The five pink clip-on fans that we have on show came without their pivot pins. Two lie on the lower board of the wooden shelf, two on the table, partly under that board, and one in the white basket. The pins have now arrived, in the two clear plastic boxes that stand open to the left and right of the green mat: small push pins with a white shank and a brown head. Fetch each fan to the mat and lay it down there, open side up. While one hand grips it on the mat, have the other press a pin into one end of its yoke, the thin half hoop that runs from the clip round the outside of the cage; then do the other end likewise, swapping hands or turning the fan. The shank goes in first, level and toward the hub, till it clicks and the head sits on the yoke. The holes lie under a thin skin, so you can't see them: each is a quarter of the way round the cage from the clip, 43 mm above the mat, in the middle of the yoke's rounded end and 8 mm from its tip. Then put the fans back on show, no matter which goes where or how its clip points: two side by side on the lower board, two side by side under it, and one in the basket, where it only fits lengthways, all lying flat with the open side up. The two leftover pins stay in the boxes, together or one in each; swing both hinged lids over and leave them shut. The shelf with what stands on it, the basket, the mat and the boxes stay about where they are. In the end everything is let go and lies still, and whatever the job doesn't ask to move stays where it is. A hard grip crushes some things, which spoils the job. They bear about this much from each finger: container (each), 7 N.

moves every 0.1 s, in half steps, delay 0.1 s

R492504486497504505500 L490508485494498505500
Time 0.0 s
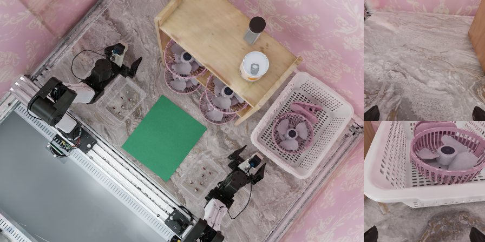C584 R566859256561542567573501432096 L446863357555539574581495442095

R483510472493508511500 L481514467485494510500
R480490465488512514500 L473510440478494515485
R481464464488514517500 L469504422475496520485
R483454470487514518500 L467510417472498522491
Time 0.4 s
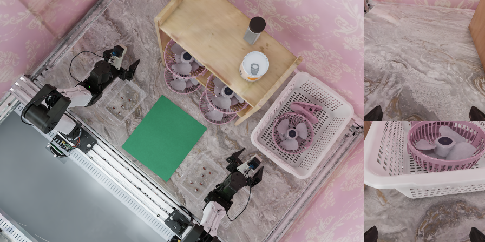C584 R564859253561547564572502430096 L444862352553544573582495443085

R495446478487516518500 L461518413467496526486
R501450482483516521500 L456528407464494531486
R505450481482516522500 L454526401462494533493
R503462482487514518500 L460524427468492528500
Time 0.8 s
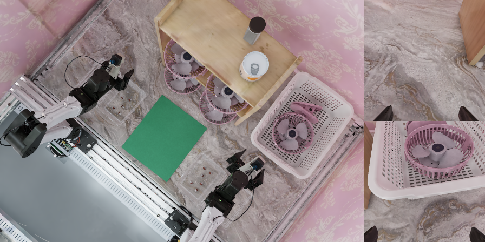C584 R564849251560554559568504427096 L441859339550555567582496442067

R517474489489512519487 L459514433472492525486
R529486498489508522487 L458510428473490527486
R543482509492506522493 L457496414473492527492
R533484512495504517500 L464494436479492522500
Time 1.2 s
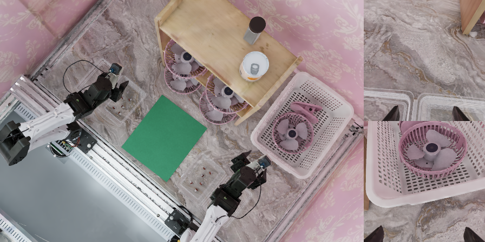C584 R567845251557563553564505424083 L438859327544568559582497443054

R539490510494502515484 L453496438477488523486
R550498509491502515484 L448502432476486527486
R573496511488504514491 L447492417476488527493
R557492511492502509500 L453490438481488521500
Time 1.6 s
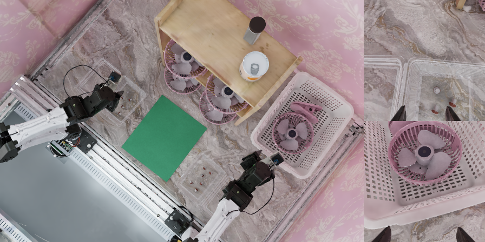C584 R575844253554569548561508421068 L435858316537578551582498443041

R556494509490502510484 L451492442482486522486
R562496507488504514484 L451496439482486525486
R576498509487506516492 L459490433480490523492
R581502505487506518484 L470488447485492517500
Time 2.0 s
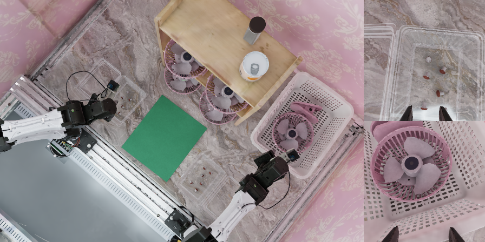C584 R587844255551575543557508419052 L431855304530585543582499443028

R577506503485506520484 L477492462489494512500
R570506501485506520492 L486494473493498508500
R566514506487506518489 L490492485497498505500
R557520508488506517489 L492494493
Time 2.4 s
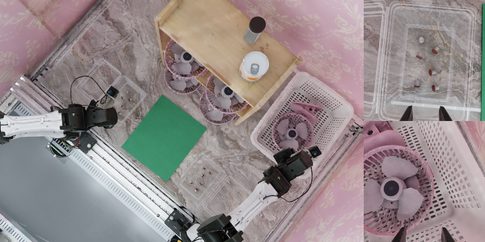C584 R601844256547581536552507415035 L430854298527589537582499443028

R547522508491506515494 L493494498
R537522511495504509500 L493494498
R527516514500504503500 L494494499
R523510520 L494494499
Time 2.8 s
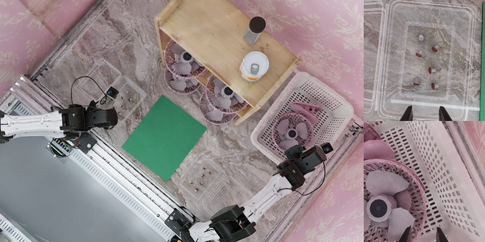C584 R610848259543584531550507413027 L429854297526589537583499444028

R523504520505502496500 L496494501
R526498523506504495500 L496496501
R525496521506504495500
R521494519506504495500
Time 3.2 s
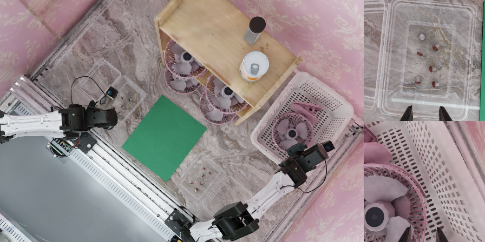C584 R612851260543585531549507413027 L429854297525590536583500444028

R517498512503502498500
R512504506502502499500
R511508501499502498500
R510508503
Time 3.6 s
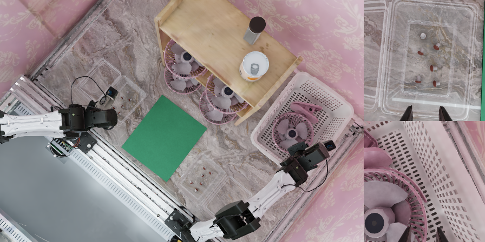C584 R613851261544584532549508413027 L429854297525590536583500444028

R508506504
R508504504
R507506502
R508506501
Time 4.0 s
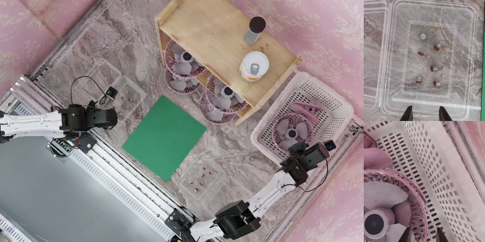C584 R613851261544584532549508413027 L429854297525590537583500444028

R508506501
R506504501
R506498501
R506492501
R506492501
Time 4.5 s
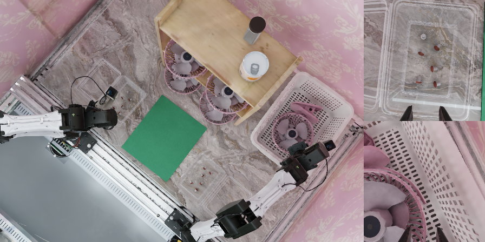C584 R613853261544584531548507413027 L429854297525590537583500444028

R504492502
R501494502
R500498500
hold
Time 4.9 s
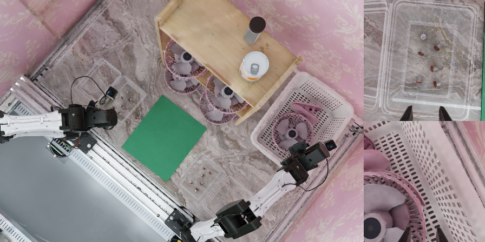C584 R614852261545584531548507413027 L429854297525590537583500444028

hold
R501508504501502502506 L510502500498508497500
R501518507501504502506 L517504499498516494500
R500530510501504502505 L528504506499530493500
R499538508 L533508512499540496500
R495548507 L535516518500550497500
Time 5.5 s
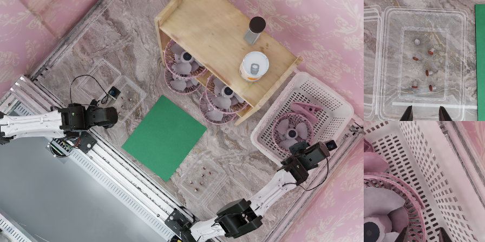C584 R615853262546583531547507412033 L431853298529589536579499439028

R491558502 L539524517500558500500
R486552498 L541524516502564499500
R485540497495496504500 L545522515500566497500
R486524498 L549512517502566493500
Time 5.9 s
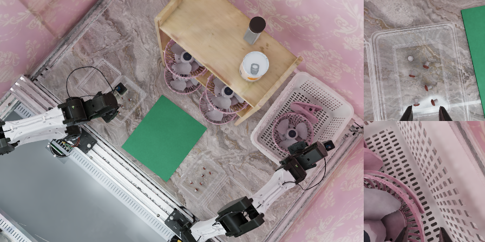C584 R615859262546583531546507412033 L436854304537588530565499424028

R490516500 L555504518505566491500
R489518499 L551508516504562489500
R487518500 L550510514504558486500
R489516499 L539526510503544488500
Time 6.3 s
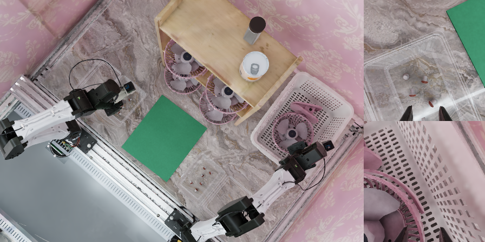C584 R615860262546583531546507412033 L440857308541589521544501410028

R490510500 L529538505501532489500
R494506499 L519544498500522490500
R497504500 L511546494499514493500
L511538494498510491500
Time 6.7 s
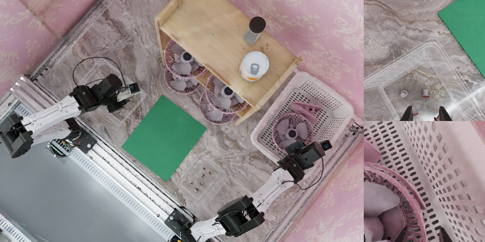C584 R614861262544584530547507412033 L443863310545588516531501405028

L509534495498506491500
L509530495497504492500
L506526495497504492500
L506520495497504492500
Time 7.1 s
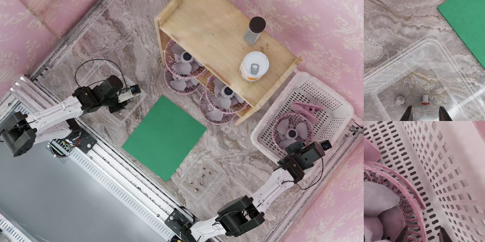C584 R614861262544584530548507412033 L444867310546587516530502405028

L501520492496502495500
L495522491494500499500
L491524489493500501500
L491522489493500501500
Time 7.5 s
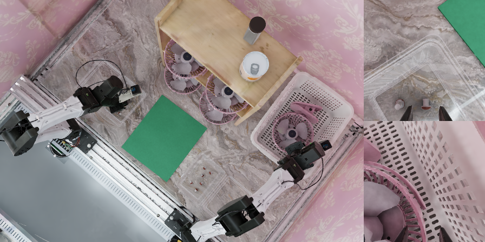C584 R614861262544584530548507412033 L444869310547587516530502405028

L493518491
L495516491
L497514492
L494514492
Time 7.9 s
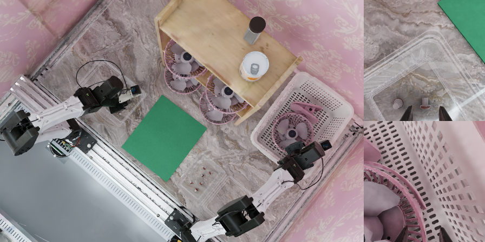C584 R614861262544584530548507412033 L444870310546587516530502405028

L494514492
L497510492
L501504494
L503500498
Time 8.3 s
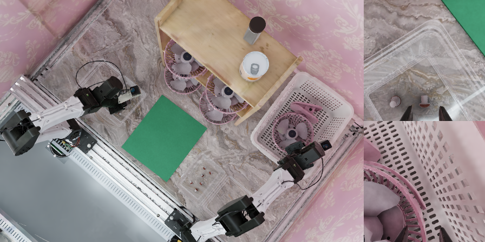C584 R613861262544584530548507412033 L443871309546588515530500405028

hold
hold
hold
hold
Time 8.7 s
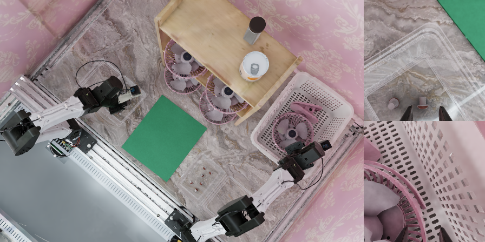C584 R613861262544584530548507412033 L443871309547587514530499405028

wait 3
L497510502501496502500
L496516508503492500500
L496520511503490500500
L497516515504490499500
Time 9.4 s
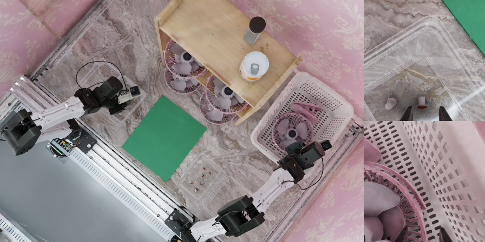C584 R614861262544584530548507412033 L442873309546588513530499405028

L499512518506488498500
L501506517506490498500
L501506507503496500500
L499506498500502503500
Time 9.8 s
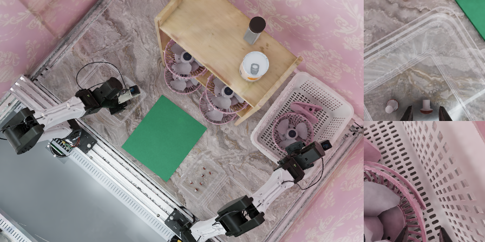C584 R614861262544584530548507412033 L442876310547587516534499406028

L498506497
L496506495
L496504495
L496504495
L496504495
L496504495
L495504497
L496504498
L496504498
L498504497
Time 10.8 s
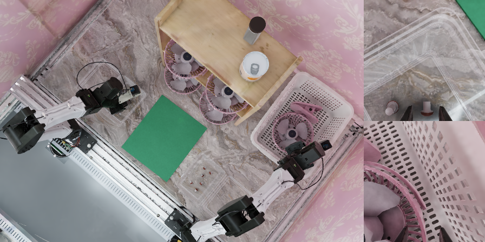C584 R614861262544584530548507412033 L443876310547587516533499406028

L496504498
L496504498
L496504498
L496504498
L496504498
L496504498
R500500500500500500467 L504490502502502496500
R500500500500500500467 L512478506504502489500
R500500500500500500487 L512478506504502489473
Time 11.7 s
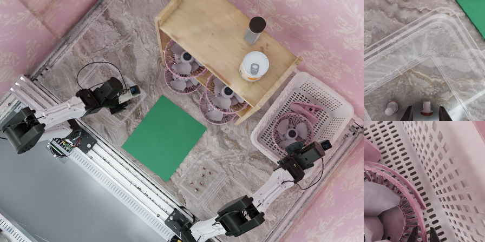C584 R614861262544584530547507412010 L443876310547587516533499406028

L512478503504502489473
R506478508505500496500 L512464506505502491489
R511458517511500491500 L513450507504500492491
R508428519513502490496 L514426504504508492491
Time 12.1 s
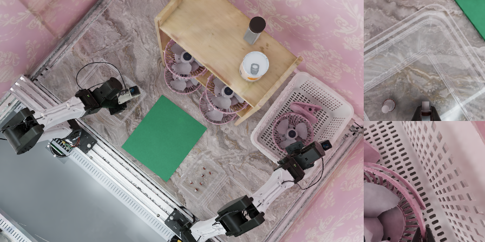C584 R614861262544584530547507412006 L442875309546587515532499405010

R505398519515502490496 L519402505505516491491
R505370516515502490496 L521406507506524488491
R507352512518502488496 L515424503504530486491
R504346505518502488496 L512444498504534489491
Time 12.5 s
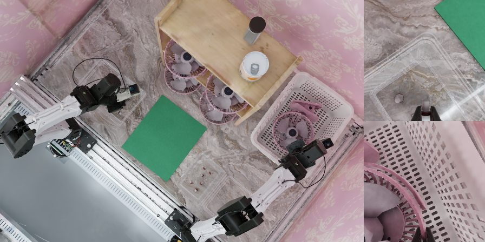C584 R613855263543585530548506412006 L443865310548587513526500403010

R497344500520502489496 L513450494503536488491
R492338493520504489496 L519448498504538486491
R495358494520504489496 L520456502506530485491
R495354494520504487496 L520460502504530486491
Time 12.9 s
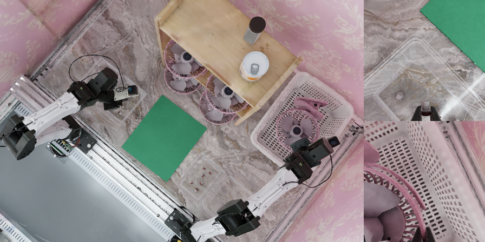C584 R614843263543585530548507412006 L442862309549587504512498401010

R495382494518502488496 L520464502504522486491
R488372489518502488496 L522460503506526485491
R483362485520502487496 L524456501506532482491
R482354484522502485496 L522458503506532482491
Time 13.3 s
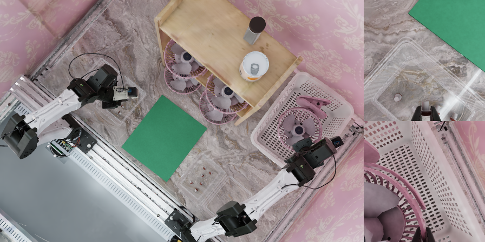C584 R612835263543585531548507413006 L442861308550587498500497400010

R466356471525502480496 L523460494506538482491
R449368456527502476496 L526464484505544481491
R458392460525502477496 L523468487506536482491
R459412461524500478496 L524470488505534481491
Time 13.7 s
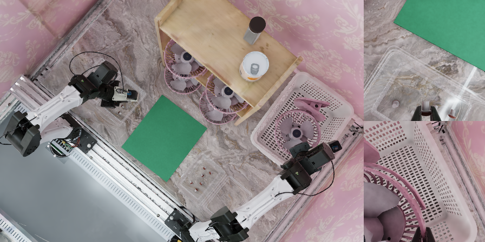C584 R606825258545583532548508413006 L442859306551585489483497401010

R464428465522500480496 L523470487505532481491
R451446455518500483496 L526470484503536482491
R465442466518500483496 L524468491505526483491
R465434466519498479496 L525468490505528483491
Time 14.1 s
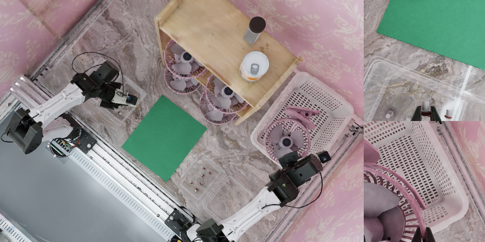C584 R597823250545583533548508413006 L443859304550584480469497405010

R461434464519498479496 L523470487503528482491
R446446451516498482496 L523472484502532483491
R460444466516498482496 L523472487502526483491
R460448463515500483496 L523472484502528483491
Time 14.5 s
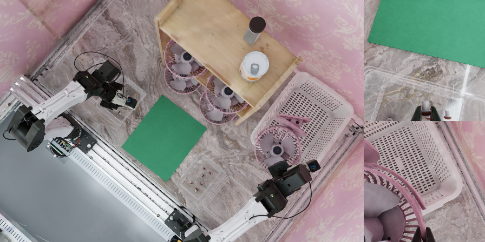C584 R588822243546582534549508413006 L444859302549583475458497409010

R458456460514502486496 L521472481502530483491
R445466447511504488496 L520474477500534484491
R457464455511504488496 L519476482500528487491
R454462455511502488496 L519476482499528486491
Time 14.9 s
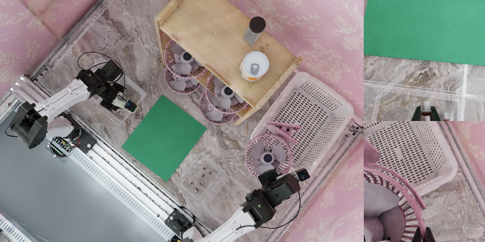C584 R580821236547582534549508413006 L444859300547582468446498416010

R451468452513502490496 L519476479499528486491
R438476445511500491496 L518476475497530487491
R448476457511500491496 L518476478497526487491
R446474461511498491496 L517476479497524487491
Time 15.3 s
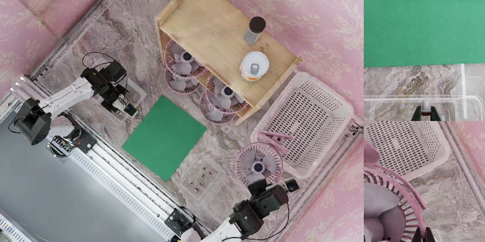C584 R571820228547582533548507413006 L444860297542582461436497423010

R445480460511498494496 L515476480497524487491
R434486450509498495496 L515478478496526488491
R445486460511498494496 L516478482496522488491
R441488465509502493496 L514480489497516490491
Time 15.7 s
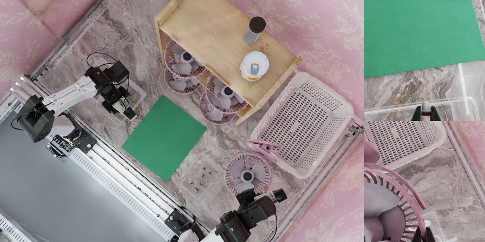C584 R562819221547582533549507413006 L444860294538581456427497431010

R437496469508508494496 L512482493498510491491
R441500471506510495496 L513482494499506493491
R435502493508514494496 L515482496499504493491
R438504516511518491496 L514482499501502492491
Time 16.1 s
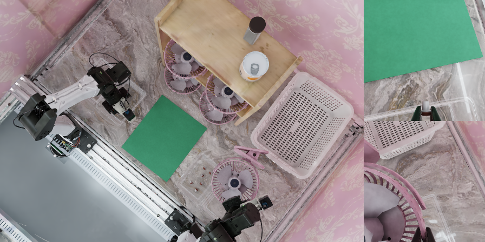C584 R551820216547582533549506413006 L444860293536581454424496435010

R452504523512520493496 L513482500501502492491
R462506526514524492496 L513480500501502492491
R470506529514528492496 L513482500499502493491
R464508541514526489496 L513482500499500493491
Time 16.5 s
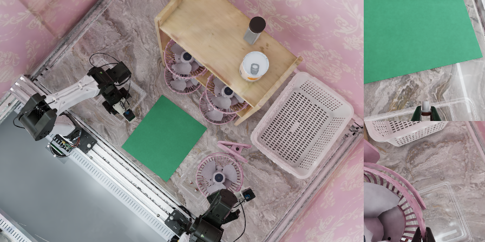C584 R539823221546582533553504415006 L444860293536581454424497435010

R482504529515526493496 L510486497499500493491
R485500530518526491496 L505490496
R479496532521526491496 L503492498
R461498547521518491496 L503494500
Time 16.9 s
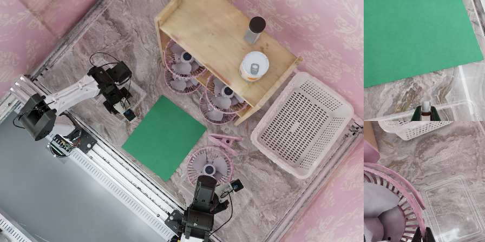C584 R531826228547582532551503414006 L446859293538580453423498436010

R474496538519518495496
R479494537521520494496
R474490541522520493496
R460490552522516493496
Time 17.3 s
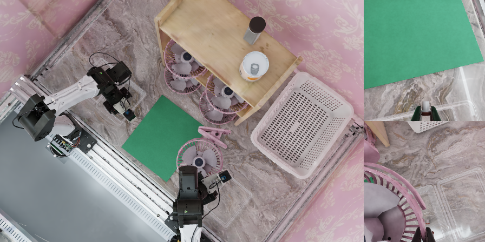C584 R522830234547583531552503415006 L446858293538580453423499436010

R472484545523516494496
R478480543525516496496
R479478545526512494496
R467482552525508496496
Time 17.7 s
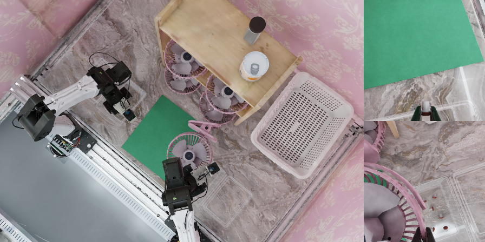C584 R514833240546583531552502415006 L446858293538580453423499436010

R461488557523506497496
R457488565526510497496
R454486570529512498496
R453484576532514498496
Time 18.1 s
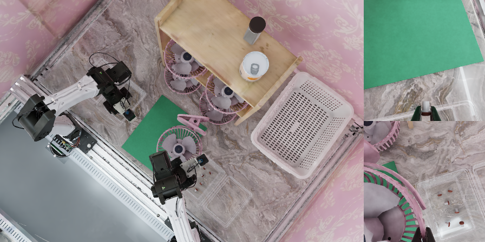C584 R505837246545584532555502416006 L446858293538580453423499436010

R469478563530516496496
R470488555527514499496
R467502549523514500496
R461512547518510501496
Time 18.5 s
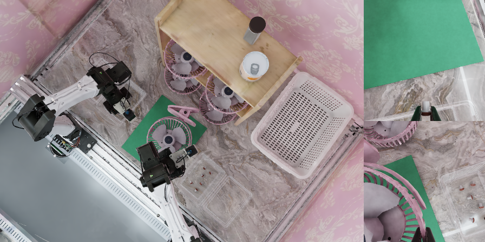C584 R496840254544583533553506416006 L446858293539580453423499436010

R474504538518510501496
R487506526517510502496
R497506515515508503496
R497514510511506501496
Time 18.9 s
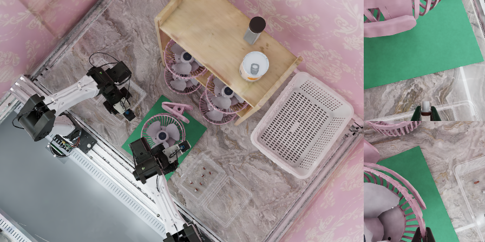C584 R490845258543584533552506415006 L446858293539580453423499436011

R498524504507506499496
R501526502503506498496
R501520502504506499496
R504512502506506498496
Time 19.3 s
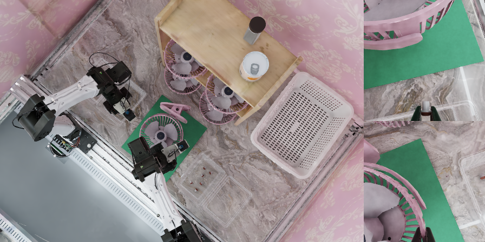C584 R488850258542585531552505415006 L446858293539580453423499436011

R507506502509506498496
R512506498506504495496
R516506498505504491496
R519506495504502489496
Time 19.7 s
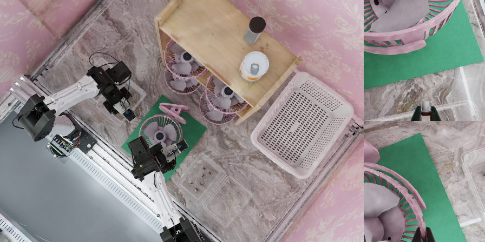C584 R488852258542586530552505415006 L446858293539580453423499436011

R519502498504502489496
R517496499505502491496
R517492502508502491496
R517490502508502491496
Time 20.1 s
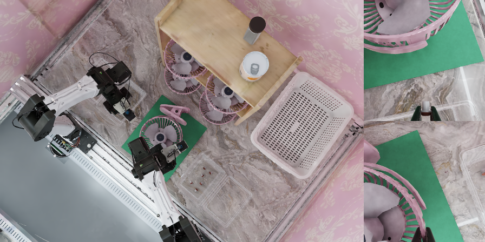C584 R488854257542586529553503415006 L446858293539580453423499436011

R517490502508502491496
R517490502508502491496
R515490503508502491496
R514486504508502494496
R509486505508502497496
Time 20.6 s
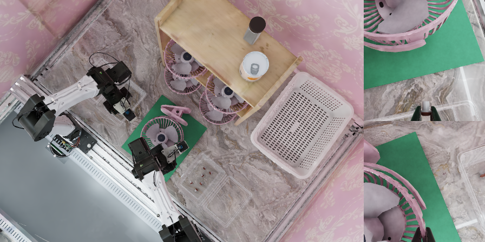C584 R489855256544585529553502415006 L446858293539580453423499436011

R505488503506502498496
R504490502
R503492500
R500494500
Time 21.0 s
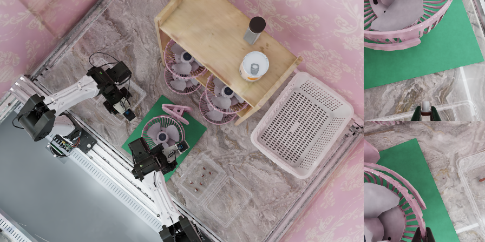C584 R490853257546583531553502415006 L446858293539580453423499436011

hold
hold
hold
hold
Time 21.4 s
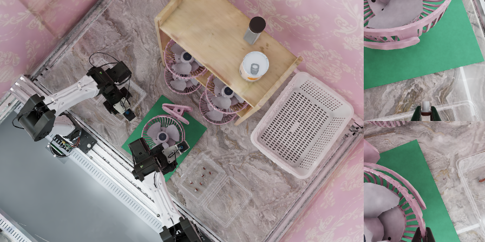C584 R490853257546583532552503415006 L446858293539580453423499436011

R500510500 L511506494498498501490
R500520503500500503496 L523514490
R500530500498498504496 L535520483498496501490
R500536500 L537528479
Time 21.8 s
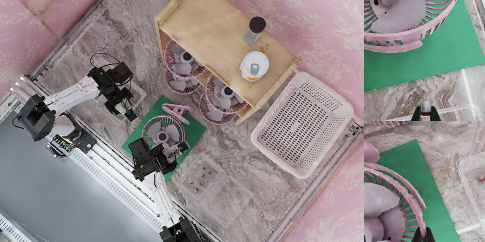C584 R490854257546583532552504415006 L448858293539580454424500435011

R496534501495496504496 L534532478498496504490
R492526503495496504496 L523532484498494504490
R492526503495496504496 L516532488499496506490
R493528501492496503496 L508534491499496506490
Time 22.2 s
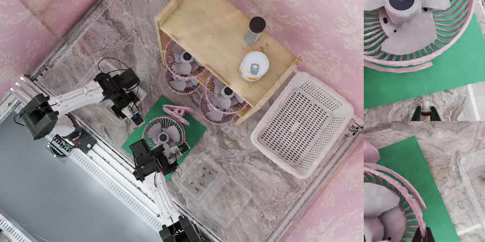C584 R490857257546583532552504415006 L454860290541579455424502435011

R495532497492496503496 L504536489499498506490
R495532497490496503496 L500538490499500506490
R493534495490496503496 L500536490499500506490
R496526495491496502496 L498530488497502505490
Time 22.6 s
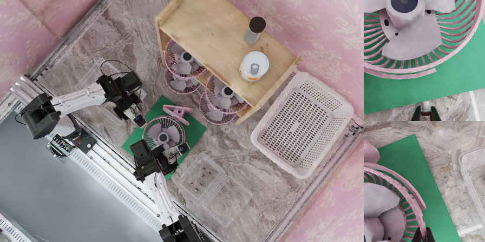C584 R490858257545583533552505415006 L455862289541580455425501434011

R499522493492498499496 L493524485497504505490
R499522493492498499496 L492520486497504505490
R499520496492498499496 L490520487497504505490
R499520496492500499496 L490520487497504505490
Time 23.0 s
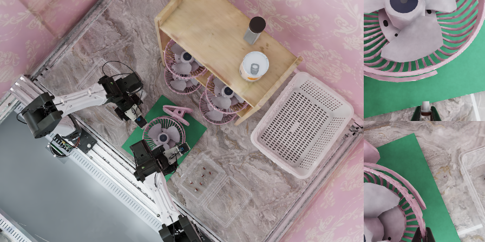C584 R490858256546583532552505415006 L456863288540580455424501435011

R499518496492500499496 L488518489497504505490
R499518496492500499496 L488518489497504505490
R502518496493500501496 L490518490497502505490
R500516497493500501496 L493516491
R498512497 L495508494
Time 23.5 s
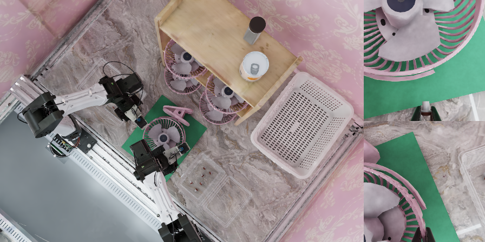C584 R490859256546583531552503415006 L455865288539580454424500435011

R498510497 L499504498
R498506497 L500500500
hold
hold
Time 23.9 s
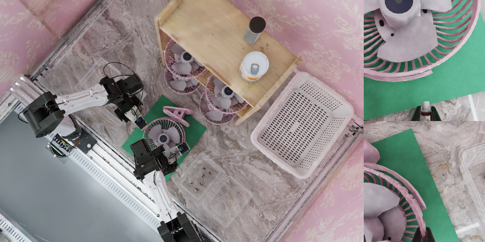C584 R490861256546583530552502415006 L455866287538580454424499435011

hold
L500500497498500497490
L503502495496498495490
L506502488491494492490
L510500484488492489490
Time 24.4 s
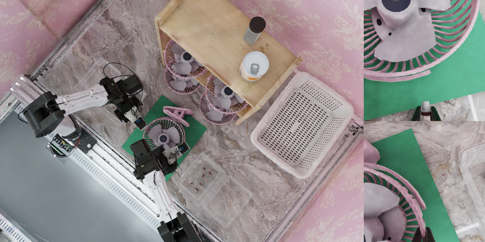C584 R490861256546584530552502415006 L455867287539579453424499435011

L513496484489492486490
L517490486490490485490
L520486487489490483490
L523484487488490482490
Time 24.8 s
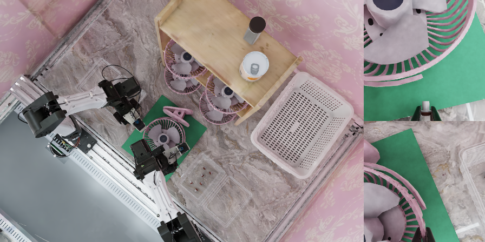C584 R490861256546584530552502415006 L454869284542576450426497433011

L521484488489490483490
L520484489490492485490
L519482495494494487490
L517482499497496490490
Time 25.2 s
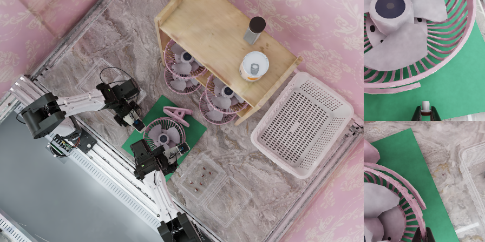C584 R490861256546584530552502415006 L455870282547571448428497430011

L513482500498496491490
L510484500498498494490
L507484499
L507488499
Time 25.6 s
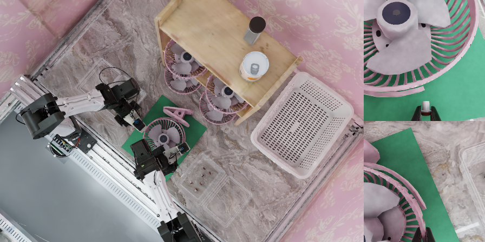C584 R490861256546584530552502415006 L456869282550570448429498430011

L506490501
L506494501
L504496502
L504496502
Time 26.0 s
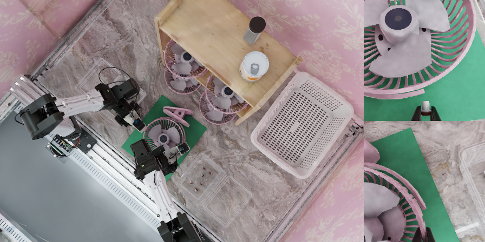C584 R490861256546584530552502415006 L457868282551569448429499429011

L503496500
L503496500
L503498500
L501498502
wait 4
R500500500 L506502498
R499504498497500500496 L512502496499498498490
R492504503500500503496 L516500495498500497490
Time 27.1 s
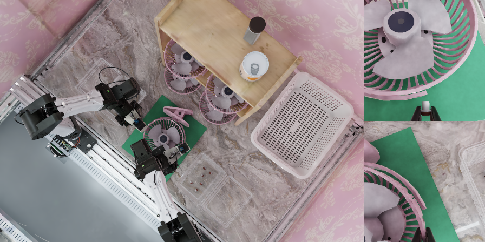C584 R490861256545584530552502415006 L458867282552568448429500429011

R486504508502500506496 L517498492496502495490
R482504512503500510496 L517494492498502494490
R478502515504498512496 L519490495498502491490
R475502517504498512496 L526486500498502488490
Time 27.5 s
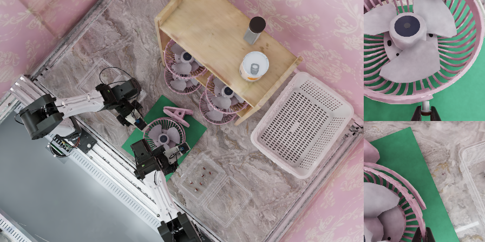C584 R490861256545584529552502415006 L459867282553568449430501429011

R474502518507498512496 L531482506502504486490
R477500519509498511496 L534480511502502483490
R477500519507498509496 L538478516503502482490
R473500521509498511496 L537476514500492477490
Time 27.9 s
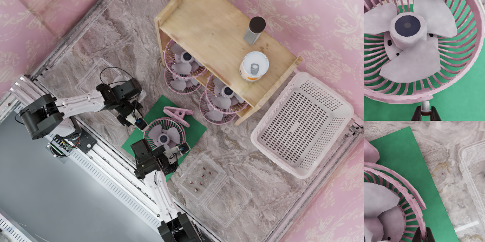C584 R490861256545584529552502414006 L459867282552568449430500428011

R470500524510498513496 L536474513496482473490
R466500525510496515496 L532474508492474468490
R463500527511496517496 L529472505491470466490
R460500530511496517496 L527470499487470467491
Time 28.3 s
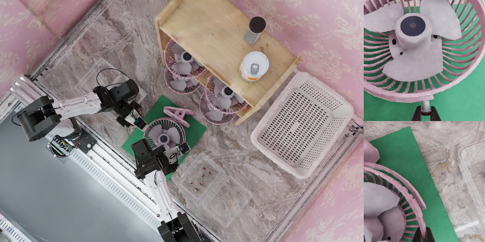C584 R490861256545584529552502414006 L459867282559565453437501423011

R458500531512496518496 L525470493483470470490
R433496548520492528496 L529464485485480468490
R409492565527488540496 L534458478488490469490
R404494566527488540496 L541448475492504468490
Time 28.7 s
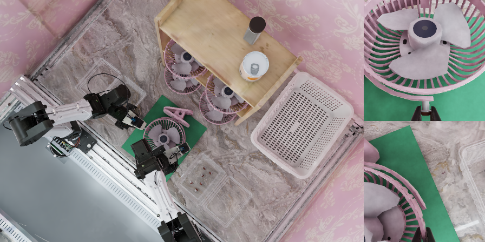C584 R490861256545585529552502414006 L459867281570559460451499413011

R397496567526488543496 L549438471497516464490
R397500564525488544496 L555430469503526462490
R396504562523488545496 L561424467505532458490
R396504562523488545496 L559424465505530458490
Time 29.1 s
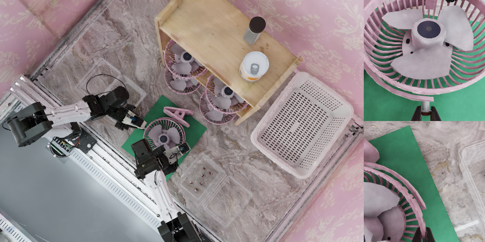C584 R490861256545585529552502414006 L459867281571558461454496411011

R396504562523488545496 L558424467504528456490
R403498564525488541496 L547442475504522463490
R411490565527490537496 L531456488502514473490
R432492552522492528496 L521474494501510482490
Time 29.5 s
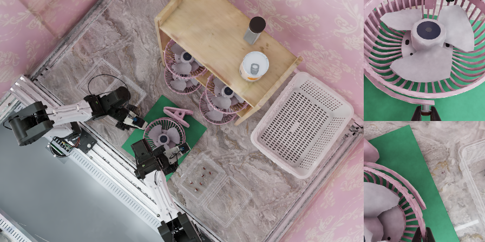C584 R490861256544585529552502414006 L459868281570559460453496412011

R446494541517494522496 L510486497501506489490
R458496534514494517496 L504496499501502494490
R458496534514494517496 L504498499
R467496526511496514496 L504496499501502494490
R473498521509496511496 L504496499501502494490
R481498518508498507496 L504496499501502494490
R486498514507498505496 L504496499501502494490
R490498510504498502496 L504496499501502494490
R493500508501500502496 L504496499501502494490
R498500504502500499496 L504496499501502494490
R501500502500500497496 L504496499501502494490
L504496499501502494490
L504496499501502494490
L504496499501502494490
L504496499501502494490
L504496499501502494490
L504496499501502494490
L504496499501502494490
L504496499501502494490
R477500516506498511496 L512486496503518490490
R454502532512496521496 L521474494502534486490
R428498547519492533496 L526464484497526477490
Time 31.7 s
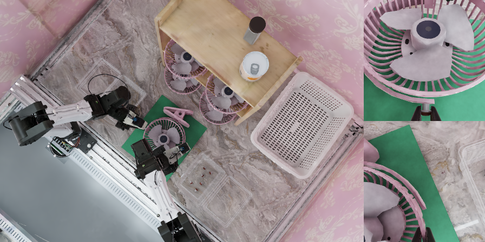C584 R490861256544585529552502414006 L459868281569560459451496413011

R403496564525488544496 L531452475493510465490
R400494567528488544496 L533450474494502461490
R397498564526488546496 L542436469495512455490
R396504562522488547496 L550424463499526454490
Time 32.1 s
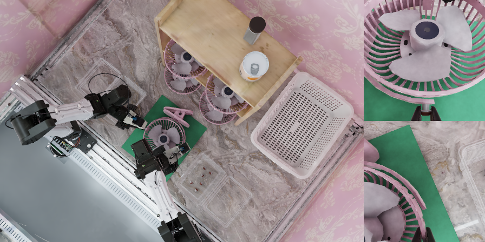C584 R490861256544585529552502414006 L459868281570558458452495413011

R394508559520488548496 L556416461501534453490
R394514556519488549496 L560410457503540449490
R394512556519488549496 L560408457502538448490
R394512556519486549496 L559406455500536446490
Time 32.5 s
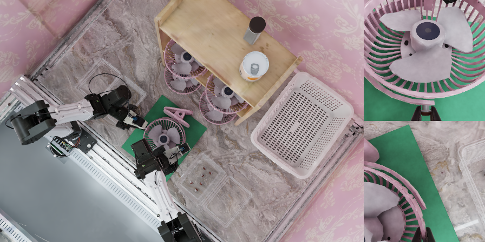C584 R490861255545585528551502414006 L460868281570558458452495413011

R396502562523488545496 L546428468500526459490
R401492569528488544496 L533450481501518469490
R421494555522490534496 L526460484500516474490
R438496544517492528496 L522468485501512479490
R451496534513494523496 L518474488501510482490
R451498534513494523496 L517474489501510482490
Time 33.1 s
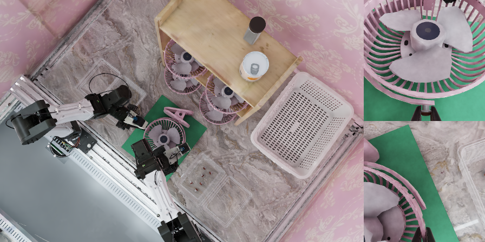C584 R490861255545585528551502414006 L460868281570558458452495413011

R460498527511496517496 L515480490500510484490
R469498522508496514496 L513484490500508487490
R475500517506496511496 L511486491501508489490
R480500513505498509496 L509488493500506490490
R485502510503498508496 L508492494501506492490
R489502506502498506496 L506494495499506493490
R494502502500500503496 L505496496501504494490
R499502498498500501496 L503500498
L503500498
L503500498
L503500498
L503498498
L503498498
L502500496
L503500498
L503500498
L503498498
R476502514504498512496 L512486496502518493490
R452502530512496521496 L521474494506532488490
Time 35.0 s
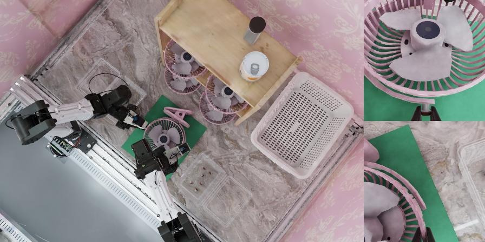C584 R490861255545585528551502414006 L460868281569558458451495413011

R429498546519492533496 L526464484501522479490
R405496563525488544496 L532454472495508465490
R399496565526488546496 L532452469494502461490
R398502561522488547496 L541440465495512458490
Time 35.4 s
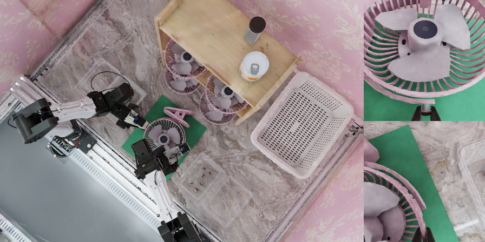C584 R490861255545585528551502414006 L460868281568559456449495414010

R396510555520488548496 L549428456496526457490
R394516554517488548496 L555422454499536454490
R392520550514488550496 L560416450501542450490
R392520550514488550496 L560416450501540450490
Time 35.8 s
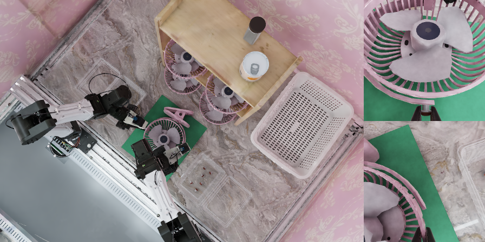C584 R490861255545585528551502414006 L460868281570558458452494413011

R392520550516486549496 L558414448500538449490
R397506559521486545496 L547434463499530457490
R401494569526486543496 L535452477501520469490
R423494554520490535496 L528462480500518474490
R438496541517492528496 L523470484501514479490
R451496534512492521496 L520476487501512482490
R452498533512492521496 L520476487501512482490
R462498526509494518496 L517480489500510484490
R471498521507496512496 L514484492500510487490
R477498516506496511496 L511488494501508489490
R482498512503496508496 L509490493500508490490
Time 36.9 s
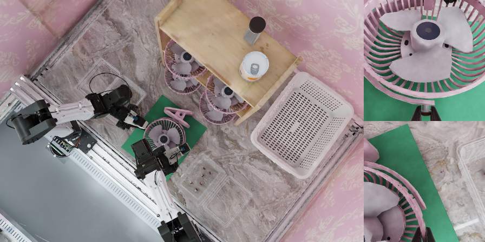C584 R490861255544585528551502414006 L460868281569558457451494413011

R486500508502498506496 L508492494501506492490
R491500507501498504496 L506494495499506493490
R497500502500498503496 L505498496501504494490
R500500500497498500496 L503500498
R499502498 L503500498
L503500498
L505500496
L505500496
L503500498
L505500496
L505500496
L505500496
L503500498
R477500516506496511496 L512486496504518492490
R454500532512496521496 L521474494507532489490
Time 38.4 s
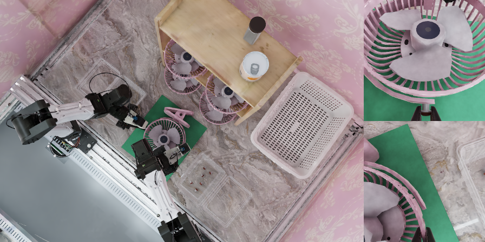C584 R490861255544585528551502414006 L460868281569558457450495413011

R429500546518492532496 L526464482499524480490
R402500560522488544496 L531454465493510465490
R401500561523488545496 L531454465492504461490
R398510555519488546496 L539444459493516459490
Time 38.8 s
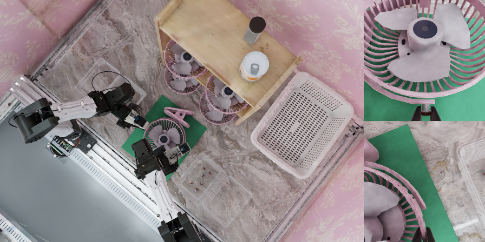C584 R490861255544585528551501414006 L460868281567559455448495415010

R396518549515488547496 L547434450493530459490
R395524545513488548496 L553430445496538457490
R393530542509488549496 L558424441499544454490
R393530542509488549496 L558422441498542453490
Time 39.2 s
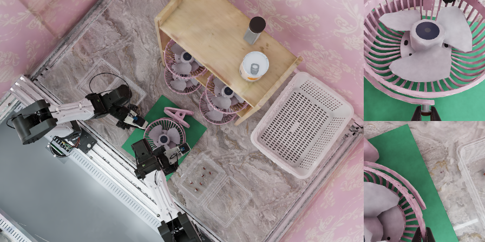C584 R490861255544585528551501414006 L460868281569558457451494413011

R500500500500500500496 L500500500500500500490
hold
R497500500 L500498497
L503498495
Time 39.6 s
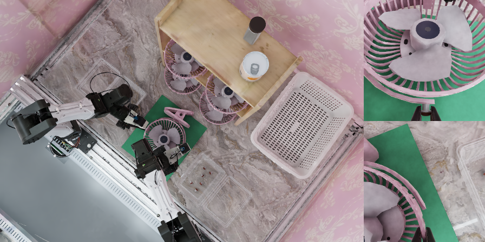C584 R490861255544585527551501414006 L460868281568559457451493413010

L503498495
R490504500499498506496 L506494495508506504490
R484506500498498507496 L510490497517510512490
R480506503500496510496 L513488497519516511490
R477506506502496512496 L515488496517522505490
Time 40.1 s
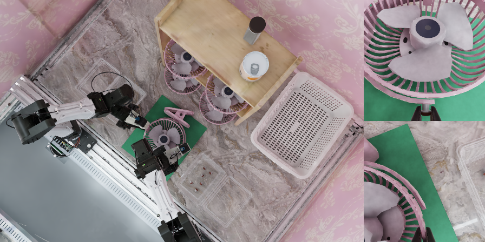C584 R491861255544585527551501414006 L460867281564564457450493414011

R462506517507494518496 L522480493510520490490
R449504526510494523496 L527472489502514480490
R424500543517490535496 L535462483499506470490
R399496560525486544496 L541452475494502464491
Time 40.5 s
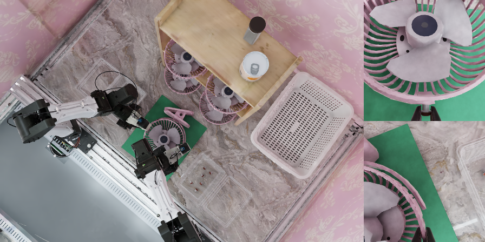C584 R491861255544585527551501414006 L460867281560568457447494416010

R397498559523486545496 L552440469495510458490
R395502561525486547496 L563428463495520453491
R392506558522486547496 L568420461497530451490
R391508556520486548496 L575412456499536444490
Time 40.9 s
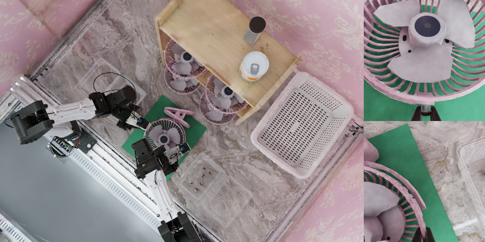C584 R491861255544585527551501414006 L460867281562567460450494413011

R391508556520486548496 L573412457498534446490
R391508556520486548496 L572412455498532446490
R397502557522486547496 L558432469498526456490
R402496560525488544496 L543452481499518467490
R419498546519490536496 L530470486501514479490
R435500537514492530496 L519484492502510486490
R446500528512492524496 L509496495502506493490
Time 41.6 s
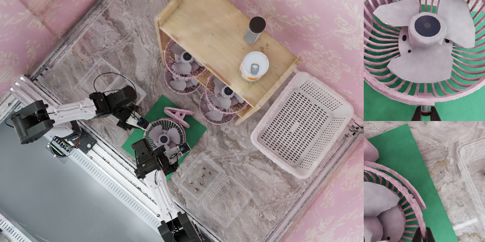C584 R491861255544585527551501414006 L460867281562568460450494414011

R449502526510494523496 L508500497501506494490
R457502519508494519496 L509498495501506494490
R466504515505496516496 L509498495501506494490
R472504510503496513496 L509498495501504494490
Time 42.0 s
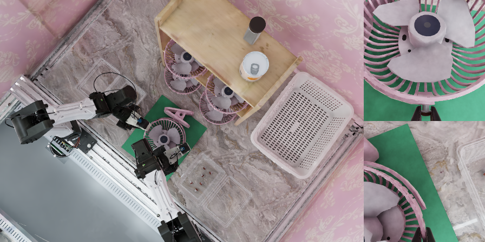C584 R491861255544585527551501414006 L460867281561568460450494414011

R477504506502496512496 L509498495501504494490
R480504503500498510496 L509498495501504494490
R484506500498498507496 L509498495501504494490
R489506496497498505496 L509498495501504494490
R494506492495498504496 L509498495501504494490
R494506492 L509498495501504494490
R494506492 L509498495501504494490
R492506493 L509498495501504494490
R493506495 L509498495501504494490
R493506495 L509498495501504494490
R493506495 L509498495501504494490
R493506495 L509498495501504494490
R493506495 L509498495501504494490
R489506499497498505496 L509496495499506493490
R486506501499498508496 L509492495500506490490
R481506505500498510496 L511488494501512492490
R477506506502496512496 L515486493504520492490
R464504516505494516496 L521478491502518486490
R450504527510494523496 L528470488498514478490
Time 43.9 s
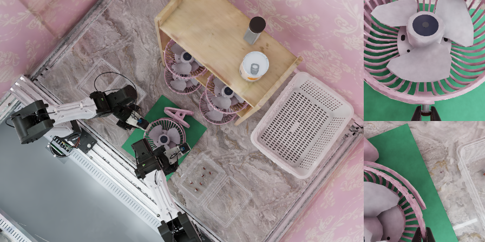C584 R491861255544585527551501414006 L460867281560569459447495415011

R424502543516490533496 L534460478492508468490
R399498560523486545496 L542450469487506462490
R395498561525486547496 L542448466489506460490
R394504556522486547496 L553438460491516456490
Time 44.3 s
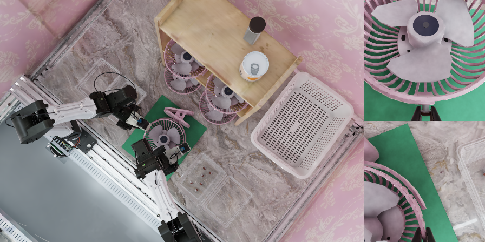C584 R491861255544585527551501414006 L460867281561568460449495414010

R392510553519486549496 L561428451494528454490
R392514550516486549496 L567422449496536450490
R389520547514486550496 L573416444496542447490
R389520547514486550496 L572416445496540447490
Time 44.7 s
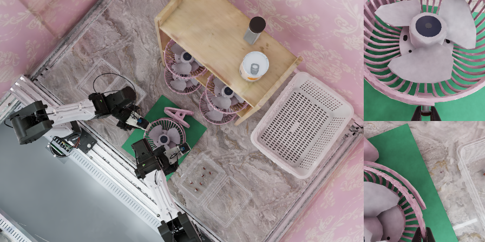C584 R491861255544585527551501414006 L460867281562567461451494413011

R389520547514486550496 L569416445493538447490
R393508555520486548496 L557432459495530455490
R396496562526486546496 L547448473497522464490
R418498548519488536496 L538458477499518470490
R435500537514492530496 L532466479498516476490
R446502528510492525496 L528472483498514478490
R447502527512492524496 L528472483498514478490
R455502521508494519496 L523476484499514480490
R464504516505494516496 L520480487499512483490
R470504511503496513496 L517484489499510486490
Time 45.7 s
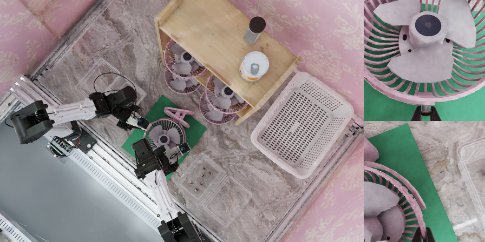C584 R491861255544585527551501414006 L460867281562568460451494413011

R475504507502496512496 L515486490500510487490
R480504503500498510496 L514488492498508488490
R486504501499498508496 L511492491500508490490
R490504497498498504496 L509494493499506493490
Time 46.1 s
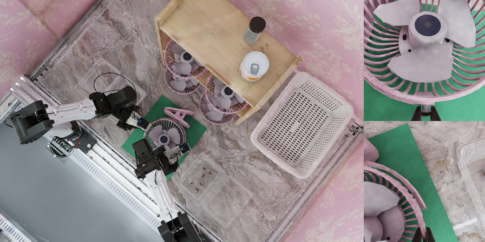C584 R491861255544585527551501414006 L460867281562568460450494413011

R495506494497498502496 L508496494499506493490
R495506494 L508496494499506493490
R495506494 L508496494499506493490
R495506494 L508496494499506493490
R495506494 L508496494498506494490
R495506494 L508496494498506494490
R495506494 L508496494498506494490
R495506494 L508496494499506493490
R495506494 L508496494499506493490
R495506494 L508496494498506494490
R490506497498498504496 L508494494499506493490
R486506501501498507496 L508492494498506491490
R481504505502498509496 L509488493500514490490
R476504509502496512496 L514486492501520492490
R464504519507496518496 L520478489499518486490
R450504527510494523496 L527470486495514478490
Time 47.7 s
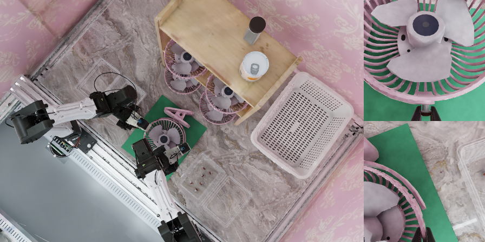C584 R491861255544585527551501414006 L460867281560569460448496415011

R428500542516490533496 L533462477492508471490
R410500554521488539496 L538454470488508466490
R396498562525486547496 L541450465487506462490
R395504558522486547496 L549442459489516458490
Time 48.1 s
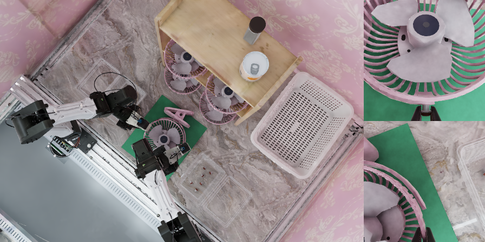C584 R491861255544585527551501414006 L460867281561568460449495414010

R394510554519486546496 L555434454492526455490
R393514552517486548496 L558430451494532454490
R393518549516486549496 L564426449495536453490
R392520548514486550496 L567424446497540451490
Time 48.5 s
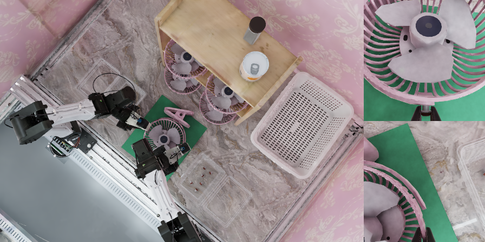C584 R491861255544585527551501414006 L460867281563567461452494413011

R390524544513486548496 L572420445497544448490
R390524544513486548496 L572418445497544448490
R390524544513486548496 L566418442493536447490
R390524544513486548496 L564418439489530445490
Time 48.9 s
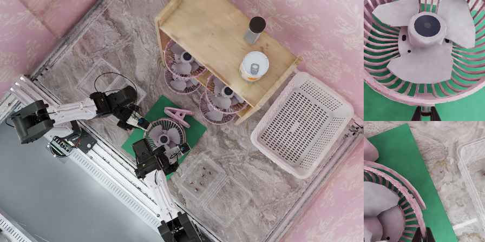C584 R491861255544586527551501414006 L460867281561569460450494414011

R390524544513486548496 L565418440491532443490
R390524544513486548496 L568418441494536444490
R390524544513486548496 L569418442494538444490
R391524546514486550496 L569418442495538443490
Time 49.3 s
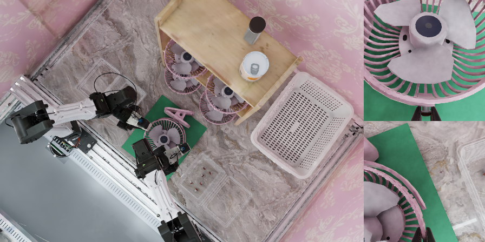C584 R491862255544586527551500414006 L460867281561568460451493413011

R390524544514486550496 L568418444494538444490
R390522544513486548496 L568418444494538444490
R390524544513486548496 L566418442494538444490
R391524546514486550496 L568418444494538444490
R391524546514486550496 L566418442494538444490
R391522546514486550496 L566418442494538444490
R387530541511484552496 L567420439495542443490
R385534538510484554496 L567422436496546444490
R385536538510484554496 L567422436496546444490
R385538535507484553496 L563422432492542445490
R387540531506484552496 L555424428486536447490
R500500500500500500496 L500500500500500500490
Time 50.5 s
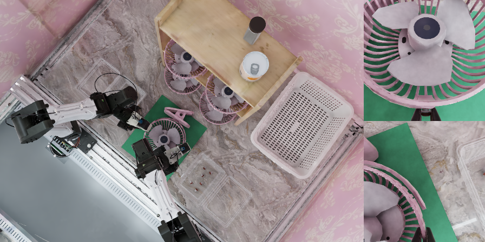C584 R491862255544586527551500414006 L461867280561568460449495414010

L500500500500500500490
R497500500 L500498497
L500498497
R511490501505504496496 L497502505503500500516
R525478503510508490496 L493508513507498502516
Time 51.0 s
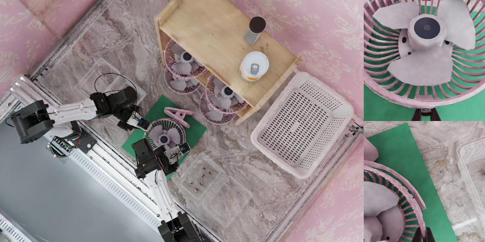C584 R491862255544586527551500414006 L461867281562568460450495414011

R525474503510508490521 L490494513507500502513
R522470503508508491521 L490478510504502499500
R521460501508508491516 L487448510504506499500
R524452498508508491500 L482428509502508499500
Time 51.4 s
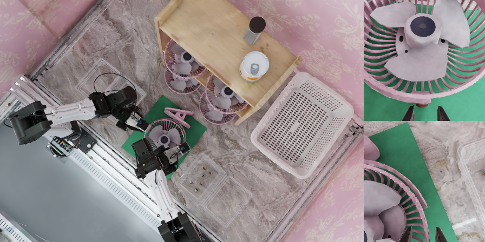C584 R490861255544586527552500415025 L459865280560569460448496415024

R526456494507508489500 L481444508501506502500
R529440485505508491500 L484448492500510500500
R530422476505508491500 L490452477501512502500
R534428450503508495500 L514462463503506498500
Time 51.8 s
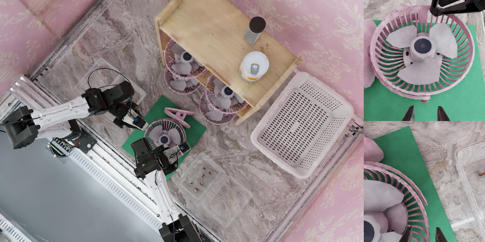C584 R490857255543586526552500415025 L459854281561567458445498417024

R541444424500508497500 L535472451505502491500
R543468425496510495500 L534496463505496493500
R547494414493510495500 L538510467505490493506
R547510411493508495500 L540520460503490495506
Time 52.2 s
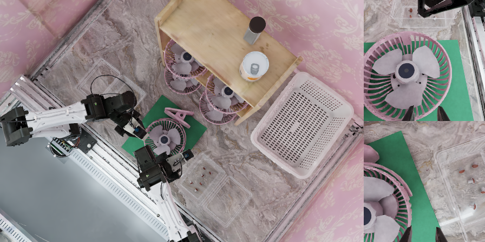C584 R492849247539588526552502415025 L462848272561565454439501421026

R549514405496508495500 L541522449503494495500
R545510415499508496500 L542518454503496495500
R540508432502508496500 L541518468503492495500
R539512443501508494500 L535516477503492495500
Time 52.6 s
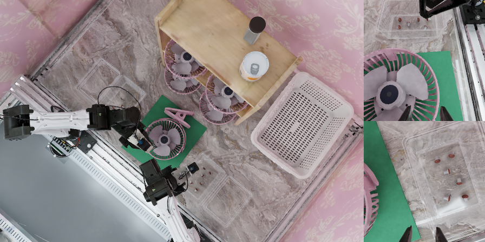C584 R496852235536590522554499416025 L466849261559564451435502424030

R538510452499510493500 L530514483505492493500
R534506460501508492500 L525514490503492495500
R532504469503508490500 L520516497505492496500
R530502476504508489500 L516516500503492498500
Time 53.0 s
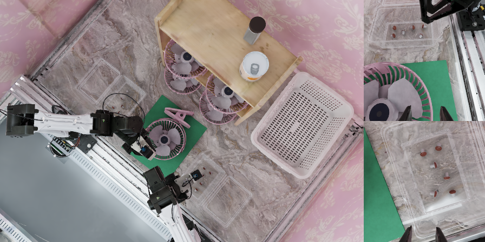C584 R498854228534592521554499416025 L469849255560562450434503425030

R528500480504508489500 L512516498504494499500
R526500484505506491500 L508516497504498499500
R529500485505506491500 L506516495
R527500486507506489500 L509514495504500499500
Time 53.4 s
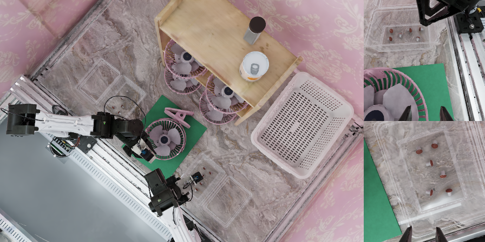C584 R499855227533592521555499416025 L469849253559562449433503426030

R525498490507506489500 L509514498
R525498493507508489500 L511512504
R525496496507508489500 L512508508503496498500
R525496496507508489500 L513508510505494496500
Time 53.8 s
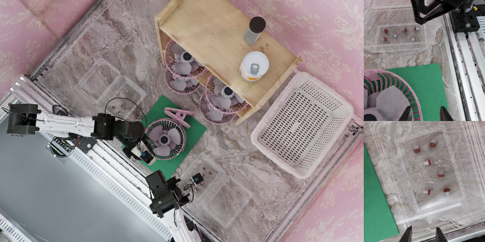C584 R499855226533592521555499416025 L469850251558563448431502427030

R525496496507508489500 L513508510505494496500
R523496497507508489500 L513508510505494496500
R520494499505506491500 L510508510503494498500
R516496500504506492500 L506508508
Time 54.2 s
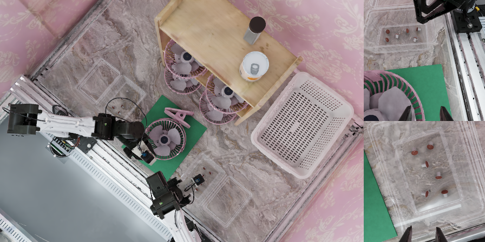C584 R500855225535591522554500416025 L470850251559562449432504427030

R512496498502504493500 L502508506
R506498498 L500508503
R503500498 L498506501
hold
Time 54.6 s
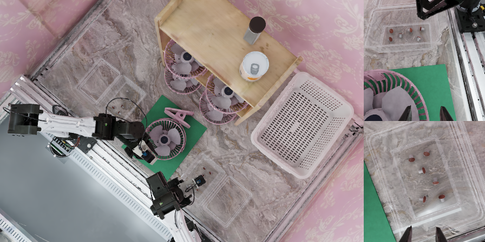C584 R502855225538590523552499415025 L471851252560562450433505426030

hold
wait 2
R506504513501492502500 L503508498
R514504527503484500500 L506514498500498500500
R527506553506472501500 L509524498
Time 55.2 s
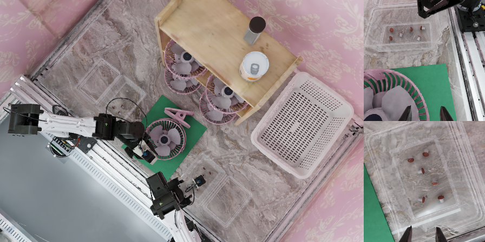C584 R503855225539589523553499415025 L471852252560563450434504425030

R536506574507460499500 L510526497
R529504574508458501500 L510520497
R525510580506454501500 L510518497
R526514584508454501500 L509520498499498493500
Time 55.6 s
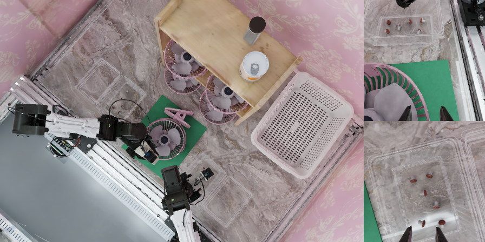C584 R511857232538589526561498421025 L471857252559564451434503425030

R525516580508458501500 L506520498501500494500
R517532566507466502500 L502514496
R505538555508474504500 L503502495499504496500
R499536544509482505500 L503498495499506496500
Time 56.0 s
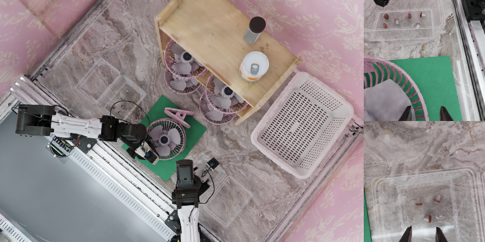C584 R517862238535588531570496429025 L471861252560564451435504424030

R496530537511488504500 L502500496
R493522536512490506500 L499500496
R492522532512492506500 L499496496
R491520527511494507500 L499496496
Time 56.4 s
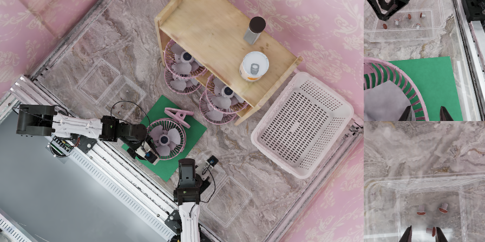C584 R517868240534588532573496432025 L471861252560563451435504424030

R493516526509496505500 L499496496
R494512525509496505500 L499496496
R495510519508498504500 L499496496
R498510514505500503500 L500498497
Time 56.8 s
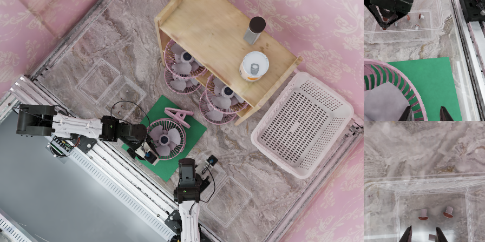C584 R517871240534588533574497433025 L471861251560563450434504425030

R499508511
R498504514
R498502514507500502500
R498498517507500502500
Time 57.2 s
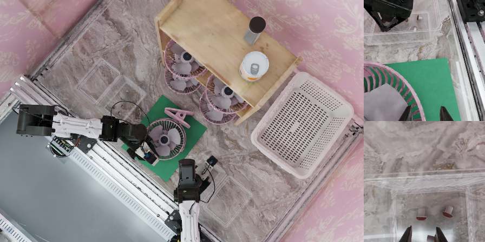C584 R517872240534588532574496433025 L471861251559562449433504426030

R498498517507500502500
R499498518507500502500
R501498517507500502500
R500498516507500502500
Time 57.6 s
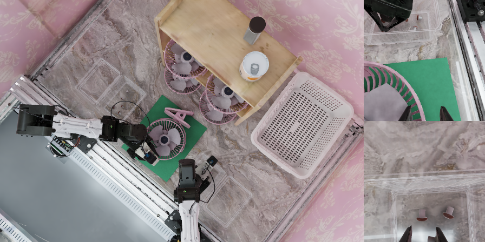C584 R517872240534588533574497433025 L471861251559563449433504426030

R499496511
R498498507
hold
hold
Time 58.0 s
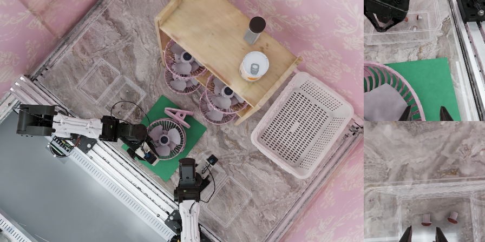C584 R517872242534587535574499432025 L471861251559563449433504426030

hold
hold
R500510500498502501500 L500498500500498500470
R503516500501504502500 L500498500500498500470
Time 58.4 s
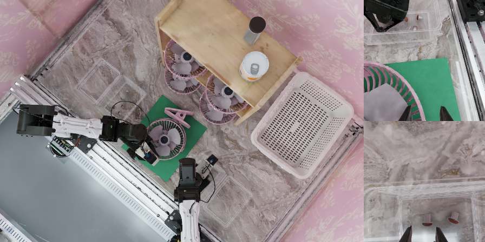C584 R517872242533588535574499432025 L471861251559563450433504426021

R504520502 L500498500500500500488
R504520502503506500500 L500498500502500499493
R502518503506506501500 L500498500500500500493
R502512503506506501500 L500498500500500500493
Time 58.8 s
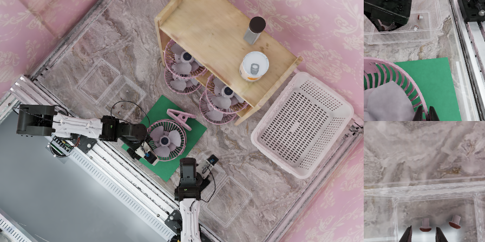C584 R518875242533588534573499431025 L471861251559563450433504426008

R500512497500502500500
R497514490496498501500
R497512490
R496512488
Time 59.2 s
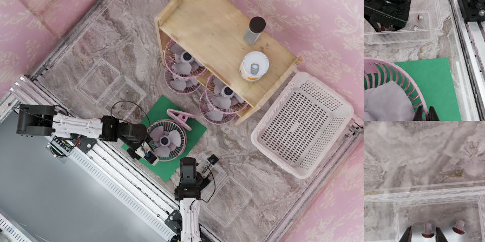C584 R518876243534587536572501431025 L471861251559563450433504426008

R496512488
R496512488
R496510488
R497510490
R498510488
R498510488
R496498495500500500500
R495484504506502498500
R500486500498502497500
R506490495491500495500
R507492489490500497500
R506492485493498498500
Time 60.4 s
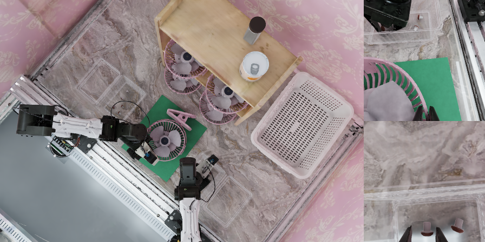C584 R518876242534587535572499431025 L471861251559563450433504426008

R503494482494498499500
R502494483
R500498490
R497500500501500502500
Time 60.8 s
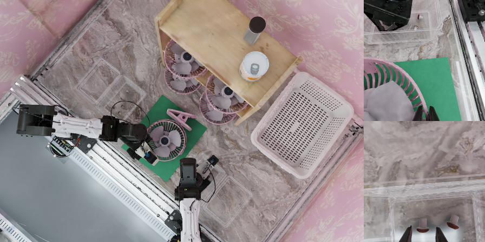C584 R518876241534588533572498431025 L471861251559563450433504426008

R497502502
R497502502
hold
hold
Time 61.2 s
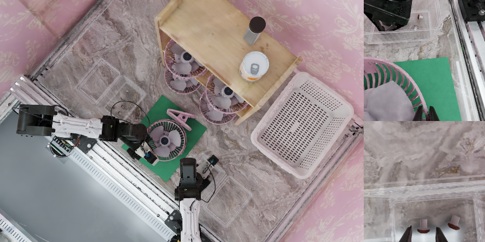C584 R518876242534588534572499431025 L471861251559563450433504426008

hold
hold
hold
R499502498500500500475
R500502500500500500475
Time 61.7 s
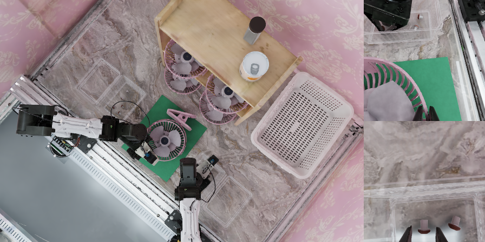C584 R518876242534588534572499431018 L471861251559563450433504426008

R500500500500500500491
R500500500500500500491
R500500500500500500491
R499486496
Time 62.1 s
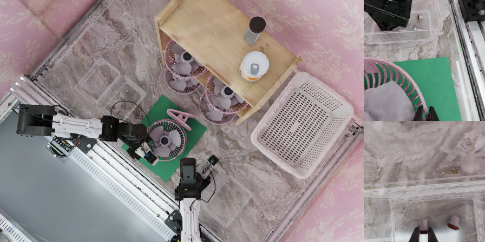C584 R518876242534588534572499431010 L471861251559563450433504426008

R501472492497500500491
R497448490494492502491
R495426494492484503491
R495420507494470505491
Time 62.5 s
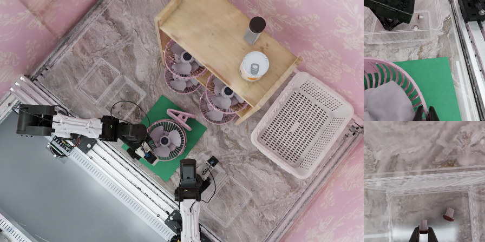C584 R517874239532590531573498432010 L471861251559563450433504426008

R497428510492458503491
R495448504490448503491
R492456503488442502491
R491458505488440504491
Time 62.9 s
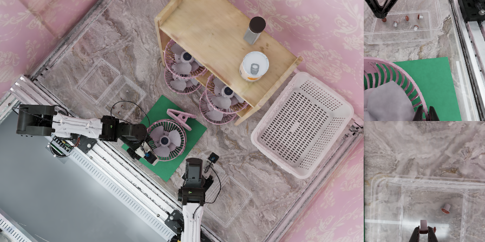C584 R517866240522592531583499444010 L471861251559563450433504426008

R492458509488438504491
R492460512491438505491
R489466512491438505491
R484474515491438505491
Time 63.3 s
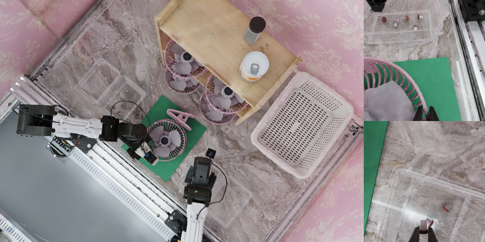C584 R516862240510595529594500467010 L471861251559563450433504426008

R482476519491440505491
R480478523494440505491
R483478524494440505491
R483478524494440505491
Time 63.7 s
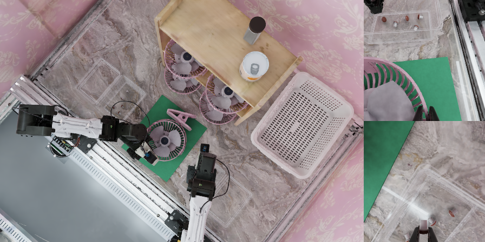C584 R514861241499597523600502493010 L471861251559563450433504426008

R483480524492440506491
R482480522495440507491
R482480519496442508491
R482480519505442509491
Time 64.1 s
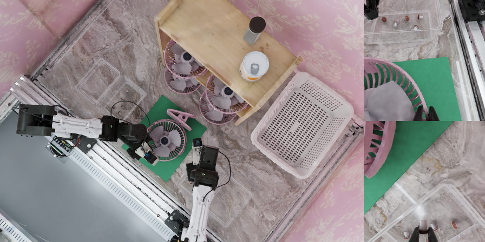C584 R512861244490598516598507519010 L471861251559563450433504426008

R482480519510442510491
R485482522519444511491
R488484527526446513491
R489480532530446515491
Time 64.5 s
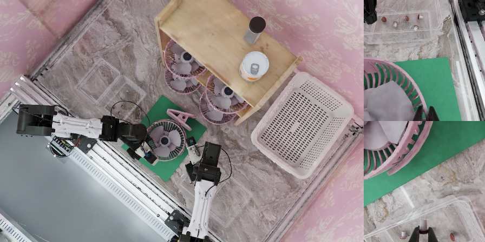C584 R510861246481597515590511542010 L471861251559563450433504426008

R488480533530446515491
R484480528530444515491
R483478527528442516491
R481476521528442519491
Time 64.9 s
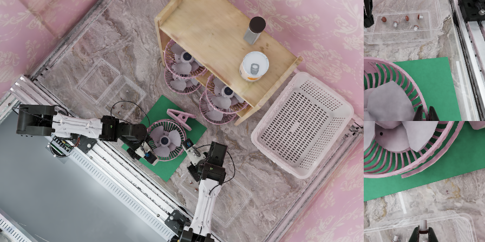C584 R509861248470593518577513562010 L471861251559563450433504426008

R478474517527440522491
R476476514527442522491
R477476513527442522491
R477476513529444520491
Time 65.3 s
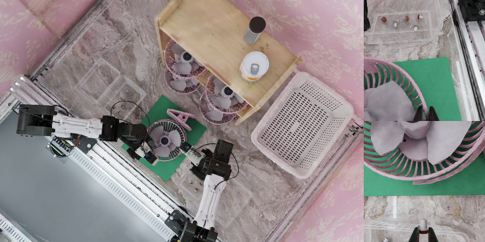C584 R508861250456588519558512580010 L471861251559563450433504426008

R480474513529444520491
R480480513525450518491
R481488515524456517491
R482498512518468513491
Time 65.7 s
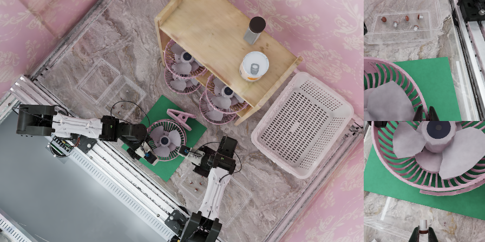C584 R506861252445582516537507593010 L471861251559563450433504426008

R485502510515480509491
R489502512512488506491
R489504512511492504491
R489508509508492504491
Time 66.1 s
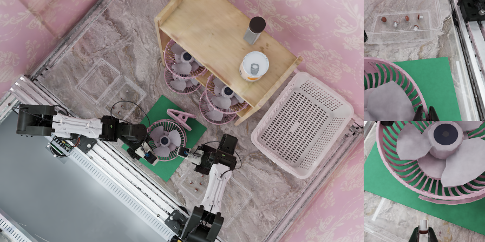C584 R505863254442580516529502596010 L471861251559563450433504426008

R489510506507494505491
R491508502502496503491
R492506496497498502491
R492500496
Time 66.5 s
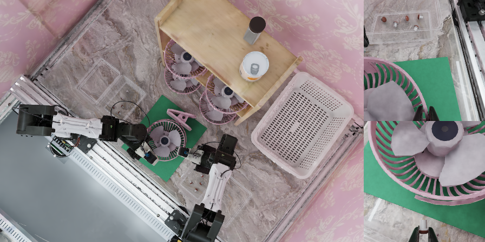C584 R505865254442580517528500596010 L471861251559563450433504426008

R492498496
R492498496
R492496496
R492496496
R493496495
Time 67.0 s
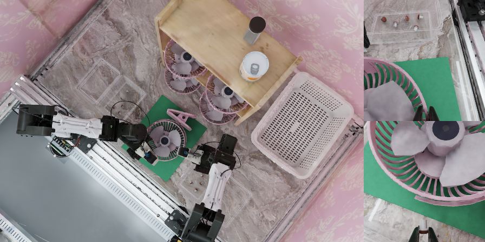C584 R505865254442580516528501596010 L471861251559563450433504426008

R495496497
R496496498
R497496500
R498496501
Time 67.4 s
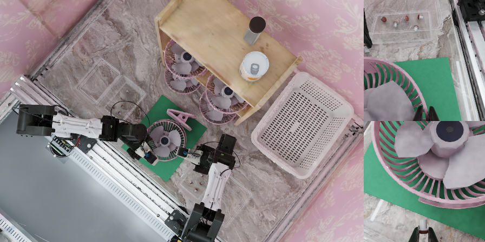C584 R504865254442580515527502596010 L471861251559563450433504426008

R500496503
R501496504
R501496504
R501498504
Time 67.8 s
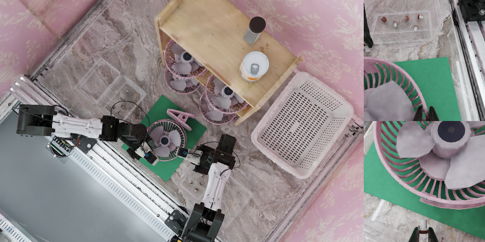C584 R504865253441580514527503596010 L471861251559563450433504426008

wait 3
R498502501
R496502501502502499491
R490506500503504498491
R484508500503506498491
R482510497503508498491
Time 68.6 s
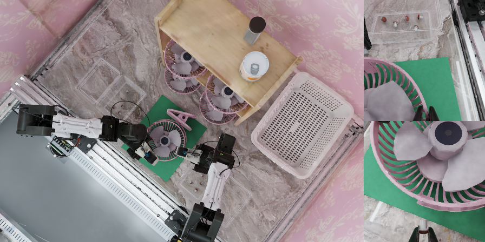C584 R503866254441580515527502596010 L471861251559563450433504426008

R486504498505508496491
R490500500506508495491
R496496501505506496491
R499496498505504496491
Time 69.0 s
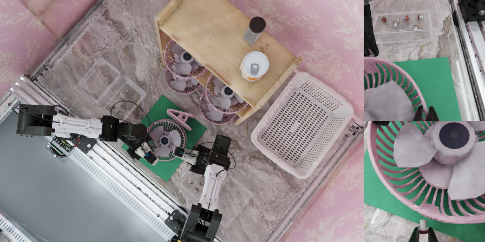C584 R501867254442580516530502595010 L471861251559563450433504426008

R499498496
R499498496
R499498496
R499496496
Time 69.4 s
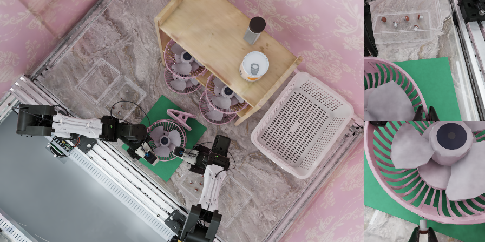C584 R501867254442580517530501595010 L471861251559563450433504426008

R499498496
R499498496
R499502496
R499502496
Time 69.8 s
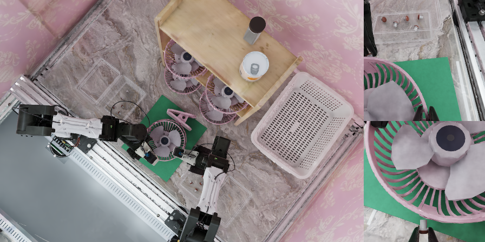C584 R501867254443580519531499595010 L471861251559563450433504426008

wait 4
R496500501500500503491 L496506501501500502493
R491502502498500504491 L491512502502500506493
R485498507501500507491 L493508498500502503493
R482494509502500509491 L496502495500502500493
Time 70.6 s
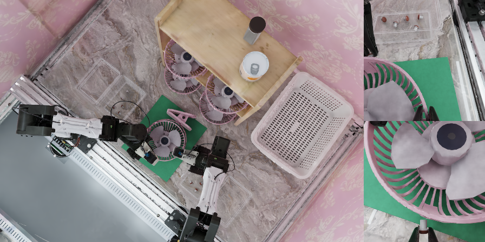C584 R501867254444580519531499595010 L471861251559563450433504426008

R481490515505498509491 L498498494499504498493
R482488519507498509491 L501496492
R486484527510498510491 L501494492499504496493
R487480536515498509491 L501494492499506496493
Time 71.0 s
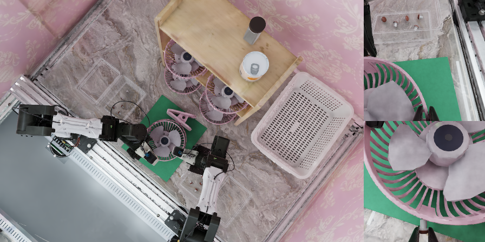C584 R501867255444580520532499595010 L471861251559563450433504426008

R491478540517498509491 L501494492499506496493
R495480542518498506491 L503494490499506496493
R493478539518506513491 L503492490498506494493
R492476535521516519491 L504490489498506494493
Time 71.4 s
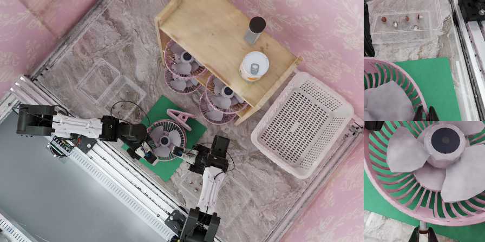C584 R500866255444580521532499595010 L471861251559563450433504426008

R488476530521524527491 L504488486499508493493
R484476525524530530491 L504486486498508491493
R481476521521530532491 L506484485498508491493
R475476517518530532491 L508482484497508490493
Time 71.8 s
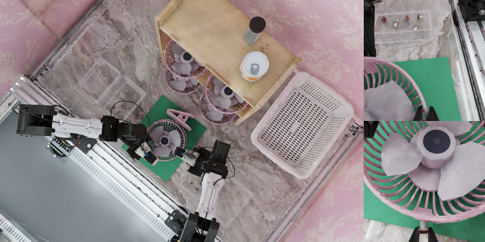C584 R500866255443576531544497590010 L471861251559563450433504426008

R459476512513518536491 L511472468496518483493
R442478508511508540491 L514464456496526475493
R429474511510492541491 L511466443496534473493
R415470509511478542491 L508466430493542469493
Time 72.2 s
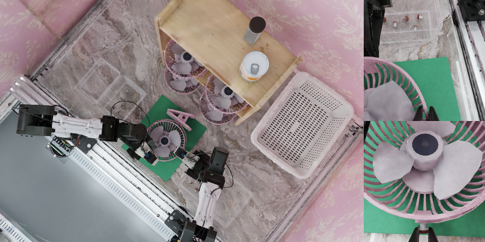C584 R499867255444572541557497582010 L471861251559563450433504426008

R408466512514466540491 L504470425495546471493
R400464516517458540491 L499476422495550471493
R395464510515462544491 L496480421494550474493
R390466503517466548491 L493484421493550475493
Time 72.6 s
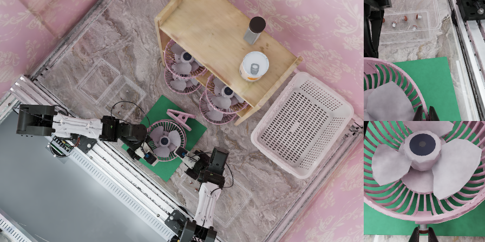C584 R499867254443572540558501581010 L471861251559563449432505427008

R391464508521462545491 L492486422494548477493
R390464513522458544491 L490490423494548479493
R389462512521458545491 L490488423494548479493
R388462510522460547491 L490488423493548478493
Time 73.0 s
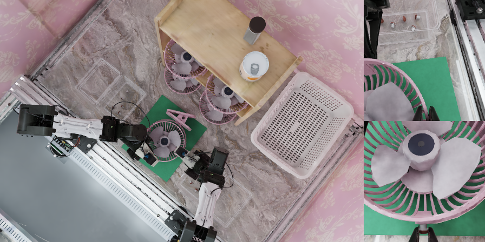C584 R499867254443572540559501581010 L471861251559563449431505428008

R413466513521468537491 L501474440493536478493
R433470515518474529491 L511464453491526476493
R440472517518476526491 L514462456491524476493
R450476514515480522491 L509472467493518482493
R459480512512484518491 L506480475496512488493
R466484512511486514491 L503486482495510491493
R466484512510486515491 L503486482497510492493
R472488510510488513491 L500490487496506495493
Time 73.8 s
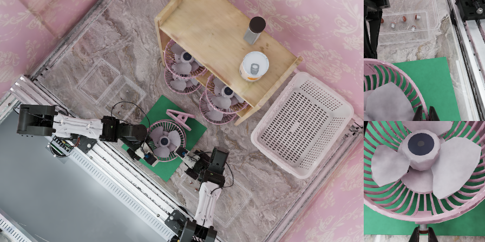C584 R499867254443572540559502581010 L471861251559563449432505427008

R476490509509488511491 L498494491498504497493
R481492508507490509491 L496498495497502500493
R485494507505492506491 L494502499500500503493
R489496506504494505491 L492506503499498506493
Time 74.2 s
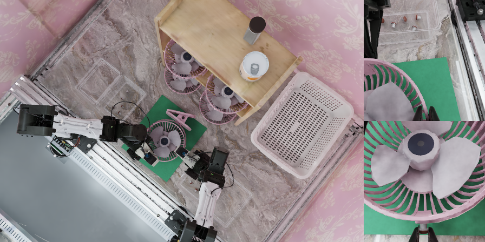C584 R499867254443572540559501581010 L471861251559563449432504427008

R494498505502494503491 L491510507501496507493
R494498505504494505491 L492510506501496507493
R492498506504494505491 L491510505501496507493
R492498506504494505491 L491510505501498507493
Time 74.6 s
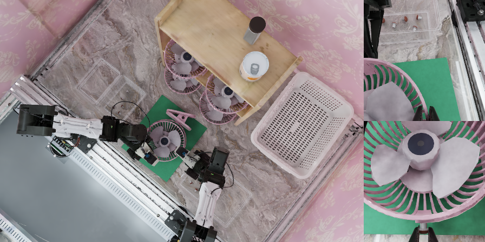C584 R499867254444572540559501581010 L471861251559563449433504426008

R492498506504494505491 L489510506502498506493
R492498506504494505491 L491510505502498506493
R492498506504494505491 L491510505502498506493
R492498506504494505491 L491510505502498506493
R492498506504494505491 L491510505502498506493
R492498506504494505491 L491510505502498506493
R492498506504494505491 L491510505502498506493
R492498506504494505491 L491510505
R495498507504494505491 L494510505
R495496507 L495510504
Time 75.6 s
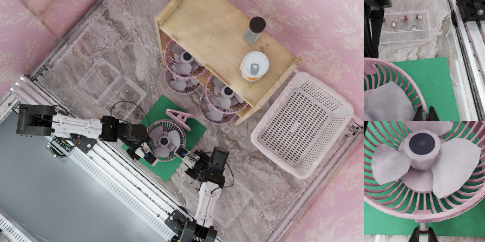C584 R499867254443572540558501582010 L471861251559563449433504426008

R497496505 L495510504
R497496505 L495510504
R497496505 L495510504
R497496505 L495510504
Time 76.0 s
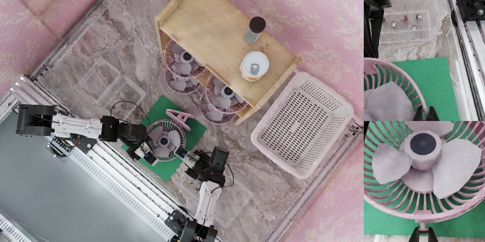C584 R499867254442572539557501582010 L471861251559563450433504426008

R497496505 L495510504
R497496505 L495510504
R497496505 L494510502
R497496505 L496508501
R497496505 L496508501
R497496505 L495508504
R497496505 L497508502
R495496507 L497508502
R497496505504498505491 L493506498500502503493
R498496507508498507491 L491504495500504503493
R495494509507490505491 L494500492
R492492509504484502491 L495498491497506500493
R487486513508486507491 L500490487496508495493
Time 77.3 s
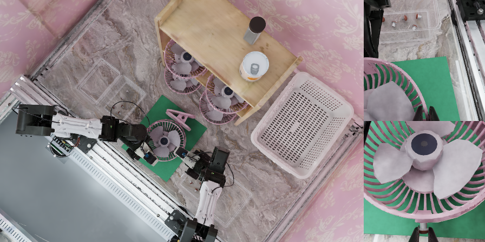C584 R499867254441571539555501583010 L471861251559563450432504426008

R480480513512492511491 L505480481497512490493
R463478511516498520491 L507474467495520484493
R446476510518500529491 L509464454494528477493
R431472509518492532491 L508466443492536473493
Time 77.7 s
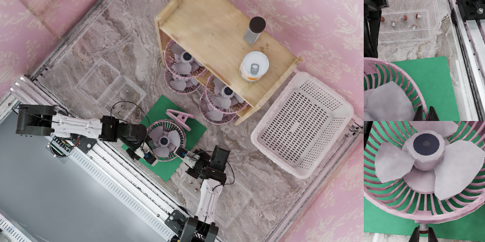C584 R499867255441571538554500584010 L471861251559564450432504427008

R419470511515480534491 L506466431492542471493
R419468511513476533491 L506466431492542471493
R412466514517468535491 L503470426492546471493
R404464518519462536491 L499474422492548471493
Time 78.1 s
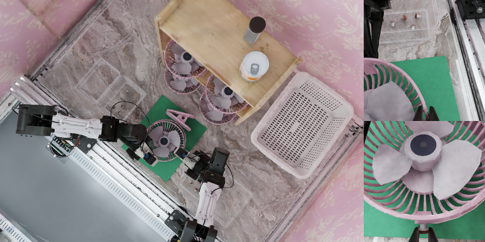C584 R499867254441570541557500582010 L470861251558564450432505427008

R404462518519462536491 L499472422490548472493
R400464513520466538491 L496476421492548473493
R397464508521468539491 L495480423493548475493
R394466505521470542491 L492484422491548476493
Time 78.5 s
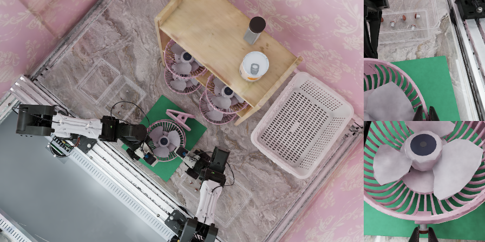C584 R499867254441570539556502582010 L470861251558564449431505427008

R392462509522466541491 L490484421491548476493
R392460515524460540491 L489484419491550476493
R390462513524462540491 L490484421491550476493
R391462510522464541491 L490484421491550476493
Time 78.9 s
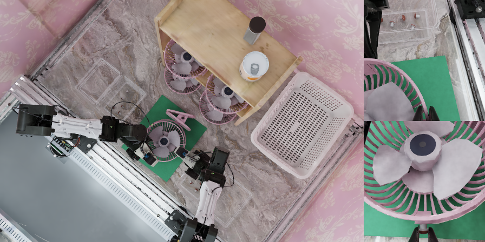C584 R498867254441570539557502582010 L470861251558564449431505428008

R391462510524464543491 L490484421491550476493
R391462510525464541491 L490484421491548476493
R391462510525464541491 L490484421491548476493
R391462510525464541491 L490484421491548476493
R391462510522464541491 L490484421491548476493
R391462510522464541491 L490484421491548476493
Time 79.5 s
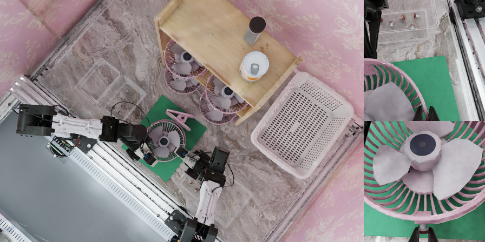C584 R498867254441570539557502582010 L470861251558564449431505428008

R391462510522464541491 L490484421491548476493
R391462510522464541491 L490484421491548476493
R500500500500500500491 L490484421491548476493
L490484421491548476493
R494498499 L490484421490548477493
R495496504 L493480424488546479493
R497496502 L493480424487544480493
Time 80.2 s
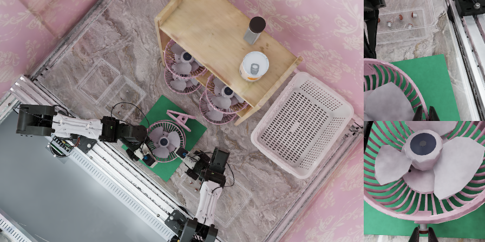C584 R498867254440570539557504582010 L470862250557564449429508430008

R498494504 L493480424485544478493
R500494503 L495478423484542480493
R501492504 L496478424484542480493
R502492503 L496478424484540480493
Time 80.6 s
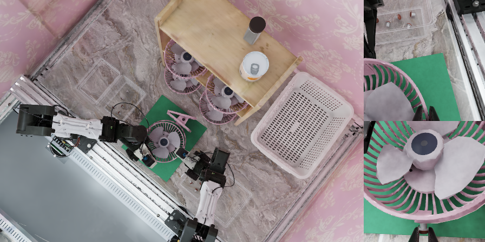C584 R498867253440570538557504582010 L470862250557565449428509431008

R504492505 L496478424482540481493
R502492506 L496478424482540481493
R502492506 L496478424482540481493
R502492509 L502474435479530483493
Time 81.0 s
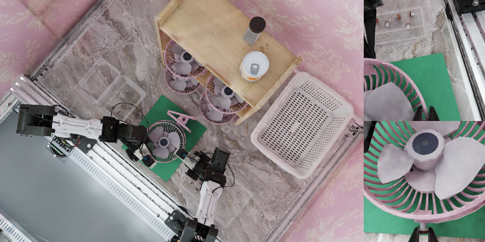C584 R498867253440570538556503583010 L470862250557565449428509431008

R503492510506500501491 L505470445476522486493
R503490513507498499491 L510468451476516489493
R503490513507498499491 L509470454476514489493
R502490516508498501491 L512474460478514489493
R503490520510496500491 L511476466481512489493
R503490523511496501491 L512476470483510488493
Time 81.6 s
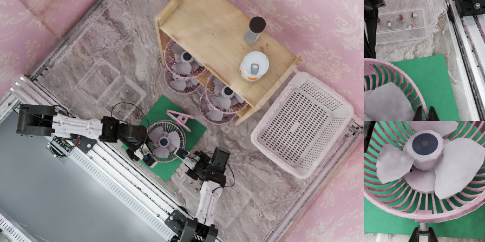C584 R499867254440570538555502583010 L470862250557564449430507429008

R502490522511496501491 L512476470484512487493
R500488523511496501491 L508478465484516487493
R502488524511496501491 L506478459484520487493
R500488523511496501491 L506478459486520486493
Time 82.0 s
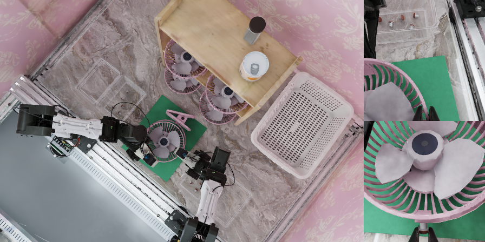C584 R499867254440570538554501584010 L470862250558564449431505428008

R500488523511498501491 L506478459486520486493
R500488523511498501491 L506478459486520486493
R500488523511498501491 L506478459486520486493
R500488523511498501491 L506478459486520486493
R500488523511498501491 L506478459486520486493
R500488523511498501491 L506478459486520486493
R500488523511498501491 L506478459486520486493
R492482519517492502491 L513472469491516482493
R484474515522488503491 L522464480495512478493
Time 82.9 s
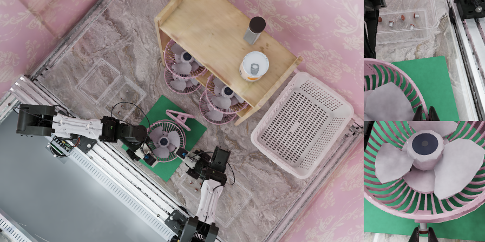C584 R499867254440570538554501584010 L470861250558564449431505428008

R484472515522490505491 L523462477494512477493
R481470515522494508491 L523458474493514475493
R461458518523496525491 L523454468493518472493
R443444522524496540491 L526450462491522469493
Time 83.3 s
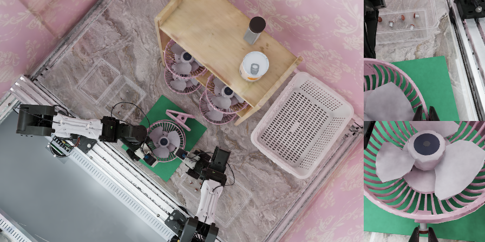C584 R499867254440570539552498585010 L470861250558564449431505428008

R426430529520486551491 L520458458490524472493
R411414535522472559491 L514466453490526475493
R405422532521466555491 L510472451491528476493
R400432529521464552491 L507476448491530479493
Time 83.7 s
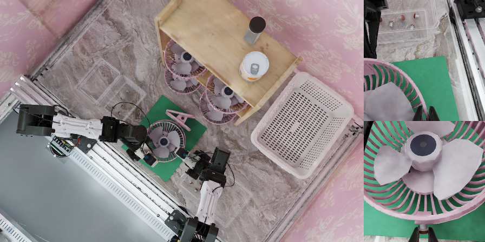C584 R498867254439569538556503583010 L470861250558564449431505427008

R394440515536464543491 L504478448493532478493
R388446504547464537491 L504480448491532479493
R389460489548464528491 L504480448491532479493
R389472476544464523491 L503480446491532479493
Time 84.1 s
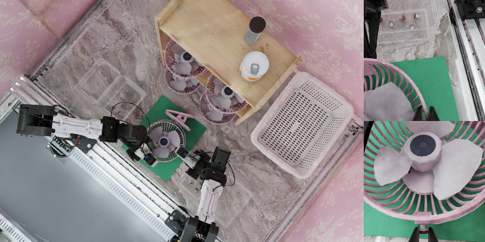C584 R498867254440568541556500583010 L471861250558564449432505427008

R390464488526464533491 L503480446491532479493
R500500500500500500491 L500500500500500500493
R500500500500500500491
R497498500 L499498498
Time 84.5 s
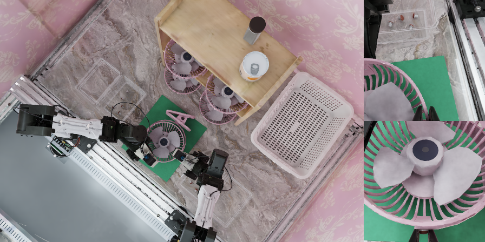C584 R497867255441567545555492583010 L470862250558564449431505428008

R496498501
R514500504501502494517 L510480497500502490493
R530502509503506488517 L523462497498502481493
R535492505498510488514 L523458497498502481518
R539480504496516488500 L522456498499502483518
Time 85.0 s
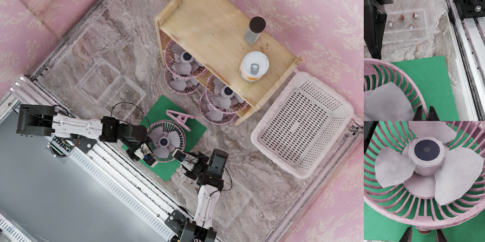C584 R497867254441567545554492584026 L470862250558564449431505428009

R540458502493528488500 L519448495498502484515
R540438502492538486500 L522436495498502481500
R538420503490550487500 L520412499499504480500
R539416504487558490500 L515398506502504480500
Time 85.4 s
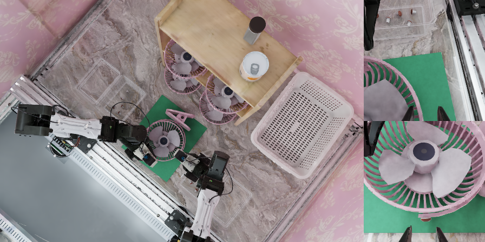C584 R499861253446570547561493579026 L469861250556566450431503428025

R527428512488564492500 L497404525506502488500
R519440518488566492500 L478420546509500498500
R519462518491556495500 L478446540506500501500
R518468532496556495500 L468466543508502504500
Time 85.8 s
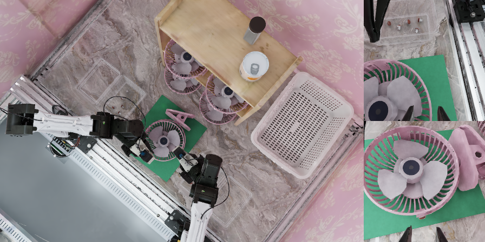C584 R498851254458573554575495566026 L467850255556568453432506427025

R512472544503556495500 L463476547511502507500
R500466554509554493500 L460474562512500506500
R513462551515548493500 L480466542510502497500
R516464552515550493500 L479470545513502497500
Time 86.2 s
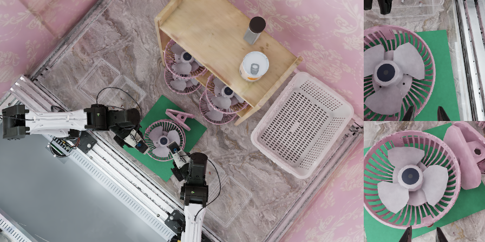C584 R493850256467577555585498553026 L459850265549577459435502424025

R507466553513550494500 L478476553516500500500
R492468555513550494500 L476476573520496502500
R502468554513544494500 L487476561517498496500
R504470553512548496500 L483486559517500499500
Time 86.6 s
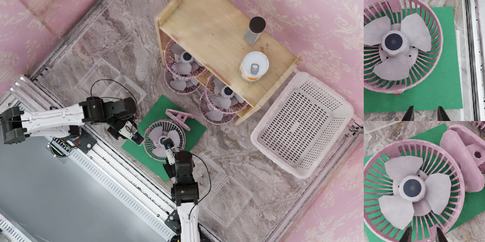C584 R488851258476579557590497543026 L452850273544583465437501422025

R500470551511550494500 L483494565518500501500
R487470551509550495500 L480496580519498505500
R502470544512544496500 L493494559516500500500
R506476539509546495506 L492498560517502502500
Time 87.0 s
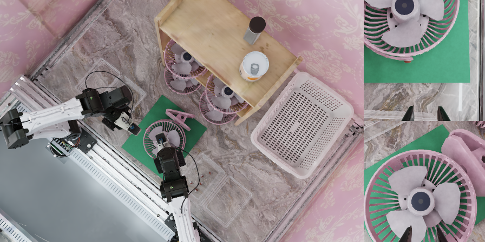C584 R482851261484581557595497532026 L446852283538588472441500420025

R499482534506546495506 L488500566520502502500
R482484535503546495500 L483502585522498505500
R495482532506540495500 L495498568518500501500
R495480535506544495500 L491506566518500503500
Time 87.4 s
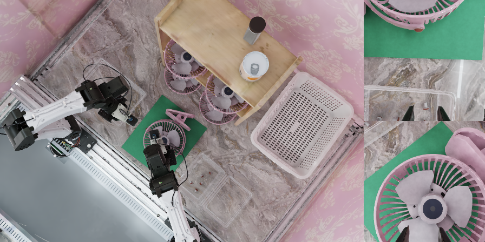C584 R475852263492584554598496521031 L441854293530593479443500418025

R487480536506546495500 L485512568518500506500
R477480539506546495500 L485516574518496506500
R474484538505546493500 L496532565517498502500
R480484536505548493500 L508540552516500495500
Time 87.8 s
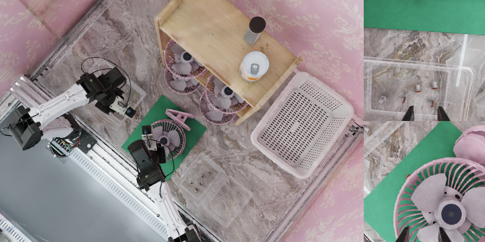C584 R468853265499586551599496509031 L436858301522596483446498416025

R486484534508542494500 L516544543515500490500
R495482529509534495500 L518544532513500490500
R506482526510526497500 L523536525511500488500
R507480528512520496500 L525530521508502488500
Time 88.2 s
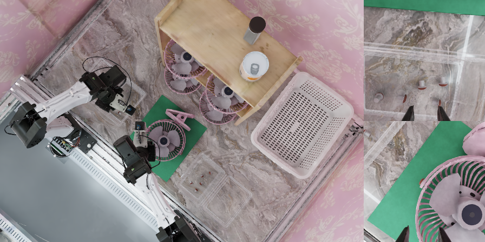C584 R461854266505588546600495498031 L434865304519597486446498416025

R505480529513516497500 L523526520508500488500
R505480529515512496500 L525520518507500487500
R508480529515512496500 L522512518507500487500
R511480530515512496500 L521508514504500489500
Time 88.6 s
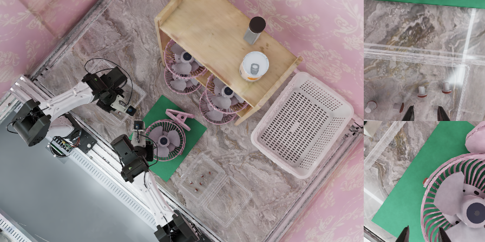C584 R460854266506589545600496496031 L433870304519597486446498416025

R511480530515512496500 L519506508503500490500
R514480530515512496500 L515508503499498493500
R512480528515512496500 L513508497497498492500
R514478530515512496500 L516506500498498491500
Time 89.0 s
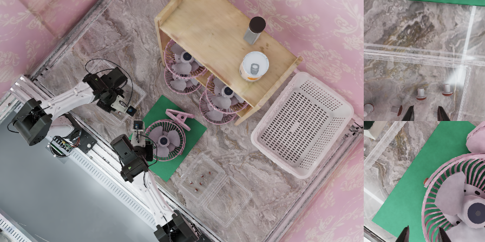C584 R460854266506589545600496496031 L433871304519597485446498416025

R514480527515512496500 L517502502500498490500
R513486520512510496500 L521500504501498489500
R511492514508506497500 L522498505501498489500
R507496509504504499500 L522498505501498489500
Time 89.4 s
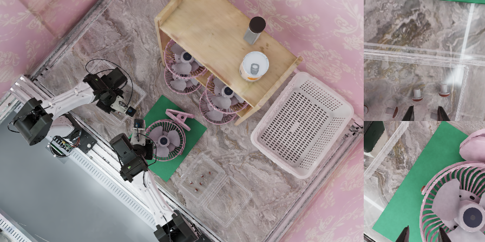C584 R461852269509587549600494492031 L433872303518597485447496416025

R502498506 L521498507501498489500
L519498505501498489500
L514498504501500492500
L510498503
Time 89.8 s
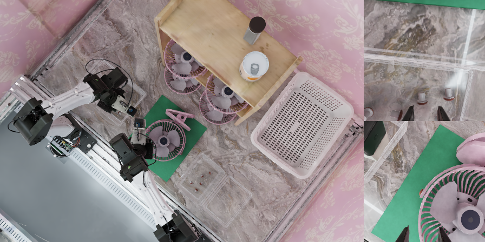C584 R461851270510586550599494491031 L434872303521597485447498415025

L506498501
hold
hold
hold
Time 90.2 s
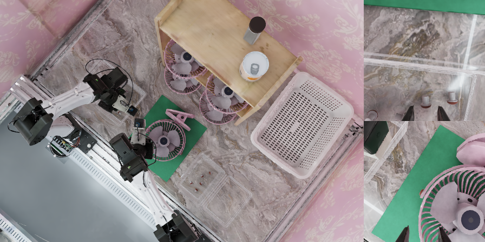C584 R461851270510586551599494491031 L435872304523596485447500415025

hold
R496500498501492502500 L495516507501490502500
R492500499502484503500 L493530513504480502500
R488506494502470503500 L495528509501486502500
R488512484504458502500 L498516507501494502500
R489516480504454502500 L502506509
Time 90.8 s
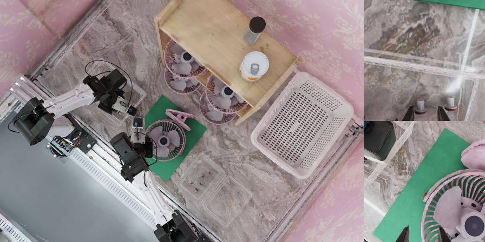C584 R460853271506585552600495497031 L434875303523596485451498413025

R486512483508456504500 L502504506
R485514491507468505500 L499504506
R488518494505478503500 L498504504
R489516496502486503500 L498504504
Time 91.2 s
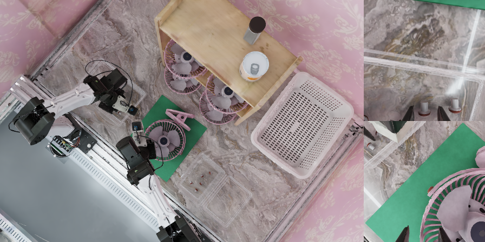C584 R460857268498585552599495512031 L435875304524596486451499413025

R493518495501490502500 L498504504
R495520494500492500500 L498502504
R498526491497494500500 L498502504
R503528488496496498500
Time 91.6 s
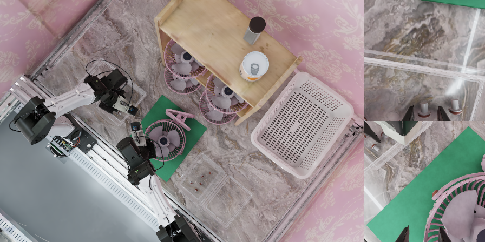C584 R459858269495584554599496515031 L435876304523596486451499413025

R508532484495500497500
R508528484
R506522485
R506518488
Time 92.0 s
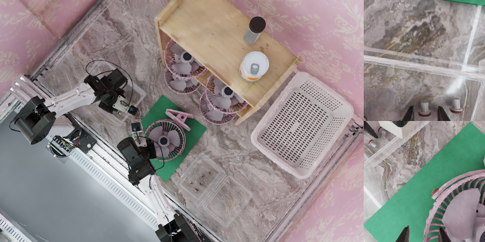C584 R459860269496584553599495515031 L434876304523596486451499413025

R504516489
R506516488
R506516488
R504514489
R501506494
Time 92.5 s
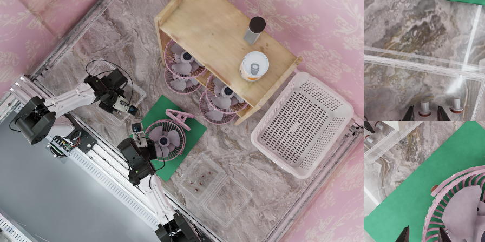C584 R460861268497585552599495515031 L434876304523596486451499413025

hold
hold
hold
hold
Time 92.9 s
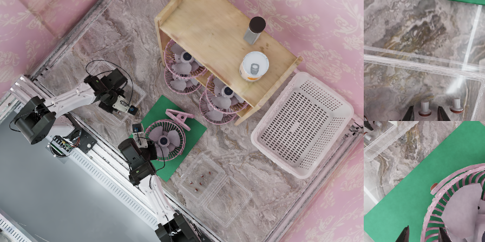C584 R460862267497585552599495515031 L434876304523596486451499413025

R502500499500500500470 L500498500500500500475
R500498500500500500470 L500498500500500500475
R500498500502500499488 L500498500500500500490
R500498500500498500495 L500498500500500500491
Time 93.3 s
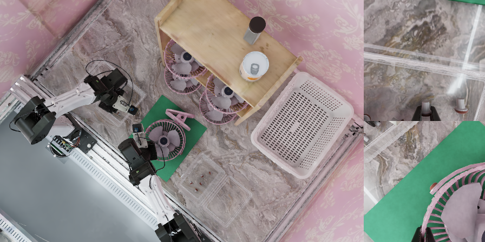C584 R460862267497585552599494515006 L434876304523596486451499413010

R501498502500500500495 L502498499499500498491
R500498500500498500495
R501482502505498496495 L500490497
R505466506508498494495 L499482496498502501491
R509436508511498491495 L506474488496506495491
R513406510514498489495 L513468482493510491491
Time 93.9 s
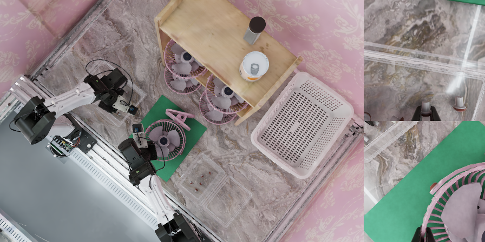C584 R460862267497585552599494515006 L434875304522597486452498412010

R514396512515498490495 L514472476493510491491
R520376515519498492495 L520486477492512486491
R530372512519500492495 L524498478493512485491
R539378507517500492495 L527506479495512484491
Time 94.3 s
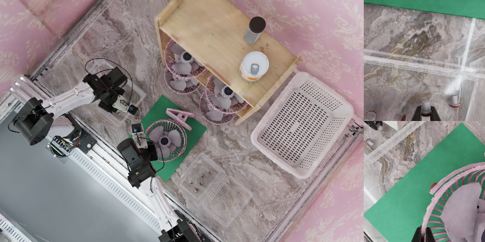C584 R462853266499585552598492516006 L436872303525595483450498413010

R553394486514498492495 L522514480496510485491
R566410470511496494495 L513522482497508490491
R561430467508496497495 L508522484497508492491
R564444462508496497495 L504516486498506497491
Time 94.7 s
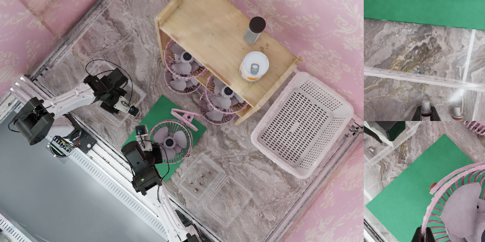C584 R468841264499584555598491515006 L438873302529594482449500414010

R565458456503494495495 L501512489497504500491
R571462451503494495495 L497510490497502502491
R573456450506494495495 L496510488
R571452451508492497495 L497508490
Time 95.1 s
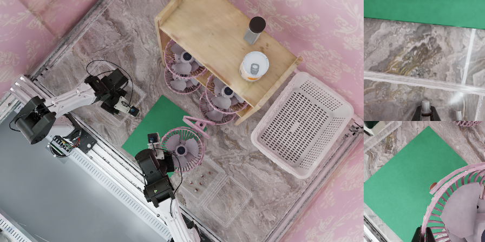C584 R479837256500584554599491514006 L438874302529594482448499414010

R569456452508492497495 L498506491
R569458452506490495495 L498506491
R567460449506490495495 L498506491
R563460450506488495495 L498506491
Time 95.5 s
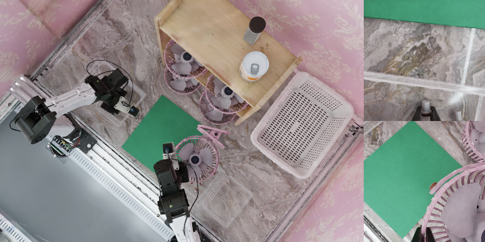C584 R491832248501584555599491512006 L438875302529594482448499414010

R559456453509486495495 L498506491
R559452455509486495495 L498506491
R556450458512484496495 L498504494
R555446456512482496495
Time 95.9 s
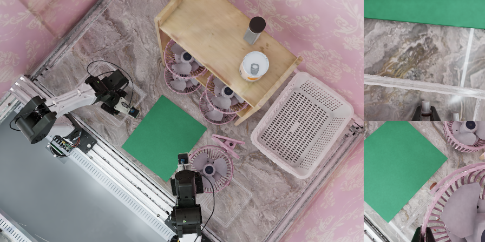C584 R504828240502584555599491510006 L438875301528594481448498415010

R552440459515480496495
R545436464519476495495
R549436479521476494495
R553438493519474492495
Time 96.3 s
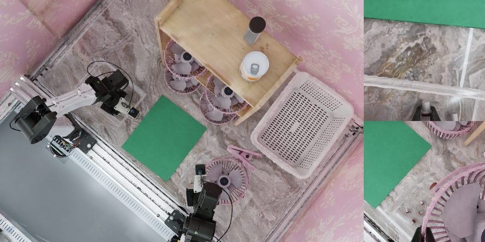C584 R516825231503584554600492506006 L438875301528594481448498415010

R548442505519474492495
R548448528520476489495
R552454546518480488495
R561454557520486487495
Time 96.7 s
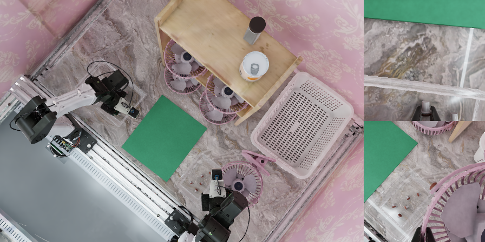C584 R527823229502584553600494506006 L438875301528594481448498415010

R554448554522490485495
R558446564525490483495
R561444574526488482495
R572442584526486482495
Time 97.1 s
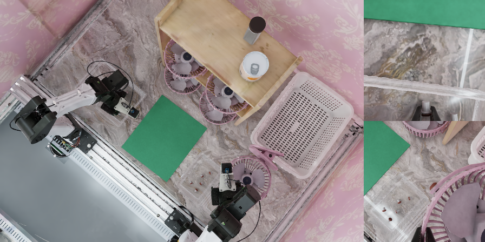C584 R535823234501585552600495507006 L438875301528594481448498415010

R561444574528488483495
R561444574528488483495
R563442575528488483495
R573442585526488484495
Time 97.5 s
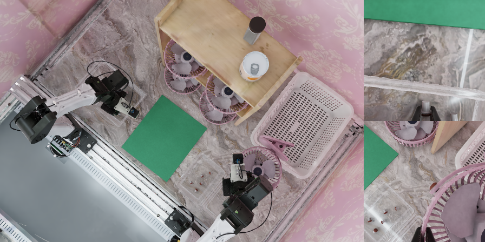C584 R544823242502584554600493507006 L438875301528594480448498415010

R561444574525488483495
R560444572525488483495
R560442572523488484495
R573442582524488486495
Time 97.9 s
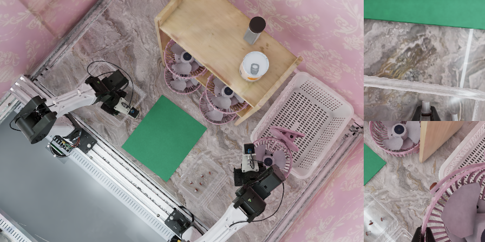C584 R553822250502584555599492508006 L438875301528594480448498415010

R558448569524488486495
R557456565520488489495
R558458566515488493495
R559454568515490493495
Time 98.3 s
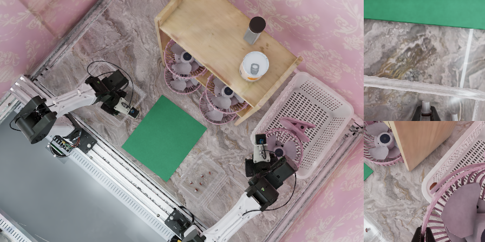C584 R563822258502583555599492509006 L438875301528594480448498415010

R562460568515490493495
R555462563515490496495
R561458567516490495495
R563472570517490492495
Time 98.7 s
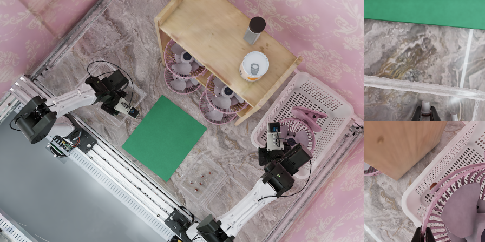C584 R573822268501584555599493509006 L438875301528594480448498415010

R560488565517490492495
R545490553515490493495
R535508547517490492495
R529518543520490487495
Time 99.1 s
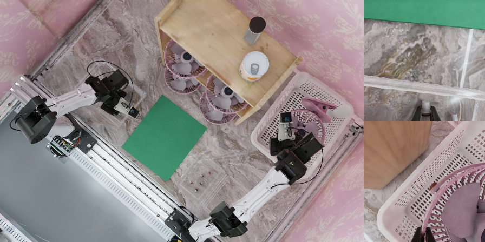C584 R582827275501584555599493509006 L438875301528594480448498415010

R529524543522490483495
R525526541520490484495
R524508540522490483495
R523496538522490483495
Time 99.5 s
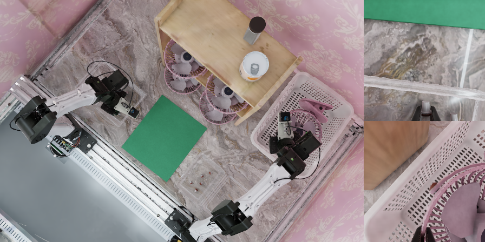C584 R584839277500585553599494509006 L438875301528594480448498415010

R520494535520492484495
R516490533519492485495
R514488530517492486495
R515482529517492486495
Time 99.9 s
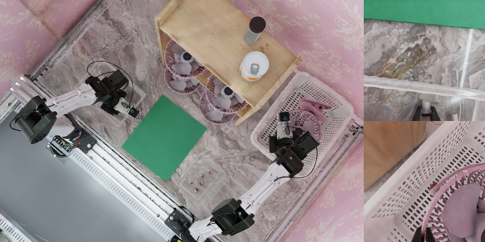C584 R585844278501584554599493509006 L438875301528594480448498415010

R514480524517494489495
R512480521514494492495
R508482517512494493495
R505484516511496494495
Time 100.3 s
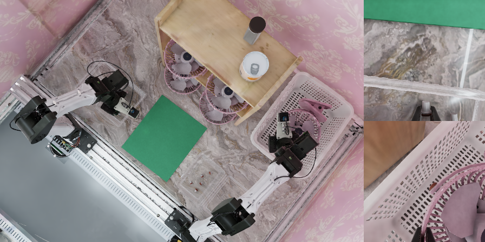C584 R586846278502584555599492509006 L438875301528594480448498415010

R505484516511496494495
R507480518512496493495
R511474520514496492495
R512470521514496492495
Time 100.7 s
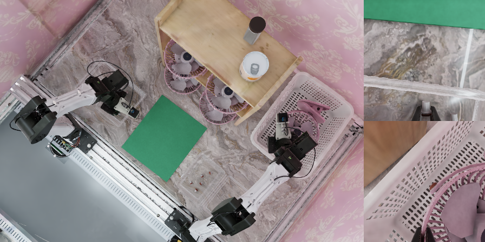C584 R585848277501584554599493509006 L438875301528594480448498415010

R512468521514496492495
R512468521514496492495
R511468520514496492495
R507472518512496493495
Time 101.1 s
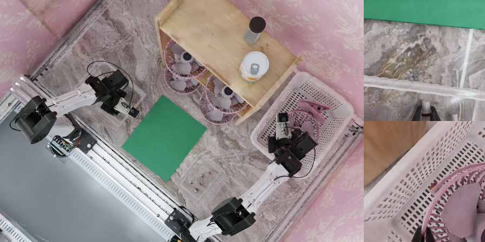C584 R586848278502584555599492509006 L438875301528594480448498415010

R504474515511496494495
R502478512508496497495
R502480506506496498495
R500484503
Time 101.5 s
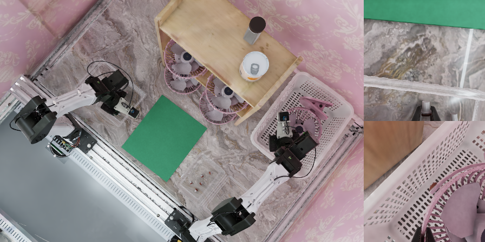C584 R586846280503581558599490509006 L438875301528594480448498415010

R497494500
R496500498
R496500495
R498500497
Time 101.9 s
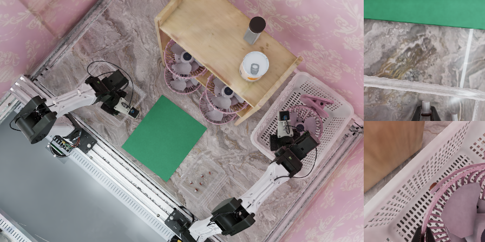C584 R587844281502580559599489511006 L438875301528594480448498415010

R498500497
R498500497
R498500497
R498500497
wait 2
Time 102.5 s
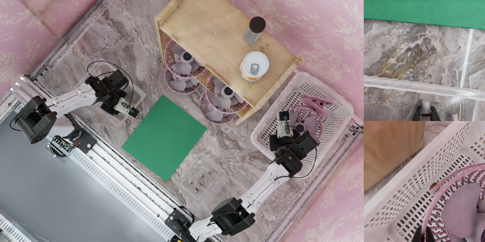C584 R586844280502581559599489511006 L438875301528594480448498415010

hold
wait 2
R500510500500502500495 L500500500500500500516
R503520500 L500500500500500500516
R500540497495504504495 L500490497499500498513
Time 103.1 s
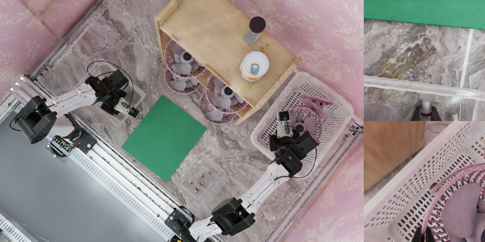C584 R586845280502581559599490511006 L438875301528594480448498415018

R498556494492506506495 L499478496498500497500
R497570492491508507495 L501468494494502489500
R500584490489508509495 L503462495490504485500
R503584490488508507495 L508470501490504475500
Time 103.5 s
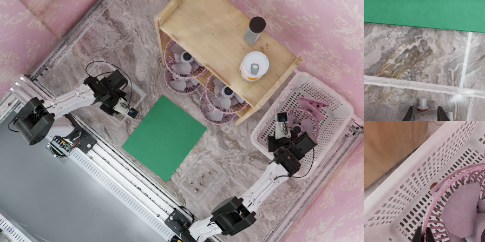C584 R585850279500582557599492511006 L438874300530593479447498415024

R505582493488508507495 L514482504491504469500
R508574497489508506495 L508490504493502478500
R506572498489506506495 L500498500493502488500
R503564495489506506495 L500498500495502494500
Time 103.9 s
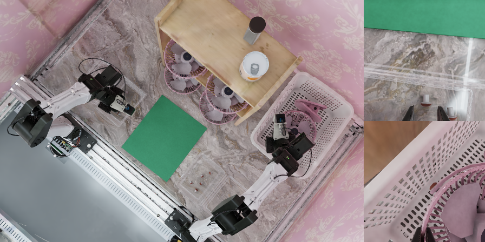C584 R585855278500583556599494510006 L438872301540588475448500415024

R502556496489506506495
R502552496491506505521
R502550496491506505521
R501552494491506507516
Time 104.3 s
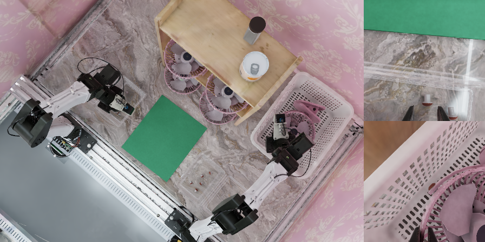C584 R586855279501582557599492510018 L438871301542587475448500415024

R492558486486506511500
R486560483483506514500
R486556483486504514500
R489542486489504512500
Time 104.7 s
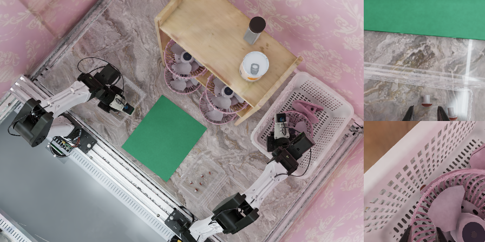C584 R586857280502582557599491509026 L438871301542587474447500415024

R490540485487504510500
R488520482487502510500
R484504477485502510500
R486476476486502508500
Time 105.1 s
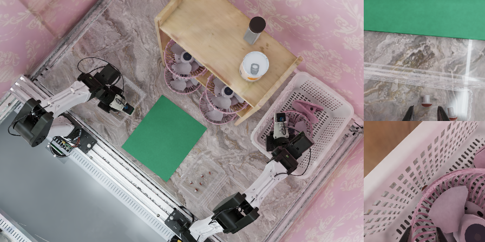C584 R585858280500583557599494508026 L438871301542587473447499415024

R487448477488502507500
R478426479493498508500
R473404486501494504500
R476418489504494502500
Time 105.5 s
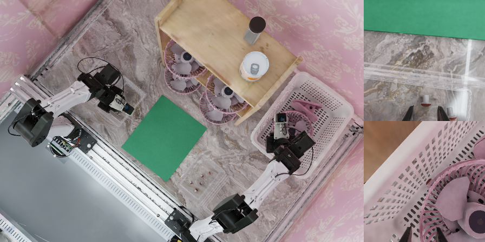C584 R584854277498586551600498508026 L438871301542587473447499415024

R457418478510488500500
R438412470516484498500
R431406468520482497500
R428402468523480494500
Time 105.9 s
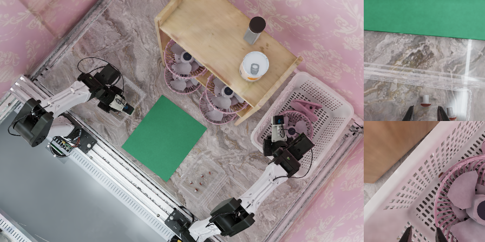C584 R579849273494587550600501510026 L438871301542587473447499415024

R429410465523482494500
R424418459522482495500
R446430474519486495500
R446428474521486494500
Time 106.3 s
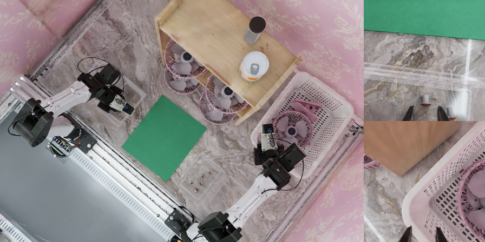C584 R568841266492584554599500515026 L438871301542587473447499415024

R439432469519486495500
R424434456517484496500
R441432468517486496500
R436430471519486495500
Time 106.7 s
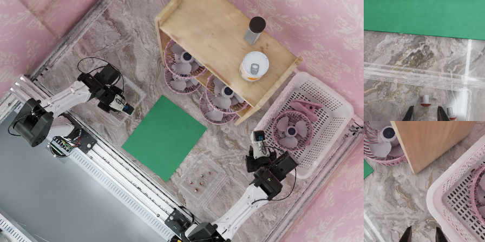C584 R561835261490582557598498519026 L438871301542587473447499415024

R429434472517484496500
R420438467516484498500
R414424489520486497500
R415420509520490497500
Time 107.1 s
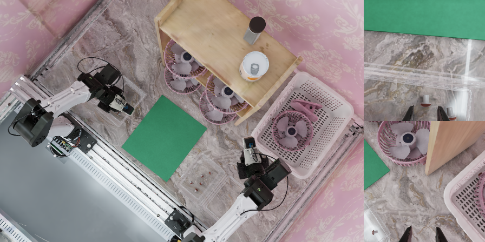C584 R552829257489579560597496523026 L438871301542587473447499415024

R430432518517494499500
R442434531517496496500
R454430542519498495500
R454418555523498490500
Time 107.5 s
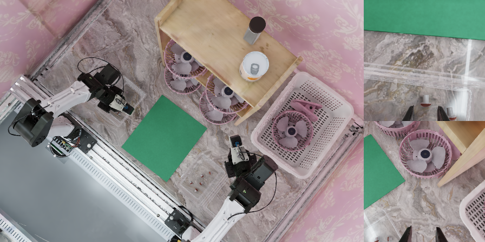C584 R541823260486576563596494528026 L438871301542587473447499415024

R469416545524500488500
R468418546524500488500
R460424550521498491500
R446422558521496494500
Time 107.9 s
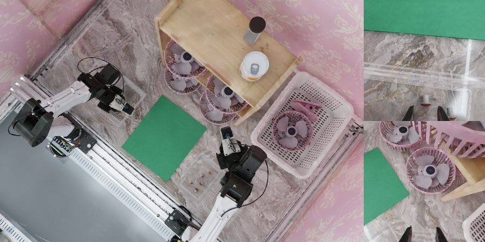C584 R534818268486574566595491531026 L438871301542587473447499415024

R465432543519498495500
R468438543517500496500
R462440546517498496500
R447428555519494495500
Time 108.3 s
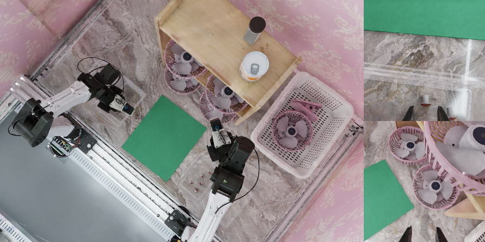C584 R526813275484572568593489534026 L438871301542587473447499415024

R461432544519496495500
R465430543520498497500
R461432547520498497500
R447426555522494495500
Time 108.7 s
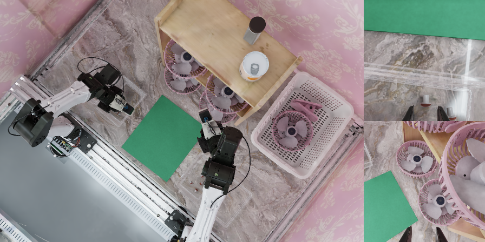C584 R518808282482569570592487537026 L438871301542587473447499415024

R464434541520496497500
R481440543519498498500
R495444545519500498500
R494444551517498496500
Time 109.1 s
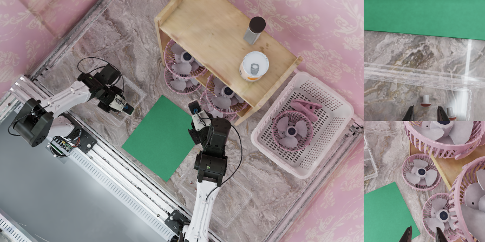C584 R511805289480567571590484540026 L438871301542587473447499415024

R499454544516494498500
R506458533514492499500
R512462524514490499500
R508462517513488500500
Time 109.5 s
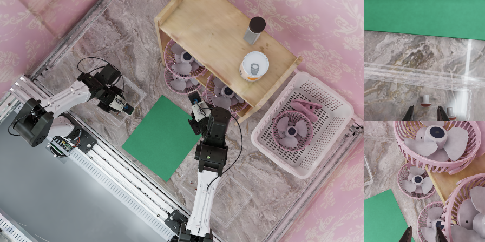C584 R511804296479566572590484541026 L438871301542587473447499415024

R508462514512490498500
R509462511512492498500
R509464508512496498500
R512468506509498498500
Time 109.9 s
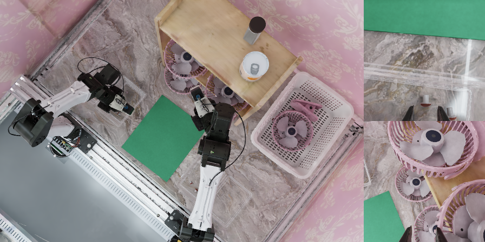C584 R513804299477566572589484543026 L438871301542587473447499415024

R510466503510498497500
R507464502512498498500
R504464499512498498500
R504464499512498498500
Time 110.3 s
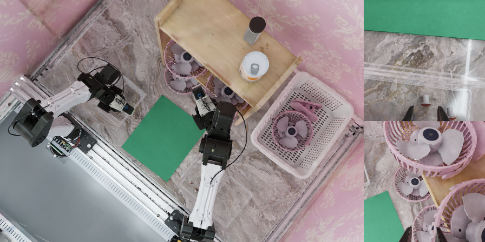C584 R514804299478566571589484542026 L438871301542587473447499415024

R504464499512498498500
R504464499512498498500
R502464499512496498500
R499468498510496497500
R497474500509496498500
R496482498506498498500
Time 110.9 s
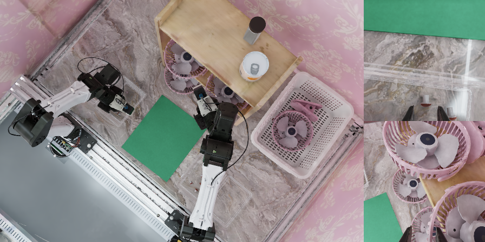C584 R515802300477564573589483543026 L438871301542587473447499415024

R498486497
R498488497
R499488496
R499490498
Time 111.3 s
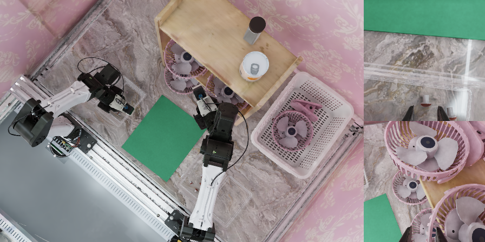C584 R514801300477564574589482543026 L438871301542587473447499415024

R499496498
hold
hold
R500504500
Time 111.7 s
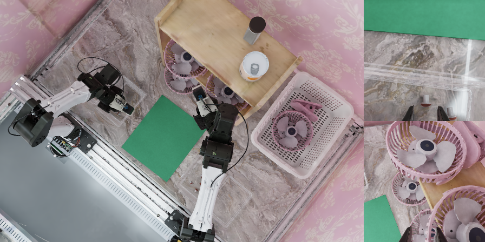C584 R514800299477563575588481543026 L438871301542587473447499415024

R500504500
R503504500
R503504500
R503504500
R500504500
R500504500
R500504500
R505508506496500501500 L501514502502504499500
R509512511494498502500 L504528505505508496500
R511522520491498505508 L501528502502506499500
R513538526488498507508 L498522497500502500500
R507548522486498508505 L495514494
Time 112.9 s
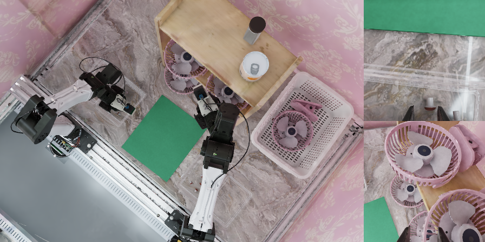C584 R515797301477561576588480542031 L439874302541587473446500416024

R504552515486498508500 L494510492
R499542508489498509500 L493510491
R499542508490500510500 L493510491
R499548508489500512500 L493508491
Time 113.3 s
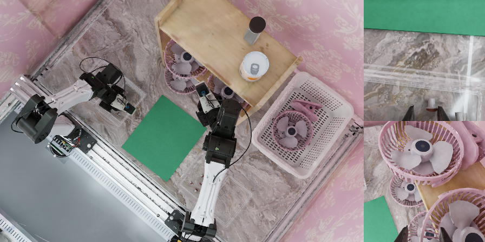C584 R516800302476563574589483543033 L439874302542587473446500416024

R500552510487500513500 L495506494
R502548512489502512500
R503544510489502509500
R505546509489502506500
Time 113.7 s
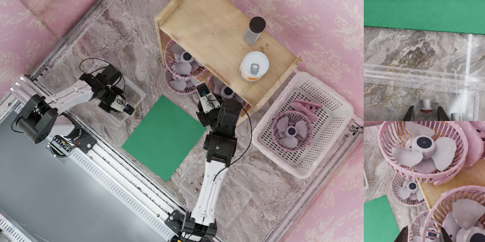C584 R516803302475564573589486544033 L438875301541587473446499416024

R505542509491502505500
R503540508491502505500
R503536508491500505500
R503530508492500503500
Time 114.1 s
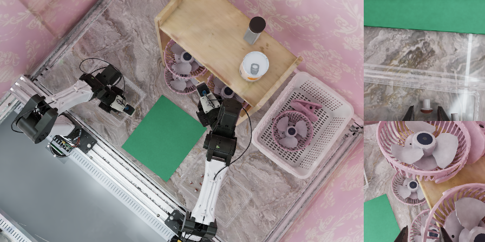C584 R516804302475565572589486544033 L438875301541587473446499416024

R503530508492502503500
R503528508492500503500
R502524506492500503500
R500514503
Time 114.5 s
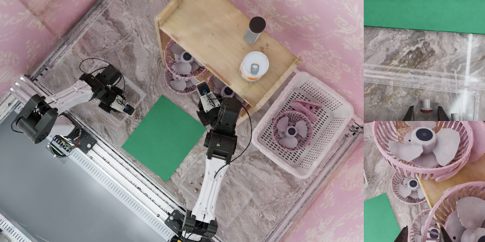C584 R516807303474566571589488544033 L438875301541587473446499416024

hold
R498494497
R496494495
R498492497
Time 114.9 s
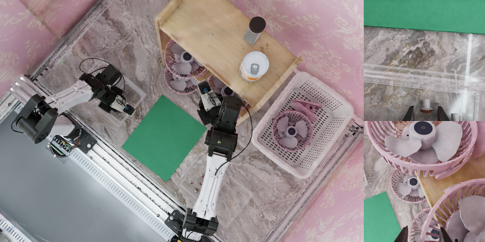C584 R517809303474567569589489544033 L438875301541587473446499416024

R499492498
R499492498
R500492500
R500492500
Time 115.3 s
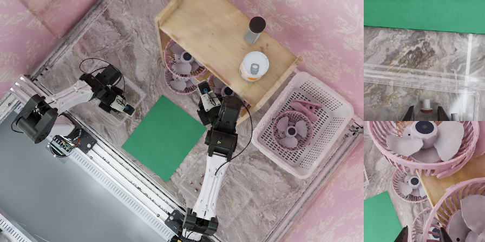C584 R516809303473568569589490544033 L438875301541587473446499416024

R500494500
R500496500
hold
hold
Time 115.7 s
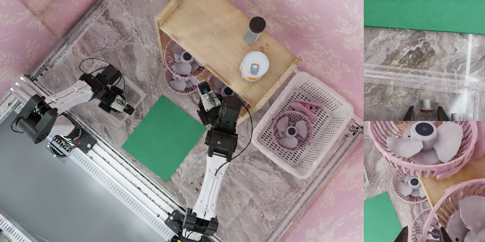C584 R516808303474567569589490544033 L438875301541587473446499416024

R500498500503500500467 L499500498500500500475
R500498500503500500467 L499500498500500500475
R500498500502500499487 L500500500500500500490
R500498500502500499494 L500500500500500500491
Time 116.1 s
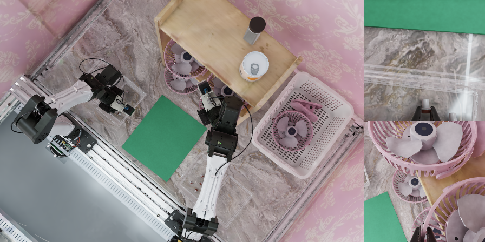C584 R516808303473567569589491544008 L438875301541587473446499416010

R500498500502500499494 L500500500500500500491
R500498500502500499494
R498490501503498500494 L499484498498500501491
R496480501502496503494 L496470495
R487444493511494504494 L497438492496508501491
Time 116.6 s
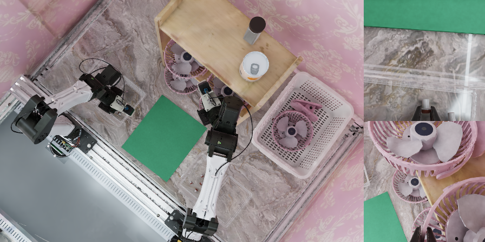C584 R516808303473567569590491544008 L437875300541587472446499416010

R473408483520494502494 L501412492495514497491
R464400467525500496494 L505410491489526493491
R457394452530506489494 L502422483484534492491
R446402436530506489494 L507448474482538494491
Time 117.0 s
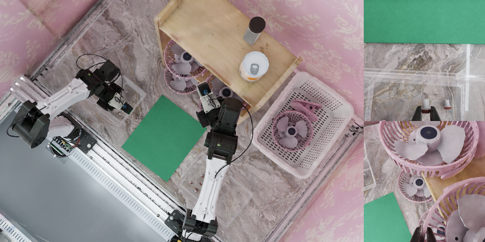C584 R514805300471567569590494544008 L439863301542586470440501420010

R443416435528506490494 L515470470483538495491
R449436443522506493494 L522480470487538493491
R456454451518506493494 L530486474488536492491
R456460451516508495494 L537488476490532490491
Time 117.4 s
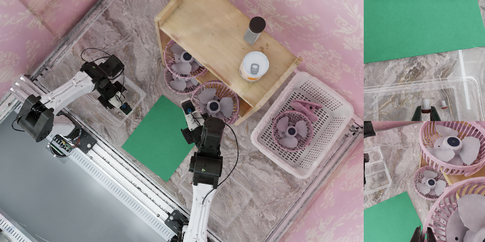C584 R503798287472564572590490543008 L441858299538583458427498431010

R456460448517508496494 L538490477491530492491
R456458445516508495494 L529494485493522495491
R459458443515508496494 L522496493496514498491
R462464443512508496494 L514500499497508500491
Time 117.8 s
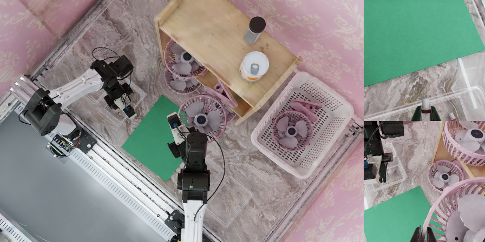C584 R493798276472565571589491544008 L446858297534580452419500442010

R478472459509510495494 L512500498497506500491
R473480460510510497494 L509498498
R466482461513512497494 L508498497
R466480463513510497494 L508496497
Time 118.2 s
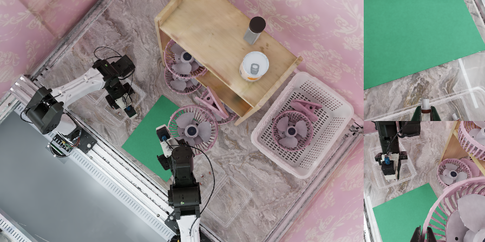C584 R485798266472565570590492544008 L447858297534580451418500443010

R462486487521510501494 L508496497
R463498511527512502494 L508496497
R475502523524512501494 L506498498
R477506536522512503493 L502498496
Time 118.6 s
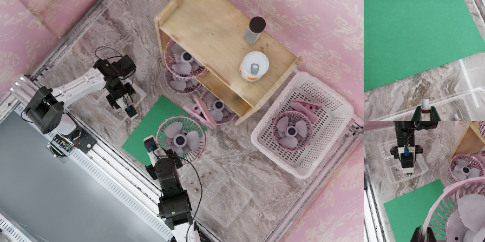C584 R476804259471566569589492545008 L448858297534580451417500444010

R481502546525512503493
R473518550525510503493
R477504542522508503493
R478504543522508503493
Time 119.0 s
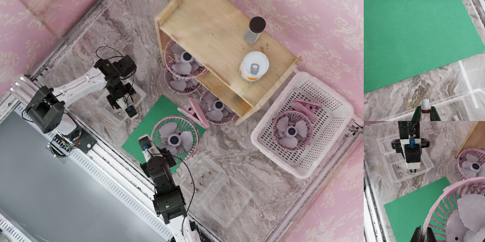C584 R471814261471566569589493544008 L448858297533580450417499444010

R475508548524508504493
R469530551522508503493
R477522544518508501494
R475518546520508502494
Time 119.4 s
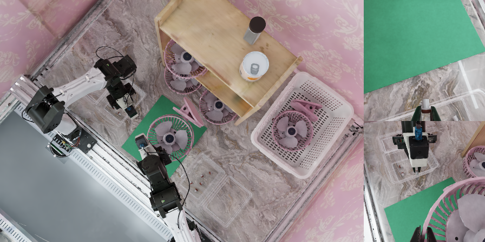C584 R467824263471566569589493544008 L448858297533580450417499444010

R473512550522508503493
R466524550521508504493
R467542545518508503493
R471546541515508503493
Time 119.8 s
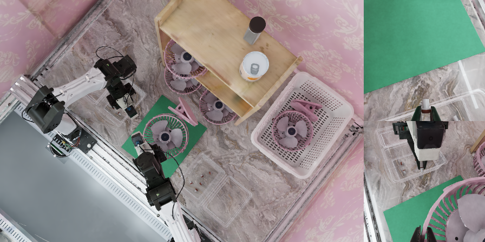C584 R463834265470566569589494544008 L448858297533580450417499444010

R476542540517508505493
R483508539519508505493
R486502534518506506493
R487498528517504505493
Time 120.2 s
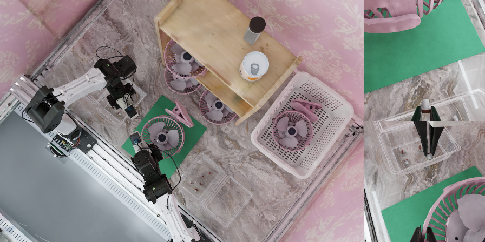C584 R460846266470568567590496544008 L448858297533580450417499444010

R486508524514502504493
R487514518510500503493
R487508518508500504493
R485498520511500504493
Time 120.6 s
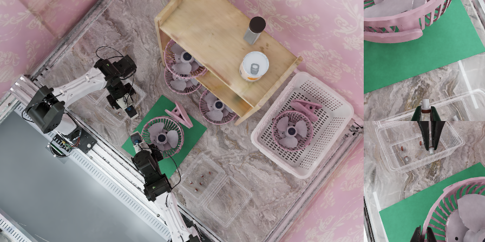C584 R459852266469568566590497544008 L448858297533580450417499444010

R489492522511500501493
R493494521512502498493
R498494520510502497493
R499498518509502495493
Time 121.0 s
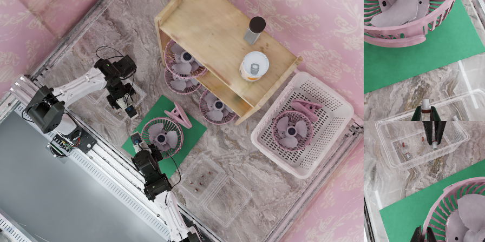C584 R459854265468569565589499545008 L448858297533580450417499444010

R502496519511502494493
R501492520512502496493
R501488520512502496493
R499484521513502497493
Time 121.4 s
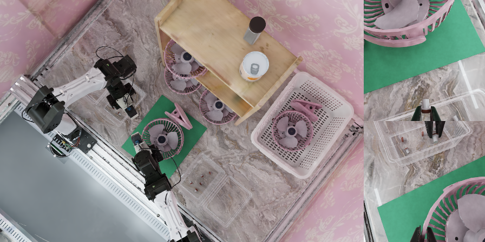C584 R459856265469570564589499545008 L448858297533580450417499444010

R499482524513502497493
R499482524513502497493
R499482524513502497493
R499482521512502496493
R501484517510502497493
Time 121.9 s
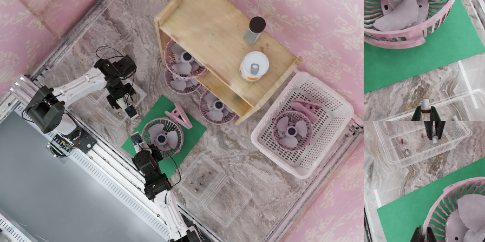C584 R459856266469569565589498545008 L448858297533580450417499444010

R500484513508502497493
R497488510
R498490507
R495492504
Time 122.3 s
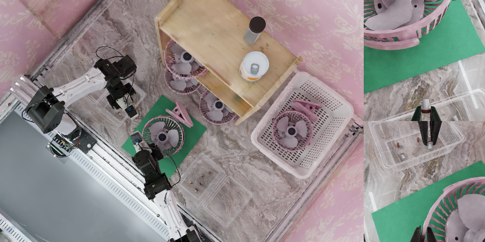C584 R460855267471568568590495544008 L448858297533580450417499444010

R497492502
R497496500
hold
hold
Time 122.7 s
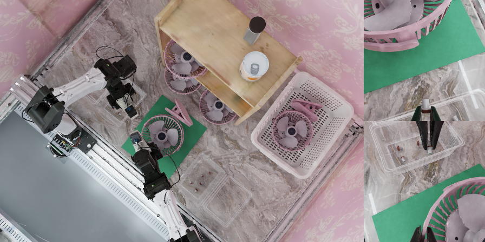C584 R459854268471567568590494544008 L448858297533580450417499444010

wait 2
R500508500 L511506494500498500491
R501518502500500503493 L523510487499496498491
R500526500500498503493 L535516480
R499534498 L537522476496494498491
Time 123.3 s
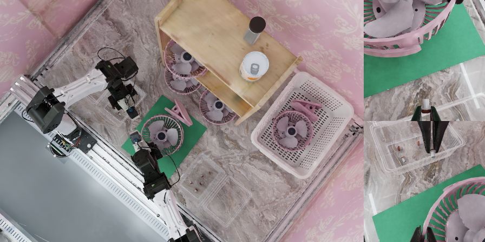C584 R459854268471567569590494544008 L450858296533580450416500445010

R502538493495498504493 L533524474494492499491
R503540490494496502493 L524526478494492502491
R503536488494498502493 L519526485494492502491
R503534488494498502493 L514526489494494502491
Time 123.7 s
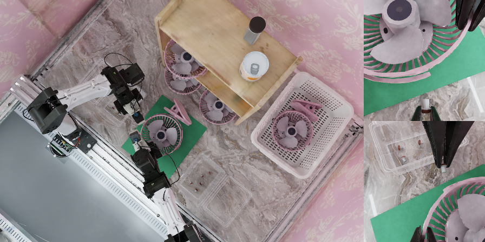C584 R458857269470566569590495544008 L455860292535580450417501445010

R504536486494498502493 L508528488495496504491
R506536488494498502493 L506528488
R504536486492498503493 L504526489
R507532487493500501493 L497524492498498504491
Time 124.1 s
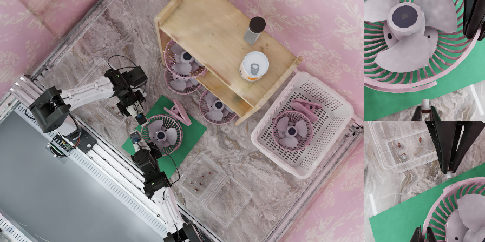C584 R458859268470566568589495544008 L457862291535579450417501444010

R510528487493500498493 L492522496501500504491
R510526487493500498493 L490520497
R512526486493502498493 L490518497
R510526487493502498493 L490518497
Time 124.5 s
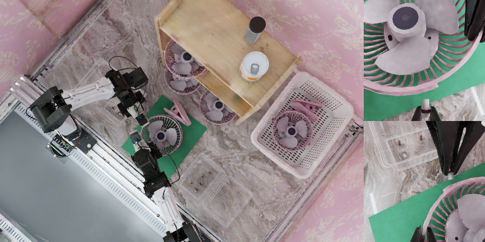C584 R458860268469567568589495545008 L457863290535579450417501444010

R513526487493502498493 L490518497
R513526487493502498493 L490516497
R514526489493502498493 L490516497
R511522488 L493514498
R508522488493500498493 L496510501
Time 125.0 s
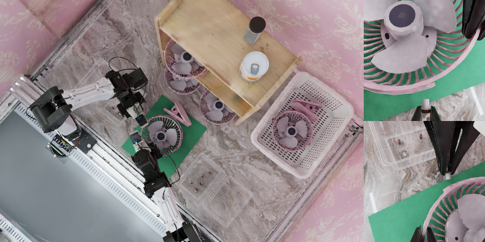C584 R458860268470567568589495545008 L457864290534579450417500444010

R507520489493500498493 L498506501
R507520489493500498493
R507520489493500498493
R507520489493500498493
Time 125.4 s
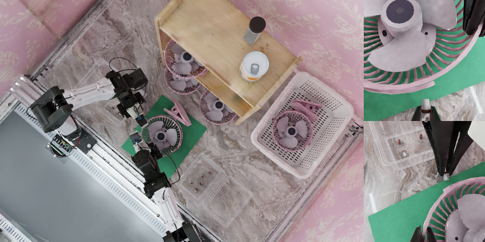C584 R458860268470566568589495545008 L456865290533580450417500444010

R507518489493500498493
R507518489493500498493
R507518489493500498493 L499500498
R507518489493500498493 L499500496498498504491
R507518489493500498493 L500500490498496507491
R507518489493500498493 L499500486497494510491
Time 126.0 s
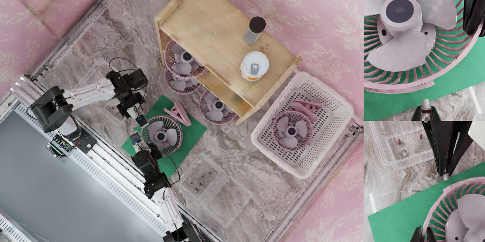C584 R458860268469566568589495545008 L456866290533580450417499444010

R507518489493500498493 L498500488498494507491
R508518491493500498493 L498500491499494506491
R508518491493500498493 L498498494499494506491
R508518491493500498493 L500496497
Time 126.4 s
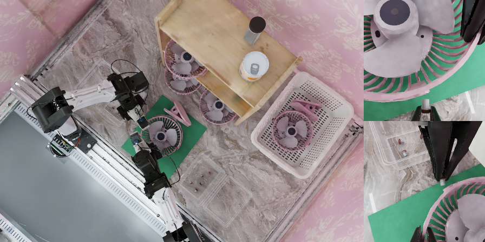C584 R458861268469566568589495545008 L456866288530581450419494442010

R508516491492502499493 L502494499
R508516491492502499493 L503492498
R508516491492502499493 L503492498
R508516491493502498493 L503492498
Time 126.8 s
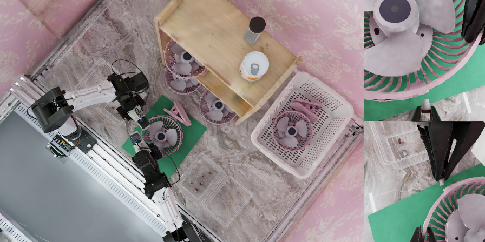C584 R458861268469566568589495545008 L455867287529581450420492440010

R507516492493502498494 L504492499
R507516492493502498493 L504494502
R507516492493500498493 L504496502
R507514492493500498494 L502496503
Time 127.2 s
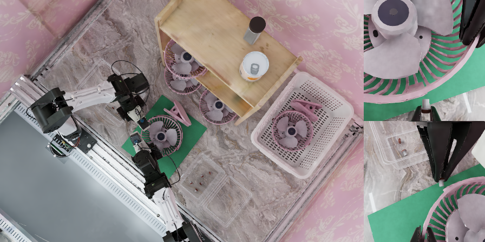C584 R458861268469566568589495545008 L456866287529581450420493441010

R507514492493500498494 L502496503
R507514492493500498494 L502496503
R507514492493500498493
R507514492493500498493
R507514492493500498494
R504514492493500498494 L504500499499500498491
R504514492495500497494 L509500495496498498491
R498508494496498498494 L515498493495500497491
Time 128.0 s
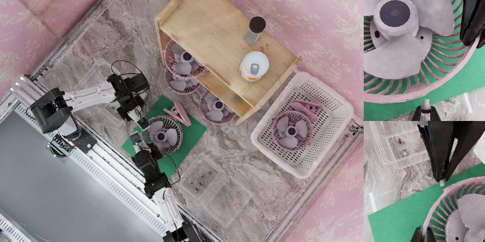C584 R458861268469566568589495545008 L456866287530581450420493441010

R491504495498496501494 L520494489493500495491
R486500496500494503494 L525492490493500491491
R483496498501492504494 L529488492493502488491
R483494498501492504494 L532488498496502485491
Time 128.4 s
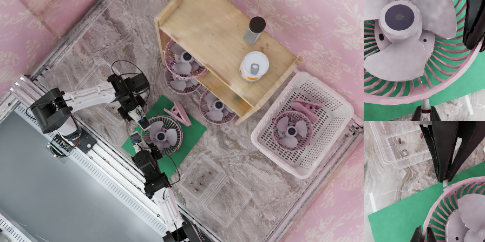C584 R458861268469566568589495545008 L457865287531581450420494440010

R482494499501492504494 L535488503498502484491
R482494499501494504494 L538488506499502486491
R482494499501492504494 L542486510499502483491
R479492499502492506494 L540484509497492480491
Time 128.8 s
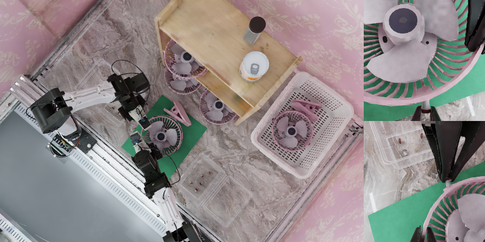C584 R458861268469566568589495545008 L458865287532580450420495440010

R477490500502492506494 L539482507491482476491
R474488500503490508494 L534482501486472473491
R473484501505488509494 L532482495483468470491
R468482502505488509494 L530480489481468469491
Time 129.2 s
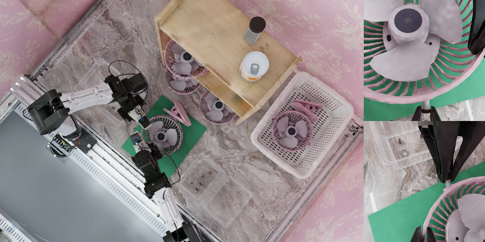C584 R458861268469566568589495545008 L458865287538579452425495434010

R466480502506488511494 L526480484479468473491
R453472502508482514494 L534470473470478472491
R439466500511476520494 L543458461462490472491
R427472492506470521494 L559444453455508469491
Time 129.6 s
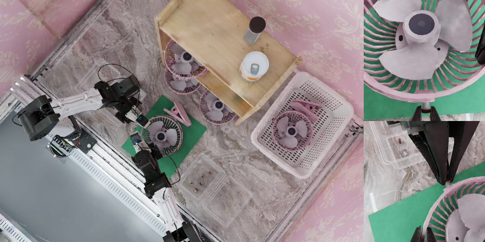C584 R458861268469566568589495545008 L457865286551574456437496422010

R418480484503464523494 L575428443452524462491
R413484477502460524494 L575436440459530461491
R408486471500456526494 L577444439466534458491
R408484471500458526494 L572442433481534444491
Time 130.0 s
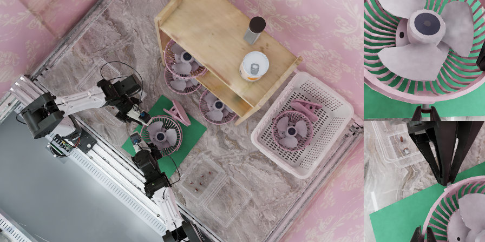C584 R458862267468567567589496546008 L457866285547573451442484420010

R407484470500456526494 L565442425490536433491
R407486470500456526494 L558444418498536427491
R405486468500456526494 L550446412504538428491
R405484468499456524494 L558444418488538443491
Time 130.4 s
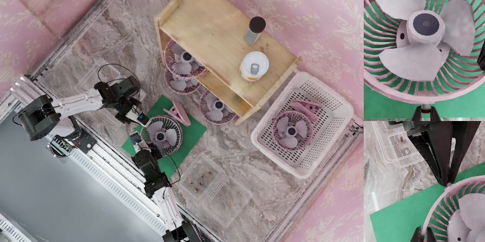C584 R458862267468567567589497546008 L457866285552573456441494420010

R405484468499456524494 L565442425471538457491
R407484470499456524494 L565442430459536468491
R500500500500500500494 L500500500500500500491
L500500500500500500491
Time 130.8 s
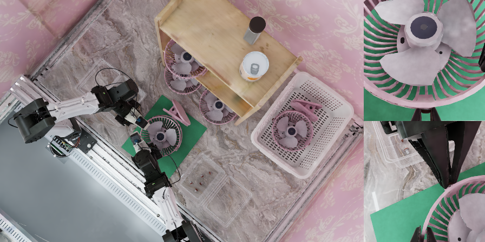C584 R457862267468567567589497546008 L458866285554573459439500420010

R495498497 L499498498505502493491
R489498493
R489498493 L500498497
R489498493 L500498497
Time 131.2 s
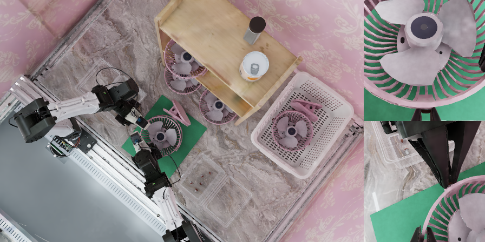C584 R457862267467567567589497546008 L458866285554573459439501421010

R483486498504494505494 L495502494498502501491
R480472503509494508494 L491508492
R481468505508496507519 L491508492
R484464505508496507519 L491508492
R485456504508496507515 L491508492
R485444507508496507500 L492508493497502505491
R491418507509502508500 L489508493497502505516
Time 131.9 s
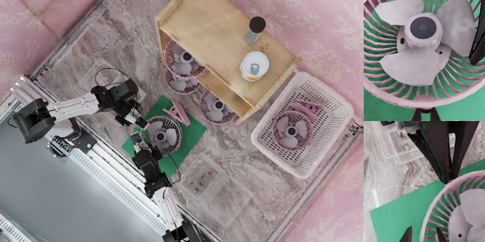C584 R458863266468569565589497546025 L458866285555573460439502421010

R495396509509508508500 L488508494497502505516
R508392504509520511500 L487490493494504502513
R523404494507530512500 L491468495494506499500
R539442479500538510500 L492436496493508495500
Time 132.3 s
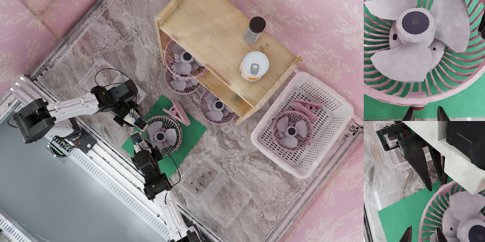C584 R459853266470569566591499542025 L456867284552574458438499421024

R548470470496542508500 L492410496491510492500
R541482475498536507500 L493416498491508492500
R547486473497540505500 L507426479491506492500
R550482470498542507500 L518436458488504492500
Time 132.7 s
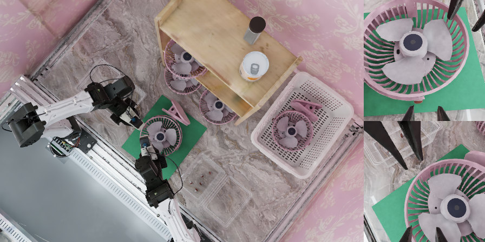C584 R467851261481571568597501525025 L455856283553571454435500424024

R539476479501536507500 L524448463491502492500
R539474479503536508500 L537464453496500488505
R539478479502536506500 L548484449499496486505
R540478476502536506500 L554496442502494483500
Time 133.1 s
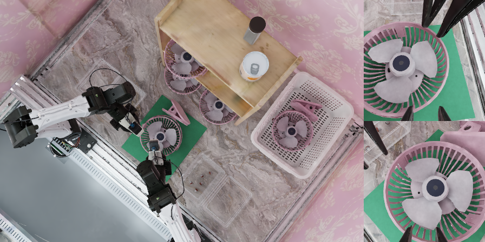C584 R474851257493574567600503508025 L457850275553568449431500428027

R544474478503540508500 L552504443502492486500
R545472479503542508500 L557500447500492487500
R542470482505540509500 L558496451499492486500
R549470479503544508500 L549492459499496486500
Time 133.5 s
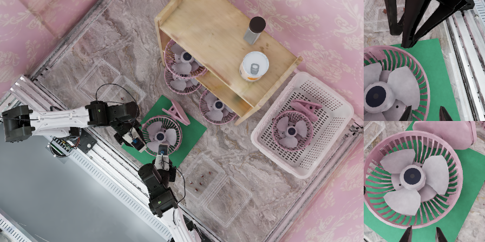C584 R480851252504576564599503490025 L460852261553565446427501431029

R557466475505548509500 L535494467498498488500
R567466478506554511500 L529492485500496490500
R572464484507558512500 L526492497499494493500
R572472491505560509500 L523496507501492494500
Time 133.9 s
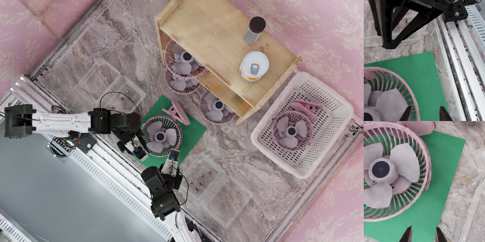C584 R489852247516580559595504469025 L463852255553563443425503433029

R572482494502558509500 L522496508502494496500
R570488495501556507500 L520498509502494496500
R572494494499554506500 L519498508502494496500
R567494495499552506500 L517496509502494496500
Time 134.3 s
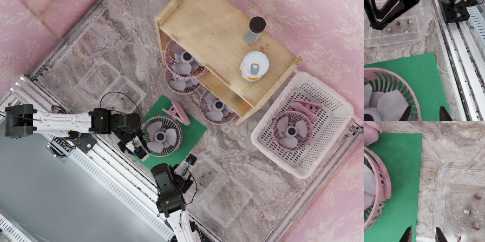C584 R501853244529583548582505443025 L463852255554562443426503433029

R566492496501552507500 L515494506502496496500
R563492499501550507500 L508494504
R560496498499550508500 L507494502
R556502499501546507500 L504494502
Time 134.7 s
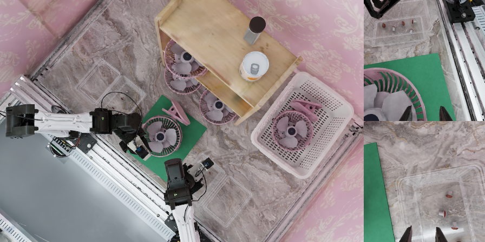C584 R513856241539586533563502422025 L465852256556562445428504431029

R552506502501544507500 L503494500
R539522507505532506500 L503494500
R527532514508522504500 L503494500
R513530520512512503500 L503496500
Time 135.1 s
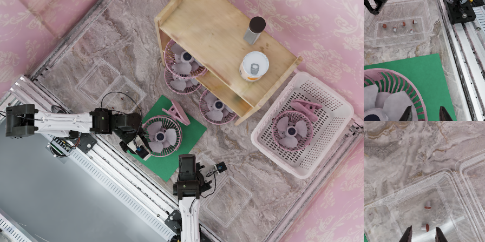C584 R522860238542588520544499410025 L465852256556562445428505431029

R505532519511508501500
R501524520513504500500
R499522521512502498500
R499516518510502500500
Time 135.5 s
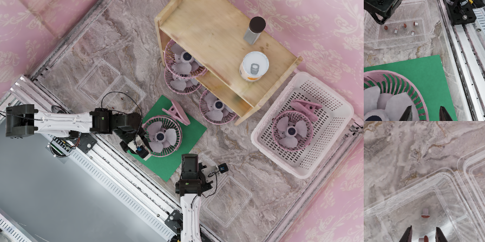C584 R523867238542589518541499409025 L466851256556562445428505431029

R499512518510502500500
R499506518510502500500
R502504512506500498500
R503502508503498495500
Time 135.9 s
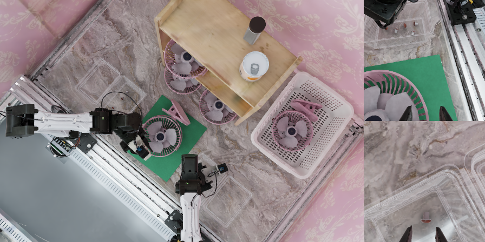C584 R523871238542589519541500409025 L466851256556562445428505431029

R504504502499498493500
R504502502499498493500
R505496506502498493500
R506492508505498493500
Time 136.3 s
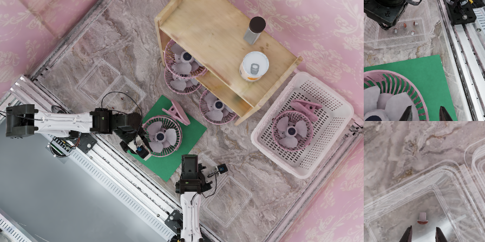C584 R523873237542589517541498409025 L466851256556562445428505431029

R506490511505498493500
R506488511505498493500
R504488512505498493500
R506488511505498493500
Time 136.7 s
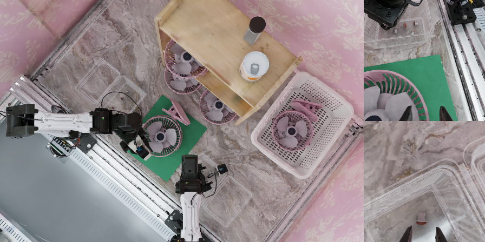C584 R523873237543589517541497409025 L466851256556562445428505431029

R505490509503500495500
R502490509
R501492507
R498494507
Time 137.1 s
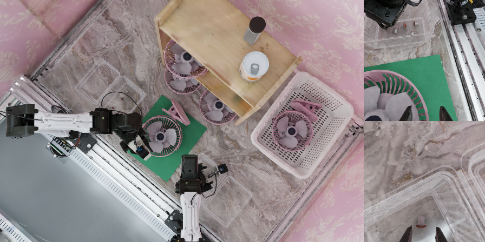C584 R524872237545588517540497409025 L466851256556562445428505431029

R498494507
R497496505
R500496503
hold
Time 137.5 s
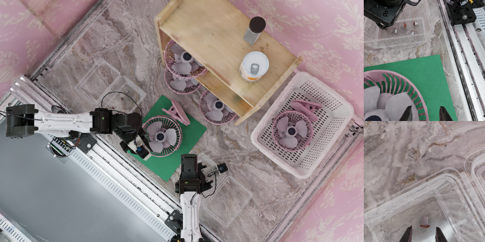C584 R524871238545587518541498409025 L466851256556562445428505431029

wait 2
R498516501503504500500 L502508499
R498528504506508501500 L506516498500498500500
R497530500503506500500 L509528498
R497530492497502502500 L510534500502496499500
R498522488 L506530501
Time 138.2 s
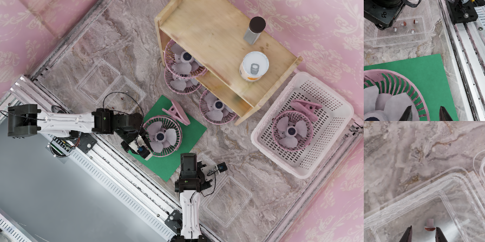C584 R524873239545587519540500408025 L466853256556562445428504431029

R500518490 L506526501
R498518488 L506520501503496495500
R499518486 L503522500
R499520486 L503524500
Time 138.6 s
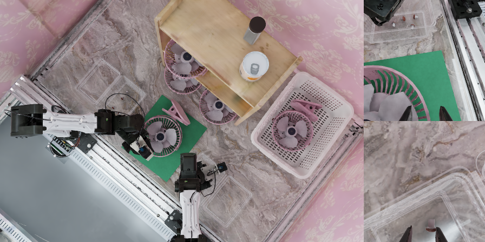C584 R523873240545587520540500408025 L467857255556563446428504431029

R498516488 L504520502
R498510494 L500518500500500497500
R497504500 L496516498500502497500
L496512498
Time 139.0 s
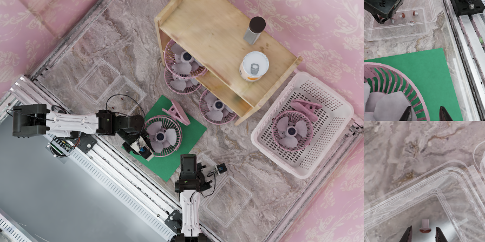C584 R524875238546587518540498408025 L467860255556563446428504430029

L496508498
L496504498
L496504498
L496506498
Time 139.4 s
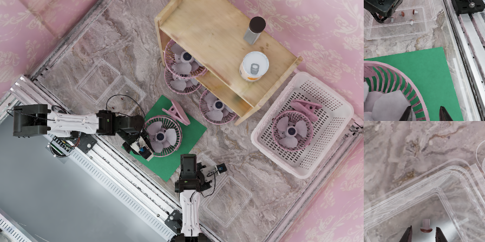C584 R523875238545588518540499408025 L467860255556563446428504430029

L496506498
L496504498
hold
hold
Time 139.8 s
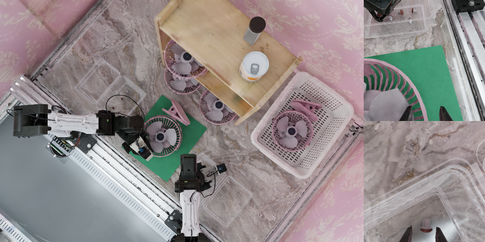C584 R523875238545588518540499408025 L466861255556563446428504430029

hold
hold
hold
R502500499499500498475 L500500500500500500471
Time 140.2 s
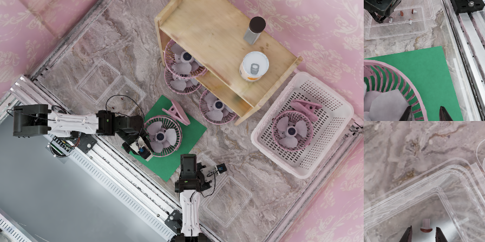C584 R523875238545588518539499408025 L466861255557562446428505431029

R502500499499500498475 L500500500500500500471
R500500500499500498491 L500500500498500501489
R500500500500500500492 L500498500500502500492
R500500500500500500492 L500498500500502500492
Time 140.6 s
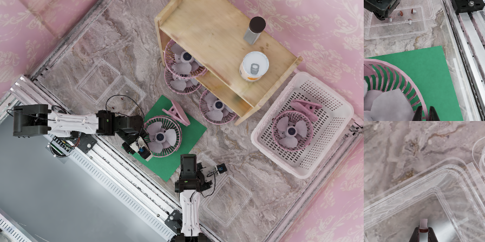C584 R523875238545588518539498408010 L466861255556562446428505431009

L500498500500502500492
R500484497499500498492
R501468494496500498492
R498444494494492502492
R496420498494482505492
R494418505495468509492
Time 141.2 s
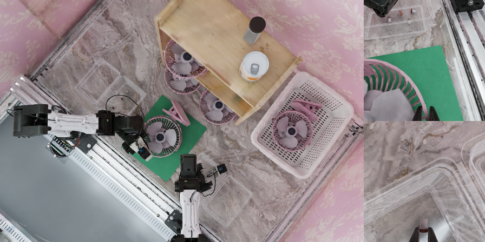C584 R523872237544588515540496409010 L466861255556562446428505431009

R491430505492454512492
R492450499487446513492
R490458500486440514492
R488460507488438514492
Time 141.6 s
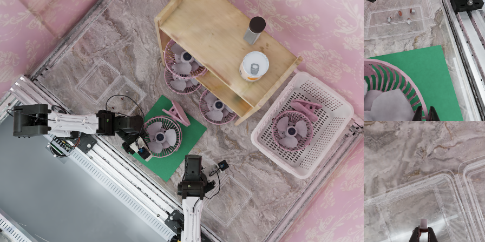C584 R523864237536591518555495417010 L466861255556563446427505431009

R483460514491436515492
R477470519491436515492
R473478521490436516492
R470482524491436515492
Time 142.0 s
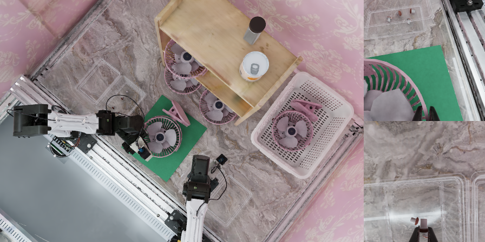C584 R521861237524595519575494434010 L466861255556563445427505431009

R469486525491436515492
R467486526491436515492
R468482528492438516492
R468482528492438516492
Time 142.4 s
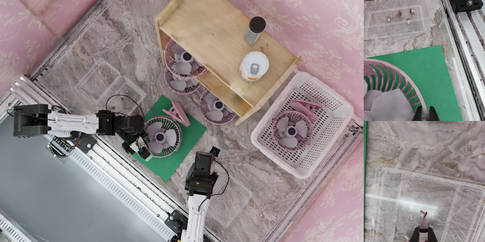C584 R518861239512598517591496458010 L466861255556563445427505431009

R469482525495440517492
R467484523494440518492
R469484522494440518492
R470484524498440517492
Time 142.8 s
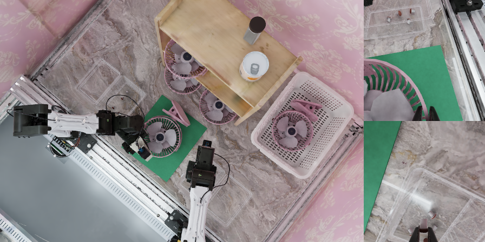C584 R514860242501599512599501483010 L466861255556562445427505431009

R469484522504440517492
R473482527515440516492
R475482533524442514492
R476480534530442515492
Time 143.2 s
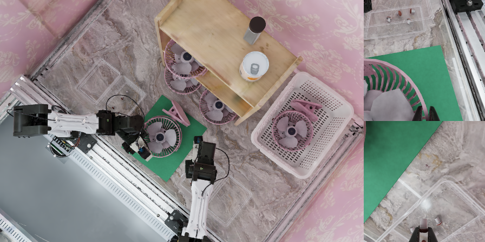C584 R511860244492599510599507509010 L466861255556562445427504431009

R475482533532442515492
R474484528534442517492
R473486524532440518492
R472484522532440518492
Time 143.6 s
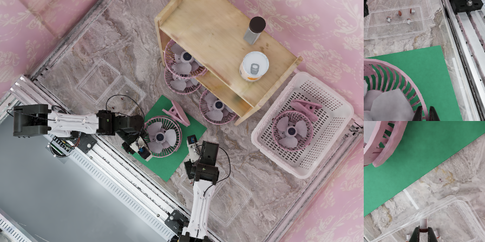C584 R509860247482597516594512533010 L466861255556562445427504431009

R470484524532440518492
R469486522532440518492
R469486522532440518492
R469486522531440519492
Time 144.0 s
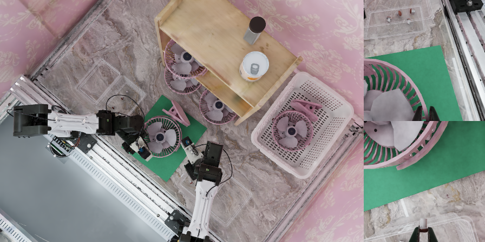C584 R507859250471593521581512557010 L466861255556562445427504431009

R468484521531438519492
R467482516530440522492
R468478515530440522492
R469474519533442522492
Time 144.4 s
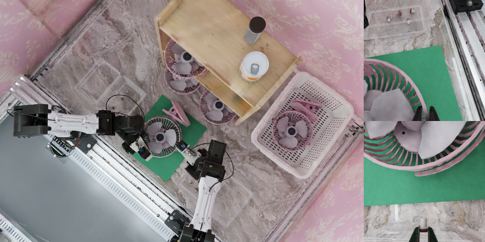C584 R504861251459589520563512577010 L466861255556562445427504431009

R469474519533442522492
R469488522531450519492
R469498522529458518492
R475498520526470513492
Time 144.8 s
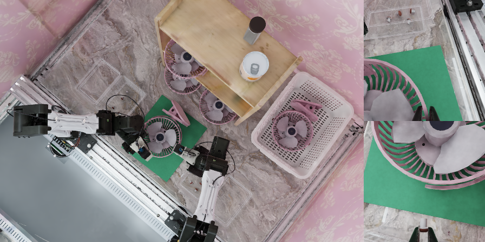C584 R502862253448584518542507590010 L466861255556562445427504431009

R479500519522480511492
R483504514516488510492
R482510509509494511492
R482510507506496511492
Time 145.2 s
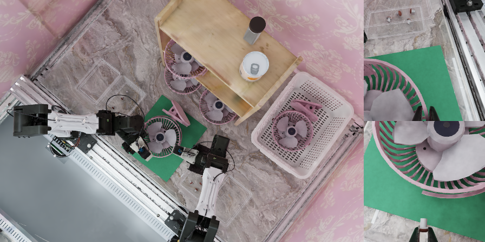C584 R501864255446582519535501594010 L466861255556562445427504431009

R482508509507496509492
R482500507507496509492
R484500502503498508492
R488500497499498508492
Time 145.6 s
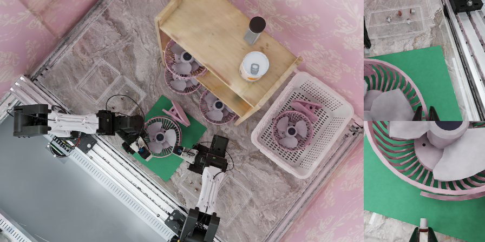C584 R501867255446582520535500594010 L466861255556562445427504431009

R488500497499498508492
R488498497499498508492
R488494497501498507492
R488492497501498507492
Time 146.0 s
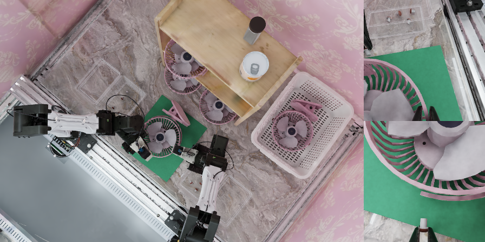C584 R501868255446582519535501594010 L466861255556562445427504431009

R488492497501498507492
R488492497501498507492
R488492497501498507492
R490494497501498507492
R493494498
R495496497
hold
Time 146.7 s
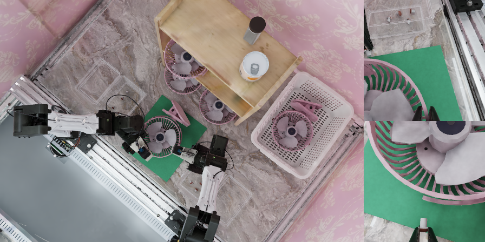C584 R499867255443580519534502594010 L466861255556562445427504431009

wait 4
R500500503
R495500504500498497492
R491500507500496497492
R487500510500494497492
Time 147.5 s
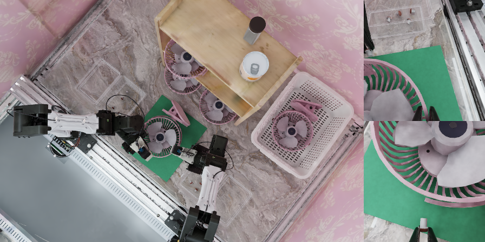C584 R498867255442580518533502594009 L466861255556562445427504431009

R492500512500494497492
R496500514502496496492
R498498517502496496492
R500496516502496496492
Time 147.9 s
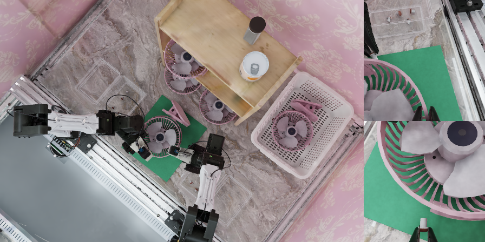C584 R496867255442580516530503595009 L466861255556562445427504431009

R502496516
R506498513
R506498513
R506498513
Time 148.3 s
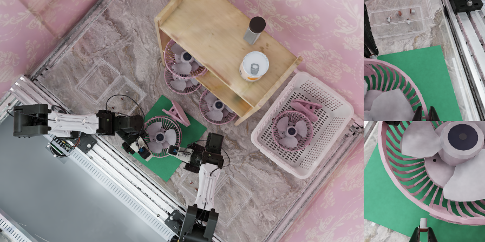C584 R495867255441580515529503596009 L466861255556562445427504431009

R506498513
R506498513505500496492
R504498512505500496492
R504498512506500498492
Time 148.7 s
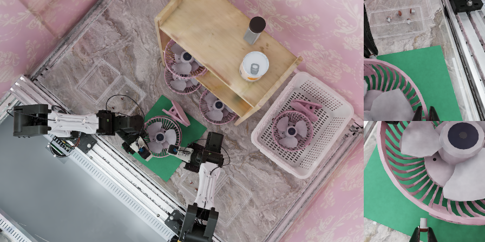C584 R496867255442580514529504596009 L466861255556562445427504431009

R503498510
R502498509
R502498509
R502498509
R502498509
R502498509
R502498509
R502498509
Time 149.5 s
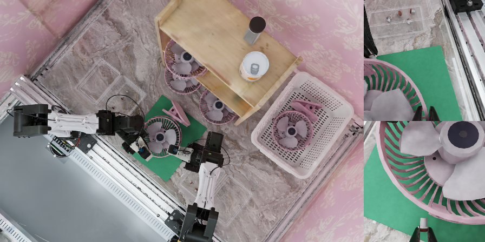C584 R496867255443581514528504596009 L466861255556562445428504431009

R501498504
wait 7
R499498506
R501498507
R500498510504500502493
R502498512
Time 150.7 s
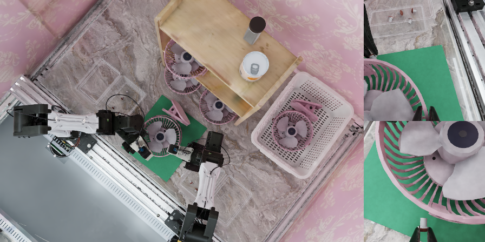C584 R496867256443581514528503596009 L466861256556563446428504431009

R502496512
hold
R493512472485500504500 L502502506
R490516459481500505500 L503502508
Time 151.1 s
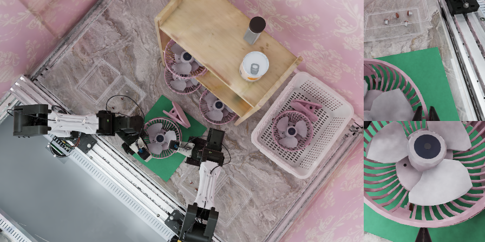C584 R497865263444579524528492596000 L466861254555562444426504432009

R500500500500500500500 L503502508
L503502508
L503502508
R499502493 L502502506
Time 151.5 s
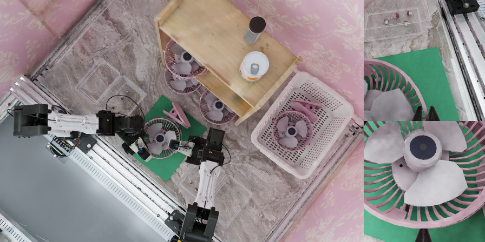C584 R497865264444579525528489595000 L466861254555562444426504432009

R498502488494500502500 L502502506
R498502488494500502500 L501502504
R498502488493500501500 L502502503
R498502491
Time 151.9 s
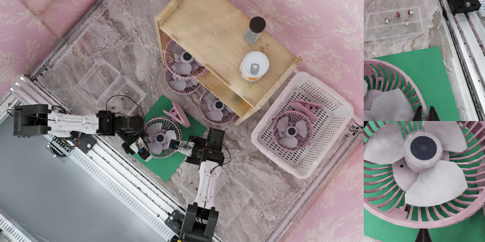C584 R497865264443579525528490595000 L466861255555562445427504432009

R499502493
R499502496
R500504497
hold
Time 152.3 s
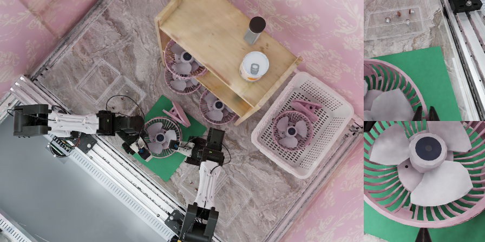C584 R497864263443579524528492596000 L466861255555562445427505432009

hold
R495510471487504503500 L495504497500500503492
R488516440475506507500 L489508496498502504492
R486518434473506508500 L489508496
R484510451481506508500 L491504495497502502492
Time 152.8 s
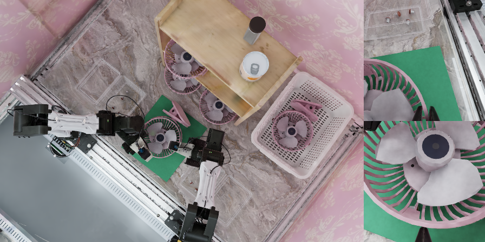C584 R496866260442579519528497596000 L466861255555562445427505432009

R485494481493504508500 L494500492497504500492
R487484503503504508500 L495498491496506498492
R487480510508502507500 L497496490498506497492
R494478518512502506500 L497494490496506495492
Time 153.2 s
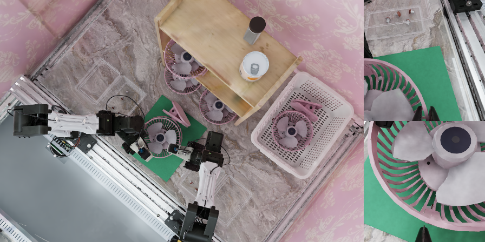C584 R495867257440579516529503596000 L466861255556562445427505432009

R500476526514502504500 L497494490498506497492
R504474530514502502500 L494496489496506498492
R507474531516502500500 L494498489497506500492
R503478523515512506500 L493496488496508498492
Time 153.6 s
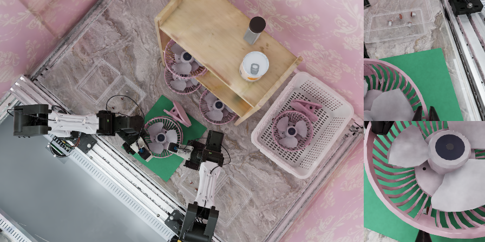C584 R495866258440578517530502596000 L467861255557561445427506432009

R499478521517522512500 L494496487496508498492
R494478512517530518500 L494494487496508498492
R492476509517534522500 L496492485495510497492
R488476504516534523500 L496492485496510495492
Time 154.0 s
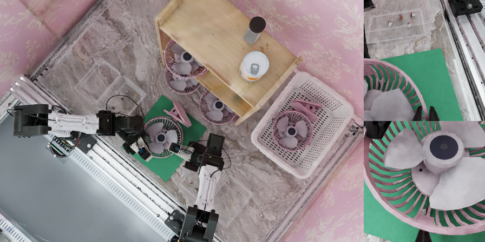C584 R495866258438575524538501593000 L467860255556561444427506432009

R484478502514534524500 L499490486498508494492
R467468511512522531500 L502486483498510491492
R451456519511510540500 L505482481497514487492
R438442531512494544500 L502488480498514488492
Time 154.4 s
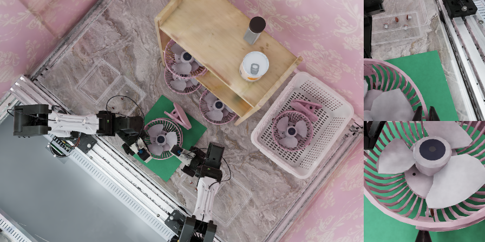C584 R494866256438570535552504585000 L466860253555560443426505433009

R423426541518480552500 L498494476497516490492
R418432542522474547500 L497496474497518490492
R417436540525472541500 L498496471497518490492
R414436533541472532500 L498496471495518491492
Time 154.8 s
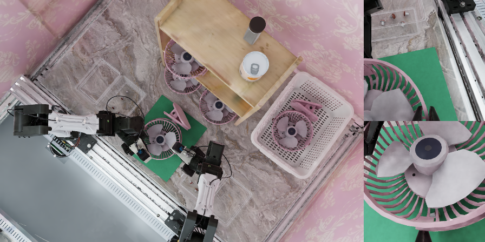C584 R493867255434569530554515583000 L465861253554562443425504434009

R409438524553470524500 L498496471495518491492
R406446511558470518500 L498496471495518491492
R403452500560468514500 L496496470495518491492
R406448511544468523500 L496496470495518491492
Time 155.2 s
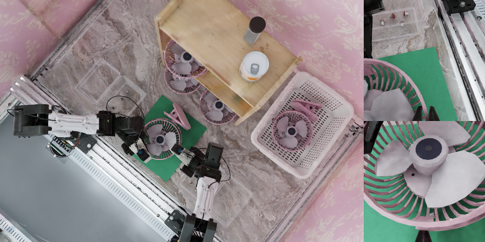C584 R493868255438569536555506583000 L465861253554562443425504434009

R409444521526466536500 L498496471495518491492
R410442525514466543500 L499496470495518491492
R412440531512466547500 L499496470495516491492
R434438532524474537500 L507486477494514487492
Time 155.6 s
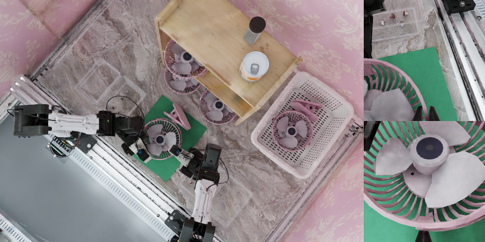C584 R493868255439571536555506583000 L465861253554562443425505434009

R453434535536482525500 L513476484495510484492
R466446527534488517500 L506490495497502492492
R475456523528490513500 L500500503498498501492
R481464518523492510500 L496508508499492506492
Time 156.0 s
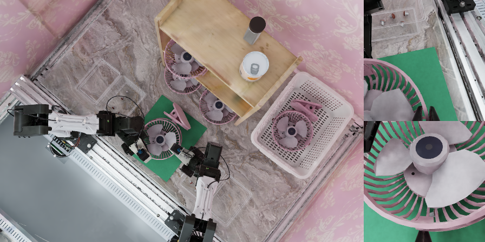C584 R493868255438571533555509583000 L465861253554562443425504434009

R481464518523494510500 L496508508499492506492
R487470516521496507500 L496508508499494506492
R492474512517496505500 L496508508499494506492
R496478511515498503500 L496508508499494506492
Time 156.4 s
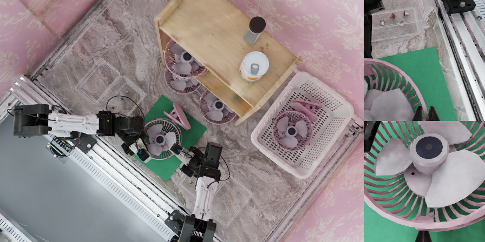C584 R493868255438571533555509583000 L465861253554562443425504434009

R501482507513500500500 L495508507499494506492
R504486505510502500500 L495508507499494506492
R507488502509502498500 L494508505499496506492
R508492501506502495500 L494508505499496506492
R508492501506502495500 L494508505501496504492
R506492501506502495500 L494510505501496504492
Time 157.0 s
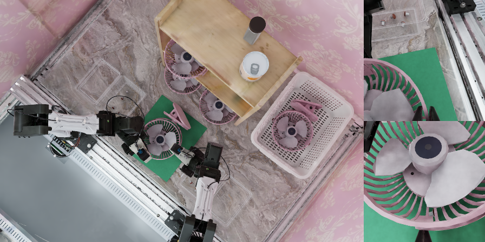C584 R493867255438571534555508583000 L465861253554562443425504434009

R506492501508502497500 L494510505501496504492
R506492501506502495500 L494510505501496504492
R506494501506502495500 L492510503502498506492
R506494501506502495500 L494510505502498506492
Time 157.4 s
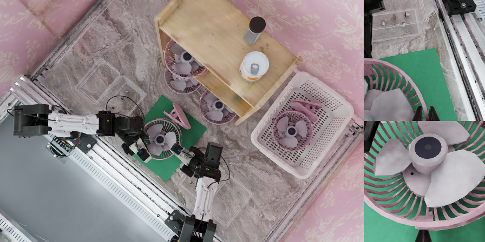C584 R493867256438571534555508583000 L465861253554561443425504434009

R504496499 L492508503502498506492
L494508502
L494508502
L494508502
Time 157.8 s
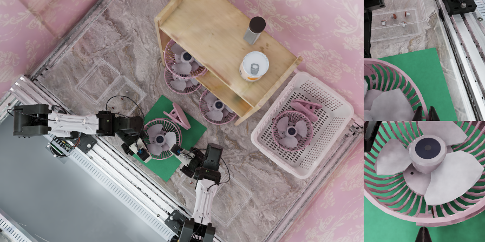C584 R494866255440571536556505583000 L465861253554561443425504433009

L494508502
L494508502
L494506502
L496506501
L496506501
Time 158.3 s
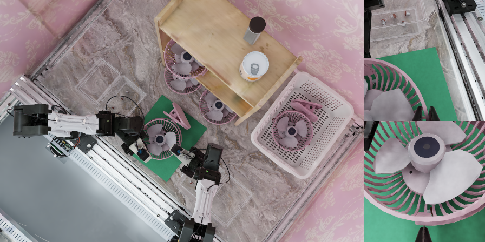C584 R494867256440571537556504583000 L465861254554562443426504433009

L496506501
L496506501
R502484496498498501500 L497506500
R504468489 L497504500
R518454478493500495514 L497504500
R532444469490500485506 L498504501
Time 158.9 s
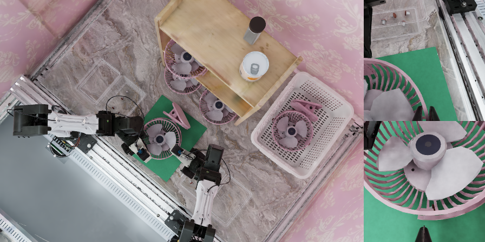C584 R495865254440572536557506582002 L465861254554562443426504433009

R547456460483504475506 L498504501
R554474446474508467500 L498504501
R557494434464512465509 L498504501
R559500430460516463507
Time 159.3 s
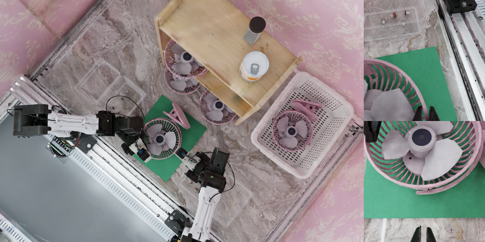C584 R502858250451580535561503579009 L465861254554562443426504433009

R563500432460518460509
R564498433462520459506
R563500437464518462509
R561504439466518463507
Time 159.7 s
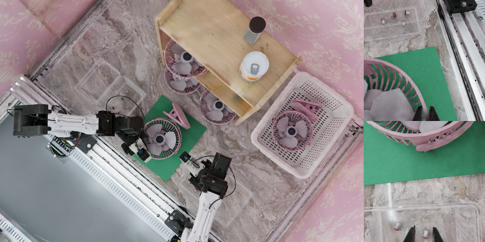C584 R510858241470592524568504573020 L465861254554562443426504433009

R550526460476514470505
R538540480485510478500
R526544494493506485500
R516544500495504491500
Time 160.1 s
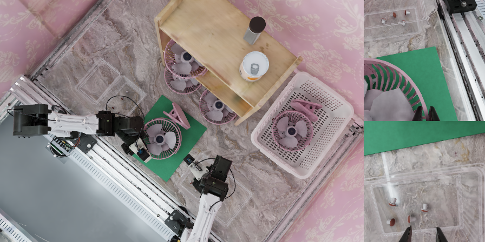C584 R517862235484597515573501569026 L465861254554562443426504433009

R511540507498504494500
R508538507
R504534505
R504528505
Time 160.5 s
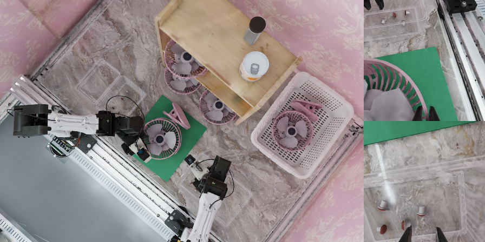C584 R518867235487598515574499568026 L465861254554562443426504433009

R501524504498500501500
R497522500497498502500
R491520495495496504500
R487518493495494507500
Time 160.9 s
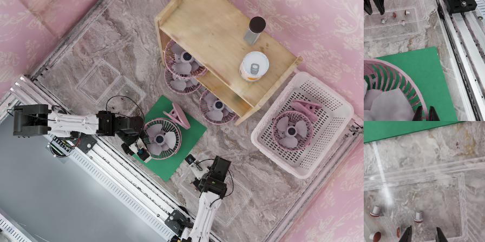C584 R519870235487598516574498567026 L465861254554562443426504433009

R488514494495494507500
R489510496495496507500
R490510497497496505500
R492508496495496504500
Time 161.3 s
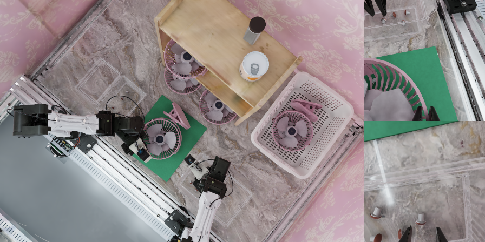C584 R518871235487598516574499567026 L465861254554562443426504433009

R492508496495496504500
R492508496495496504500
R492506496495496504500
R493504498
R496502498
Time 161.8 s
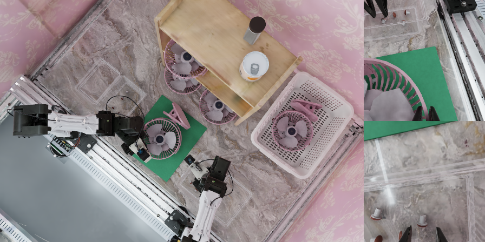C584 R518872235486598514574501568026 L465861254554562443426504433009

hold
hold
hold
hold
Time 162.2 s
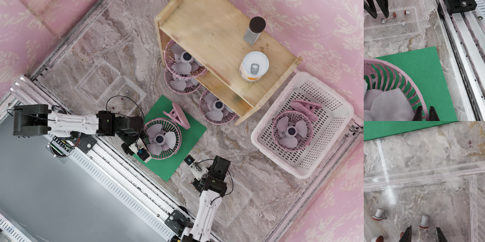C584 R517872234485598513573502569026 L465861254554562443426504433009

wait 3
R505504503502510499500
R510510503503518498500
R512516503505524496500
R516520500503528495500
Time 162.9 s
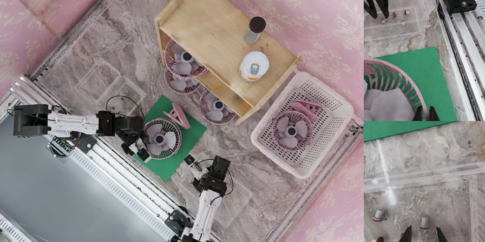C584 R517873234485598514574502567026 L465861254554562443426504433009

R517514502503524495500
R512508503502514496500
R504508499502506499500
R501510494500502500500
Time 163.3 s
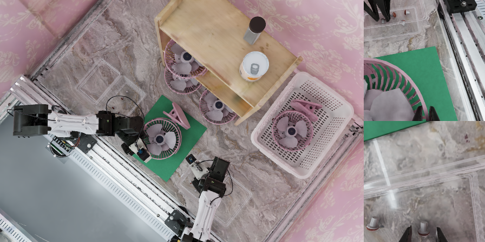C584 R518874234486598515578502562026 L465861254554562443426504433009

R502510493
R503508495
R503506498
R503506498
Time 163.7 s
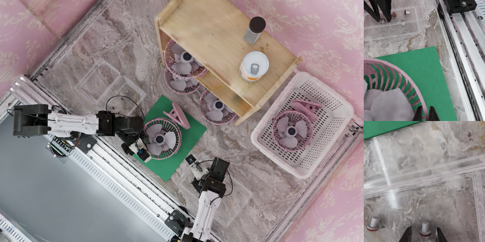C584 R517875234486598515578502562026 L465861254554562443426504433009

R503506498
R503504498
hold
hold
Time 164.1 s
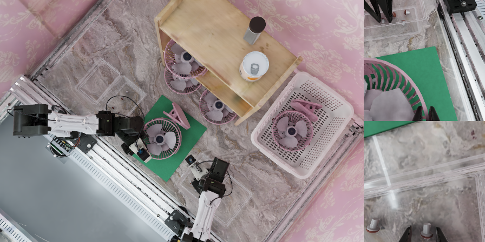C584 R517876234486598515578502562026 L465861254554562443426504433009

hold
hold
hold
R500500500500500500475
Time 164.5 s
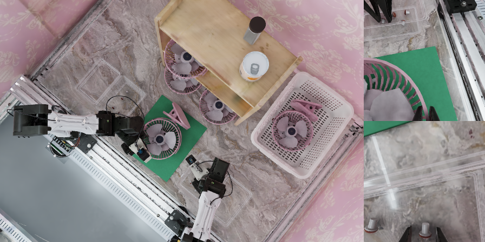C584 R518876234486598515579502562026 L465861254554562443426504433009

R500500500500500500475
R500500500500500500490
R499500498498500501491
R499500498498500501491
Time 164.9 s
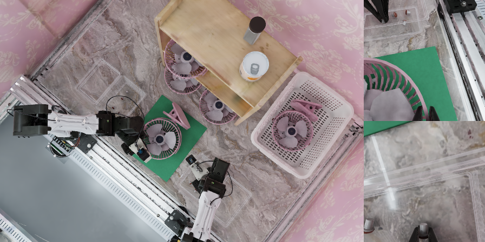C584 R518876234486598515579501562010 L465861254554562443426504433008

R496490498
R492480496498496504491
R481472505502490509491
R474460518509484511491
R474468531515482509491
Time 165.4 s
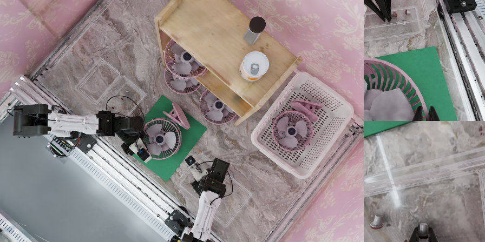C584 R516875232483598513578505562010 L465861254554562443426504433008

R476480537519482508491
R477492536518484506491
R485494535517486505491
R487502526512488503491
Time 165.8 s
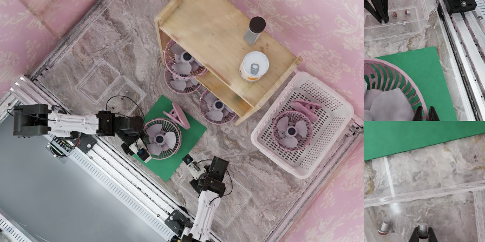C584 R513873236478596518574504567010 L465861254554562443426504433008

R490510516507490502491
R490516510506492501491
R491516507503494500491
R495510504502496499491
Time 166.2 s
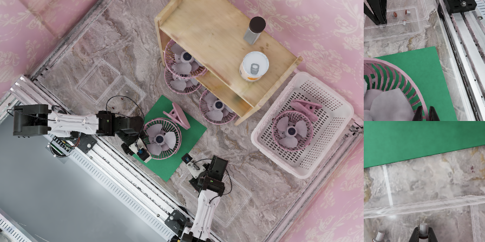C584 R513874238477595520573503569010 L465861254554562443426503433008

R501506502498500497491
R503504500
R503504500
R501504502
R501504502
R502504503
R501502502
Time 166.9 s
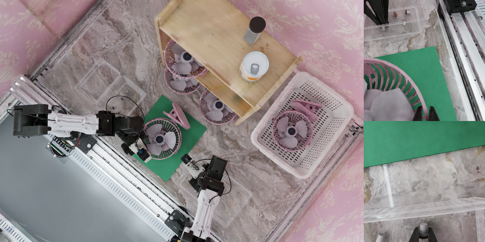C584 R512875237477595519572504569010 L465861254554562443426503433008

hold
hold
hold
hold
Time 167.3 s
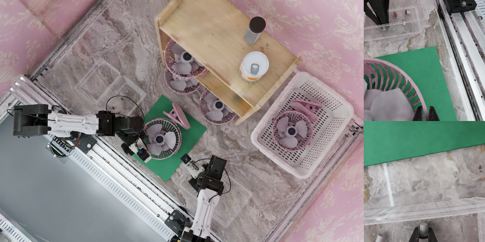C584 R512875237478596518572504569010 L465861254554562443426503433008

hold
R501498502501500502517
R501498502501500502517
R501498502501500502514
hold
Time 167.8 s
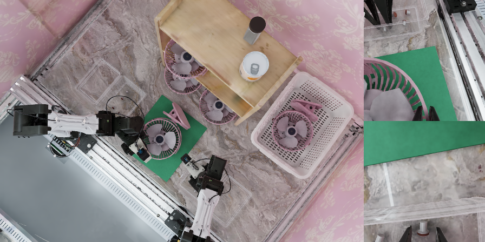C584 R512876237478596518573504569026 L465861254554562443426503433008

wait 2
R496488501502498503500
R493476501505496506500
R492470499512494511500
R491468495517494518500
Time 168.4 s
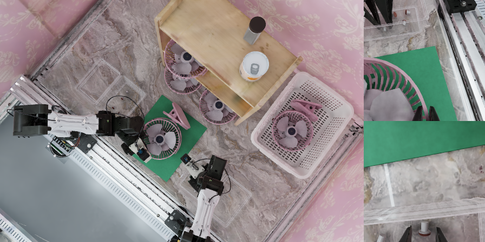C584 R512875237476595519572504569026 L465861254554562443426503433008

R494472502525494518500
R494480505527494517500
R493490508528494516500
R492492509524492511500
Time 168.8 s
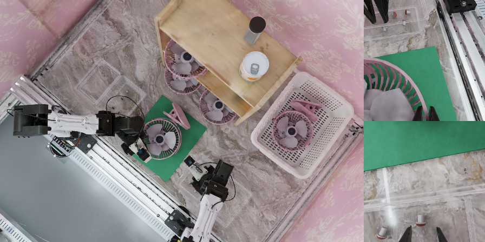C584 R513871238470591528573503569026 L465861254554562443426503433008

R495496504517496509500
R497498500508498507500
R498500494502500506500
R495500494
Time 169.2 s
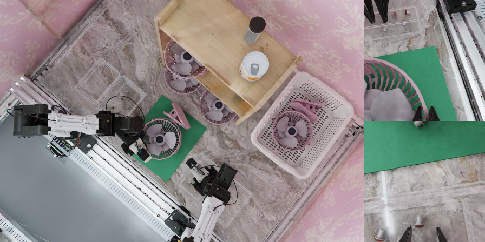C584 R513871238466588534572501569026 L465861254554562443426503433008

R495500494
R493500495
R493500495
R493500495
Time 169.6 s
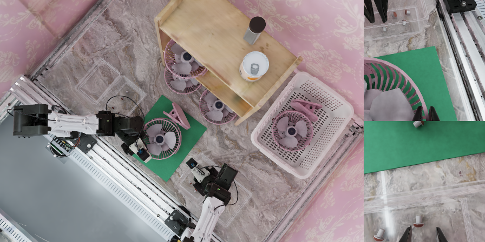C584 R513871238466587535572501569026 L465861254554562443426503433008

R495502494
R496502495
hold
hold
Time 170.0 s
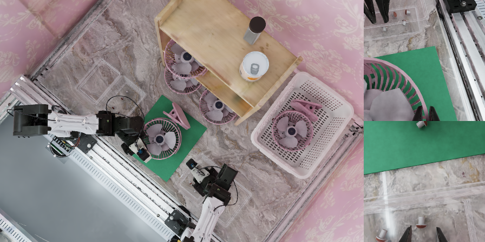C584 R513871238464587534572502569026 L465861254554562443426503433008

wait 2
R500506500502500499500
R500512500
R501516502503500498500
R503516508505498496500
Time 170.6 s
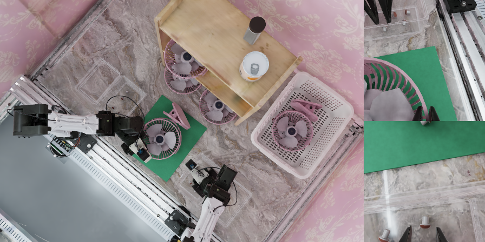C584 R512873236464587533572503569026 L465861254554562443426503433008

R505516509508498497500
R503512508503500498500
R502510503
R504506505
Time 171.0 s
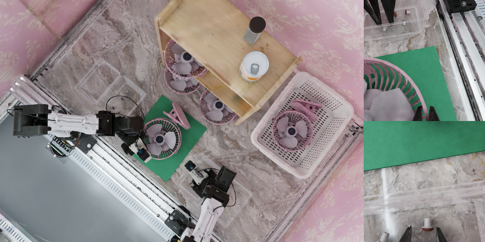C584 R512874236464587535572502570026 L465861254554562443426503433008

R504506505
R502506503
R502506503
R502506503
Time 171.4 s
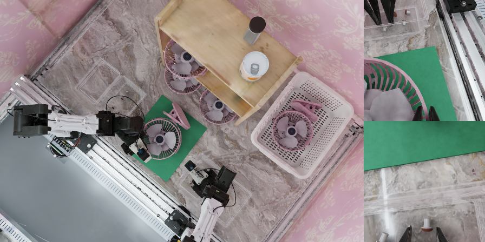C584 R512875236465587535572501570026 L465861254554562443426503433008

R502504503
R501504502
hold
hold
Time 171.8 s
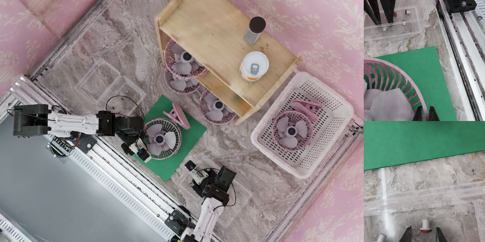C584 R512875237465587535572501570026 L465861254554562443426503433008

hold
hold
R502500499498502501475
R502500499498502501475
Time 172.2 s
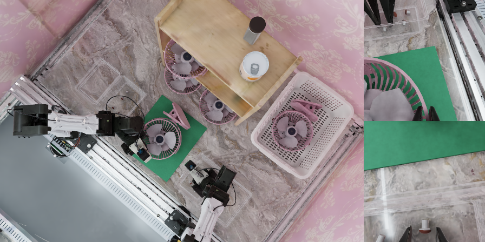C584 R512875237465587535572501570018 L465861254554562443426503433008

R502500499498500501491
R499500498498500501491
R499500498498500501491
hold
R499484496
R497470492497500502491
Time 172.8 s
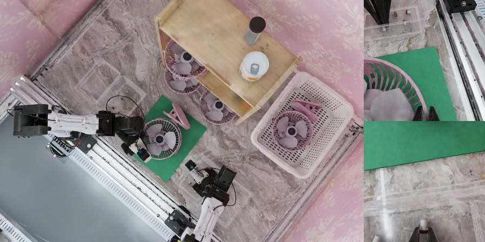C584 R512875237465587535572501570010 L465861254554562443426503433008

R494436492498494504491
R492404499505486506491
R486398511511474507491
R473412514512462511491
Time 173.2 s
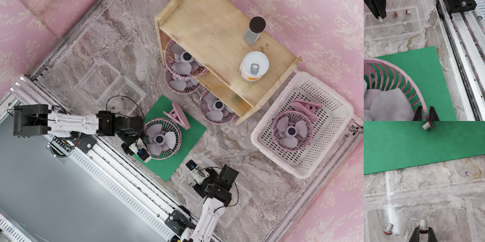C584 R512867237463587533570503571010 L465861254554562443426503433008

R456442528511454514491
R447466542510450515491
R441480560516450513491
R445484569522454511491
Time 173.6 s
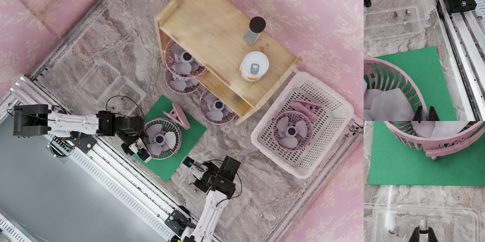C584 R508859242452583527555505583010 L465861254554562443426503433008

R459484558522466508491
R470494555522472505491
R475500548521476504491
R477504544520480502491
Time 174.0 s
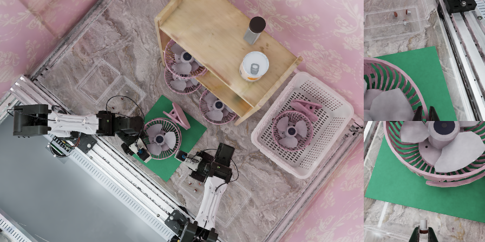C584 R502860250444580522541503591010 L465861254554562443426503433008

R482506535515486503491
R487506526512492503491
R491508517510496503491
R490510513508498501491
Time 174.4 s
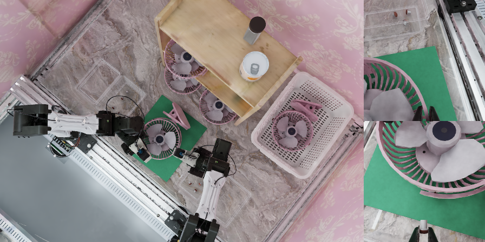C584 R501863253442579522536501593010 L465861254554562443426503433008

R488514507505498503491
R487514503
R490512500501498502491
R492510496500498500491
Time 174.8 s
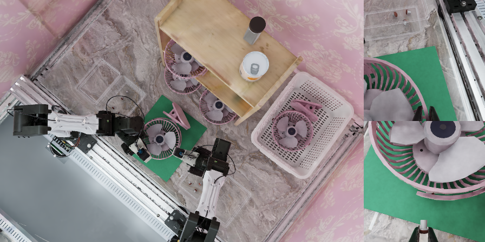C584 R500865254443579522536500593010 L465861254554562443426503433008

R493508498
R493506498
R494504499
R494504499
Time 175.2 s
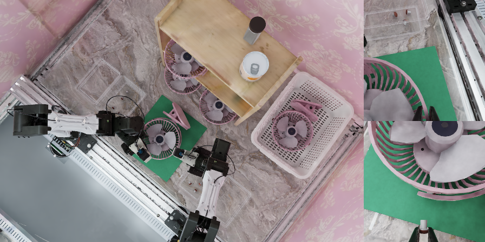C584 R500866253443579522536500593010 L465861254554562443426503433008

R494504499
R494504499
R494504499
R497502500
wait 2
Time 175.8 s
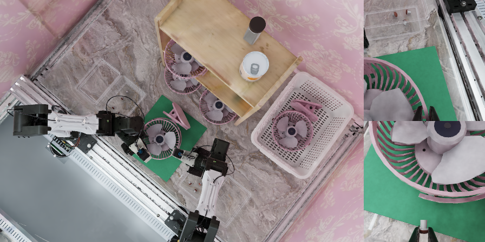C584 R499866253442579522535500594010 L465861254554562443426503433008

hold
R494500499
R490500500499498498491
R487500503
R485500504498498497491
R487500506498498494491
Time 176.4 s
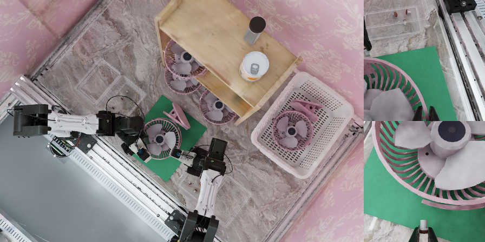C584 R497866253442579521534500594010 L465861254554562443426503433008

R494500505498500494491
R497498505498500494491
R499498508
R499496508
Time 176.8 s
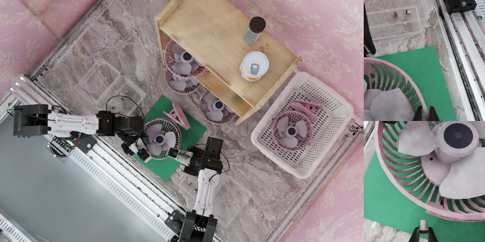C584 R495867253443580518533502594010 L465861254554562443426503433008

R500496510
R502492512
R503492510
R503492510
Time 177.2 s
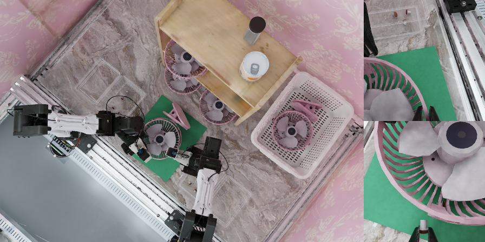C584 R495867253443581517533503594010 L465861254554562443426503433008

R504492512
R503492510
R503492510
R503494510
R503494510
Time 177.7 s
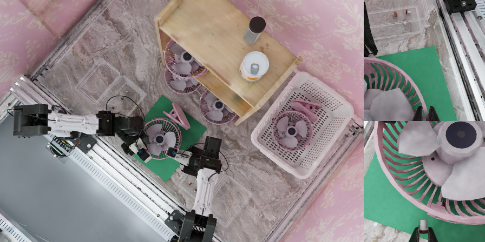C584 R495867253444581517533503594010 L465861254554562443426503433008

R503496508
R501496507
R499496506
hold
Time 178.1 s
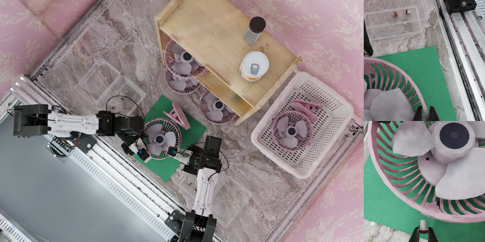C584 R496866254445581519533500594010 L465861254554562443426503433008

R495502491
R495502491
R495502491
R497502490
R497502490
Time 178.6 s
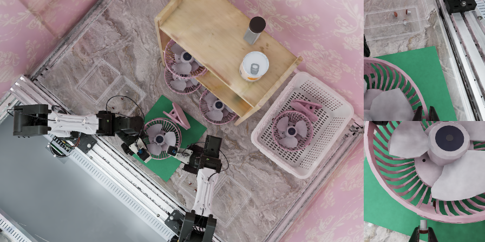C584 R496866255445581520533499594010 L465861254554562443426503433008

R498502491
R498504491
R499504493
R499504496
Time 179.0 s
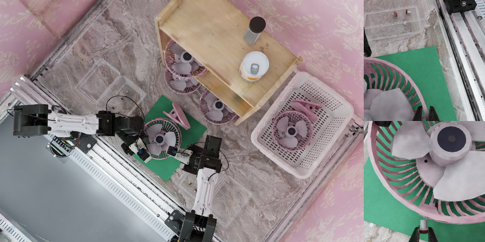C584 R495866254444581519533501594010 L465861254554562443426503433008

R500502497
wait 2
R497500502498500501491 L496504501500500503493
R492500503498500504491 L492508499501500504493
R487498510499498506491 L493504498500502503493
R483494514501498507491 L496500495500502500493
R483490521506498508491 L498496494499504498493
R484484528509498508491 L499494493499504496493
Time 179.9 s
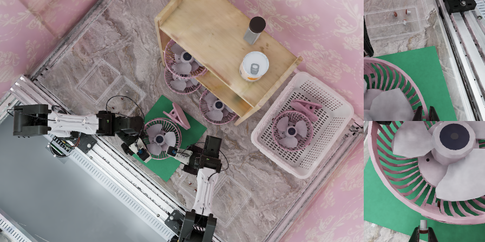C584 R495867254444581518534502594010 L465861254554562443425503433008

R486480537513496507491 L501494492499504496493
R489478544516496508491 L501492492499506496493
R494480543517498505491 L501492492499506496493
R498482542515498503491 L501492492499506496493
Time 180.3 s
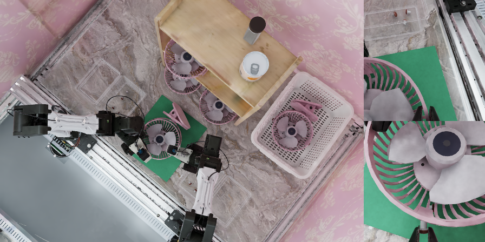C584 R495865256443580520534500594010 L465861254554562443425503433008

R496480539517508509491 L503490490498506494493
R494478538520516515491 L504490489498506494493
R491478533522526521491 L504488489497506492493
R487478528525530521491 L506486488498508491493
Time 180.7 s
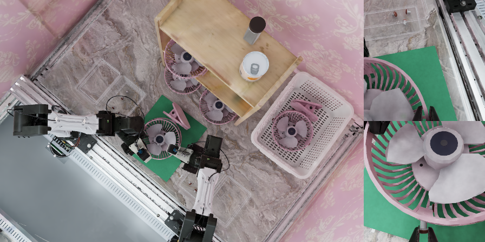C584 R495866256442578522538502592010 L465861254553562443425503433008

R483476524523530523491 L506486488498508491493
R478476517520530525491 L506484488497508490493
R460466524517516535491 L509478483497510487493
R447454530517504540491 L513474477496514483493
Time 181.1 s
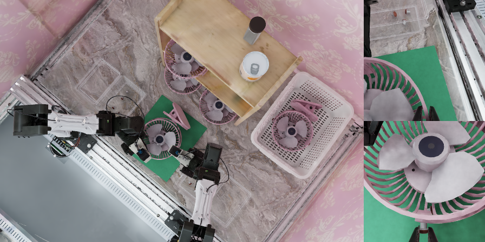C584 R494866255442573537553500585010 L465861254553563443425504434008

R432440539516486546491 L509478473495516484493
R419428549521472549491 L505484471494518487493
R415436550525466547491 L502486470494518487493
R409444547528464542491 L499490467494520487493
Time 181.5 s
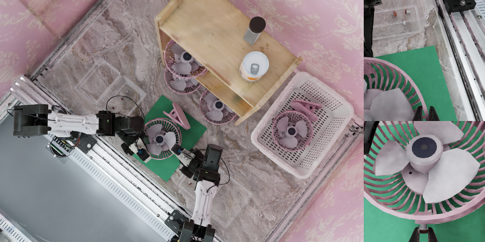C584 R494866255440571536559509580010 L465861254553563443425503434008

R405444538543462532491 L499492467494522487493
R398444530554460523491 L498492466496522488493
R395450520562460517491 L498492466496522488493
R389454509563458511491 L498490466494522487493
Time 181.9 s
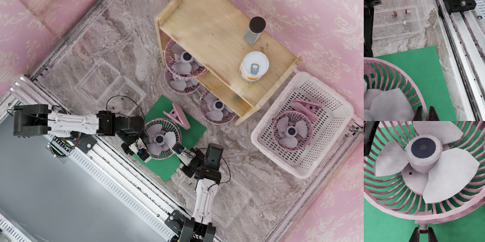C584 R494866255440570538559508580010 L465861254553563443425503434008

R394452518546460522491 L498492466494522487493
R399450527525460534491 L498492466494522487493
R401448533515458544491 L498490466494522487493
R405444538513460546491 L498490466494522487493
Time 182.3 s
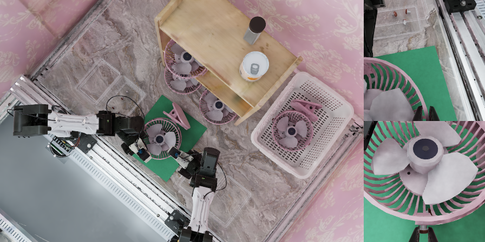C584 R493866256444570544559496581010 L465861254553563443425503434008

R500500500500500500491 L500500500500500500493
R500500500500500500491
R497498500506498498491 L499500498
R497498502 L499498493
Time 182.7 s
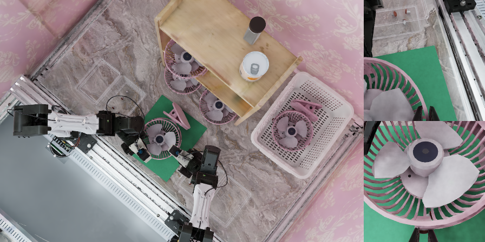C584 R493866256442570542558500581010 L465861254553563443425503434008

R497498500 L499498493
R497498500 L499498493
R497496502 L511476488496506488493
R498494504504498499491 L526454484495508478493
R498494504 L523452487495508478518
R498494504 L521450488495506481518
R498494504 L520442489495506481515
R498494504 L521430488497506480500
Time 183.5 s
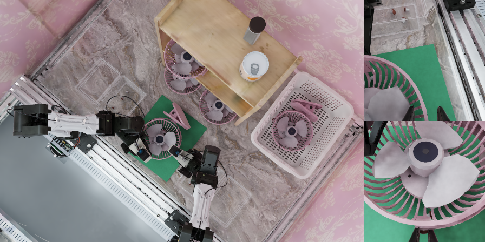C584 R493866256442570542558500581010 L464862254552564443425502434024

R498494504 L522408495497502480500
R498494504 L520392502496496483500
R500494503504498499517 L510396515497486490500
R500496500504498499517 L499410524498480497500
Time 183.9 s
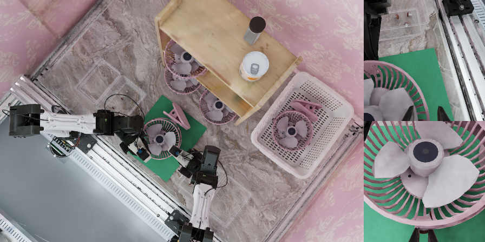C584 R493866256442570542558500581011 L464855254553565445426502432025

R503482498503500500514 L486438540498470507500
R509470495500504500500 L479454547499462511500
R515444493497514500500 L479462550500460513500
R522422495496524498500 L480462549502460512500
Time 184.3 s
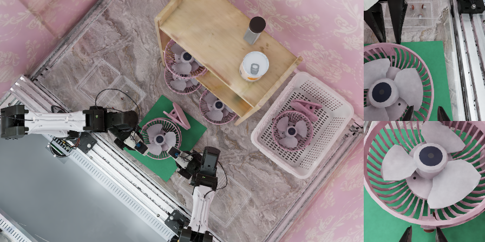C584 R492863255441569542557499582026 L460850261554571455438497421025

R521430501496526498500 L493460536500470503500
R504438515499534498500 L493460536500470503500
R486452524500540497500 L491460540500466503500
R489466524500536497500 L502456532500474497500
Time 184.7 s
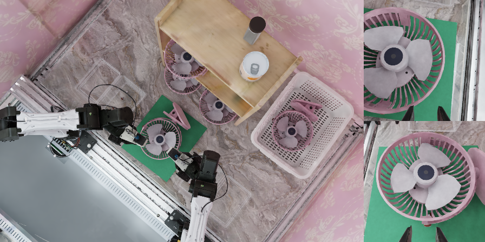C584 R491851254445568549564497577026 L454851268550580467454493412025

R479478535504540499500 L504456530499474496500
R470496542503544500500 L502460532499474496500
R455502546504544502500 L502460534501472494500
R452500551508548501506 L506462536502472496500
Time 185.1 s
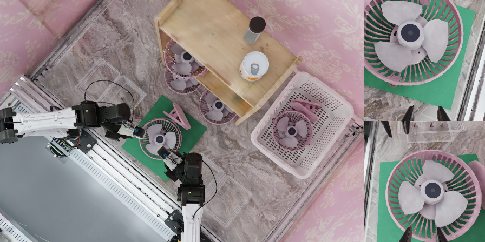C584 R481849255449568553570496571026 L450851274546585476468491406025

R456498558510550500506 L509466537502474496500
R452502559510550500500 L511470540502472499500
R480502555508544501500 L517472528501480494500
R478494556510544503500 L518476529501478494500
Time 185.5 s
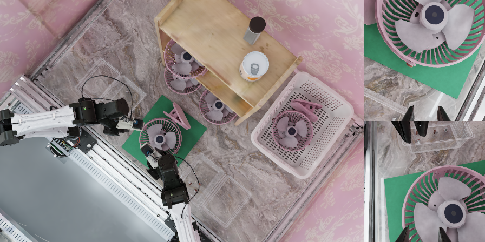C584 R468851257456568558577495564031 L446851280541590485483491402025

R466482557515542503500 L520476535502476496500
R451480557515538503500 L521476542503474495500
R456482548512530503500 L520478551504468499500
R470482542511524501500 L516480559506462501500
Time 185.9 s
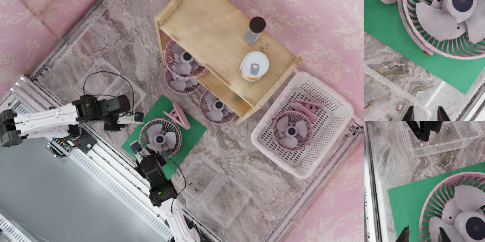C584 R459854259462570561582495557031 L444852285534593491495492400025

R489482537511520501500 L512484567507458505500
R500482536511518501500 L509486569508456507500
R507478538511518501500 L508490571509456508500
R507476538511516501500 L508490571511456507500
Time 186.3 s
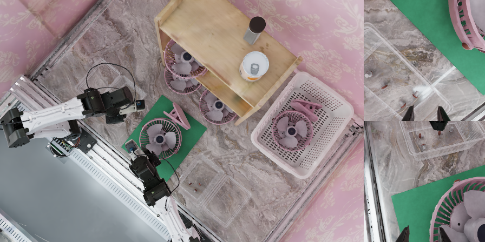C584 R456855259465570562584494555031 L441854295522597500517496401025

R506476536512514503500 L509492572511454507500
R505478535511514501500 L507492573512454508500
R505482529510512503500 L503498572512456508500
R505486522507508502500 L500506567512458511500
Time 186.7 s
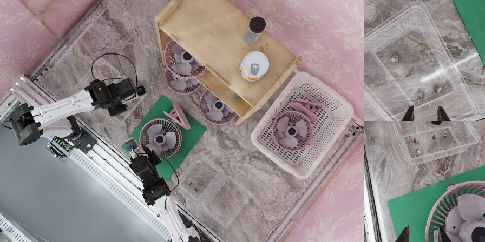C584 R456853262467568565585493551031 L438856305507599507538504408025

R503492513504504502500 L506526556511466504500
R502496506 L518538545512476496500
L527534534511484488500
L529536523512490486500
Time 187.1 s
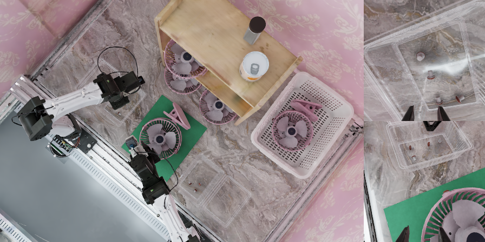C584 R456852264468566568587492549031 L435862311495599510550511414025

L531532519509494485500
L528530516508496484500
L530524515508496484500
L531518513506496482500
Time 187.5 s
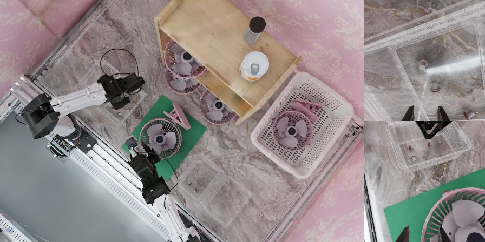C584 R456852264468566568587492549031 L434868312492599511552513415025

L529512510505498483500
L525510506502498486500
L521508501501500489500
L519508498500500490500
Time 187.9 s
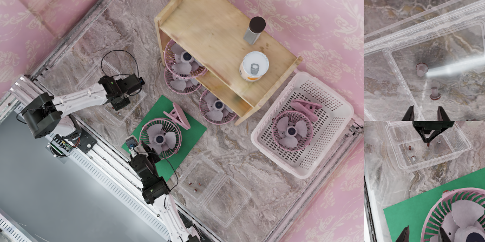C584 R456852264468566568587492549031 L433871312492599511552514415025

L520506499498500488500
L522502503500500487500
L525500503502500486500
L525498503502500486500
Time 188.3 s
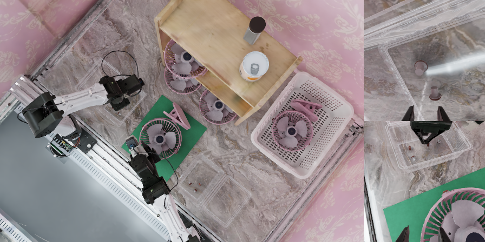C584 R456852264468566568587492549031 L432872311490599510551514415025

L525498503502500486500
L527498504502500486500
L525498503502500486500
L520498502501500489500
L513496500499500493500
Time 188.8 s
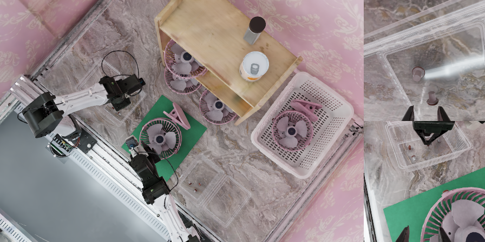C584 R457852264468566568587492549031 L434872311494599510552512415025

L506496501
L503496500
L503494500
L501496502
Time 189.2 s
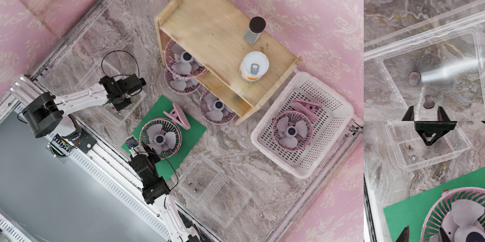C584 R457852264468567567587492549031 L435872311496599510552511415025

L501496502
hold
hold
R500508503 L500506500503484500500
R499514506501502502500 L500516497504468499500
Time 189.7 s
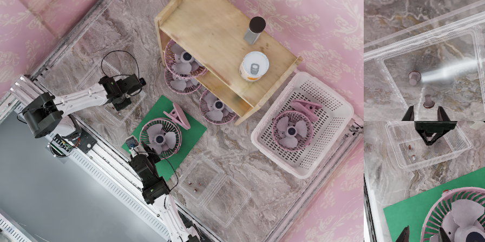C584 R457852264468567567587492549031 L435872311496599510553510416025

R499526508 L498520497506456501500
R498536507501502504500 L493524495507456502500
R500536503 L492522496504466505500
R502538499 L491520495502480506500
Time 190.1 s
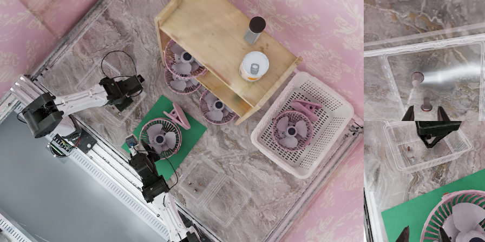C584 R456854265468566568587492548031 L436873311497599511566511426025

R500532497 L492518496499490506500
R500532497 L491516495498496507500
R502534496 L491516495498500507500
R503532495 L491516495498502507500
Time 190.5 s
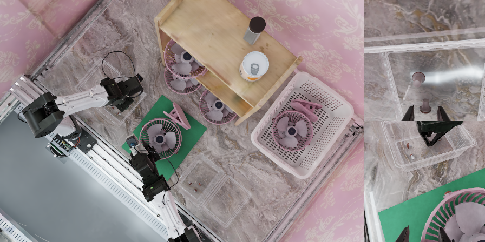C584 R456857266468565569587492548031 L436874311496599511570511430025

R504532492497500500500 L491516495497502505500
R504532489498500497500 L491516495497502505500
R504528489 L492512493497502505500
R504524489 L498506497
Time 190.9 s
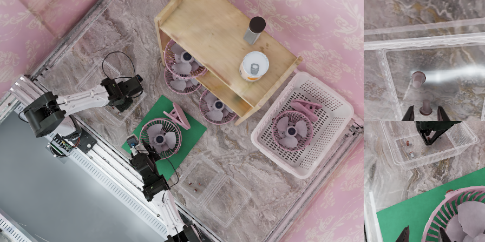C584 R456859266468565568587492548031 L435875310495599510570511430025

R505522491
R504520492
R503520490
R503522490
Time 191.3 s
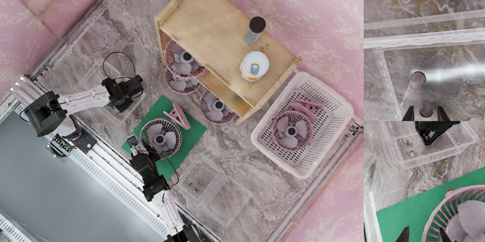C584 R456859265468565568587492548031 L435876310494599510570511429025

R504518492
R503510495
hold
hold
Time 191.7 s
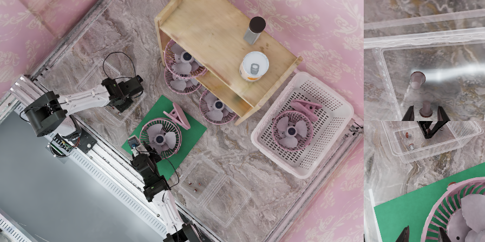C584 R457862264468567567587492549031 L435876310494599510570511429025

hold
hold
R500500500500500500470 L500500500500498500475
R500500500500500500470 L500500500500498500475
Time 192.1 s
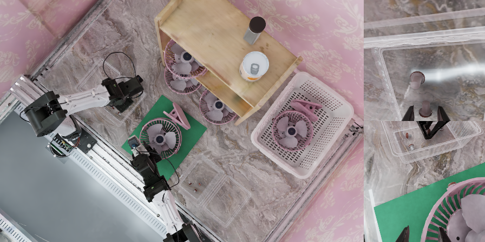C584 R457862264468567568587492549022 L435876310494599510570511429018

R500500500500500500488 L500500500500500500490
R498498501500500500493 L500500500500500500490
R498498501500500500493 L500500500500500500490
R500498500500500500493
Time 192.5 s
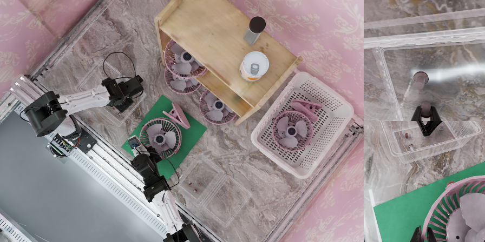C584 R457862264469567568587492548008 L435876310494599510570511429011

R498480507504498502493 L500490497
R497464512508498501493 L499482496498502501490
R501434514512500498493 L503474495499510498490
R502404516514500499493 L508468497500516497490
R504402517516500500493 L508470497502514496490
R503382520518500501493 L514476502505518491490
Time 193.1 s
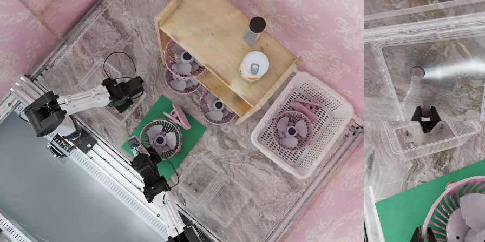C584 R458859263469568566587492549008 L435874309493599509567511426011

R505374516517500499493 L519482505509522485490
R510370513516502498493 L525488508512524483490
R516364508516500500493 L522494508510524484490
R523366500514500499493 L518500506510522487490
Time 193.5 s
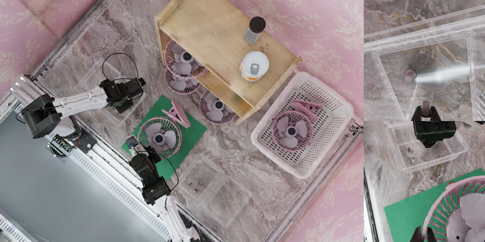C584 R457847264469567567587492549008 L437872309499599512560510420011

R527374496513498500493 L515502506510520490490
R534376491513498500493 L511506504507514492490
R538378490513498500493 L508510504505508493490
R541376488514498499493 L505516503505504496490
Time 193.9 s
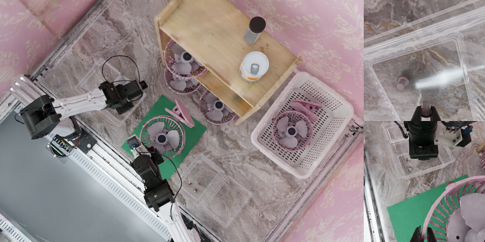C584 R461833262469567568587492548008 L438874309502599514553510416011

R529398492514498499493 L502514503
R529398492514498499493 L500508503
R533396489514498499493 L498504504502498499490
R542380489516500498493 L495502504
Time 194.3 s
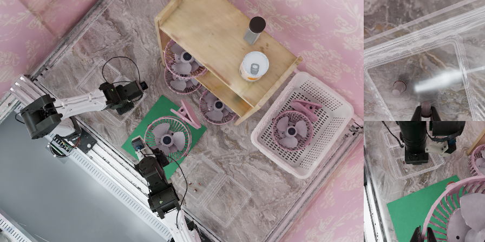C584 R466823261470567567588492547008 L439875309503599514552510415011

R532392492520500499493 L495502504
R534390491518498501493 L495502504
R538392493514498499493 L495502504
R540394496513500497493 L495502504
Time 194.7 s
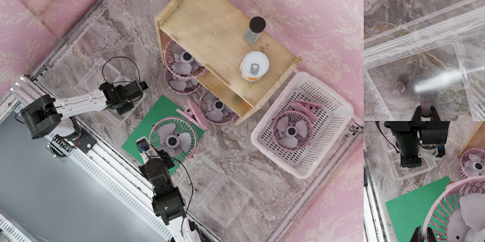C584 R472813259471567569588491546008 L439875309503599514552510415011

R547396514516498498493 L495502504
R550414527516494498493
R544436529513494497493
R537450537513494497493 L502496503
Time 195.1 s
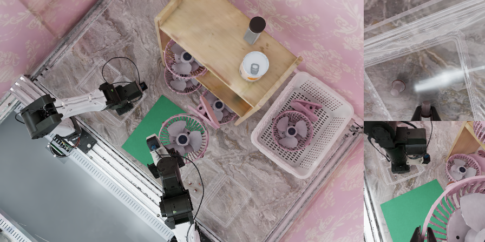C584 R481801262473565571590491542008 L438876309503599514552510415011

R532454543516494498493 L500496503
R536452555519494498493
R544450562522498498493
R545444572526492497493
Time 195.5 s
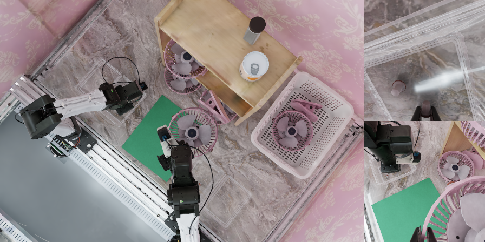C584 R488802268474568569591493541008 L438875309504599514553510416011

R544438580529488498493
R540434586533482497493
R525432570532482495493
R521438558529484495493
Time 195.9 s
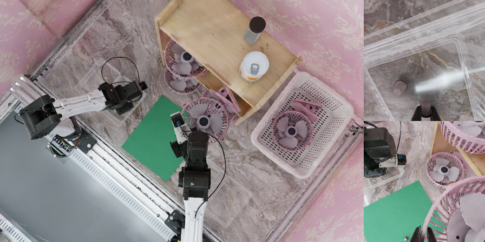C584 R497804278474568569591494541008 L438875309504599515553511416011

R521440549526488494493
R525444547525490496493
R526450543522492495493
R521452537519492495493
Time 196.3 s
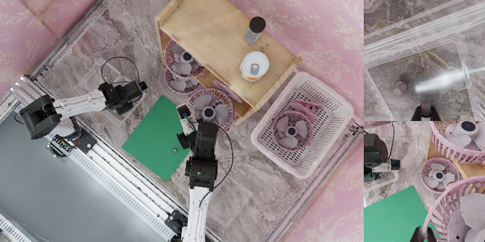C584 R501803284472567569590494543008 L438875309504599515553511416011

R512450528521492494493
R509450524521494494493
R511450520519496495493
R513450523519498495493
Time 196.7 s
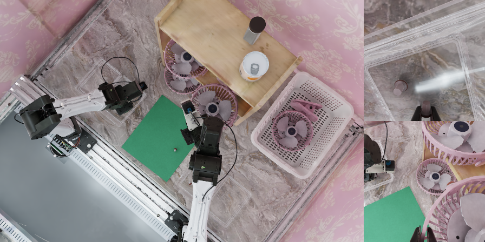C584 R503804287472567569590494543008 L438875309504599515553511416010

R516452526519498495493
R516452523519498495493
R511452520519498495493
R508450517519496495493
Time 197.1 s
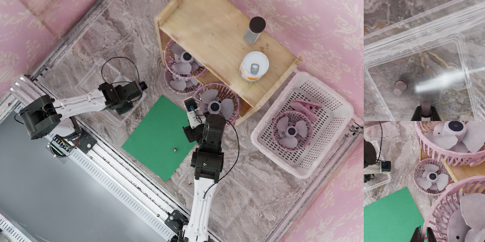C584 R505804289473567569591494542008 L438875309504599515553511416010

R503448513521496494493
R503448513521496494493
R503450513521496494493
R503450513521496494493
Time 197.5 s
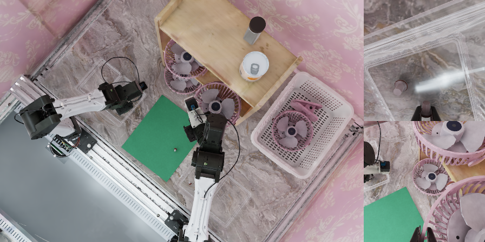C584 R506804289473567569591494541008 L438875309504599515553511416010

R503452513519496495493
R502460512517496496493
R501474507512498498493
R500488503
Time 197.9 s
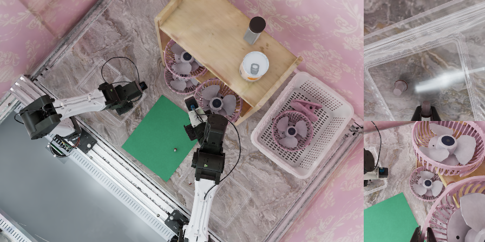C584 R506799291473563573590489542008 L438875309504599515553511416010

R499494498
R498496497
R499498496
R500498497
R500498497
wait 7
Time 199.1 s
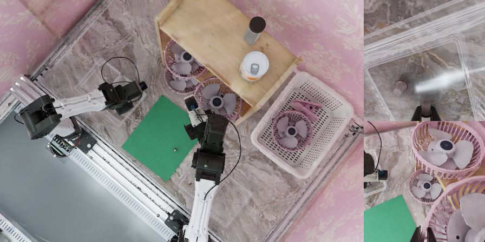C584 R506798291473562574590489542008 L438875309504599515553511416010

hold
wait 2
R504506505499498498493 L500500500500498500516
R507508509499496498493 L500500500500498500516
R518518519494496499493 L499486498498502501513
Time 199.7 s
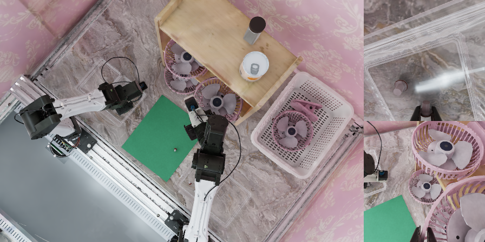C584 R506798291473561574590488542008 L438875309504599515553511416018

R526530530492496499493 L495470497497504502500
R534538542490496500493 L498446494493514501500
R536548548486496501493 L504426492492524496500
R529550543487496503493 L509420493489538493500
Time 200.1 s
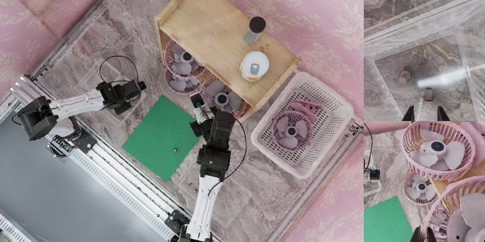C584 R511799295473561574590488542008 L437871309503599514550510414024

R524544537487496503493 L507426489489548493500
R515544532492494503493 L514444479486554496500
R512540534497494502493 L525458467486558496500
R506538526 L543474458485560494500
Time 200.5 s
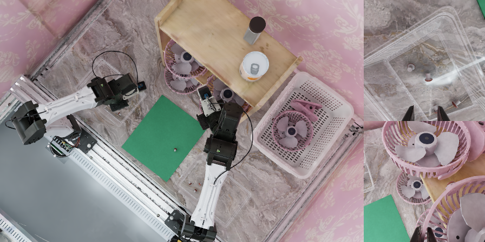C584 R516803300472563572590491542008 L438860309509599510533507406024

R503538520 L557484452487560490500
R500538516494496502493 L570492447486560488500
R500538513491498502493 L574496446487560487500
R500534510491498502519 L577496446487558487500
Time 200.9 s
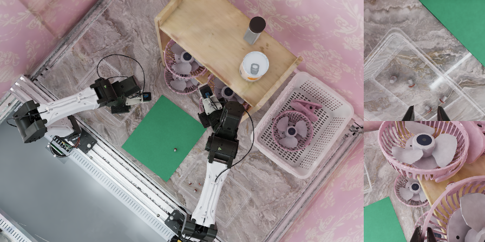C584 R516804301472562573590490543008 L444858303513599502506501400024

R500534510491498502519 L580494446488558484500
R499536508491498502515 L579494445488558484500
R498546501484500505500 L575494443486558486500
R498544494479500506500 L572494440484558487500
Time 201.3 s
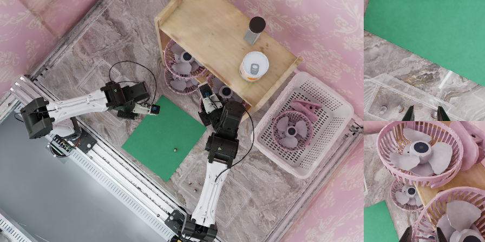C584 R517802303472559576589486543026 L453858296516599493479497402024

R497536490478500505500 L569494440484558487500
R497510487483502501500 L565494438484558490500
R504490486486504496500 L560496434483560491500
R501472482494506492500 L557496434482560494500
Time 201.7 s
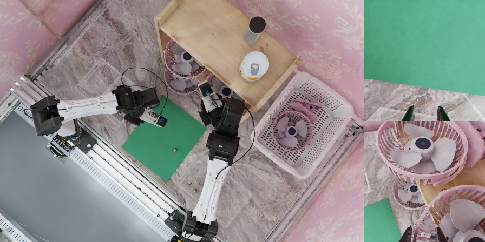C584 R517803303471561574589489544026 L462858289517597484454493412024

R496464475495506491500 L554498434482560494500
R479478461495508497500 L553498432482560494500
R462480449497510500500 L553498432481558492500
R444486430498508501500 L552498433481558492500
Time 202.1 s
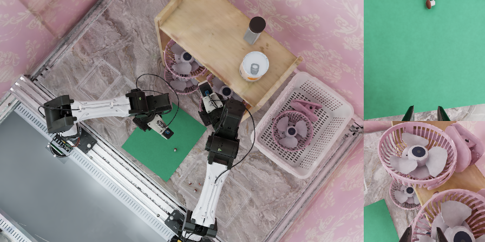C584 R516797302475561575589485542026 L470858282514596475431491428024

R441486419500510503500 L550498434479556493500
R460490440500510503500 L536498446482544497500
R472498456497506502500 L535500444482544497500
R479512468492504503500 L535500439483548498500
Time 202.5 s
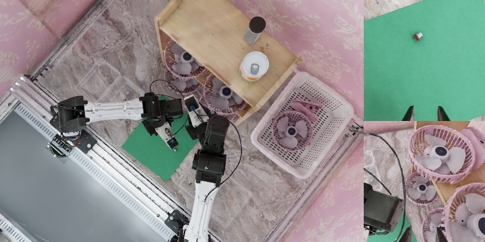C584 R507794291475560576589483542026 L478858276510594468416491447024

R486522476490502503500 L543504435482554497500
R489518480491504502500 L542508434479558496500
R495510484494504502500 L526518443479560496500
R495508484494504502500 L518526452479560496500
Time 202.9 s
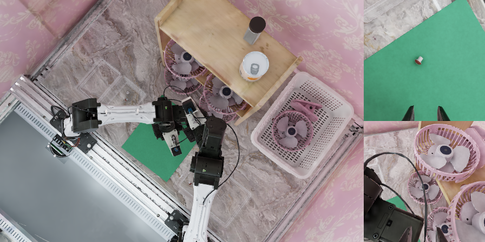C584 R506795290474561575589484543026 L486858270505593463405493469024

R495508484494504502500 L509534457480560498500
R496506485494504502500 L508538458480560498500
R496506485494504502500 L506540459480560498500
R498506488494504502500 L502538460479556499500
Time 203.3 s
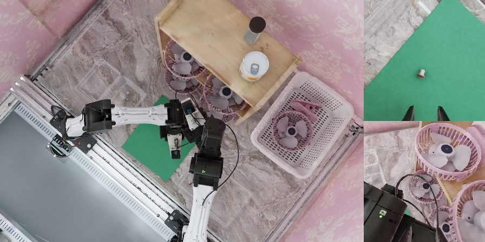C584 R505795289475561575589485542026 L489863268497591458400495496024

R499508493 L497528464482544499500
R500508497 L494522467481540502500
R500506500 L493518465481536502500
L495520465481534502500
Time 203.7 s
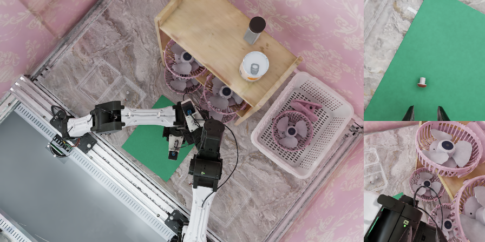C584 R505795287475562574590486541026 L491867266490590457402498518024

L491520466484528505500
L492520471488520507500
L497516477489512506500
L498516481492508506500
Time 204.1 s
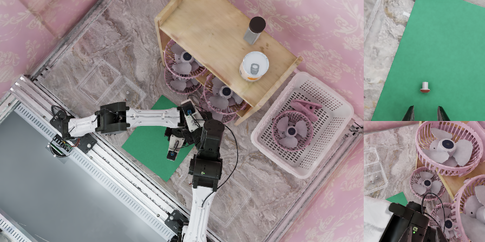C584 R505796287475563574590487541026 L491869265487589456404500530024

L496514483492506506500
L495514481493504508500
L492514481492504509500
L492514481492502509500
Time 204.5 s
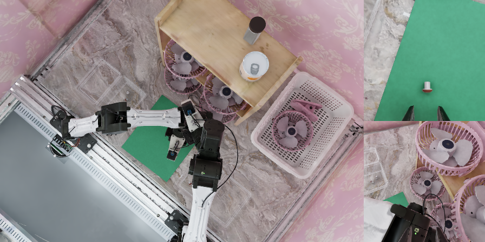C584 R505796287475563574590487541026 L492870265487589456405502531024

L492512481492502509500
L492512481492502509500
L492510481493502508500
L493504485494502505500
L497498490
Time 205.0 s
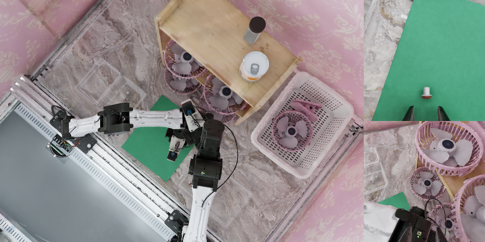C584 R505796287475563574590487541026 L491872264484588455405499532024

L499496496
hold
hold
hold
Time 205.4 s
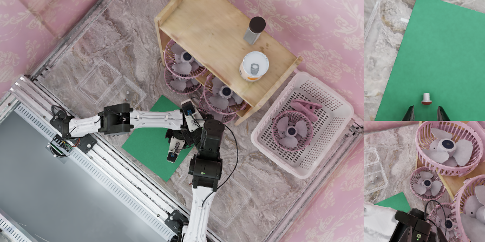C584 R505796287475563574590487541026 L491871263483587453405499533024

hold
L503508500502498499500
L503516498
L505520496502496499500
L503526495502494499500
L505528493502494499500
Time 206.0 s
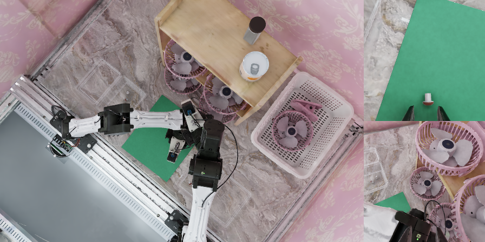C584 R505796287475563574590487541026 L491872263484587453405500532024

L500524497500496500500
L497516500501498502500
L496514501
L496512501
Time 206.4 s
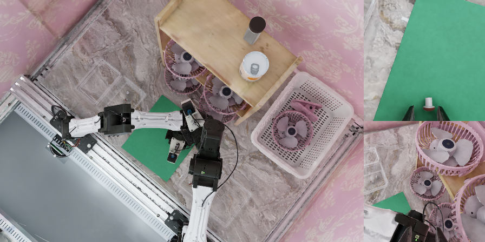C584 R505796287475563574590487541026 L491874262484587453405500532024

L496512501
L496512501
L496512501
L498510501
L498508501
L501504502
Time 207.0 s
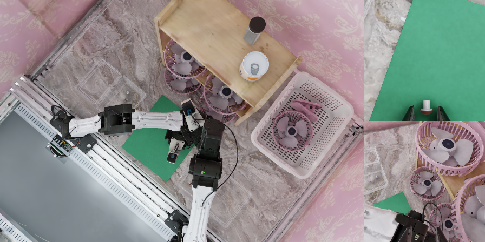C584 R505796287475563574590487541026 L491875262483587453405499531024

hold
hold
hold
L501500502502500499475
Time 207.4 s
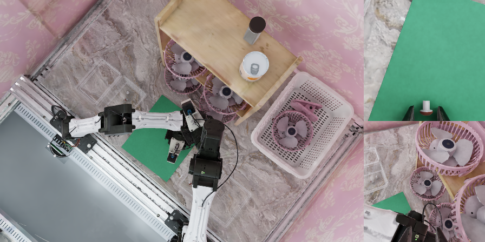C584 R505796287475563574590487541026 L491876262483587453405498531024

L501500502502500499475
L496500501501502502490
L494500502501502502491
L494500502501502502491
L491480502
L488460502501502504491
L486432501499494506491
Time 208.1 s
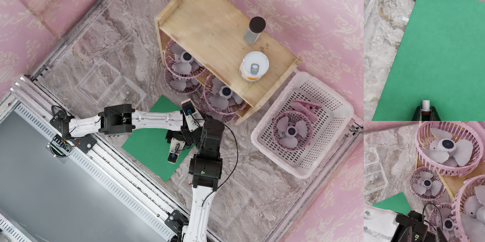C584 R505796288475563574590487541026 L491875262484587453405499531010

L490402500495486504491
L499398498494482499491
L499396511491470489491
L495402522491460482491
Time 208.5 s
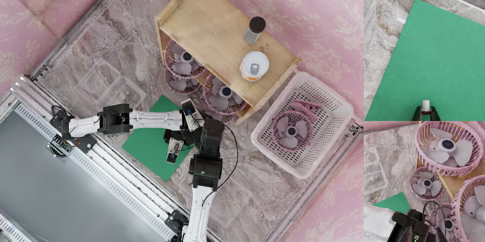C584 R505796288475563574590487541026 L488869262481586453404493527010

R501506502503500498500 L474422541488454482491
R501512504508500497500 L471442554488452479491
R501518504508498497500 L479460547489458480491
R500542500508498494500 L479468545489462480491
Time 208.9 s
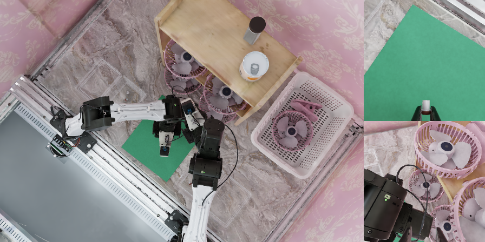C584 R505797289475562575590486541026 L479862269492585448400494506010

R502550499512498493500 L477468544489462480491
R502554496515498490500 L472468545489464480491
R503556500517500489500 L473464547491464479491
R505556503518500491500 L476466547491466479491
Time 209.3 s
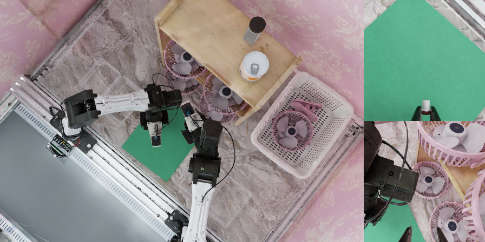C584 R505809289475562574589485542026 L470862276502584446401494487010

R508560504518502491500 L472468545492466481491
R509538505517502492500 L486470534493474482491
R508528501514502492500 L482470535493472482491
R507522499511502494500 L474472541493470482491
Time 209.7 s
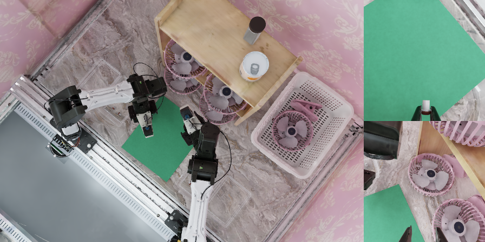C584 R505821289476560576589482542026 L462861283512583446404495472010

R505532493508502497500 L465472546493468482491
R504548489503502498500 L459470551493468482491
R503556488502502499500 L455472546495472481491
R501544489 L465474536496478483491
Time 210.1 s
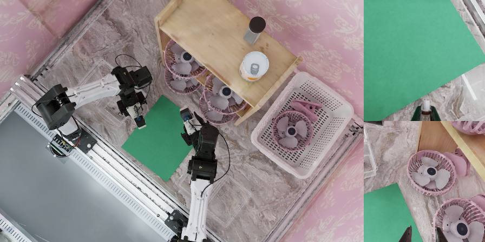C584 R505829289476560577589481542026 L453861291522582447411495455010

R506552498506502495500 L479476525499486486491
R508562507514502492500 L492478516498490488491
R510580510516502488500 L494482515500490490491
R514586517511498491500 L499482511500492490491
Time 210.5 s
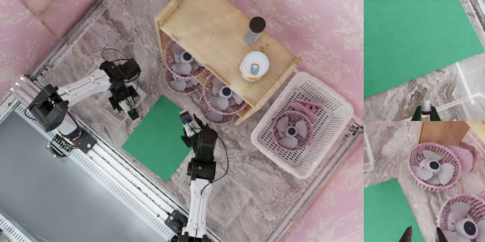C584 R505838288476558578588480542026 L448860295528581448415495447010

R519572523511496494500 L503478508501496489491
R520548525510496497500 L508478504501498489491
R522524524509496498500 L508478504501500489491
R526510523507498499500 L508478504501500489491
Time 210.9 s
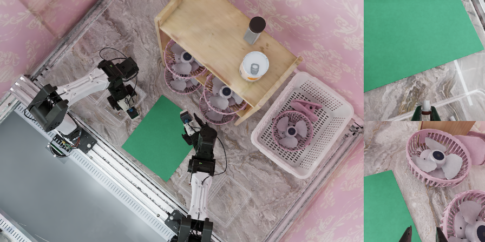C584 R506850291476557579587477543026 L447861296528581449417494445010

R526504523 L508478504501500489491
R524496524 L508480504501498489491
R519494521 L510484503500498490491
R517498515 L507490502499500493491
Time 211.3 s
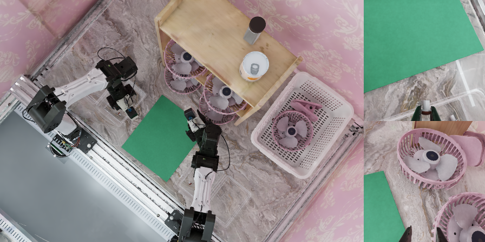C584 R509851295475555579587477543026 L447859296531580449417497445010

R517506509499500498500 L507496502
R519510505496504498500 L504498502
R522514503493506501500 L504498502
R519514498493506501500
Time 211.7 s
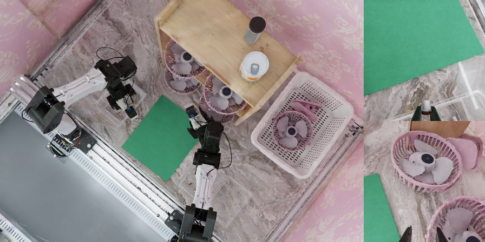C584 R510851297475555580587476543026 L448858296533579449417499445010

R516514495493504501500
R512514493493504501500
R511512494494504499500
R511512494494504499500
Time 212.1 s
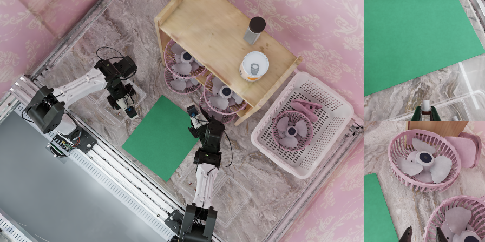C584 R511851298476555580587477543026 L448858296533579449417499445010

R511512494494504499500
R511510494
R509508495
R506506498
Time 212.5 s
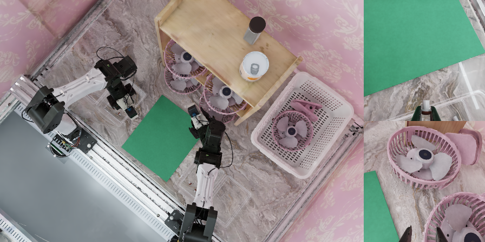C584 R512852297476557579588478543026 L448858296533579449417499445010

hold
hold
hold
hold
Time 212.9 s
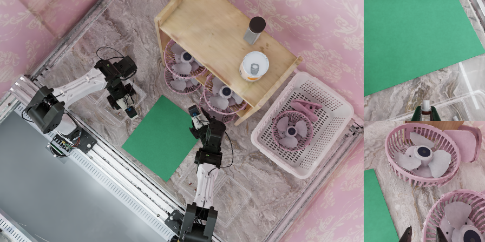C584 R512852297477557579588478542026 L448858296533579449417500445010

R502502509
R503504520
R505508529499500506508
R503512533500498510508
R500518523499498511500
R496518514497498512500
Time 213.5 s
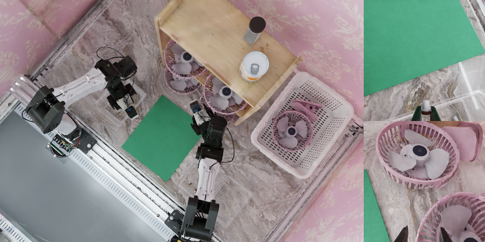C584 R514855301477559578588479542033 L448858296533579449417499445010

R492512506499498511500
R492504506502498509500
R494502505501498507500
R494506502499498506500
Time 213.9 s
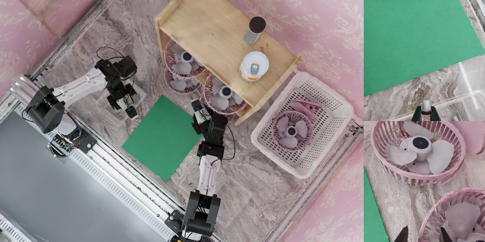C584 R514859301475560576589483542033 L448858296533579449417499445010

R494508499
R493508498498498504500
R493504498
R493504498
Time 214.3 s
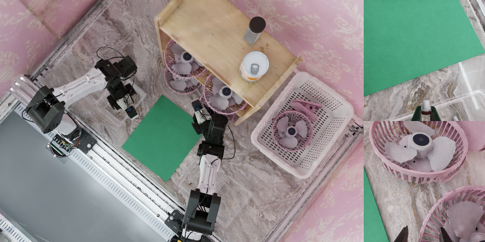C584 R514861301475561575589484543033 L448858296533579449417499445010

R493502498
R493502498
R493502498
R493502498
R493502498
R496502498
R496502498
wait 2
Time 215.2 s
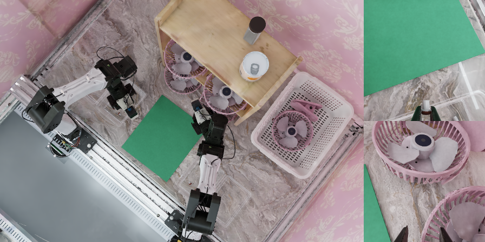C584 R513861301474561575589485543033 L448858296533579449417499445010

hold
R500502500500500500467
R500502500500500500467
R500502500500500500487
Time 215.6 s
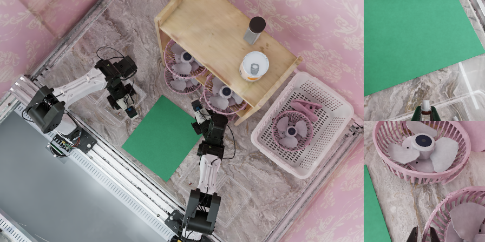C584 R513861301473561575589486543010 L448858296533579449417499445010

R500500500500500497495
R501498502502500496495
R501498502502500496495
R502482503502500503495
R502464506503498508495
R495434504509496511495
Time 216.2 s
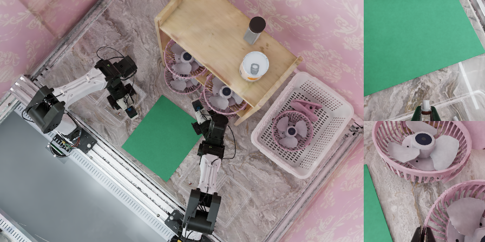C584 R513861301473561574589487543007 L448858296533579449417499445010

R485402504513494510495
R471392482521498504495
R456384464526502497495
R461394467529504492495
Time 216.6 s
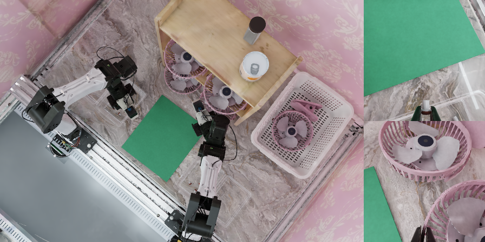C584 R512858298471561573590492543007 L448858296533579449417499445010

R454410468526504494495
R458426470525504496495
R454436458520506497495
R466434473523504497495
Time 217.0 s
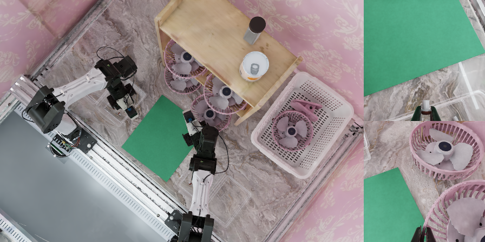C584 R503853288471560574590491542007 L448858296533579449417499445010

R468430479525502496495
R468434479523502497495
R459442468520500497495
R451442465519498498495
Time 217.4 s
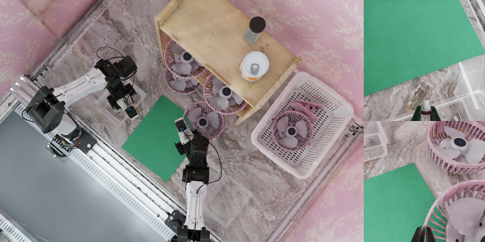C584 R496852280471560574590491543007 L448858296533579449417499445010

R449452461516502498495
R446462458513510500495
R449470459508514501495
R442468482510516503495
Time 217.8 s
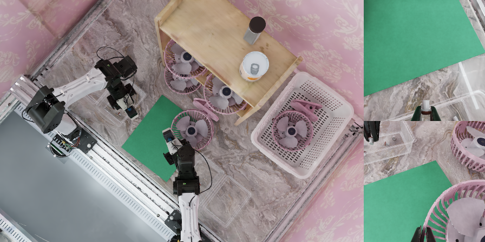C584 R486852271468561572589492546007 L448858296533579449417499445010

R438460506514516504495
R431456522519516505495
R455452531521516507495
R459454535521514507495
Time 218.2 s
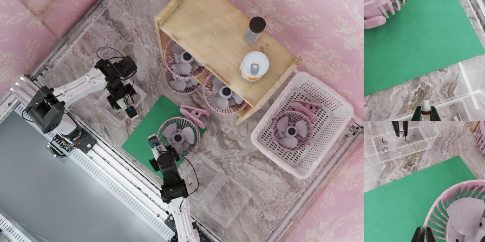C584 R473855265468564570589494546007 L448858296533579449417499445010

R460448537521514507495
R456446538521512507495
R450442537522508508495
R455442536522506511495
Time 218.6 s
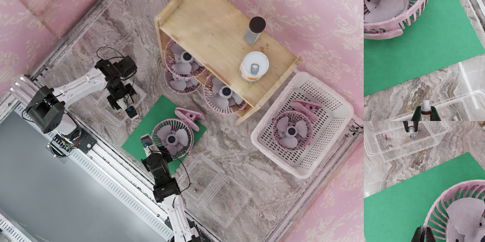C584 R467857265472566569590494543007 L448858296533579449417499445010

R465442533522506511495
R467444529520502509495
R466446525517500509495
R463450521517496509495
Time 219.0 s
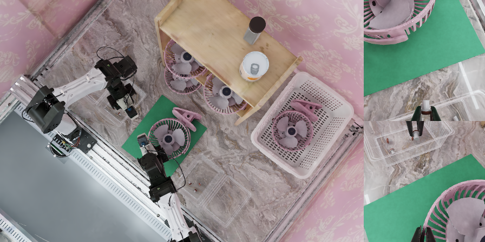C584 R465858266473566570591494540007 L448858296533579449417499445010

R464452519515494509495
R465456517515494509495
R462458517512492508495
R464456516512492508495
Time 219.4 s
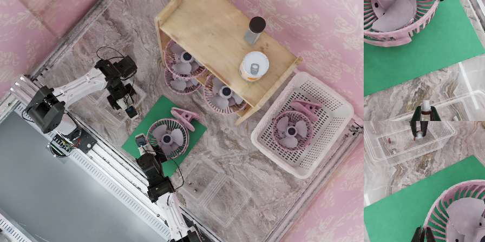C584 R463858266474566571591493540007 L448858296533579449417499445010

R464456516513492510495
R466454515513492510495
R466456515513492510495
R466454515513492510495
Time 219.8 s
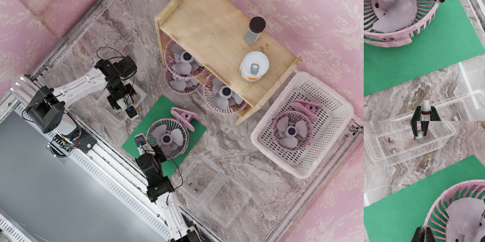C584 R463858266475566570591492540007 L448858296533579449417499445010

R468454518513494510495
R475458517513496510495
R491466517512500506495
R504478515510504503495
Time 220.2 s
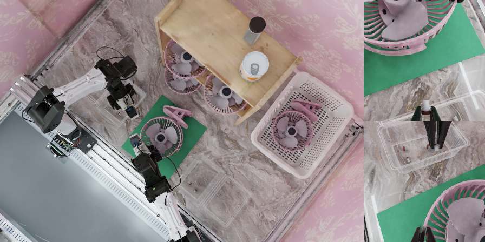C584 R458855266467563570589496545007 L448858296533579449417499445010

R509486511506504501495
R509488508504504499495
R508490507
R507492505
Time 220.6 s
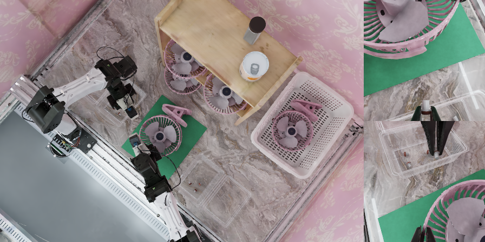C584 R457854267467562571589496545007 L448858296533579449417499445010

R505494503
R505496503
R504496502
R504496502
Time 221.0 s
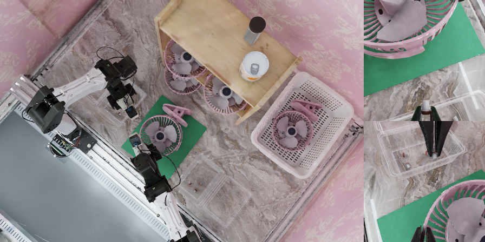C584 R458853267468562572589495545007 L448858296533579449417499445010

R501496502
R501496502
R500496500
hold
hold
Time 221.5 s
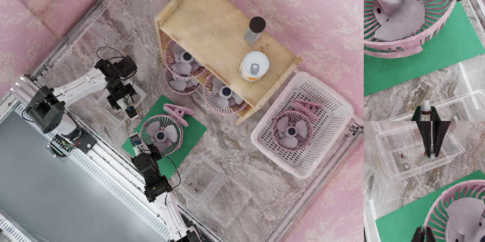C584 R458853267468561572590495544007 L448858296533579449417499445010

hold
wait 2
R500506497 L511504494500498500491
R500510497501500502495 L522508485499496498491
R502520493500500503495 L533516477
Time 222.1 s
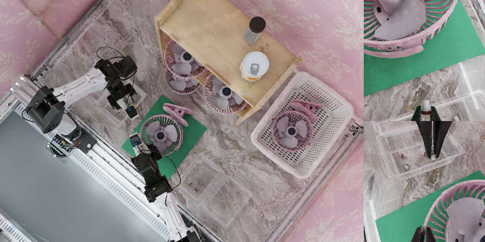C584 R458853268468561573590494544007 L449858296534580450417500444010

R504530489 L535522467
R508542484493500501495 L532524467494494499491
R508546481490500500495 L527520473493494501491
R506546482490500500495 L521520481494494499491
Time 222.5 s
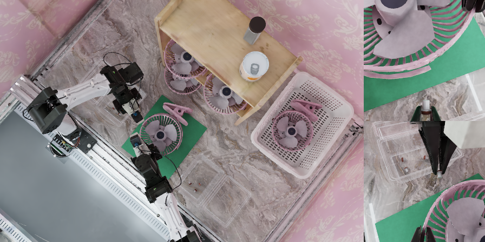C584 R458853268467559574590495544007 L454860293534580450417501444010

R502546483490498500495 L516518482494496499491
R501548482488498502495 L511520481494498499491
R501548482488498502495 L509518480494498499491
R501552482487498500495 L508518481494500499491
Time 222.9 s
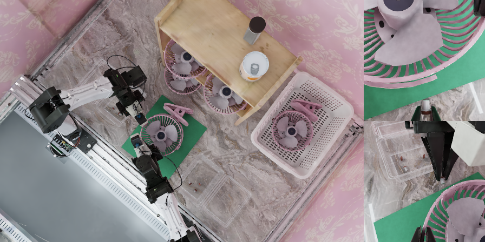C584 R458853268467558575590495544007 L456863291534580451418501443010

R502552480486500498495 L500516484
R505552481485500494495 L496516488498502501491
R505550481486500496495 L494512489
R505550481486500496495 L494508489
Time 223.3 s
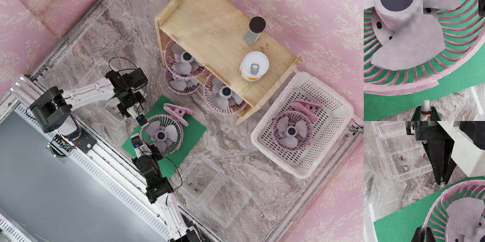C584 R458854268467558575590495544007 L457865290534580451418501443010

R508550481486500496495 L495508491
R508550481486500496495 L495508491
R505550481486500496495 L495508491
R505542483488500494495 L494508489
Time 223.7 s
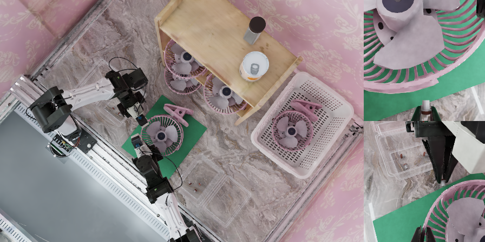C584 R459856267467559574590495544007 L457865290534580451417501444010

R501524489492500499495 L494506492
R502512493 L496504495
R502512493
R502512493
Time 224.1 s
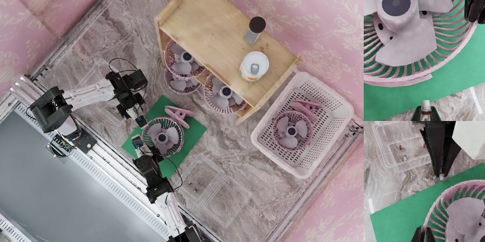C584 R459858266468561572590494544007 L456866289533580450417500444010

R501512494
R501512494
R499512493
R499512493
R501512494
R501510494
R501510494
R501508494
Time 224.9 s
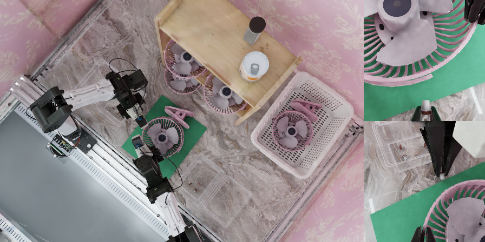C584 R459859266468561572590495544007 L456866289533580450417500444010

R502508496
R502506496
R502506496
R502504496
R502504496
R502504496
R502504496
R503504498 L502500496497498500491
R502504496 L503500490497496500491
R502504496 L504502486496492501491
R502504496 L506502485497490500491
R503502498 L509498485499488498491
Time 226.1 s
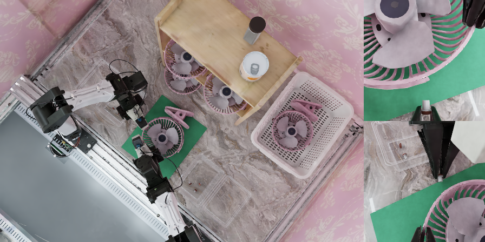C584 R459859266468562572590495544007 L456867287533579449418497442010

R503502498 L511494491500490497491
R502504496 L513490494501492494491
R500502497 L513490494501492494491
R502502496 L510490497501494494491
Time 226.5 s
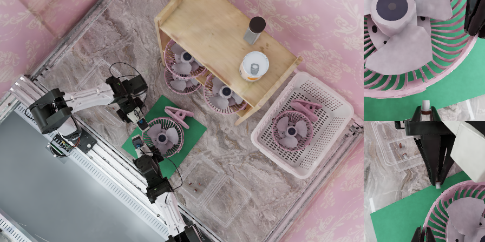C584 R459859266468562572590495544007 L456868285534579449421494439010

R503502498 L509488498503496495491
R503504498 L510488503503496495491
R500504497 L510488503503498495491
R500502497 L507490502503500495491
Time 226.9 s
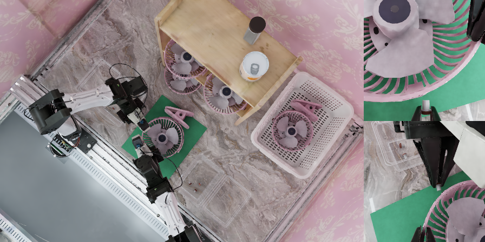C584 R459859266468562572590495544007 L456868285535579449423494437010

L504490502503500495491
L504490502503500495491
L504494502
hold
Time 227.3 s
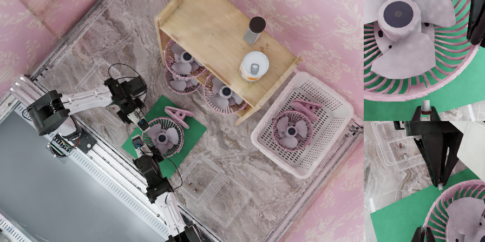C584 R459859266468562572590495544007 L457867285537579450423496437010

hold
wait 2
R503508495496500498495 L503504498497500500491
R504516489495500497495 L506506495496502498491
R498510491496498498495 L513502490495502497491
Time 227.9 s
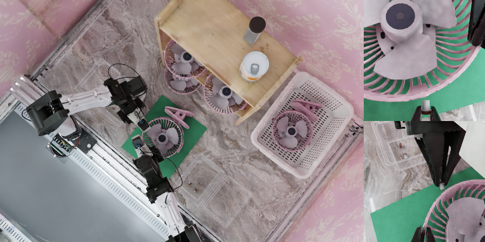C584 R459859266468562572590495544007 L458866285538578451423497437010

R492506493498496501495 L516500488493502495491
R491502495498494504495 L518496491492502493491
R488500497501494504495 L521492491493504491491
R485498497501494504495 L527488496494504489491
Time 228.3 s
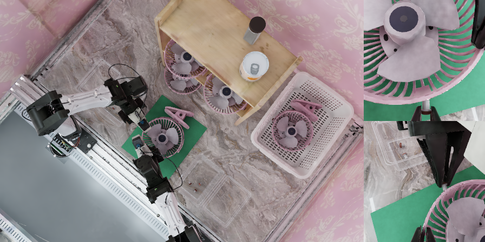C584 R459859266468562572590496544007 L458866285538578451423498437010

R485498497501492504495 L535484503496504485491
R486500496501492504495 L539482507498502484491
R486500496500492503495 L544480511499502480491
R482498497501492504495 L543478509494492477491
R479496496501492504495 L542476508490484475491
R478494497502490506495 L538476503485474471491
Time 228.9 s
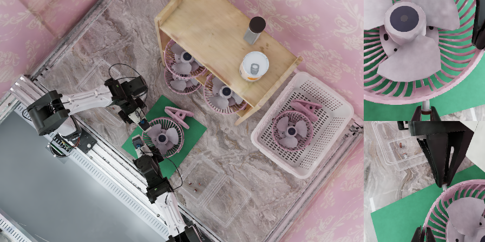C584 R459859266468562572590496544007 L458866285539578450424497435010

R475492497502490509495 L534474498485470468491
R472490497502488509495 L532474492482470468491
R470488498503488510495 L528474488479470471491
R455482495506480513495 L538460474472484471491
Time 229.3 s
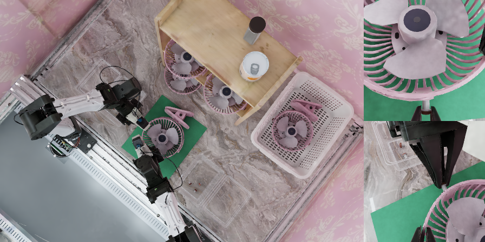C584 R459859266468562572590496544007 L458867284552572454435499424010

R443476492505474516495 L544446462465498472491
R431488481499468518495 L556430455461514470491
R422498470495462519495 L569416445460530463491
R416504462492458522495 L569424442466536461491
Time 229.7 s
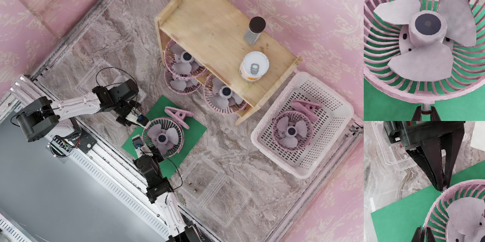C584 R459859266468562572590496544007 L459867283556569454444491418010

R410510454487454523495 L568430441472538458491
R407510451487452523495 L562432433488538446491
R406512450486452524495 L557432427497538436491
R406512450486450524495 L549434420505538429491
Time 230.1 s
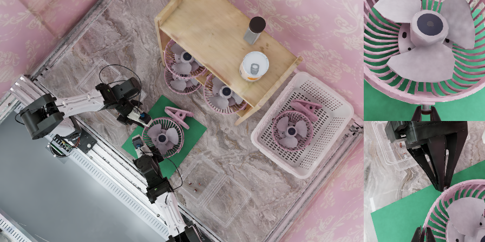C584 R459859265468562571590496544007 L459867283554569451445485418010

R406512450486450524495 L543436412511540430491
R407512451487452523495 L550434422496540444491
R407510451487452523495 L558432428478540459491
R409510453487452523495 L560432431467542468491
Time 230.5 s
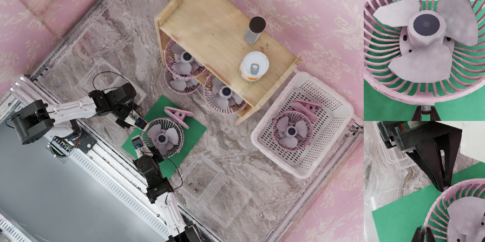C584 R459860265467563571589496545007 L459867283561568460444502417010

R410508454487454523495 L558432438462540472491
R500500500500500500495 L500500500500500500491
L500500500500500500491
R496502498 L499500498506500495491
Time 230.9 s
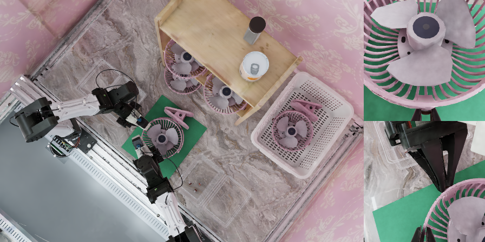C584 R459860265467563571589497545007 L459867282559568457442498418010

R494500499
R494500499
R494500499
R488472514512496506495 L502498503503500498491
R481446528523496507495 L503498508
R481446528523496507495 L503500508504498499491
R481444528522496508521 L503498508
R481440528522496508521 L503498508
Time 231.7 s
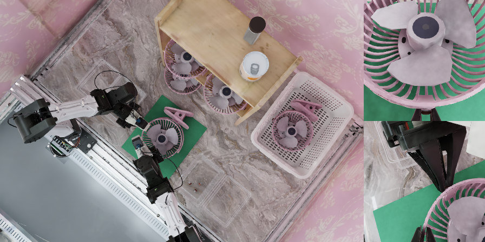C584 R459860265467563570589497545008 L459867282560568458443499418010

R483430527522496508516 L503500508
R481420528522496508500 L503500508
R484396525522496508500 L501500507504500499516
R486380524519494508500 L498500507504500499516
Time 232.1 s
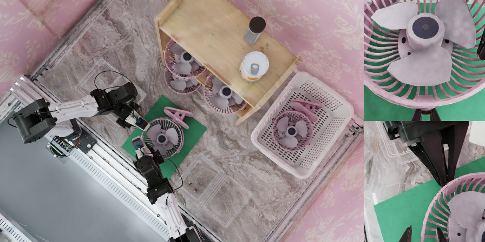C584 R459860263467565568589497546026 L459867282560568458443499418011

R507384509511492504500 L493486508503498500513
R527400496500490497500 L492472509500496500500
R552432482489490493500 L487448513501488502500
R562454471481490489500 L488430517500480503500
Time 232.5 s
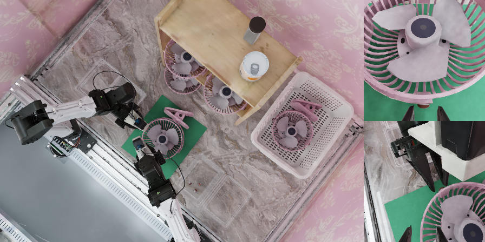C584 R462848261466568565588499547026 L458865282560568458443500418024

R551468474485490491500 L491430520500476503500
R548470474485488491500 L507432509499472498500
R549466479487488490500 L523436497498468497500
R548460487491488492500 L533438494499468493500
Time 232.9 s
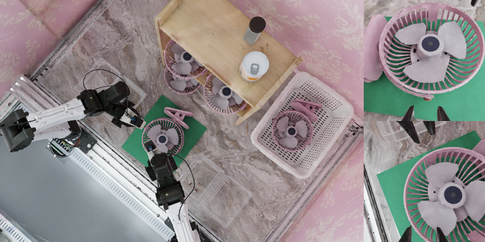C584 R474849254471581551589502546026 L458854283565567465451503413024

R548462487491488492500 L547450475498466488500
R552470484488486492500 L558468467497462487500
R551474487488486492500 L560482460497462487500
R547480488491486492500 L561490461496460488506
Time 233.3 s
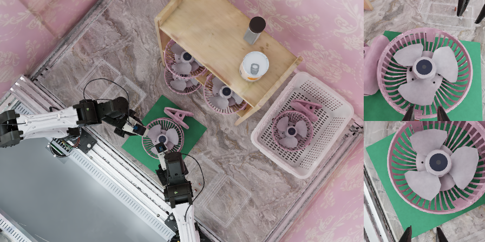C584 R484848247475589538589506545026 L462849274570565471458505409024

R544490488490486490500 L567488465496458485506
R545496489490488490500 L571486461496458485500
R532490502497488492500 L559488478497464487500
R525494503498490494500 L558484477496466485500
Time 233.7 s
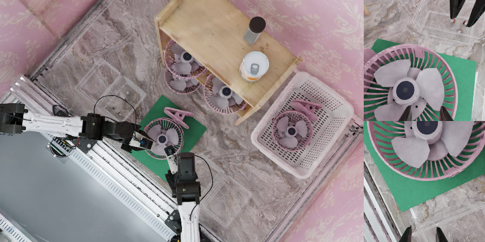C584 R493850240479595524589509545026 L469850262573564478467505406030

R521498501498492494500 L561476467496468483500
R524502501496494495500 L563474457496470483500
R529512492491498495500 L552476456499480486500
R536520481485498491500 L539482469500486490500
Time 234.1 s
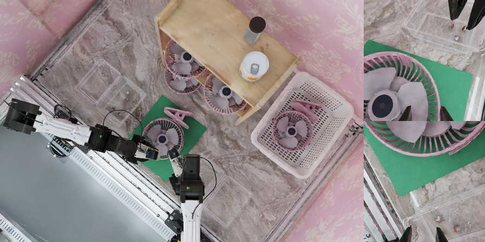C584 R496852235480597514589512543026 L473853254575564484475505403030

R553530483486492486500 L530482486500490490500
R567540485487486480500 L526482497498492491500
R560532498495484481500 L527478504498492491500
R545542515503484485500 L525478503498492491500
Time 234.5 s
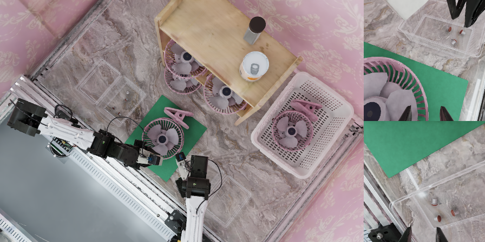C584 R503856229485599502591514540026 L474854251575565486477506403030

R532550528510488487500 L525478503498492491500
R526546536513490490500 L524480504498494491500
R520542538515492493500 L520482502498496491500
R515534542516494495500 L512488503499496493500
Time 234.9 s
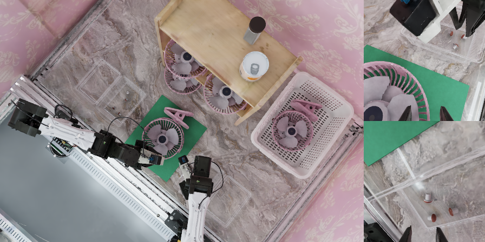C584 R507864225488599495590513542026 L476852251576563487478505402030

R513534538515494496500 L507492502
R511530537515494496500 L504496502
R510522538515494496500
R509514534513496497500
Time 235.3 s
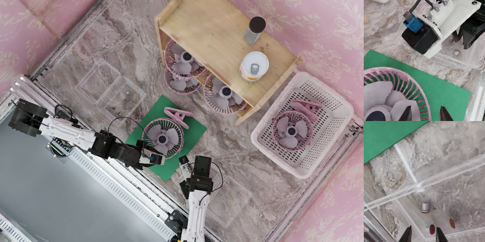C584 R507869225488599495590513542026 L478851251578561488480506402030

R505510529512496498500
R503510523510498500500
R499510518507498502500
R499506521508498501500
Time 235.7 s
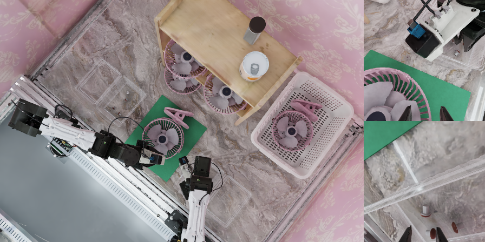C584 R507871224488599493590514541026 L478851251579561488480506402030

R500504526508498501500
R501504527511498501500
R501502527511498501500
R501502527511498501500
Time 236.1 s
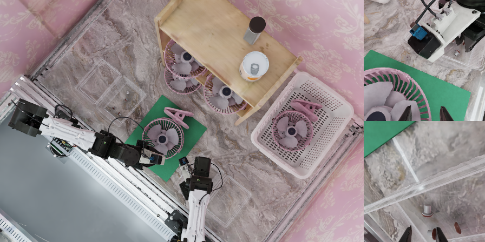C584 R506871223488599492590514541026 L478851251579561488480506402030

R502500529511498501500
R502500529510498500500
R503500523508498501500
R502498519507498499500
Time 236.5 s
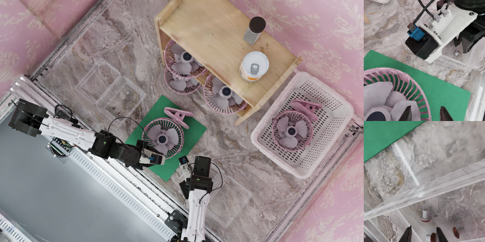C584 R506872225487599494590514541026 L478851251579561488480506402030

R503496513
R502496509
R501496504
R500496503
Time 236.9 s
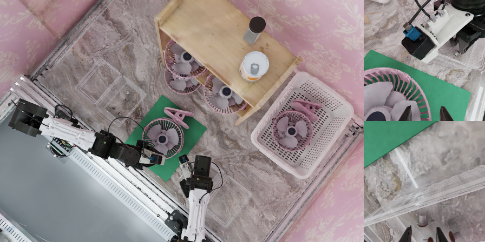C584 R507872227487599497590513542026 L478851251579561488480506402030

hold
hold
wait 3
R499514496500492500500 L502508496
R496528495502484499500 L505516493498500501500
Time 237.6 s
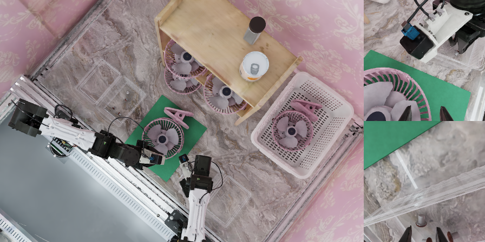C584 R507872227487599497590513542026 L478851251578561488480506402030

R497528492500490500500 L508526494497498500500
R496526485 L511528494
R497518487494500499500 L506522495496498495500
R497514487 L502522496
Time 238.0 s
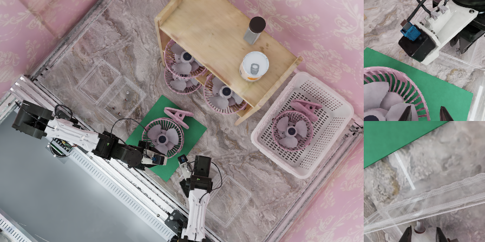C584 R507874227487599499588512546026 L479854250578562488481505402030

R497514487 L500520497
R497514487 L499520498
R497514487 L497524500
R497514487 L497520500
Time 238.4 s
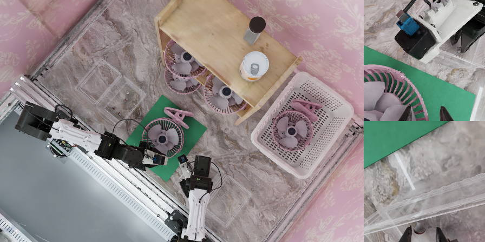C584 R507874227487599499588512546026 L479857250578561488481505402030

R498512488 L496518498500500500500
R499506493 L494518499503502500500
R500502497 L493516501
L493514501
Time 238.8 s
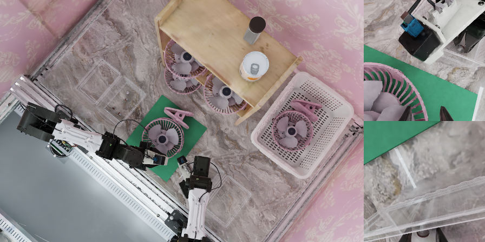C584 R506875226487599496588513546026 L480859250578561488481505402030

L493512501
L494510499
L493510501
L493510501
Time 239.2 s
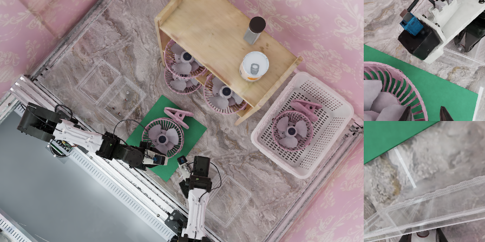C584 R506875226488599496588513546026 L479860250578561488481505402030

L494508499
L496504498
hold
hold
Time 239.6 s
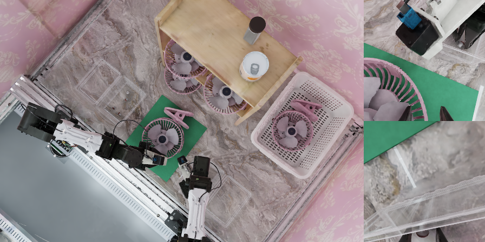C584 R506875226488599496588513545026 L479861250578562488480505402030

hold
hold
hold
R500500500500500500475 L500500500500500500470
R500500500500500500475 L500500500500500500470
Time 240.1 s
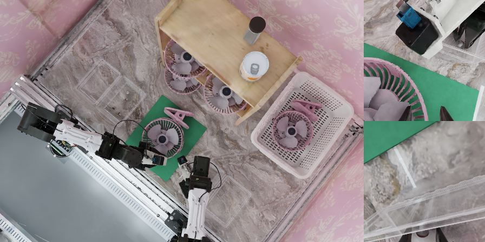C584 R506875226488599496588513545018 L479861250578561488480506402021

R500500500500500500490 L500500500498500501488
R500500500500500500491 L502500499498502501493
R500500500500500500491 L502500499498502501493
L502500499498500501493
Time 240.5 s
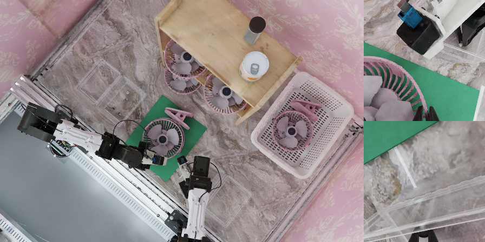C584 R506875226487599496588513546011 L479861250578561488481506402008

R500492497
R499482496499498498491
R499472506502498503491
R500462516507500509491
R504468537516502510491
R505478547520502509491
R503488546522502508491
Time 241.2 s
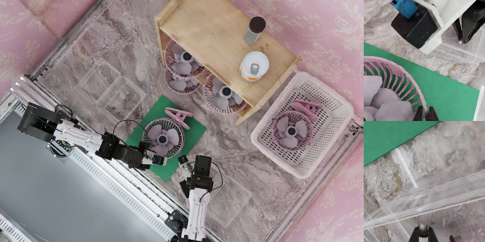C584 R507873227486599497588514544011 L479861250578561488481506402008

R503490546521500507491
R503498536518500506491
R500504526512500506491
R498510517508500507491
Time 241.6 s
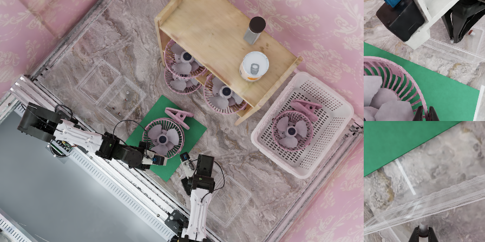C584 R507873231485599504589512544011 L479861250578562488481506402008

R496514508505498506491
R500510503502500503491
R503504500501502502491
hold
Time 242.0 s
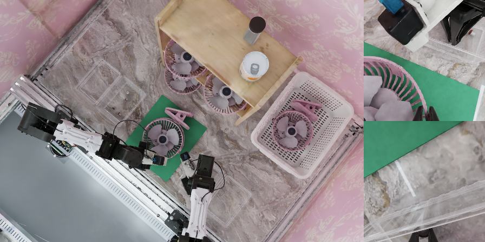C584 R507875231484599504589512544011 L479861250578562488481506402008

R502500503
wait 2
R502498503
R502498503
R501498504
R500498503
hold
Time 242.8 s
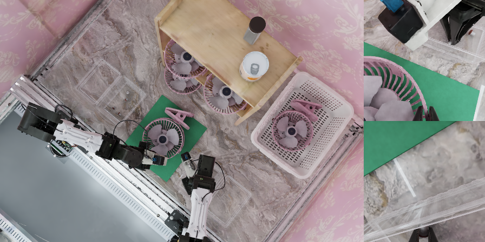C584 R508875231484599505590512543011 L479861250578562488481506402008

hold
hold
hold
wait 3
R500500503500498500517
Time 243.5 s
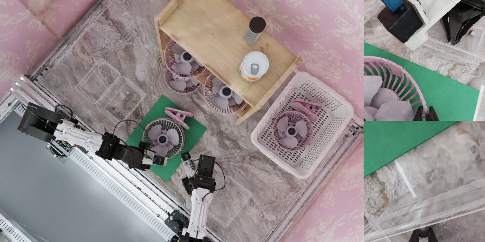C584 R508875231484599505590513543011 L479861250578562488481506402008

R500500503500498500517
R501500502500500500513
hold
hold
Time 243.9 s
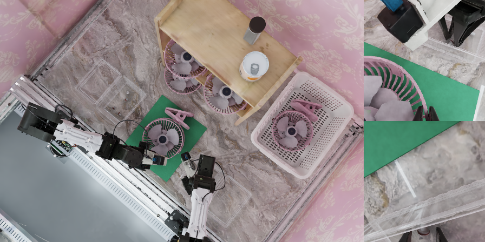C584 R508875231484599505589513543026 L479861250578562488481506402008

hold
R497488500501498502500
R496476498502498503500
R495472504517498505500
R497468512533498507500
R499474511546500507500
R498488504549502507500
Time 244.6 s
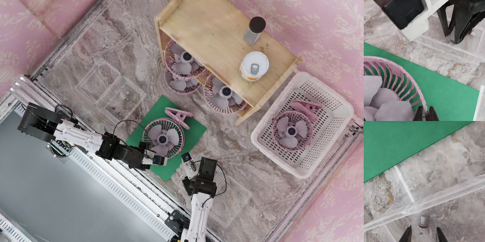C584 R508872232481597514589511544026 L479861250578562488481506402008

R497494505552500507500
R496492514555498508500
R497492515539500504500
R499494511525500503500
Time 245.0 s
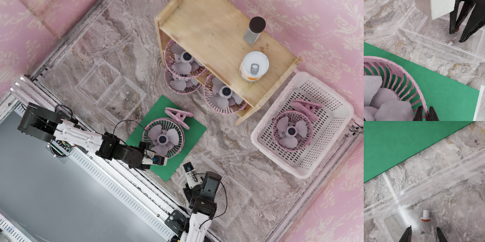C584 R508872230479591536590504543026 L479861250578562488481506402008

R499496508514502502500
R500498503508502501500
R500498503506500501500
R499498506
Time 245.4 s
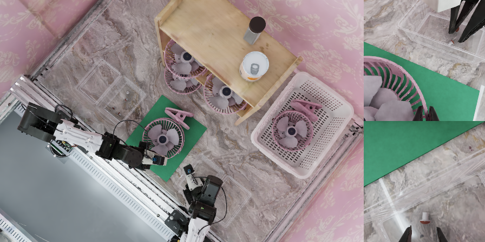C584 R508872230478588542590502543026 L479861250578562488481506402008

R499498506
R498498504
hold
hold
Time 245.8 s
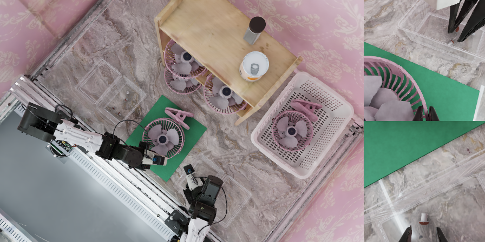C584 R508871231478588543590502543026 L479861250578562488481506402008

hold
hold
hold
hold
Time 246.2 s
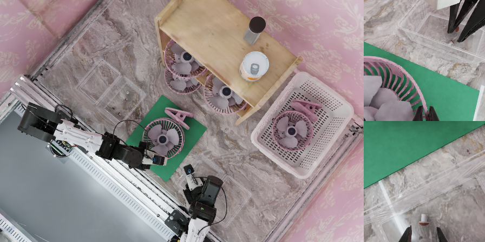C584 R508871231478587544590501543026 L479861250578562488481506402008

hold
R502508503500504500500
R504514505502506499500
R505518506500508497500
R506518508500510497500
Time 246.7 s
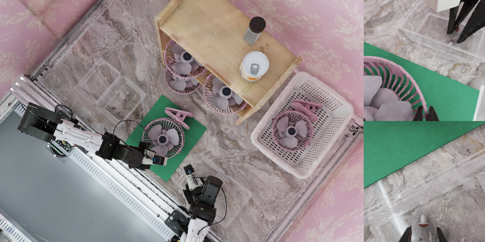C584 R508872231478587544591501542026 L479861250578562488481506402008

R509516511500510497500
R505514506499506498500
R500512500497500500500
R499508498
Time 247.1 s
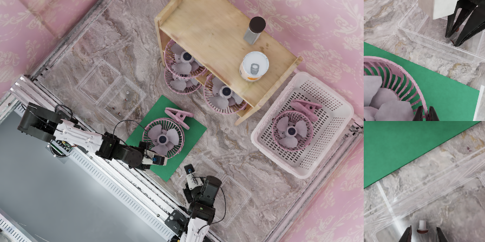C584 R508874232479586546592501539026 L479861250578562488481506402008

R500506497
R500506497
R499504498
R499504498
R499504498
R502504499
hold
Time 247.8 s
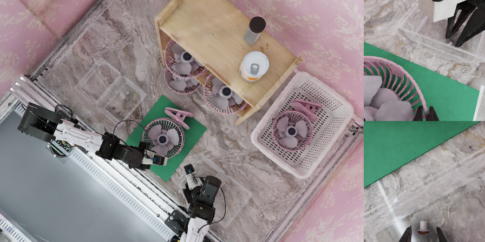C584 R507875231479587545592502540026 L479861250578562488481506402008

hold
hold
hold
R501500502500500497475
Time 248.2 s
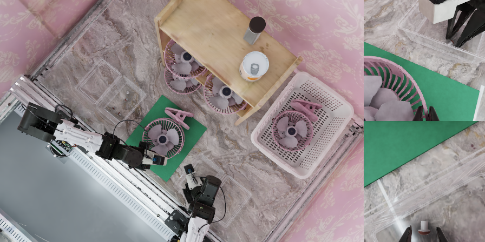C584 R507875231479587544592502540026 L479861250578562488481506402008

R501500502500500497475
R501500502500500497491
R502500499500502500491
R500500500500502500491
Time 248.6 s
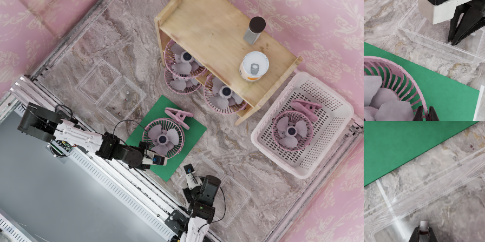C584 R507875232479587545592501540010 L479861250578562488481506402008

R499484496498500501491
R498470491496500501491
R493440491498492504491
R491414495502482506491
R488412497503468508491
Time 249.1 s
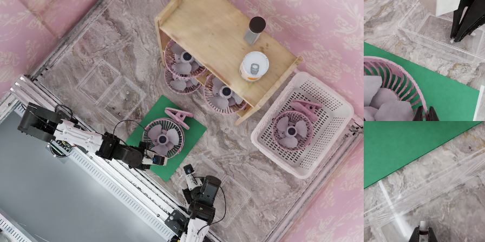C584 R507871231479587544591501541010 L479861250578562488481506402008

R483424495502456512491
R478448505503448513491
R474464516506444513491
R471476534508440514491
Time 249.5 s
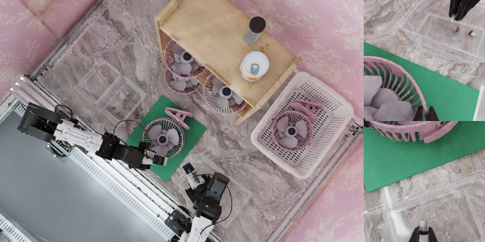C584 R508860234470586541582502557010 L479861250578562488481506402008

R470478549512440511491
R471480556513440513491
R468482553513442513491
R470482552514442514491
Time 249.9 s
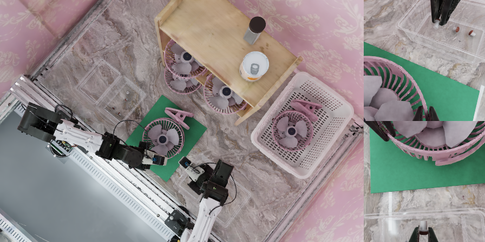C584 R506859241456584532563504577010 L479861250578562488481506402008

R470484549511442514491
R471494544510450513491
R472502535508458514491
R474500516504472512491
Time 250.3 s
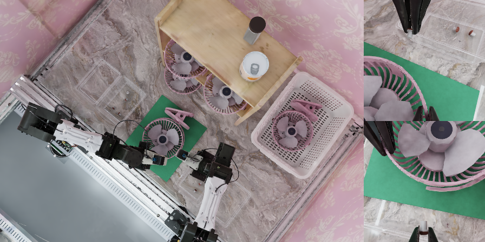C584 R504860251447581523541501591010 L479861250578562488481506402008

R479504509503484510491
R482506507505490509491
R485510507503494508491
R487516506502496509491
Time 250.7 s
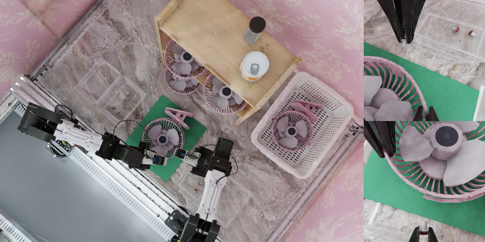C584 R503861253444580521533498594010 L479861250578562488481506402008

R487518503499498508491
R487518500497498510491
R488516494495500509491
R488514489491502507491
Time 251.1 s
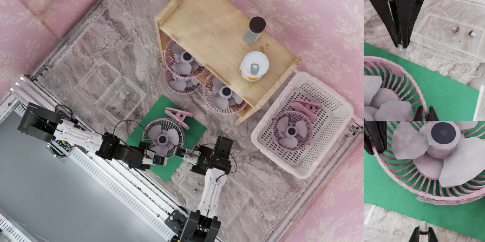C584 R503864255444580522532496595010 L479861250578562488481506402008

R489510486491502507491
R489508486491502507491
R490506487491502507491
R490506487491502507491
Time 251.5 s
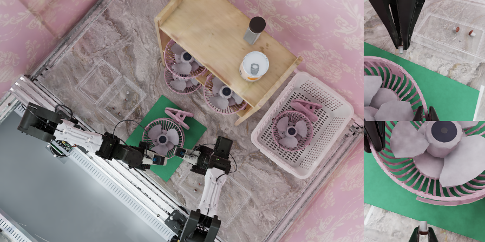C584 R503865255444580522532496595010 L479861250578562488481506402008

R490506487491502507491
R490506487491502507491
R490504487492502506491
R490502490492502506491
R492498493497500505491
R495498497
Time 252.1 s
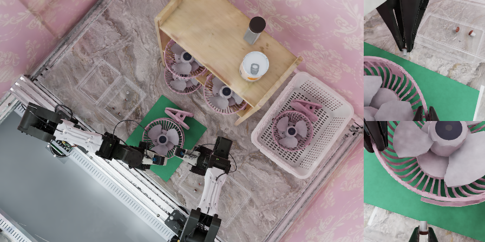C584 R502866254443580520533500594010 L479861250578562488481506402008

R496498498
R499498498
hold
hold
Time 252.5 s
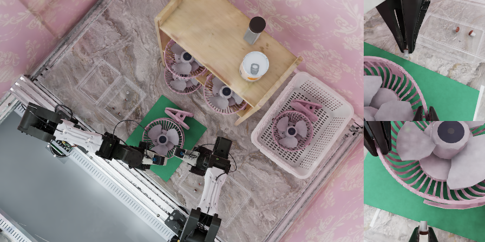C584 R501865253442579519533501594010 L479861250578562488481506402008

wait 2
R500500503
R497502505
R492504509
R487506510500498497491
R489506512
R492506512
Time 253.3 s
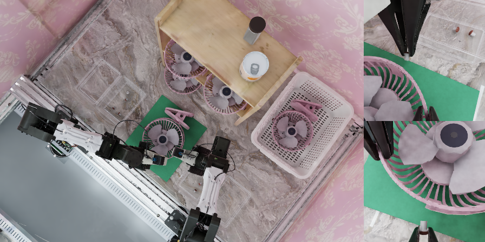C584 R499866253442579518531501595010 L479861250578562488481506402008

R497506512502502496491
R500506513
R500506510
R501506504
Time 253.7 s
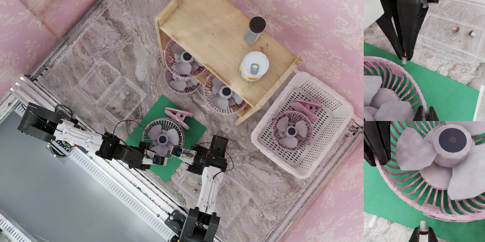C584 R498866255442579519532501595010 L479861250578562488481506402008

R502506503
R502506503
R502504503
R501504502
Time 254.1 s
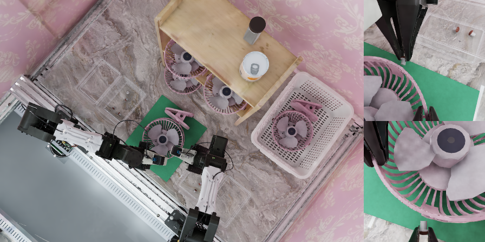C584 R498866255442579519532500595010 L479861250578562488481506402008

hold
hold
hold
hold
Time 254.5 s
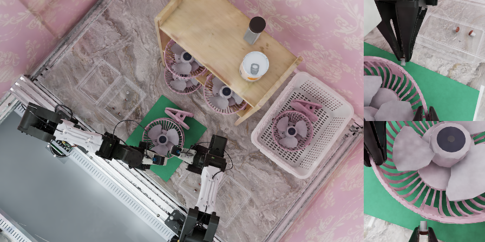C584 R498866255443580519532500595010 L479861250578562488481506402008

R498502504 L494506502502500503493
R494504505 L488516502502500506493
R490500510502498503491 L492510496501502504493
R484494512505498506491 L495504494500504503493
R484490518508498507491 L497500490498506501493
R484486525512496508491 L499498486497506500493
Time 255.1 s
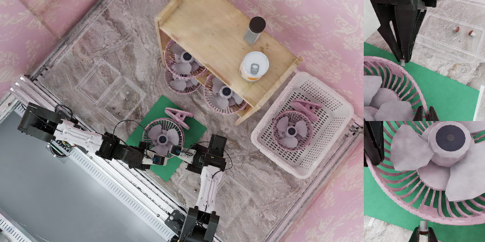C584 R498867255443580519532500595010 L479861250578562488481506402008

R487482531515496509491 L500496484497508500493
R488478540518496506491 L500496484496508498493
R492476545519496505491 L500496484496508498493
R495478545519496505491 L500496484496508498493
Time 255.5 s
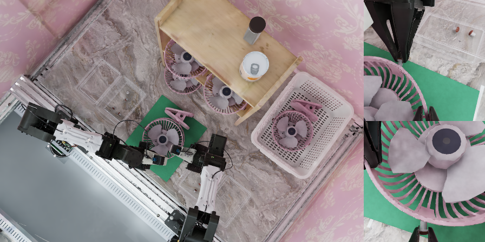C584 R498866256443580520533500595010 L479861250578562488481506402008

R494478541520506509491 L501494482496508498493
R493476539524516517491 L501492479495510497493
R489476532525524521491 L503490478495510497493
R487476528527528524491 L506488475493512495493
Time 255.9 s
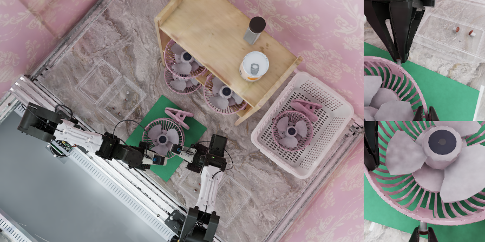C584 R498866256442578523537501593010 L479861250578562488481505402008

R482476522524528524491 L506486472493512495493
R478478517521528527491 L506482469492512493493
R459468520517516535491 L508478458488518492493
R443456522514504543491 L510472446486524488493
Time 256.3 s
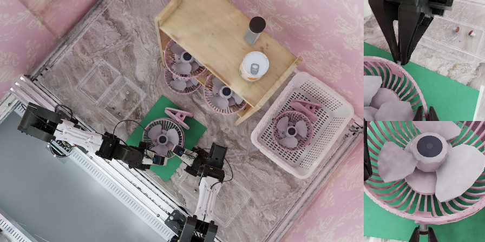C584 R497866256441572537552499586010 L479861250578562488481505402008

R427442530513488548491 L503480433484530492493
R412428540518474555491 L496488424482536497493
R405434538520466551491 L491494415480540501493
R401440536525462547491 L486498409478544502493
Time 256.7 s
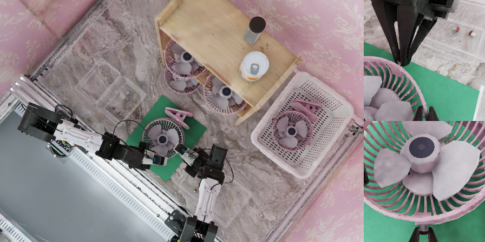C584 R497867256439570537558508581010 L479861250578562488481505402008

R395448525537462537491 L485500407478546502493
R390452513549460530491 L484502406480546503493
R388462500554460523491 L482502404480548503493
R385472487552458517491 L481502405480548503493
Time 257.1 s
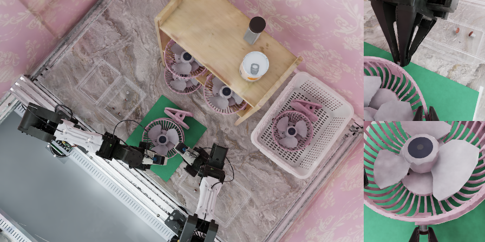C584 R497867256439570538558507581010 L479861250578562488482504402008

R386464499535458528491 L481502405480548503493
R391456510518458539491 L481502405480548503493
R391452518509456549491 L482502407480548503493
R395440525510458551491 L482500407481548502493
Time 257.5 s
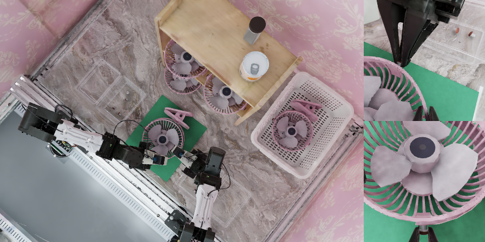C584 R497867256444570544558496581010 L479861250578562488482504402008

R500500500500500500491 L500500500500500500493
R500500500500500500491
R501498494 L498500497
R499498496 L496498495
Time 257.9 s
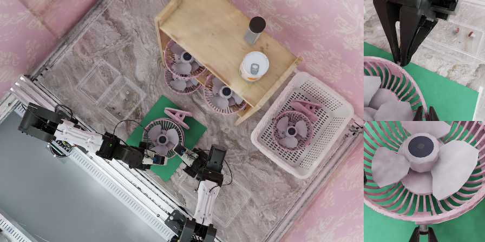C584 R497867256442571540559502581010 L479861250578562488482504402008

R499496496 L495496497
R499496496 L493496498
R499496496 L492494496
R498496497 L492494496
R491488505508484501491 L492490483496508498493
R484480512517472499491 L493484469493514498493
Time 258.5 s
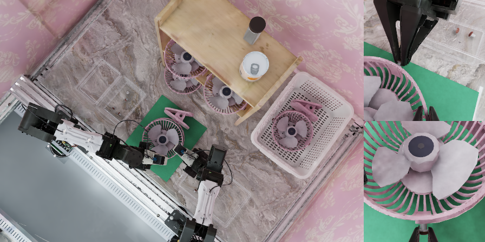C584 R497867256442571540558502581010 L479861250578562488482504402008

R482478512518476503491 L495482468492516496493
R480476511517484509491 L497478464491516495493
R462464513517490525491 L500472452487522493493
R444454516518494539491 L501464440484528490493
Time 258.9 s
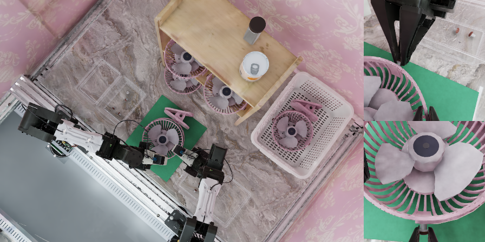C584 R497867256441572537553499585010 L479861250578562488482504402008

R426440523517484548491 L494472428482534494493
R410426531518474558491 L488480418480540498493
R406430529518466552491 L483486411479544499493
R399436527521464549491 L478490405477548500493
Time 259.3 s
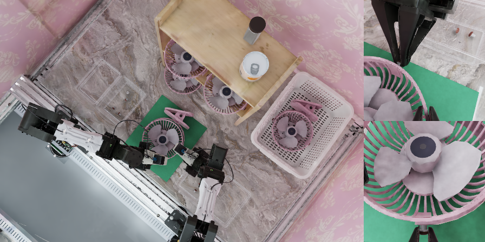C584 R497867256439570536556506583010 L479861250578562488482504402008

R394440518538462541491 L477490403477548503493
R389444509549462535491 L475492402477550503493
R388454495552462527491 L476492399477550503493
R384464483551460523491 L476492399477550503493
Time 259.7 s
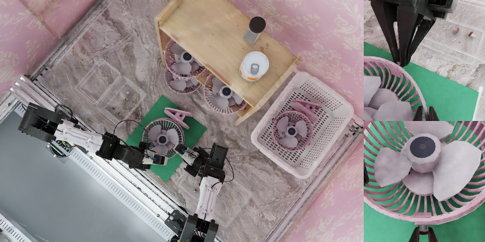C584 R497867256440570538556503583010 L479861250578562488482504402008

R387456493535460531491 L474492400477550503493
R390448506516458543491 L476492399477550503493
R391446510506458552491 L474492400477550503493
R393442516505460555491 L475492402477550503493
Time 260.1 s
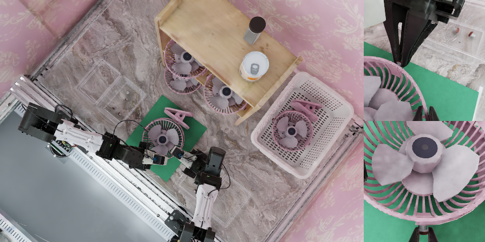C584 R497867256443570543556494583010 L479861250578562488482504402008

R415444519518468542491 L488480420480540498493
R435444521529476530491 L497468436484530492493
R436444523532476528491 L499468437483530491493
R447454517526480523491 L494478448488524494493
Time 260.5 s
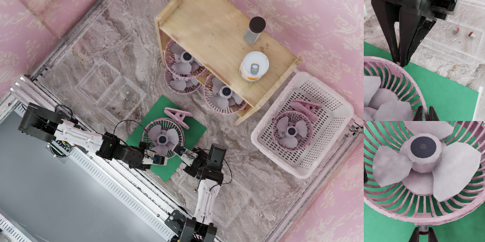C584 R497867256442571539556500583010 L479861250578562488482504402008

R457464514521484519491 L492484458490520497493
R465470510518486516491 L489490467492518499493
R465470510517486515491 L489490467493516501493
R471476508516488513491 L489494473494514502493
R475480507513490510491 L487496477495512504493
R479482506512492508491 L486500483497510502493
R483486504511494507491 L484502487498508504493
R488490502508494504491 L483506491499506506493
R493494501505496503491 L482508497501504507493
R494496499504496502491 L482510499501504507493
R493496501504496502491 L480510498501504507493
R493496501504496502491 L480510498501504507493
R493496501504496502491 L480510498501504507493
R493496501504496502491 L480510498501504507493
R493496501504496502491 L480510498501504507493
R493496501504496502491 L482510497501504507493
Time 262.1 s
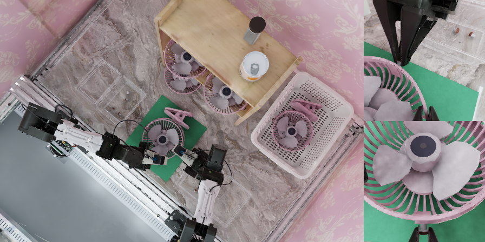C584 R497867256442571539556500583010 L479861250578562488482504402008

R494496502506496501491 L483510498501504507493
R497496502506498501491 L486510498501502507493
R497496502506498501491 L486510498501502507493
R497496502 L486510498502502506493
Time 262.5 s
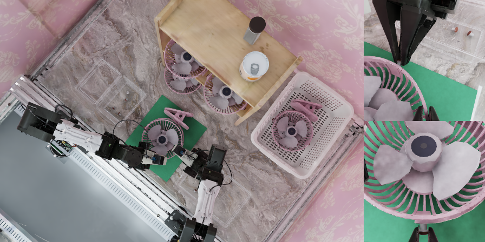C584 R497867256441571539556500583010 L478861250578562487481504402008

R498496504 L489510499502502506493
R500496503 L490510500
R501496504 L493510501
R502496503 L493510501
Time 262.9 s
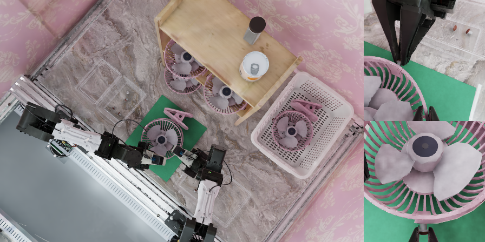C584 R496867256440570539555500583010 L477861250577562487480504402008

R504496505 L493510501
R502496503 L494508499
R502496503 L494508499
R502496503 L494508499
R504496505 L496508501
R504496505 L496508501
R504496505 L496508501
R504496505 L496508501
R504496505 L496508501
R504496505 L496508501
R504496505 L496508501
R492488506507492502491 L512482498498500491493
R482480509511484504491 L527456496495500481493
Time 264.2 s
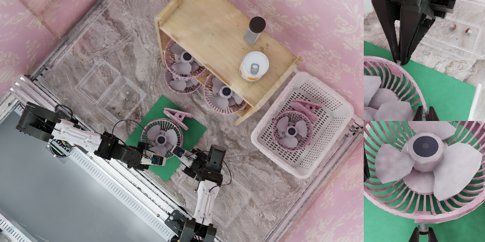C584 R496867256440570539555500584010 L477861250577563487480504402008

R480478511512486506491 L529454492494502479493
R479476509512492511491 L528450488494502479493
R460462514520494522491 L531446475490508477493
R438448516528494532491 L533442464487514474493
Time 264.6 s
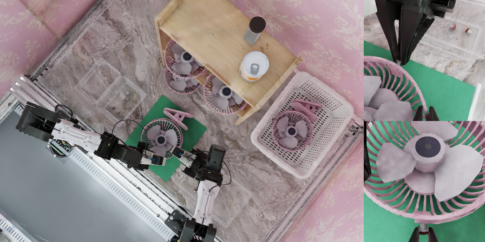C584 R496867256440570539553497585010 L477861250577563487480504402008

R421438517534482537491 L525452452485520478493
R404428518538468538491 L518462442485526484493
R398438510528462539491 L514470435482530487493
R392450502521458539491 L509476428481534489493
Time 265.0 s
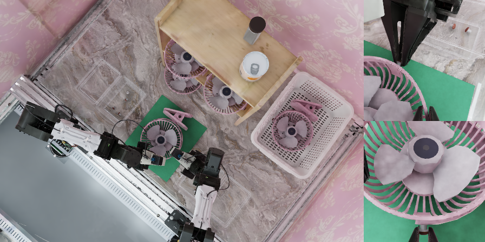C584 R495867256442568545556494583010 L477861250576563487480504402008

R391454498517458540491 L508478427481534489493
R391458495514458543491 L506480424480536491493
R395452507506458549491 L506480424480536491493
R397446518501460556491 L506480424480536491493
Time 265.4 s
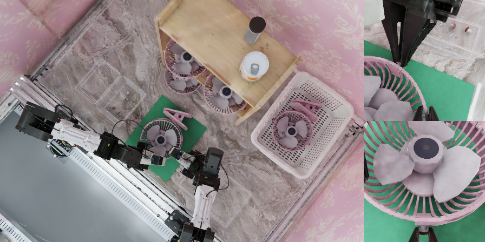C584 R495867256442569544556493583010 L477861250576563487480504402008

R399446527495460561491 L506480424480536491493
R500500500500500500491 L500500500500500500493
R500500500500500500491
hold
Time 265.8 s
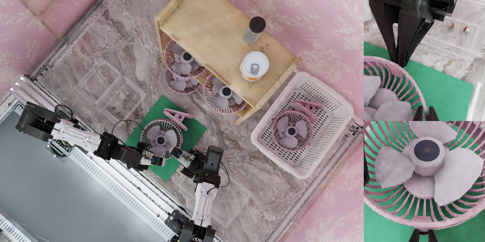C584 R494867256441569541555497584010 L477861249576563486479504402008

R504500502
R496500495498500504517 L516480510501494489493
R491500489496498508517 L533458522502486480493
R496488485496496508514 L532458521502486480493
R500478477496496511500 L532460521502488480493
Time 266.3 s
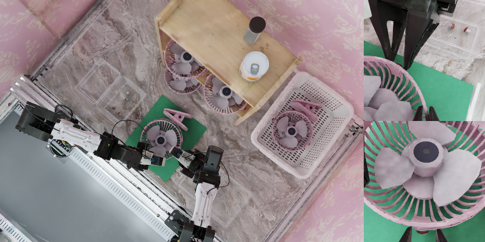C584 R494866256441569542555496584026 L477861249576563486479504402008

R515460468489506509500 L532460521502488480493
R526446462485516507500 L531460519502488480493
R530436464481530505500 L536444523506486475493
R528438465477540503500 L541426526508486471493
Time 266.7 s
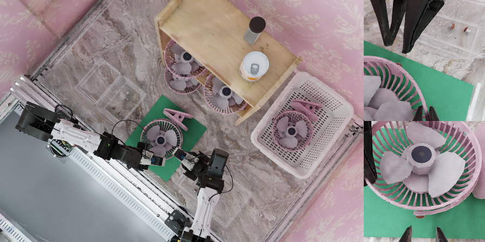C584 R498859254443568546559495581026 L477861249576563486479504402008

R528454455471548505500 L543410522510490471493
R530468448468552508500 L546392519512492473493
R536498433466554509500 L571386499510500474493
R541520424466554509500 L594384484506510475493
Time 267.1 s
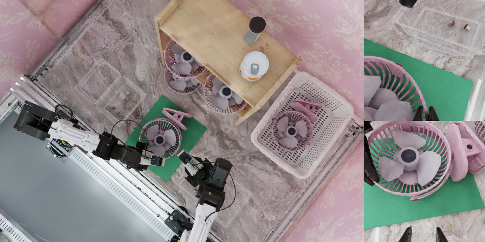C584 R503848250454570555574495567026 L476859249575565487478505403008

R545538415466552509500 L614398476504514476493
R547546411466552509500 L619420476505516481493
R544544417471548508500 L601436491505508481493
R537540424475542507500 L581438505503500478493
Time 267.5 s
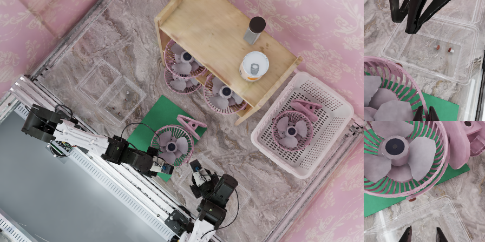C584 R512848240470574560589499545026 L487852242572566479468504405008

R524536434478532507500 L566434512502496473493
R518534445479524506500 L562432517502492470493
R513532452481518508500 L562432520503492469493
R509532457482516507500 L561430523504490466493
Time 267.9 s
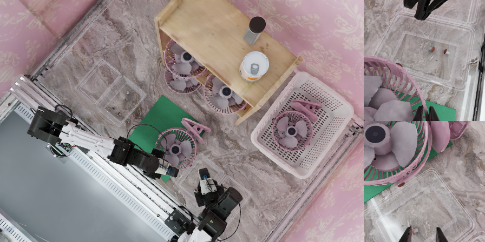C584 R518850233482577562596499529026 L488852240569569476465502406008

R504530461485512507500 L561430523504490466493
R500528464487508506500 L561428523504490466493
R498526471488506507500 L561428523504490466493
R498522478488506507500 L557432521502490468493
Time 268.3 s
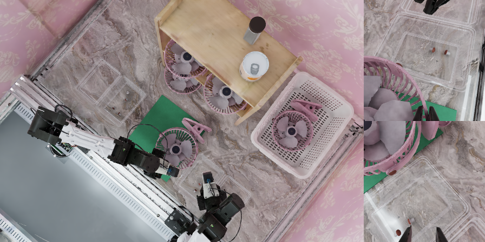C584 R521851229488578561598498522026 L489851241569568476465503406008

R500518484491506507500 L547444514500492472493
R504514486493508508500 L532460505500494477493
R503514488493508508500 L522474498499498486493
R498514488493504508500 L515482496497500490493
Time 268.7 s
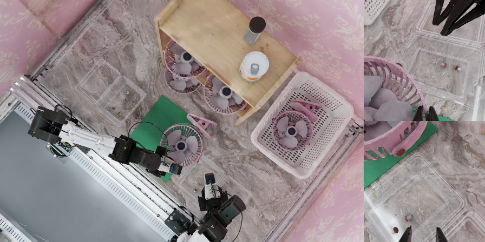C584 R523851228490578561598498518026 L495846244576561480469508405008

R493514491493502508500 L508488494498500494493
R493514491493502508500 L503492495
R493514491493502508500 L500496497
R493514491493502508500
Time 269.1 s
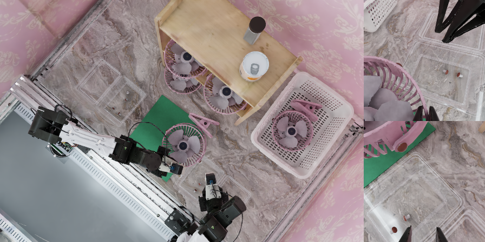C584 R523851228491578562598498517026 L496844243579559481470509405008

R493514491493502508500
R493514491493500508500
R495510494495500507500
R495506497
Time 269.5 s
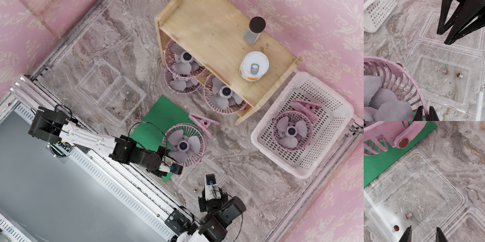C584 R523852227490579561599500517026 L496844243579558481470509405008

R497502500
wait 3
R502500503500506497500 L511500504499504498493
R507502502498514497500 L524500511499506496493
R508504501494528499500 L542508528500508497493
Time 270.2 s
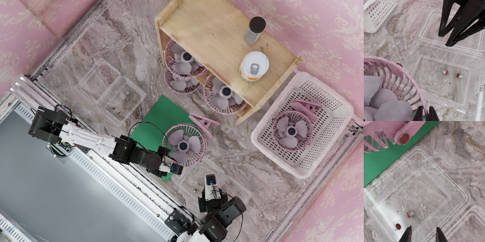C584 R522853226489580559599501516026 L497844243579558480470508405008

R508504501493538501500 L556518548502508496493
R510500503494538499500 L551520548503508498493
R511500501494542502500 L550522550505510496493
R511500501492544503500 L552520546505510496493
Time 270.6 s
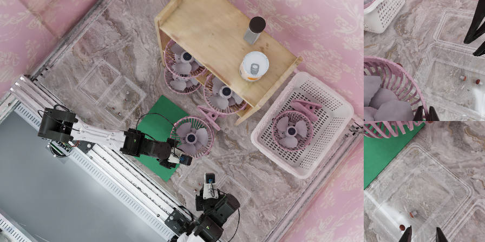C584 R521854226495582557600503505026 L504847252579559481470508405008

R510500503492544503500 L557518549503510495493
R510498503491548502500 L558516554505510493493
R511494504493554501500 L558516556506508495493
R515492506496548498500 L544510539505508493493
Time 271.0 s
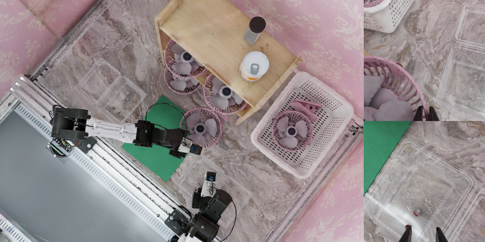C584 R519855226500586551599506490026 L513851262578559481470510405008

R515492503494552499500 L541506536505508493493
R513496500491556502500 L540506537505510493493
R506494501488558502500 L547508547505510493493
R508490501490564500500 L548512554505508496493
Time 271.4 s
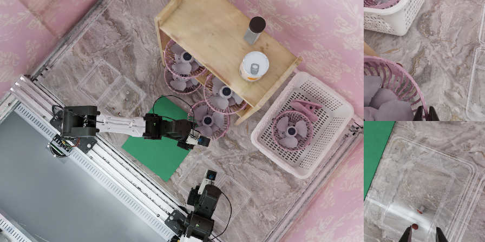C584 R517857226507589544596506472026 L520853269579559482470512405008

R511486504492568499500 L540520553504506499493
R514486504493570498500 L533524545504508502493
R514484504495570497500 L525532534501508507493
R512484506495570497500 L520536528499510508493
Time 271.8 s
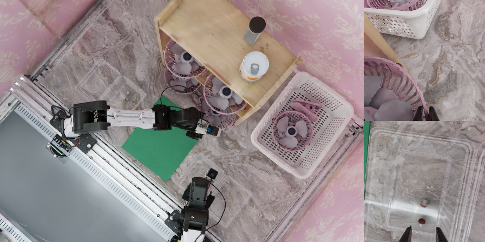C584 R515858225514594532586504449026 L528854279580558485472515405008

R514488504495570494500 L512540518496508508493
R514492502495570494500 L507540512495508507493
R514512512502556493500 L501536502494508505493
R513532520509542493500 L500526497495506504493
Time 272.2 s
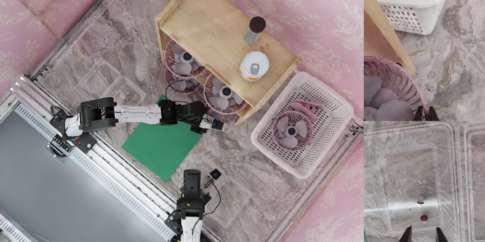C584 R514860224520596517568499427026 L531859284579560484471513405008

R513548523512526493500 L500514497496506501493
R513562520511516491500 L502506499497506500493
R511544517509508493500 L502504499497506500519
R508526514508504494500 L502504499497504500519
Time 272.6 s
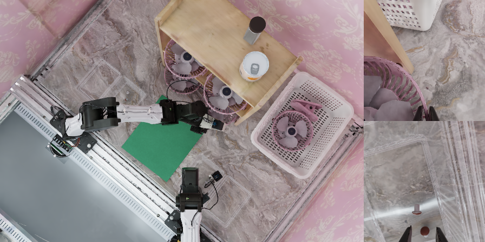C584 R514869224522597513560497420026 L531861283578560483470512405009

R508504517508502494500 L498510497497504500515
R508498514508502494500 L483530495495504509500
R507498509505502493500 L476528496496502514500
R508498507505502493500 L475516497498502514500
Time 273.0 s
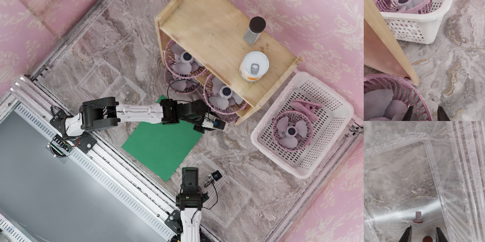C584 R514872225522596515559499420026 L534856284582555483470515406025

R508498507503502495500 L476496499504498512500
R509496505503502495500 L478474502509496508500
R508496507503502495500 L467460488508494507500
R508496504502502493500 L456450474507494505500
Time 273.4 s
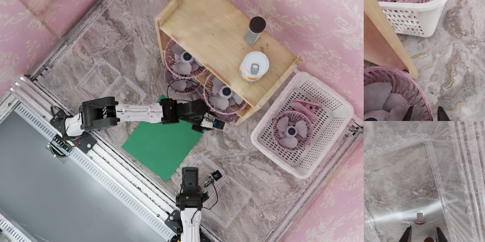C584 R514872225522596516559499420026 L533857285579559484470515406025

R507496502 L444450455503492500500
R503498500 L435462434500494500500
L442478436497494500500
L435478457498492507500
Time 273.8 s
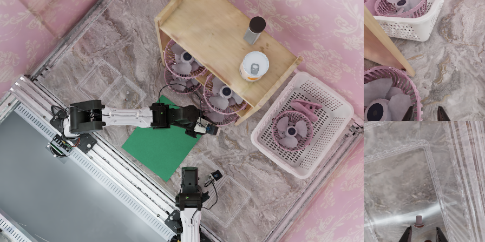C584 R515872226525596516559498419026 L526849278581558487471519406025

L425474480499492511500
L433478492498492514500
L438464506499498511500
L444458514499504511500
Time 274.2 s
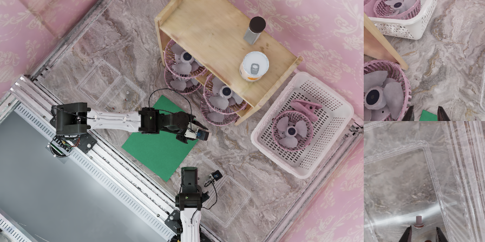C584 R515872226525595516559498419026 L518843275581558488472519406025

L441452522500508513500
L451458519500508510500
L453450522499506508500
L452444523499504508500
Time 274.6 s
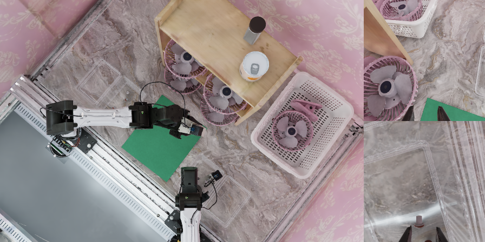C584 R515872226525595516559498419026 L512836279579559487470519406025

L444436529497504510500
L455448521499502508500
L451450519499502508500
L448454518497504510500
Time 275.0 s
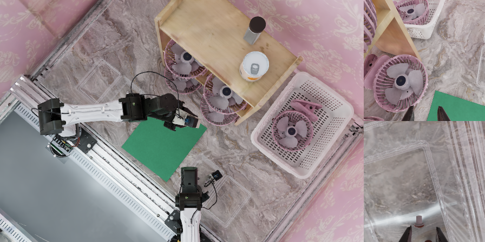C584 R515872226525595516559498419026 L508826285579560487470520407025

L441446529496502511500
L452454523496502508500
L450448517498504507500
L447450514497506510500
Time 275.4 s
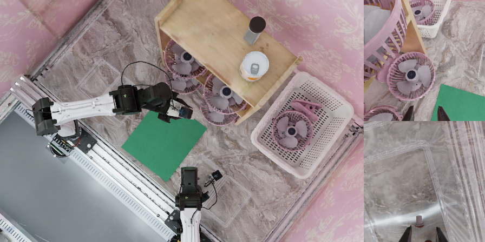C584 R515872226525595516559498419026 L503818291579560488471520406025

L442442523496504511500
L451454516497502510500
L448456516496504511500
L447460520496504514500
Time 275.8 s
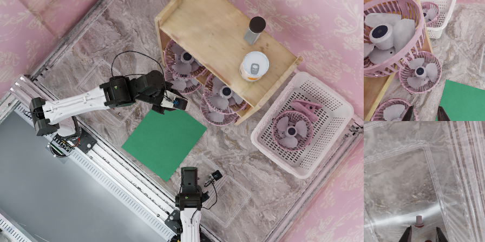C584 R515872226525595516559498419026 L498808296579561489471520406025

L447460527493504513500
L462466536494502512500
L477486532493504513500
L487506523492506516500
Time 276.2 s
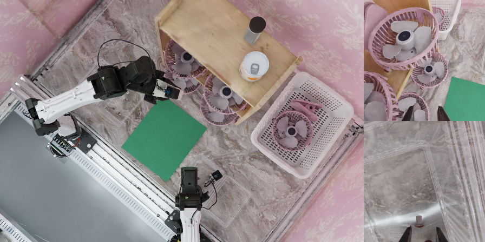C584 R515872226525595516559498419026 L493797304580559491473522406025

L498520520491506515500
L504524512490504513500
L509522511492504512500
L509520508492504509500
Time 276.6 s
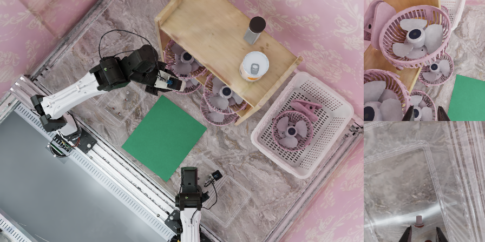C584 R515872226525595516559498419026 L495796309578561490472521407025

L506518508493502508500
L501518502493502508500
L500514500493500508500
L501512502494500505500
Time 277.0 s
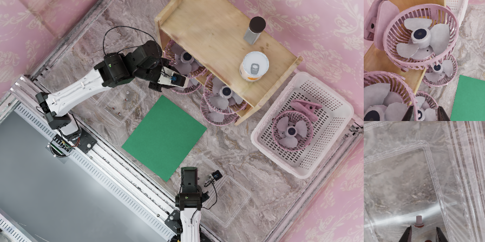C584 R515872226525595516559498419026 L497796312578562490471521407025

L504512505494498505500
L505514509494496505500
L505514503494498505500
L501512502494498505500
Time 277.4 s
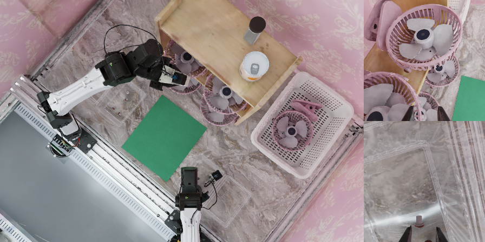C584 R515872226525595516559498419026 L498796313578562491472521406025

L500510500494498505500
L499510498494498505500
L499510498494498505500
L499514498494498505500
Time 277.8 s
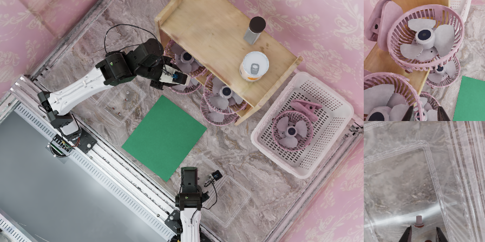C584 R515872226525595516559498419026 L498796313578561491472522406025

L499512498494498505500
L498510497495500504500
L498508497
L498506497
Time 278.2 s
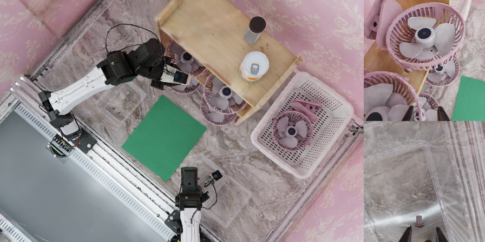C584 R515872226525595516559498419026 L498797314578562490472520406025

L498504497
L498502497
hold
hold
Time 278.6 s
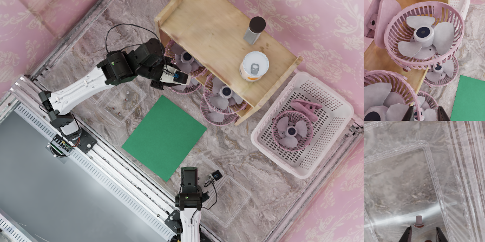C584 R515872226525595516559498419026 L498798313577563490472519406025

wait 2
R498514507503504500500 L498508504500506503500
R494526515504510499500 L497514510498512504500
R492528509503508500500 L501524517498516504508
R494524502498504501500 L502528519498518504508
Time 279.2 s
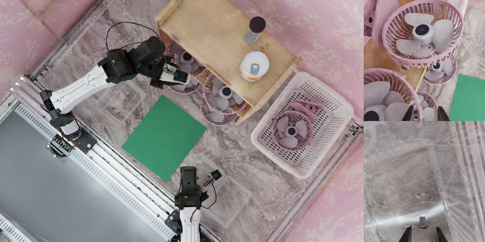C584 R514873227525595516558499419026 L498799315576564487470517406027

R500512500 L500522510500516503505
R503508500 L501516502498512501500
R502510499 L501512494498508501500
R500510497 L501512494
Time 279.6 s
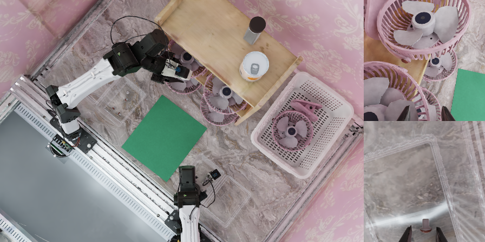C584 R513874227525595517558499418026 L498804317574565482465513407033

R502510496 L500518497497504502500
R502508496 L502524499
R502508496 L503526500497502502500
R502504499 L503524500
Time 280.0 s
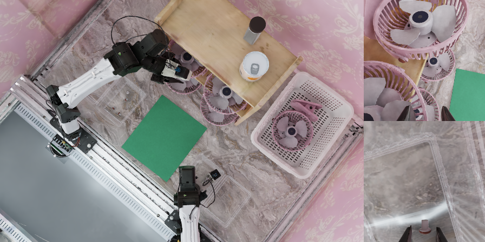C584 R513875227525596516558499418026 L498805317573566480465511407033

L504516502500500503500
L505508503
L507504505
L505504503
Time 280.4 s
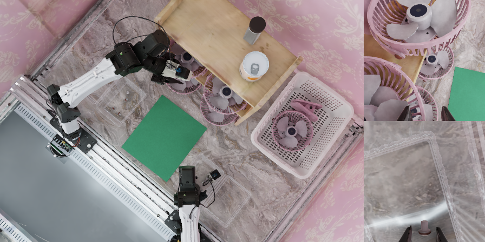C584 R513875227525596516557499418026 L498808317572567479464510407033

L505502503
L502498503
L502498503
L502498503
L502498503
L502498503
L502498503
L502496503
hold
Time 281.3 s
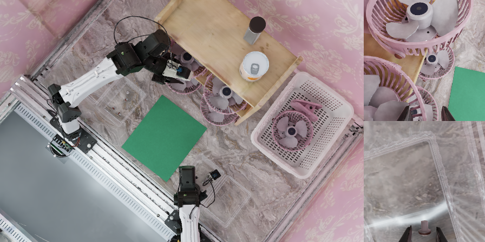C584 R513875227525596516557499418026 L498808317571567479464509407033

hold
hold
hold
hold
R500500500500500500475
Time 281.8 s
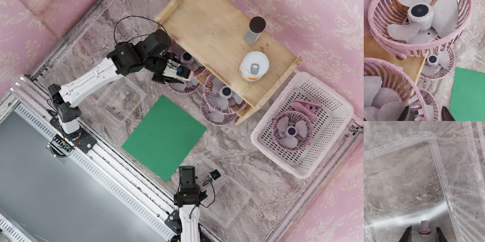C584 R513875227525596516557499418026 L498808317572567480464510407033

R500500500500500500475
R500500500500500500490
R500500500500500500491
R500500500500500500491
R500500500500500500491
R500492500
R500484497
R507474502501498494491
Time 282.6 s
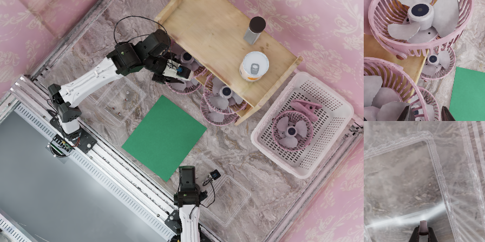C584 R514875226525596516557499418010 L498808318572567480464510407033

R513464510506496488491
R516468526513494484491
R518476532519494482491
R515486532518492483491
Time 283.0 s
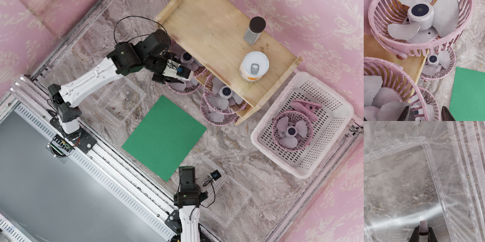C584 R515874227527595516557498418010 L498808318572567480464510407033

R512494524513494487491
R510502515508494491491
R507508509505494493491
R505510506502496493491
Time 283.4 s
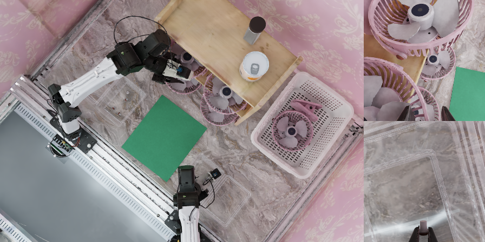C584 R515874229530593521558500419010 L498808318572567480464510407033

R504508502502498496491
R501504502502500499491
hold
hold
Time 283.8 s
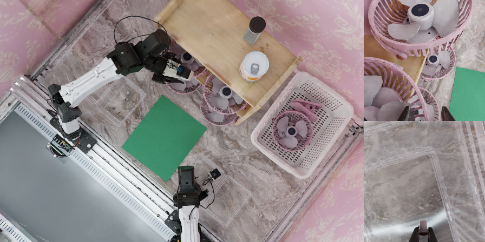C584 R515875229530593521559499419010 L498808318572567480464510407033

hold
hold
R501500502502500499517
R501500502502500499517
R501498502502500499514
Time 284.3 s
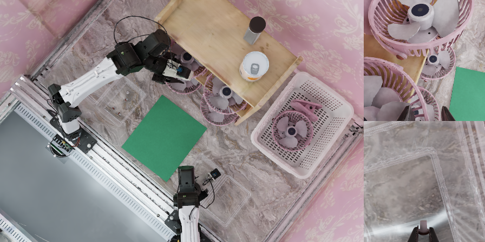C584 R515875229530593521559499419019 L498808318572567480464510407033

hold
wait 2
R504486499501502494500
R508476497503504490500
R509472493506504485500
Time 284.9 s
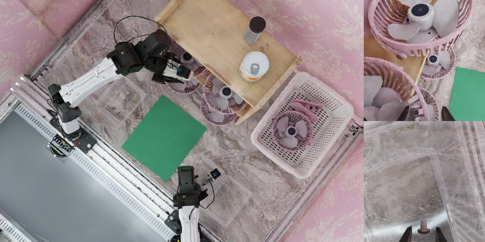C584 R516875229531593522559499419026 L498808318572567480464510407033

R511470491509506480500
R506478498509504483500
R501490502507502487500
R501498502504502492500
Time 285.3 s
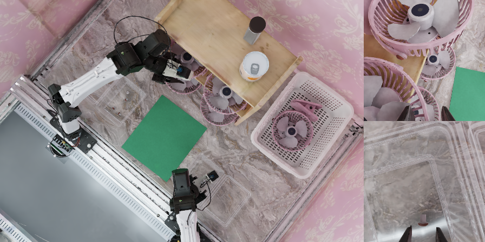C584 R515871229538589527559499420026 L498808318572567480464510407033

hold
hold
hold
hold
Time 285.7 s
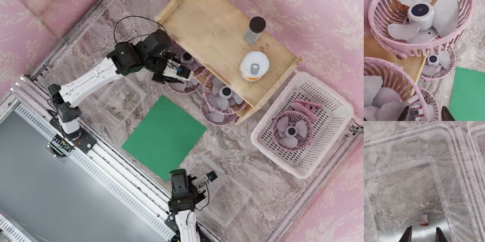C584 R515871229540587528559499419026 L498808318572567480464510407033

hold
R501510502500498500500
R500516503
R498520504500494500500
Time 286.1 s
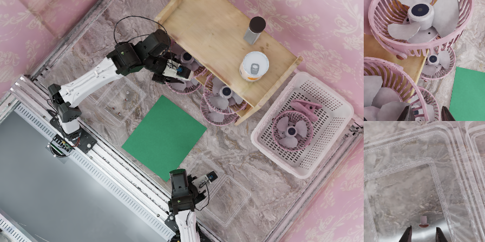C584 R516872229540587528559499419026 L498808318572567480464510407033

R496518508500494500500
R496516511501492502500
R498510507500494500500
R500506500500498500500
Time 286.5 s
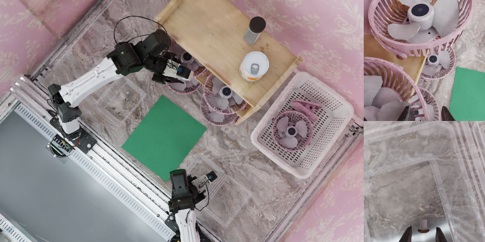C584 R516875229540587528559499419026 L498808318572567480464510407033

hold
hold
hold
hold
R500502500497498500475 L499500498500498500467
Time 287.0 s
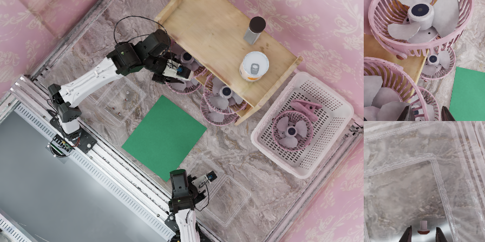C584 R516875229540587529559499420026 L498808318572567480464510407033

R500502500497498500475 L500500500500498500467
R500502500498498501491 L500500500500498500487
R500500500498498501491 L502500499502500499493
R498500501498498501491 L502500499502500499493
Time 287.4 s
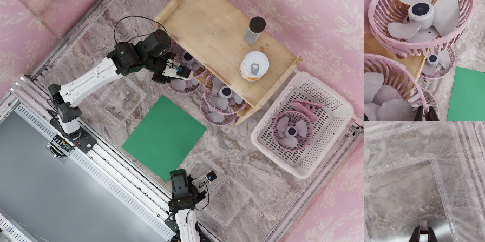C584 R516875229540587529560499420010 L498808318572567480465510407008

L502500499502500499493
R498486497497500500491 L500490497499502498493
R499470493 L502478496498506497493
R497448492492492503491 L495444481501508489493
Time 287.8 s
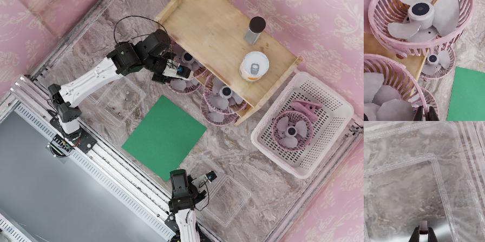C584 R516875229540587528560498420010 L498808318571567480465510407008

R495428494492484506491 L487412467505510481493
R489428499490470510491 L470404452510504477493
R489442496486460511491 L454398439513498474493
R488462492482456509491 L439402423513498474493
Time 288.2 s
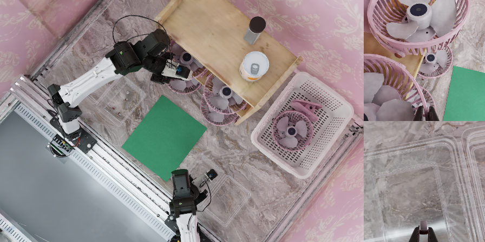C584 R516866229536588529566498425010 L496806316571568479465508407007

R487472493483456511491 L440408418513500474493
R485474497486456511491 L449424426511500476493
R484476500489458512491 L455442434511500478493
R484476502490458513491 L455450437508500481493
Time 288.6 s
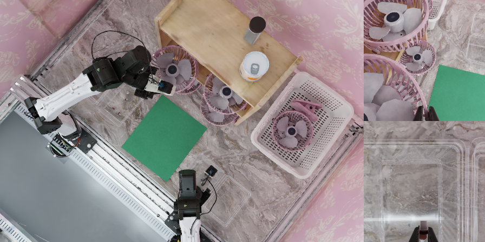C584 R515863228527592527579494439010 L484799303573566481467510406007

R484476505492460512491 L455450437508500481493
R483476508492460512491 L450448435508500481493
R482480512493460511491 L448450434508498481493
R483482514493462513491 L446454436506498485493
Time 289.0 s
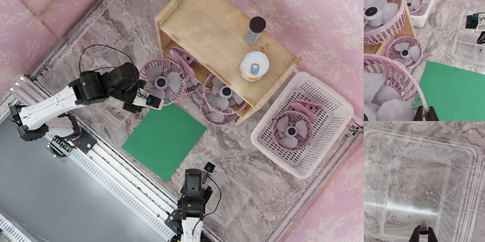C584 R515860228519595525589494454010 L476799292572566481467509406007

R484484512496472511491 L462458456506498485493
R484484518496468511491 L467462455505496483493
R482486522494462512491 L468468447505496481493
R483486521496468511491 L473468450505496481493
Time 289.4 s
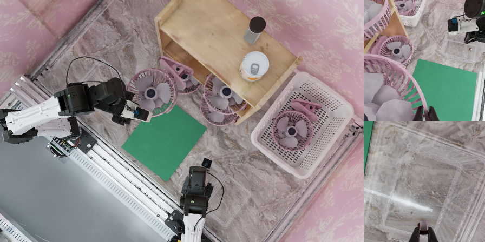C584 R514860229512597522595496468010 L468798282572566481467509406007

R482486522496464514491 L491478453506496475493
R479484522496460514491 L512492460503494472493
R483484521497466512491 L521500468503494475493
R482484519497466512491 L533504471501496476493
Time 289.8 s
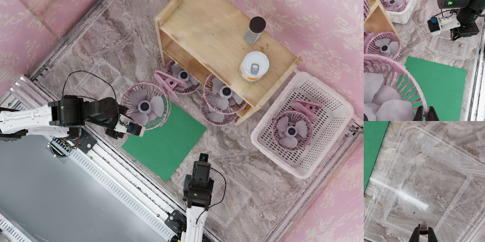C584 R513860232505598518599498484010 L463804272572567480466509407007

R482486517496466514491 L545498477502494470493
R484486518494466512491 L548504474502496468493
R481486521494460515491 L542506472502498470493
R479486522494456515491 L540500473502500473493
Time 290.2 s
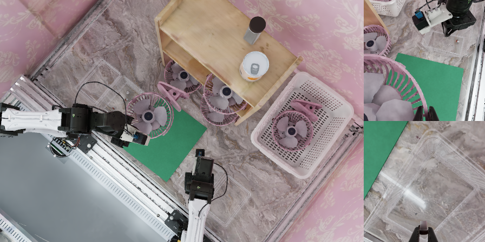C584 R512860234498599514600502500010 L466816267570568479465507407007

R479484532505452516491 L537496473502500473493
R481484541517450515491 L537498473501502476493
R483484534524452517491 L548510470500498474493
R482486529525456516491 L558518469497494474493
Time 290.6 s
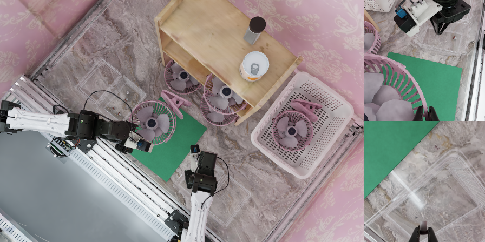C584 R511860237491599513598507521010 L467826262569569478464507407007

R480488523525460516491 L565520469496490470493
R478492520522462515491 L560520473496492473493
R478494515519462518491 L554518475496492473493
R478494515519464518491 L551514477494494474493
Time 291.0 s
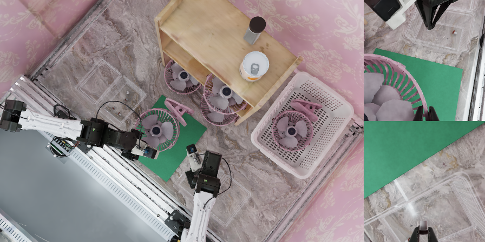C584 R511859241483597519592508539010 L471839257569570479465506407007

R477494513519464518491 L539518479493498478493
R476496512518464519491 L531516481492500481493
R477496510517468518491 L526508482493502482493
R479494509515474516491 L525496480493504482493
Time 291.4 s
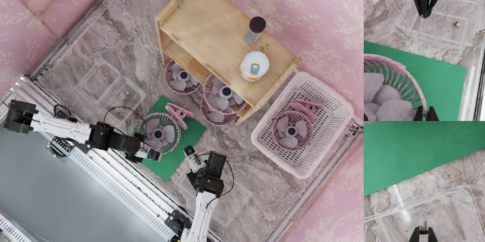C584 R510859242476594523584508554010 L471851255567571478466504406007

R477490513518470516491 L524488486496504483493
R478488515519466518491 L522484493499504483493
R480486516519468518491 L520482497500504484493
R478484517521462519491 L522476495500502484493
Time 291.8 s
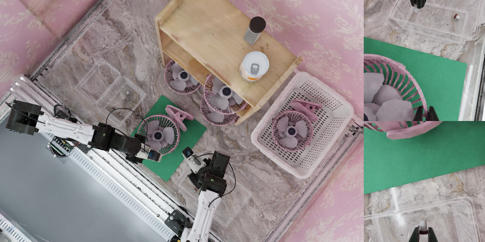C584 R510859243469592525576508565010 L471856254566571477465502406007

R477480519523458520491 L523472494500502484493
R474478516524454524491 L523470494502504483493
R472476512526452526491 L523470497502502483493
R472476510526452526491 L525470496502502483493
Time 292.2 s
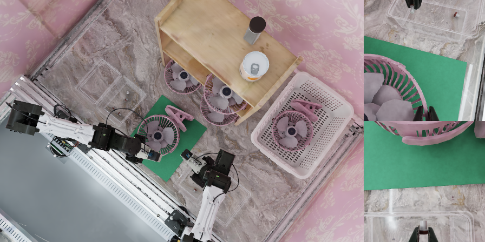C584 R509860245459587526562506578010 L471856254566571477465502406007

R470476511524454524491 L525470496502502483493
R477478510521466519491 L522472498502502486493
R483480511514478514491 L516476498501502489493
R485480507510488513491 L512482498501500492493
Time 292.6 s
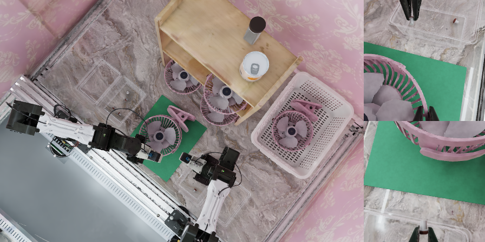C584 R508860247449583523544502590010 L472855253569569476465503407007

R487480506506494511491 L508484501
R487480503504498512491 L506488501
R487480503503500513491 L504490499
R487480503502500512491 L503492498
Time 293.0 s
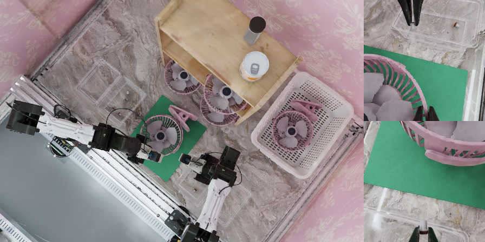C584 R508860247448582523541500591010 L473854254570567477465505407007

R487480503502502512491 L503492498
R487484503502502512491 L503492498
R490490500499502508491 L503492498
R494494499 L502494499
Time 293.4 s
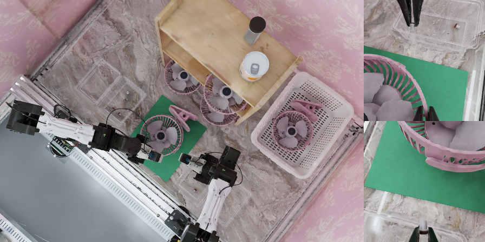C584 R507859247445580524541500591010 L474853254571567477465505406007

hold
hold
hold
hold
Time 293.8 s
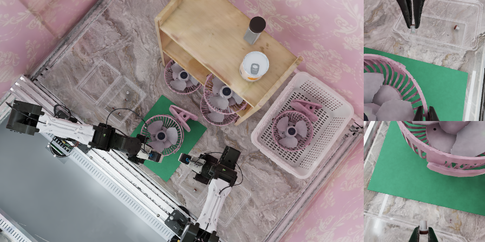C584 R506858247444579524541501591010 L474853254571567477465505406007

R493508511 L497508500
R485516520500504500491 L499516498
R477524532 L496526498
R469528535500504497491 L494536499497500502493
R469530532 L488546502498500507493
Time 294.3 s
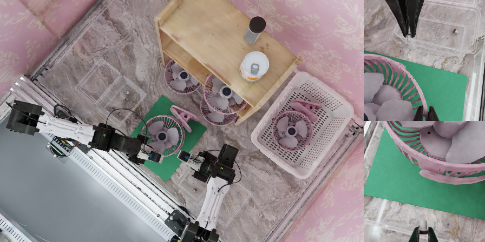C584 R504859250444579525542501591010 L475852253573565476465505407007

R477528523 L487548503497500510493
R487530516 L486548501497500510493
R492532509 L486546501497500510493
R491534505499500496491 L484546502497500510493
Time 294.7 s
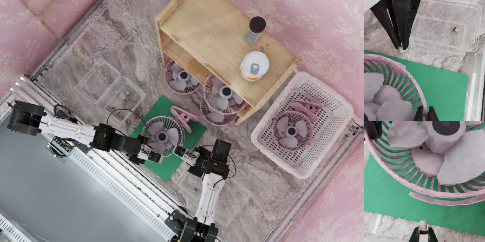C584 R500861254444579526543502590010 L475854253573565476465505407007

R492534503 L484546502496500511493
R492532503501498494491 L484546502496500511493
R494526502501500494491 L486542501497500510494
R493522498501498494491 L484540502500500510494
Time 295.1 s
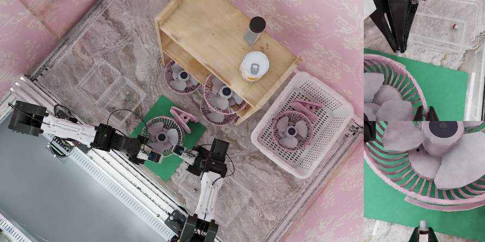C584 R499864255444579526543502590010 L474856253572565475464504407007

R492518493500496497491 L482538507503500510494
R494516492 L483538508503498510493
R495516494 L483538508503498510493
R495514494 L483538508503498510493
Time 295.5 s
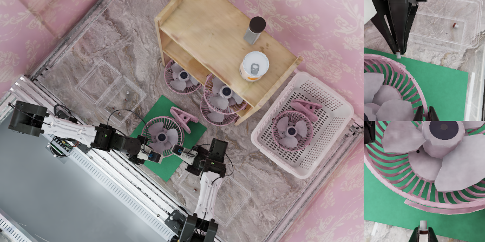C584 R499865255444578526543501590010 L474857253572565475464504407007

R495514494 L483538508503498510493
R495514494 L483538508502500512493
R495514494 L487532506503500510493
R496512495 L491520505501500507493
R500508497 L491520502501500507493
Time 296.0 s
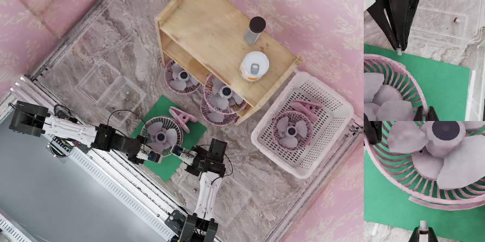C584 R498866254443579525543502590010 L473859253571566476464504407007

R503506500 L490520503501500507493
R503504500 L490516500501500507493
L491512502499500506494
L494510502499498506494
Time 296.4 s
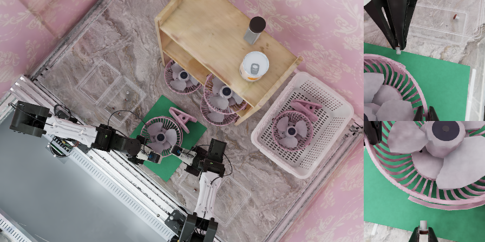C584 R498866254444579525542501591010 L473860253570567476463505407007

L494510502
L494508502
L494508502
L494506502
R495500497498502501491 L494506502
R491500495497506500491 L494506502
R485498494497510500491 L494506502
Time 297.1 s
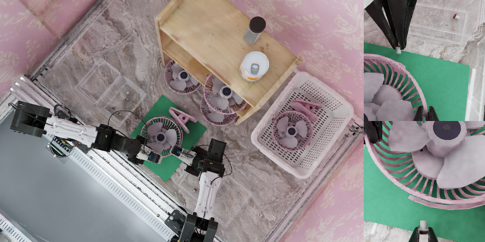C584 R498867254444579524542501591010 L473860253570567476463505407007

R485494497497514500491 L494506502
R487486503502516499491 L494506502
R489482506502516499491 L494506502
R489482506502516499491 L494506502
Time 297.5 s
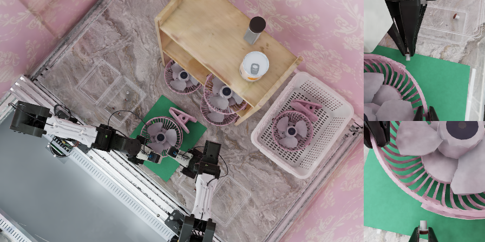C584 R495868252445580523544504590010 L473860253570567476463505407007

R489484506502516499491 L494506502
R495486507502514499491 L494506502
R501484507503512500491 L496506501
R505484509504510499491 L496506501
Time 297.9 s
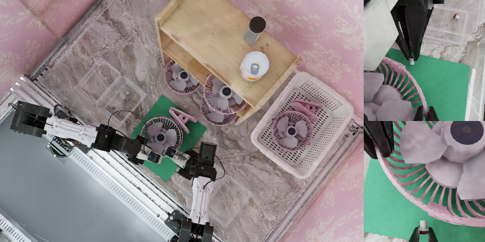C584 R492868251447581524548506588010 L473860253570567476464505407007

R505484509506508501491 L496506501
R503484508506506501491 L496506501
R502484509506506501491 L496504501
R503486508506504501491 L497504502
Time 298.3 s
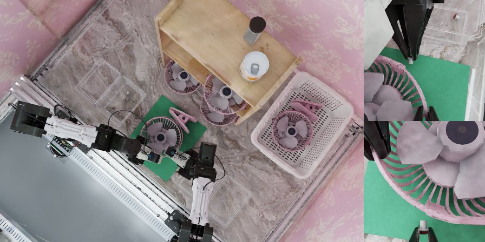C584 R493868251447581525550505587010 L473860253570567476464504407007

R502492506 L497504502
L498504501
L498504501
L498502501
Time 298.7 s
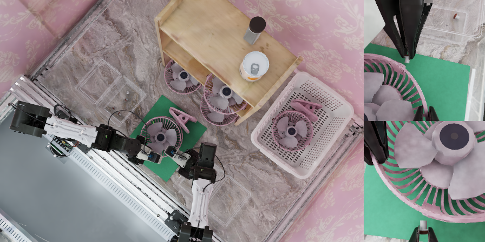C584 R493866252448581528551503586010 L473860253570567476464504407007

hold
L498504501
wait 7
R497502505500498503491 L493508501501500504494
R496504511502498506491 L490514500501500507494
R494500518503496508491 L491510495499502506494
R489496522506496508491 L494506489498504504494
R490490526508496507491 L497502487497506502494
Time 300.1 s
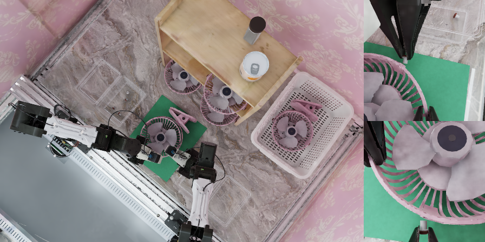C584 R493867253447580528551504586010 L473861253570567476464504407007

R493486533514496504491 L499498483494506499494
R498482540515496503491 L499496483496506498494
R502480544517498502491 L501494482496508498494
R506482546517498499491 L500494484496506498494
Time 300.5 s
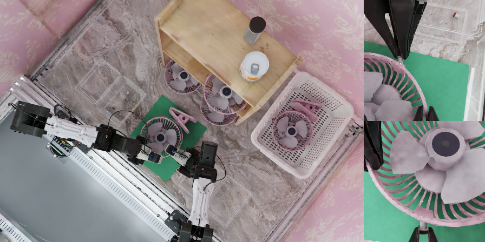C584 R493866254446578530551503586010 L472861253569568475464504407007

R510480551519498498491 L502494486496506498494
R509478549522508503491 L502492483495508497494
R507476548526518507491 L502490480495508497494
R501474543528526513491 L503488478493510495494
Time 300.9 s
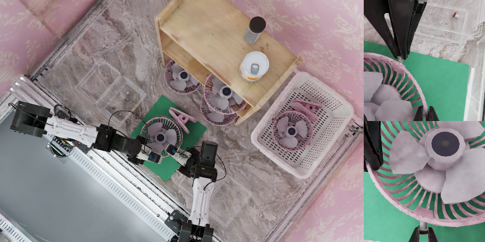C584 R493866254445578530552504585010 L473861253569568475464504407007

R498472540530530515491 L504486476493510495494
R494472538528532516491 L506484475492510493494
R489472532525532518491 L506482472492512493494
R474454541533520519491 L506478459488518492494
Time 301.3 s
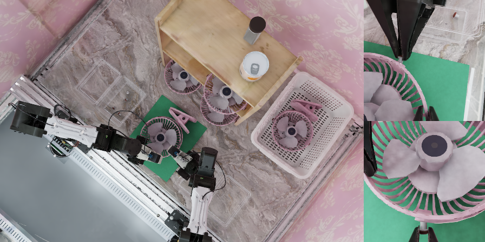C584 R492866254446572543564502577010 L473861253569568475464503407007

R459434551542508520491 L504476448485524491494
R447428555544492516491 L494484435482530494494
R435422560548478513491 L483492424479536499494
R431428558546470512491 L478498418478540502494
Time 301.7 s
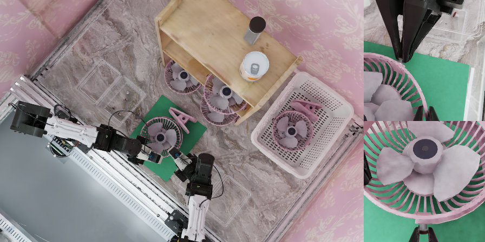C584 R491866254449569552572502569010 L472861253569568475464503407007

R427434556546464512491 L470502411477544506494
R425434557544464514491 L468504408477546506494
R422434557544464516491 L466506407475546507494
R431434565536464523491 L466504407475546507494
R438434573529466530491 L466502407474546506494
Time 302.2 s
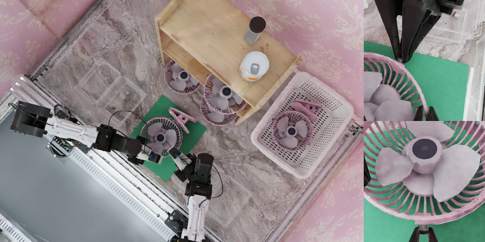C584 R491866254449569551573502569010 L472861252569568475463503407007

R441434580524466537491 L466500407475546504494
R446436584523468538491 L466502407475546504494
R500500500500500500491 L500500500500500500494
R500500500500500500491
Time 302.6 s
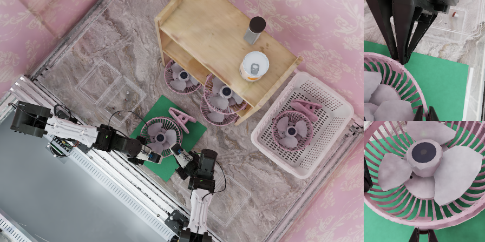C584 R491866255441567545571515569010 L472861252569568475464502407007

R503494495508500494491 L498500497
R502494496 L499498493
R501494494 L499498493
R499494496 L499498493
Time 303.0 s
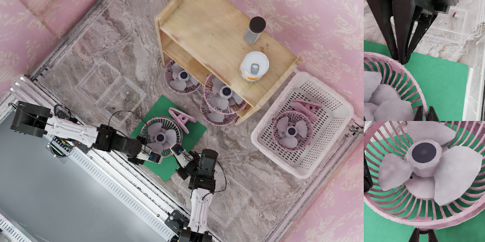C584 R491866255442567546571514569010 L472861252569568475464502407007

R500494500503498498491 L514472489497506487494
R501492504505500496491 L532446485496506475494
R501492504 L533444484497506474494
R504492505 L529444485497506477519
R504492505 L530440486497506477519
R504492502505500496517 L527432486497506477515
R504492499505498496517 L531418488497506474500
R505476496506496498513 L527398499497500474500
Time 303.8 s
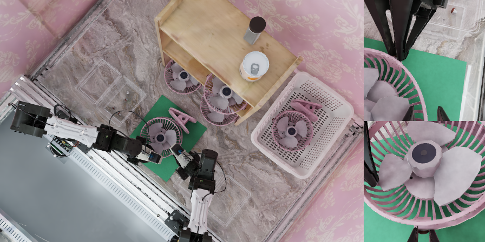C584 R491866255442567546571513570019 L471862252566571474463501407024

R504464492504494499500 L527374509497492474500
R501438489504492499500 L517372525496484475500
R501412492509490498500 L503388539495478478500
R501416494509492498500 L497418541498478481500
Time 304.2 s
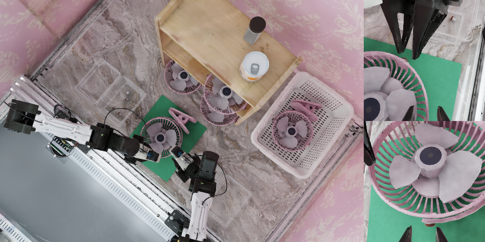C584 R491861253441567546569512571026 L469852254567571477467500405024

R487432506511494494500 L489442550499476486500
R473450514509498493500 L482454555498474488500
R466454525513502490500 L477458561497470487500
R452466533514504492505 L476462563498470488500
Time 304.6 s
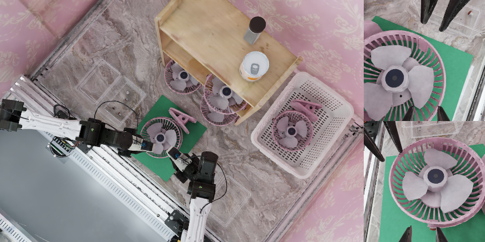C584 R488851253440565547566507574026 L463850262566574486481498402024

R443478541517506492505 L476464560498472488500
R431492542515508493500 L479464560501472489500
R455500536512510496500 L491464543502480486500
R455504536512512496500 L492466547502480486500
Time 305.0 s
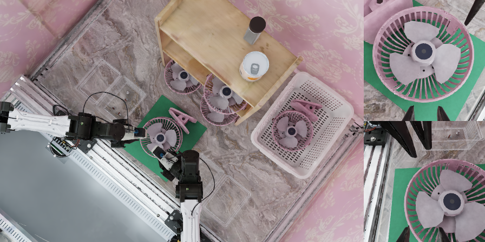C584 R476849255439564547563502578030 L455850272563578496498497400024

R449506538512510496500 L492468557502476486500
R436510536511506494500 L493468565503474485500
R446508528509502495500 L494472569504478486500
R461502521509500495500 L496480575504480486500
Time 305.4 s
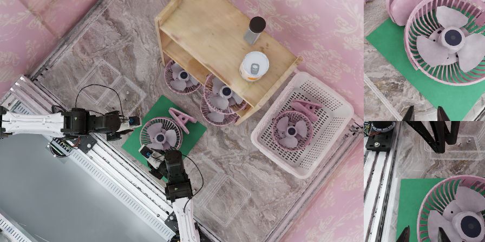C584 R465851256439564547561499579030 L449850281559581505514496401024

R479496519508502497500 L508478558504488486500
R489496519508504497500 L512482557507490487500
R499494521506506498500 L516484562508490488500
R499494521506506498500 L517486573510486487500
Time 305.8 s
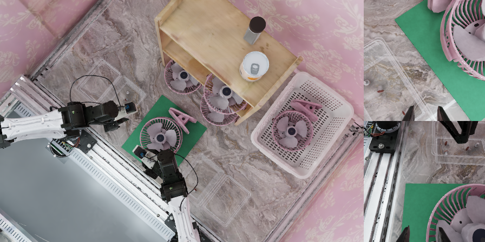C584 R462852256439564547559498580030 L443853291552584513530496405024

R501494520506506498500 L518490583511482488500
R501494520506506498500 L522492585513482484500
R499492518506504498500 L527486578516486482500
R498492514 L529502569518490481500
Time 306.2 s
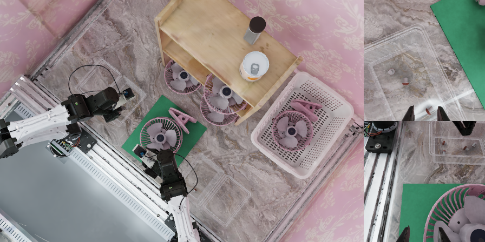C584 R462852257440564548561497579030 L439858302542589519546497411024

R499490511 L533510558518496481500
R498490507 L536506548518500481500
R498492504 L538504538519504479500
L545496533521506475500
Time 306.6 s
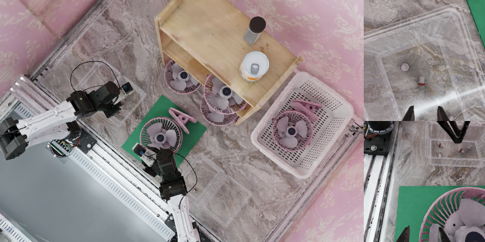C584 R462852258441564550561495579030 L436866307537591520553497415024

L544500529521506475500
L544496529520506477500
L548484531521506475500
L545476531520506477500
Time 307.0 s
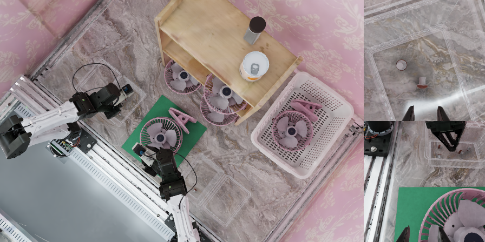C584 R462851259441563550561495579030 L435872306536591519553497415024

L542474530518506478500
L537476527518504481500
L533480525516504482500
L532482523515502483500
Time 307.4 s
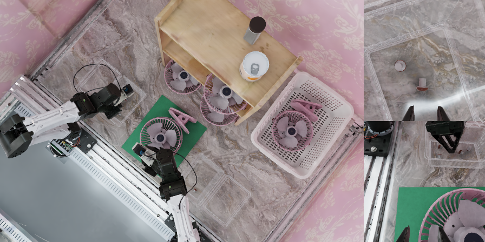C584 R462851259441563550561495579030 L435874306535592519553497415024

L533480525516502482500
L537476527516502482500
L538472528518504481500
L541470529519504479500
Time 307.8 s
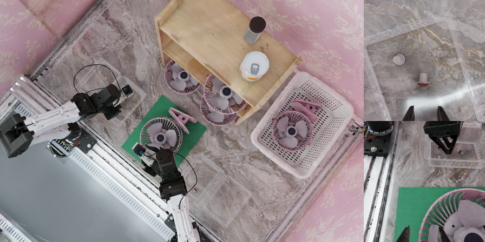C584 R462851259441563550561495579030 L434875305533593518554497416024

L541468529518504478500
L541468529518506478500
L542468530518504478500
L541470526517506479500
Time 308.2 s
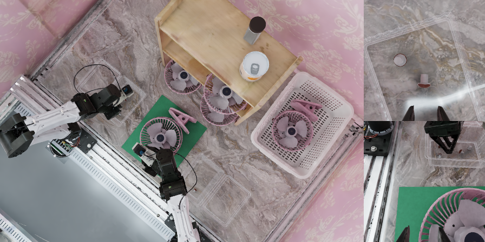C584 R462851259441564550561495579030 L434875306534592519554497416024

L536472523516504482500
L528478519512504486500
L520484515508502491500
L512492508505502493500
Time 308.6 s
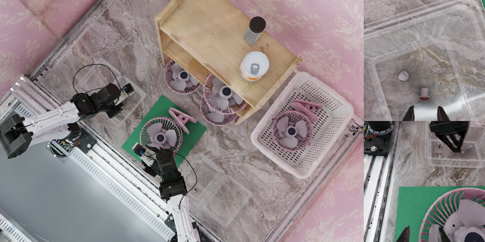C584 R462851259441564550561495579030 L437872308540589524553499415024

L508496504
L504498502
hold
hold
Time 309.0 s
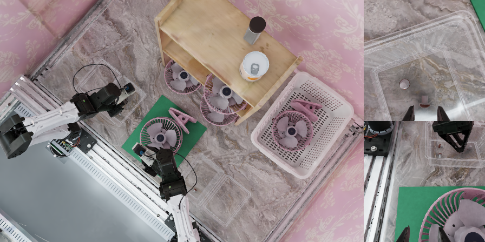C584 R462851259441564550561495579030 L439871309543587525552499415024

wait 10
R497508502501502502500 L503514498500506500500
R495514507500504503500 L509526495499514498500
R495526509 L506528498500510500500
R497540510500506500500 L503518500500506500500
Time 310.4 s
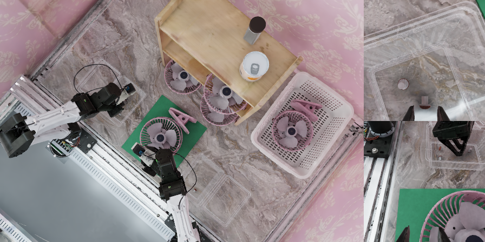C584 R461851259440563550561495579030 L438874309541588523550499414024

R499540506 L507504502
R504538502 L507500502
R505532503 L506500501
R507534502500506500500 L504502499
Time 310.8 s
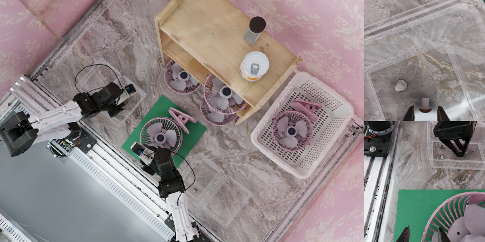C584 R459855260440562550561495579030 L439876309541588523549500413024

R508538501499506498500
R509536498499506498500
R508530497498502497500
R507528492496500498500
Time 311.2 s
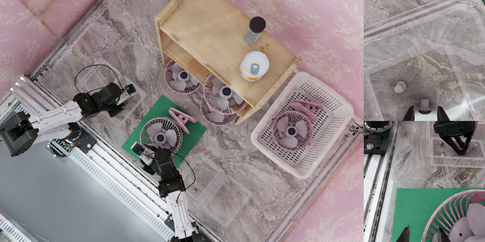C584 R459857260440562551561495579030 L439876309542588523549500413024

R507526492
R507522492
R508522494
R508522494
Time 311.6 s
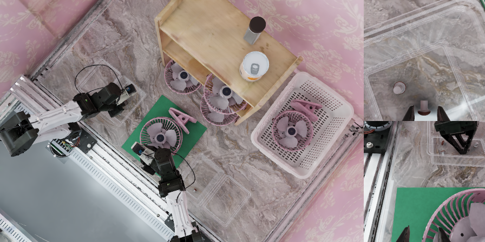C584 R459858260440562550561495579030 L439876309542588523549499413024

R508522494
R508522494
R507518492
R505510496
hold
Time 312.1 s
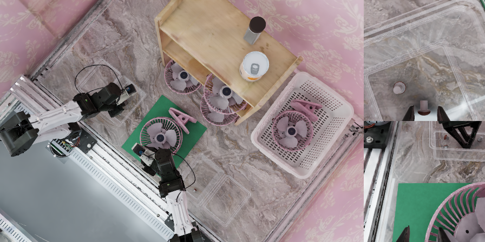C584 R460861259440563549561496579030 L439876309542588523549499413024

hold
hold
hold
hold
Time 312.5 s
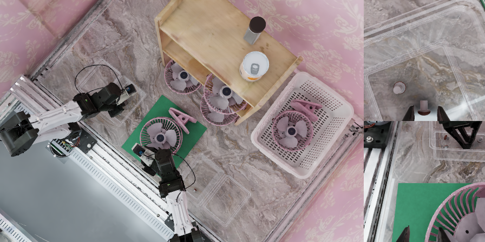C584 R460861259440563549561496579030 L439876309542588523549499413024

R500500500500500500470 L500500500500498500475
R500500500500500500470 L500500500500498500475
R499500498500500500489 L498500501500498500490
R499500498500500500494 L498500501500498500491
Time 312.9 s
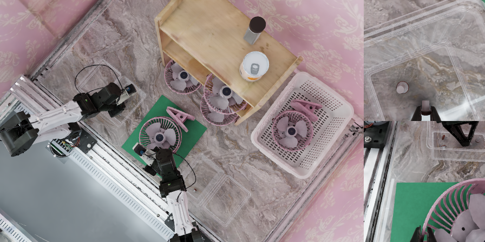C584 R460861259440563550561496579008 L439876309542588523549499413010

R499500498500500500494 L498500501500498500491
R499500498500500500494
L496486498
L493472498498498504491
L494446492497508502491
L499424493497516500491
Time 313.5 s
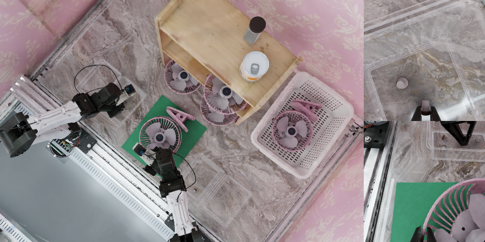C584 R460861259440563550561496579008 L438875308541588522549499413010

L507420492499532496491
L504432489498544494491
L500452484495554497491
L502462480495560497491
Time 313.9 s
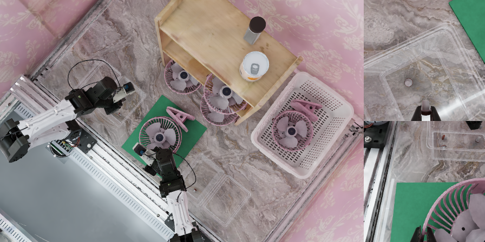C584 R460861259440563550561496579008 L439864309546587518539498408010

L511464478496564495491
L516468475497564492491
L522472473497564490491
L526476472498562488491
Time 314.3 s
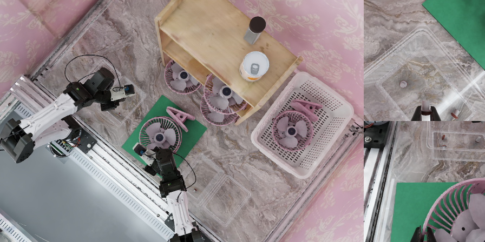C584 R460861259440563550561496579008 L439861308549587503514496401010

L531478468498564488491
L531478465497562487491
L531478465499562486491
L531480465499562486491
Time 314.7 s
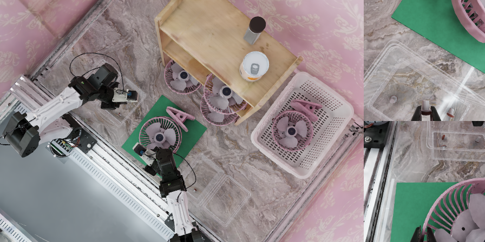C584 R460861259440563550561496579008 L442860305549586488487494401010

L531480465497562487491
L531480462496562485491
L530480464494560487491
L527480460494560487491
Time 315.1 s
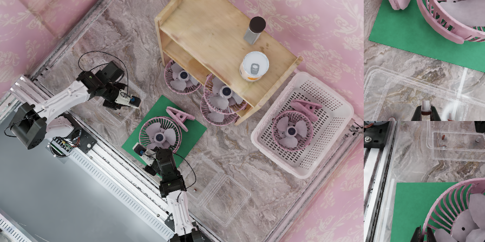C584 R460861259440563550561496579008 L446860302547585475460495408010

L527480460494560487491
L524480460493560488491
L523482461491558489491
L522482460491558489491
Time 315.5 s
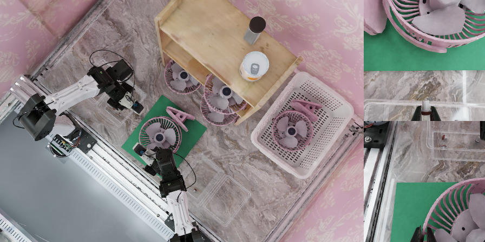C584 R460861259440563550561496579008 L450860299541583463437497423010

L520482458491558489491
L518480458490558490491
L517488461490552490491
L516496462489544493491
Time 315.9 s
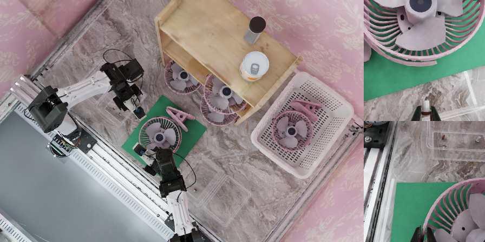C584 R460861259440563550561496579008 L454860296532582453418499443010

L509506467491530495491
L507508474491518495491
L508506481492510493491
L510508484492506493491
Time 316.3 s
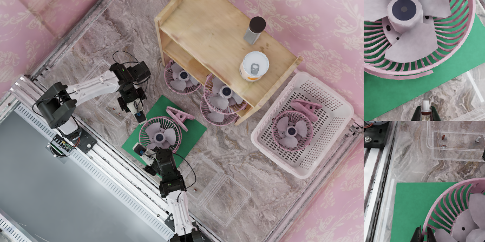C584 R460861259440563550561496579008 L456862294527581449411501455010

L506512482492506496491
L505512481490506497491
L499510483491502502491
L493508482489500506491
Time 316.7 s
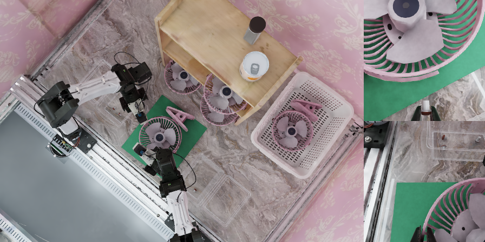C584 R460861259440563550561496579008 L458864294528581449410503456010

L492504483489500506491
L492500483489500506491
L493500482491500505491
L492498483491500505491
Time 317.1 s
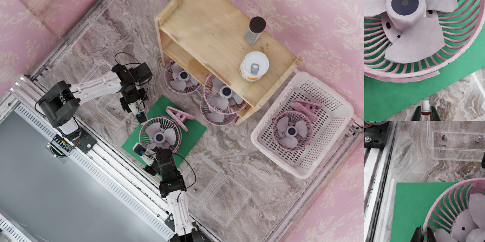C584 R460861259440563550561496579008 L458865294528581449410503456010

L492498483491500505491
L493496482491500505491
L493496485491500505491
L493496485491500505491
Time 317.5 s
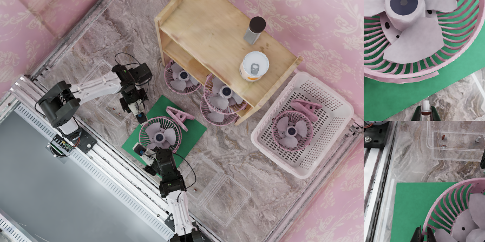C584 R460861259440563550561496579008 L457865294527581449410502456010

L494498489492500503491
L498498494
hold
hold
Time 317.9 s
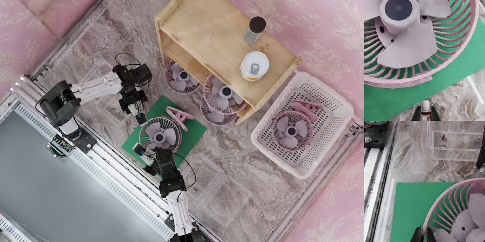C584 R460861259440563550561496579008 L456865292526580446410499456010

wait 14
L500502497
L501504492500496500491
L503506488500494500491
L500508484500492500491
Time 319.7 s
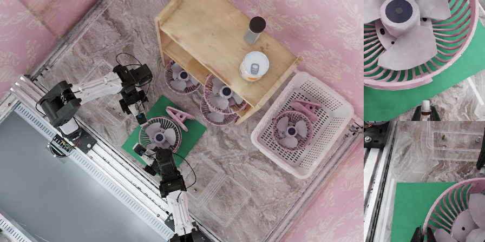C584 R460861259440563550561496579008 L457865292526580445410499456010

L498508481500490500491
L499504486499490498491
L503498488499490496491
L504496489501490494491
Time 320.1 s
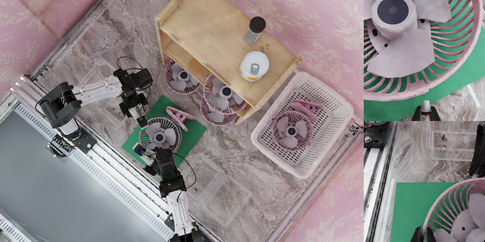C584 R460861259440563550561496579008 L457867289525580445412496453010

L503496490501492494491
L501494494501496494491
L500494497
L499494496
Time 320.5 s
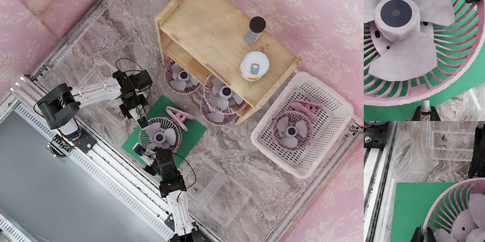C584 R460861259440563550561496579008 L457868288527580446413497451010

L498494497
L498494497
L498494497
L498496497
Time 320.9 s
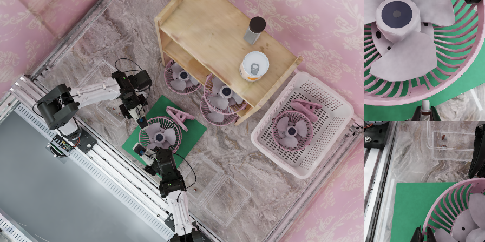C584 R460861259440563550561496579008 L457867288529580447413498451010

hold
hold
hold
hold
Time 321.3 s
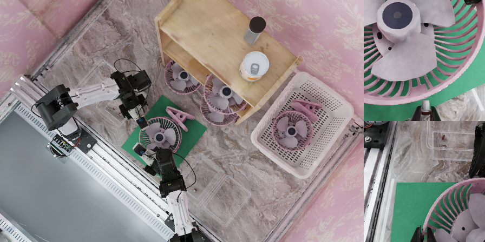C584 R460861259440563550561496579008 L457867288530580447413499450010

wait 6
R502506493498500497494 L502500493496500501491
R506510488495502497494 L505500491494500502491
R501506492496500498494 L510498487492500499491
R498502494499498498494 L516494482490502497491
R496498495500498500494 L520490484492502493491
R493494495501496502494 L524488486491502492491
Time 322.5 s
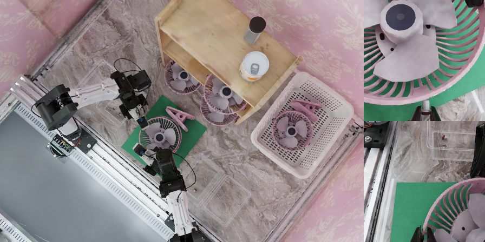C584 R460861259440563550561496579008 L458867288531579447414499449010

R492494496 L530486489494504489491
R490492497 L533484494496504488491
R492492496 L537482499496504485491
R492492496 L542480502498504484491
R490490497504494502494 L541480500492494481491
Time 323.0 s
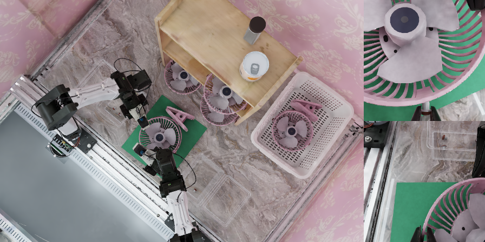C584 R460861259440563550561496579008 L459867288532578447414500449010

R489488499504494502494 L540478499488484479491
R486486498505494503494 L535478493481476477491
R486486498507492502494 L530476489480472475491
R484482500508492504494 L529476485477470475491
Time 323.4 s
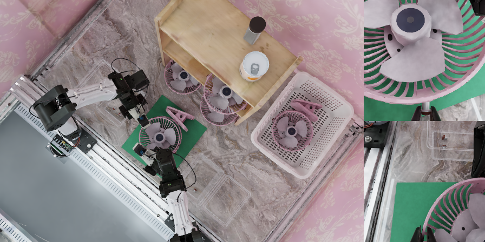C584 R460861259440563550561496579008 L458867288537576447419498441010

R483480501508492504494 L524476478476470476491
R476476502511488507494 L528464462470482472491
R467470501513484507494 L535452444467496468491
R464480493511480507494 L542438428466514461491
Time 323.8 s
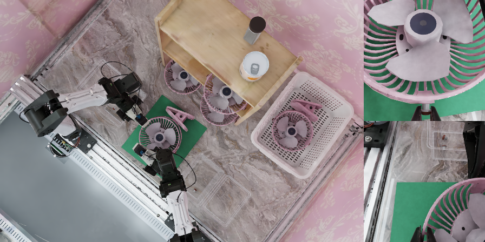C584 R460861259440563550561496579008 L458867287550571450430499428010

R460488486508478507494 L548424413466530451491
R458492482506476508494 L542434405466538458491
R456498477503474508494 L536444397466542463491
R456500477503474508494 L535446396464542465491
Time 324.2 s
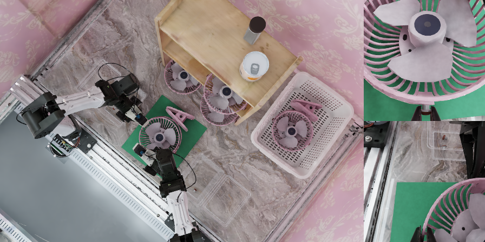C584 R460861259440563550561495579008 L458867287553570452433500426010

R456502474501472507494 L535450396461542467491
R456502474501472507494 L544446401453542473491
R500500500500500500494 L500500500500500500491
L500500500500500500491
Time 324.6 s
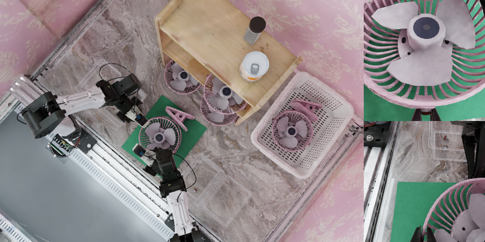C584 R460861259440563549560495580008 L459867286552569450432499427010

R498500497 L499500496
R499498496 L502498496
R499498496 L502498496
R499498496 L502498496
R497488500504500502494 L502504506503500500491
R498478504507500502494 L500510516508496504491
R498474504507500502520 L500510513507498502491
R498470504505500503520 L500510513507498502491
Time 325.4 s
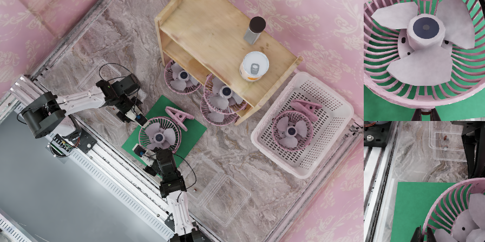C584 R460861259439562549560495580009 L459867286553569451432499426010

R497462500504498502515 L500508513507498502491
R496456498 L500508513507498502491
R504438499500504500500 L500510513507498502491
R511422501497510500500 L500508510507498502491
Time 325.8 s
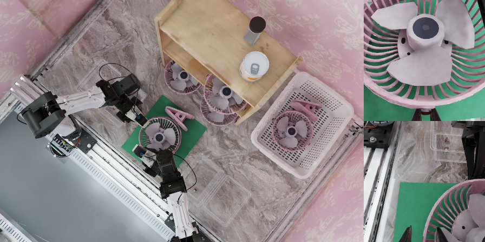C584 R460859258439562549559495580026 L459867286553569451432499426010

R525424496490522500500 L497508510507500502516
R540440489483532498500 L496508511507500502516
R554470478472542497500 L492494512507500502513
R564488472466550496500 L493478513
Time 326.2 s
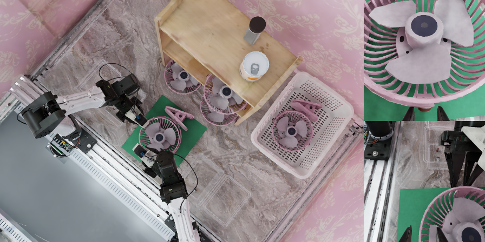C584 R463848257442563552565496576026 L458867286552570450432498427024

R566494470466552496500 L492446519506490501500
R567492472468552498500 L496418524506482501500
R552486482476542499500 L500424523506482501500
R553486480478544497500 L515430509506476498500
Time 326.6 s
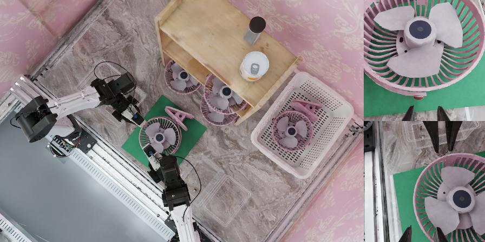C584 R471849253454572552579506561026 L455860286553571453434498425024

R555484476475546497500 L525440493508470497500
R558482474475546497500 L540448470508468491500
R558480477478546497500 L552460453506468485500
R551484477479540496500 L555478454502466486500
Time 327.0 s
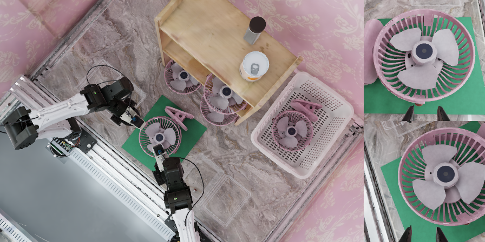C584 R478849250465579550589511544026 L457851281558571460441502419024

R547486475479538496500 L559484455500464487506
R547484475482538497500 L563478455502464483506
R547484475482538497500 L565472450502464480500
R536484481488530497500 L557470475502468480500
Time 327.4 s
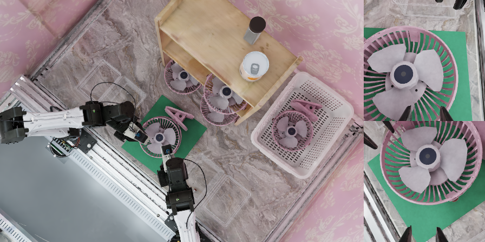C584 R484849247473585546595515528026 L461853268561571464447502415030

R537484479488532497500 L557474475502468480500
R538486474486534496500 L557478465501470482500
R541486475486536496500 L554484452502476483500
R543488468482542494500 L544484452499484486500
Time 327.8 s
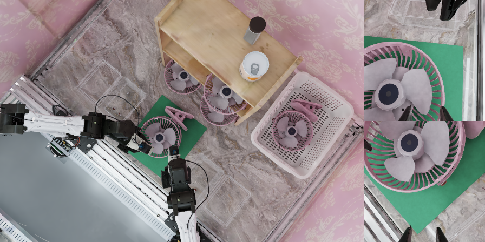C584 R488849243480589541598516514026 L465853259564570469453504412030

R548494461478546495500 L536478461499490486500
R551502454474550493500 L534472478499492486500
R553510450469550494500 L532470492499492483500
R553510448468550492500 L535468503499492483500
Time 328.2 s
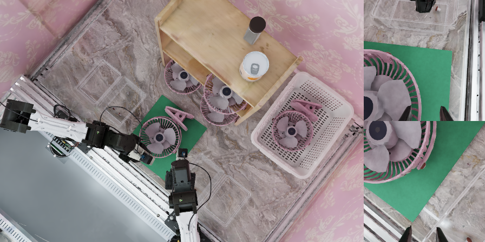C584 R493851239488593534599515494026 L465855253563571469453504412030

R553508448468552492500 L535466503499492483500
R553506448468552492500 L534466501499494483500
R553504445470552491500 L534466501499494483500
R553502445468552489500 L530468499498494484500
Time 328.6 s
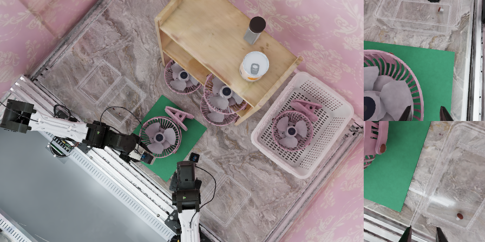C584 R500854232495598521594511469026 L466855253565571471454505411030

R552502443468550489500 L524472498497496487500
R552510440466550489500 L516480498498498491500
R553516435464548487500 L508490497
R543534455474538490500
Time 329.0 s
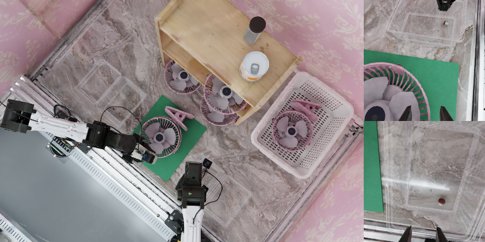C584 R507857226500600507584504446026 L469851253570566472457507410030

R534546473484528490500
R523540484490518490500 L497504500
R516534495497512490500 L497504500
R514528499500508490500 L497502500
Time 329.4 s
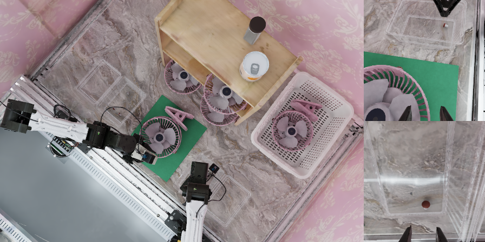C584 R510864223501600499577498436026 L470851253570566472457507410030

R512530493498506491500 L498502501
R513526490495504491500 L497502500
R512520493497504492500
R512514493495504491500 L498502501
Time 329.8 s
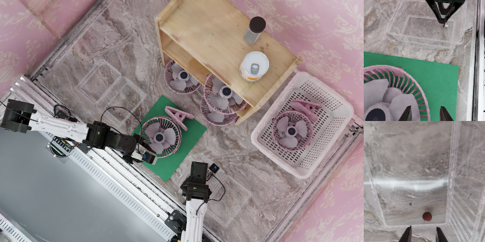C584 R510868223502600500576498435026 L470851253570566472457507410030

R509510485494502492500 L498502501
R505510481491500495500
R503510475489500496500
R503508475489500496500
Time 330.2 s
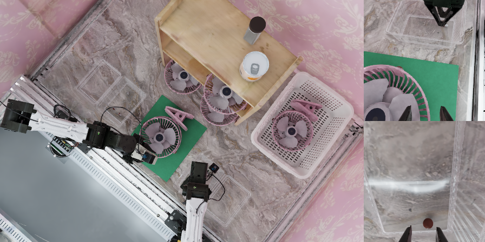C584 R510871223502600500576498435026 L470851253570566472457507410030

R503504478489500496500
R505500481492500496500
R505498483492500496500
R505498483492500496500
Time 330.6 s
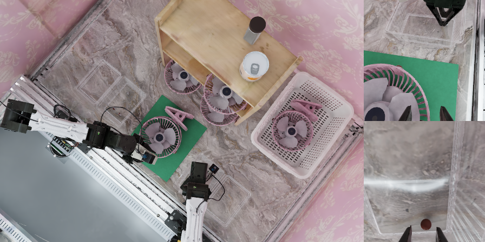C584 R510872222502600498576498435026 L470851253569566472457507410030

R505498483492500496500
R505498483492500496500
R504498486495500497500
R505498491
R503498495
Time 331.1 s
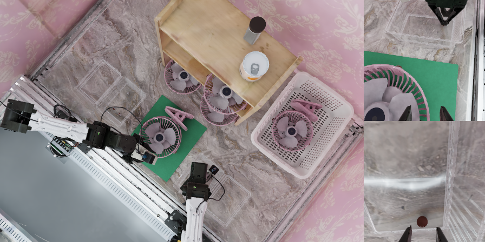C584 R510872221502600496576496435026 L469851253569566472457507410030

hold
hold
hold
hold
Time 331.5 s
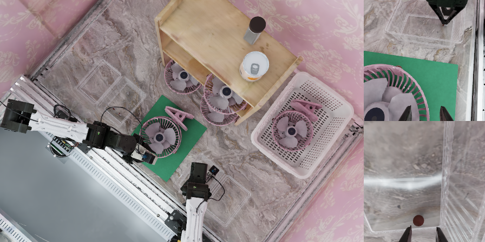C584 R511871220503600495576494435026 L469851253569566471457507410030

hold
R496514508503502500500 L503508498
R493530513504504499500 L508514497499498498500
R493530511 L513526497
R495522507500500500500 L514530499499496496500
R499510508 L508528501
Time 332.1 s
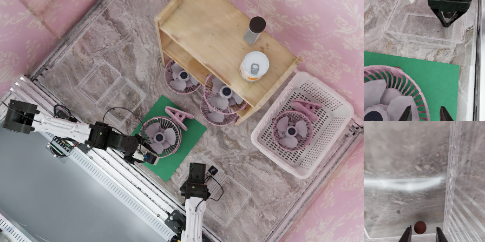C584 R510874220503600495576494435026 L471853252569566471457507410030

R501506507 L501528502
R499506506 L501524502
R499506506 L500526503
R498506504 L497530502
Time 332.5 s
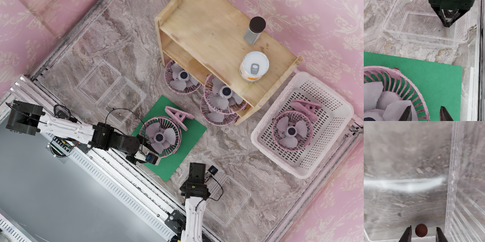C584 R510875220503600495576494435026 L472856252570566471457507410030

R498506504 L495526504
R500504503 L494524502500498500500
L491524502501500502500
L491520502
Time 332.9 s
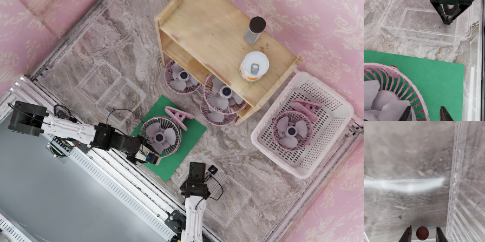C584 R510875221503600495576494435026 L472859252570566471457507410030

L491518502
L491514502
L491514502
L491514502
L491514502
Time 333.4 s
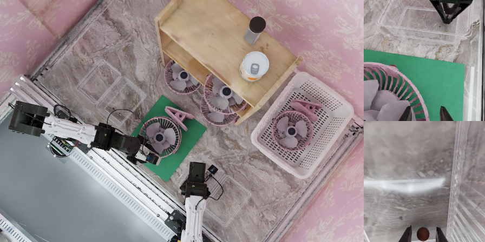C584 R510875221503600495576494435026 L472859252570566471457507410030

L491512502
L496506501
hold
hold
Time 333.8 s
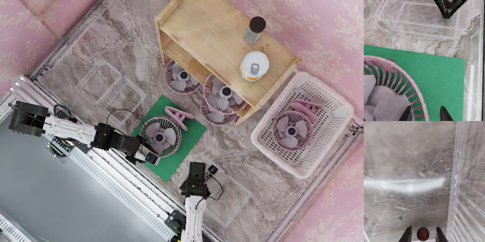C584 R510875221503600495576494435026 L471861252569567472457506410030

hold
hold
hold
R500500500500500500475 L498500501500500500470
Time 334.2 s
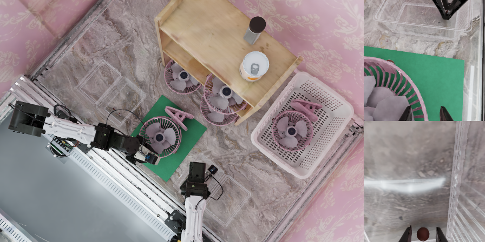C584 R510875221503600495576494435026 L471861252569566471457506410030

R500500500500500500475 L500500500500500500470
R500500500500500500491 L500500500500500500488
R499500498500500500491 L500500500502502499495
R499500498500500500491 L500500500502502499495
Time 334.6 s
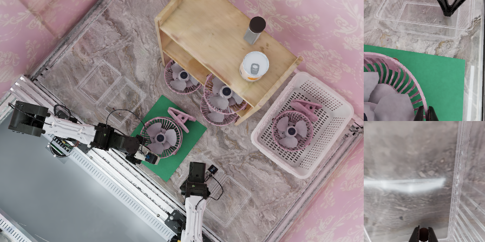C584 R510875221503600495576495435010 L471861252569567472457506410006

L500500500500502500495
R500490497 L512480498501502492495
R501480494497500500491 L522458498502504483495
R501464494497504500491 L521432501503504482495
R503446498500508500491 L522404505505502481495
R503448510503516500491 L521374507505500481495
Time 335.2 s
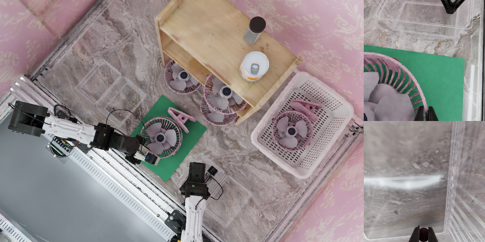C584 R510874219503600492576493435010 L470861252568567472456507410006

R503458513501524502491 L522354508505500478495
R500472510498528501491 L519356511507498479495
R501482514500532503491 L505368516506500485495
R502488522502536503491 L495380522504500489495
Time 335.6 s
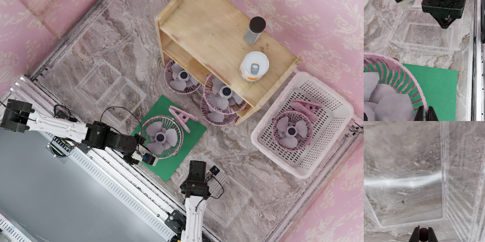C584 R510869221503600492570493429010 L471845252571564471455509411006

R502490529507538502491 L489380524503502490495
R503490533507538502491 L485378532501500489495
R503490536510540503491 L483376537502500486495
R504490540510540503491 L481376541503500485495
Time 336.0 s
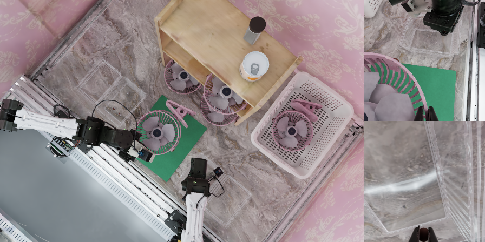C584 R510869222502600491558491419010 L469832256570565472456509411006

R503490533510532503491 L487400531503500485495
R503488533510532503491 L485400530503500485495
R503488533508534504491 L484396531503500485495
R503488536508538504491 L482380538505500483495
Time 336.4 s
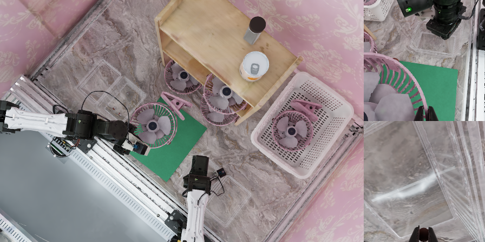C584 R511869225501600492545492411010 L466822261570566474458509410006

R503490533507530502491 L488390530504500479495
R502490532507532502491 L487392531505502481495
R505490532507536502491 L485398535504502486495
R506490533507538502491 L486394540504500486495
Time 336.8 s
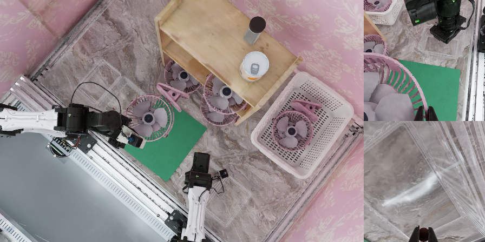C584 R511869228500600492532492406010 L463811266572565475460510409006

R505490535507542502491 L503396549505502483495
R506490536507546502491 L512408554505504483495
R505490532507540502491 L516426546504506486495
R505490532507538502491 L529442546506508485495
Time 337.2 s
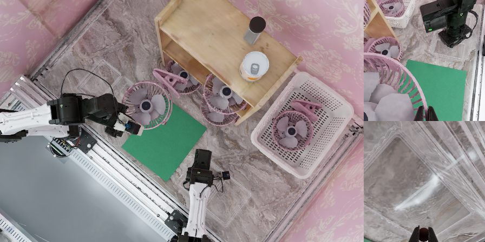C584 R512869231499600492515492401010 L464801276574564478464511407006

R505490529507538502491 L541452544505510483495
R505490532505540503491 L555454556505510481495
R504490527505532503491 L545452543507508479495
R504490527505532503491 L546452542507510479495
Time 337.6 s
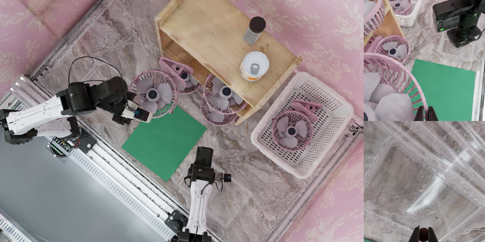C584 R513869233498600493498493400010 L470801285572566478464508407006

R504490527505534503491 L550450547508510478495
R505490529505538503491 L560450562507508479495
R506492526505530503491 L547456549508506481495
R506492526505532503491 L547458547508508481495
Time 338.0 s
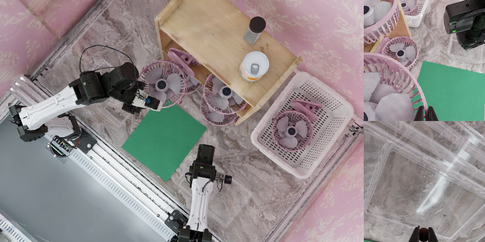C584 R513868235497600493484493402010 L477802293571566477464507407006

R507492528504536502491 L549456548508508481495
R507490531504538502491 L554450554507508479495
R506490533506544501491 L548454551508504481495
R507490535505550503491 L538456541509502483495
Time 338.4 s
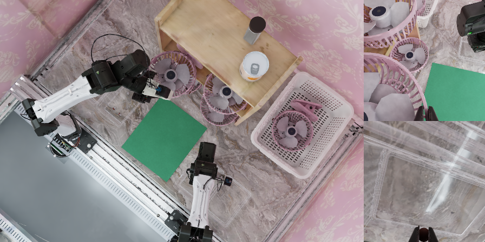C584 R514869237496600493470493405010 L484803302571567477464507407006

R509494537505552503491 L524452524508502481495
R508498539507552505491 L516448513508502481495
R505510529505540503491 L509448508508504481495
R502516519505528503491 L508448507508504481495
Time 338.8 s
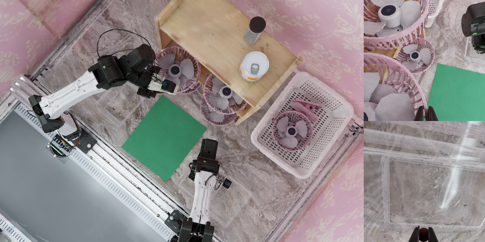C584 R515869241495600495450493414010 L487804305571567478464507407006

R502520512502518503491 L508448507508504481495
R501518504501510504491 L508450507508504481495
R501518502500508503491 L509456505508504484495
R501516502500506503491 L507470502506504488495
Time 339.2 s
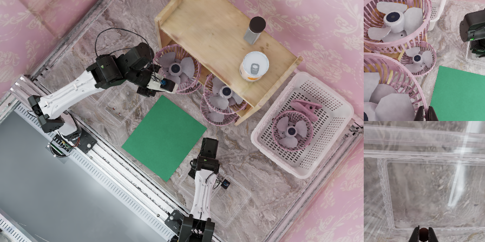C584 R515872242494600496443494418010 L487800306573565479464510407006

R501518502 L506482501504502492495
R501520502 L503492500
R503514498498500501491 L501496502
R503508495499498498491
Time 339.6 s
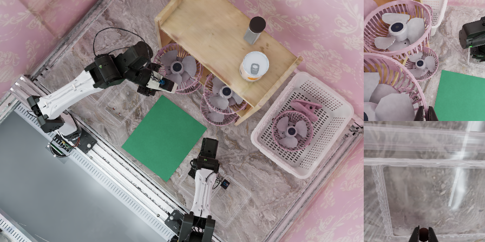C584 R515874242494600496443493418010 L488798306575562479463513408006

R503504495
R505502496
R506500498
R507498499
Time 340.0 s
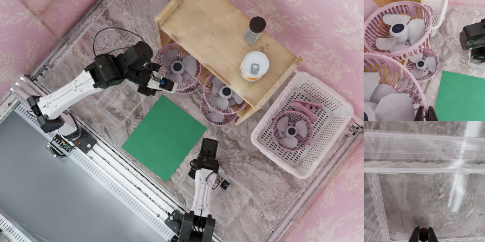C584 R515875242494600495443493418010 L489797306576562479463513408006

R506498498
R504498499
R504498499
hold
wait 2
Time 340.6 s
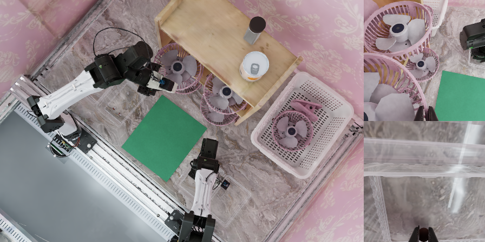C584 R515875242495600495443493418010 L489797306576562479463513408006

hold
hold
R500500500500500500517 L501504504
R500500500500500500517 L503508510500502503495
R499482496498500501513 L512516521498502504495
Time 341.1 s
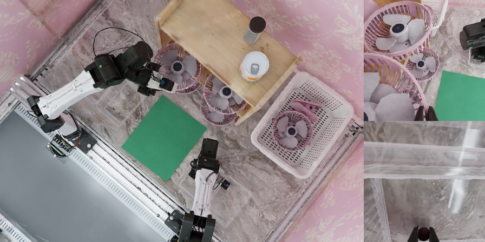C584 R515875242495600495443493418019 L488797306576562479464513408006

R499464493 L519526531495504507495
R498434491497496502500 L530534538495504509495
R498410497500492503500 L534542539492504512495
R498424497500492503500 L524538524493504511495
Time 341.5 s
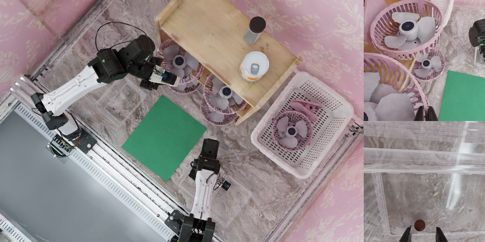C584 R516870241495600494444492418026 L491799312576562480465513407006

R494442492501482504500 L521534519492506509495
R491458492503470508500 L520530515493506508495
R492474503511460507500 L525532518495506504495
R495484517518452506500 L528544519495504504495
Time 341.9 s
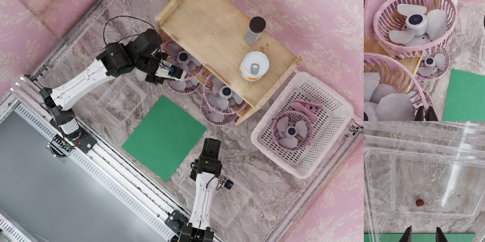C584 R516862240494600495452493413026 L494802316574564479465510407006

R495492517521448507500 L523542513495504504495
R494496515519444508500 L519538508496504501495
R493498511519442508500 L512534503495504504495
R492498512519442508500 L510532500495504504495
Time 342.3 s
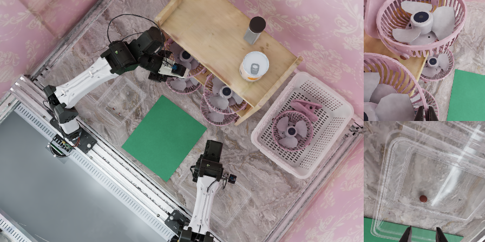C584 R516861241493600500474498403026 L496805318574563479465510407006

R493498511519442508500 L508524501495504504520
R492496512519442508500 L507524499495504504520
R492496512519440508500 L506526498494504505516
R490496510519440508500 L498534494489502512500
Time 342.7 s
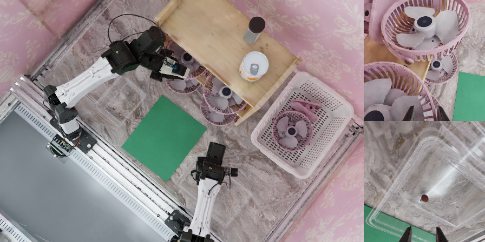C584 R516861241489599504500504400026 L498803319577561480464515408024

R490496510519440508500 L490532490488500517500
R492496512521440507500 L485526491488500520500
R490496513521440507500 L488502494492498516500
R490496513521440507500 L489480499499498511500
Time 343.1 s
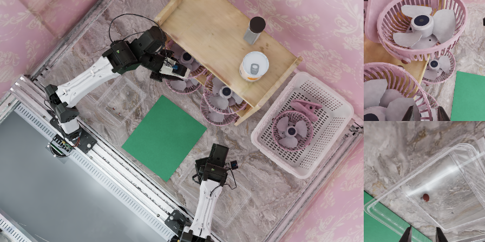C584 R516861241486599506527509404026 L497804318575562478463512408025

R490498510519440508500 L480470488502494509500
R489500509517440509500 L468474477502490509500
R489498509516442510500 L454488455502488506500
R488498507516442510500 L439480436504486499500
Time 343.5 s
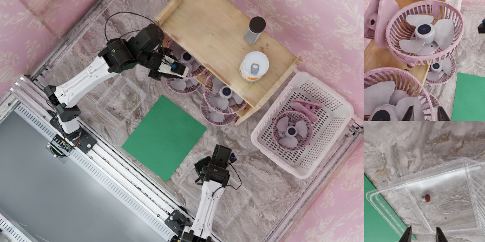C584 R516861241482598507552516416026 L496798318576562480464515408025

R488498507513456510500 L451478442503490495500
R488498507512456511500 L463496450505490491500
R487498506512452511500 L473532463505488493500
R488498507515452509500 L486580470502490499500
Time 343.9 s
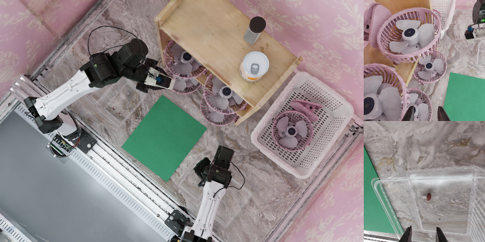C584 R516861240478597507569521431026 L487795308579559484467519407025

R489496512518454506500 L502584483502490496500
R491496515519460505500 L514570499505490491500
R492498516521462504500 L518570503505490491500
R494498518522464503500 L517566502507490489500
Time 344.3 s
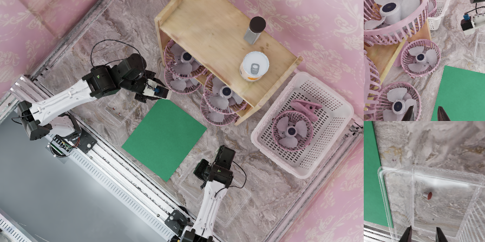C584 R516861239476597507582524448026 L485811304579560485469518407025

R494498518524464501500 L516568500507490489500
R494496518527460502500 L512566498505492493500
R494492518531454501500 L510564497503494495500
R491492517533450499500 L508562497503496498500
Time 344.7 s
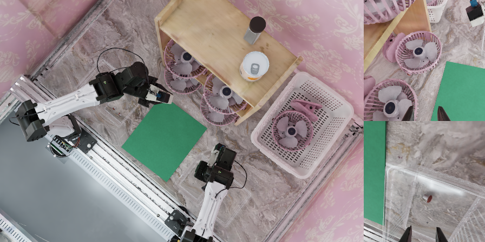C584 R517862239476597509590526464026 L486825303580559487470520407025

R491492517534448498500 L504568492
R491492517533450499500 L510574497502494496500
R491492517531454501500 L520584502505490493500
R489492519528458503500 L525582508504488492500
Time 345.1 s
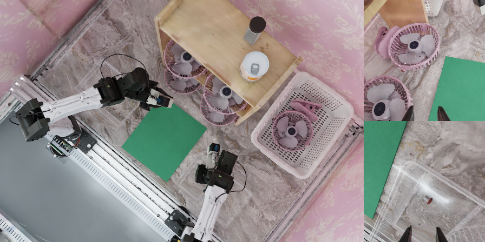C584 R517862239475596514596527489026 L486836302581558487470521407025

R489492519530456502500 L532582518505490493500
R489492519531452501500 L535574528503494495500
R488492517534448501500 L547546539505498493500
R488490517534446501500 L552524546503502495500
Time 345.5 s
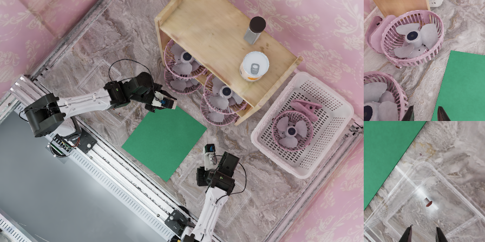C584 R517862239473595518596525511026 L490849304582556489472522407025

R488490517534444501500 L541510542502500499500
R488490517536444500500 L530500535500498500500
R487492516534444501500 L512504516
R485492517534444501500 L504512505
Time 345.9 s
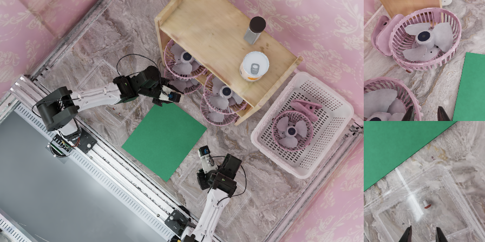C584 R518862239470593521591521537026 L496851310583555490472524407025

R485492517535444503500 L500514503497498505500
R484494515535444503500 L500514503497498505500
R484494512534444504500 L500514503497498505500
R483494511531444503500 L500514503497498505500
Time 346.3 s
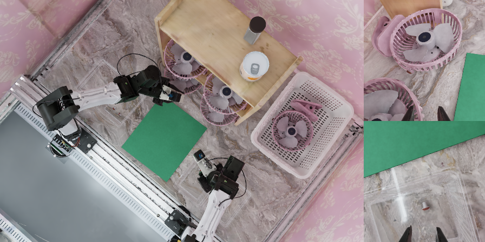C584 R518862239467591524578513561026 L496851310583555489472524407025

R484506515531448503500 L500512503498498504500
R484520518532452505500 L498508501
R484530518525466506500 L498504501
R487532518519478508500
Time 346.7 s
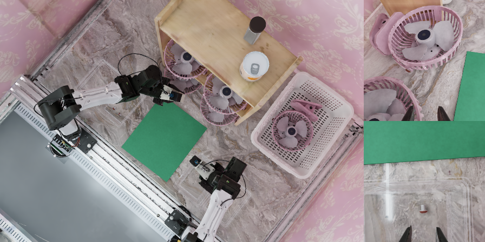C584 R518864239463589526562503578026 L496852310582556489472523407025

R489524522516488508500
R492520522513492507500
R489518519512496508500
R491512517510498510500
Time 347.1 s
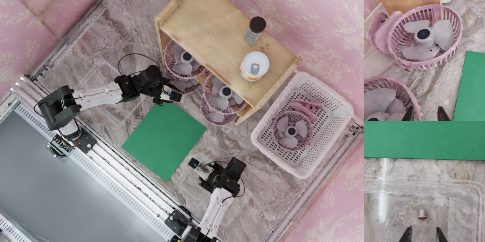C584 R518868240462589526557500582026 L496852310582556489472522407025

R489512512506500511500
R488510507503502510500
R485512504500502510500
R485508504500502510500
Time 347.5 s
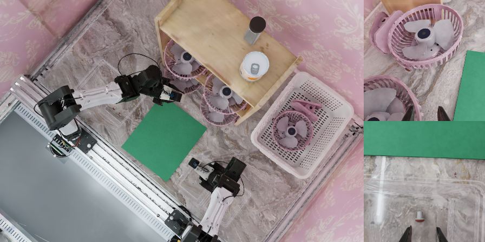C584 R518870240462588527556499583026 L496852310582556489472523407025

R487506506500502510500
R488504507502502509500
R488504507502502509500
R487504506502502509500
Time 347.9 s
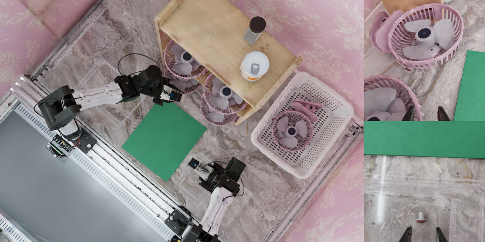C584 R518871240462588527556500583026 L496852310582557490472523407025

R488502504502502509500
R489500506502502509500
R492498506502502509500
R494498505502502506500
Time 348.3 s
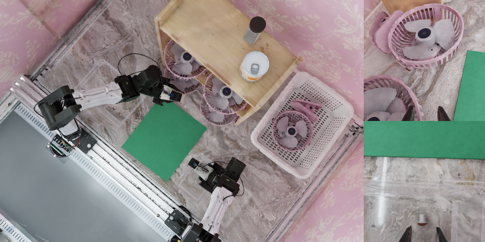C584 R517871240460588527557501582026 L496852310582557490472522407025

R495498504
R497498502
hold
hold
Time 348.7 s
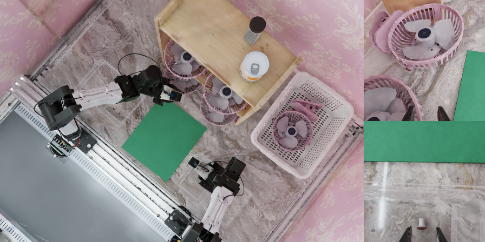C584 R516871241458586528558501582026 L496852310582557490472522407025

hold
R505514496500496497500 L505502506
R509530495503494495500 L508504514500504500500
R506528495500494497500 L512514521500504500508
R503520495499496498500 L512522524498504501508
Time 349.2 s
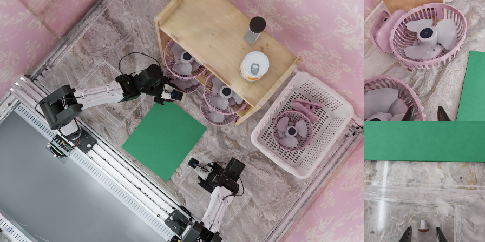C584 R516873240458586528557502582026 L497853312582557490473522406027

R506506501 L507520512498506501500
R506502501 L504520502496506501500
R506502501 L502516496494506499500
R504502499 L502516493493504501500
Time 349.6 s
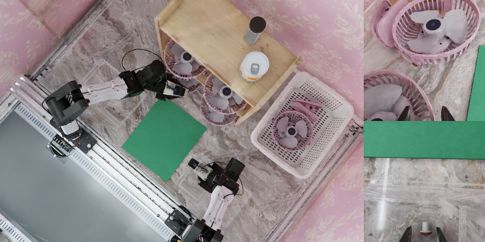C584 R516875240458586527557502582026 L498857315580559489473520406032

R504502499 L503516495493504501500
R504502499 L503508495494502499500
R504502499 L502506496
R503502500 L499506496496502501500
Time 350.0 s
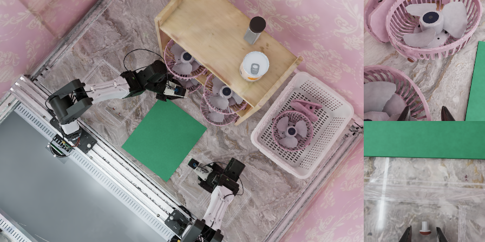C584 R516875240458586527557502582026 L498860315579560487472516405032

L498512497
L496512495497502502500
L496508495
L496504495
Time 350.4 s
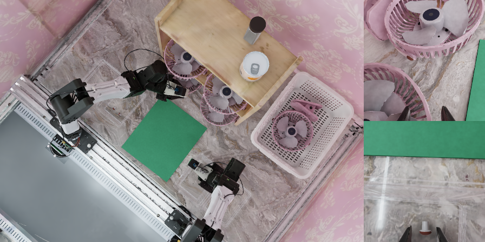C584 R516875240458586527556502583026 L498861315578561487473516405032

L496502495
L498504494
L498504494
L496504495
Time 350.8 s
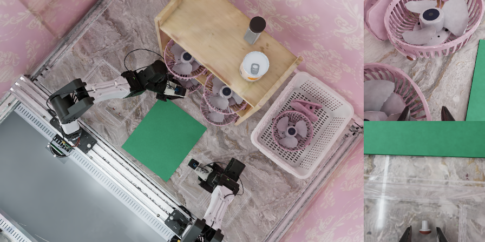C584 R516875240458587527556502583026 L498861315578561487473515405032

L496504495
L498504497
L498504497
L496504498
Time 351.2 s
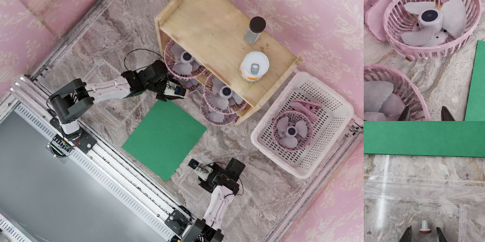C584 R516875240458587527556502583026 L498861314579560486472515405032

L497504500
L497504500
L497504500
L497504500
L499504498
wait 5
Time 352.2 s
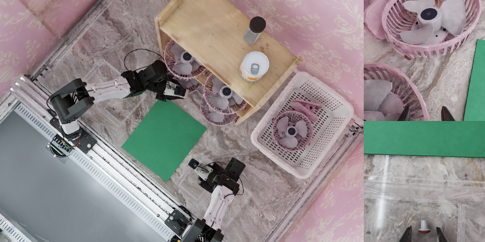C584 R516875240458587527556501583026 L498862314578561486472514405032

hold
R500500500500500500475 L500500500500500500467
R500500500500500500475 L500500500500500500467
R500500500500500500491 L500500500500500500487
R499502498500500500491 L501498502502500499493
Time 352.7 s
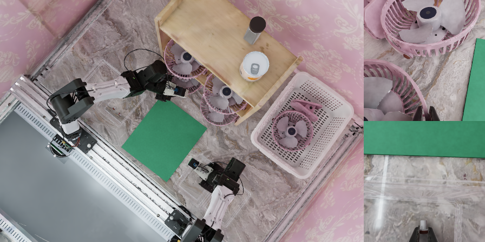C584 R517875240458587527556501583010 L497862314578561486472514405008

R499502498500500500491 L501496502502500499493
L501496502502500499493
R498488494498500501491 L506482501498502497493
R497474492 L508466501495504494493
R491442492499496506491 L511434501493504488493
R489412493502494509491 L516404500493504482493
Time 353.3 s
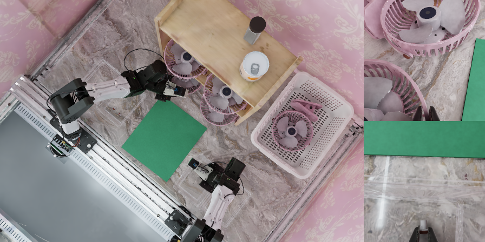C584 R516874240458587526556502583010 L497862314578561485471512405008

R476402502506486513491 L502390483503502478493
R460408504507478518491 L487378467512498473493
R444438514506478521491 L472386448516498472493
R438460521506480521491 L467400442516498472493
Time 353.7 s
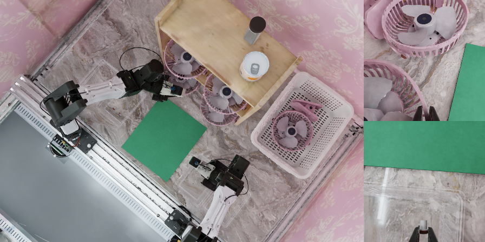C584 R516861243455585527552500586010 L493856311578560483473509404008

R441476529508484519491 L474418444513500474493
R456488522504488515491 L473434450511498478493
R468492515503492510491 L471438454512496480493
R476494509503494508491 L467440449511496481493
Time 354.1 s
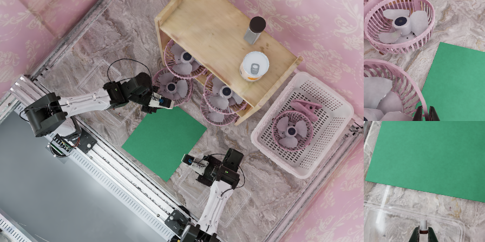C584 R509858246448582524543501590010 L484853299578560483473508404008

R481494508502496506491 L482440468509496480493
R485494507502498506491 L482446468509496483493
R489494506 L479452463508494484493
R491494505 L466456448507496487493
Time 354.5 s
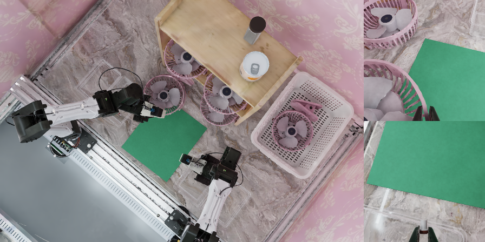C584 R508859246447581523541501591010 L477852291578560483473508404008

R491492505 L476456437506494488493
R491492505 L490460433504492486493
R491494505 L503462446504490486493
R494494505 L521460450503488485493
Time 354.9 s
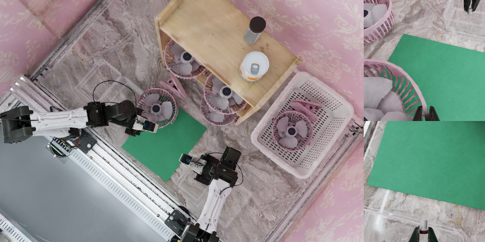C584 R507858246446581523541502591010 L470853277576562481470507405008

R497496502 L540452450502486480493
L553444445501486476493
L552440466500486474493
L553438473499484473493
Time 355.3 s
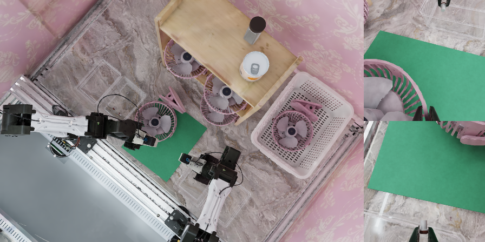C584 R506858247445580524541501591010 L469856265572566480469504405008

L556432474498484471493
L556432468498488471493
L553430463496492473493
L549430469496492473493
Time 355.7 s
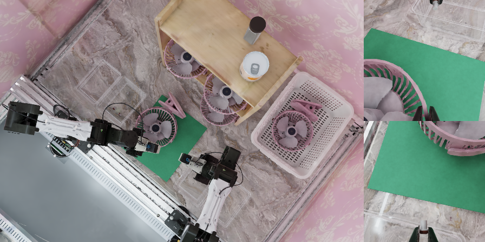C584 R506858247445580524541501591010 L471858261572567483473504404008

L545430477496494473493
L542434482496496475493
L539438484496498475493
L535440480497500477493
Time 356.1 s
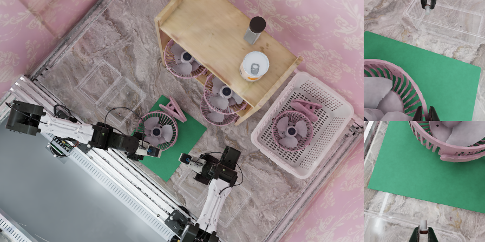C584 R506858247445580524541501591010 L472858258572567483474504404008

L533444474498502478493
L532444472497504480493
L530446474497504480493
L531444478497502480493
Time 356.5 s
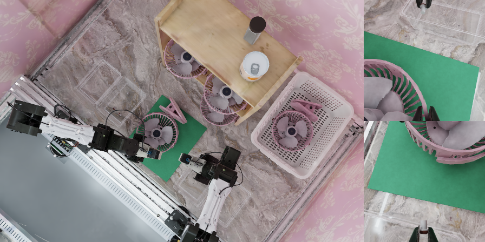C584 R506858247445580524541501591010 L472859256572568483473505404008

L531444481495502478493
L532442485494502479493
L533442487494500479493
L533442487495500478493
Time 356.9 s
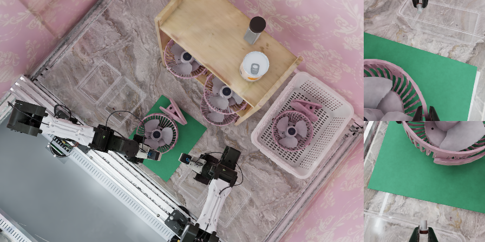C584 R506858247445580524541501591010 L472859255572568483472505404008

L533442487495500478493
L530446489497500480493
L525456496496500483493
L516470500498498488493
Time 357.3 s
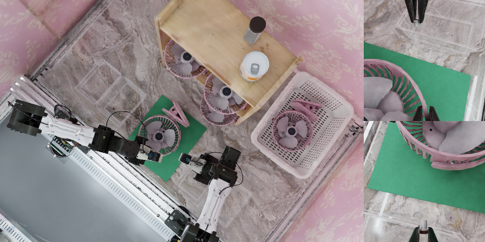C584 R506858247445580524541501591010 L474855253574564480471504404008

L507484502499498493493
L502490503
L501492504
L501494504
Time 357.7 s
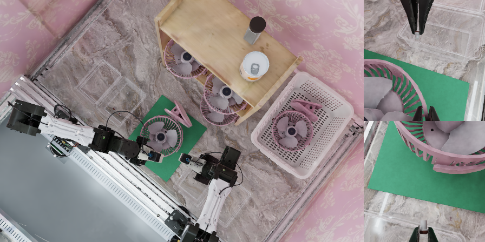C584 R506858247445580524541501591010 L476852253577561480471504404008

L501498504
hold
hold
hold
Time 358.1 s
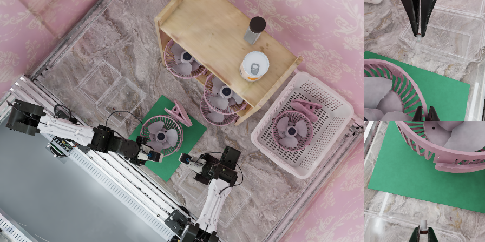C584 R506858247445580524541502591010 L476852253577560480472504404008

hold
R493508511 L500510500
R483514521500504500491 L499518498
R472524532 L497528500
R470530536500504497491 L493540501498500504493
R473532534500506497491 L487552500499502508493
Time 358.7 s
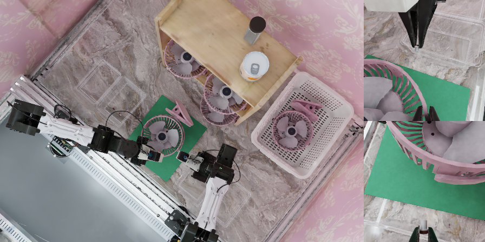C584 R503859250445580524541501591010 L477851253579558480472505404008

R483528527500506497491 L486552501500502510493
R491526520500506497491 L486548498500502510493
R494526515 L488542497499502508493
R494528512 L486542496497502510493
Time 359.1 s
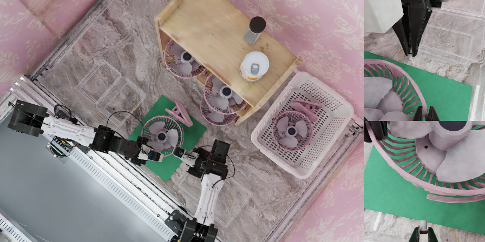C584 R500862253445580524542501591010 L477854253579558480473504404008

R493528508 L486544498497502510493
R493528508 L483546498499502511493
R495524507500500497491 L483542498499502511493
R492518503502498499491 L482540499502502512493
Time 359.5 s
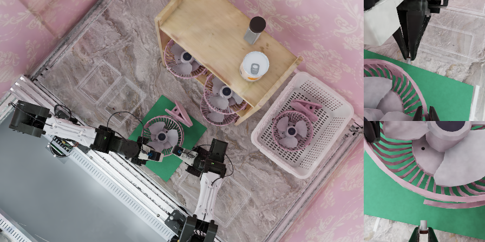C584 R499865254446580524543502590010 L477856253579558480473504404008

R492512499501496502491 L484540502504502512493
R493510498 L484540502504502512493
R493510498 L484540502504502512493
R493508498 L484536502503502510493
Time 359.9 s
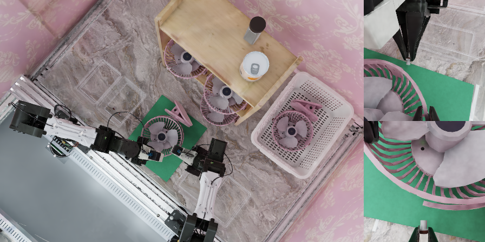C584 R499866254446580524543502590010 L477856253578559480473503404008

R493508498 L484536502505502509493
R493508498 L484532502505502509493
R493508498 L490520500502502506493
R494506499 L491516502502502506493
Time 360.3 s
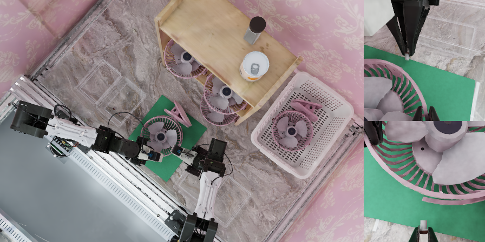C584 R499866254446581524542502590010 L476859253577560480472504404008

R496502501 L491516502502500506493
R497500502 L491514502501500507493
R496498501 L493512501
L492512503
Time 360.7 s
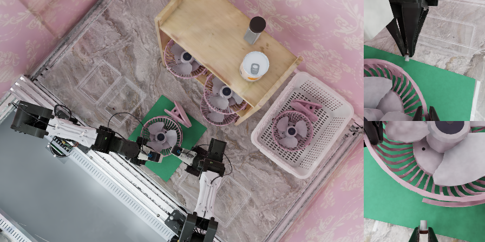C584 R499867254445580524542502591010 L475859253577561480472505404008

L493512501
L493510501
L493510501
L493510501
L493510501
L493510501
L494510502
L494508502
L494508499
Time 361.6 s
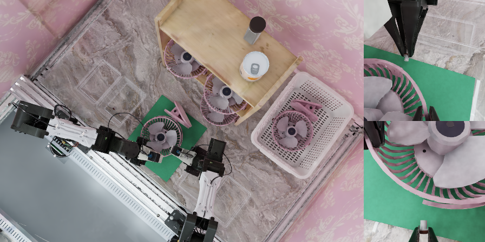C584 R498867254445580524541502591010 L475860253576561480471505404008

L496506501
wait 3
R498500501
R497498502500498500491
R491498505497494500491
R486496508497492500491
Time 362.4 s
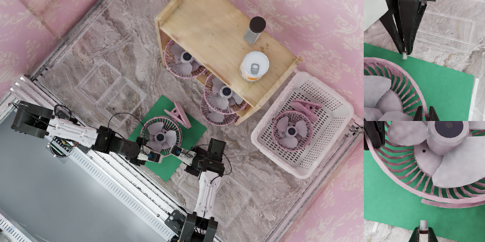C584 R498867254445580523541502591010 L475860252576562480471504405008

R489496509497494500491
R493496511497496500491
R496496511497496500491
R497498510
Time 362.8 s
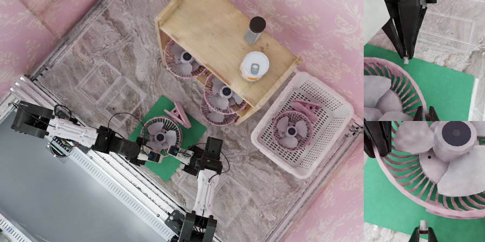C584 R496867254444580520538503592010 L475860252576562480471504404008

R500498510
R501498507
R501498507
R501498507
R501498507
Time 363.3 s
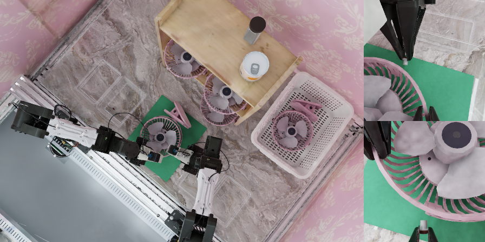C584 R495867254443580519537504593010 L475860252575562480471504404008

R502498506
hold
hold
hold
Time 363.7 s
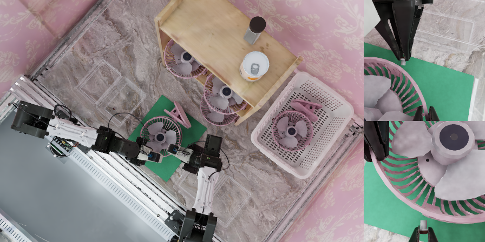C584 R495866255443580519537504593010 L475860252575562480471504404008

hold
R498500504498500501491 L493508501502500503493
R495500509498500504491 L490514500501500507493
R490498513502500506491 L492510496499502506493
R484494515503498508491 L495504494500504503493
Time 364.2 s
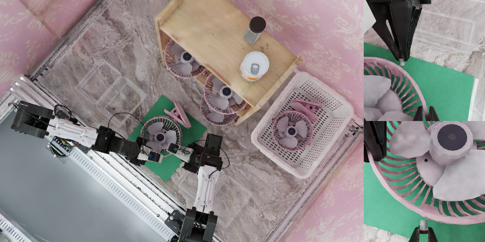C584 R495866256443580518536505593010 L475860252575562480471504404008

R484490518508498507491 L497500490497506500493
R486488524511498507491 L500498487497506500493
R490488529513500507491 L500496487496506498493
R493488533515500506491 L502496486496506498493
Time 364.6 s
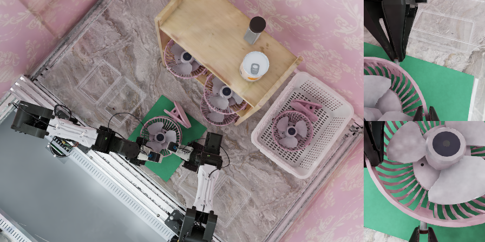C584 R495865257442579519536504593010 L475860252575562480471504404008

R496486537515500506491 L502496486496506498493
R500484541518500503491 L502496486496508498493
R498482540520510509491 L500494484496508498493
R497480538524520514491 L502492483495508497493
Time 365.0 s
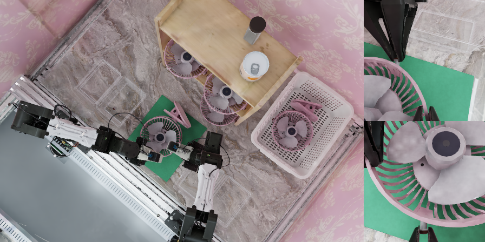C584 R495865257442580518536505593010 L475860252575562480471503404008

R493480533526528520491 L502490480495510497493
R490478529527534522491 L505488481493510495493
R484478525526534523491 L505486478495510494493
R479478519522534524491 L506482475494512492493
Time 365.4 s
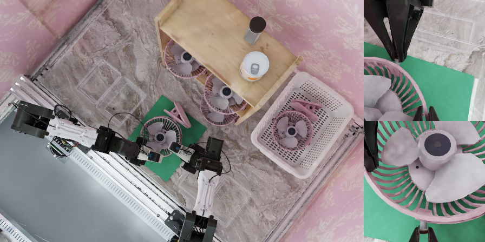C584 R495865257441575529547504588010 L475860252575562480471503404008

R462464526526520530491 L507478464491516492493
R444450529532506533491 L508474453487522490493
R427440533538488531491 L499482442485528494493
R412430537546474529491 L490492433483534498493
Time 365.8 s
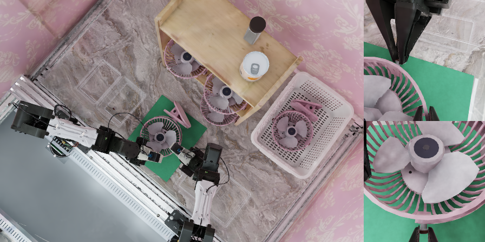C584 R494866257442571540559504580010 L474860252575563480471504404008

R407438534542466528491 L484498426483538501493
R400446529538462528491 L479504419481540505493
R400448529536460530491 L478504418478540505493
R399452527533460532491 L477506416478542507493
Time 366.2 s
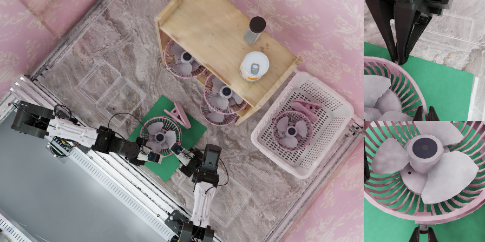C584 R493866257442571541561504579010 L474861252575563479470504405008

R403450536527462537491 L477506416478542507493
R408450545519464543491 L478504418478542505493
R412450553513464548491 L478504418478542505493
R415450563514466553491 L478504418478542507493
R500500500500500500491 L500500500500500500493
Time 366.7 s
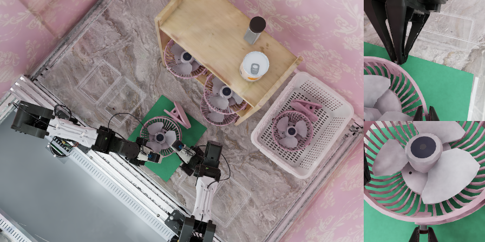C584 R493866257438572532560517578010 L474861252575563479470504405008

R500500500500500500491
R502496496506498495491 L498500497
L498500494
L498500494
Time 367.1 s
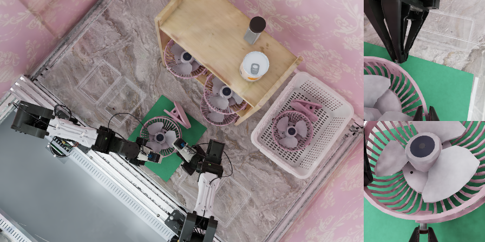C584 R494866256436571530560521577010 L474861252575563479470504405008

L498500494
L498500494
R494494505515494496491 L503484482495510494493
R492488509524490491491 L509470467491514489493
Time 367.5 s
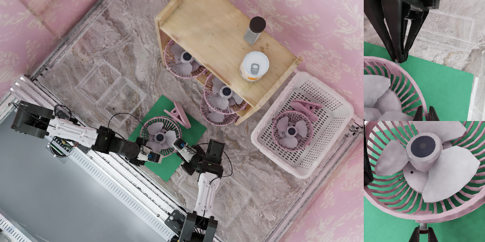C584 R494866256436571530559520578010 L474861252575563479470504405008

R489484512536486487491 L511470468491514489493
R484480515543484484491 L510470471491514489493
R483478514537488491491 L512468467490514487493
R481476515531494501491 L513464464489516486493
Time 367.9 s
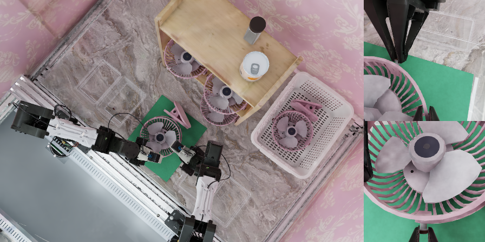C584 R494866257440572535557508582010 L474861252575563479470504405008

R461460521534496514491 L513458452488522484493
R443444528543496525491 L514454440483528482493
R425434531547484527491 L504464431482532487493
R408424535549470530491 L495474420480538491493
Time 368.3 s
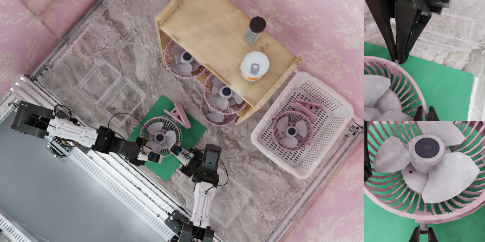C584 R494866257443571542559500580010 L474861252575563479470504405008

R403432529541462529491 L490480413479542493493
R395440522536458530491 L483484408478546497493
R394444521533458532491 L481486405478548497493
R393446519532458533491 L480488404476548499493
R398446530524460540491 L480488404476548499493
R403444539516460546491 L480488404476548499493
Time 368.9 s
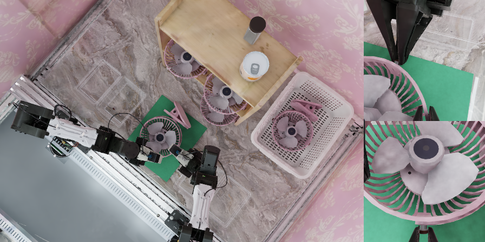C584 R493866257444571543560499580010 L474861252575563479470504405008

R407446546510462551491 L480488404476548499493
R500500500500500500491 L500500500500500500493
R500500500500500500491
R503494495509498495491 L499500496
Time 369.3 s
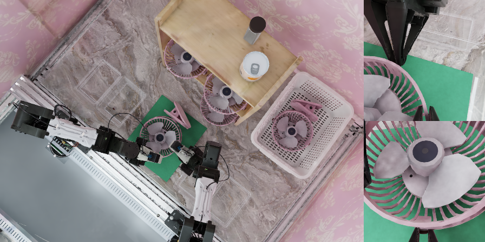C584 R493866257439571537559509580010 L474861252575563479470504405008

R501494494506498498491 L498500494
R501494494506498498491 L498500494
R502494496506500498491 L509482493499504493493
R503494498506500498491 L519464492498504484493
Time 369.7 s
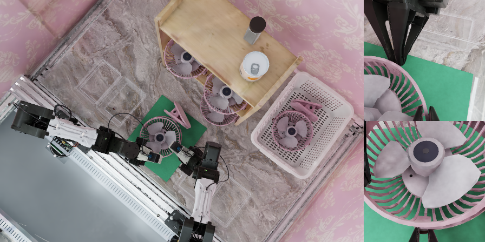C584 R493866257440570537559507581010 L474861252575563479470504405008

R505496496505500496491 L518462491499504486519
R503496498505500496491 L517458492499504486519
R505496493505500496517 L517450492499504486515
R507496492505500496517 L519440498499502486500
R507480489504502499514 L516420500500504487500
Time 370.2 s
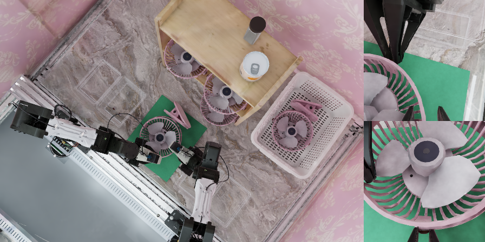C584 R493866257440570537558507581019 L473861252573564478469503405025

R511466488503506500500 L511400501501508489500
R513440487503516498500 L495398517501512494500
R520418489503526498500 L475414536501516502500
R519428495503526498500 L476444537501514504500
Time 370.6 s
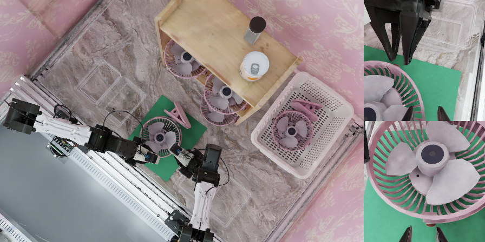C584 R493861255440570539559506581026 L471852252572565476466502406025

R506442508506530498500 L463466540503518510500
R490460516507532499500 L458474541503524513500
R480462523510536500500 L454468552503524513500
R462470533514538502500 L454464555503526510500
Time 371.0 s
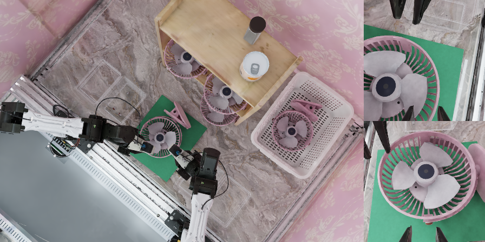C584 R491851255445569547566502575026 L463851261561574474463497407025

R454480542517542502500 L450468553503530513500
R448488547518544503500 L448474554503530513500
R447492552518548503506 L451478554503530513500
R448490557521550504506 L451486554504530515500
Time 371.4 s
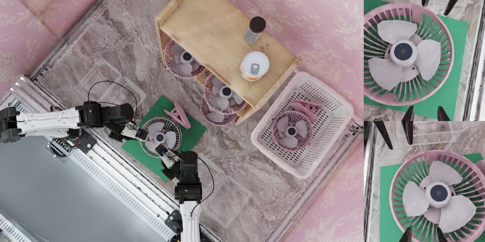C584 R479850257450568554573499569027 L454850273549582470459491409025

R446490558521550504500 L451490557506532513500
R448488560521548507500 L459492548503528510500
R448484560522548508500 L467496539502522509500
R454474557523544510500 L476498527501518504500
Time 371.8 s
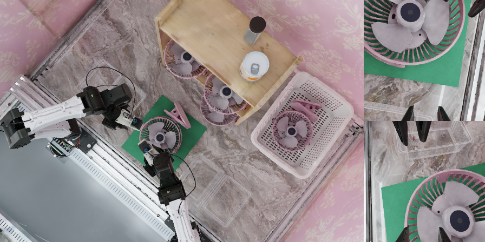C584 R465853260457566561580496560031 L445851282535588467455484412025

R462474546521534507500 L476502534502514506500
R470474536518524506500 L476506547502510509500
R487470531518518506500 L471512564507516509500
R498470530516516508500 L469516576514524512500
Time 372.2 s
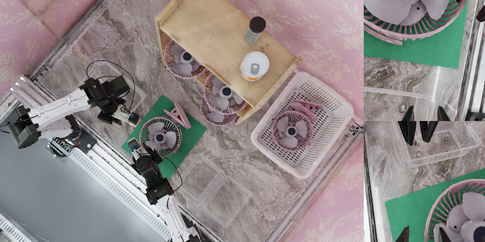C584 R457855262463566565584493554031 L439854287525590463455477414025

R505468529516516508500 L466516579519530508500
R505468529515514509500 L478530566518526503500
R504470527513512507500 L490542552514520499500
R503470526513512507500 L501548540512514496500
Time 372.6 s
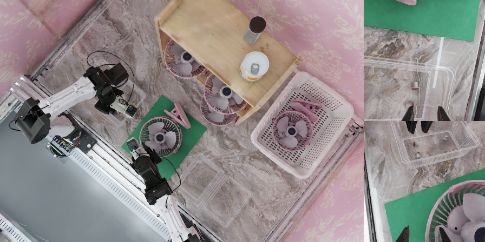C584 R457855262464566567585493553031 L433859296514592465450476417025

R503472523513510507500 L505548529511508494500
R501480517509508505500 L510540525509506493500
R502486512505504503500 L512532521508504491500
R501494504 L513526520508504491500
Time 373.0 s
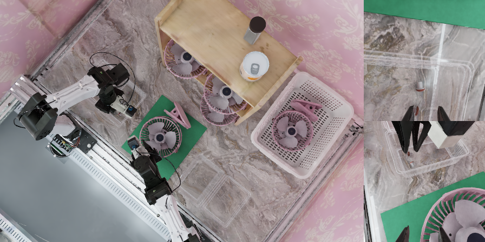C584 R457852265466561571587492548031 L432867297511593465449475418025

L512524518507502492500
L512516518507502492500
L510512513502502493500
L508506507501500494500
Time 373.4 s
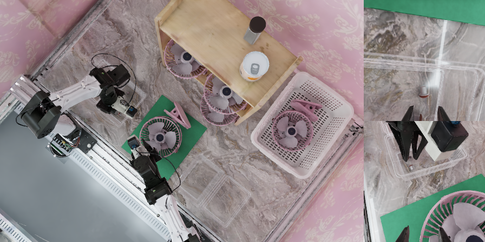C584 R457851266466560572587492548031 L432870297511593465448475418025

L506506501496498495500
L506504501
L508502504498498494500
L511500507499498493500
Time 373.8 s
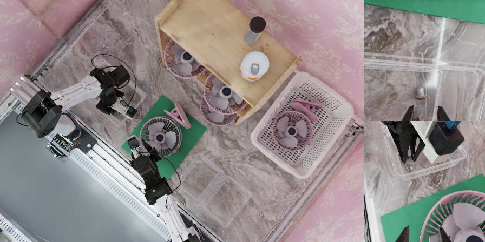C584 R457851266466560572587492548031 L431871296510593464449474418025

L513498507499500493500
L513498507499500493500
L513498507499500493500
L512496508501500492500
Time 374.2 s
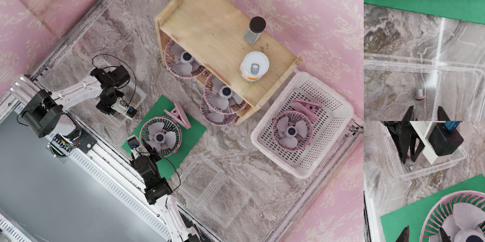C584 R457851266466560572587492548031 L431871296510592463449473418025

L509496508502500493500
L508496507
L505496503
L505496503
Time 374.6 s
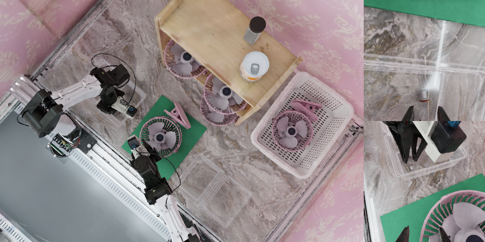C584 R457851266466561572587492548031 L432871297512592463449474418025

L502496503
L502498503
hold
hold
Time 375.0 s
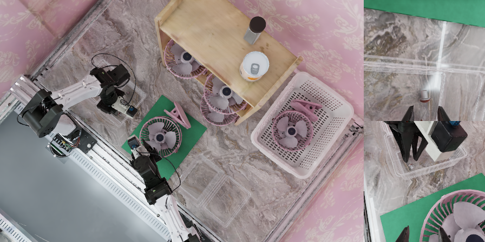C584 R457852266466561572587492548031 L432871297513592463449474418025

hold
R497504505501502504500 L503514498502504499500
R493506511501502507500 L506530495503508498500
R492520512499502508500 L502528493502506499500
R492532509498502507500 L494526489
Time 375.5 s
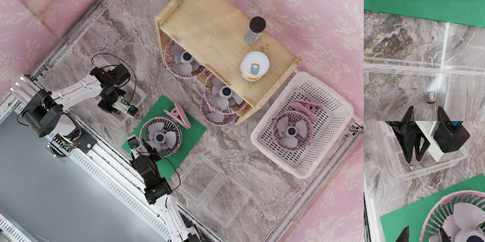C584 R457852266466560572588493548031 L433872298515593465447478418025

R492532506498500507500 L492516486497502505500
R497532502 L490514487495502507500
R498526504 L489514486495502507500
R500524503 L489514486495500507500
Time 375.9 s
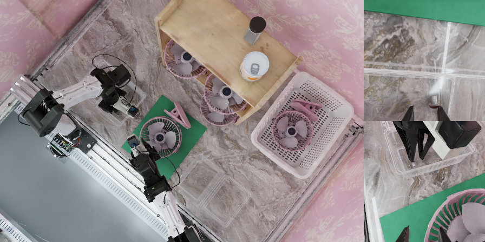C584 R455857266464561571587495549031 L434873298515593466447478418025

R500522503 L490512487495500507500
R500518503 L490510487497500505500
R504518502500502500500 L494506492
R506520501500504497500 L496504495
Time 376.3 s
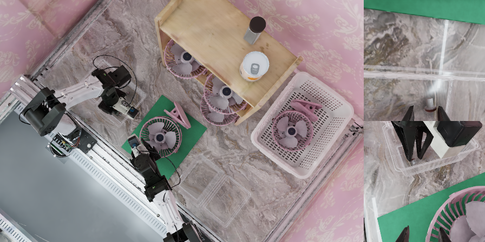C584 R455859267464561571587495549031 L433875297513592464447476419025

R507518499
R506518498
R507512499
R506510501
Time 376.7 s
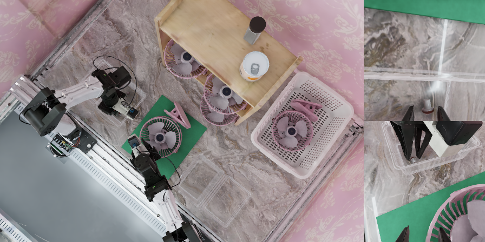C584 R455860267464561570587495549031 L433875297513592464447476419025

R506510501
R507510502
R506510501
R504506502
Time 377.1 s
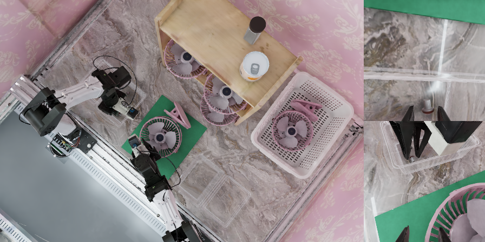C584 R456861267465561571587495548031 L433875297513592464447475419025

hold
hold
hold
hold
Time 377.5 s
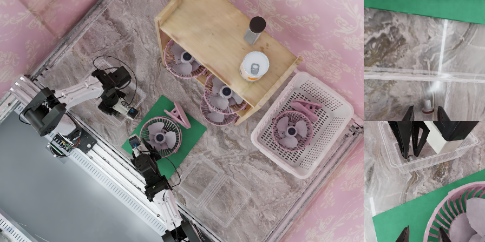C584 R456861267465561571588494548031 L433875297513592464447475419025

hold
R499502498500500500470 L498500501500502500475
R499502498500500500470 L500500500500502500475
R499500498500498500488 L498500501500500500490
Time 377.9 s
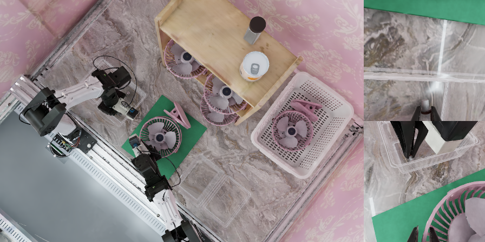C584 R456861267466561572588494547011 L432875296513592463447475419011

R499500498500498500492 L500500503501500502490
R499500498500498500492 L500500503501500502490
R498500497500498500492
L500490500
L500480497498502501490
L512470498495498497490
L523462500491496492490
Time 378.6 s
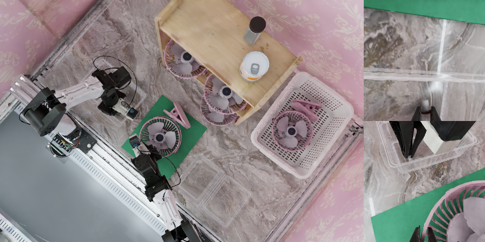C584 R456861267466561572588494547009 L432874296512592463447474419011

L536470507490492485490
L540480509491492482490
L539490510492492483490
L538494513495492484490
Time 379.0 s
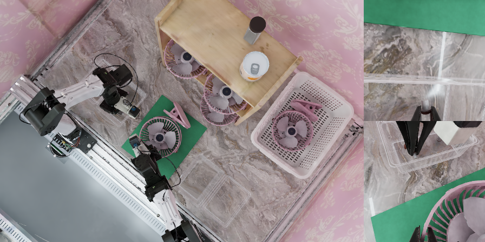C584 R456861267466561572588494547009 L436872297516591462446475419011

L532498511496492485490
L523502507496494488490
L515506503494494492490
L507510499493494495490
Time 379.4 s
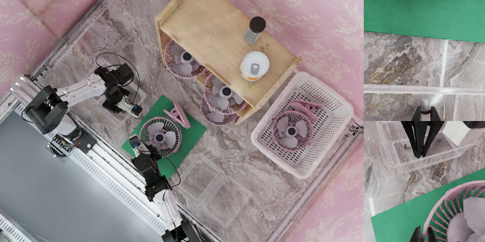C584 R456861267466561572588494547009 L439873298520590462446477419011

L505508496492494496490
L500504497493496498490
L498500497497498500490
hold
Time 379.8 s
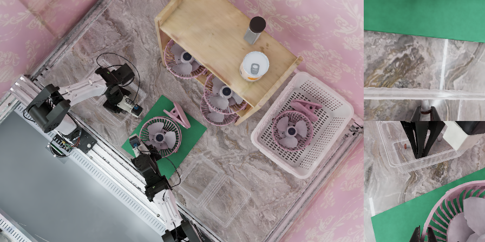C584 R456861267466561572588494547009 L439875298520590461447476419011

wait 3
L500498500496498498516
L500496500498498497516
L502496499499498498513
L502498496
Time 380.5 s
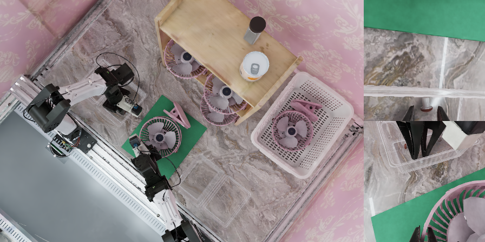C584 R456861267466561572588494547009 L438875298520590461447476418024

L503498498
hold
L499486496498500497500
L497476492496500495500
L503472498505498483500
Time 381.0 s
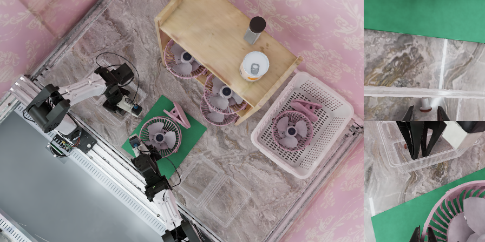C584 R456861267466561572588494547009 L438874298521589460447476418024

L508474504513498472500
L511484507521498463500
L513494510526498459500
L510500513522498470500
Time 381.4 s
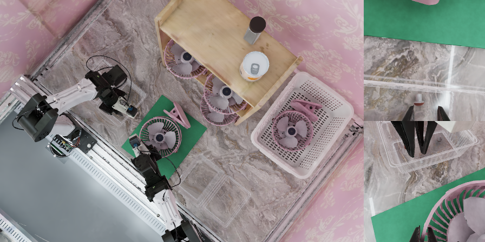C584 R456861267466561572588494547009 L438871296533588466447487416024

L508502514516498482500
L508502517511498491500
L507502512506498495500
L506500511
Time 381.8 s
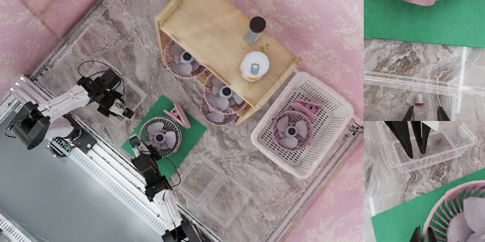C584 R456861267466561572588494547009 L437871296540587471447496415024

L506500511
L506500511
L505500509
L503500508
L502500506
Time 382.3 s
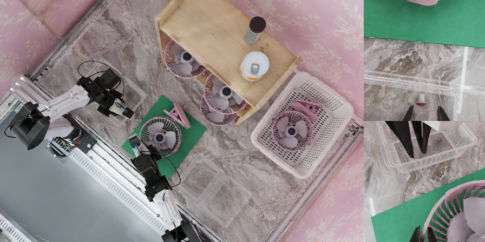C584 R456862267466561572588494547009 L438871297541587472448498415024

L501500504
hold
hold
hold
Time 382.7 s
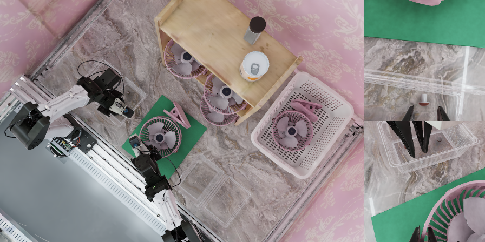C584 R456862267466561572588494547009 L438871297542587473448498415024

L501508502503502500500
L502514503503504500500
L504518505503506500500
L505522503503506500500
L505524503503508500500
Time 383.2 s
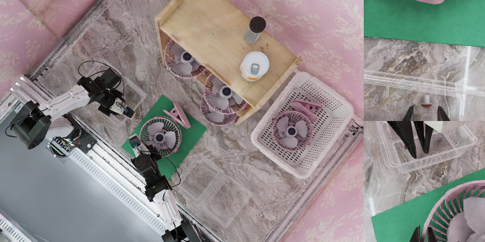C584 R456862267466561572588494547009 L439872298542587473448500415024

L504520502503506500500
L500514500501504502500
L496510495498500504500
L495508494
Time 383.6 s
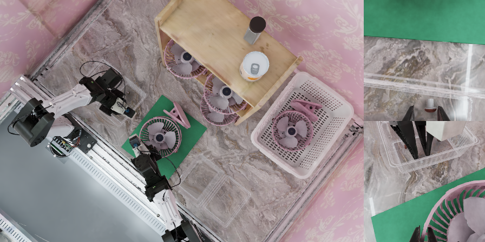C584 R456862267466561571588494547009 L439874298543587474447500415024

L495508494
L496506495
L496508495
L496506495
L496506495
L496506498
L496506498
L497504500
hold
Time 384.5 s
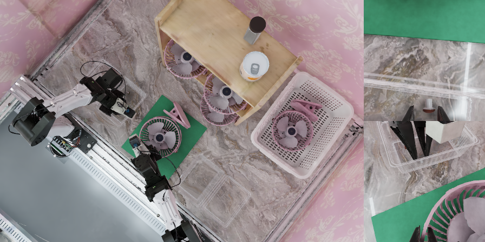C584 R456862267466561571588494547009 L439875298541587473447499415024

hold
hold
L500500500500500500475
L500500500500500500475
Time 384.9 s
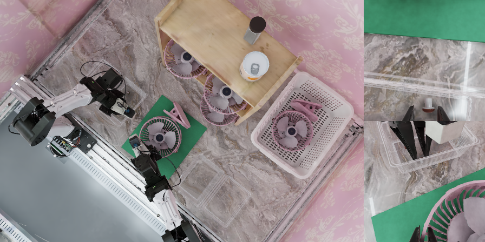C584 R456862267466561571588494547009 L439875298541587473447499415017

L500500500500500500491
L500500500500500500491
L500500500500500500491
L499484498
L496468495498500501491
L495434491494508499491
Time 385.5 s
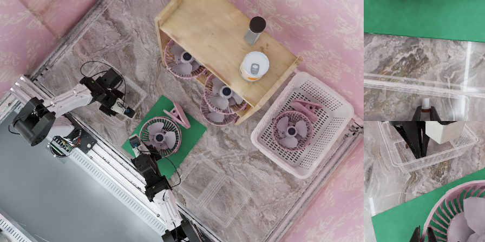C584 R456862267466561571588494547009 L438875298541587473447498415010

L500400490492514493491
L513398484491528489491
L519410469487540487491
L538442454484546487491
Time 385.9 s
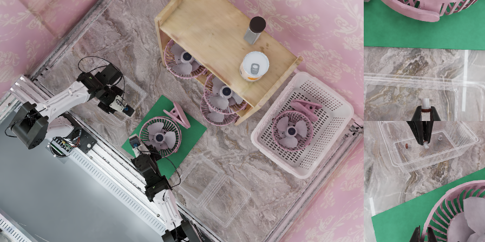C584 R456862267466561571588494547009 L440863299541586470441499419010

L556464448485548484491
L549478456486538486491
L549486469492530483491
L549490479495524481491
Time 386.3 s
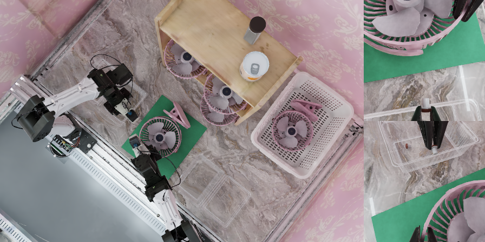C584 R456862267466561571588494547009 L446860293536583457426497433010

L553492480498522481491
L544490488499516483491
L532494492499510486491
L522500493497504490491
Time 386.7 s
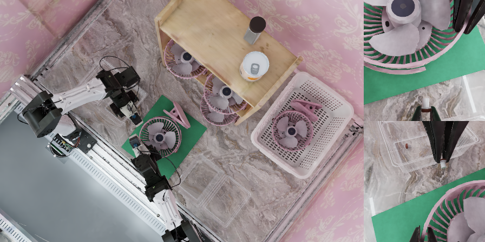C584 R456862267466561571588494547009 L451861291535581453421499439010

L518506491495504491491
L513510487493502495491
L509512485493502498491
L508508484493502498491
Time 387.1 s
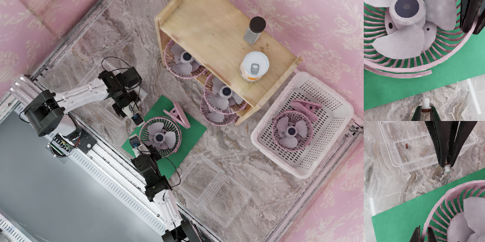C584 R456862267466561571588494547009 L453863291536581453420501440010

L503506488494502499491
L500506490496502501491
L498504491
L498502491
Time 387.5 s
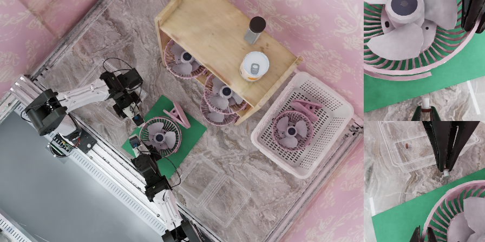C584 R456862267466561571588494547009 L453865290535581452420500440010

L499500493
L501498492
L501498492
L501498492
L501498494
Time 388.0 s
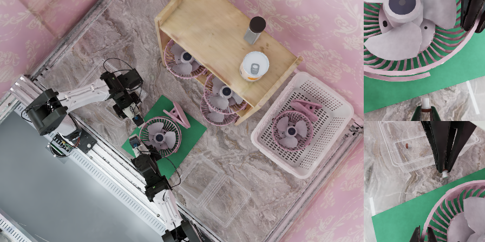C584 R456862267466561571588494547009 L453865290535581452420499441010

L501498494
L500498497
hold
hold
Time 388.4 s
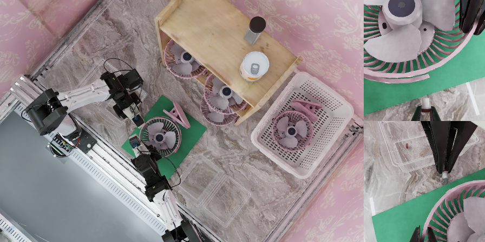C584 R456862267466561571588494547009 L453865290535580451419499441010

hold
hold
L500500497
L503502495502500503491
L505504491504502505491
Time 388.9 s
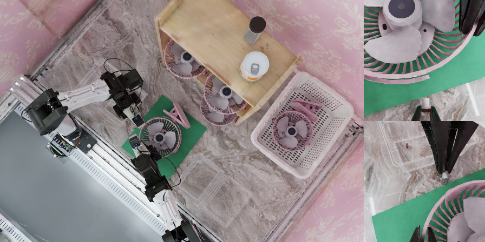C584 R456862267466561571588494547009 L453865289535580451419499441010

L508504488505502506491
L508506494508500507491
L507506499511498507491
L511504504511498504491
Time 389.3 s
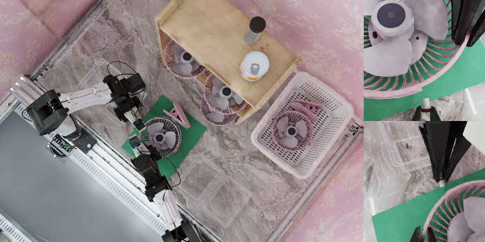C584 R456862267466561571588494547009 L454865286531580450418496443010

L509502508510498503491
L510502513508498501491
L510500515508496501491
L510500515510498500491
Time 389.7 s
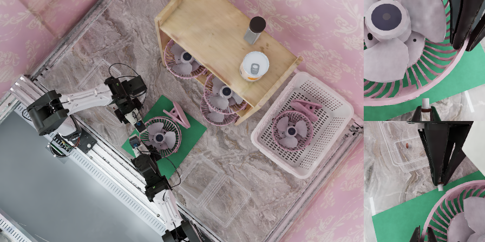C584 R456862267466561571588494547009 L454866285530581450418495443010

L510498515509498498491
L510498515509498498491
L510498513508498497491
L509496511506498498491
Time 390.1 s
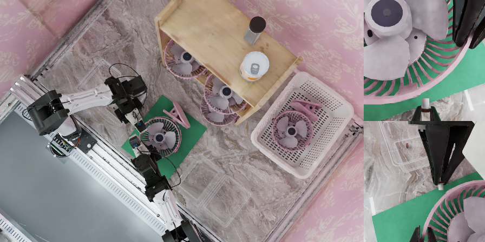C584 R456862267466561571588494547009 L454866285529582451418495443010

L509496508
L509494505
L506496501
L498500497
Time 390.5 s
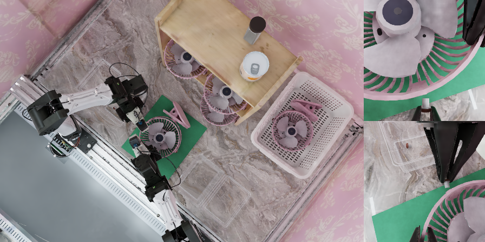C584 R456862267466561571588494547009 L455866287531583454419498442010

L493502495
L495502497
L495502497
L495502497
L495502497
L495502497
L495502497
L495502497
L495502497
L495502497
L498500497
hold
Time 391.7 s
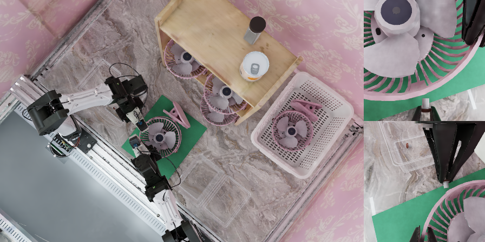C584 R456862267466561571588494547009 L455866287530583454419497442010

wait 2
R502508496498500497492 L505498496496500498491
R504516489495500497492 L509498493493502498491
R500510490496498498492 L515496490493502495491
R493506491497496500492 L521494488492502493491
R489502493498494501492 L527490492493502491491
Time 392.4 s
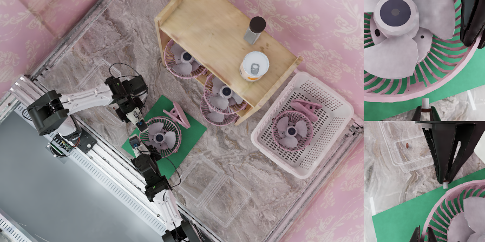C584 R456862267466561571588494547009 L455866286531583453419497442010

R487500493500492503492 L529486492493502488491
R484498492500492503492 L536484497494502487491
R482496494501492504492 L540482502495502484491
R485496494501492504492 L541482506496500485491
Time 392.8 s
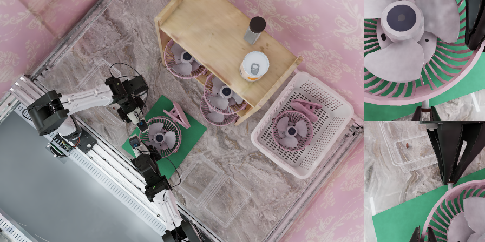C584 R456862267466561571588494547009 L457865286532582453418499442010

R485496494502492503492 L543482509498500484491
R482494494502492503492 L541480506492490481491
R481492495504490505492 L539478504488480476491
R478490495504490505492 L536478500483472472491
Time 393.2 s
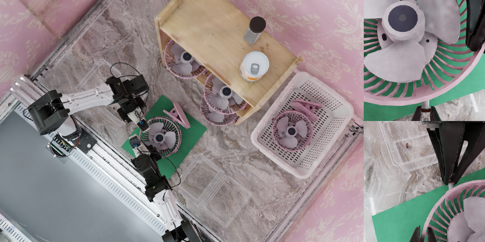C584 R456862267466561571588494547009 L457865286533582453419498441010

R475488494505488506492 L532476495482468471491
R472486497505488506492 L528476490478468472491
R469484497506486508492 L523476484476470473491
R457480494506482511492 L533462468472482468491
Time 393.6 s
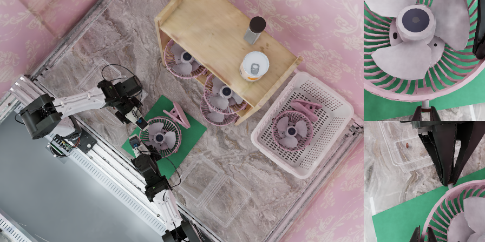C584 R456862267466561571588494547009 L456866286545577455430500429010

R444474491507476515492 L542448454472496461491
R435486480502470516492 L551440439474512457491
R427496469498464517492 L558430425476528450491
R422502463494460518492 L553438419475536456491
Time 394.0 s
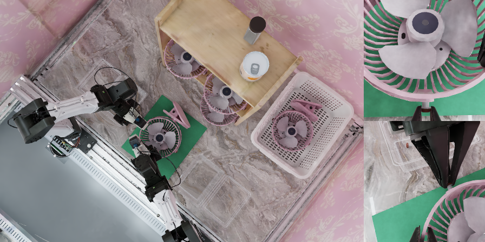C584 R456862267466561571588494548009 L456866285553574459439500421010

R415508455491456517492 L550446412473540460491
R414510453489454519492 L549448410472542461491
R412512450489452519492 L549450410469542464491
R413514449489452519493 L558450418461540467491
R413512449489452519493 L565448425453538473491
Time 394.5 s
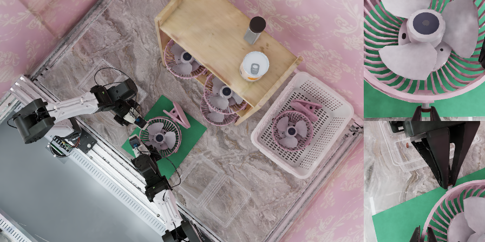C584 R456862266466561571588494548009 L457866285553574459439499421010

R413512449489454519493 L573448431447536476491
R413512449489452519493 L577452439446534477491
R500500500500500500493 L500500500500500500491
R500500500500500500493 L500500500500500500491
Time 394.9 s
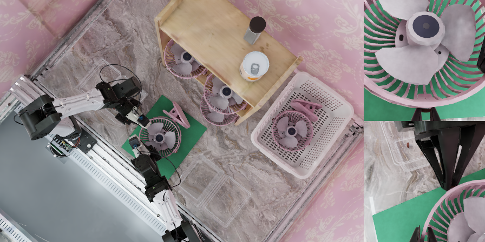C584 R456862266466561571588494547009 L457866284547573451438487422010

R495502497 L493496501508500491491
R492502496 L497494502
R493502498 L500494503
R493502498 L498496501
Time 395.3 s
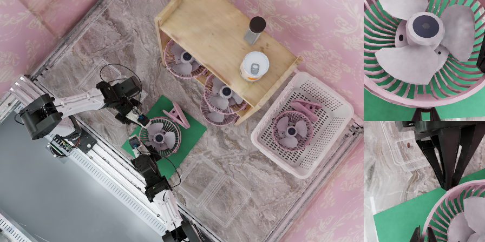C584 R456862266465561571588494548009 L457866284548573452438489422010

R490500497 L498496507503502498516
R486498496500494503493 L497498512508500497516
R488498497500494503493 L491486515505502496514
R489498496500494503493 L487472516503502495500
R489498496 L476452524500494500500
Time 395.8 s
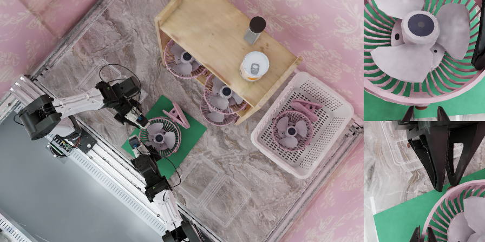C584 R456862266465561571587494548009 L455866284547573451437489423025

R490498497 L470434529497486502500
R489498496 L475424530492476506500
R490498497 L479424525489466512500
R489476506508496501493 L476436524485460517500
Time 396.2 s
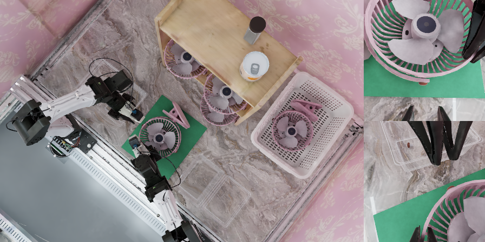C584 R456862266465561571587494548009 L451857288550574455444487418025

R490456516517496502493 L472444532482454519500
R487434526519498498493 L465464549483452521500
R486412534520500497493 L461480560485452522500
R476410563520502497493 L459492564486454521500
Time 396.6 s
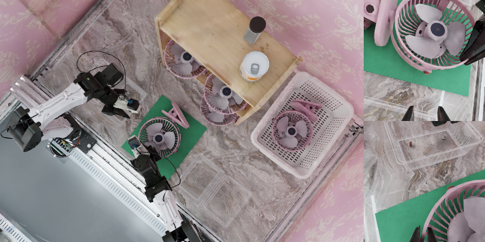C584 R455861266464562570586494550009 L447849293553574459464476410025

R473410591523508497493 L460496565488458520500
R477428590520508497493 L470498552492468516500
R481458595515512493493 L471500551492470516500
R484474595511514494493 L470500552492470516500
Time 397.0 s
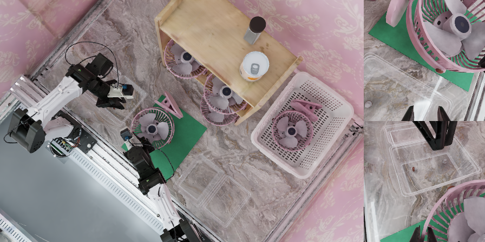C584 R449853274463559571586493551009 L441849300555576465486467407025

R485474596512516496493 L471500556494470515500
R485462586516512500493 L467500562494466518500
R485450574519510505493 L461500567491462520500
R492452557519510505493 L455502575489456522505
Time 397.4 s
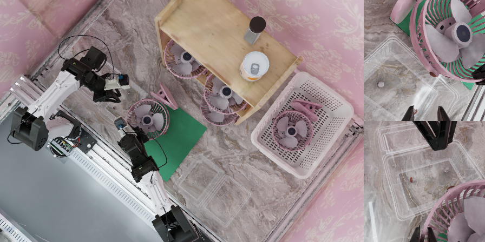C584 R444854283465562570586492550009 L437849307555578470503462407025

R499456547518510503493 L453502576487456523505
R504460540517510502493 L451504573487456523500
R506458539517510502493 L451504573487456523500
R506458539517510502493 L449504574486454524500
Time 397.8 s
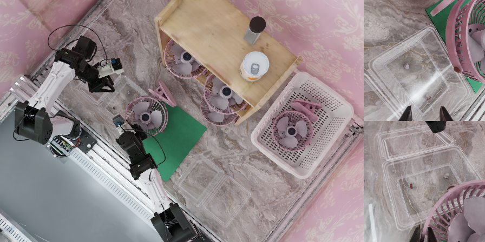C584 R443854285465561571586492550009 L430849318554581477527457414029

R506458539517510502493 L449504574486454524500
R506464533515510503493 L447504575486454524500
R507472525512508503493 L446506574486454524500
R505484516508506501493 L438516570486460524505
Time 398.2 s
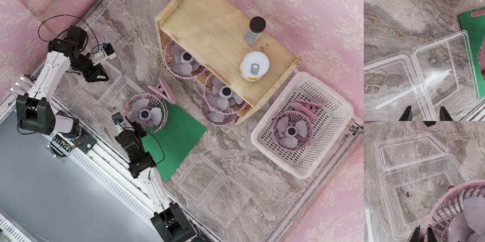C584 R443850288466558574588490547009 L423849329551584483550455426029

R502492509 L433524566487468523505
R498496504 L437528555488476520500
L446530548492486512500
L458526541495494504500
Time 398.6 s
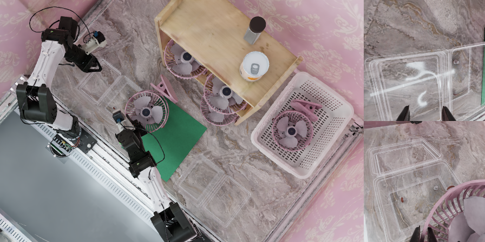C584 R444849290468556577589489545009 L415852338546587485565455439033

L465524536499498498500
L471520534500502497500
L477516532502504496500
L482512529503504495500
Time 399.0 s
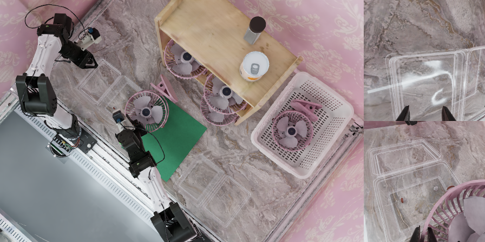C584 R444849290468555577589489545009 L411856342547587483566453442033

L486510524502502496500
L486510521500500497500
L485512522500498497500
L482514522499496498500
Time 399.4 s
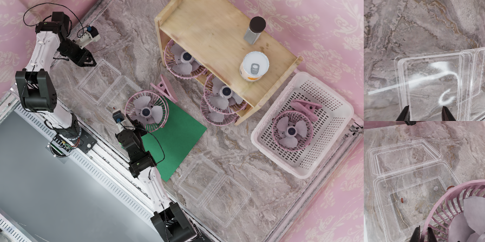C584 R444849290468555577589489545009 L409857344548586482565451442033

L485510520
L491506517
L492502516
L494502515
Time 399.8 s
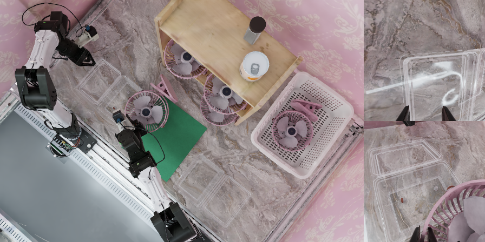C584 R444849290468555577589489545009 L408859344549585482566450444033

L494502515
L494502515
L494502512
L496502508
L498502504
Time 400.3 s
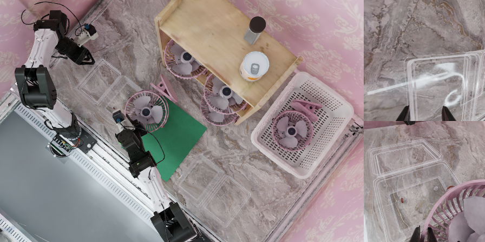C584 R444849290468555577589489545009 L407859346549586483566451443033

hold
hold
hold
R506502511500496500493
R510502523502492499493
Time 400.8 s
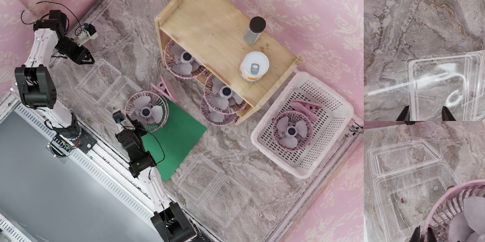C584 R444849290468556577589489545009 L407859346549586483566451443033

R529508543502492499493
R545512559502494496493
R541510554505494496493
R542510553502492496493
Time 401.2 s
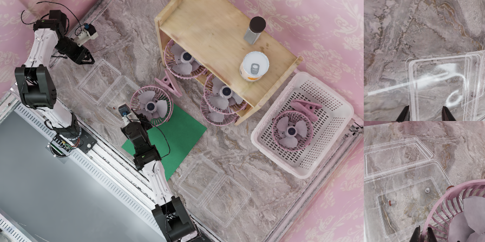C584 R450851297468557576588490546009 L407859346549586483566451443033

R541512549501490494493
R541514552501490494493
R550520553499492493493
R552526553497494492493
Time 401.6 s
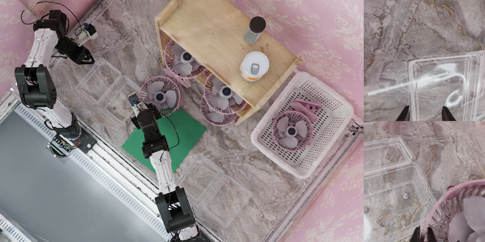C584 R458853306468557576588489546009 L407859346549586483566451443033

R535520534498494494493
R531514532498494494493
R531510532501492494493
R536510545503492495493
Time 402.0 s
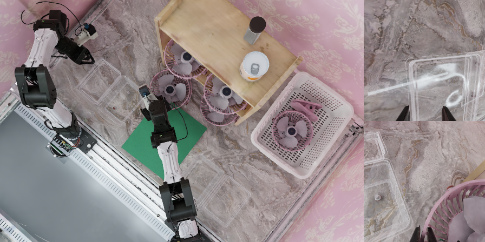C584 R466857314470558576588487545009 L407859346549586483566451443033

R540512550503492495493
R544516549501496494493
R541514544502494496493
R530516535500494497493
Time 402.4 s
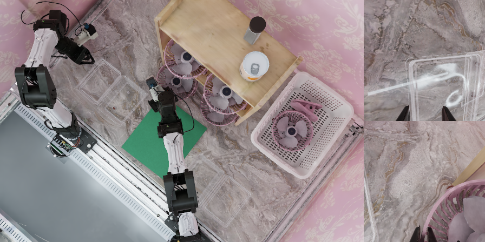C584 R473858323470557576588485545009 L407859346549586483566451443033

R522520528497492500493
R513524520496494501493
R508528514495494504493
R504524505495496504493
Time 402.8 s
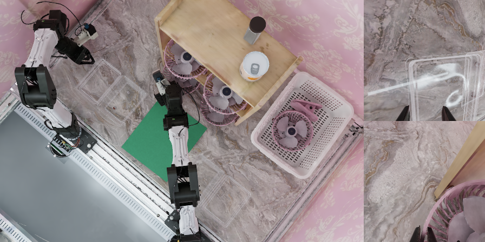C584 R478861329470557576588486545009 L407859346549586483566451443033

R500516503
R498510501
R499510498
R499510498498498501518
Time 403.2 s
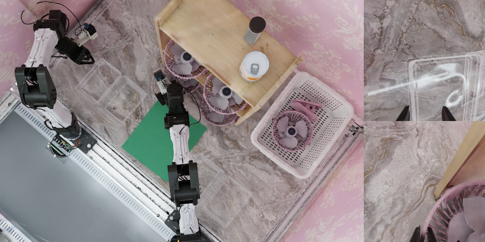C584 R478863329469558576588487546009 L407859346549586483566451443033

R499510498498498501518
R499512498498498501515
R500530487491498502500
R501540482486498501500
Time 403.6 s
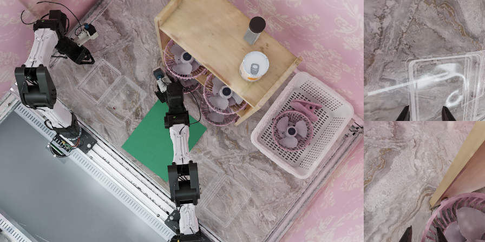C584 R478859332469553579588484545025 L407859346549586483566451443033

R501540482486498501500
R501536482486500501500
R499530483488500502500
R502508486493500498500
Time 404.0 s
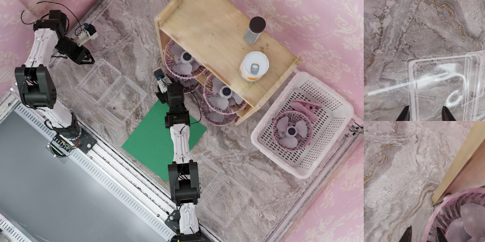C584 R478862331468556577587486546026 L407859346549586483566451443033

R503486490499500496500
R507466492501504492500
R511448494503506488500
R506440485498514494500
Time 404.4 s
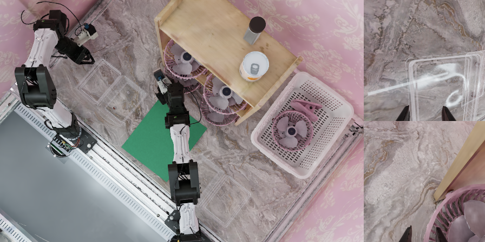C584 R478862330468557576587485547026 L407859346549586483566451443033

R503432478497522502500
R489428470496532514494
R473428463497538522494
R465438456496544527492
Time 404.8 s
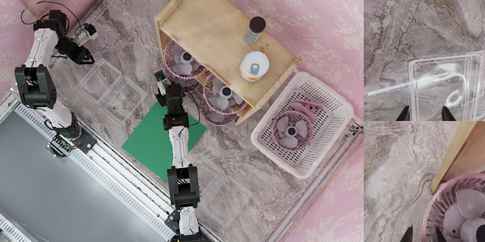C584 R479860327475561575591488540022 L407859346549586483566451443033

R465448453494548531495
R460454450493548533492
R464452452493550533495
R469444461496552534500
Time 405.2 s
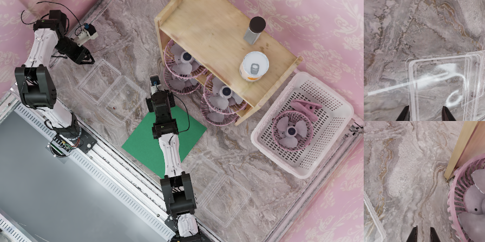C584 R471859319482564574597501523013 L407859346549586483566451443033

R469434468499554534500
R466436471499554534500
R464442470496554534500
R462450472495554532500
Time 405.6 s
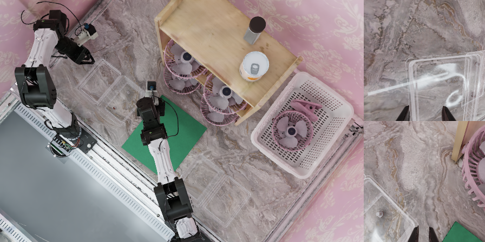C584 R464858312489568572599516501012 L407859346549586483566451443033

R460450476495556532500
R462452474495556532500 L498508501
R462458472494556531500 L497516505503498500500
R464466470492554529495 L494532502501494502500
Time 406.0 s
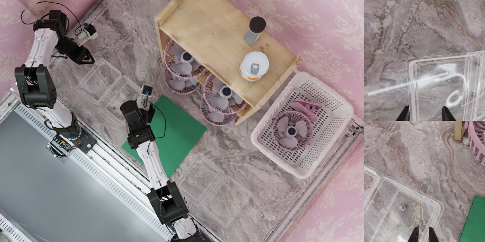C584 R455855308494572570593529478012 L407859346549586483566451443033

R464474467491554527495 L492544496500492500500
R462484472491552527493 L493556488497492500500
R462492474490552526500 L494560489498492501500
R465498492492542519500 L501552492
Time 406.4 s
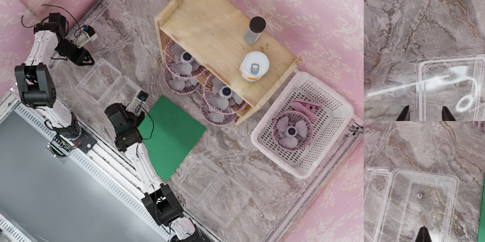C584 R446853303498575566581540458000 L405865346549586485568451445033

R474498506496532511500 L505542493
R482498512499524506500 L506532495
R487496513501518502500 L508526494
R492488509503514500500 L507520492
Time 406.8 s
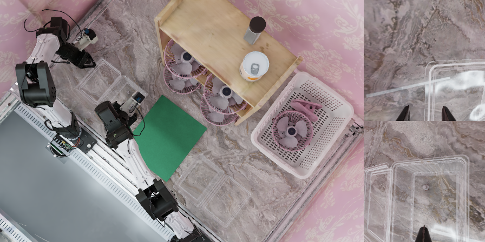C584 R441855304500578562572543446000 L405870346549586487569452446033

R492482509504510499500 L504514489497502500500
R492480512507506499500 L504512486
R490480516509504498500 L505510483
R488482517509502498500 L505508483
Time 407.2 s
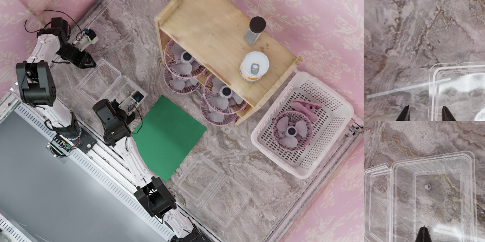C584 R439856305500579561570544444000 L405872346549586488570453446033

R485482520509500498500 L503508482496504498500
R487480516509500498500 L505508483
R489478512509500498500 L505508483
R492478509509500498500 L505508483496504498500
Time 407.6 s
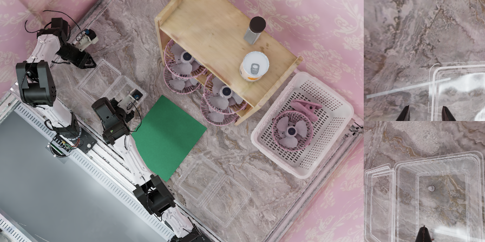C584 R438857306500579562570544444000 L405872346549586487570452446033

R492476509509500498500 L505508483
R491476507509500498500 L504506486
R491476507509500498500 L504504492
R495480507509502498500 L502502496
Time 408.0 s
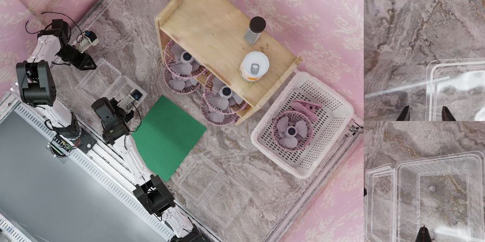C584 R438856307500578562570545444000 L406873344550586486569451446033

R499486506506502498500
R504492505
R504494505
R504496502
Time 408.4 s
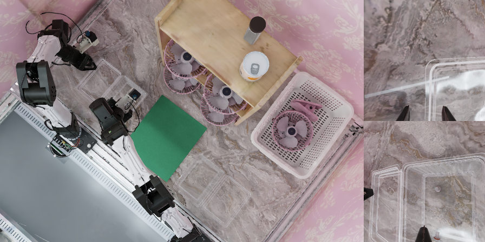C584 R437854307500576564570546445000 L406873344550586485569451446033

hold
hold
hold
R489526512499498498500 L495504491
R476550524499494498500 L490508485
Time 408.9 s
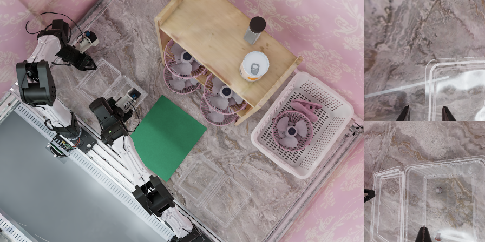C584 R437854308501576565570546445000 L406873344550585485568451446033

R474554528499494498500 L489508486
R481568531 L490502497
R486566534 L491496507
R487552536 L491498507
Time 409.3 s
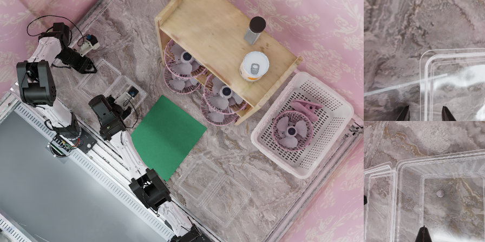C584 R434864311502577564572543446000 L406874341550585482567449446033

R489548534502498506500 L492498506
R493546533502498506500 L491496507
R493536533502498506500 L498498501
R491530530501498507500 L505498496504498505500
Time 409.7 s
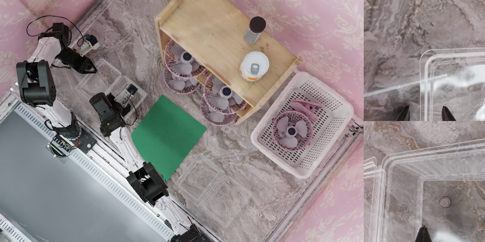C584 R433872315502577564573543447000 L406874341551584483567449446033

R486518524499498506500 L511498491504500505500
R482508519499498506500 L516498485
R486506511 L519496482
R494510499495498504500 L522494480
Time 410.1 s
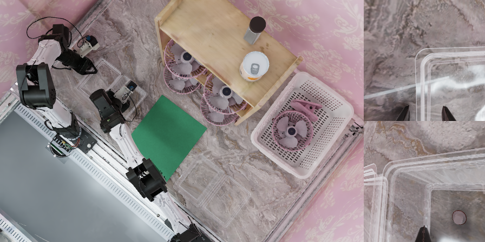C584 R431874320501575566572546448000 L407874340550585486568451445034

R499514496494498502500 L517486486
R499514496494498502500 L514476489
R498514494494498502500 L511466488
R496514495494498502500 L508458488
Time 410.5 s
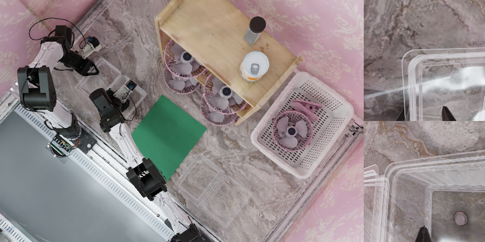C584 R431874320501575566572545447000 L408874339549586487568452445034

R496512495495498504500 L505446491494498499500
R496510498 L503436495494500499500
R496510498 L502424493493500501500
R496510498 L503416490492500499500
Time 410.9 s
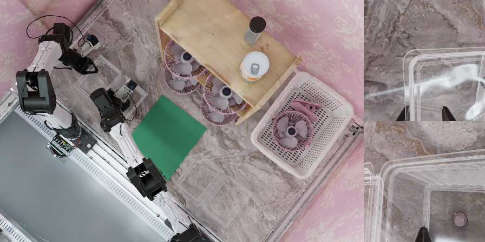C584 R432875320500576565572545447000 L408868340549586488569453444034

R499506498 L506408482492500499500
R499504498 L510404477492500499500
R499504498 L519400469495500504500
R502504499 L527398463498498507500
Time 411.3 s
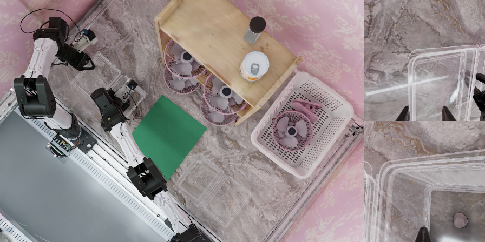C584 R431875320499576565572546447000 L408856341549586487569453444034

R502504499 L524424466498498507500
R502504499 L529432459497498510500
R502504499 L533436455498496514500
R502504499 L543434451502496519500
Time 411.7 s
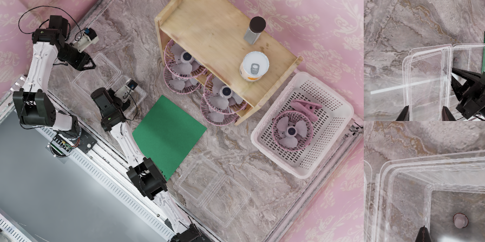C584 R431875320499576565571546447000 L412845338545589491570458441034

R502504499 L544436447505494519500
R500504497 L532456457501492514500
L524472466500490516500
R502504499 L517480473500490516500
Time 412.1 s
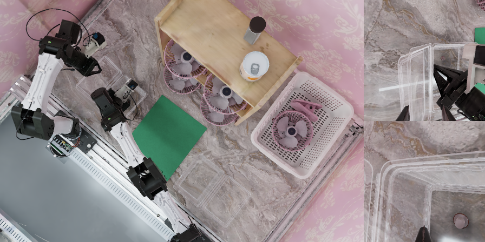C584 R431875320499576565571546447000 L419837332539592496571467438034

L517480473502492516500
L516482475502492512500
L513486477502492512500
L508488481502492512500
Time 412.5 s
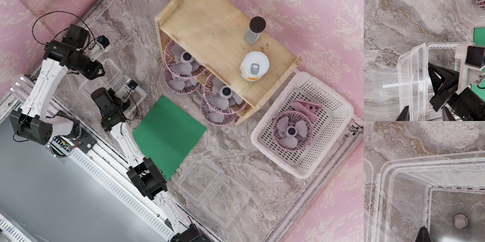C584 R431875320499576565571546447000 L422834329534594499573472438034

L508490481502492512500
L509490483502494512500
L509490483500494510500
L504492486501494507500
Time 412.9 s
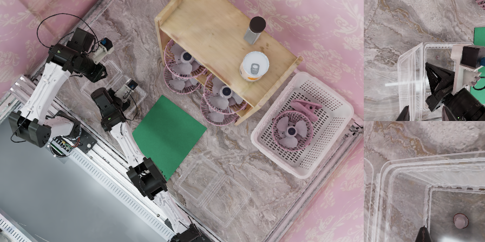C584 R431875320499576565571546447000 L425834327531595501574477438034

L500494490499494506500
L497494492499494506500
L497494492499496506500
L497494492499496506500
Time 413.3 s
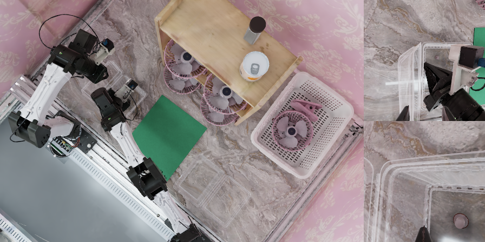C584 R431875320499576565571546447000 L425833326530595501575477438034

L497494492
L495494494
L495496494
L498496497
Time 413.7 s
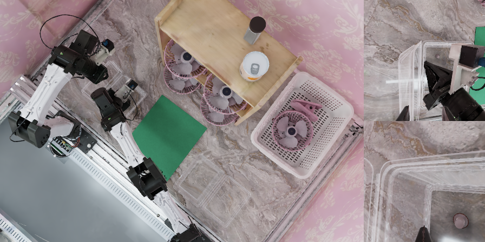C584 R431875320499576565571546447000 L425833326528596501577479439034

L500496500
L500496503
L502496506
L502496506
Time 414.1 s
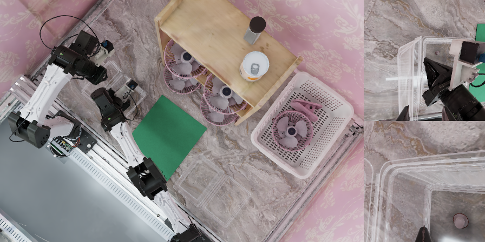C584 R431875320499576565571546447000 L425833325526596500577479440034

L503496508
L503496508
L503498508
L502498506
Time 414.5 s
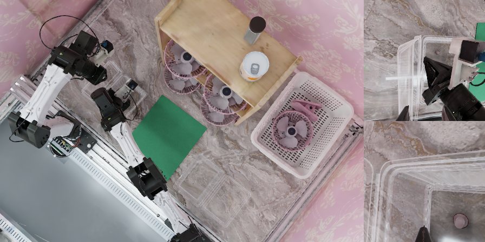C584 R431875320499576565571546447000 L424833324526596500577479440034

L502500506
L501500504
hold
hold
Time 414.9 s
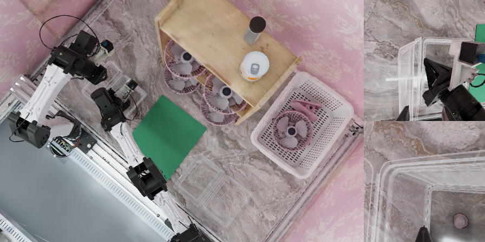C584 R431875320499576565571546447000 L425833325527596501577479440034

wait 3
R491474507507500505500
R481446515515500509500
R475432520518500513500
R484420515522500511500
R493406508523502510500
R503388485518502506500
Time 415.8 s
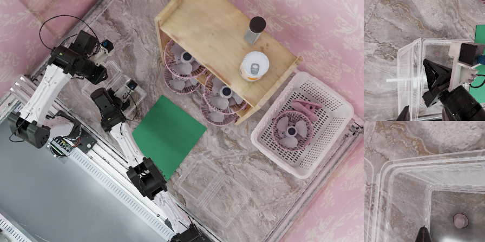C584 R431875321499575566571547447000 L425833325527596501577479440034

R511368466511504504500
R509362470512506506500
R509342473517504509500 L506498498503498500500
R503356490522504511500 L506498498
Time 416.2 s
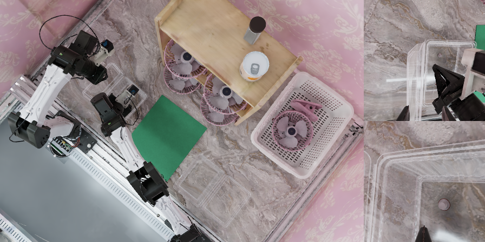C584 R434872313502578563572542445000 L425833325527596501577479440034

R509354483522504511500 L510494497505496503500
R509352480523504513500 L510494497507492505500
R523350468524502514500 L519496492509492508500
R515358483527500514500 L513496497508490507500
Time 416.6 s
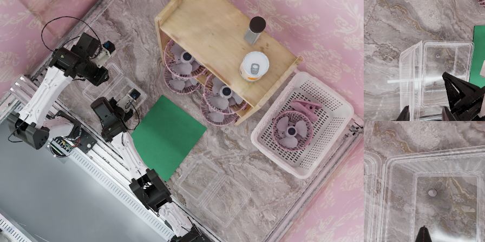C584 R437864307503578562572541444000 L427832324526596503577481439034

R520354487531500516500 L517496496509490508500
R521356494533500519500 L517498496509488508500
R537370476529496518500 L527504489510492510500
R543372471529494518500 L528506488509490511500
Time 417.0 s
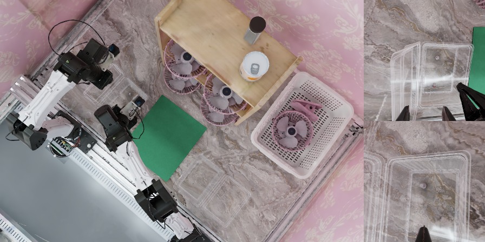C584 R442858300502577563572543445000 L430832322523597507577486438034

R545376467527492517500 L528510488510490513500
R547384473527492517500 L526516487508488514500
R550396473527492514500 L526520487508488514500
R552406472527494514500 L524526488507488515500
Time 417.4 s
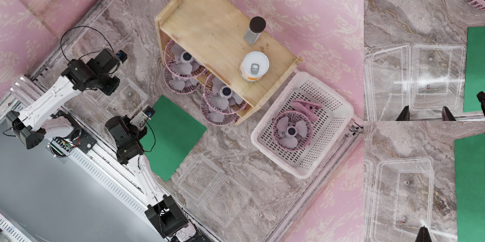C584 R452852290501577564572544446000 L436832317520597511577491437034

R531410488527494514500 L515526496506488513500
R530410489527494514500 L518528493506488513500
R536412487527494514500 L524530488506488511500
R553418473526494513500 L532534479506492511500
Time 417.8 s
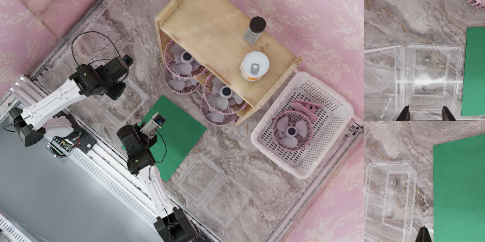C584 R461852283500577564572544447000 L440834314516598514578496438034

R534414488526494513500 L523530487505490509500
R519418498524494511500 L530538486506490511500
R510426503522492511500 L541548480509490511500
R508436504519494511500 L536546481509492511500
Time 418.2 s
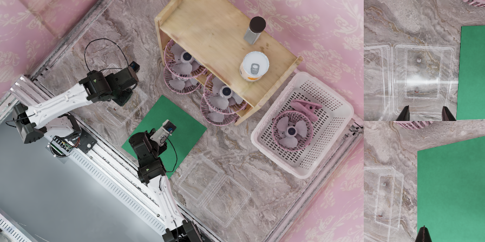C584 R469850277500576564572545447000 L445837310513598515578499438034

R524436488516492510514 L532550485506490508500
R538436477513492510507 L528548490505488503500
R549440466510490510505 L528552488505490503500
R554440462510488510500 L527556486505494503500
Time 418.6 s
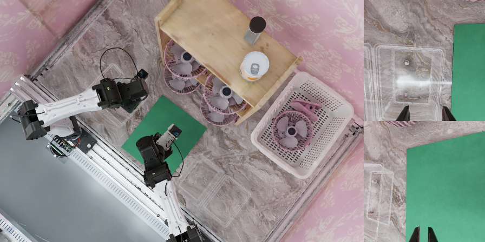C584 R475851272499579562572544446008 L451844306511598516578501438034

R554444462510486510500 L525556490504494502500
R554448459509486508500 L523556494504494502500
R530446476513486507500 L517542499504494502500
R530448476513484507507 L511536501505494503500
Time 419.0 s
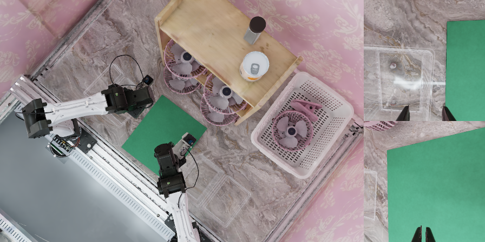C584 R487851264497581558571543444006 L454851302511598516578501438034

R537452473513484507507 L504530502505494503500
R554452462512486506500 L501534502505496506500
R535448477515486506500 L497530502503496508500
R530450476514484504500 L490506500495498504500
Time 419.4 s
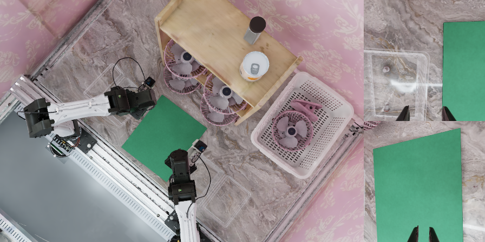C584 R496851257494583555571542444012 L456854302512598516578501438034

R537454473512482503500 L485482497489502499500
R551458462512482503500 L478462492482506494500
R536454474517484502500 L481464495485506494500
R533452477517480499508 L481468502486506488500
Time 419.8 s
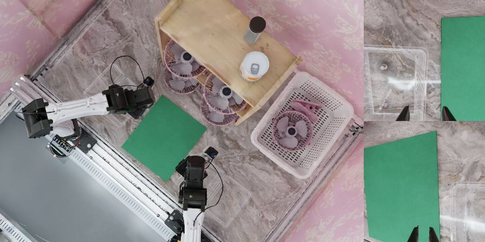C584 R505851251492585552570542442012 L454852301514598511578496437034

R537450476517478499508 L479482509486506486500
R558446469516482498505 L474486518485504484500
R561448467515480496505 L474500518486504483500
R556450468515476496505 L481510518489506483500
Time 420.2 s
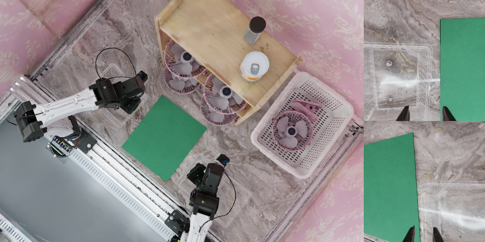C584 R515851243490587548570541441021 L451847304523597505577485438034

R556450471515476493500 L488518517492506483500
R537452486517476492500 L496514514494506487500
R539454484517476492500 L502518512497504490500
R549454481515478490500 L502522509498504491500
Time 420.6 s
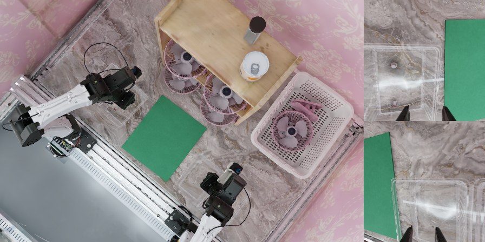C584 R524852235486588544570541441024 L448849307530595500575477438034

R568454474513482490500 L497530510
R552454484516480488500 L497524510
R548458483514480489508 L499524508500500497500
R553460476513480490508 L501526507
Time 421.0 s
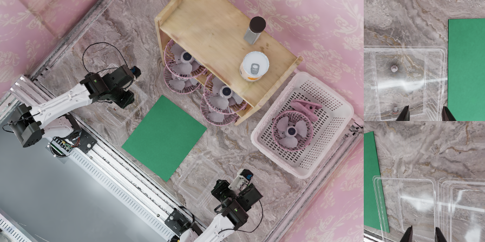C584 R533852229483589541570540441026 L447853308532595499574474438034

R566462468509484493500 L498534504498498501500
R552462482511484491500 L498526504
R548470480514484492500 L498520504500496503500
R553478476515484493500 L495520504499494506500
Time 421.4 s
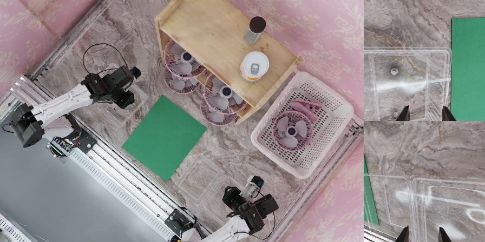C584 R542852222479590538570541442031 L447856308532595499574474438034

R566484468513488494500 L491522505501494507500
R552478484515488490500 L490520503499494508500
R545480492517488489500 L492518503499494506500
R542482495518490488500 L494516502499494506500
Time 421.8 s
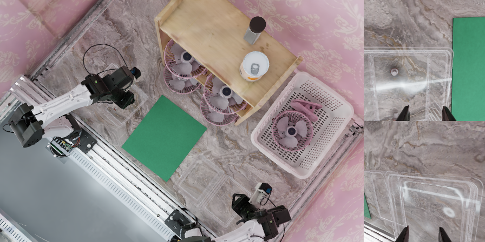C584 R549856216473589538569545443031 L447856308532595499574474438034

R546488494518494491500 L495516504499496506500
R545488495520496489500 L495514504499496506500
R542482502520496487500 L495512504499496506500
R542476508519496485500 L494512502498496504500
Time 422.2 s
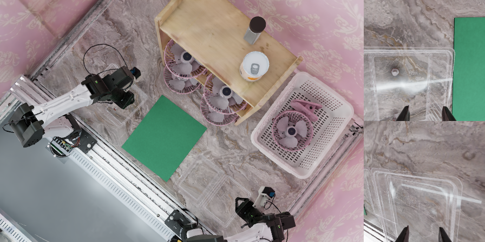C584 R552859212469587539567549444031 L446857308531595499575475438034

R539474507516496485500 L496508501
R536476507514498486500 L498506501
R532478505513500487500
R529480505511502488500
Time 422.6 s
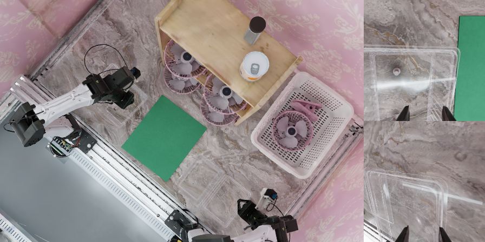C584 R553861210468586540567551445031 L446858308530595499576475439034

R529480505510502490500
R529476508511502488500
R530472509512502486500
R529468510512500483500
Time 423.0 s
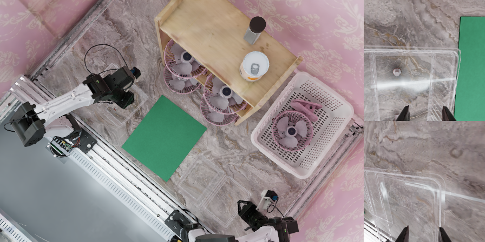C584 R554863209466585540564553444031 L446859308530595499576475440034

R528468513512500483500
R528468513512500483500
R528468513512500483500
R524470511510500484500
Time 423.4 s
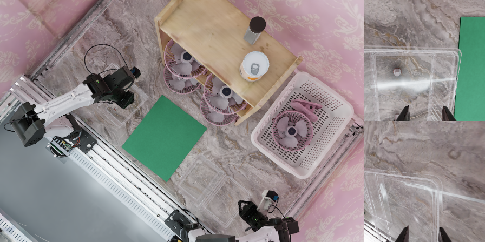C584 R555862210467585541565552444031 L446859308530595499576475440034

R515476509508500488500
R507484505505500493500
R502492503
hold
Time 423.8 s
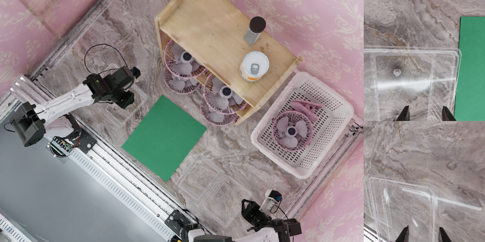C584 R557859211472585544568551446031 L446859308530595499576475440034

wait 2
R500506497500502497500 L496482495
R500510497502504496500 L494468492500500503500
R496522495503510498500 L496438488500498503500
R487536493505514503500 L502410486503494500500
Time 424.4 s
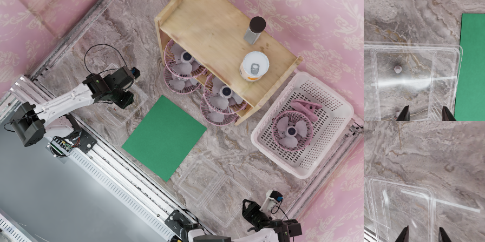C584 R558859211474585546568550446031 L445857308528596498577476440034

R483546491505514506500 L526414474507492492496
R484546490504514505500 L543432458507492487500
R487542493502512503500 L551456452506492485500
R488540497502510503500 L553474448505488483494
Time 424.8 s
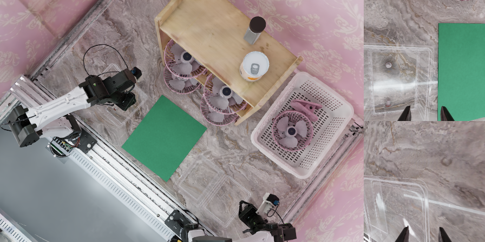C584 R556864209475583549564552444031 L450847304532595501576475440031

R489540499501508504500 L559482445505486481494
R488542502499508506500 L565486440505486478500
R490534500499506506500 L546492458502488483500
R487528500498504507500 L544496459503486485495
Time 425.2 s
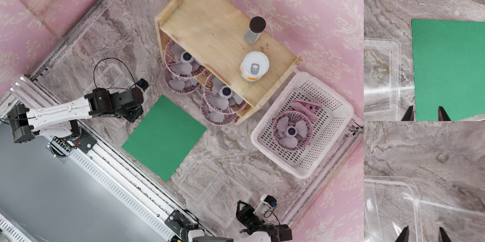C584 R554869209477583551563552443031 L458845293538592503575471441026

R486524498496502508500 L551496454503488485495
R480524498495500509500 L559498440505490483500
R479522496495500509500 L548500454503492488500
R481522495495500509500 L550496457503488485494
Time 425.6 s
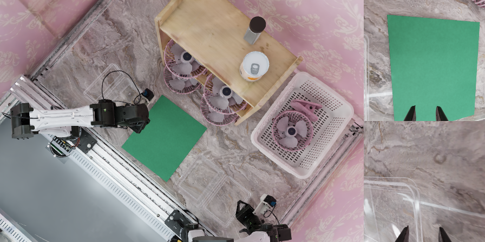C584 R555870209477583551564552443031 L465845285543590505575467442021

R482520494495502509500 L556490455505488483494
R483520495495502509500 L565486440505490481500
R483520495495502509500 L558480451505492481500
R483520495495502509500 L562474453504490476495
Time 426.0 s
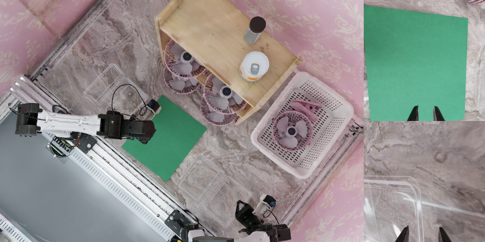C584 R554870209477583551564552443031 L471847276546588507575466443016

R486516496495500509500 L564474449504490476495
R492512496495500507500 L572478433504492476500
R496506498 L558480451502494480500
L557480452502492480500
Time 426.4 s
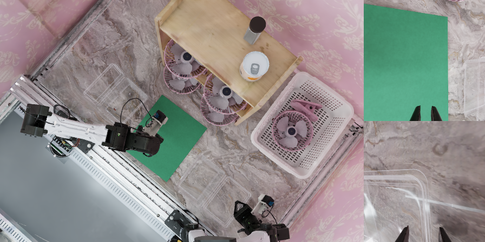C584 R553872208474583549561554442031 L479847267552585509573462443012

L558478448504490479500
L569478435505492478500
L553480445502494480500
L553482450502492480494
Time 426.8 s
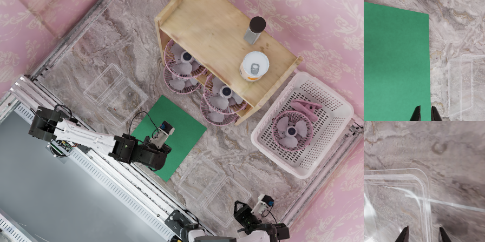C584 R552872208474583549561553441031 L486847258557582511571458444012

L556482448502492480494
L569484432504494479500
L552484446502496483500
L554490452502496486496
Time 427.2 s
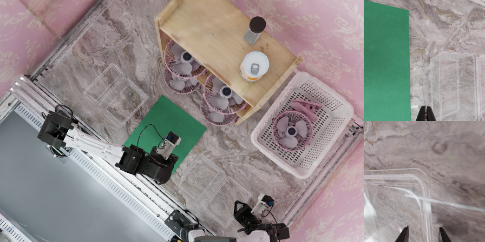C584 R552872208474583549561553441032 L494847249561578513570455444003

L559494455503494488500
L570498444503496488500
L551502454503498490500
L540504463503498495500
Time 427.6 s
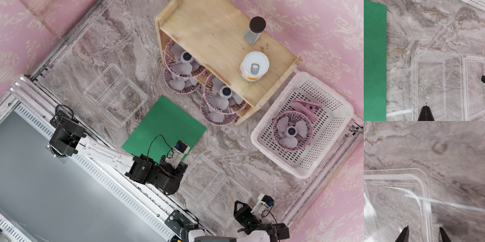C584 R552872208474583549561553441032 L502849243564576515569453445000

L537504473
L539506472503498498500
L530512474504500502500
L523512477
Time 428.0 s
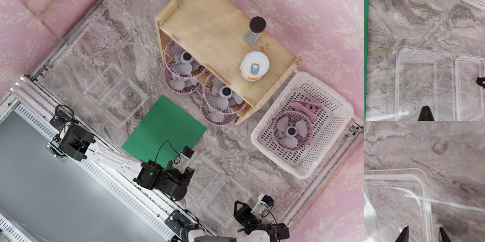C584 R552872208474583549561553441032 L509851239564575515569452445000

L516508482
L512504483
L512504480503504500500
L514502479
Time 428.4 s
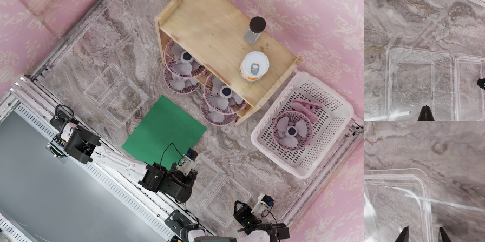C584 R552872208474583549561553441032 L511852237563576516569453445000

L515502478
L514504479503506500500
L508502481503506500500
L502502483503506500500
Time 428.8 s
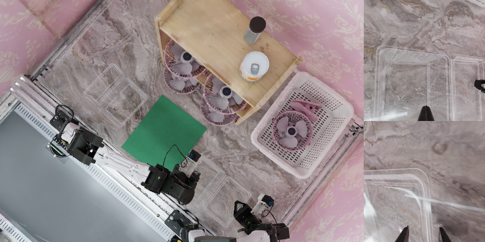C584 R552872208474583549561553441032 L514853236564575515569453445000

L500500484503506500500
L500500484
L500500484
L502500486
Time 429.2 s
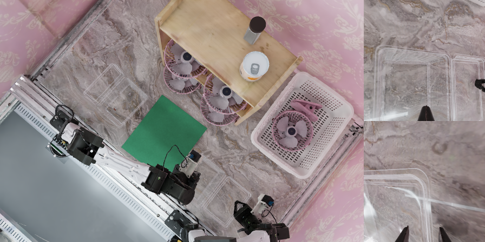C584 R552872208474583549561553441032 L514853236564575515569453445000

L503500490
hold
hold
hold
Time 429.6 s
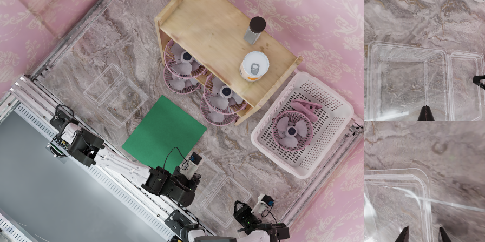C584 R552872208474583549561553441032 L514853234564575514567453443000

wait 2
R500500500499492498500 L513524487
R500498500498486494500 L526546472
R502498499497482492500 L528552468
R505498496497486492500 L532562479
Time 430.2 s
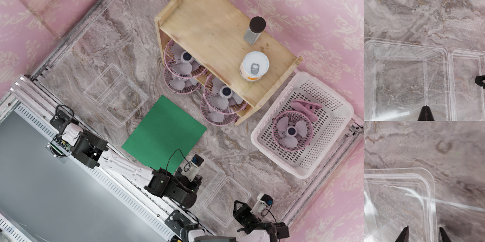C584 R551872208473583548562553443032 L516857232563576514568455442000

R509498495498490494500 L537558496
R512498496498494494500 L541544503497496492500
R513498497498494494500 L541540503497498492500
R513498497498494494500 L542538508497498492500
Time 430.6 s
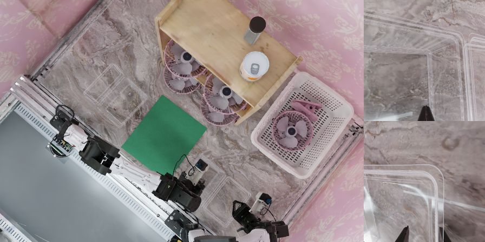C584 R551872208472584546564552444032 L519869229562577515568457441000

R510498500499496496500 L543526509494498492500
R502500503 L539520507495498494500
R495498504 L532510502495498494500
R492496506 L529500495496498495500
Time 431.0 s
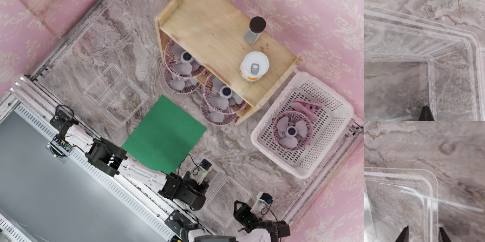C584 R552872208472585545567551446032 L523875229562577515568456441000

R494492505 L522496498
R492490506 L512498503
R492480503 L502504509
R494472505 L501506507
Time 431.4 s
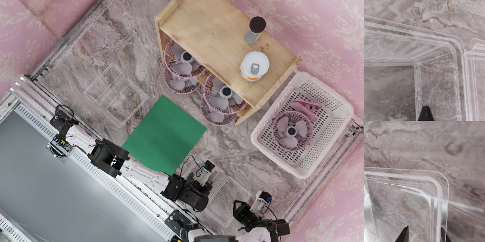C584 R551872209471585545567551447032 L527874228564575514567454442000

R495460504 L501506507
R497452502 L502506509
R500440500 L501504507
R502430499 L501504507
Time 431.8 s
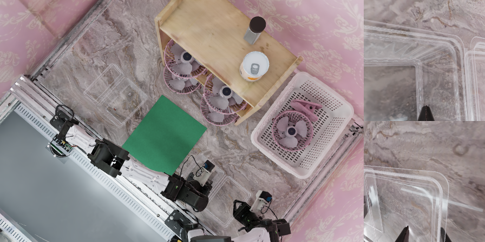C584 R551867209471585545568551447032 L526874228564576514567454442000

R494418502 L499504506
R485412504 L500504503
R472408510497504500500 L498504501
R464406516495504497500 L498504501
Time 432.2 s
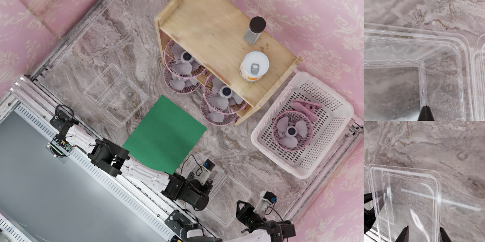C584 R552856210473585545569549447032 L527874229564576514567454442000

R466432512494506499500 L498504501
R460438517492508496500 L497504500
R453442522488510494500 L499504498
R447440530484508490500
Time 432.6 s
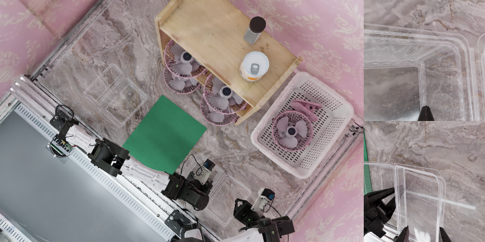C584 R549845213478588541573543447032 L527874229564576514568454442000

R444442529486510488500
R460462517488514494500
R469476512488518494500 L500496497
R475482510488516494500 L502496499
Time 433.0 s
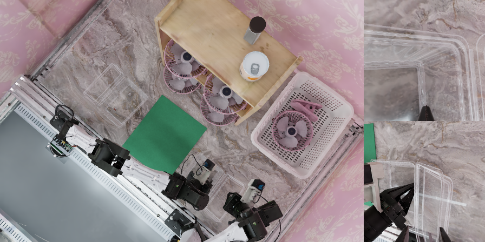C584 R541837218484592535577534447032 L526875229563576514568455442000

R476482514491514492500 L502496499
R479484512494514492500 L500496497
R488490504496514495500 L502496499
R491492505496514495500 L502496499
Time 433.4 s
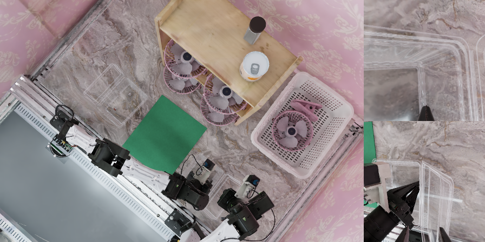C584 R538835221488595531578528444032 L526875229563576514568455442000

R491494505496512495500
R486492508496510495500
R486492508498510494500
R486494508498510494500
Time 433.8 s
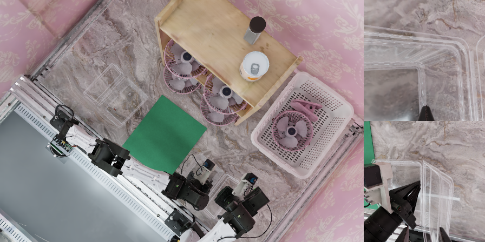C584 R536834222491596528578524442032 L527875229563576514568455442000

R491496507499510496500
R495498504502510499500
R498498501501510502500
R498498501503508500500
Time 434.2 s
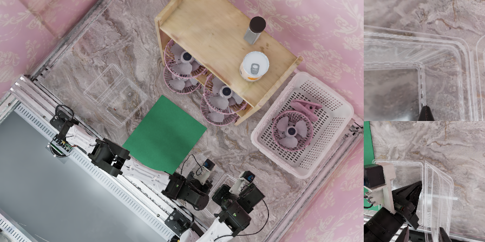C584 R535834223494596526578521442032 L527875229563576514568455442000

R498498501503508500500
R498498501503508500500 L488488502
R498498501503506500500 L475478504
L458452508501498502500
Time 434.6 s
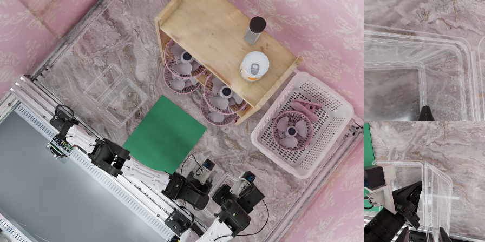C584 R535834223494596526577521439032 L526875229564576514568454442000

L444428514504496505500
L452420510504496502500
R498496507501502494500 L448410508
R496492511498504491500 L440412515
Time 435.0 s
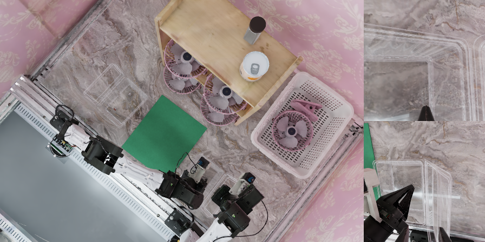C584 R534834222494596526576522438032 L521869230563576514569454443000

R496488514497506487500 L432420521505496503500
R497490518496508485500 L427424530506496501500
R496490524496508485500 L422432537
R494490528495510484500 L417440543
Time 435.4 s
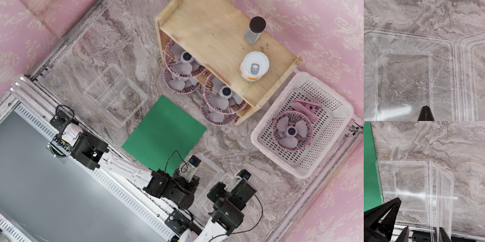C584 R531833225498597525577518438032 L512858232563576515569454444000

R491496533495510484500 L421444548503500498500
R490502536493510485500 L424448553501502494500
R492504535493510485500 L432456549499504493500
R493508533493512485500 L437462545499506493500
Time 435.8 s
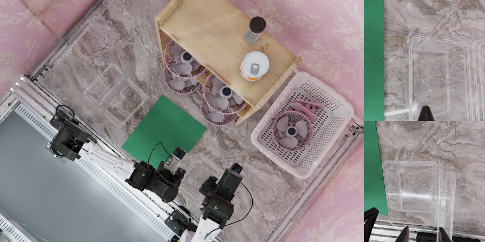C584 R525833229502598522578512439032 L498852239563576515569454444000

R493508533493512485500 L438470544499508496500
R492506535495510484500 L430478550499508498500
R503504526496510485500 L452480536500506500500
R501508527497510487500 L452476536
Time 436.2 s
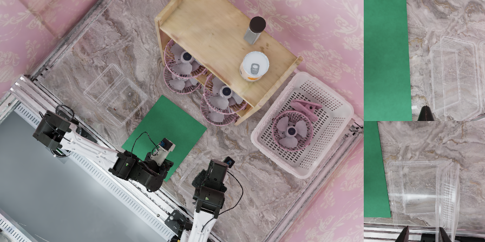C584 R520835233506598517578506438032 L487849246565575513567452443000

R495514529497510487500 L446476538501502502500
R485522535494506487500 L427480553504498505500
R492522529496506488500 L439480546505498503500
R486532534494508487500 L455484536506502511514
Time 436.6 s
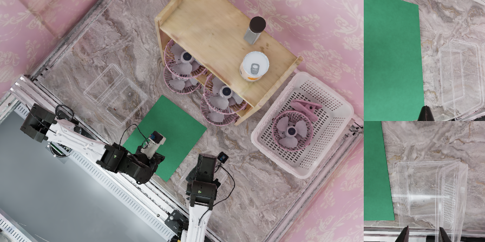C584 R516837236509598515578502438032 L479846252566574512566451443000

R478542540496508485500 L465492530508506519505
R482538538496506485500 L473498527508506519500
R482548538498508488500 L467486536510508528500
R483554539501508492500 L461474547510510535507
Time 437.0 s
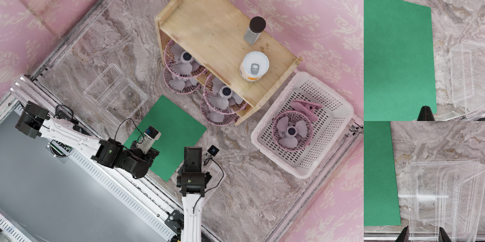C584 R510842241512599512579498438032 L475846256561578513569456442001

R488544533501506492500 L467474542509510531507
R491552533501506492500 L457476549511510540510
R492556532504504492500 L446480558511512550507
R494558525503502490500 L443468573514512556510
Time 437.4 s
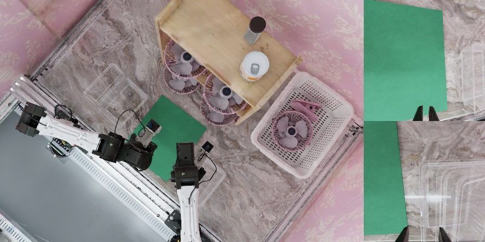C584 R505850244512599512578498437032 L473841263550585515573467440009

R501550520501502492500 L440468579515512560506
R506500508505498503500 L430470576514516563509
R506460495508494517500 L426472574514516566507
R517450486517492525500 L423470577516516564510
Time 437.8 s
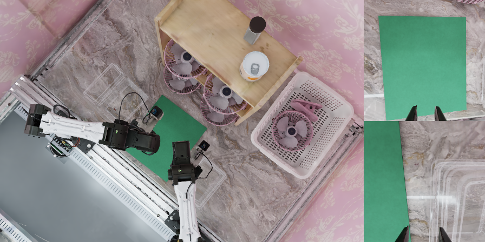C584 R503855245511599511578499438032 L470834275532593519577487438021

R528450483524490527500 L423466577516514564507
R524468488521490519500 L431474558513512551500
R524500488518488516500 L429474559508512545506
R529518492518488513500 L423472564504512540505
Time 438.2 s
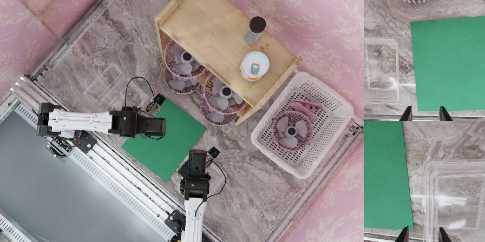C584 R508848242498597523576516437032 L465830285512597523576506435030

R529530495517490509500 L422468575495512519500
R525530506517492505500 L422472575487512500500
R512520516516490500500 L435478547485514494500
R509518518512492498500 L436476536484516487500
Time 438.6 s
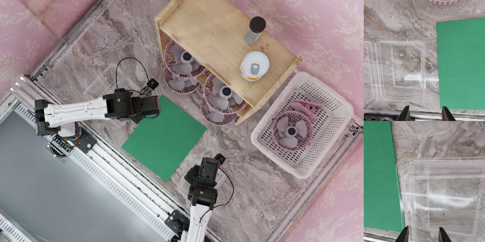C584 R511854238492596526575523438032 L456827298505598521575510435033

R511516517508494497500 L439480533483518485500
R514520514506496495500 L434490540480516485500
R516522510503498495500 L429490546482514484500
R516522508501500494500 L434494540483518482500
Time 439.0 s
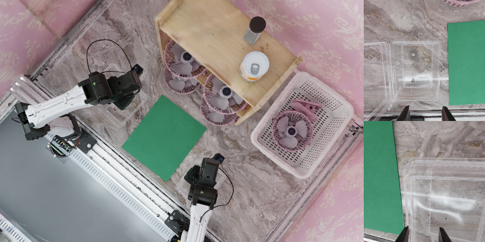C584 R511856238489595528576526440032 L446824307514598514575498434033

R517520502499502493500 L437498537483520482500
R517516502498502491500 L460498517487520487500
R517512502499502493500 L466502512490520487500
R516504508499500493500 L471504508491518489500
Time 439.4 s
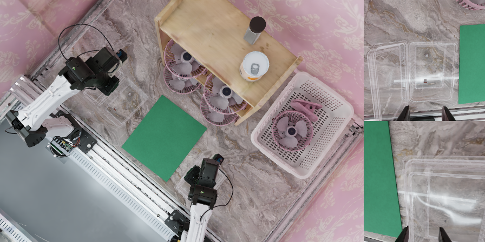C584 R511859238489596528575526440032 L436825316521597508574489434033

R516504508501500494500 L464504513491512489500
R516504508501500494500 L467500513493512491500
R516504508501500494500 L477500506495512491500
R513502507501500494500 L485498497495512494500
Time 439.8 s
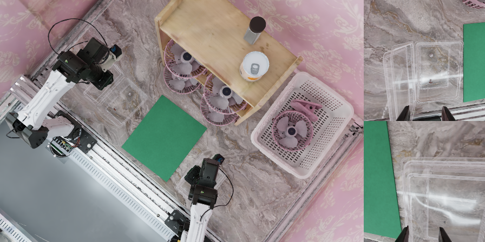C584 R511859238490596528575525439032 L431826321525597505573484433033

R509500505 L485500491493508495500
R505498503 L485500491493504498500
R505498503 L482502494492500499500
R505498503 L483502491491500502500
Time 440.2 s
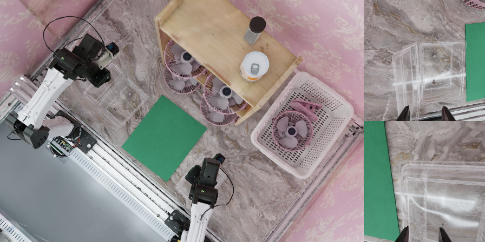C584 R512859238491596527576525439032 L429826323527596504571483432033

R505498503 L480504491491498502500
R504500502 L481504489490498503500
L484504487490500503500
L489504483490502503500
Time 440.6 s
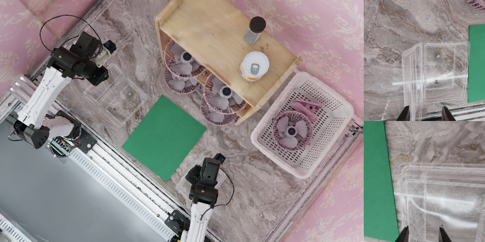C584 R513859239492596528576524440032 L427827324526596505573483434033

L492504483491504502500
L492502483491504502500
L492502483491502502500
L494502487493502501500
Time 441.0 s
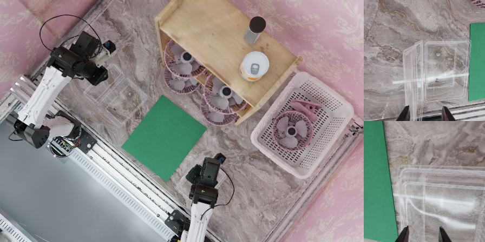C584 R513859239493596528576523439032 L426827324526597503573483434033

L497500490
L499500493
hold
hold
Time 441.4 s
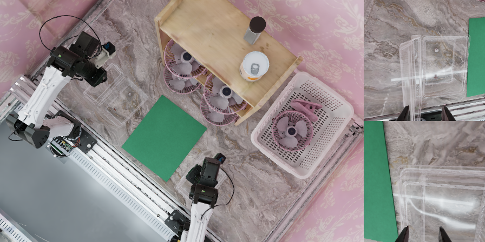C584 R513859239493596528576523439032 L426827322525597501573481434033

hold
hold
R496504495497500502500 L500510500
R497506492496500501500 L501518502499500498500
R497510490494500502500 L502522503
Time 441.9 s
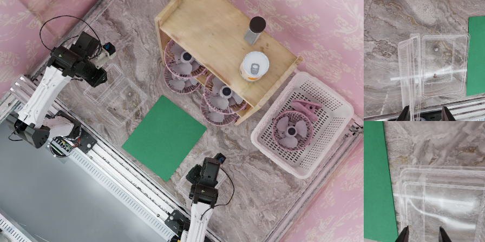C584 R513859239493596528576523439032 L426828321525597499573481434033

R496510488493500501500 L505514506
R496510488493500501500 L506510508506500495500
R496510488494500502500 L505510509506500495500
R498510488494500502500 L505510506506500495500
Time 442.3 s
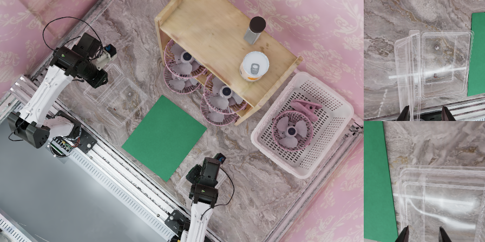C584 R513860239493596528576523439032 L426832321525597497573479435033

R497510490494500502500 L503504508506500495500
R496510488494500502500 L505500506508500497500
R497508490494500502500 L504502505505500496500
R497508490 L504502505
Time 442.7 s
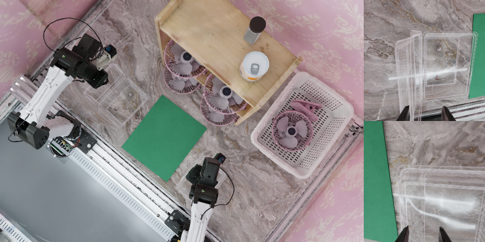C584 R513860239493596528576523439032 L426834321525597498573479434033

R497508490 L504500502
R498506491 L502498503
R497506492 L502496503
R497506492 L504496502
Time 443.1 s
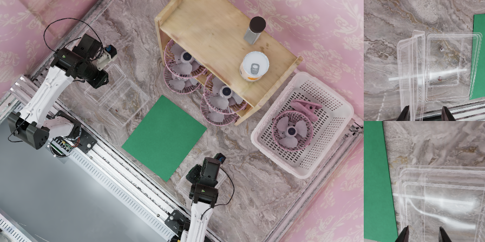C584 R513860239493596528576523439032 L426834322526597498573479434033

R498506491 L504496502
R498508491 L502498503
R497506492 L501498502
R497506492
R498508491
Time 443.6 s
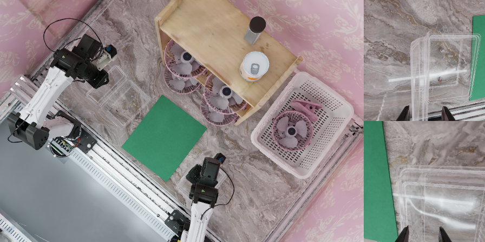C584 R513860239493596528576523439032 L426834322527596499572479434033

R498508491
R497506492
R497506492
R499488511507498499500 L500494500
R502468532519498498500 L500490500
R496460521513498500500 L499490498
R493452508507498502500 L500490500
R490424510508502501500 L498490501
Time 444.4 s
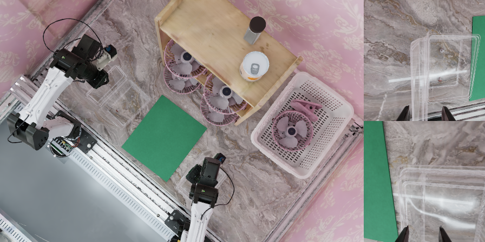C584 R513859239493596527576523439032 L426834322527596499572479434033

R490402516510506500500 L498490501
R490416516513506500500 L501490502
R479432535522508498496 L501490502
R469448551529512498500 L500492503
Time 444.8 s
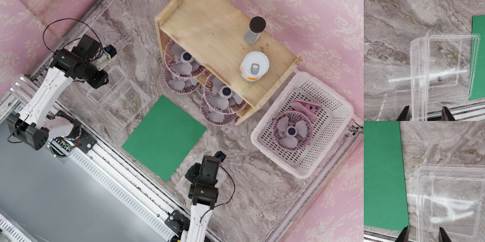C584 R512849240492595529575524439031 L426833322527596499572479434033

R469450561533512497500
R467456577542518498489
R462464587546522497489
R450474591547524498494
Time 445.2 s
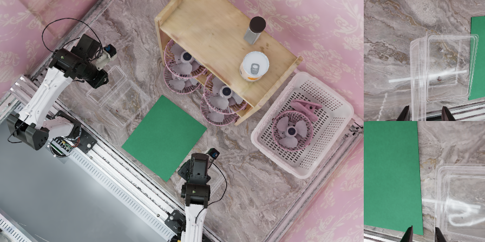C584 R505848246493593535575528440021 L426833322527596499572479434033

R447478591548526500491
R449476597550528501491
R452472597550528501500
R452468600549526504492
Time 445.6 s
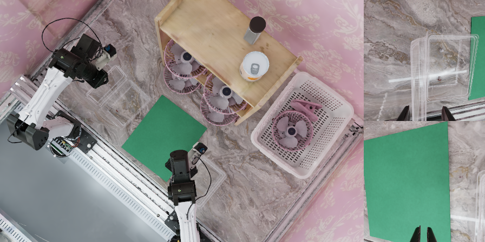C584 R495850255497587549572535441008 L426833322527596499572479434033

R450464601549524507493
R446462602549524507500
R462460581542520508500
R460466578535516508500
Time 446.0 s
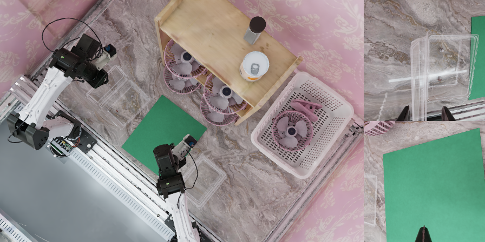C584 R486852265501580560569543441000 L426833322527596499572479434033

R455470582529512508500
R441478586526508507500
R433480592525506508500
R433476592525508508500
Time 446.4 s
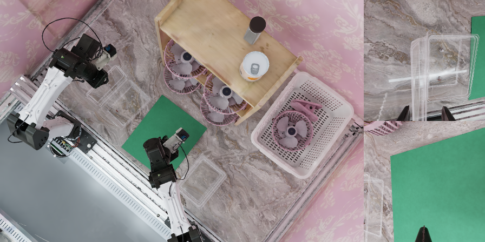C584 R479856273503578562568544441000 L426833322527596499572479434033

R434478591525508508500
R433482589522506508500
R433488586522506508500
R433488586522506508500
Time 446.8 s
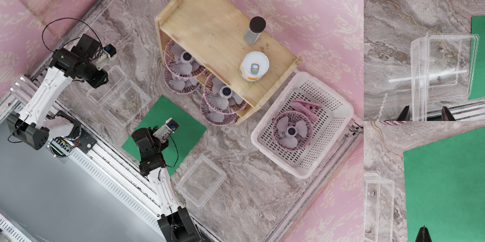C584 R470862282503578563567545441000 L426833322527596499572479434033

R432492582521506507500
R434490578519506508500
R439486571519506508500
R451480560519506508500
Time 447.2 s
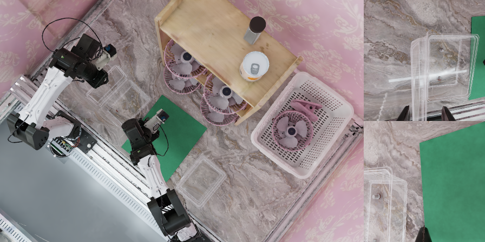C584 R461868291503577563568545442000 L426833322527596499572479434033

R459478551518506506500
R468482541512506503500
R475486533508506501500
R483484524507506499500
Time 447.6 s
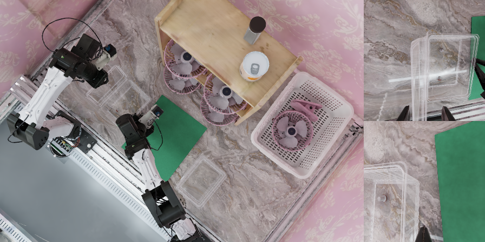C584 R456870296503577564567546442000 L426833322527596499572479434033

R485484520507506499500
R483484524507506499500
R483480524508506501500
R482480525508506501500
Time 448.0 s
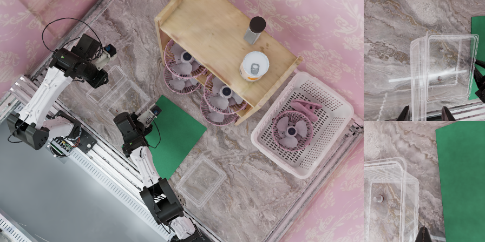C584 R455872296505578562568543440000 L426833322527596499572479434033

R483480524508506501500
R480480529510504503500
R478480530510502503500
R480476526511500504500
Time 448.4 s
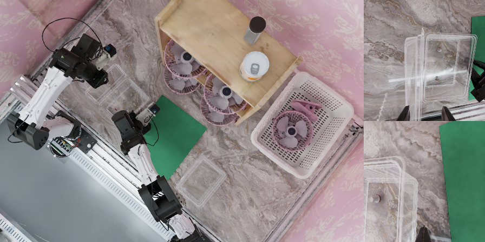C584 R454873297506579561568542440000 L426833322527596499572479434033

R482474525512502503500
R483472521512502503500
R483472521511502504500
R485472522512502503500
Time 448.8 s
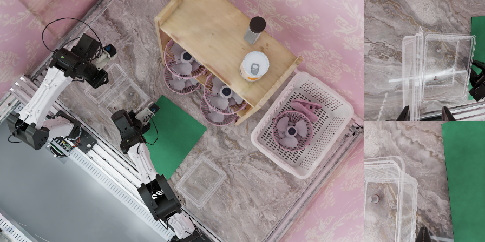C584 R453874298506579561568541440000 L426833322527596499572479434033

R485472522512502503500
R487476518511502504500
R493482513508502504500
R496490511507502502500
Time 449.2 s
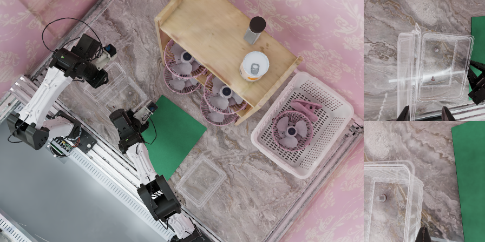C584 R452872299505578563568543441000 L426833322527596499572479434033

R498492507
R498494507
R497496502
hold
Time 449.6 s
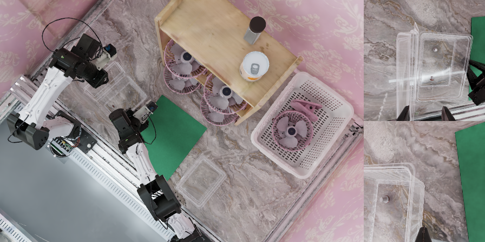C584 R451871301505576565567545441000 L426833322527596500572479434033

hold
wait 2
R500500500498488501500 L500500497500506503500
R497500500497476500500 L501502494501514502500
R499502498497476500500 L513502482505512506500
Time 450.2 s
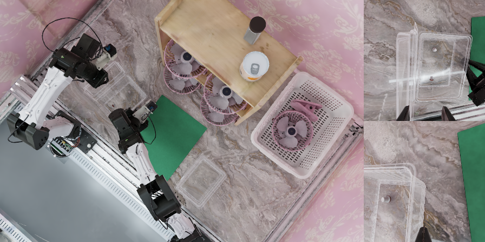C584 R451870301504576565568546443000 L426833322527596500572480433033

R501504494497480500500 L525502467509510511500
R505502493497488500500 L533502458510506513500
R507500492497490500500 L528504462512498511500
R507500492497492500500 L519506472510492510500
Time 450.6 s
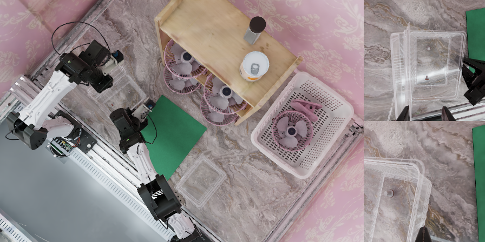C584 R449871301499575566571546447000 L431833318523597501566485427033

R508500491497494500500 L508508484509490508500
R507496492 L506508488508490507500
R505490496 L506510488507492505500
R502486499 L508510484507494505500
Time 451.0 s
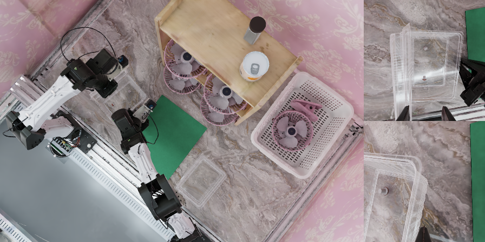C584 R450872300498577564573545448000 L433833315519598505568491427033

R502486499 L508510484507494505500
R502494499 L506510485507494505500
L506510485507494505500
R503506498 L504508489505494503500
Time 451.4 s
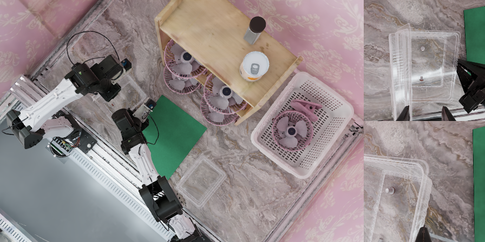C584 R450870301497576565573546450000 L436834313517598507568494427033

R502504499 L499508493504496502500
R502504499 L498506497
L496506495
L496506495
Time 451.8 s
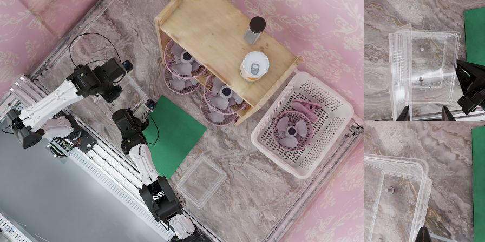C584 R450870300497576565573546449000 L436834312516598508569495428033

L496506495
L495504497
L495504497
L496502498
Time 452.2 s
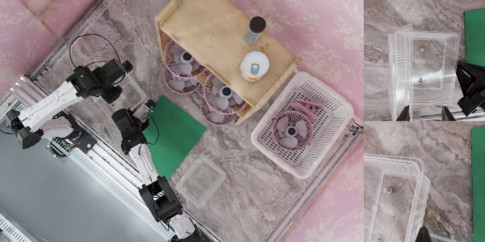C584 R450870300497576565573546449000 L436835312516598510569496428033

L498502497
hold
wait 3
R509496493501498502500
R522492485502496503500
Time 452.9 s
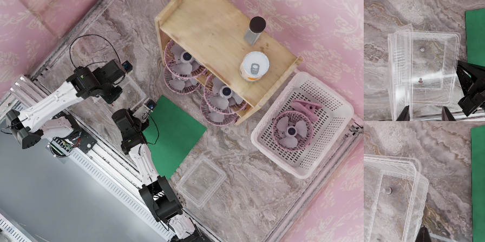C584 R450871300497576565573546449000 L436835312516598510570496428033

R546484474502494503500 L515514490505502503500
R559466471505494503500 L533528481511502507500
R537458486509494505500 L530526483509502505500
R537456489509492505500 L536528487510496503500
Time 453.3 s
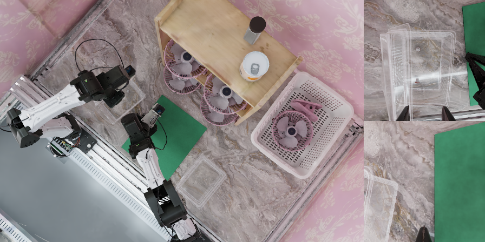C584 R460871295499578563573544447000 L438837308513598511567499425033

R543464484508490504500 L540532486511490501500
R547474475504490502500 L542532482511492501500
R558470477504492502500 L547542478506492498500
R558464482507492502500 L546546481505492493500
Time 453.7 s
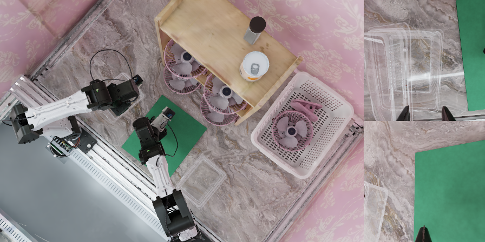C584 R469867291498577564573545448000 L442842303510599514566504425033

R545472482506490501500 L542540485505492493500
R542478485503494500500 L542546485504494492500
R537484489501498502500 L543554486504494492500
R524492488 L535552490502496493500
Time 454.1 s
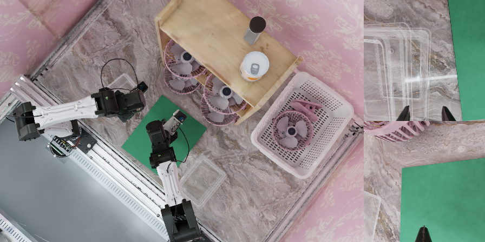C584 R479863288498576565572546448000 L446850298509598515567505426033

R511496491 L531544493502498496500
R496496495500494500500 L516494498490502487500
R492496496500492500500 L503456495476508483500
R492496496500492500500 L488448504468510477500
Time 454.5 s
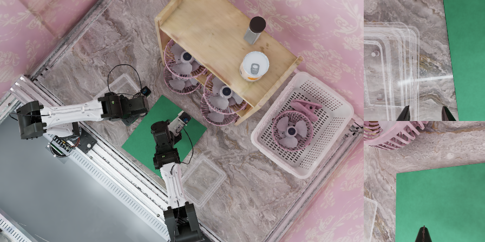C584 R482863288499577564571546446000 L448855296510599513567503426033

R492496496500494500500 L478448517466510471500
R493496498 L485472530474512467500
R496496498 L497494535480514465500
L506520523486514473500
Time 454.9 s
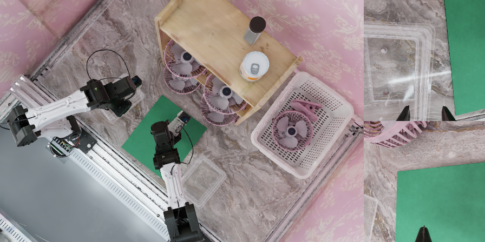C584 R481863288498577564572546448000 L443850301522598500568485428033

L514526517491512479500
L520520512496510483500
L522516511499508486500
L520516512501506489500
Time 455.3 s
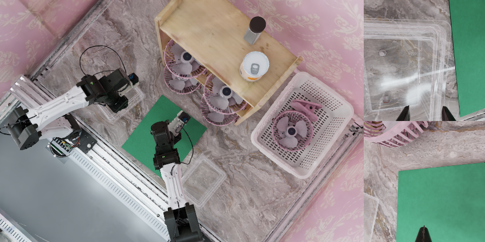C584 R481862288498577564572546448000 L441855303527596494565477428033

L517516512501504492500
L514518512501502494500
L513516513
L509518511
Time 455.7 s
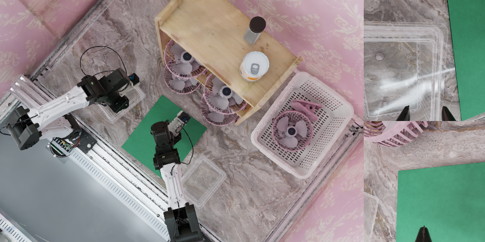C584 R481862287498577564572546448000 L442856303529596493564476427033

L503518510502498499500
L500516510
L504508512
L508502514
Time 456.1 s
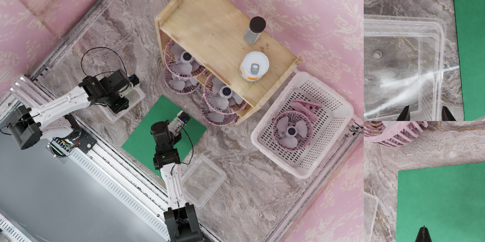C584 R481862287498577564572546448000 L441859303527596493564476427033

L510500513
L510500513
L509500511
L505500506
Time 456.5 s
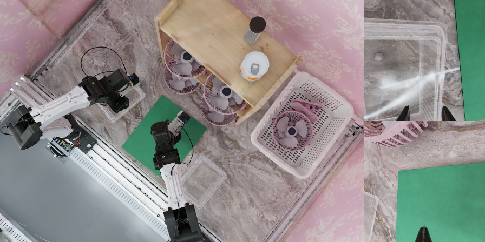C584 R481862287498577564572546448000 L441859304529596494565476428033

L502500503
hold
hold
hold
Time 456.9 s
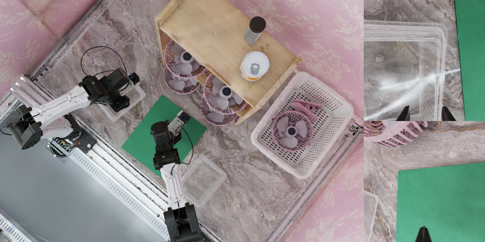C584 R481862287498577564572546448000 L442859305529595494565476428033

L497488500500500503500
L492476499
L472464510502498506489
L454456519506496508489
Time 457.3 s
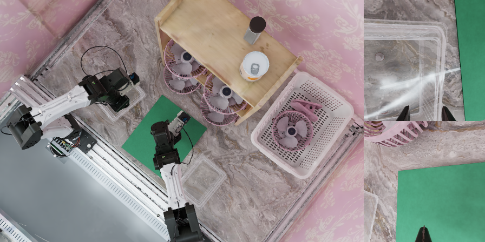C584 R481862287498577564572546448000 L441859305528596494565476428031

L432464526509494511482
L415476525510494513488
L424486517507498512494
L424492517507500512488
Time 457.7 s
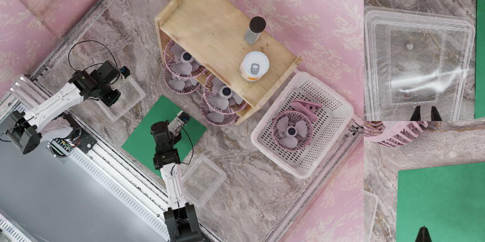C584 R481862287498577564572546448000 L432855310525597499570481431012

L421498520504500512488
L430500515505500509500
L436506516501504504500
L438512516496508498500
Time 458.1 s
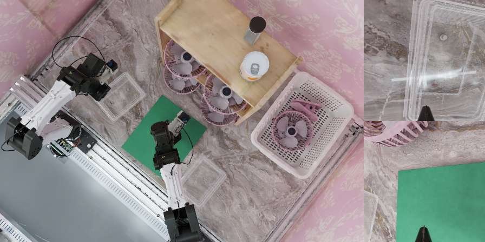C584 R481862287498577564572546448000 L422855316521598503574486434000

L446524528501506494500
L461536534505508493500
L489550519507510492500
L507554512507508492500
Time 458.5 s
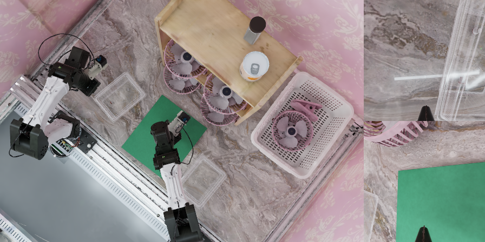C584 R481862287498577564572546448000 L412859321522598503575485436000

L512544503505504493500
L512530503
L517514492505496496500
L520506477504492499500
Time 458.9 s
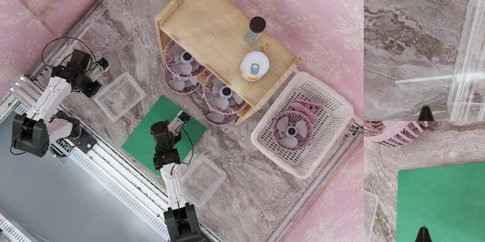C584 R481862287498577564572546448000 L412867321523597504574485434000

L517502463501494502500
L508498463501494504500
L503498465499492506500
L500500464497492505500
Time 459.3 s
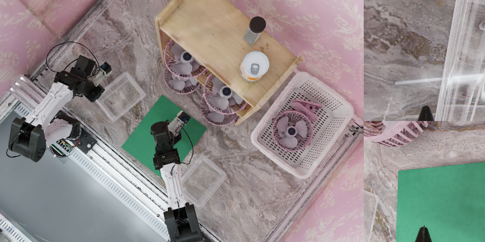C584 R481862287498577564572546448000 L415868317522597505574487434000

L499498467495494504500
L498498471495494504500
L498500471495496504500
L499500473495496504500
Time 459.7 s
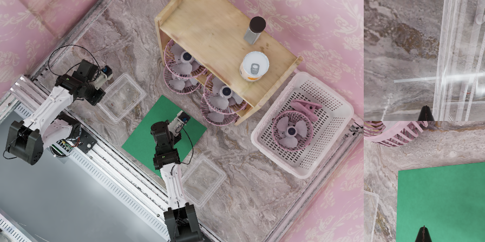C584 R481862287498577564572546448000 L415868314521598505575487435000

L501498482497498500500
L505494491499500498500
L506494495499500496500
L506494495
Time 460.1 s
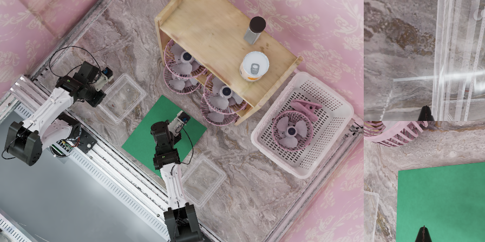C584 R481862287498577564572546448000 L416868312521598504575487435000

L506494495
L506494495
L506494495
L505494496
L503494495
L502496496
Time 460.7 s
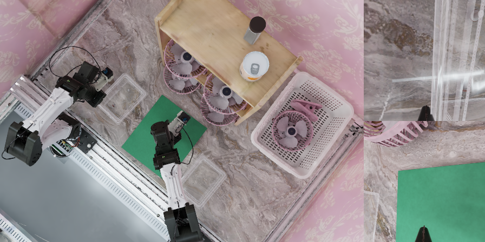C584 R481862287498577564572546448000 L416868312522597504574486435000

L502498496
hold
hold
hold
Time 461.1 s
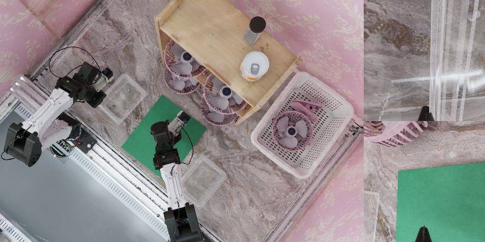C584 R481862287498577564572546448000 L416868311523597504574486435000

hold
R504496486497500500514 L495492504497504500500
R509494473496500498506 L491484507494506499500
R515472452494500499520 L483460527494508499514
R521452440496500498515 L477440542497508500507
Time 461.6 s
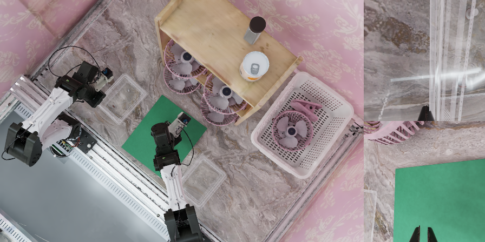C584 R482862285498578563573544448011 L416866312523597502574484435001

R524432430497498500532 L479414550497508500507
R526430423496498498521 L482402548496508501500
R524432424494498499531 L491402543494506502540
R521436430493496498521 L495410535492506503540
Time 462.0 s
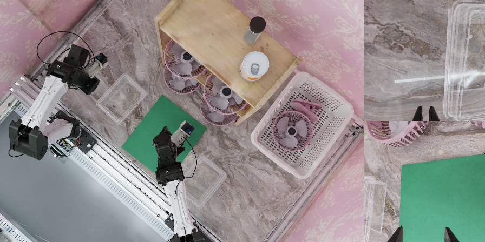C584 R485849276497576565572547449048 L414851323524597504574485434017

R515462452493498498514 L495442519492504503540
R509480473493498498500 L491472507492502503520
R505490491 L490492500494500502510
R503486500500498500500 L491494505497500502500
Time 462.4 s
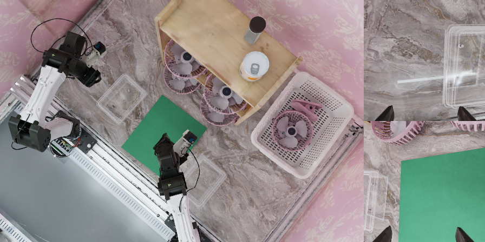C584 R487843268498577564572545448066 L414841327524597504573485434065

R501478504 L494490515501500502500
R499476506506498501500 L495492517
R498476507 L494496512
R499480508 L495500509
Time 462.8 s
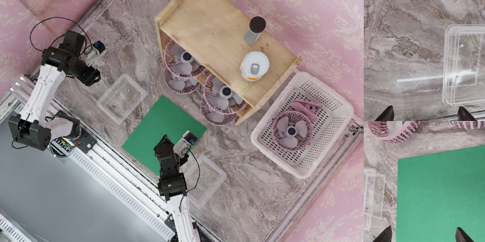C584 R487843267498578563573545448066 L414840328524597504574485434066

R502482509 L493500508
R502482509 L493500508
R500480510 L493500508
R499482508 L495500507
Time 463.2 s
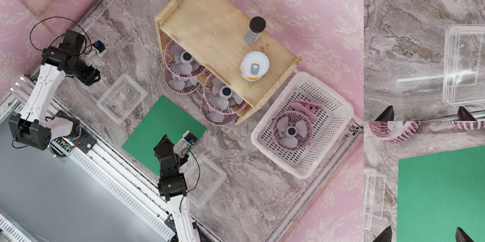C584 R487843267498577563573545448066 L414840328523597503574485434066

R498486507 L497500505
R500496503
hold
hold
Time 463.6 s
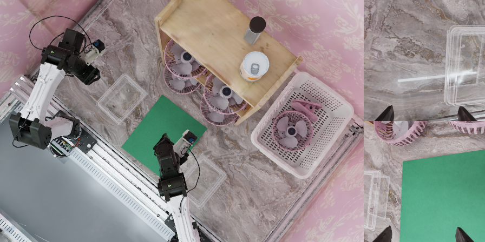C584 R487841268497576565573546449066 L414840329523597504573485434066

hold
hold
hold
hold
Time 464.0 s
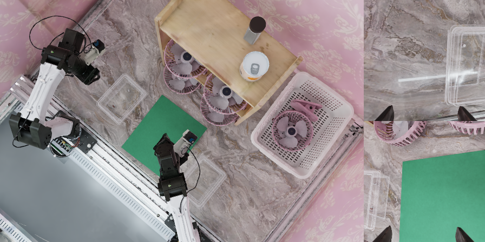C584 R487841268497576565573545449066 L413840329523597504573485434066

hold
hold
hold
hold
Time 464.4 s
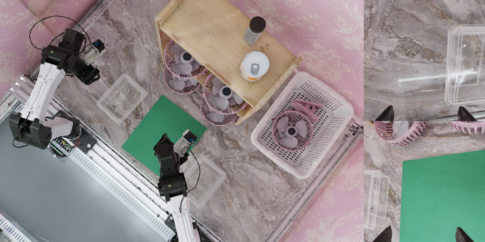C584 R487841268497576565573546449066 L413840329523597504573485434066

hold
hold
hold
hold
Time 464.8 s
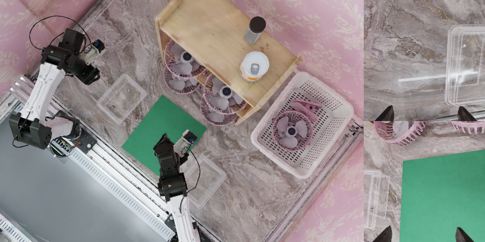C584 R487841268497576565573546449067 L413840329523597504573485434066

done
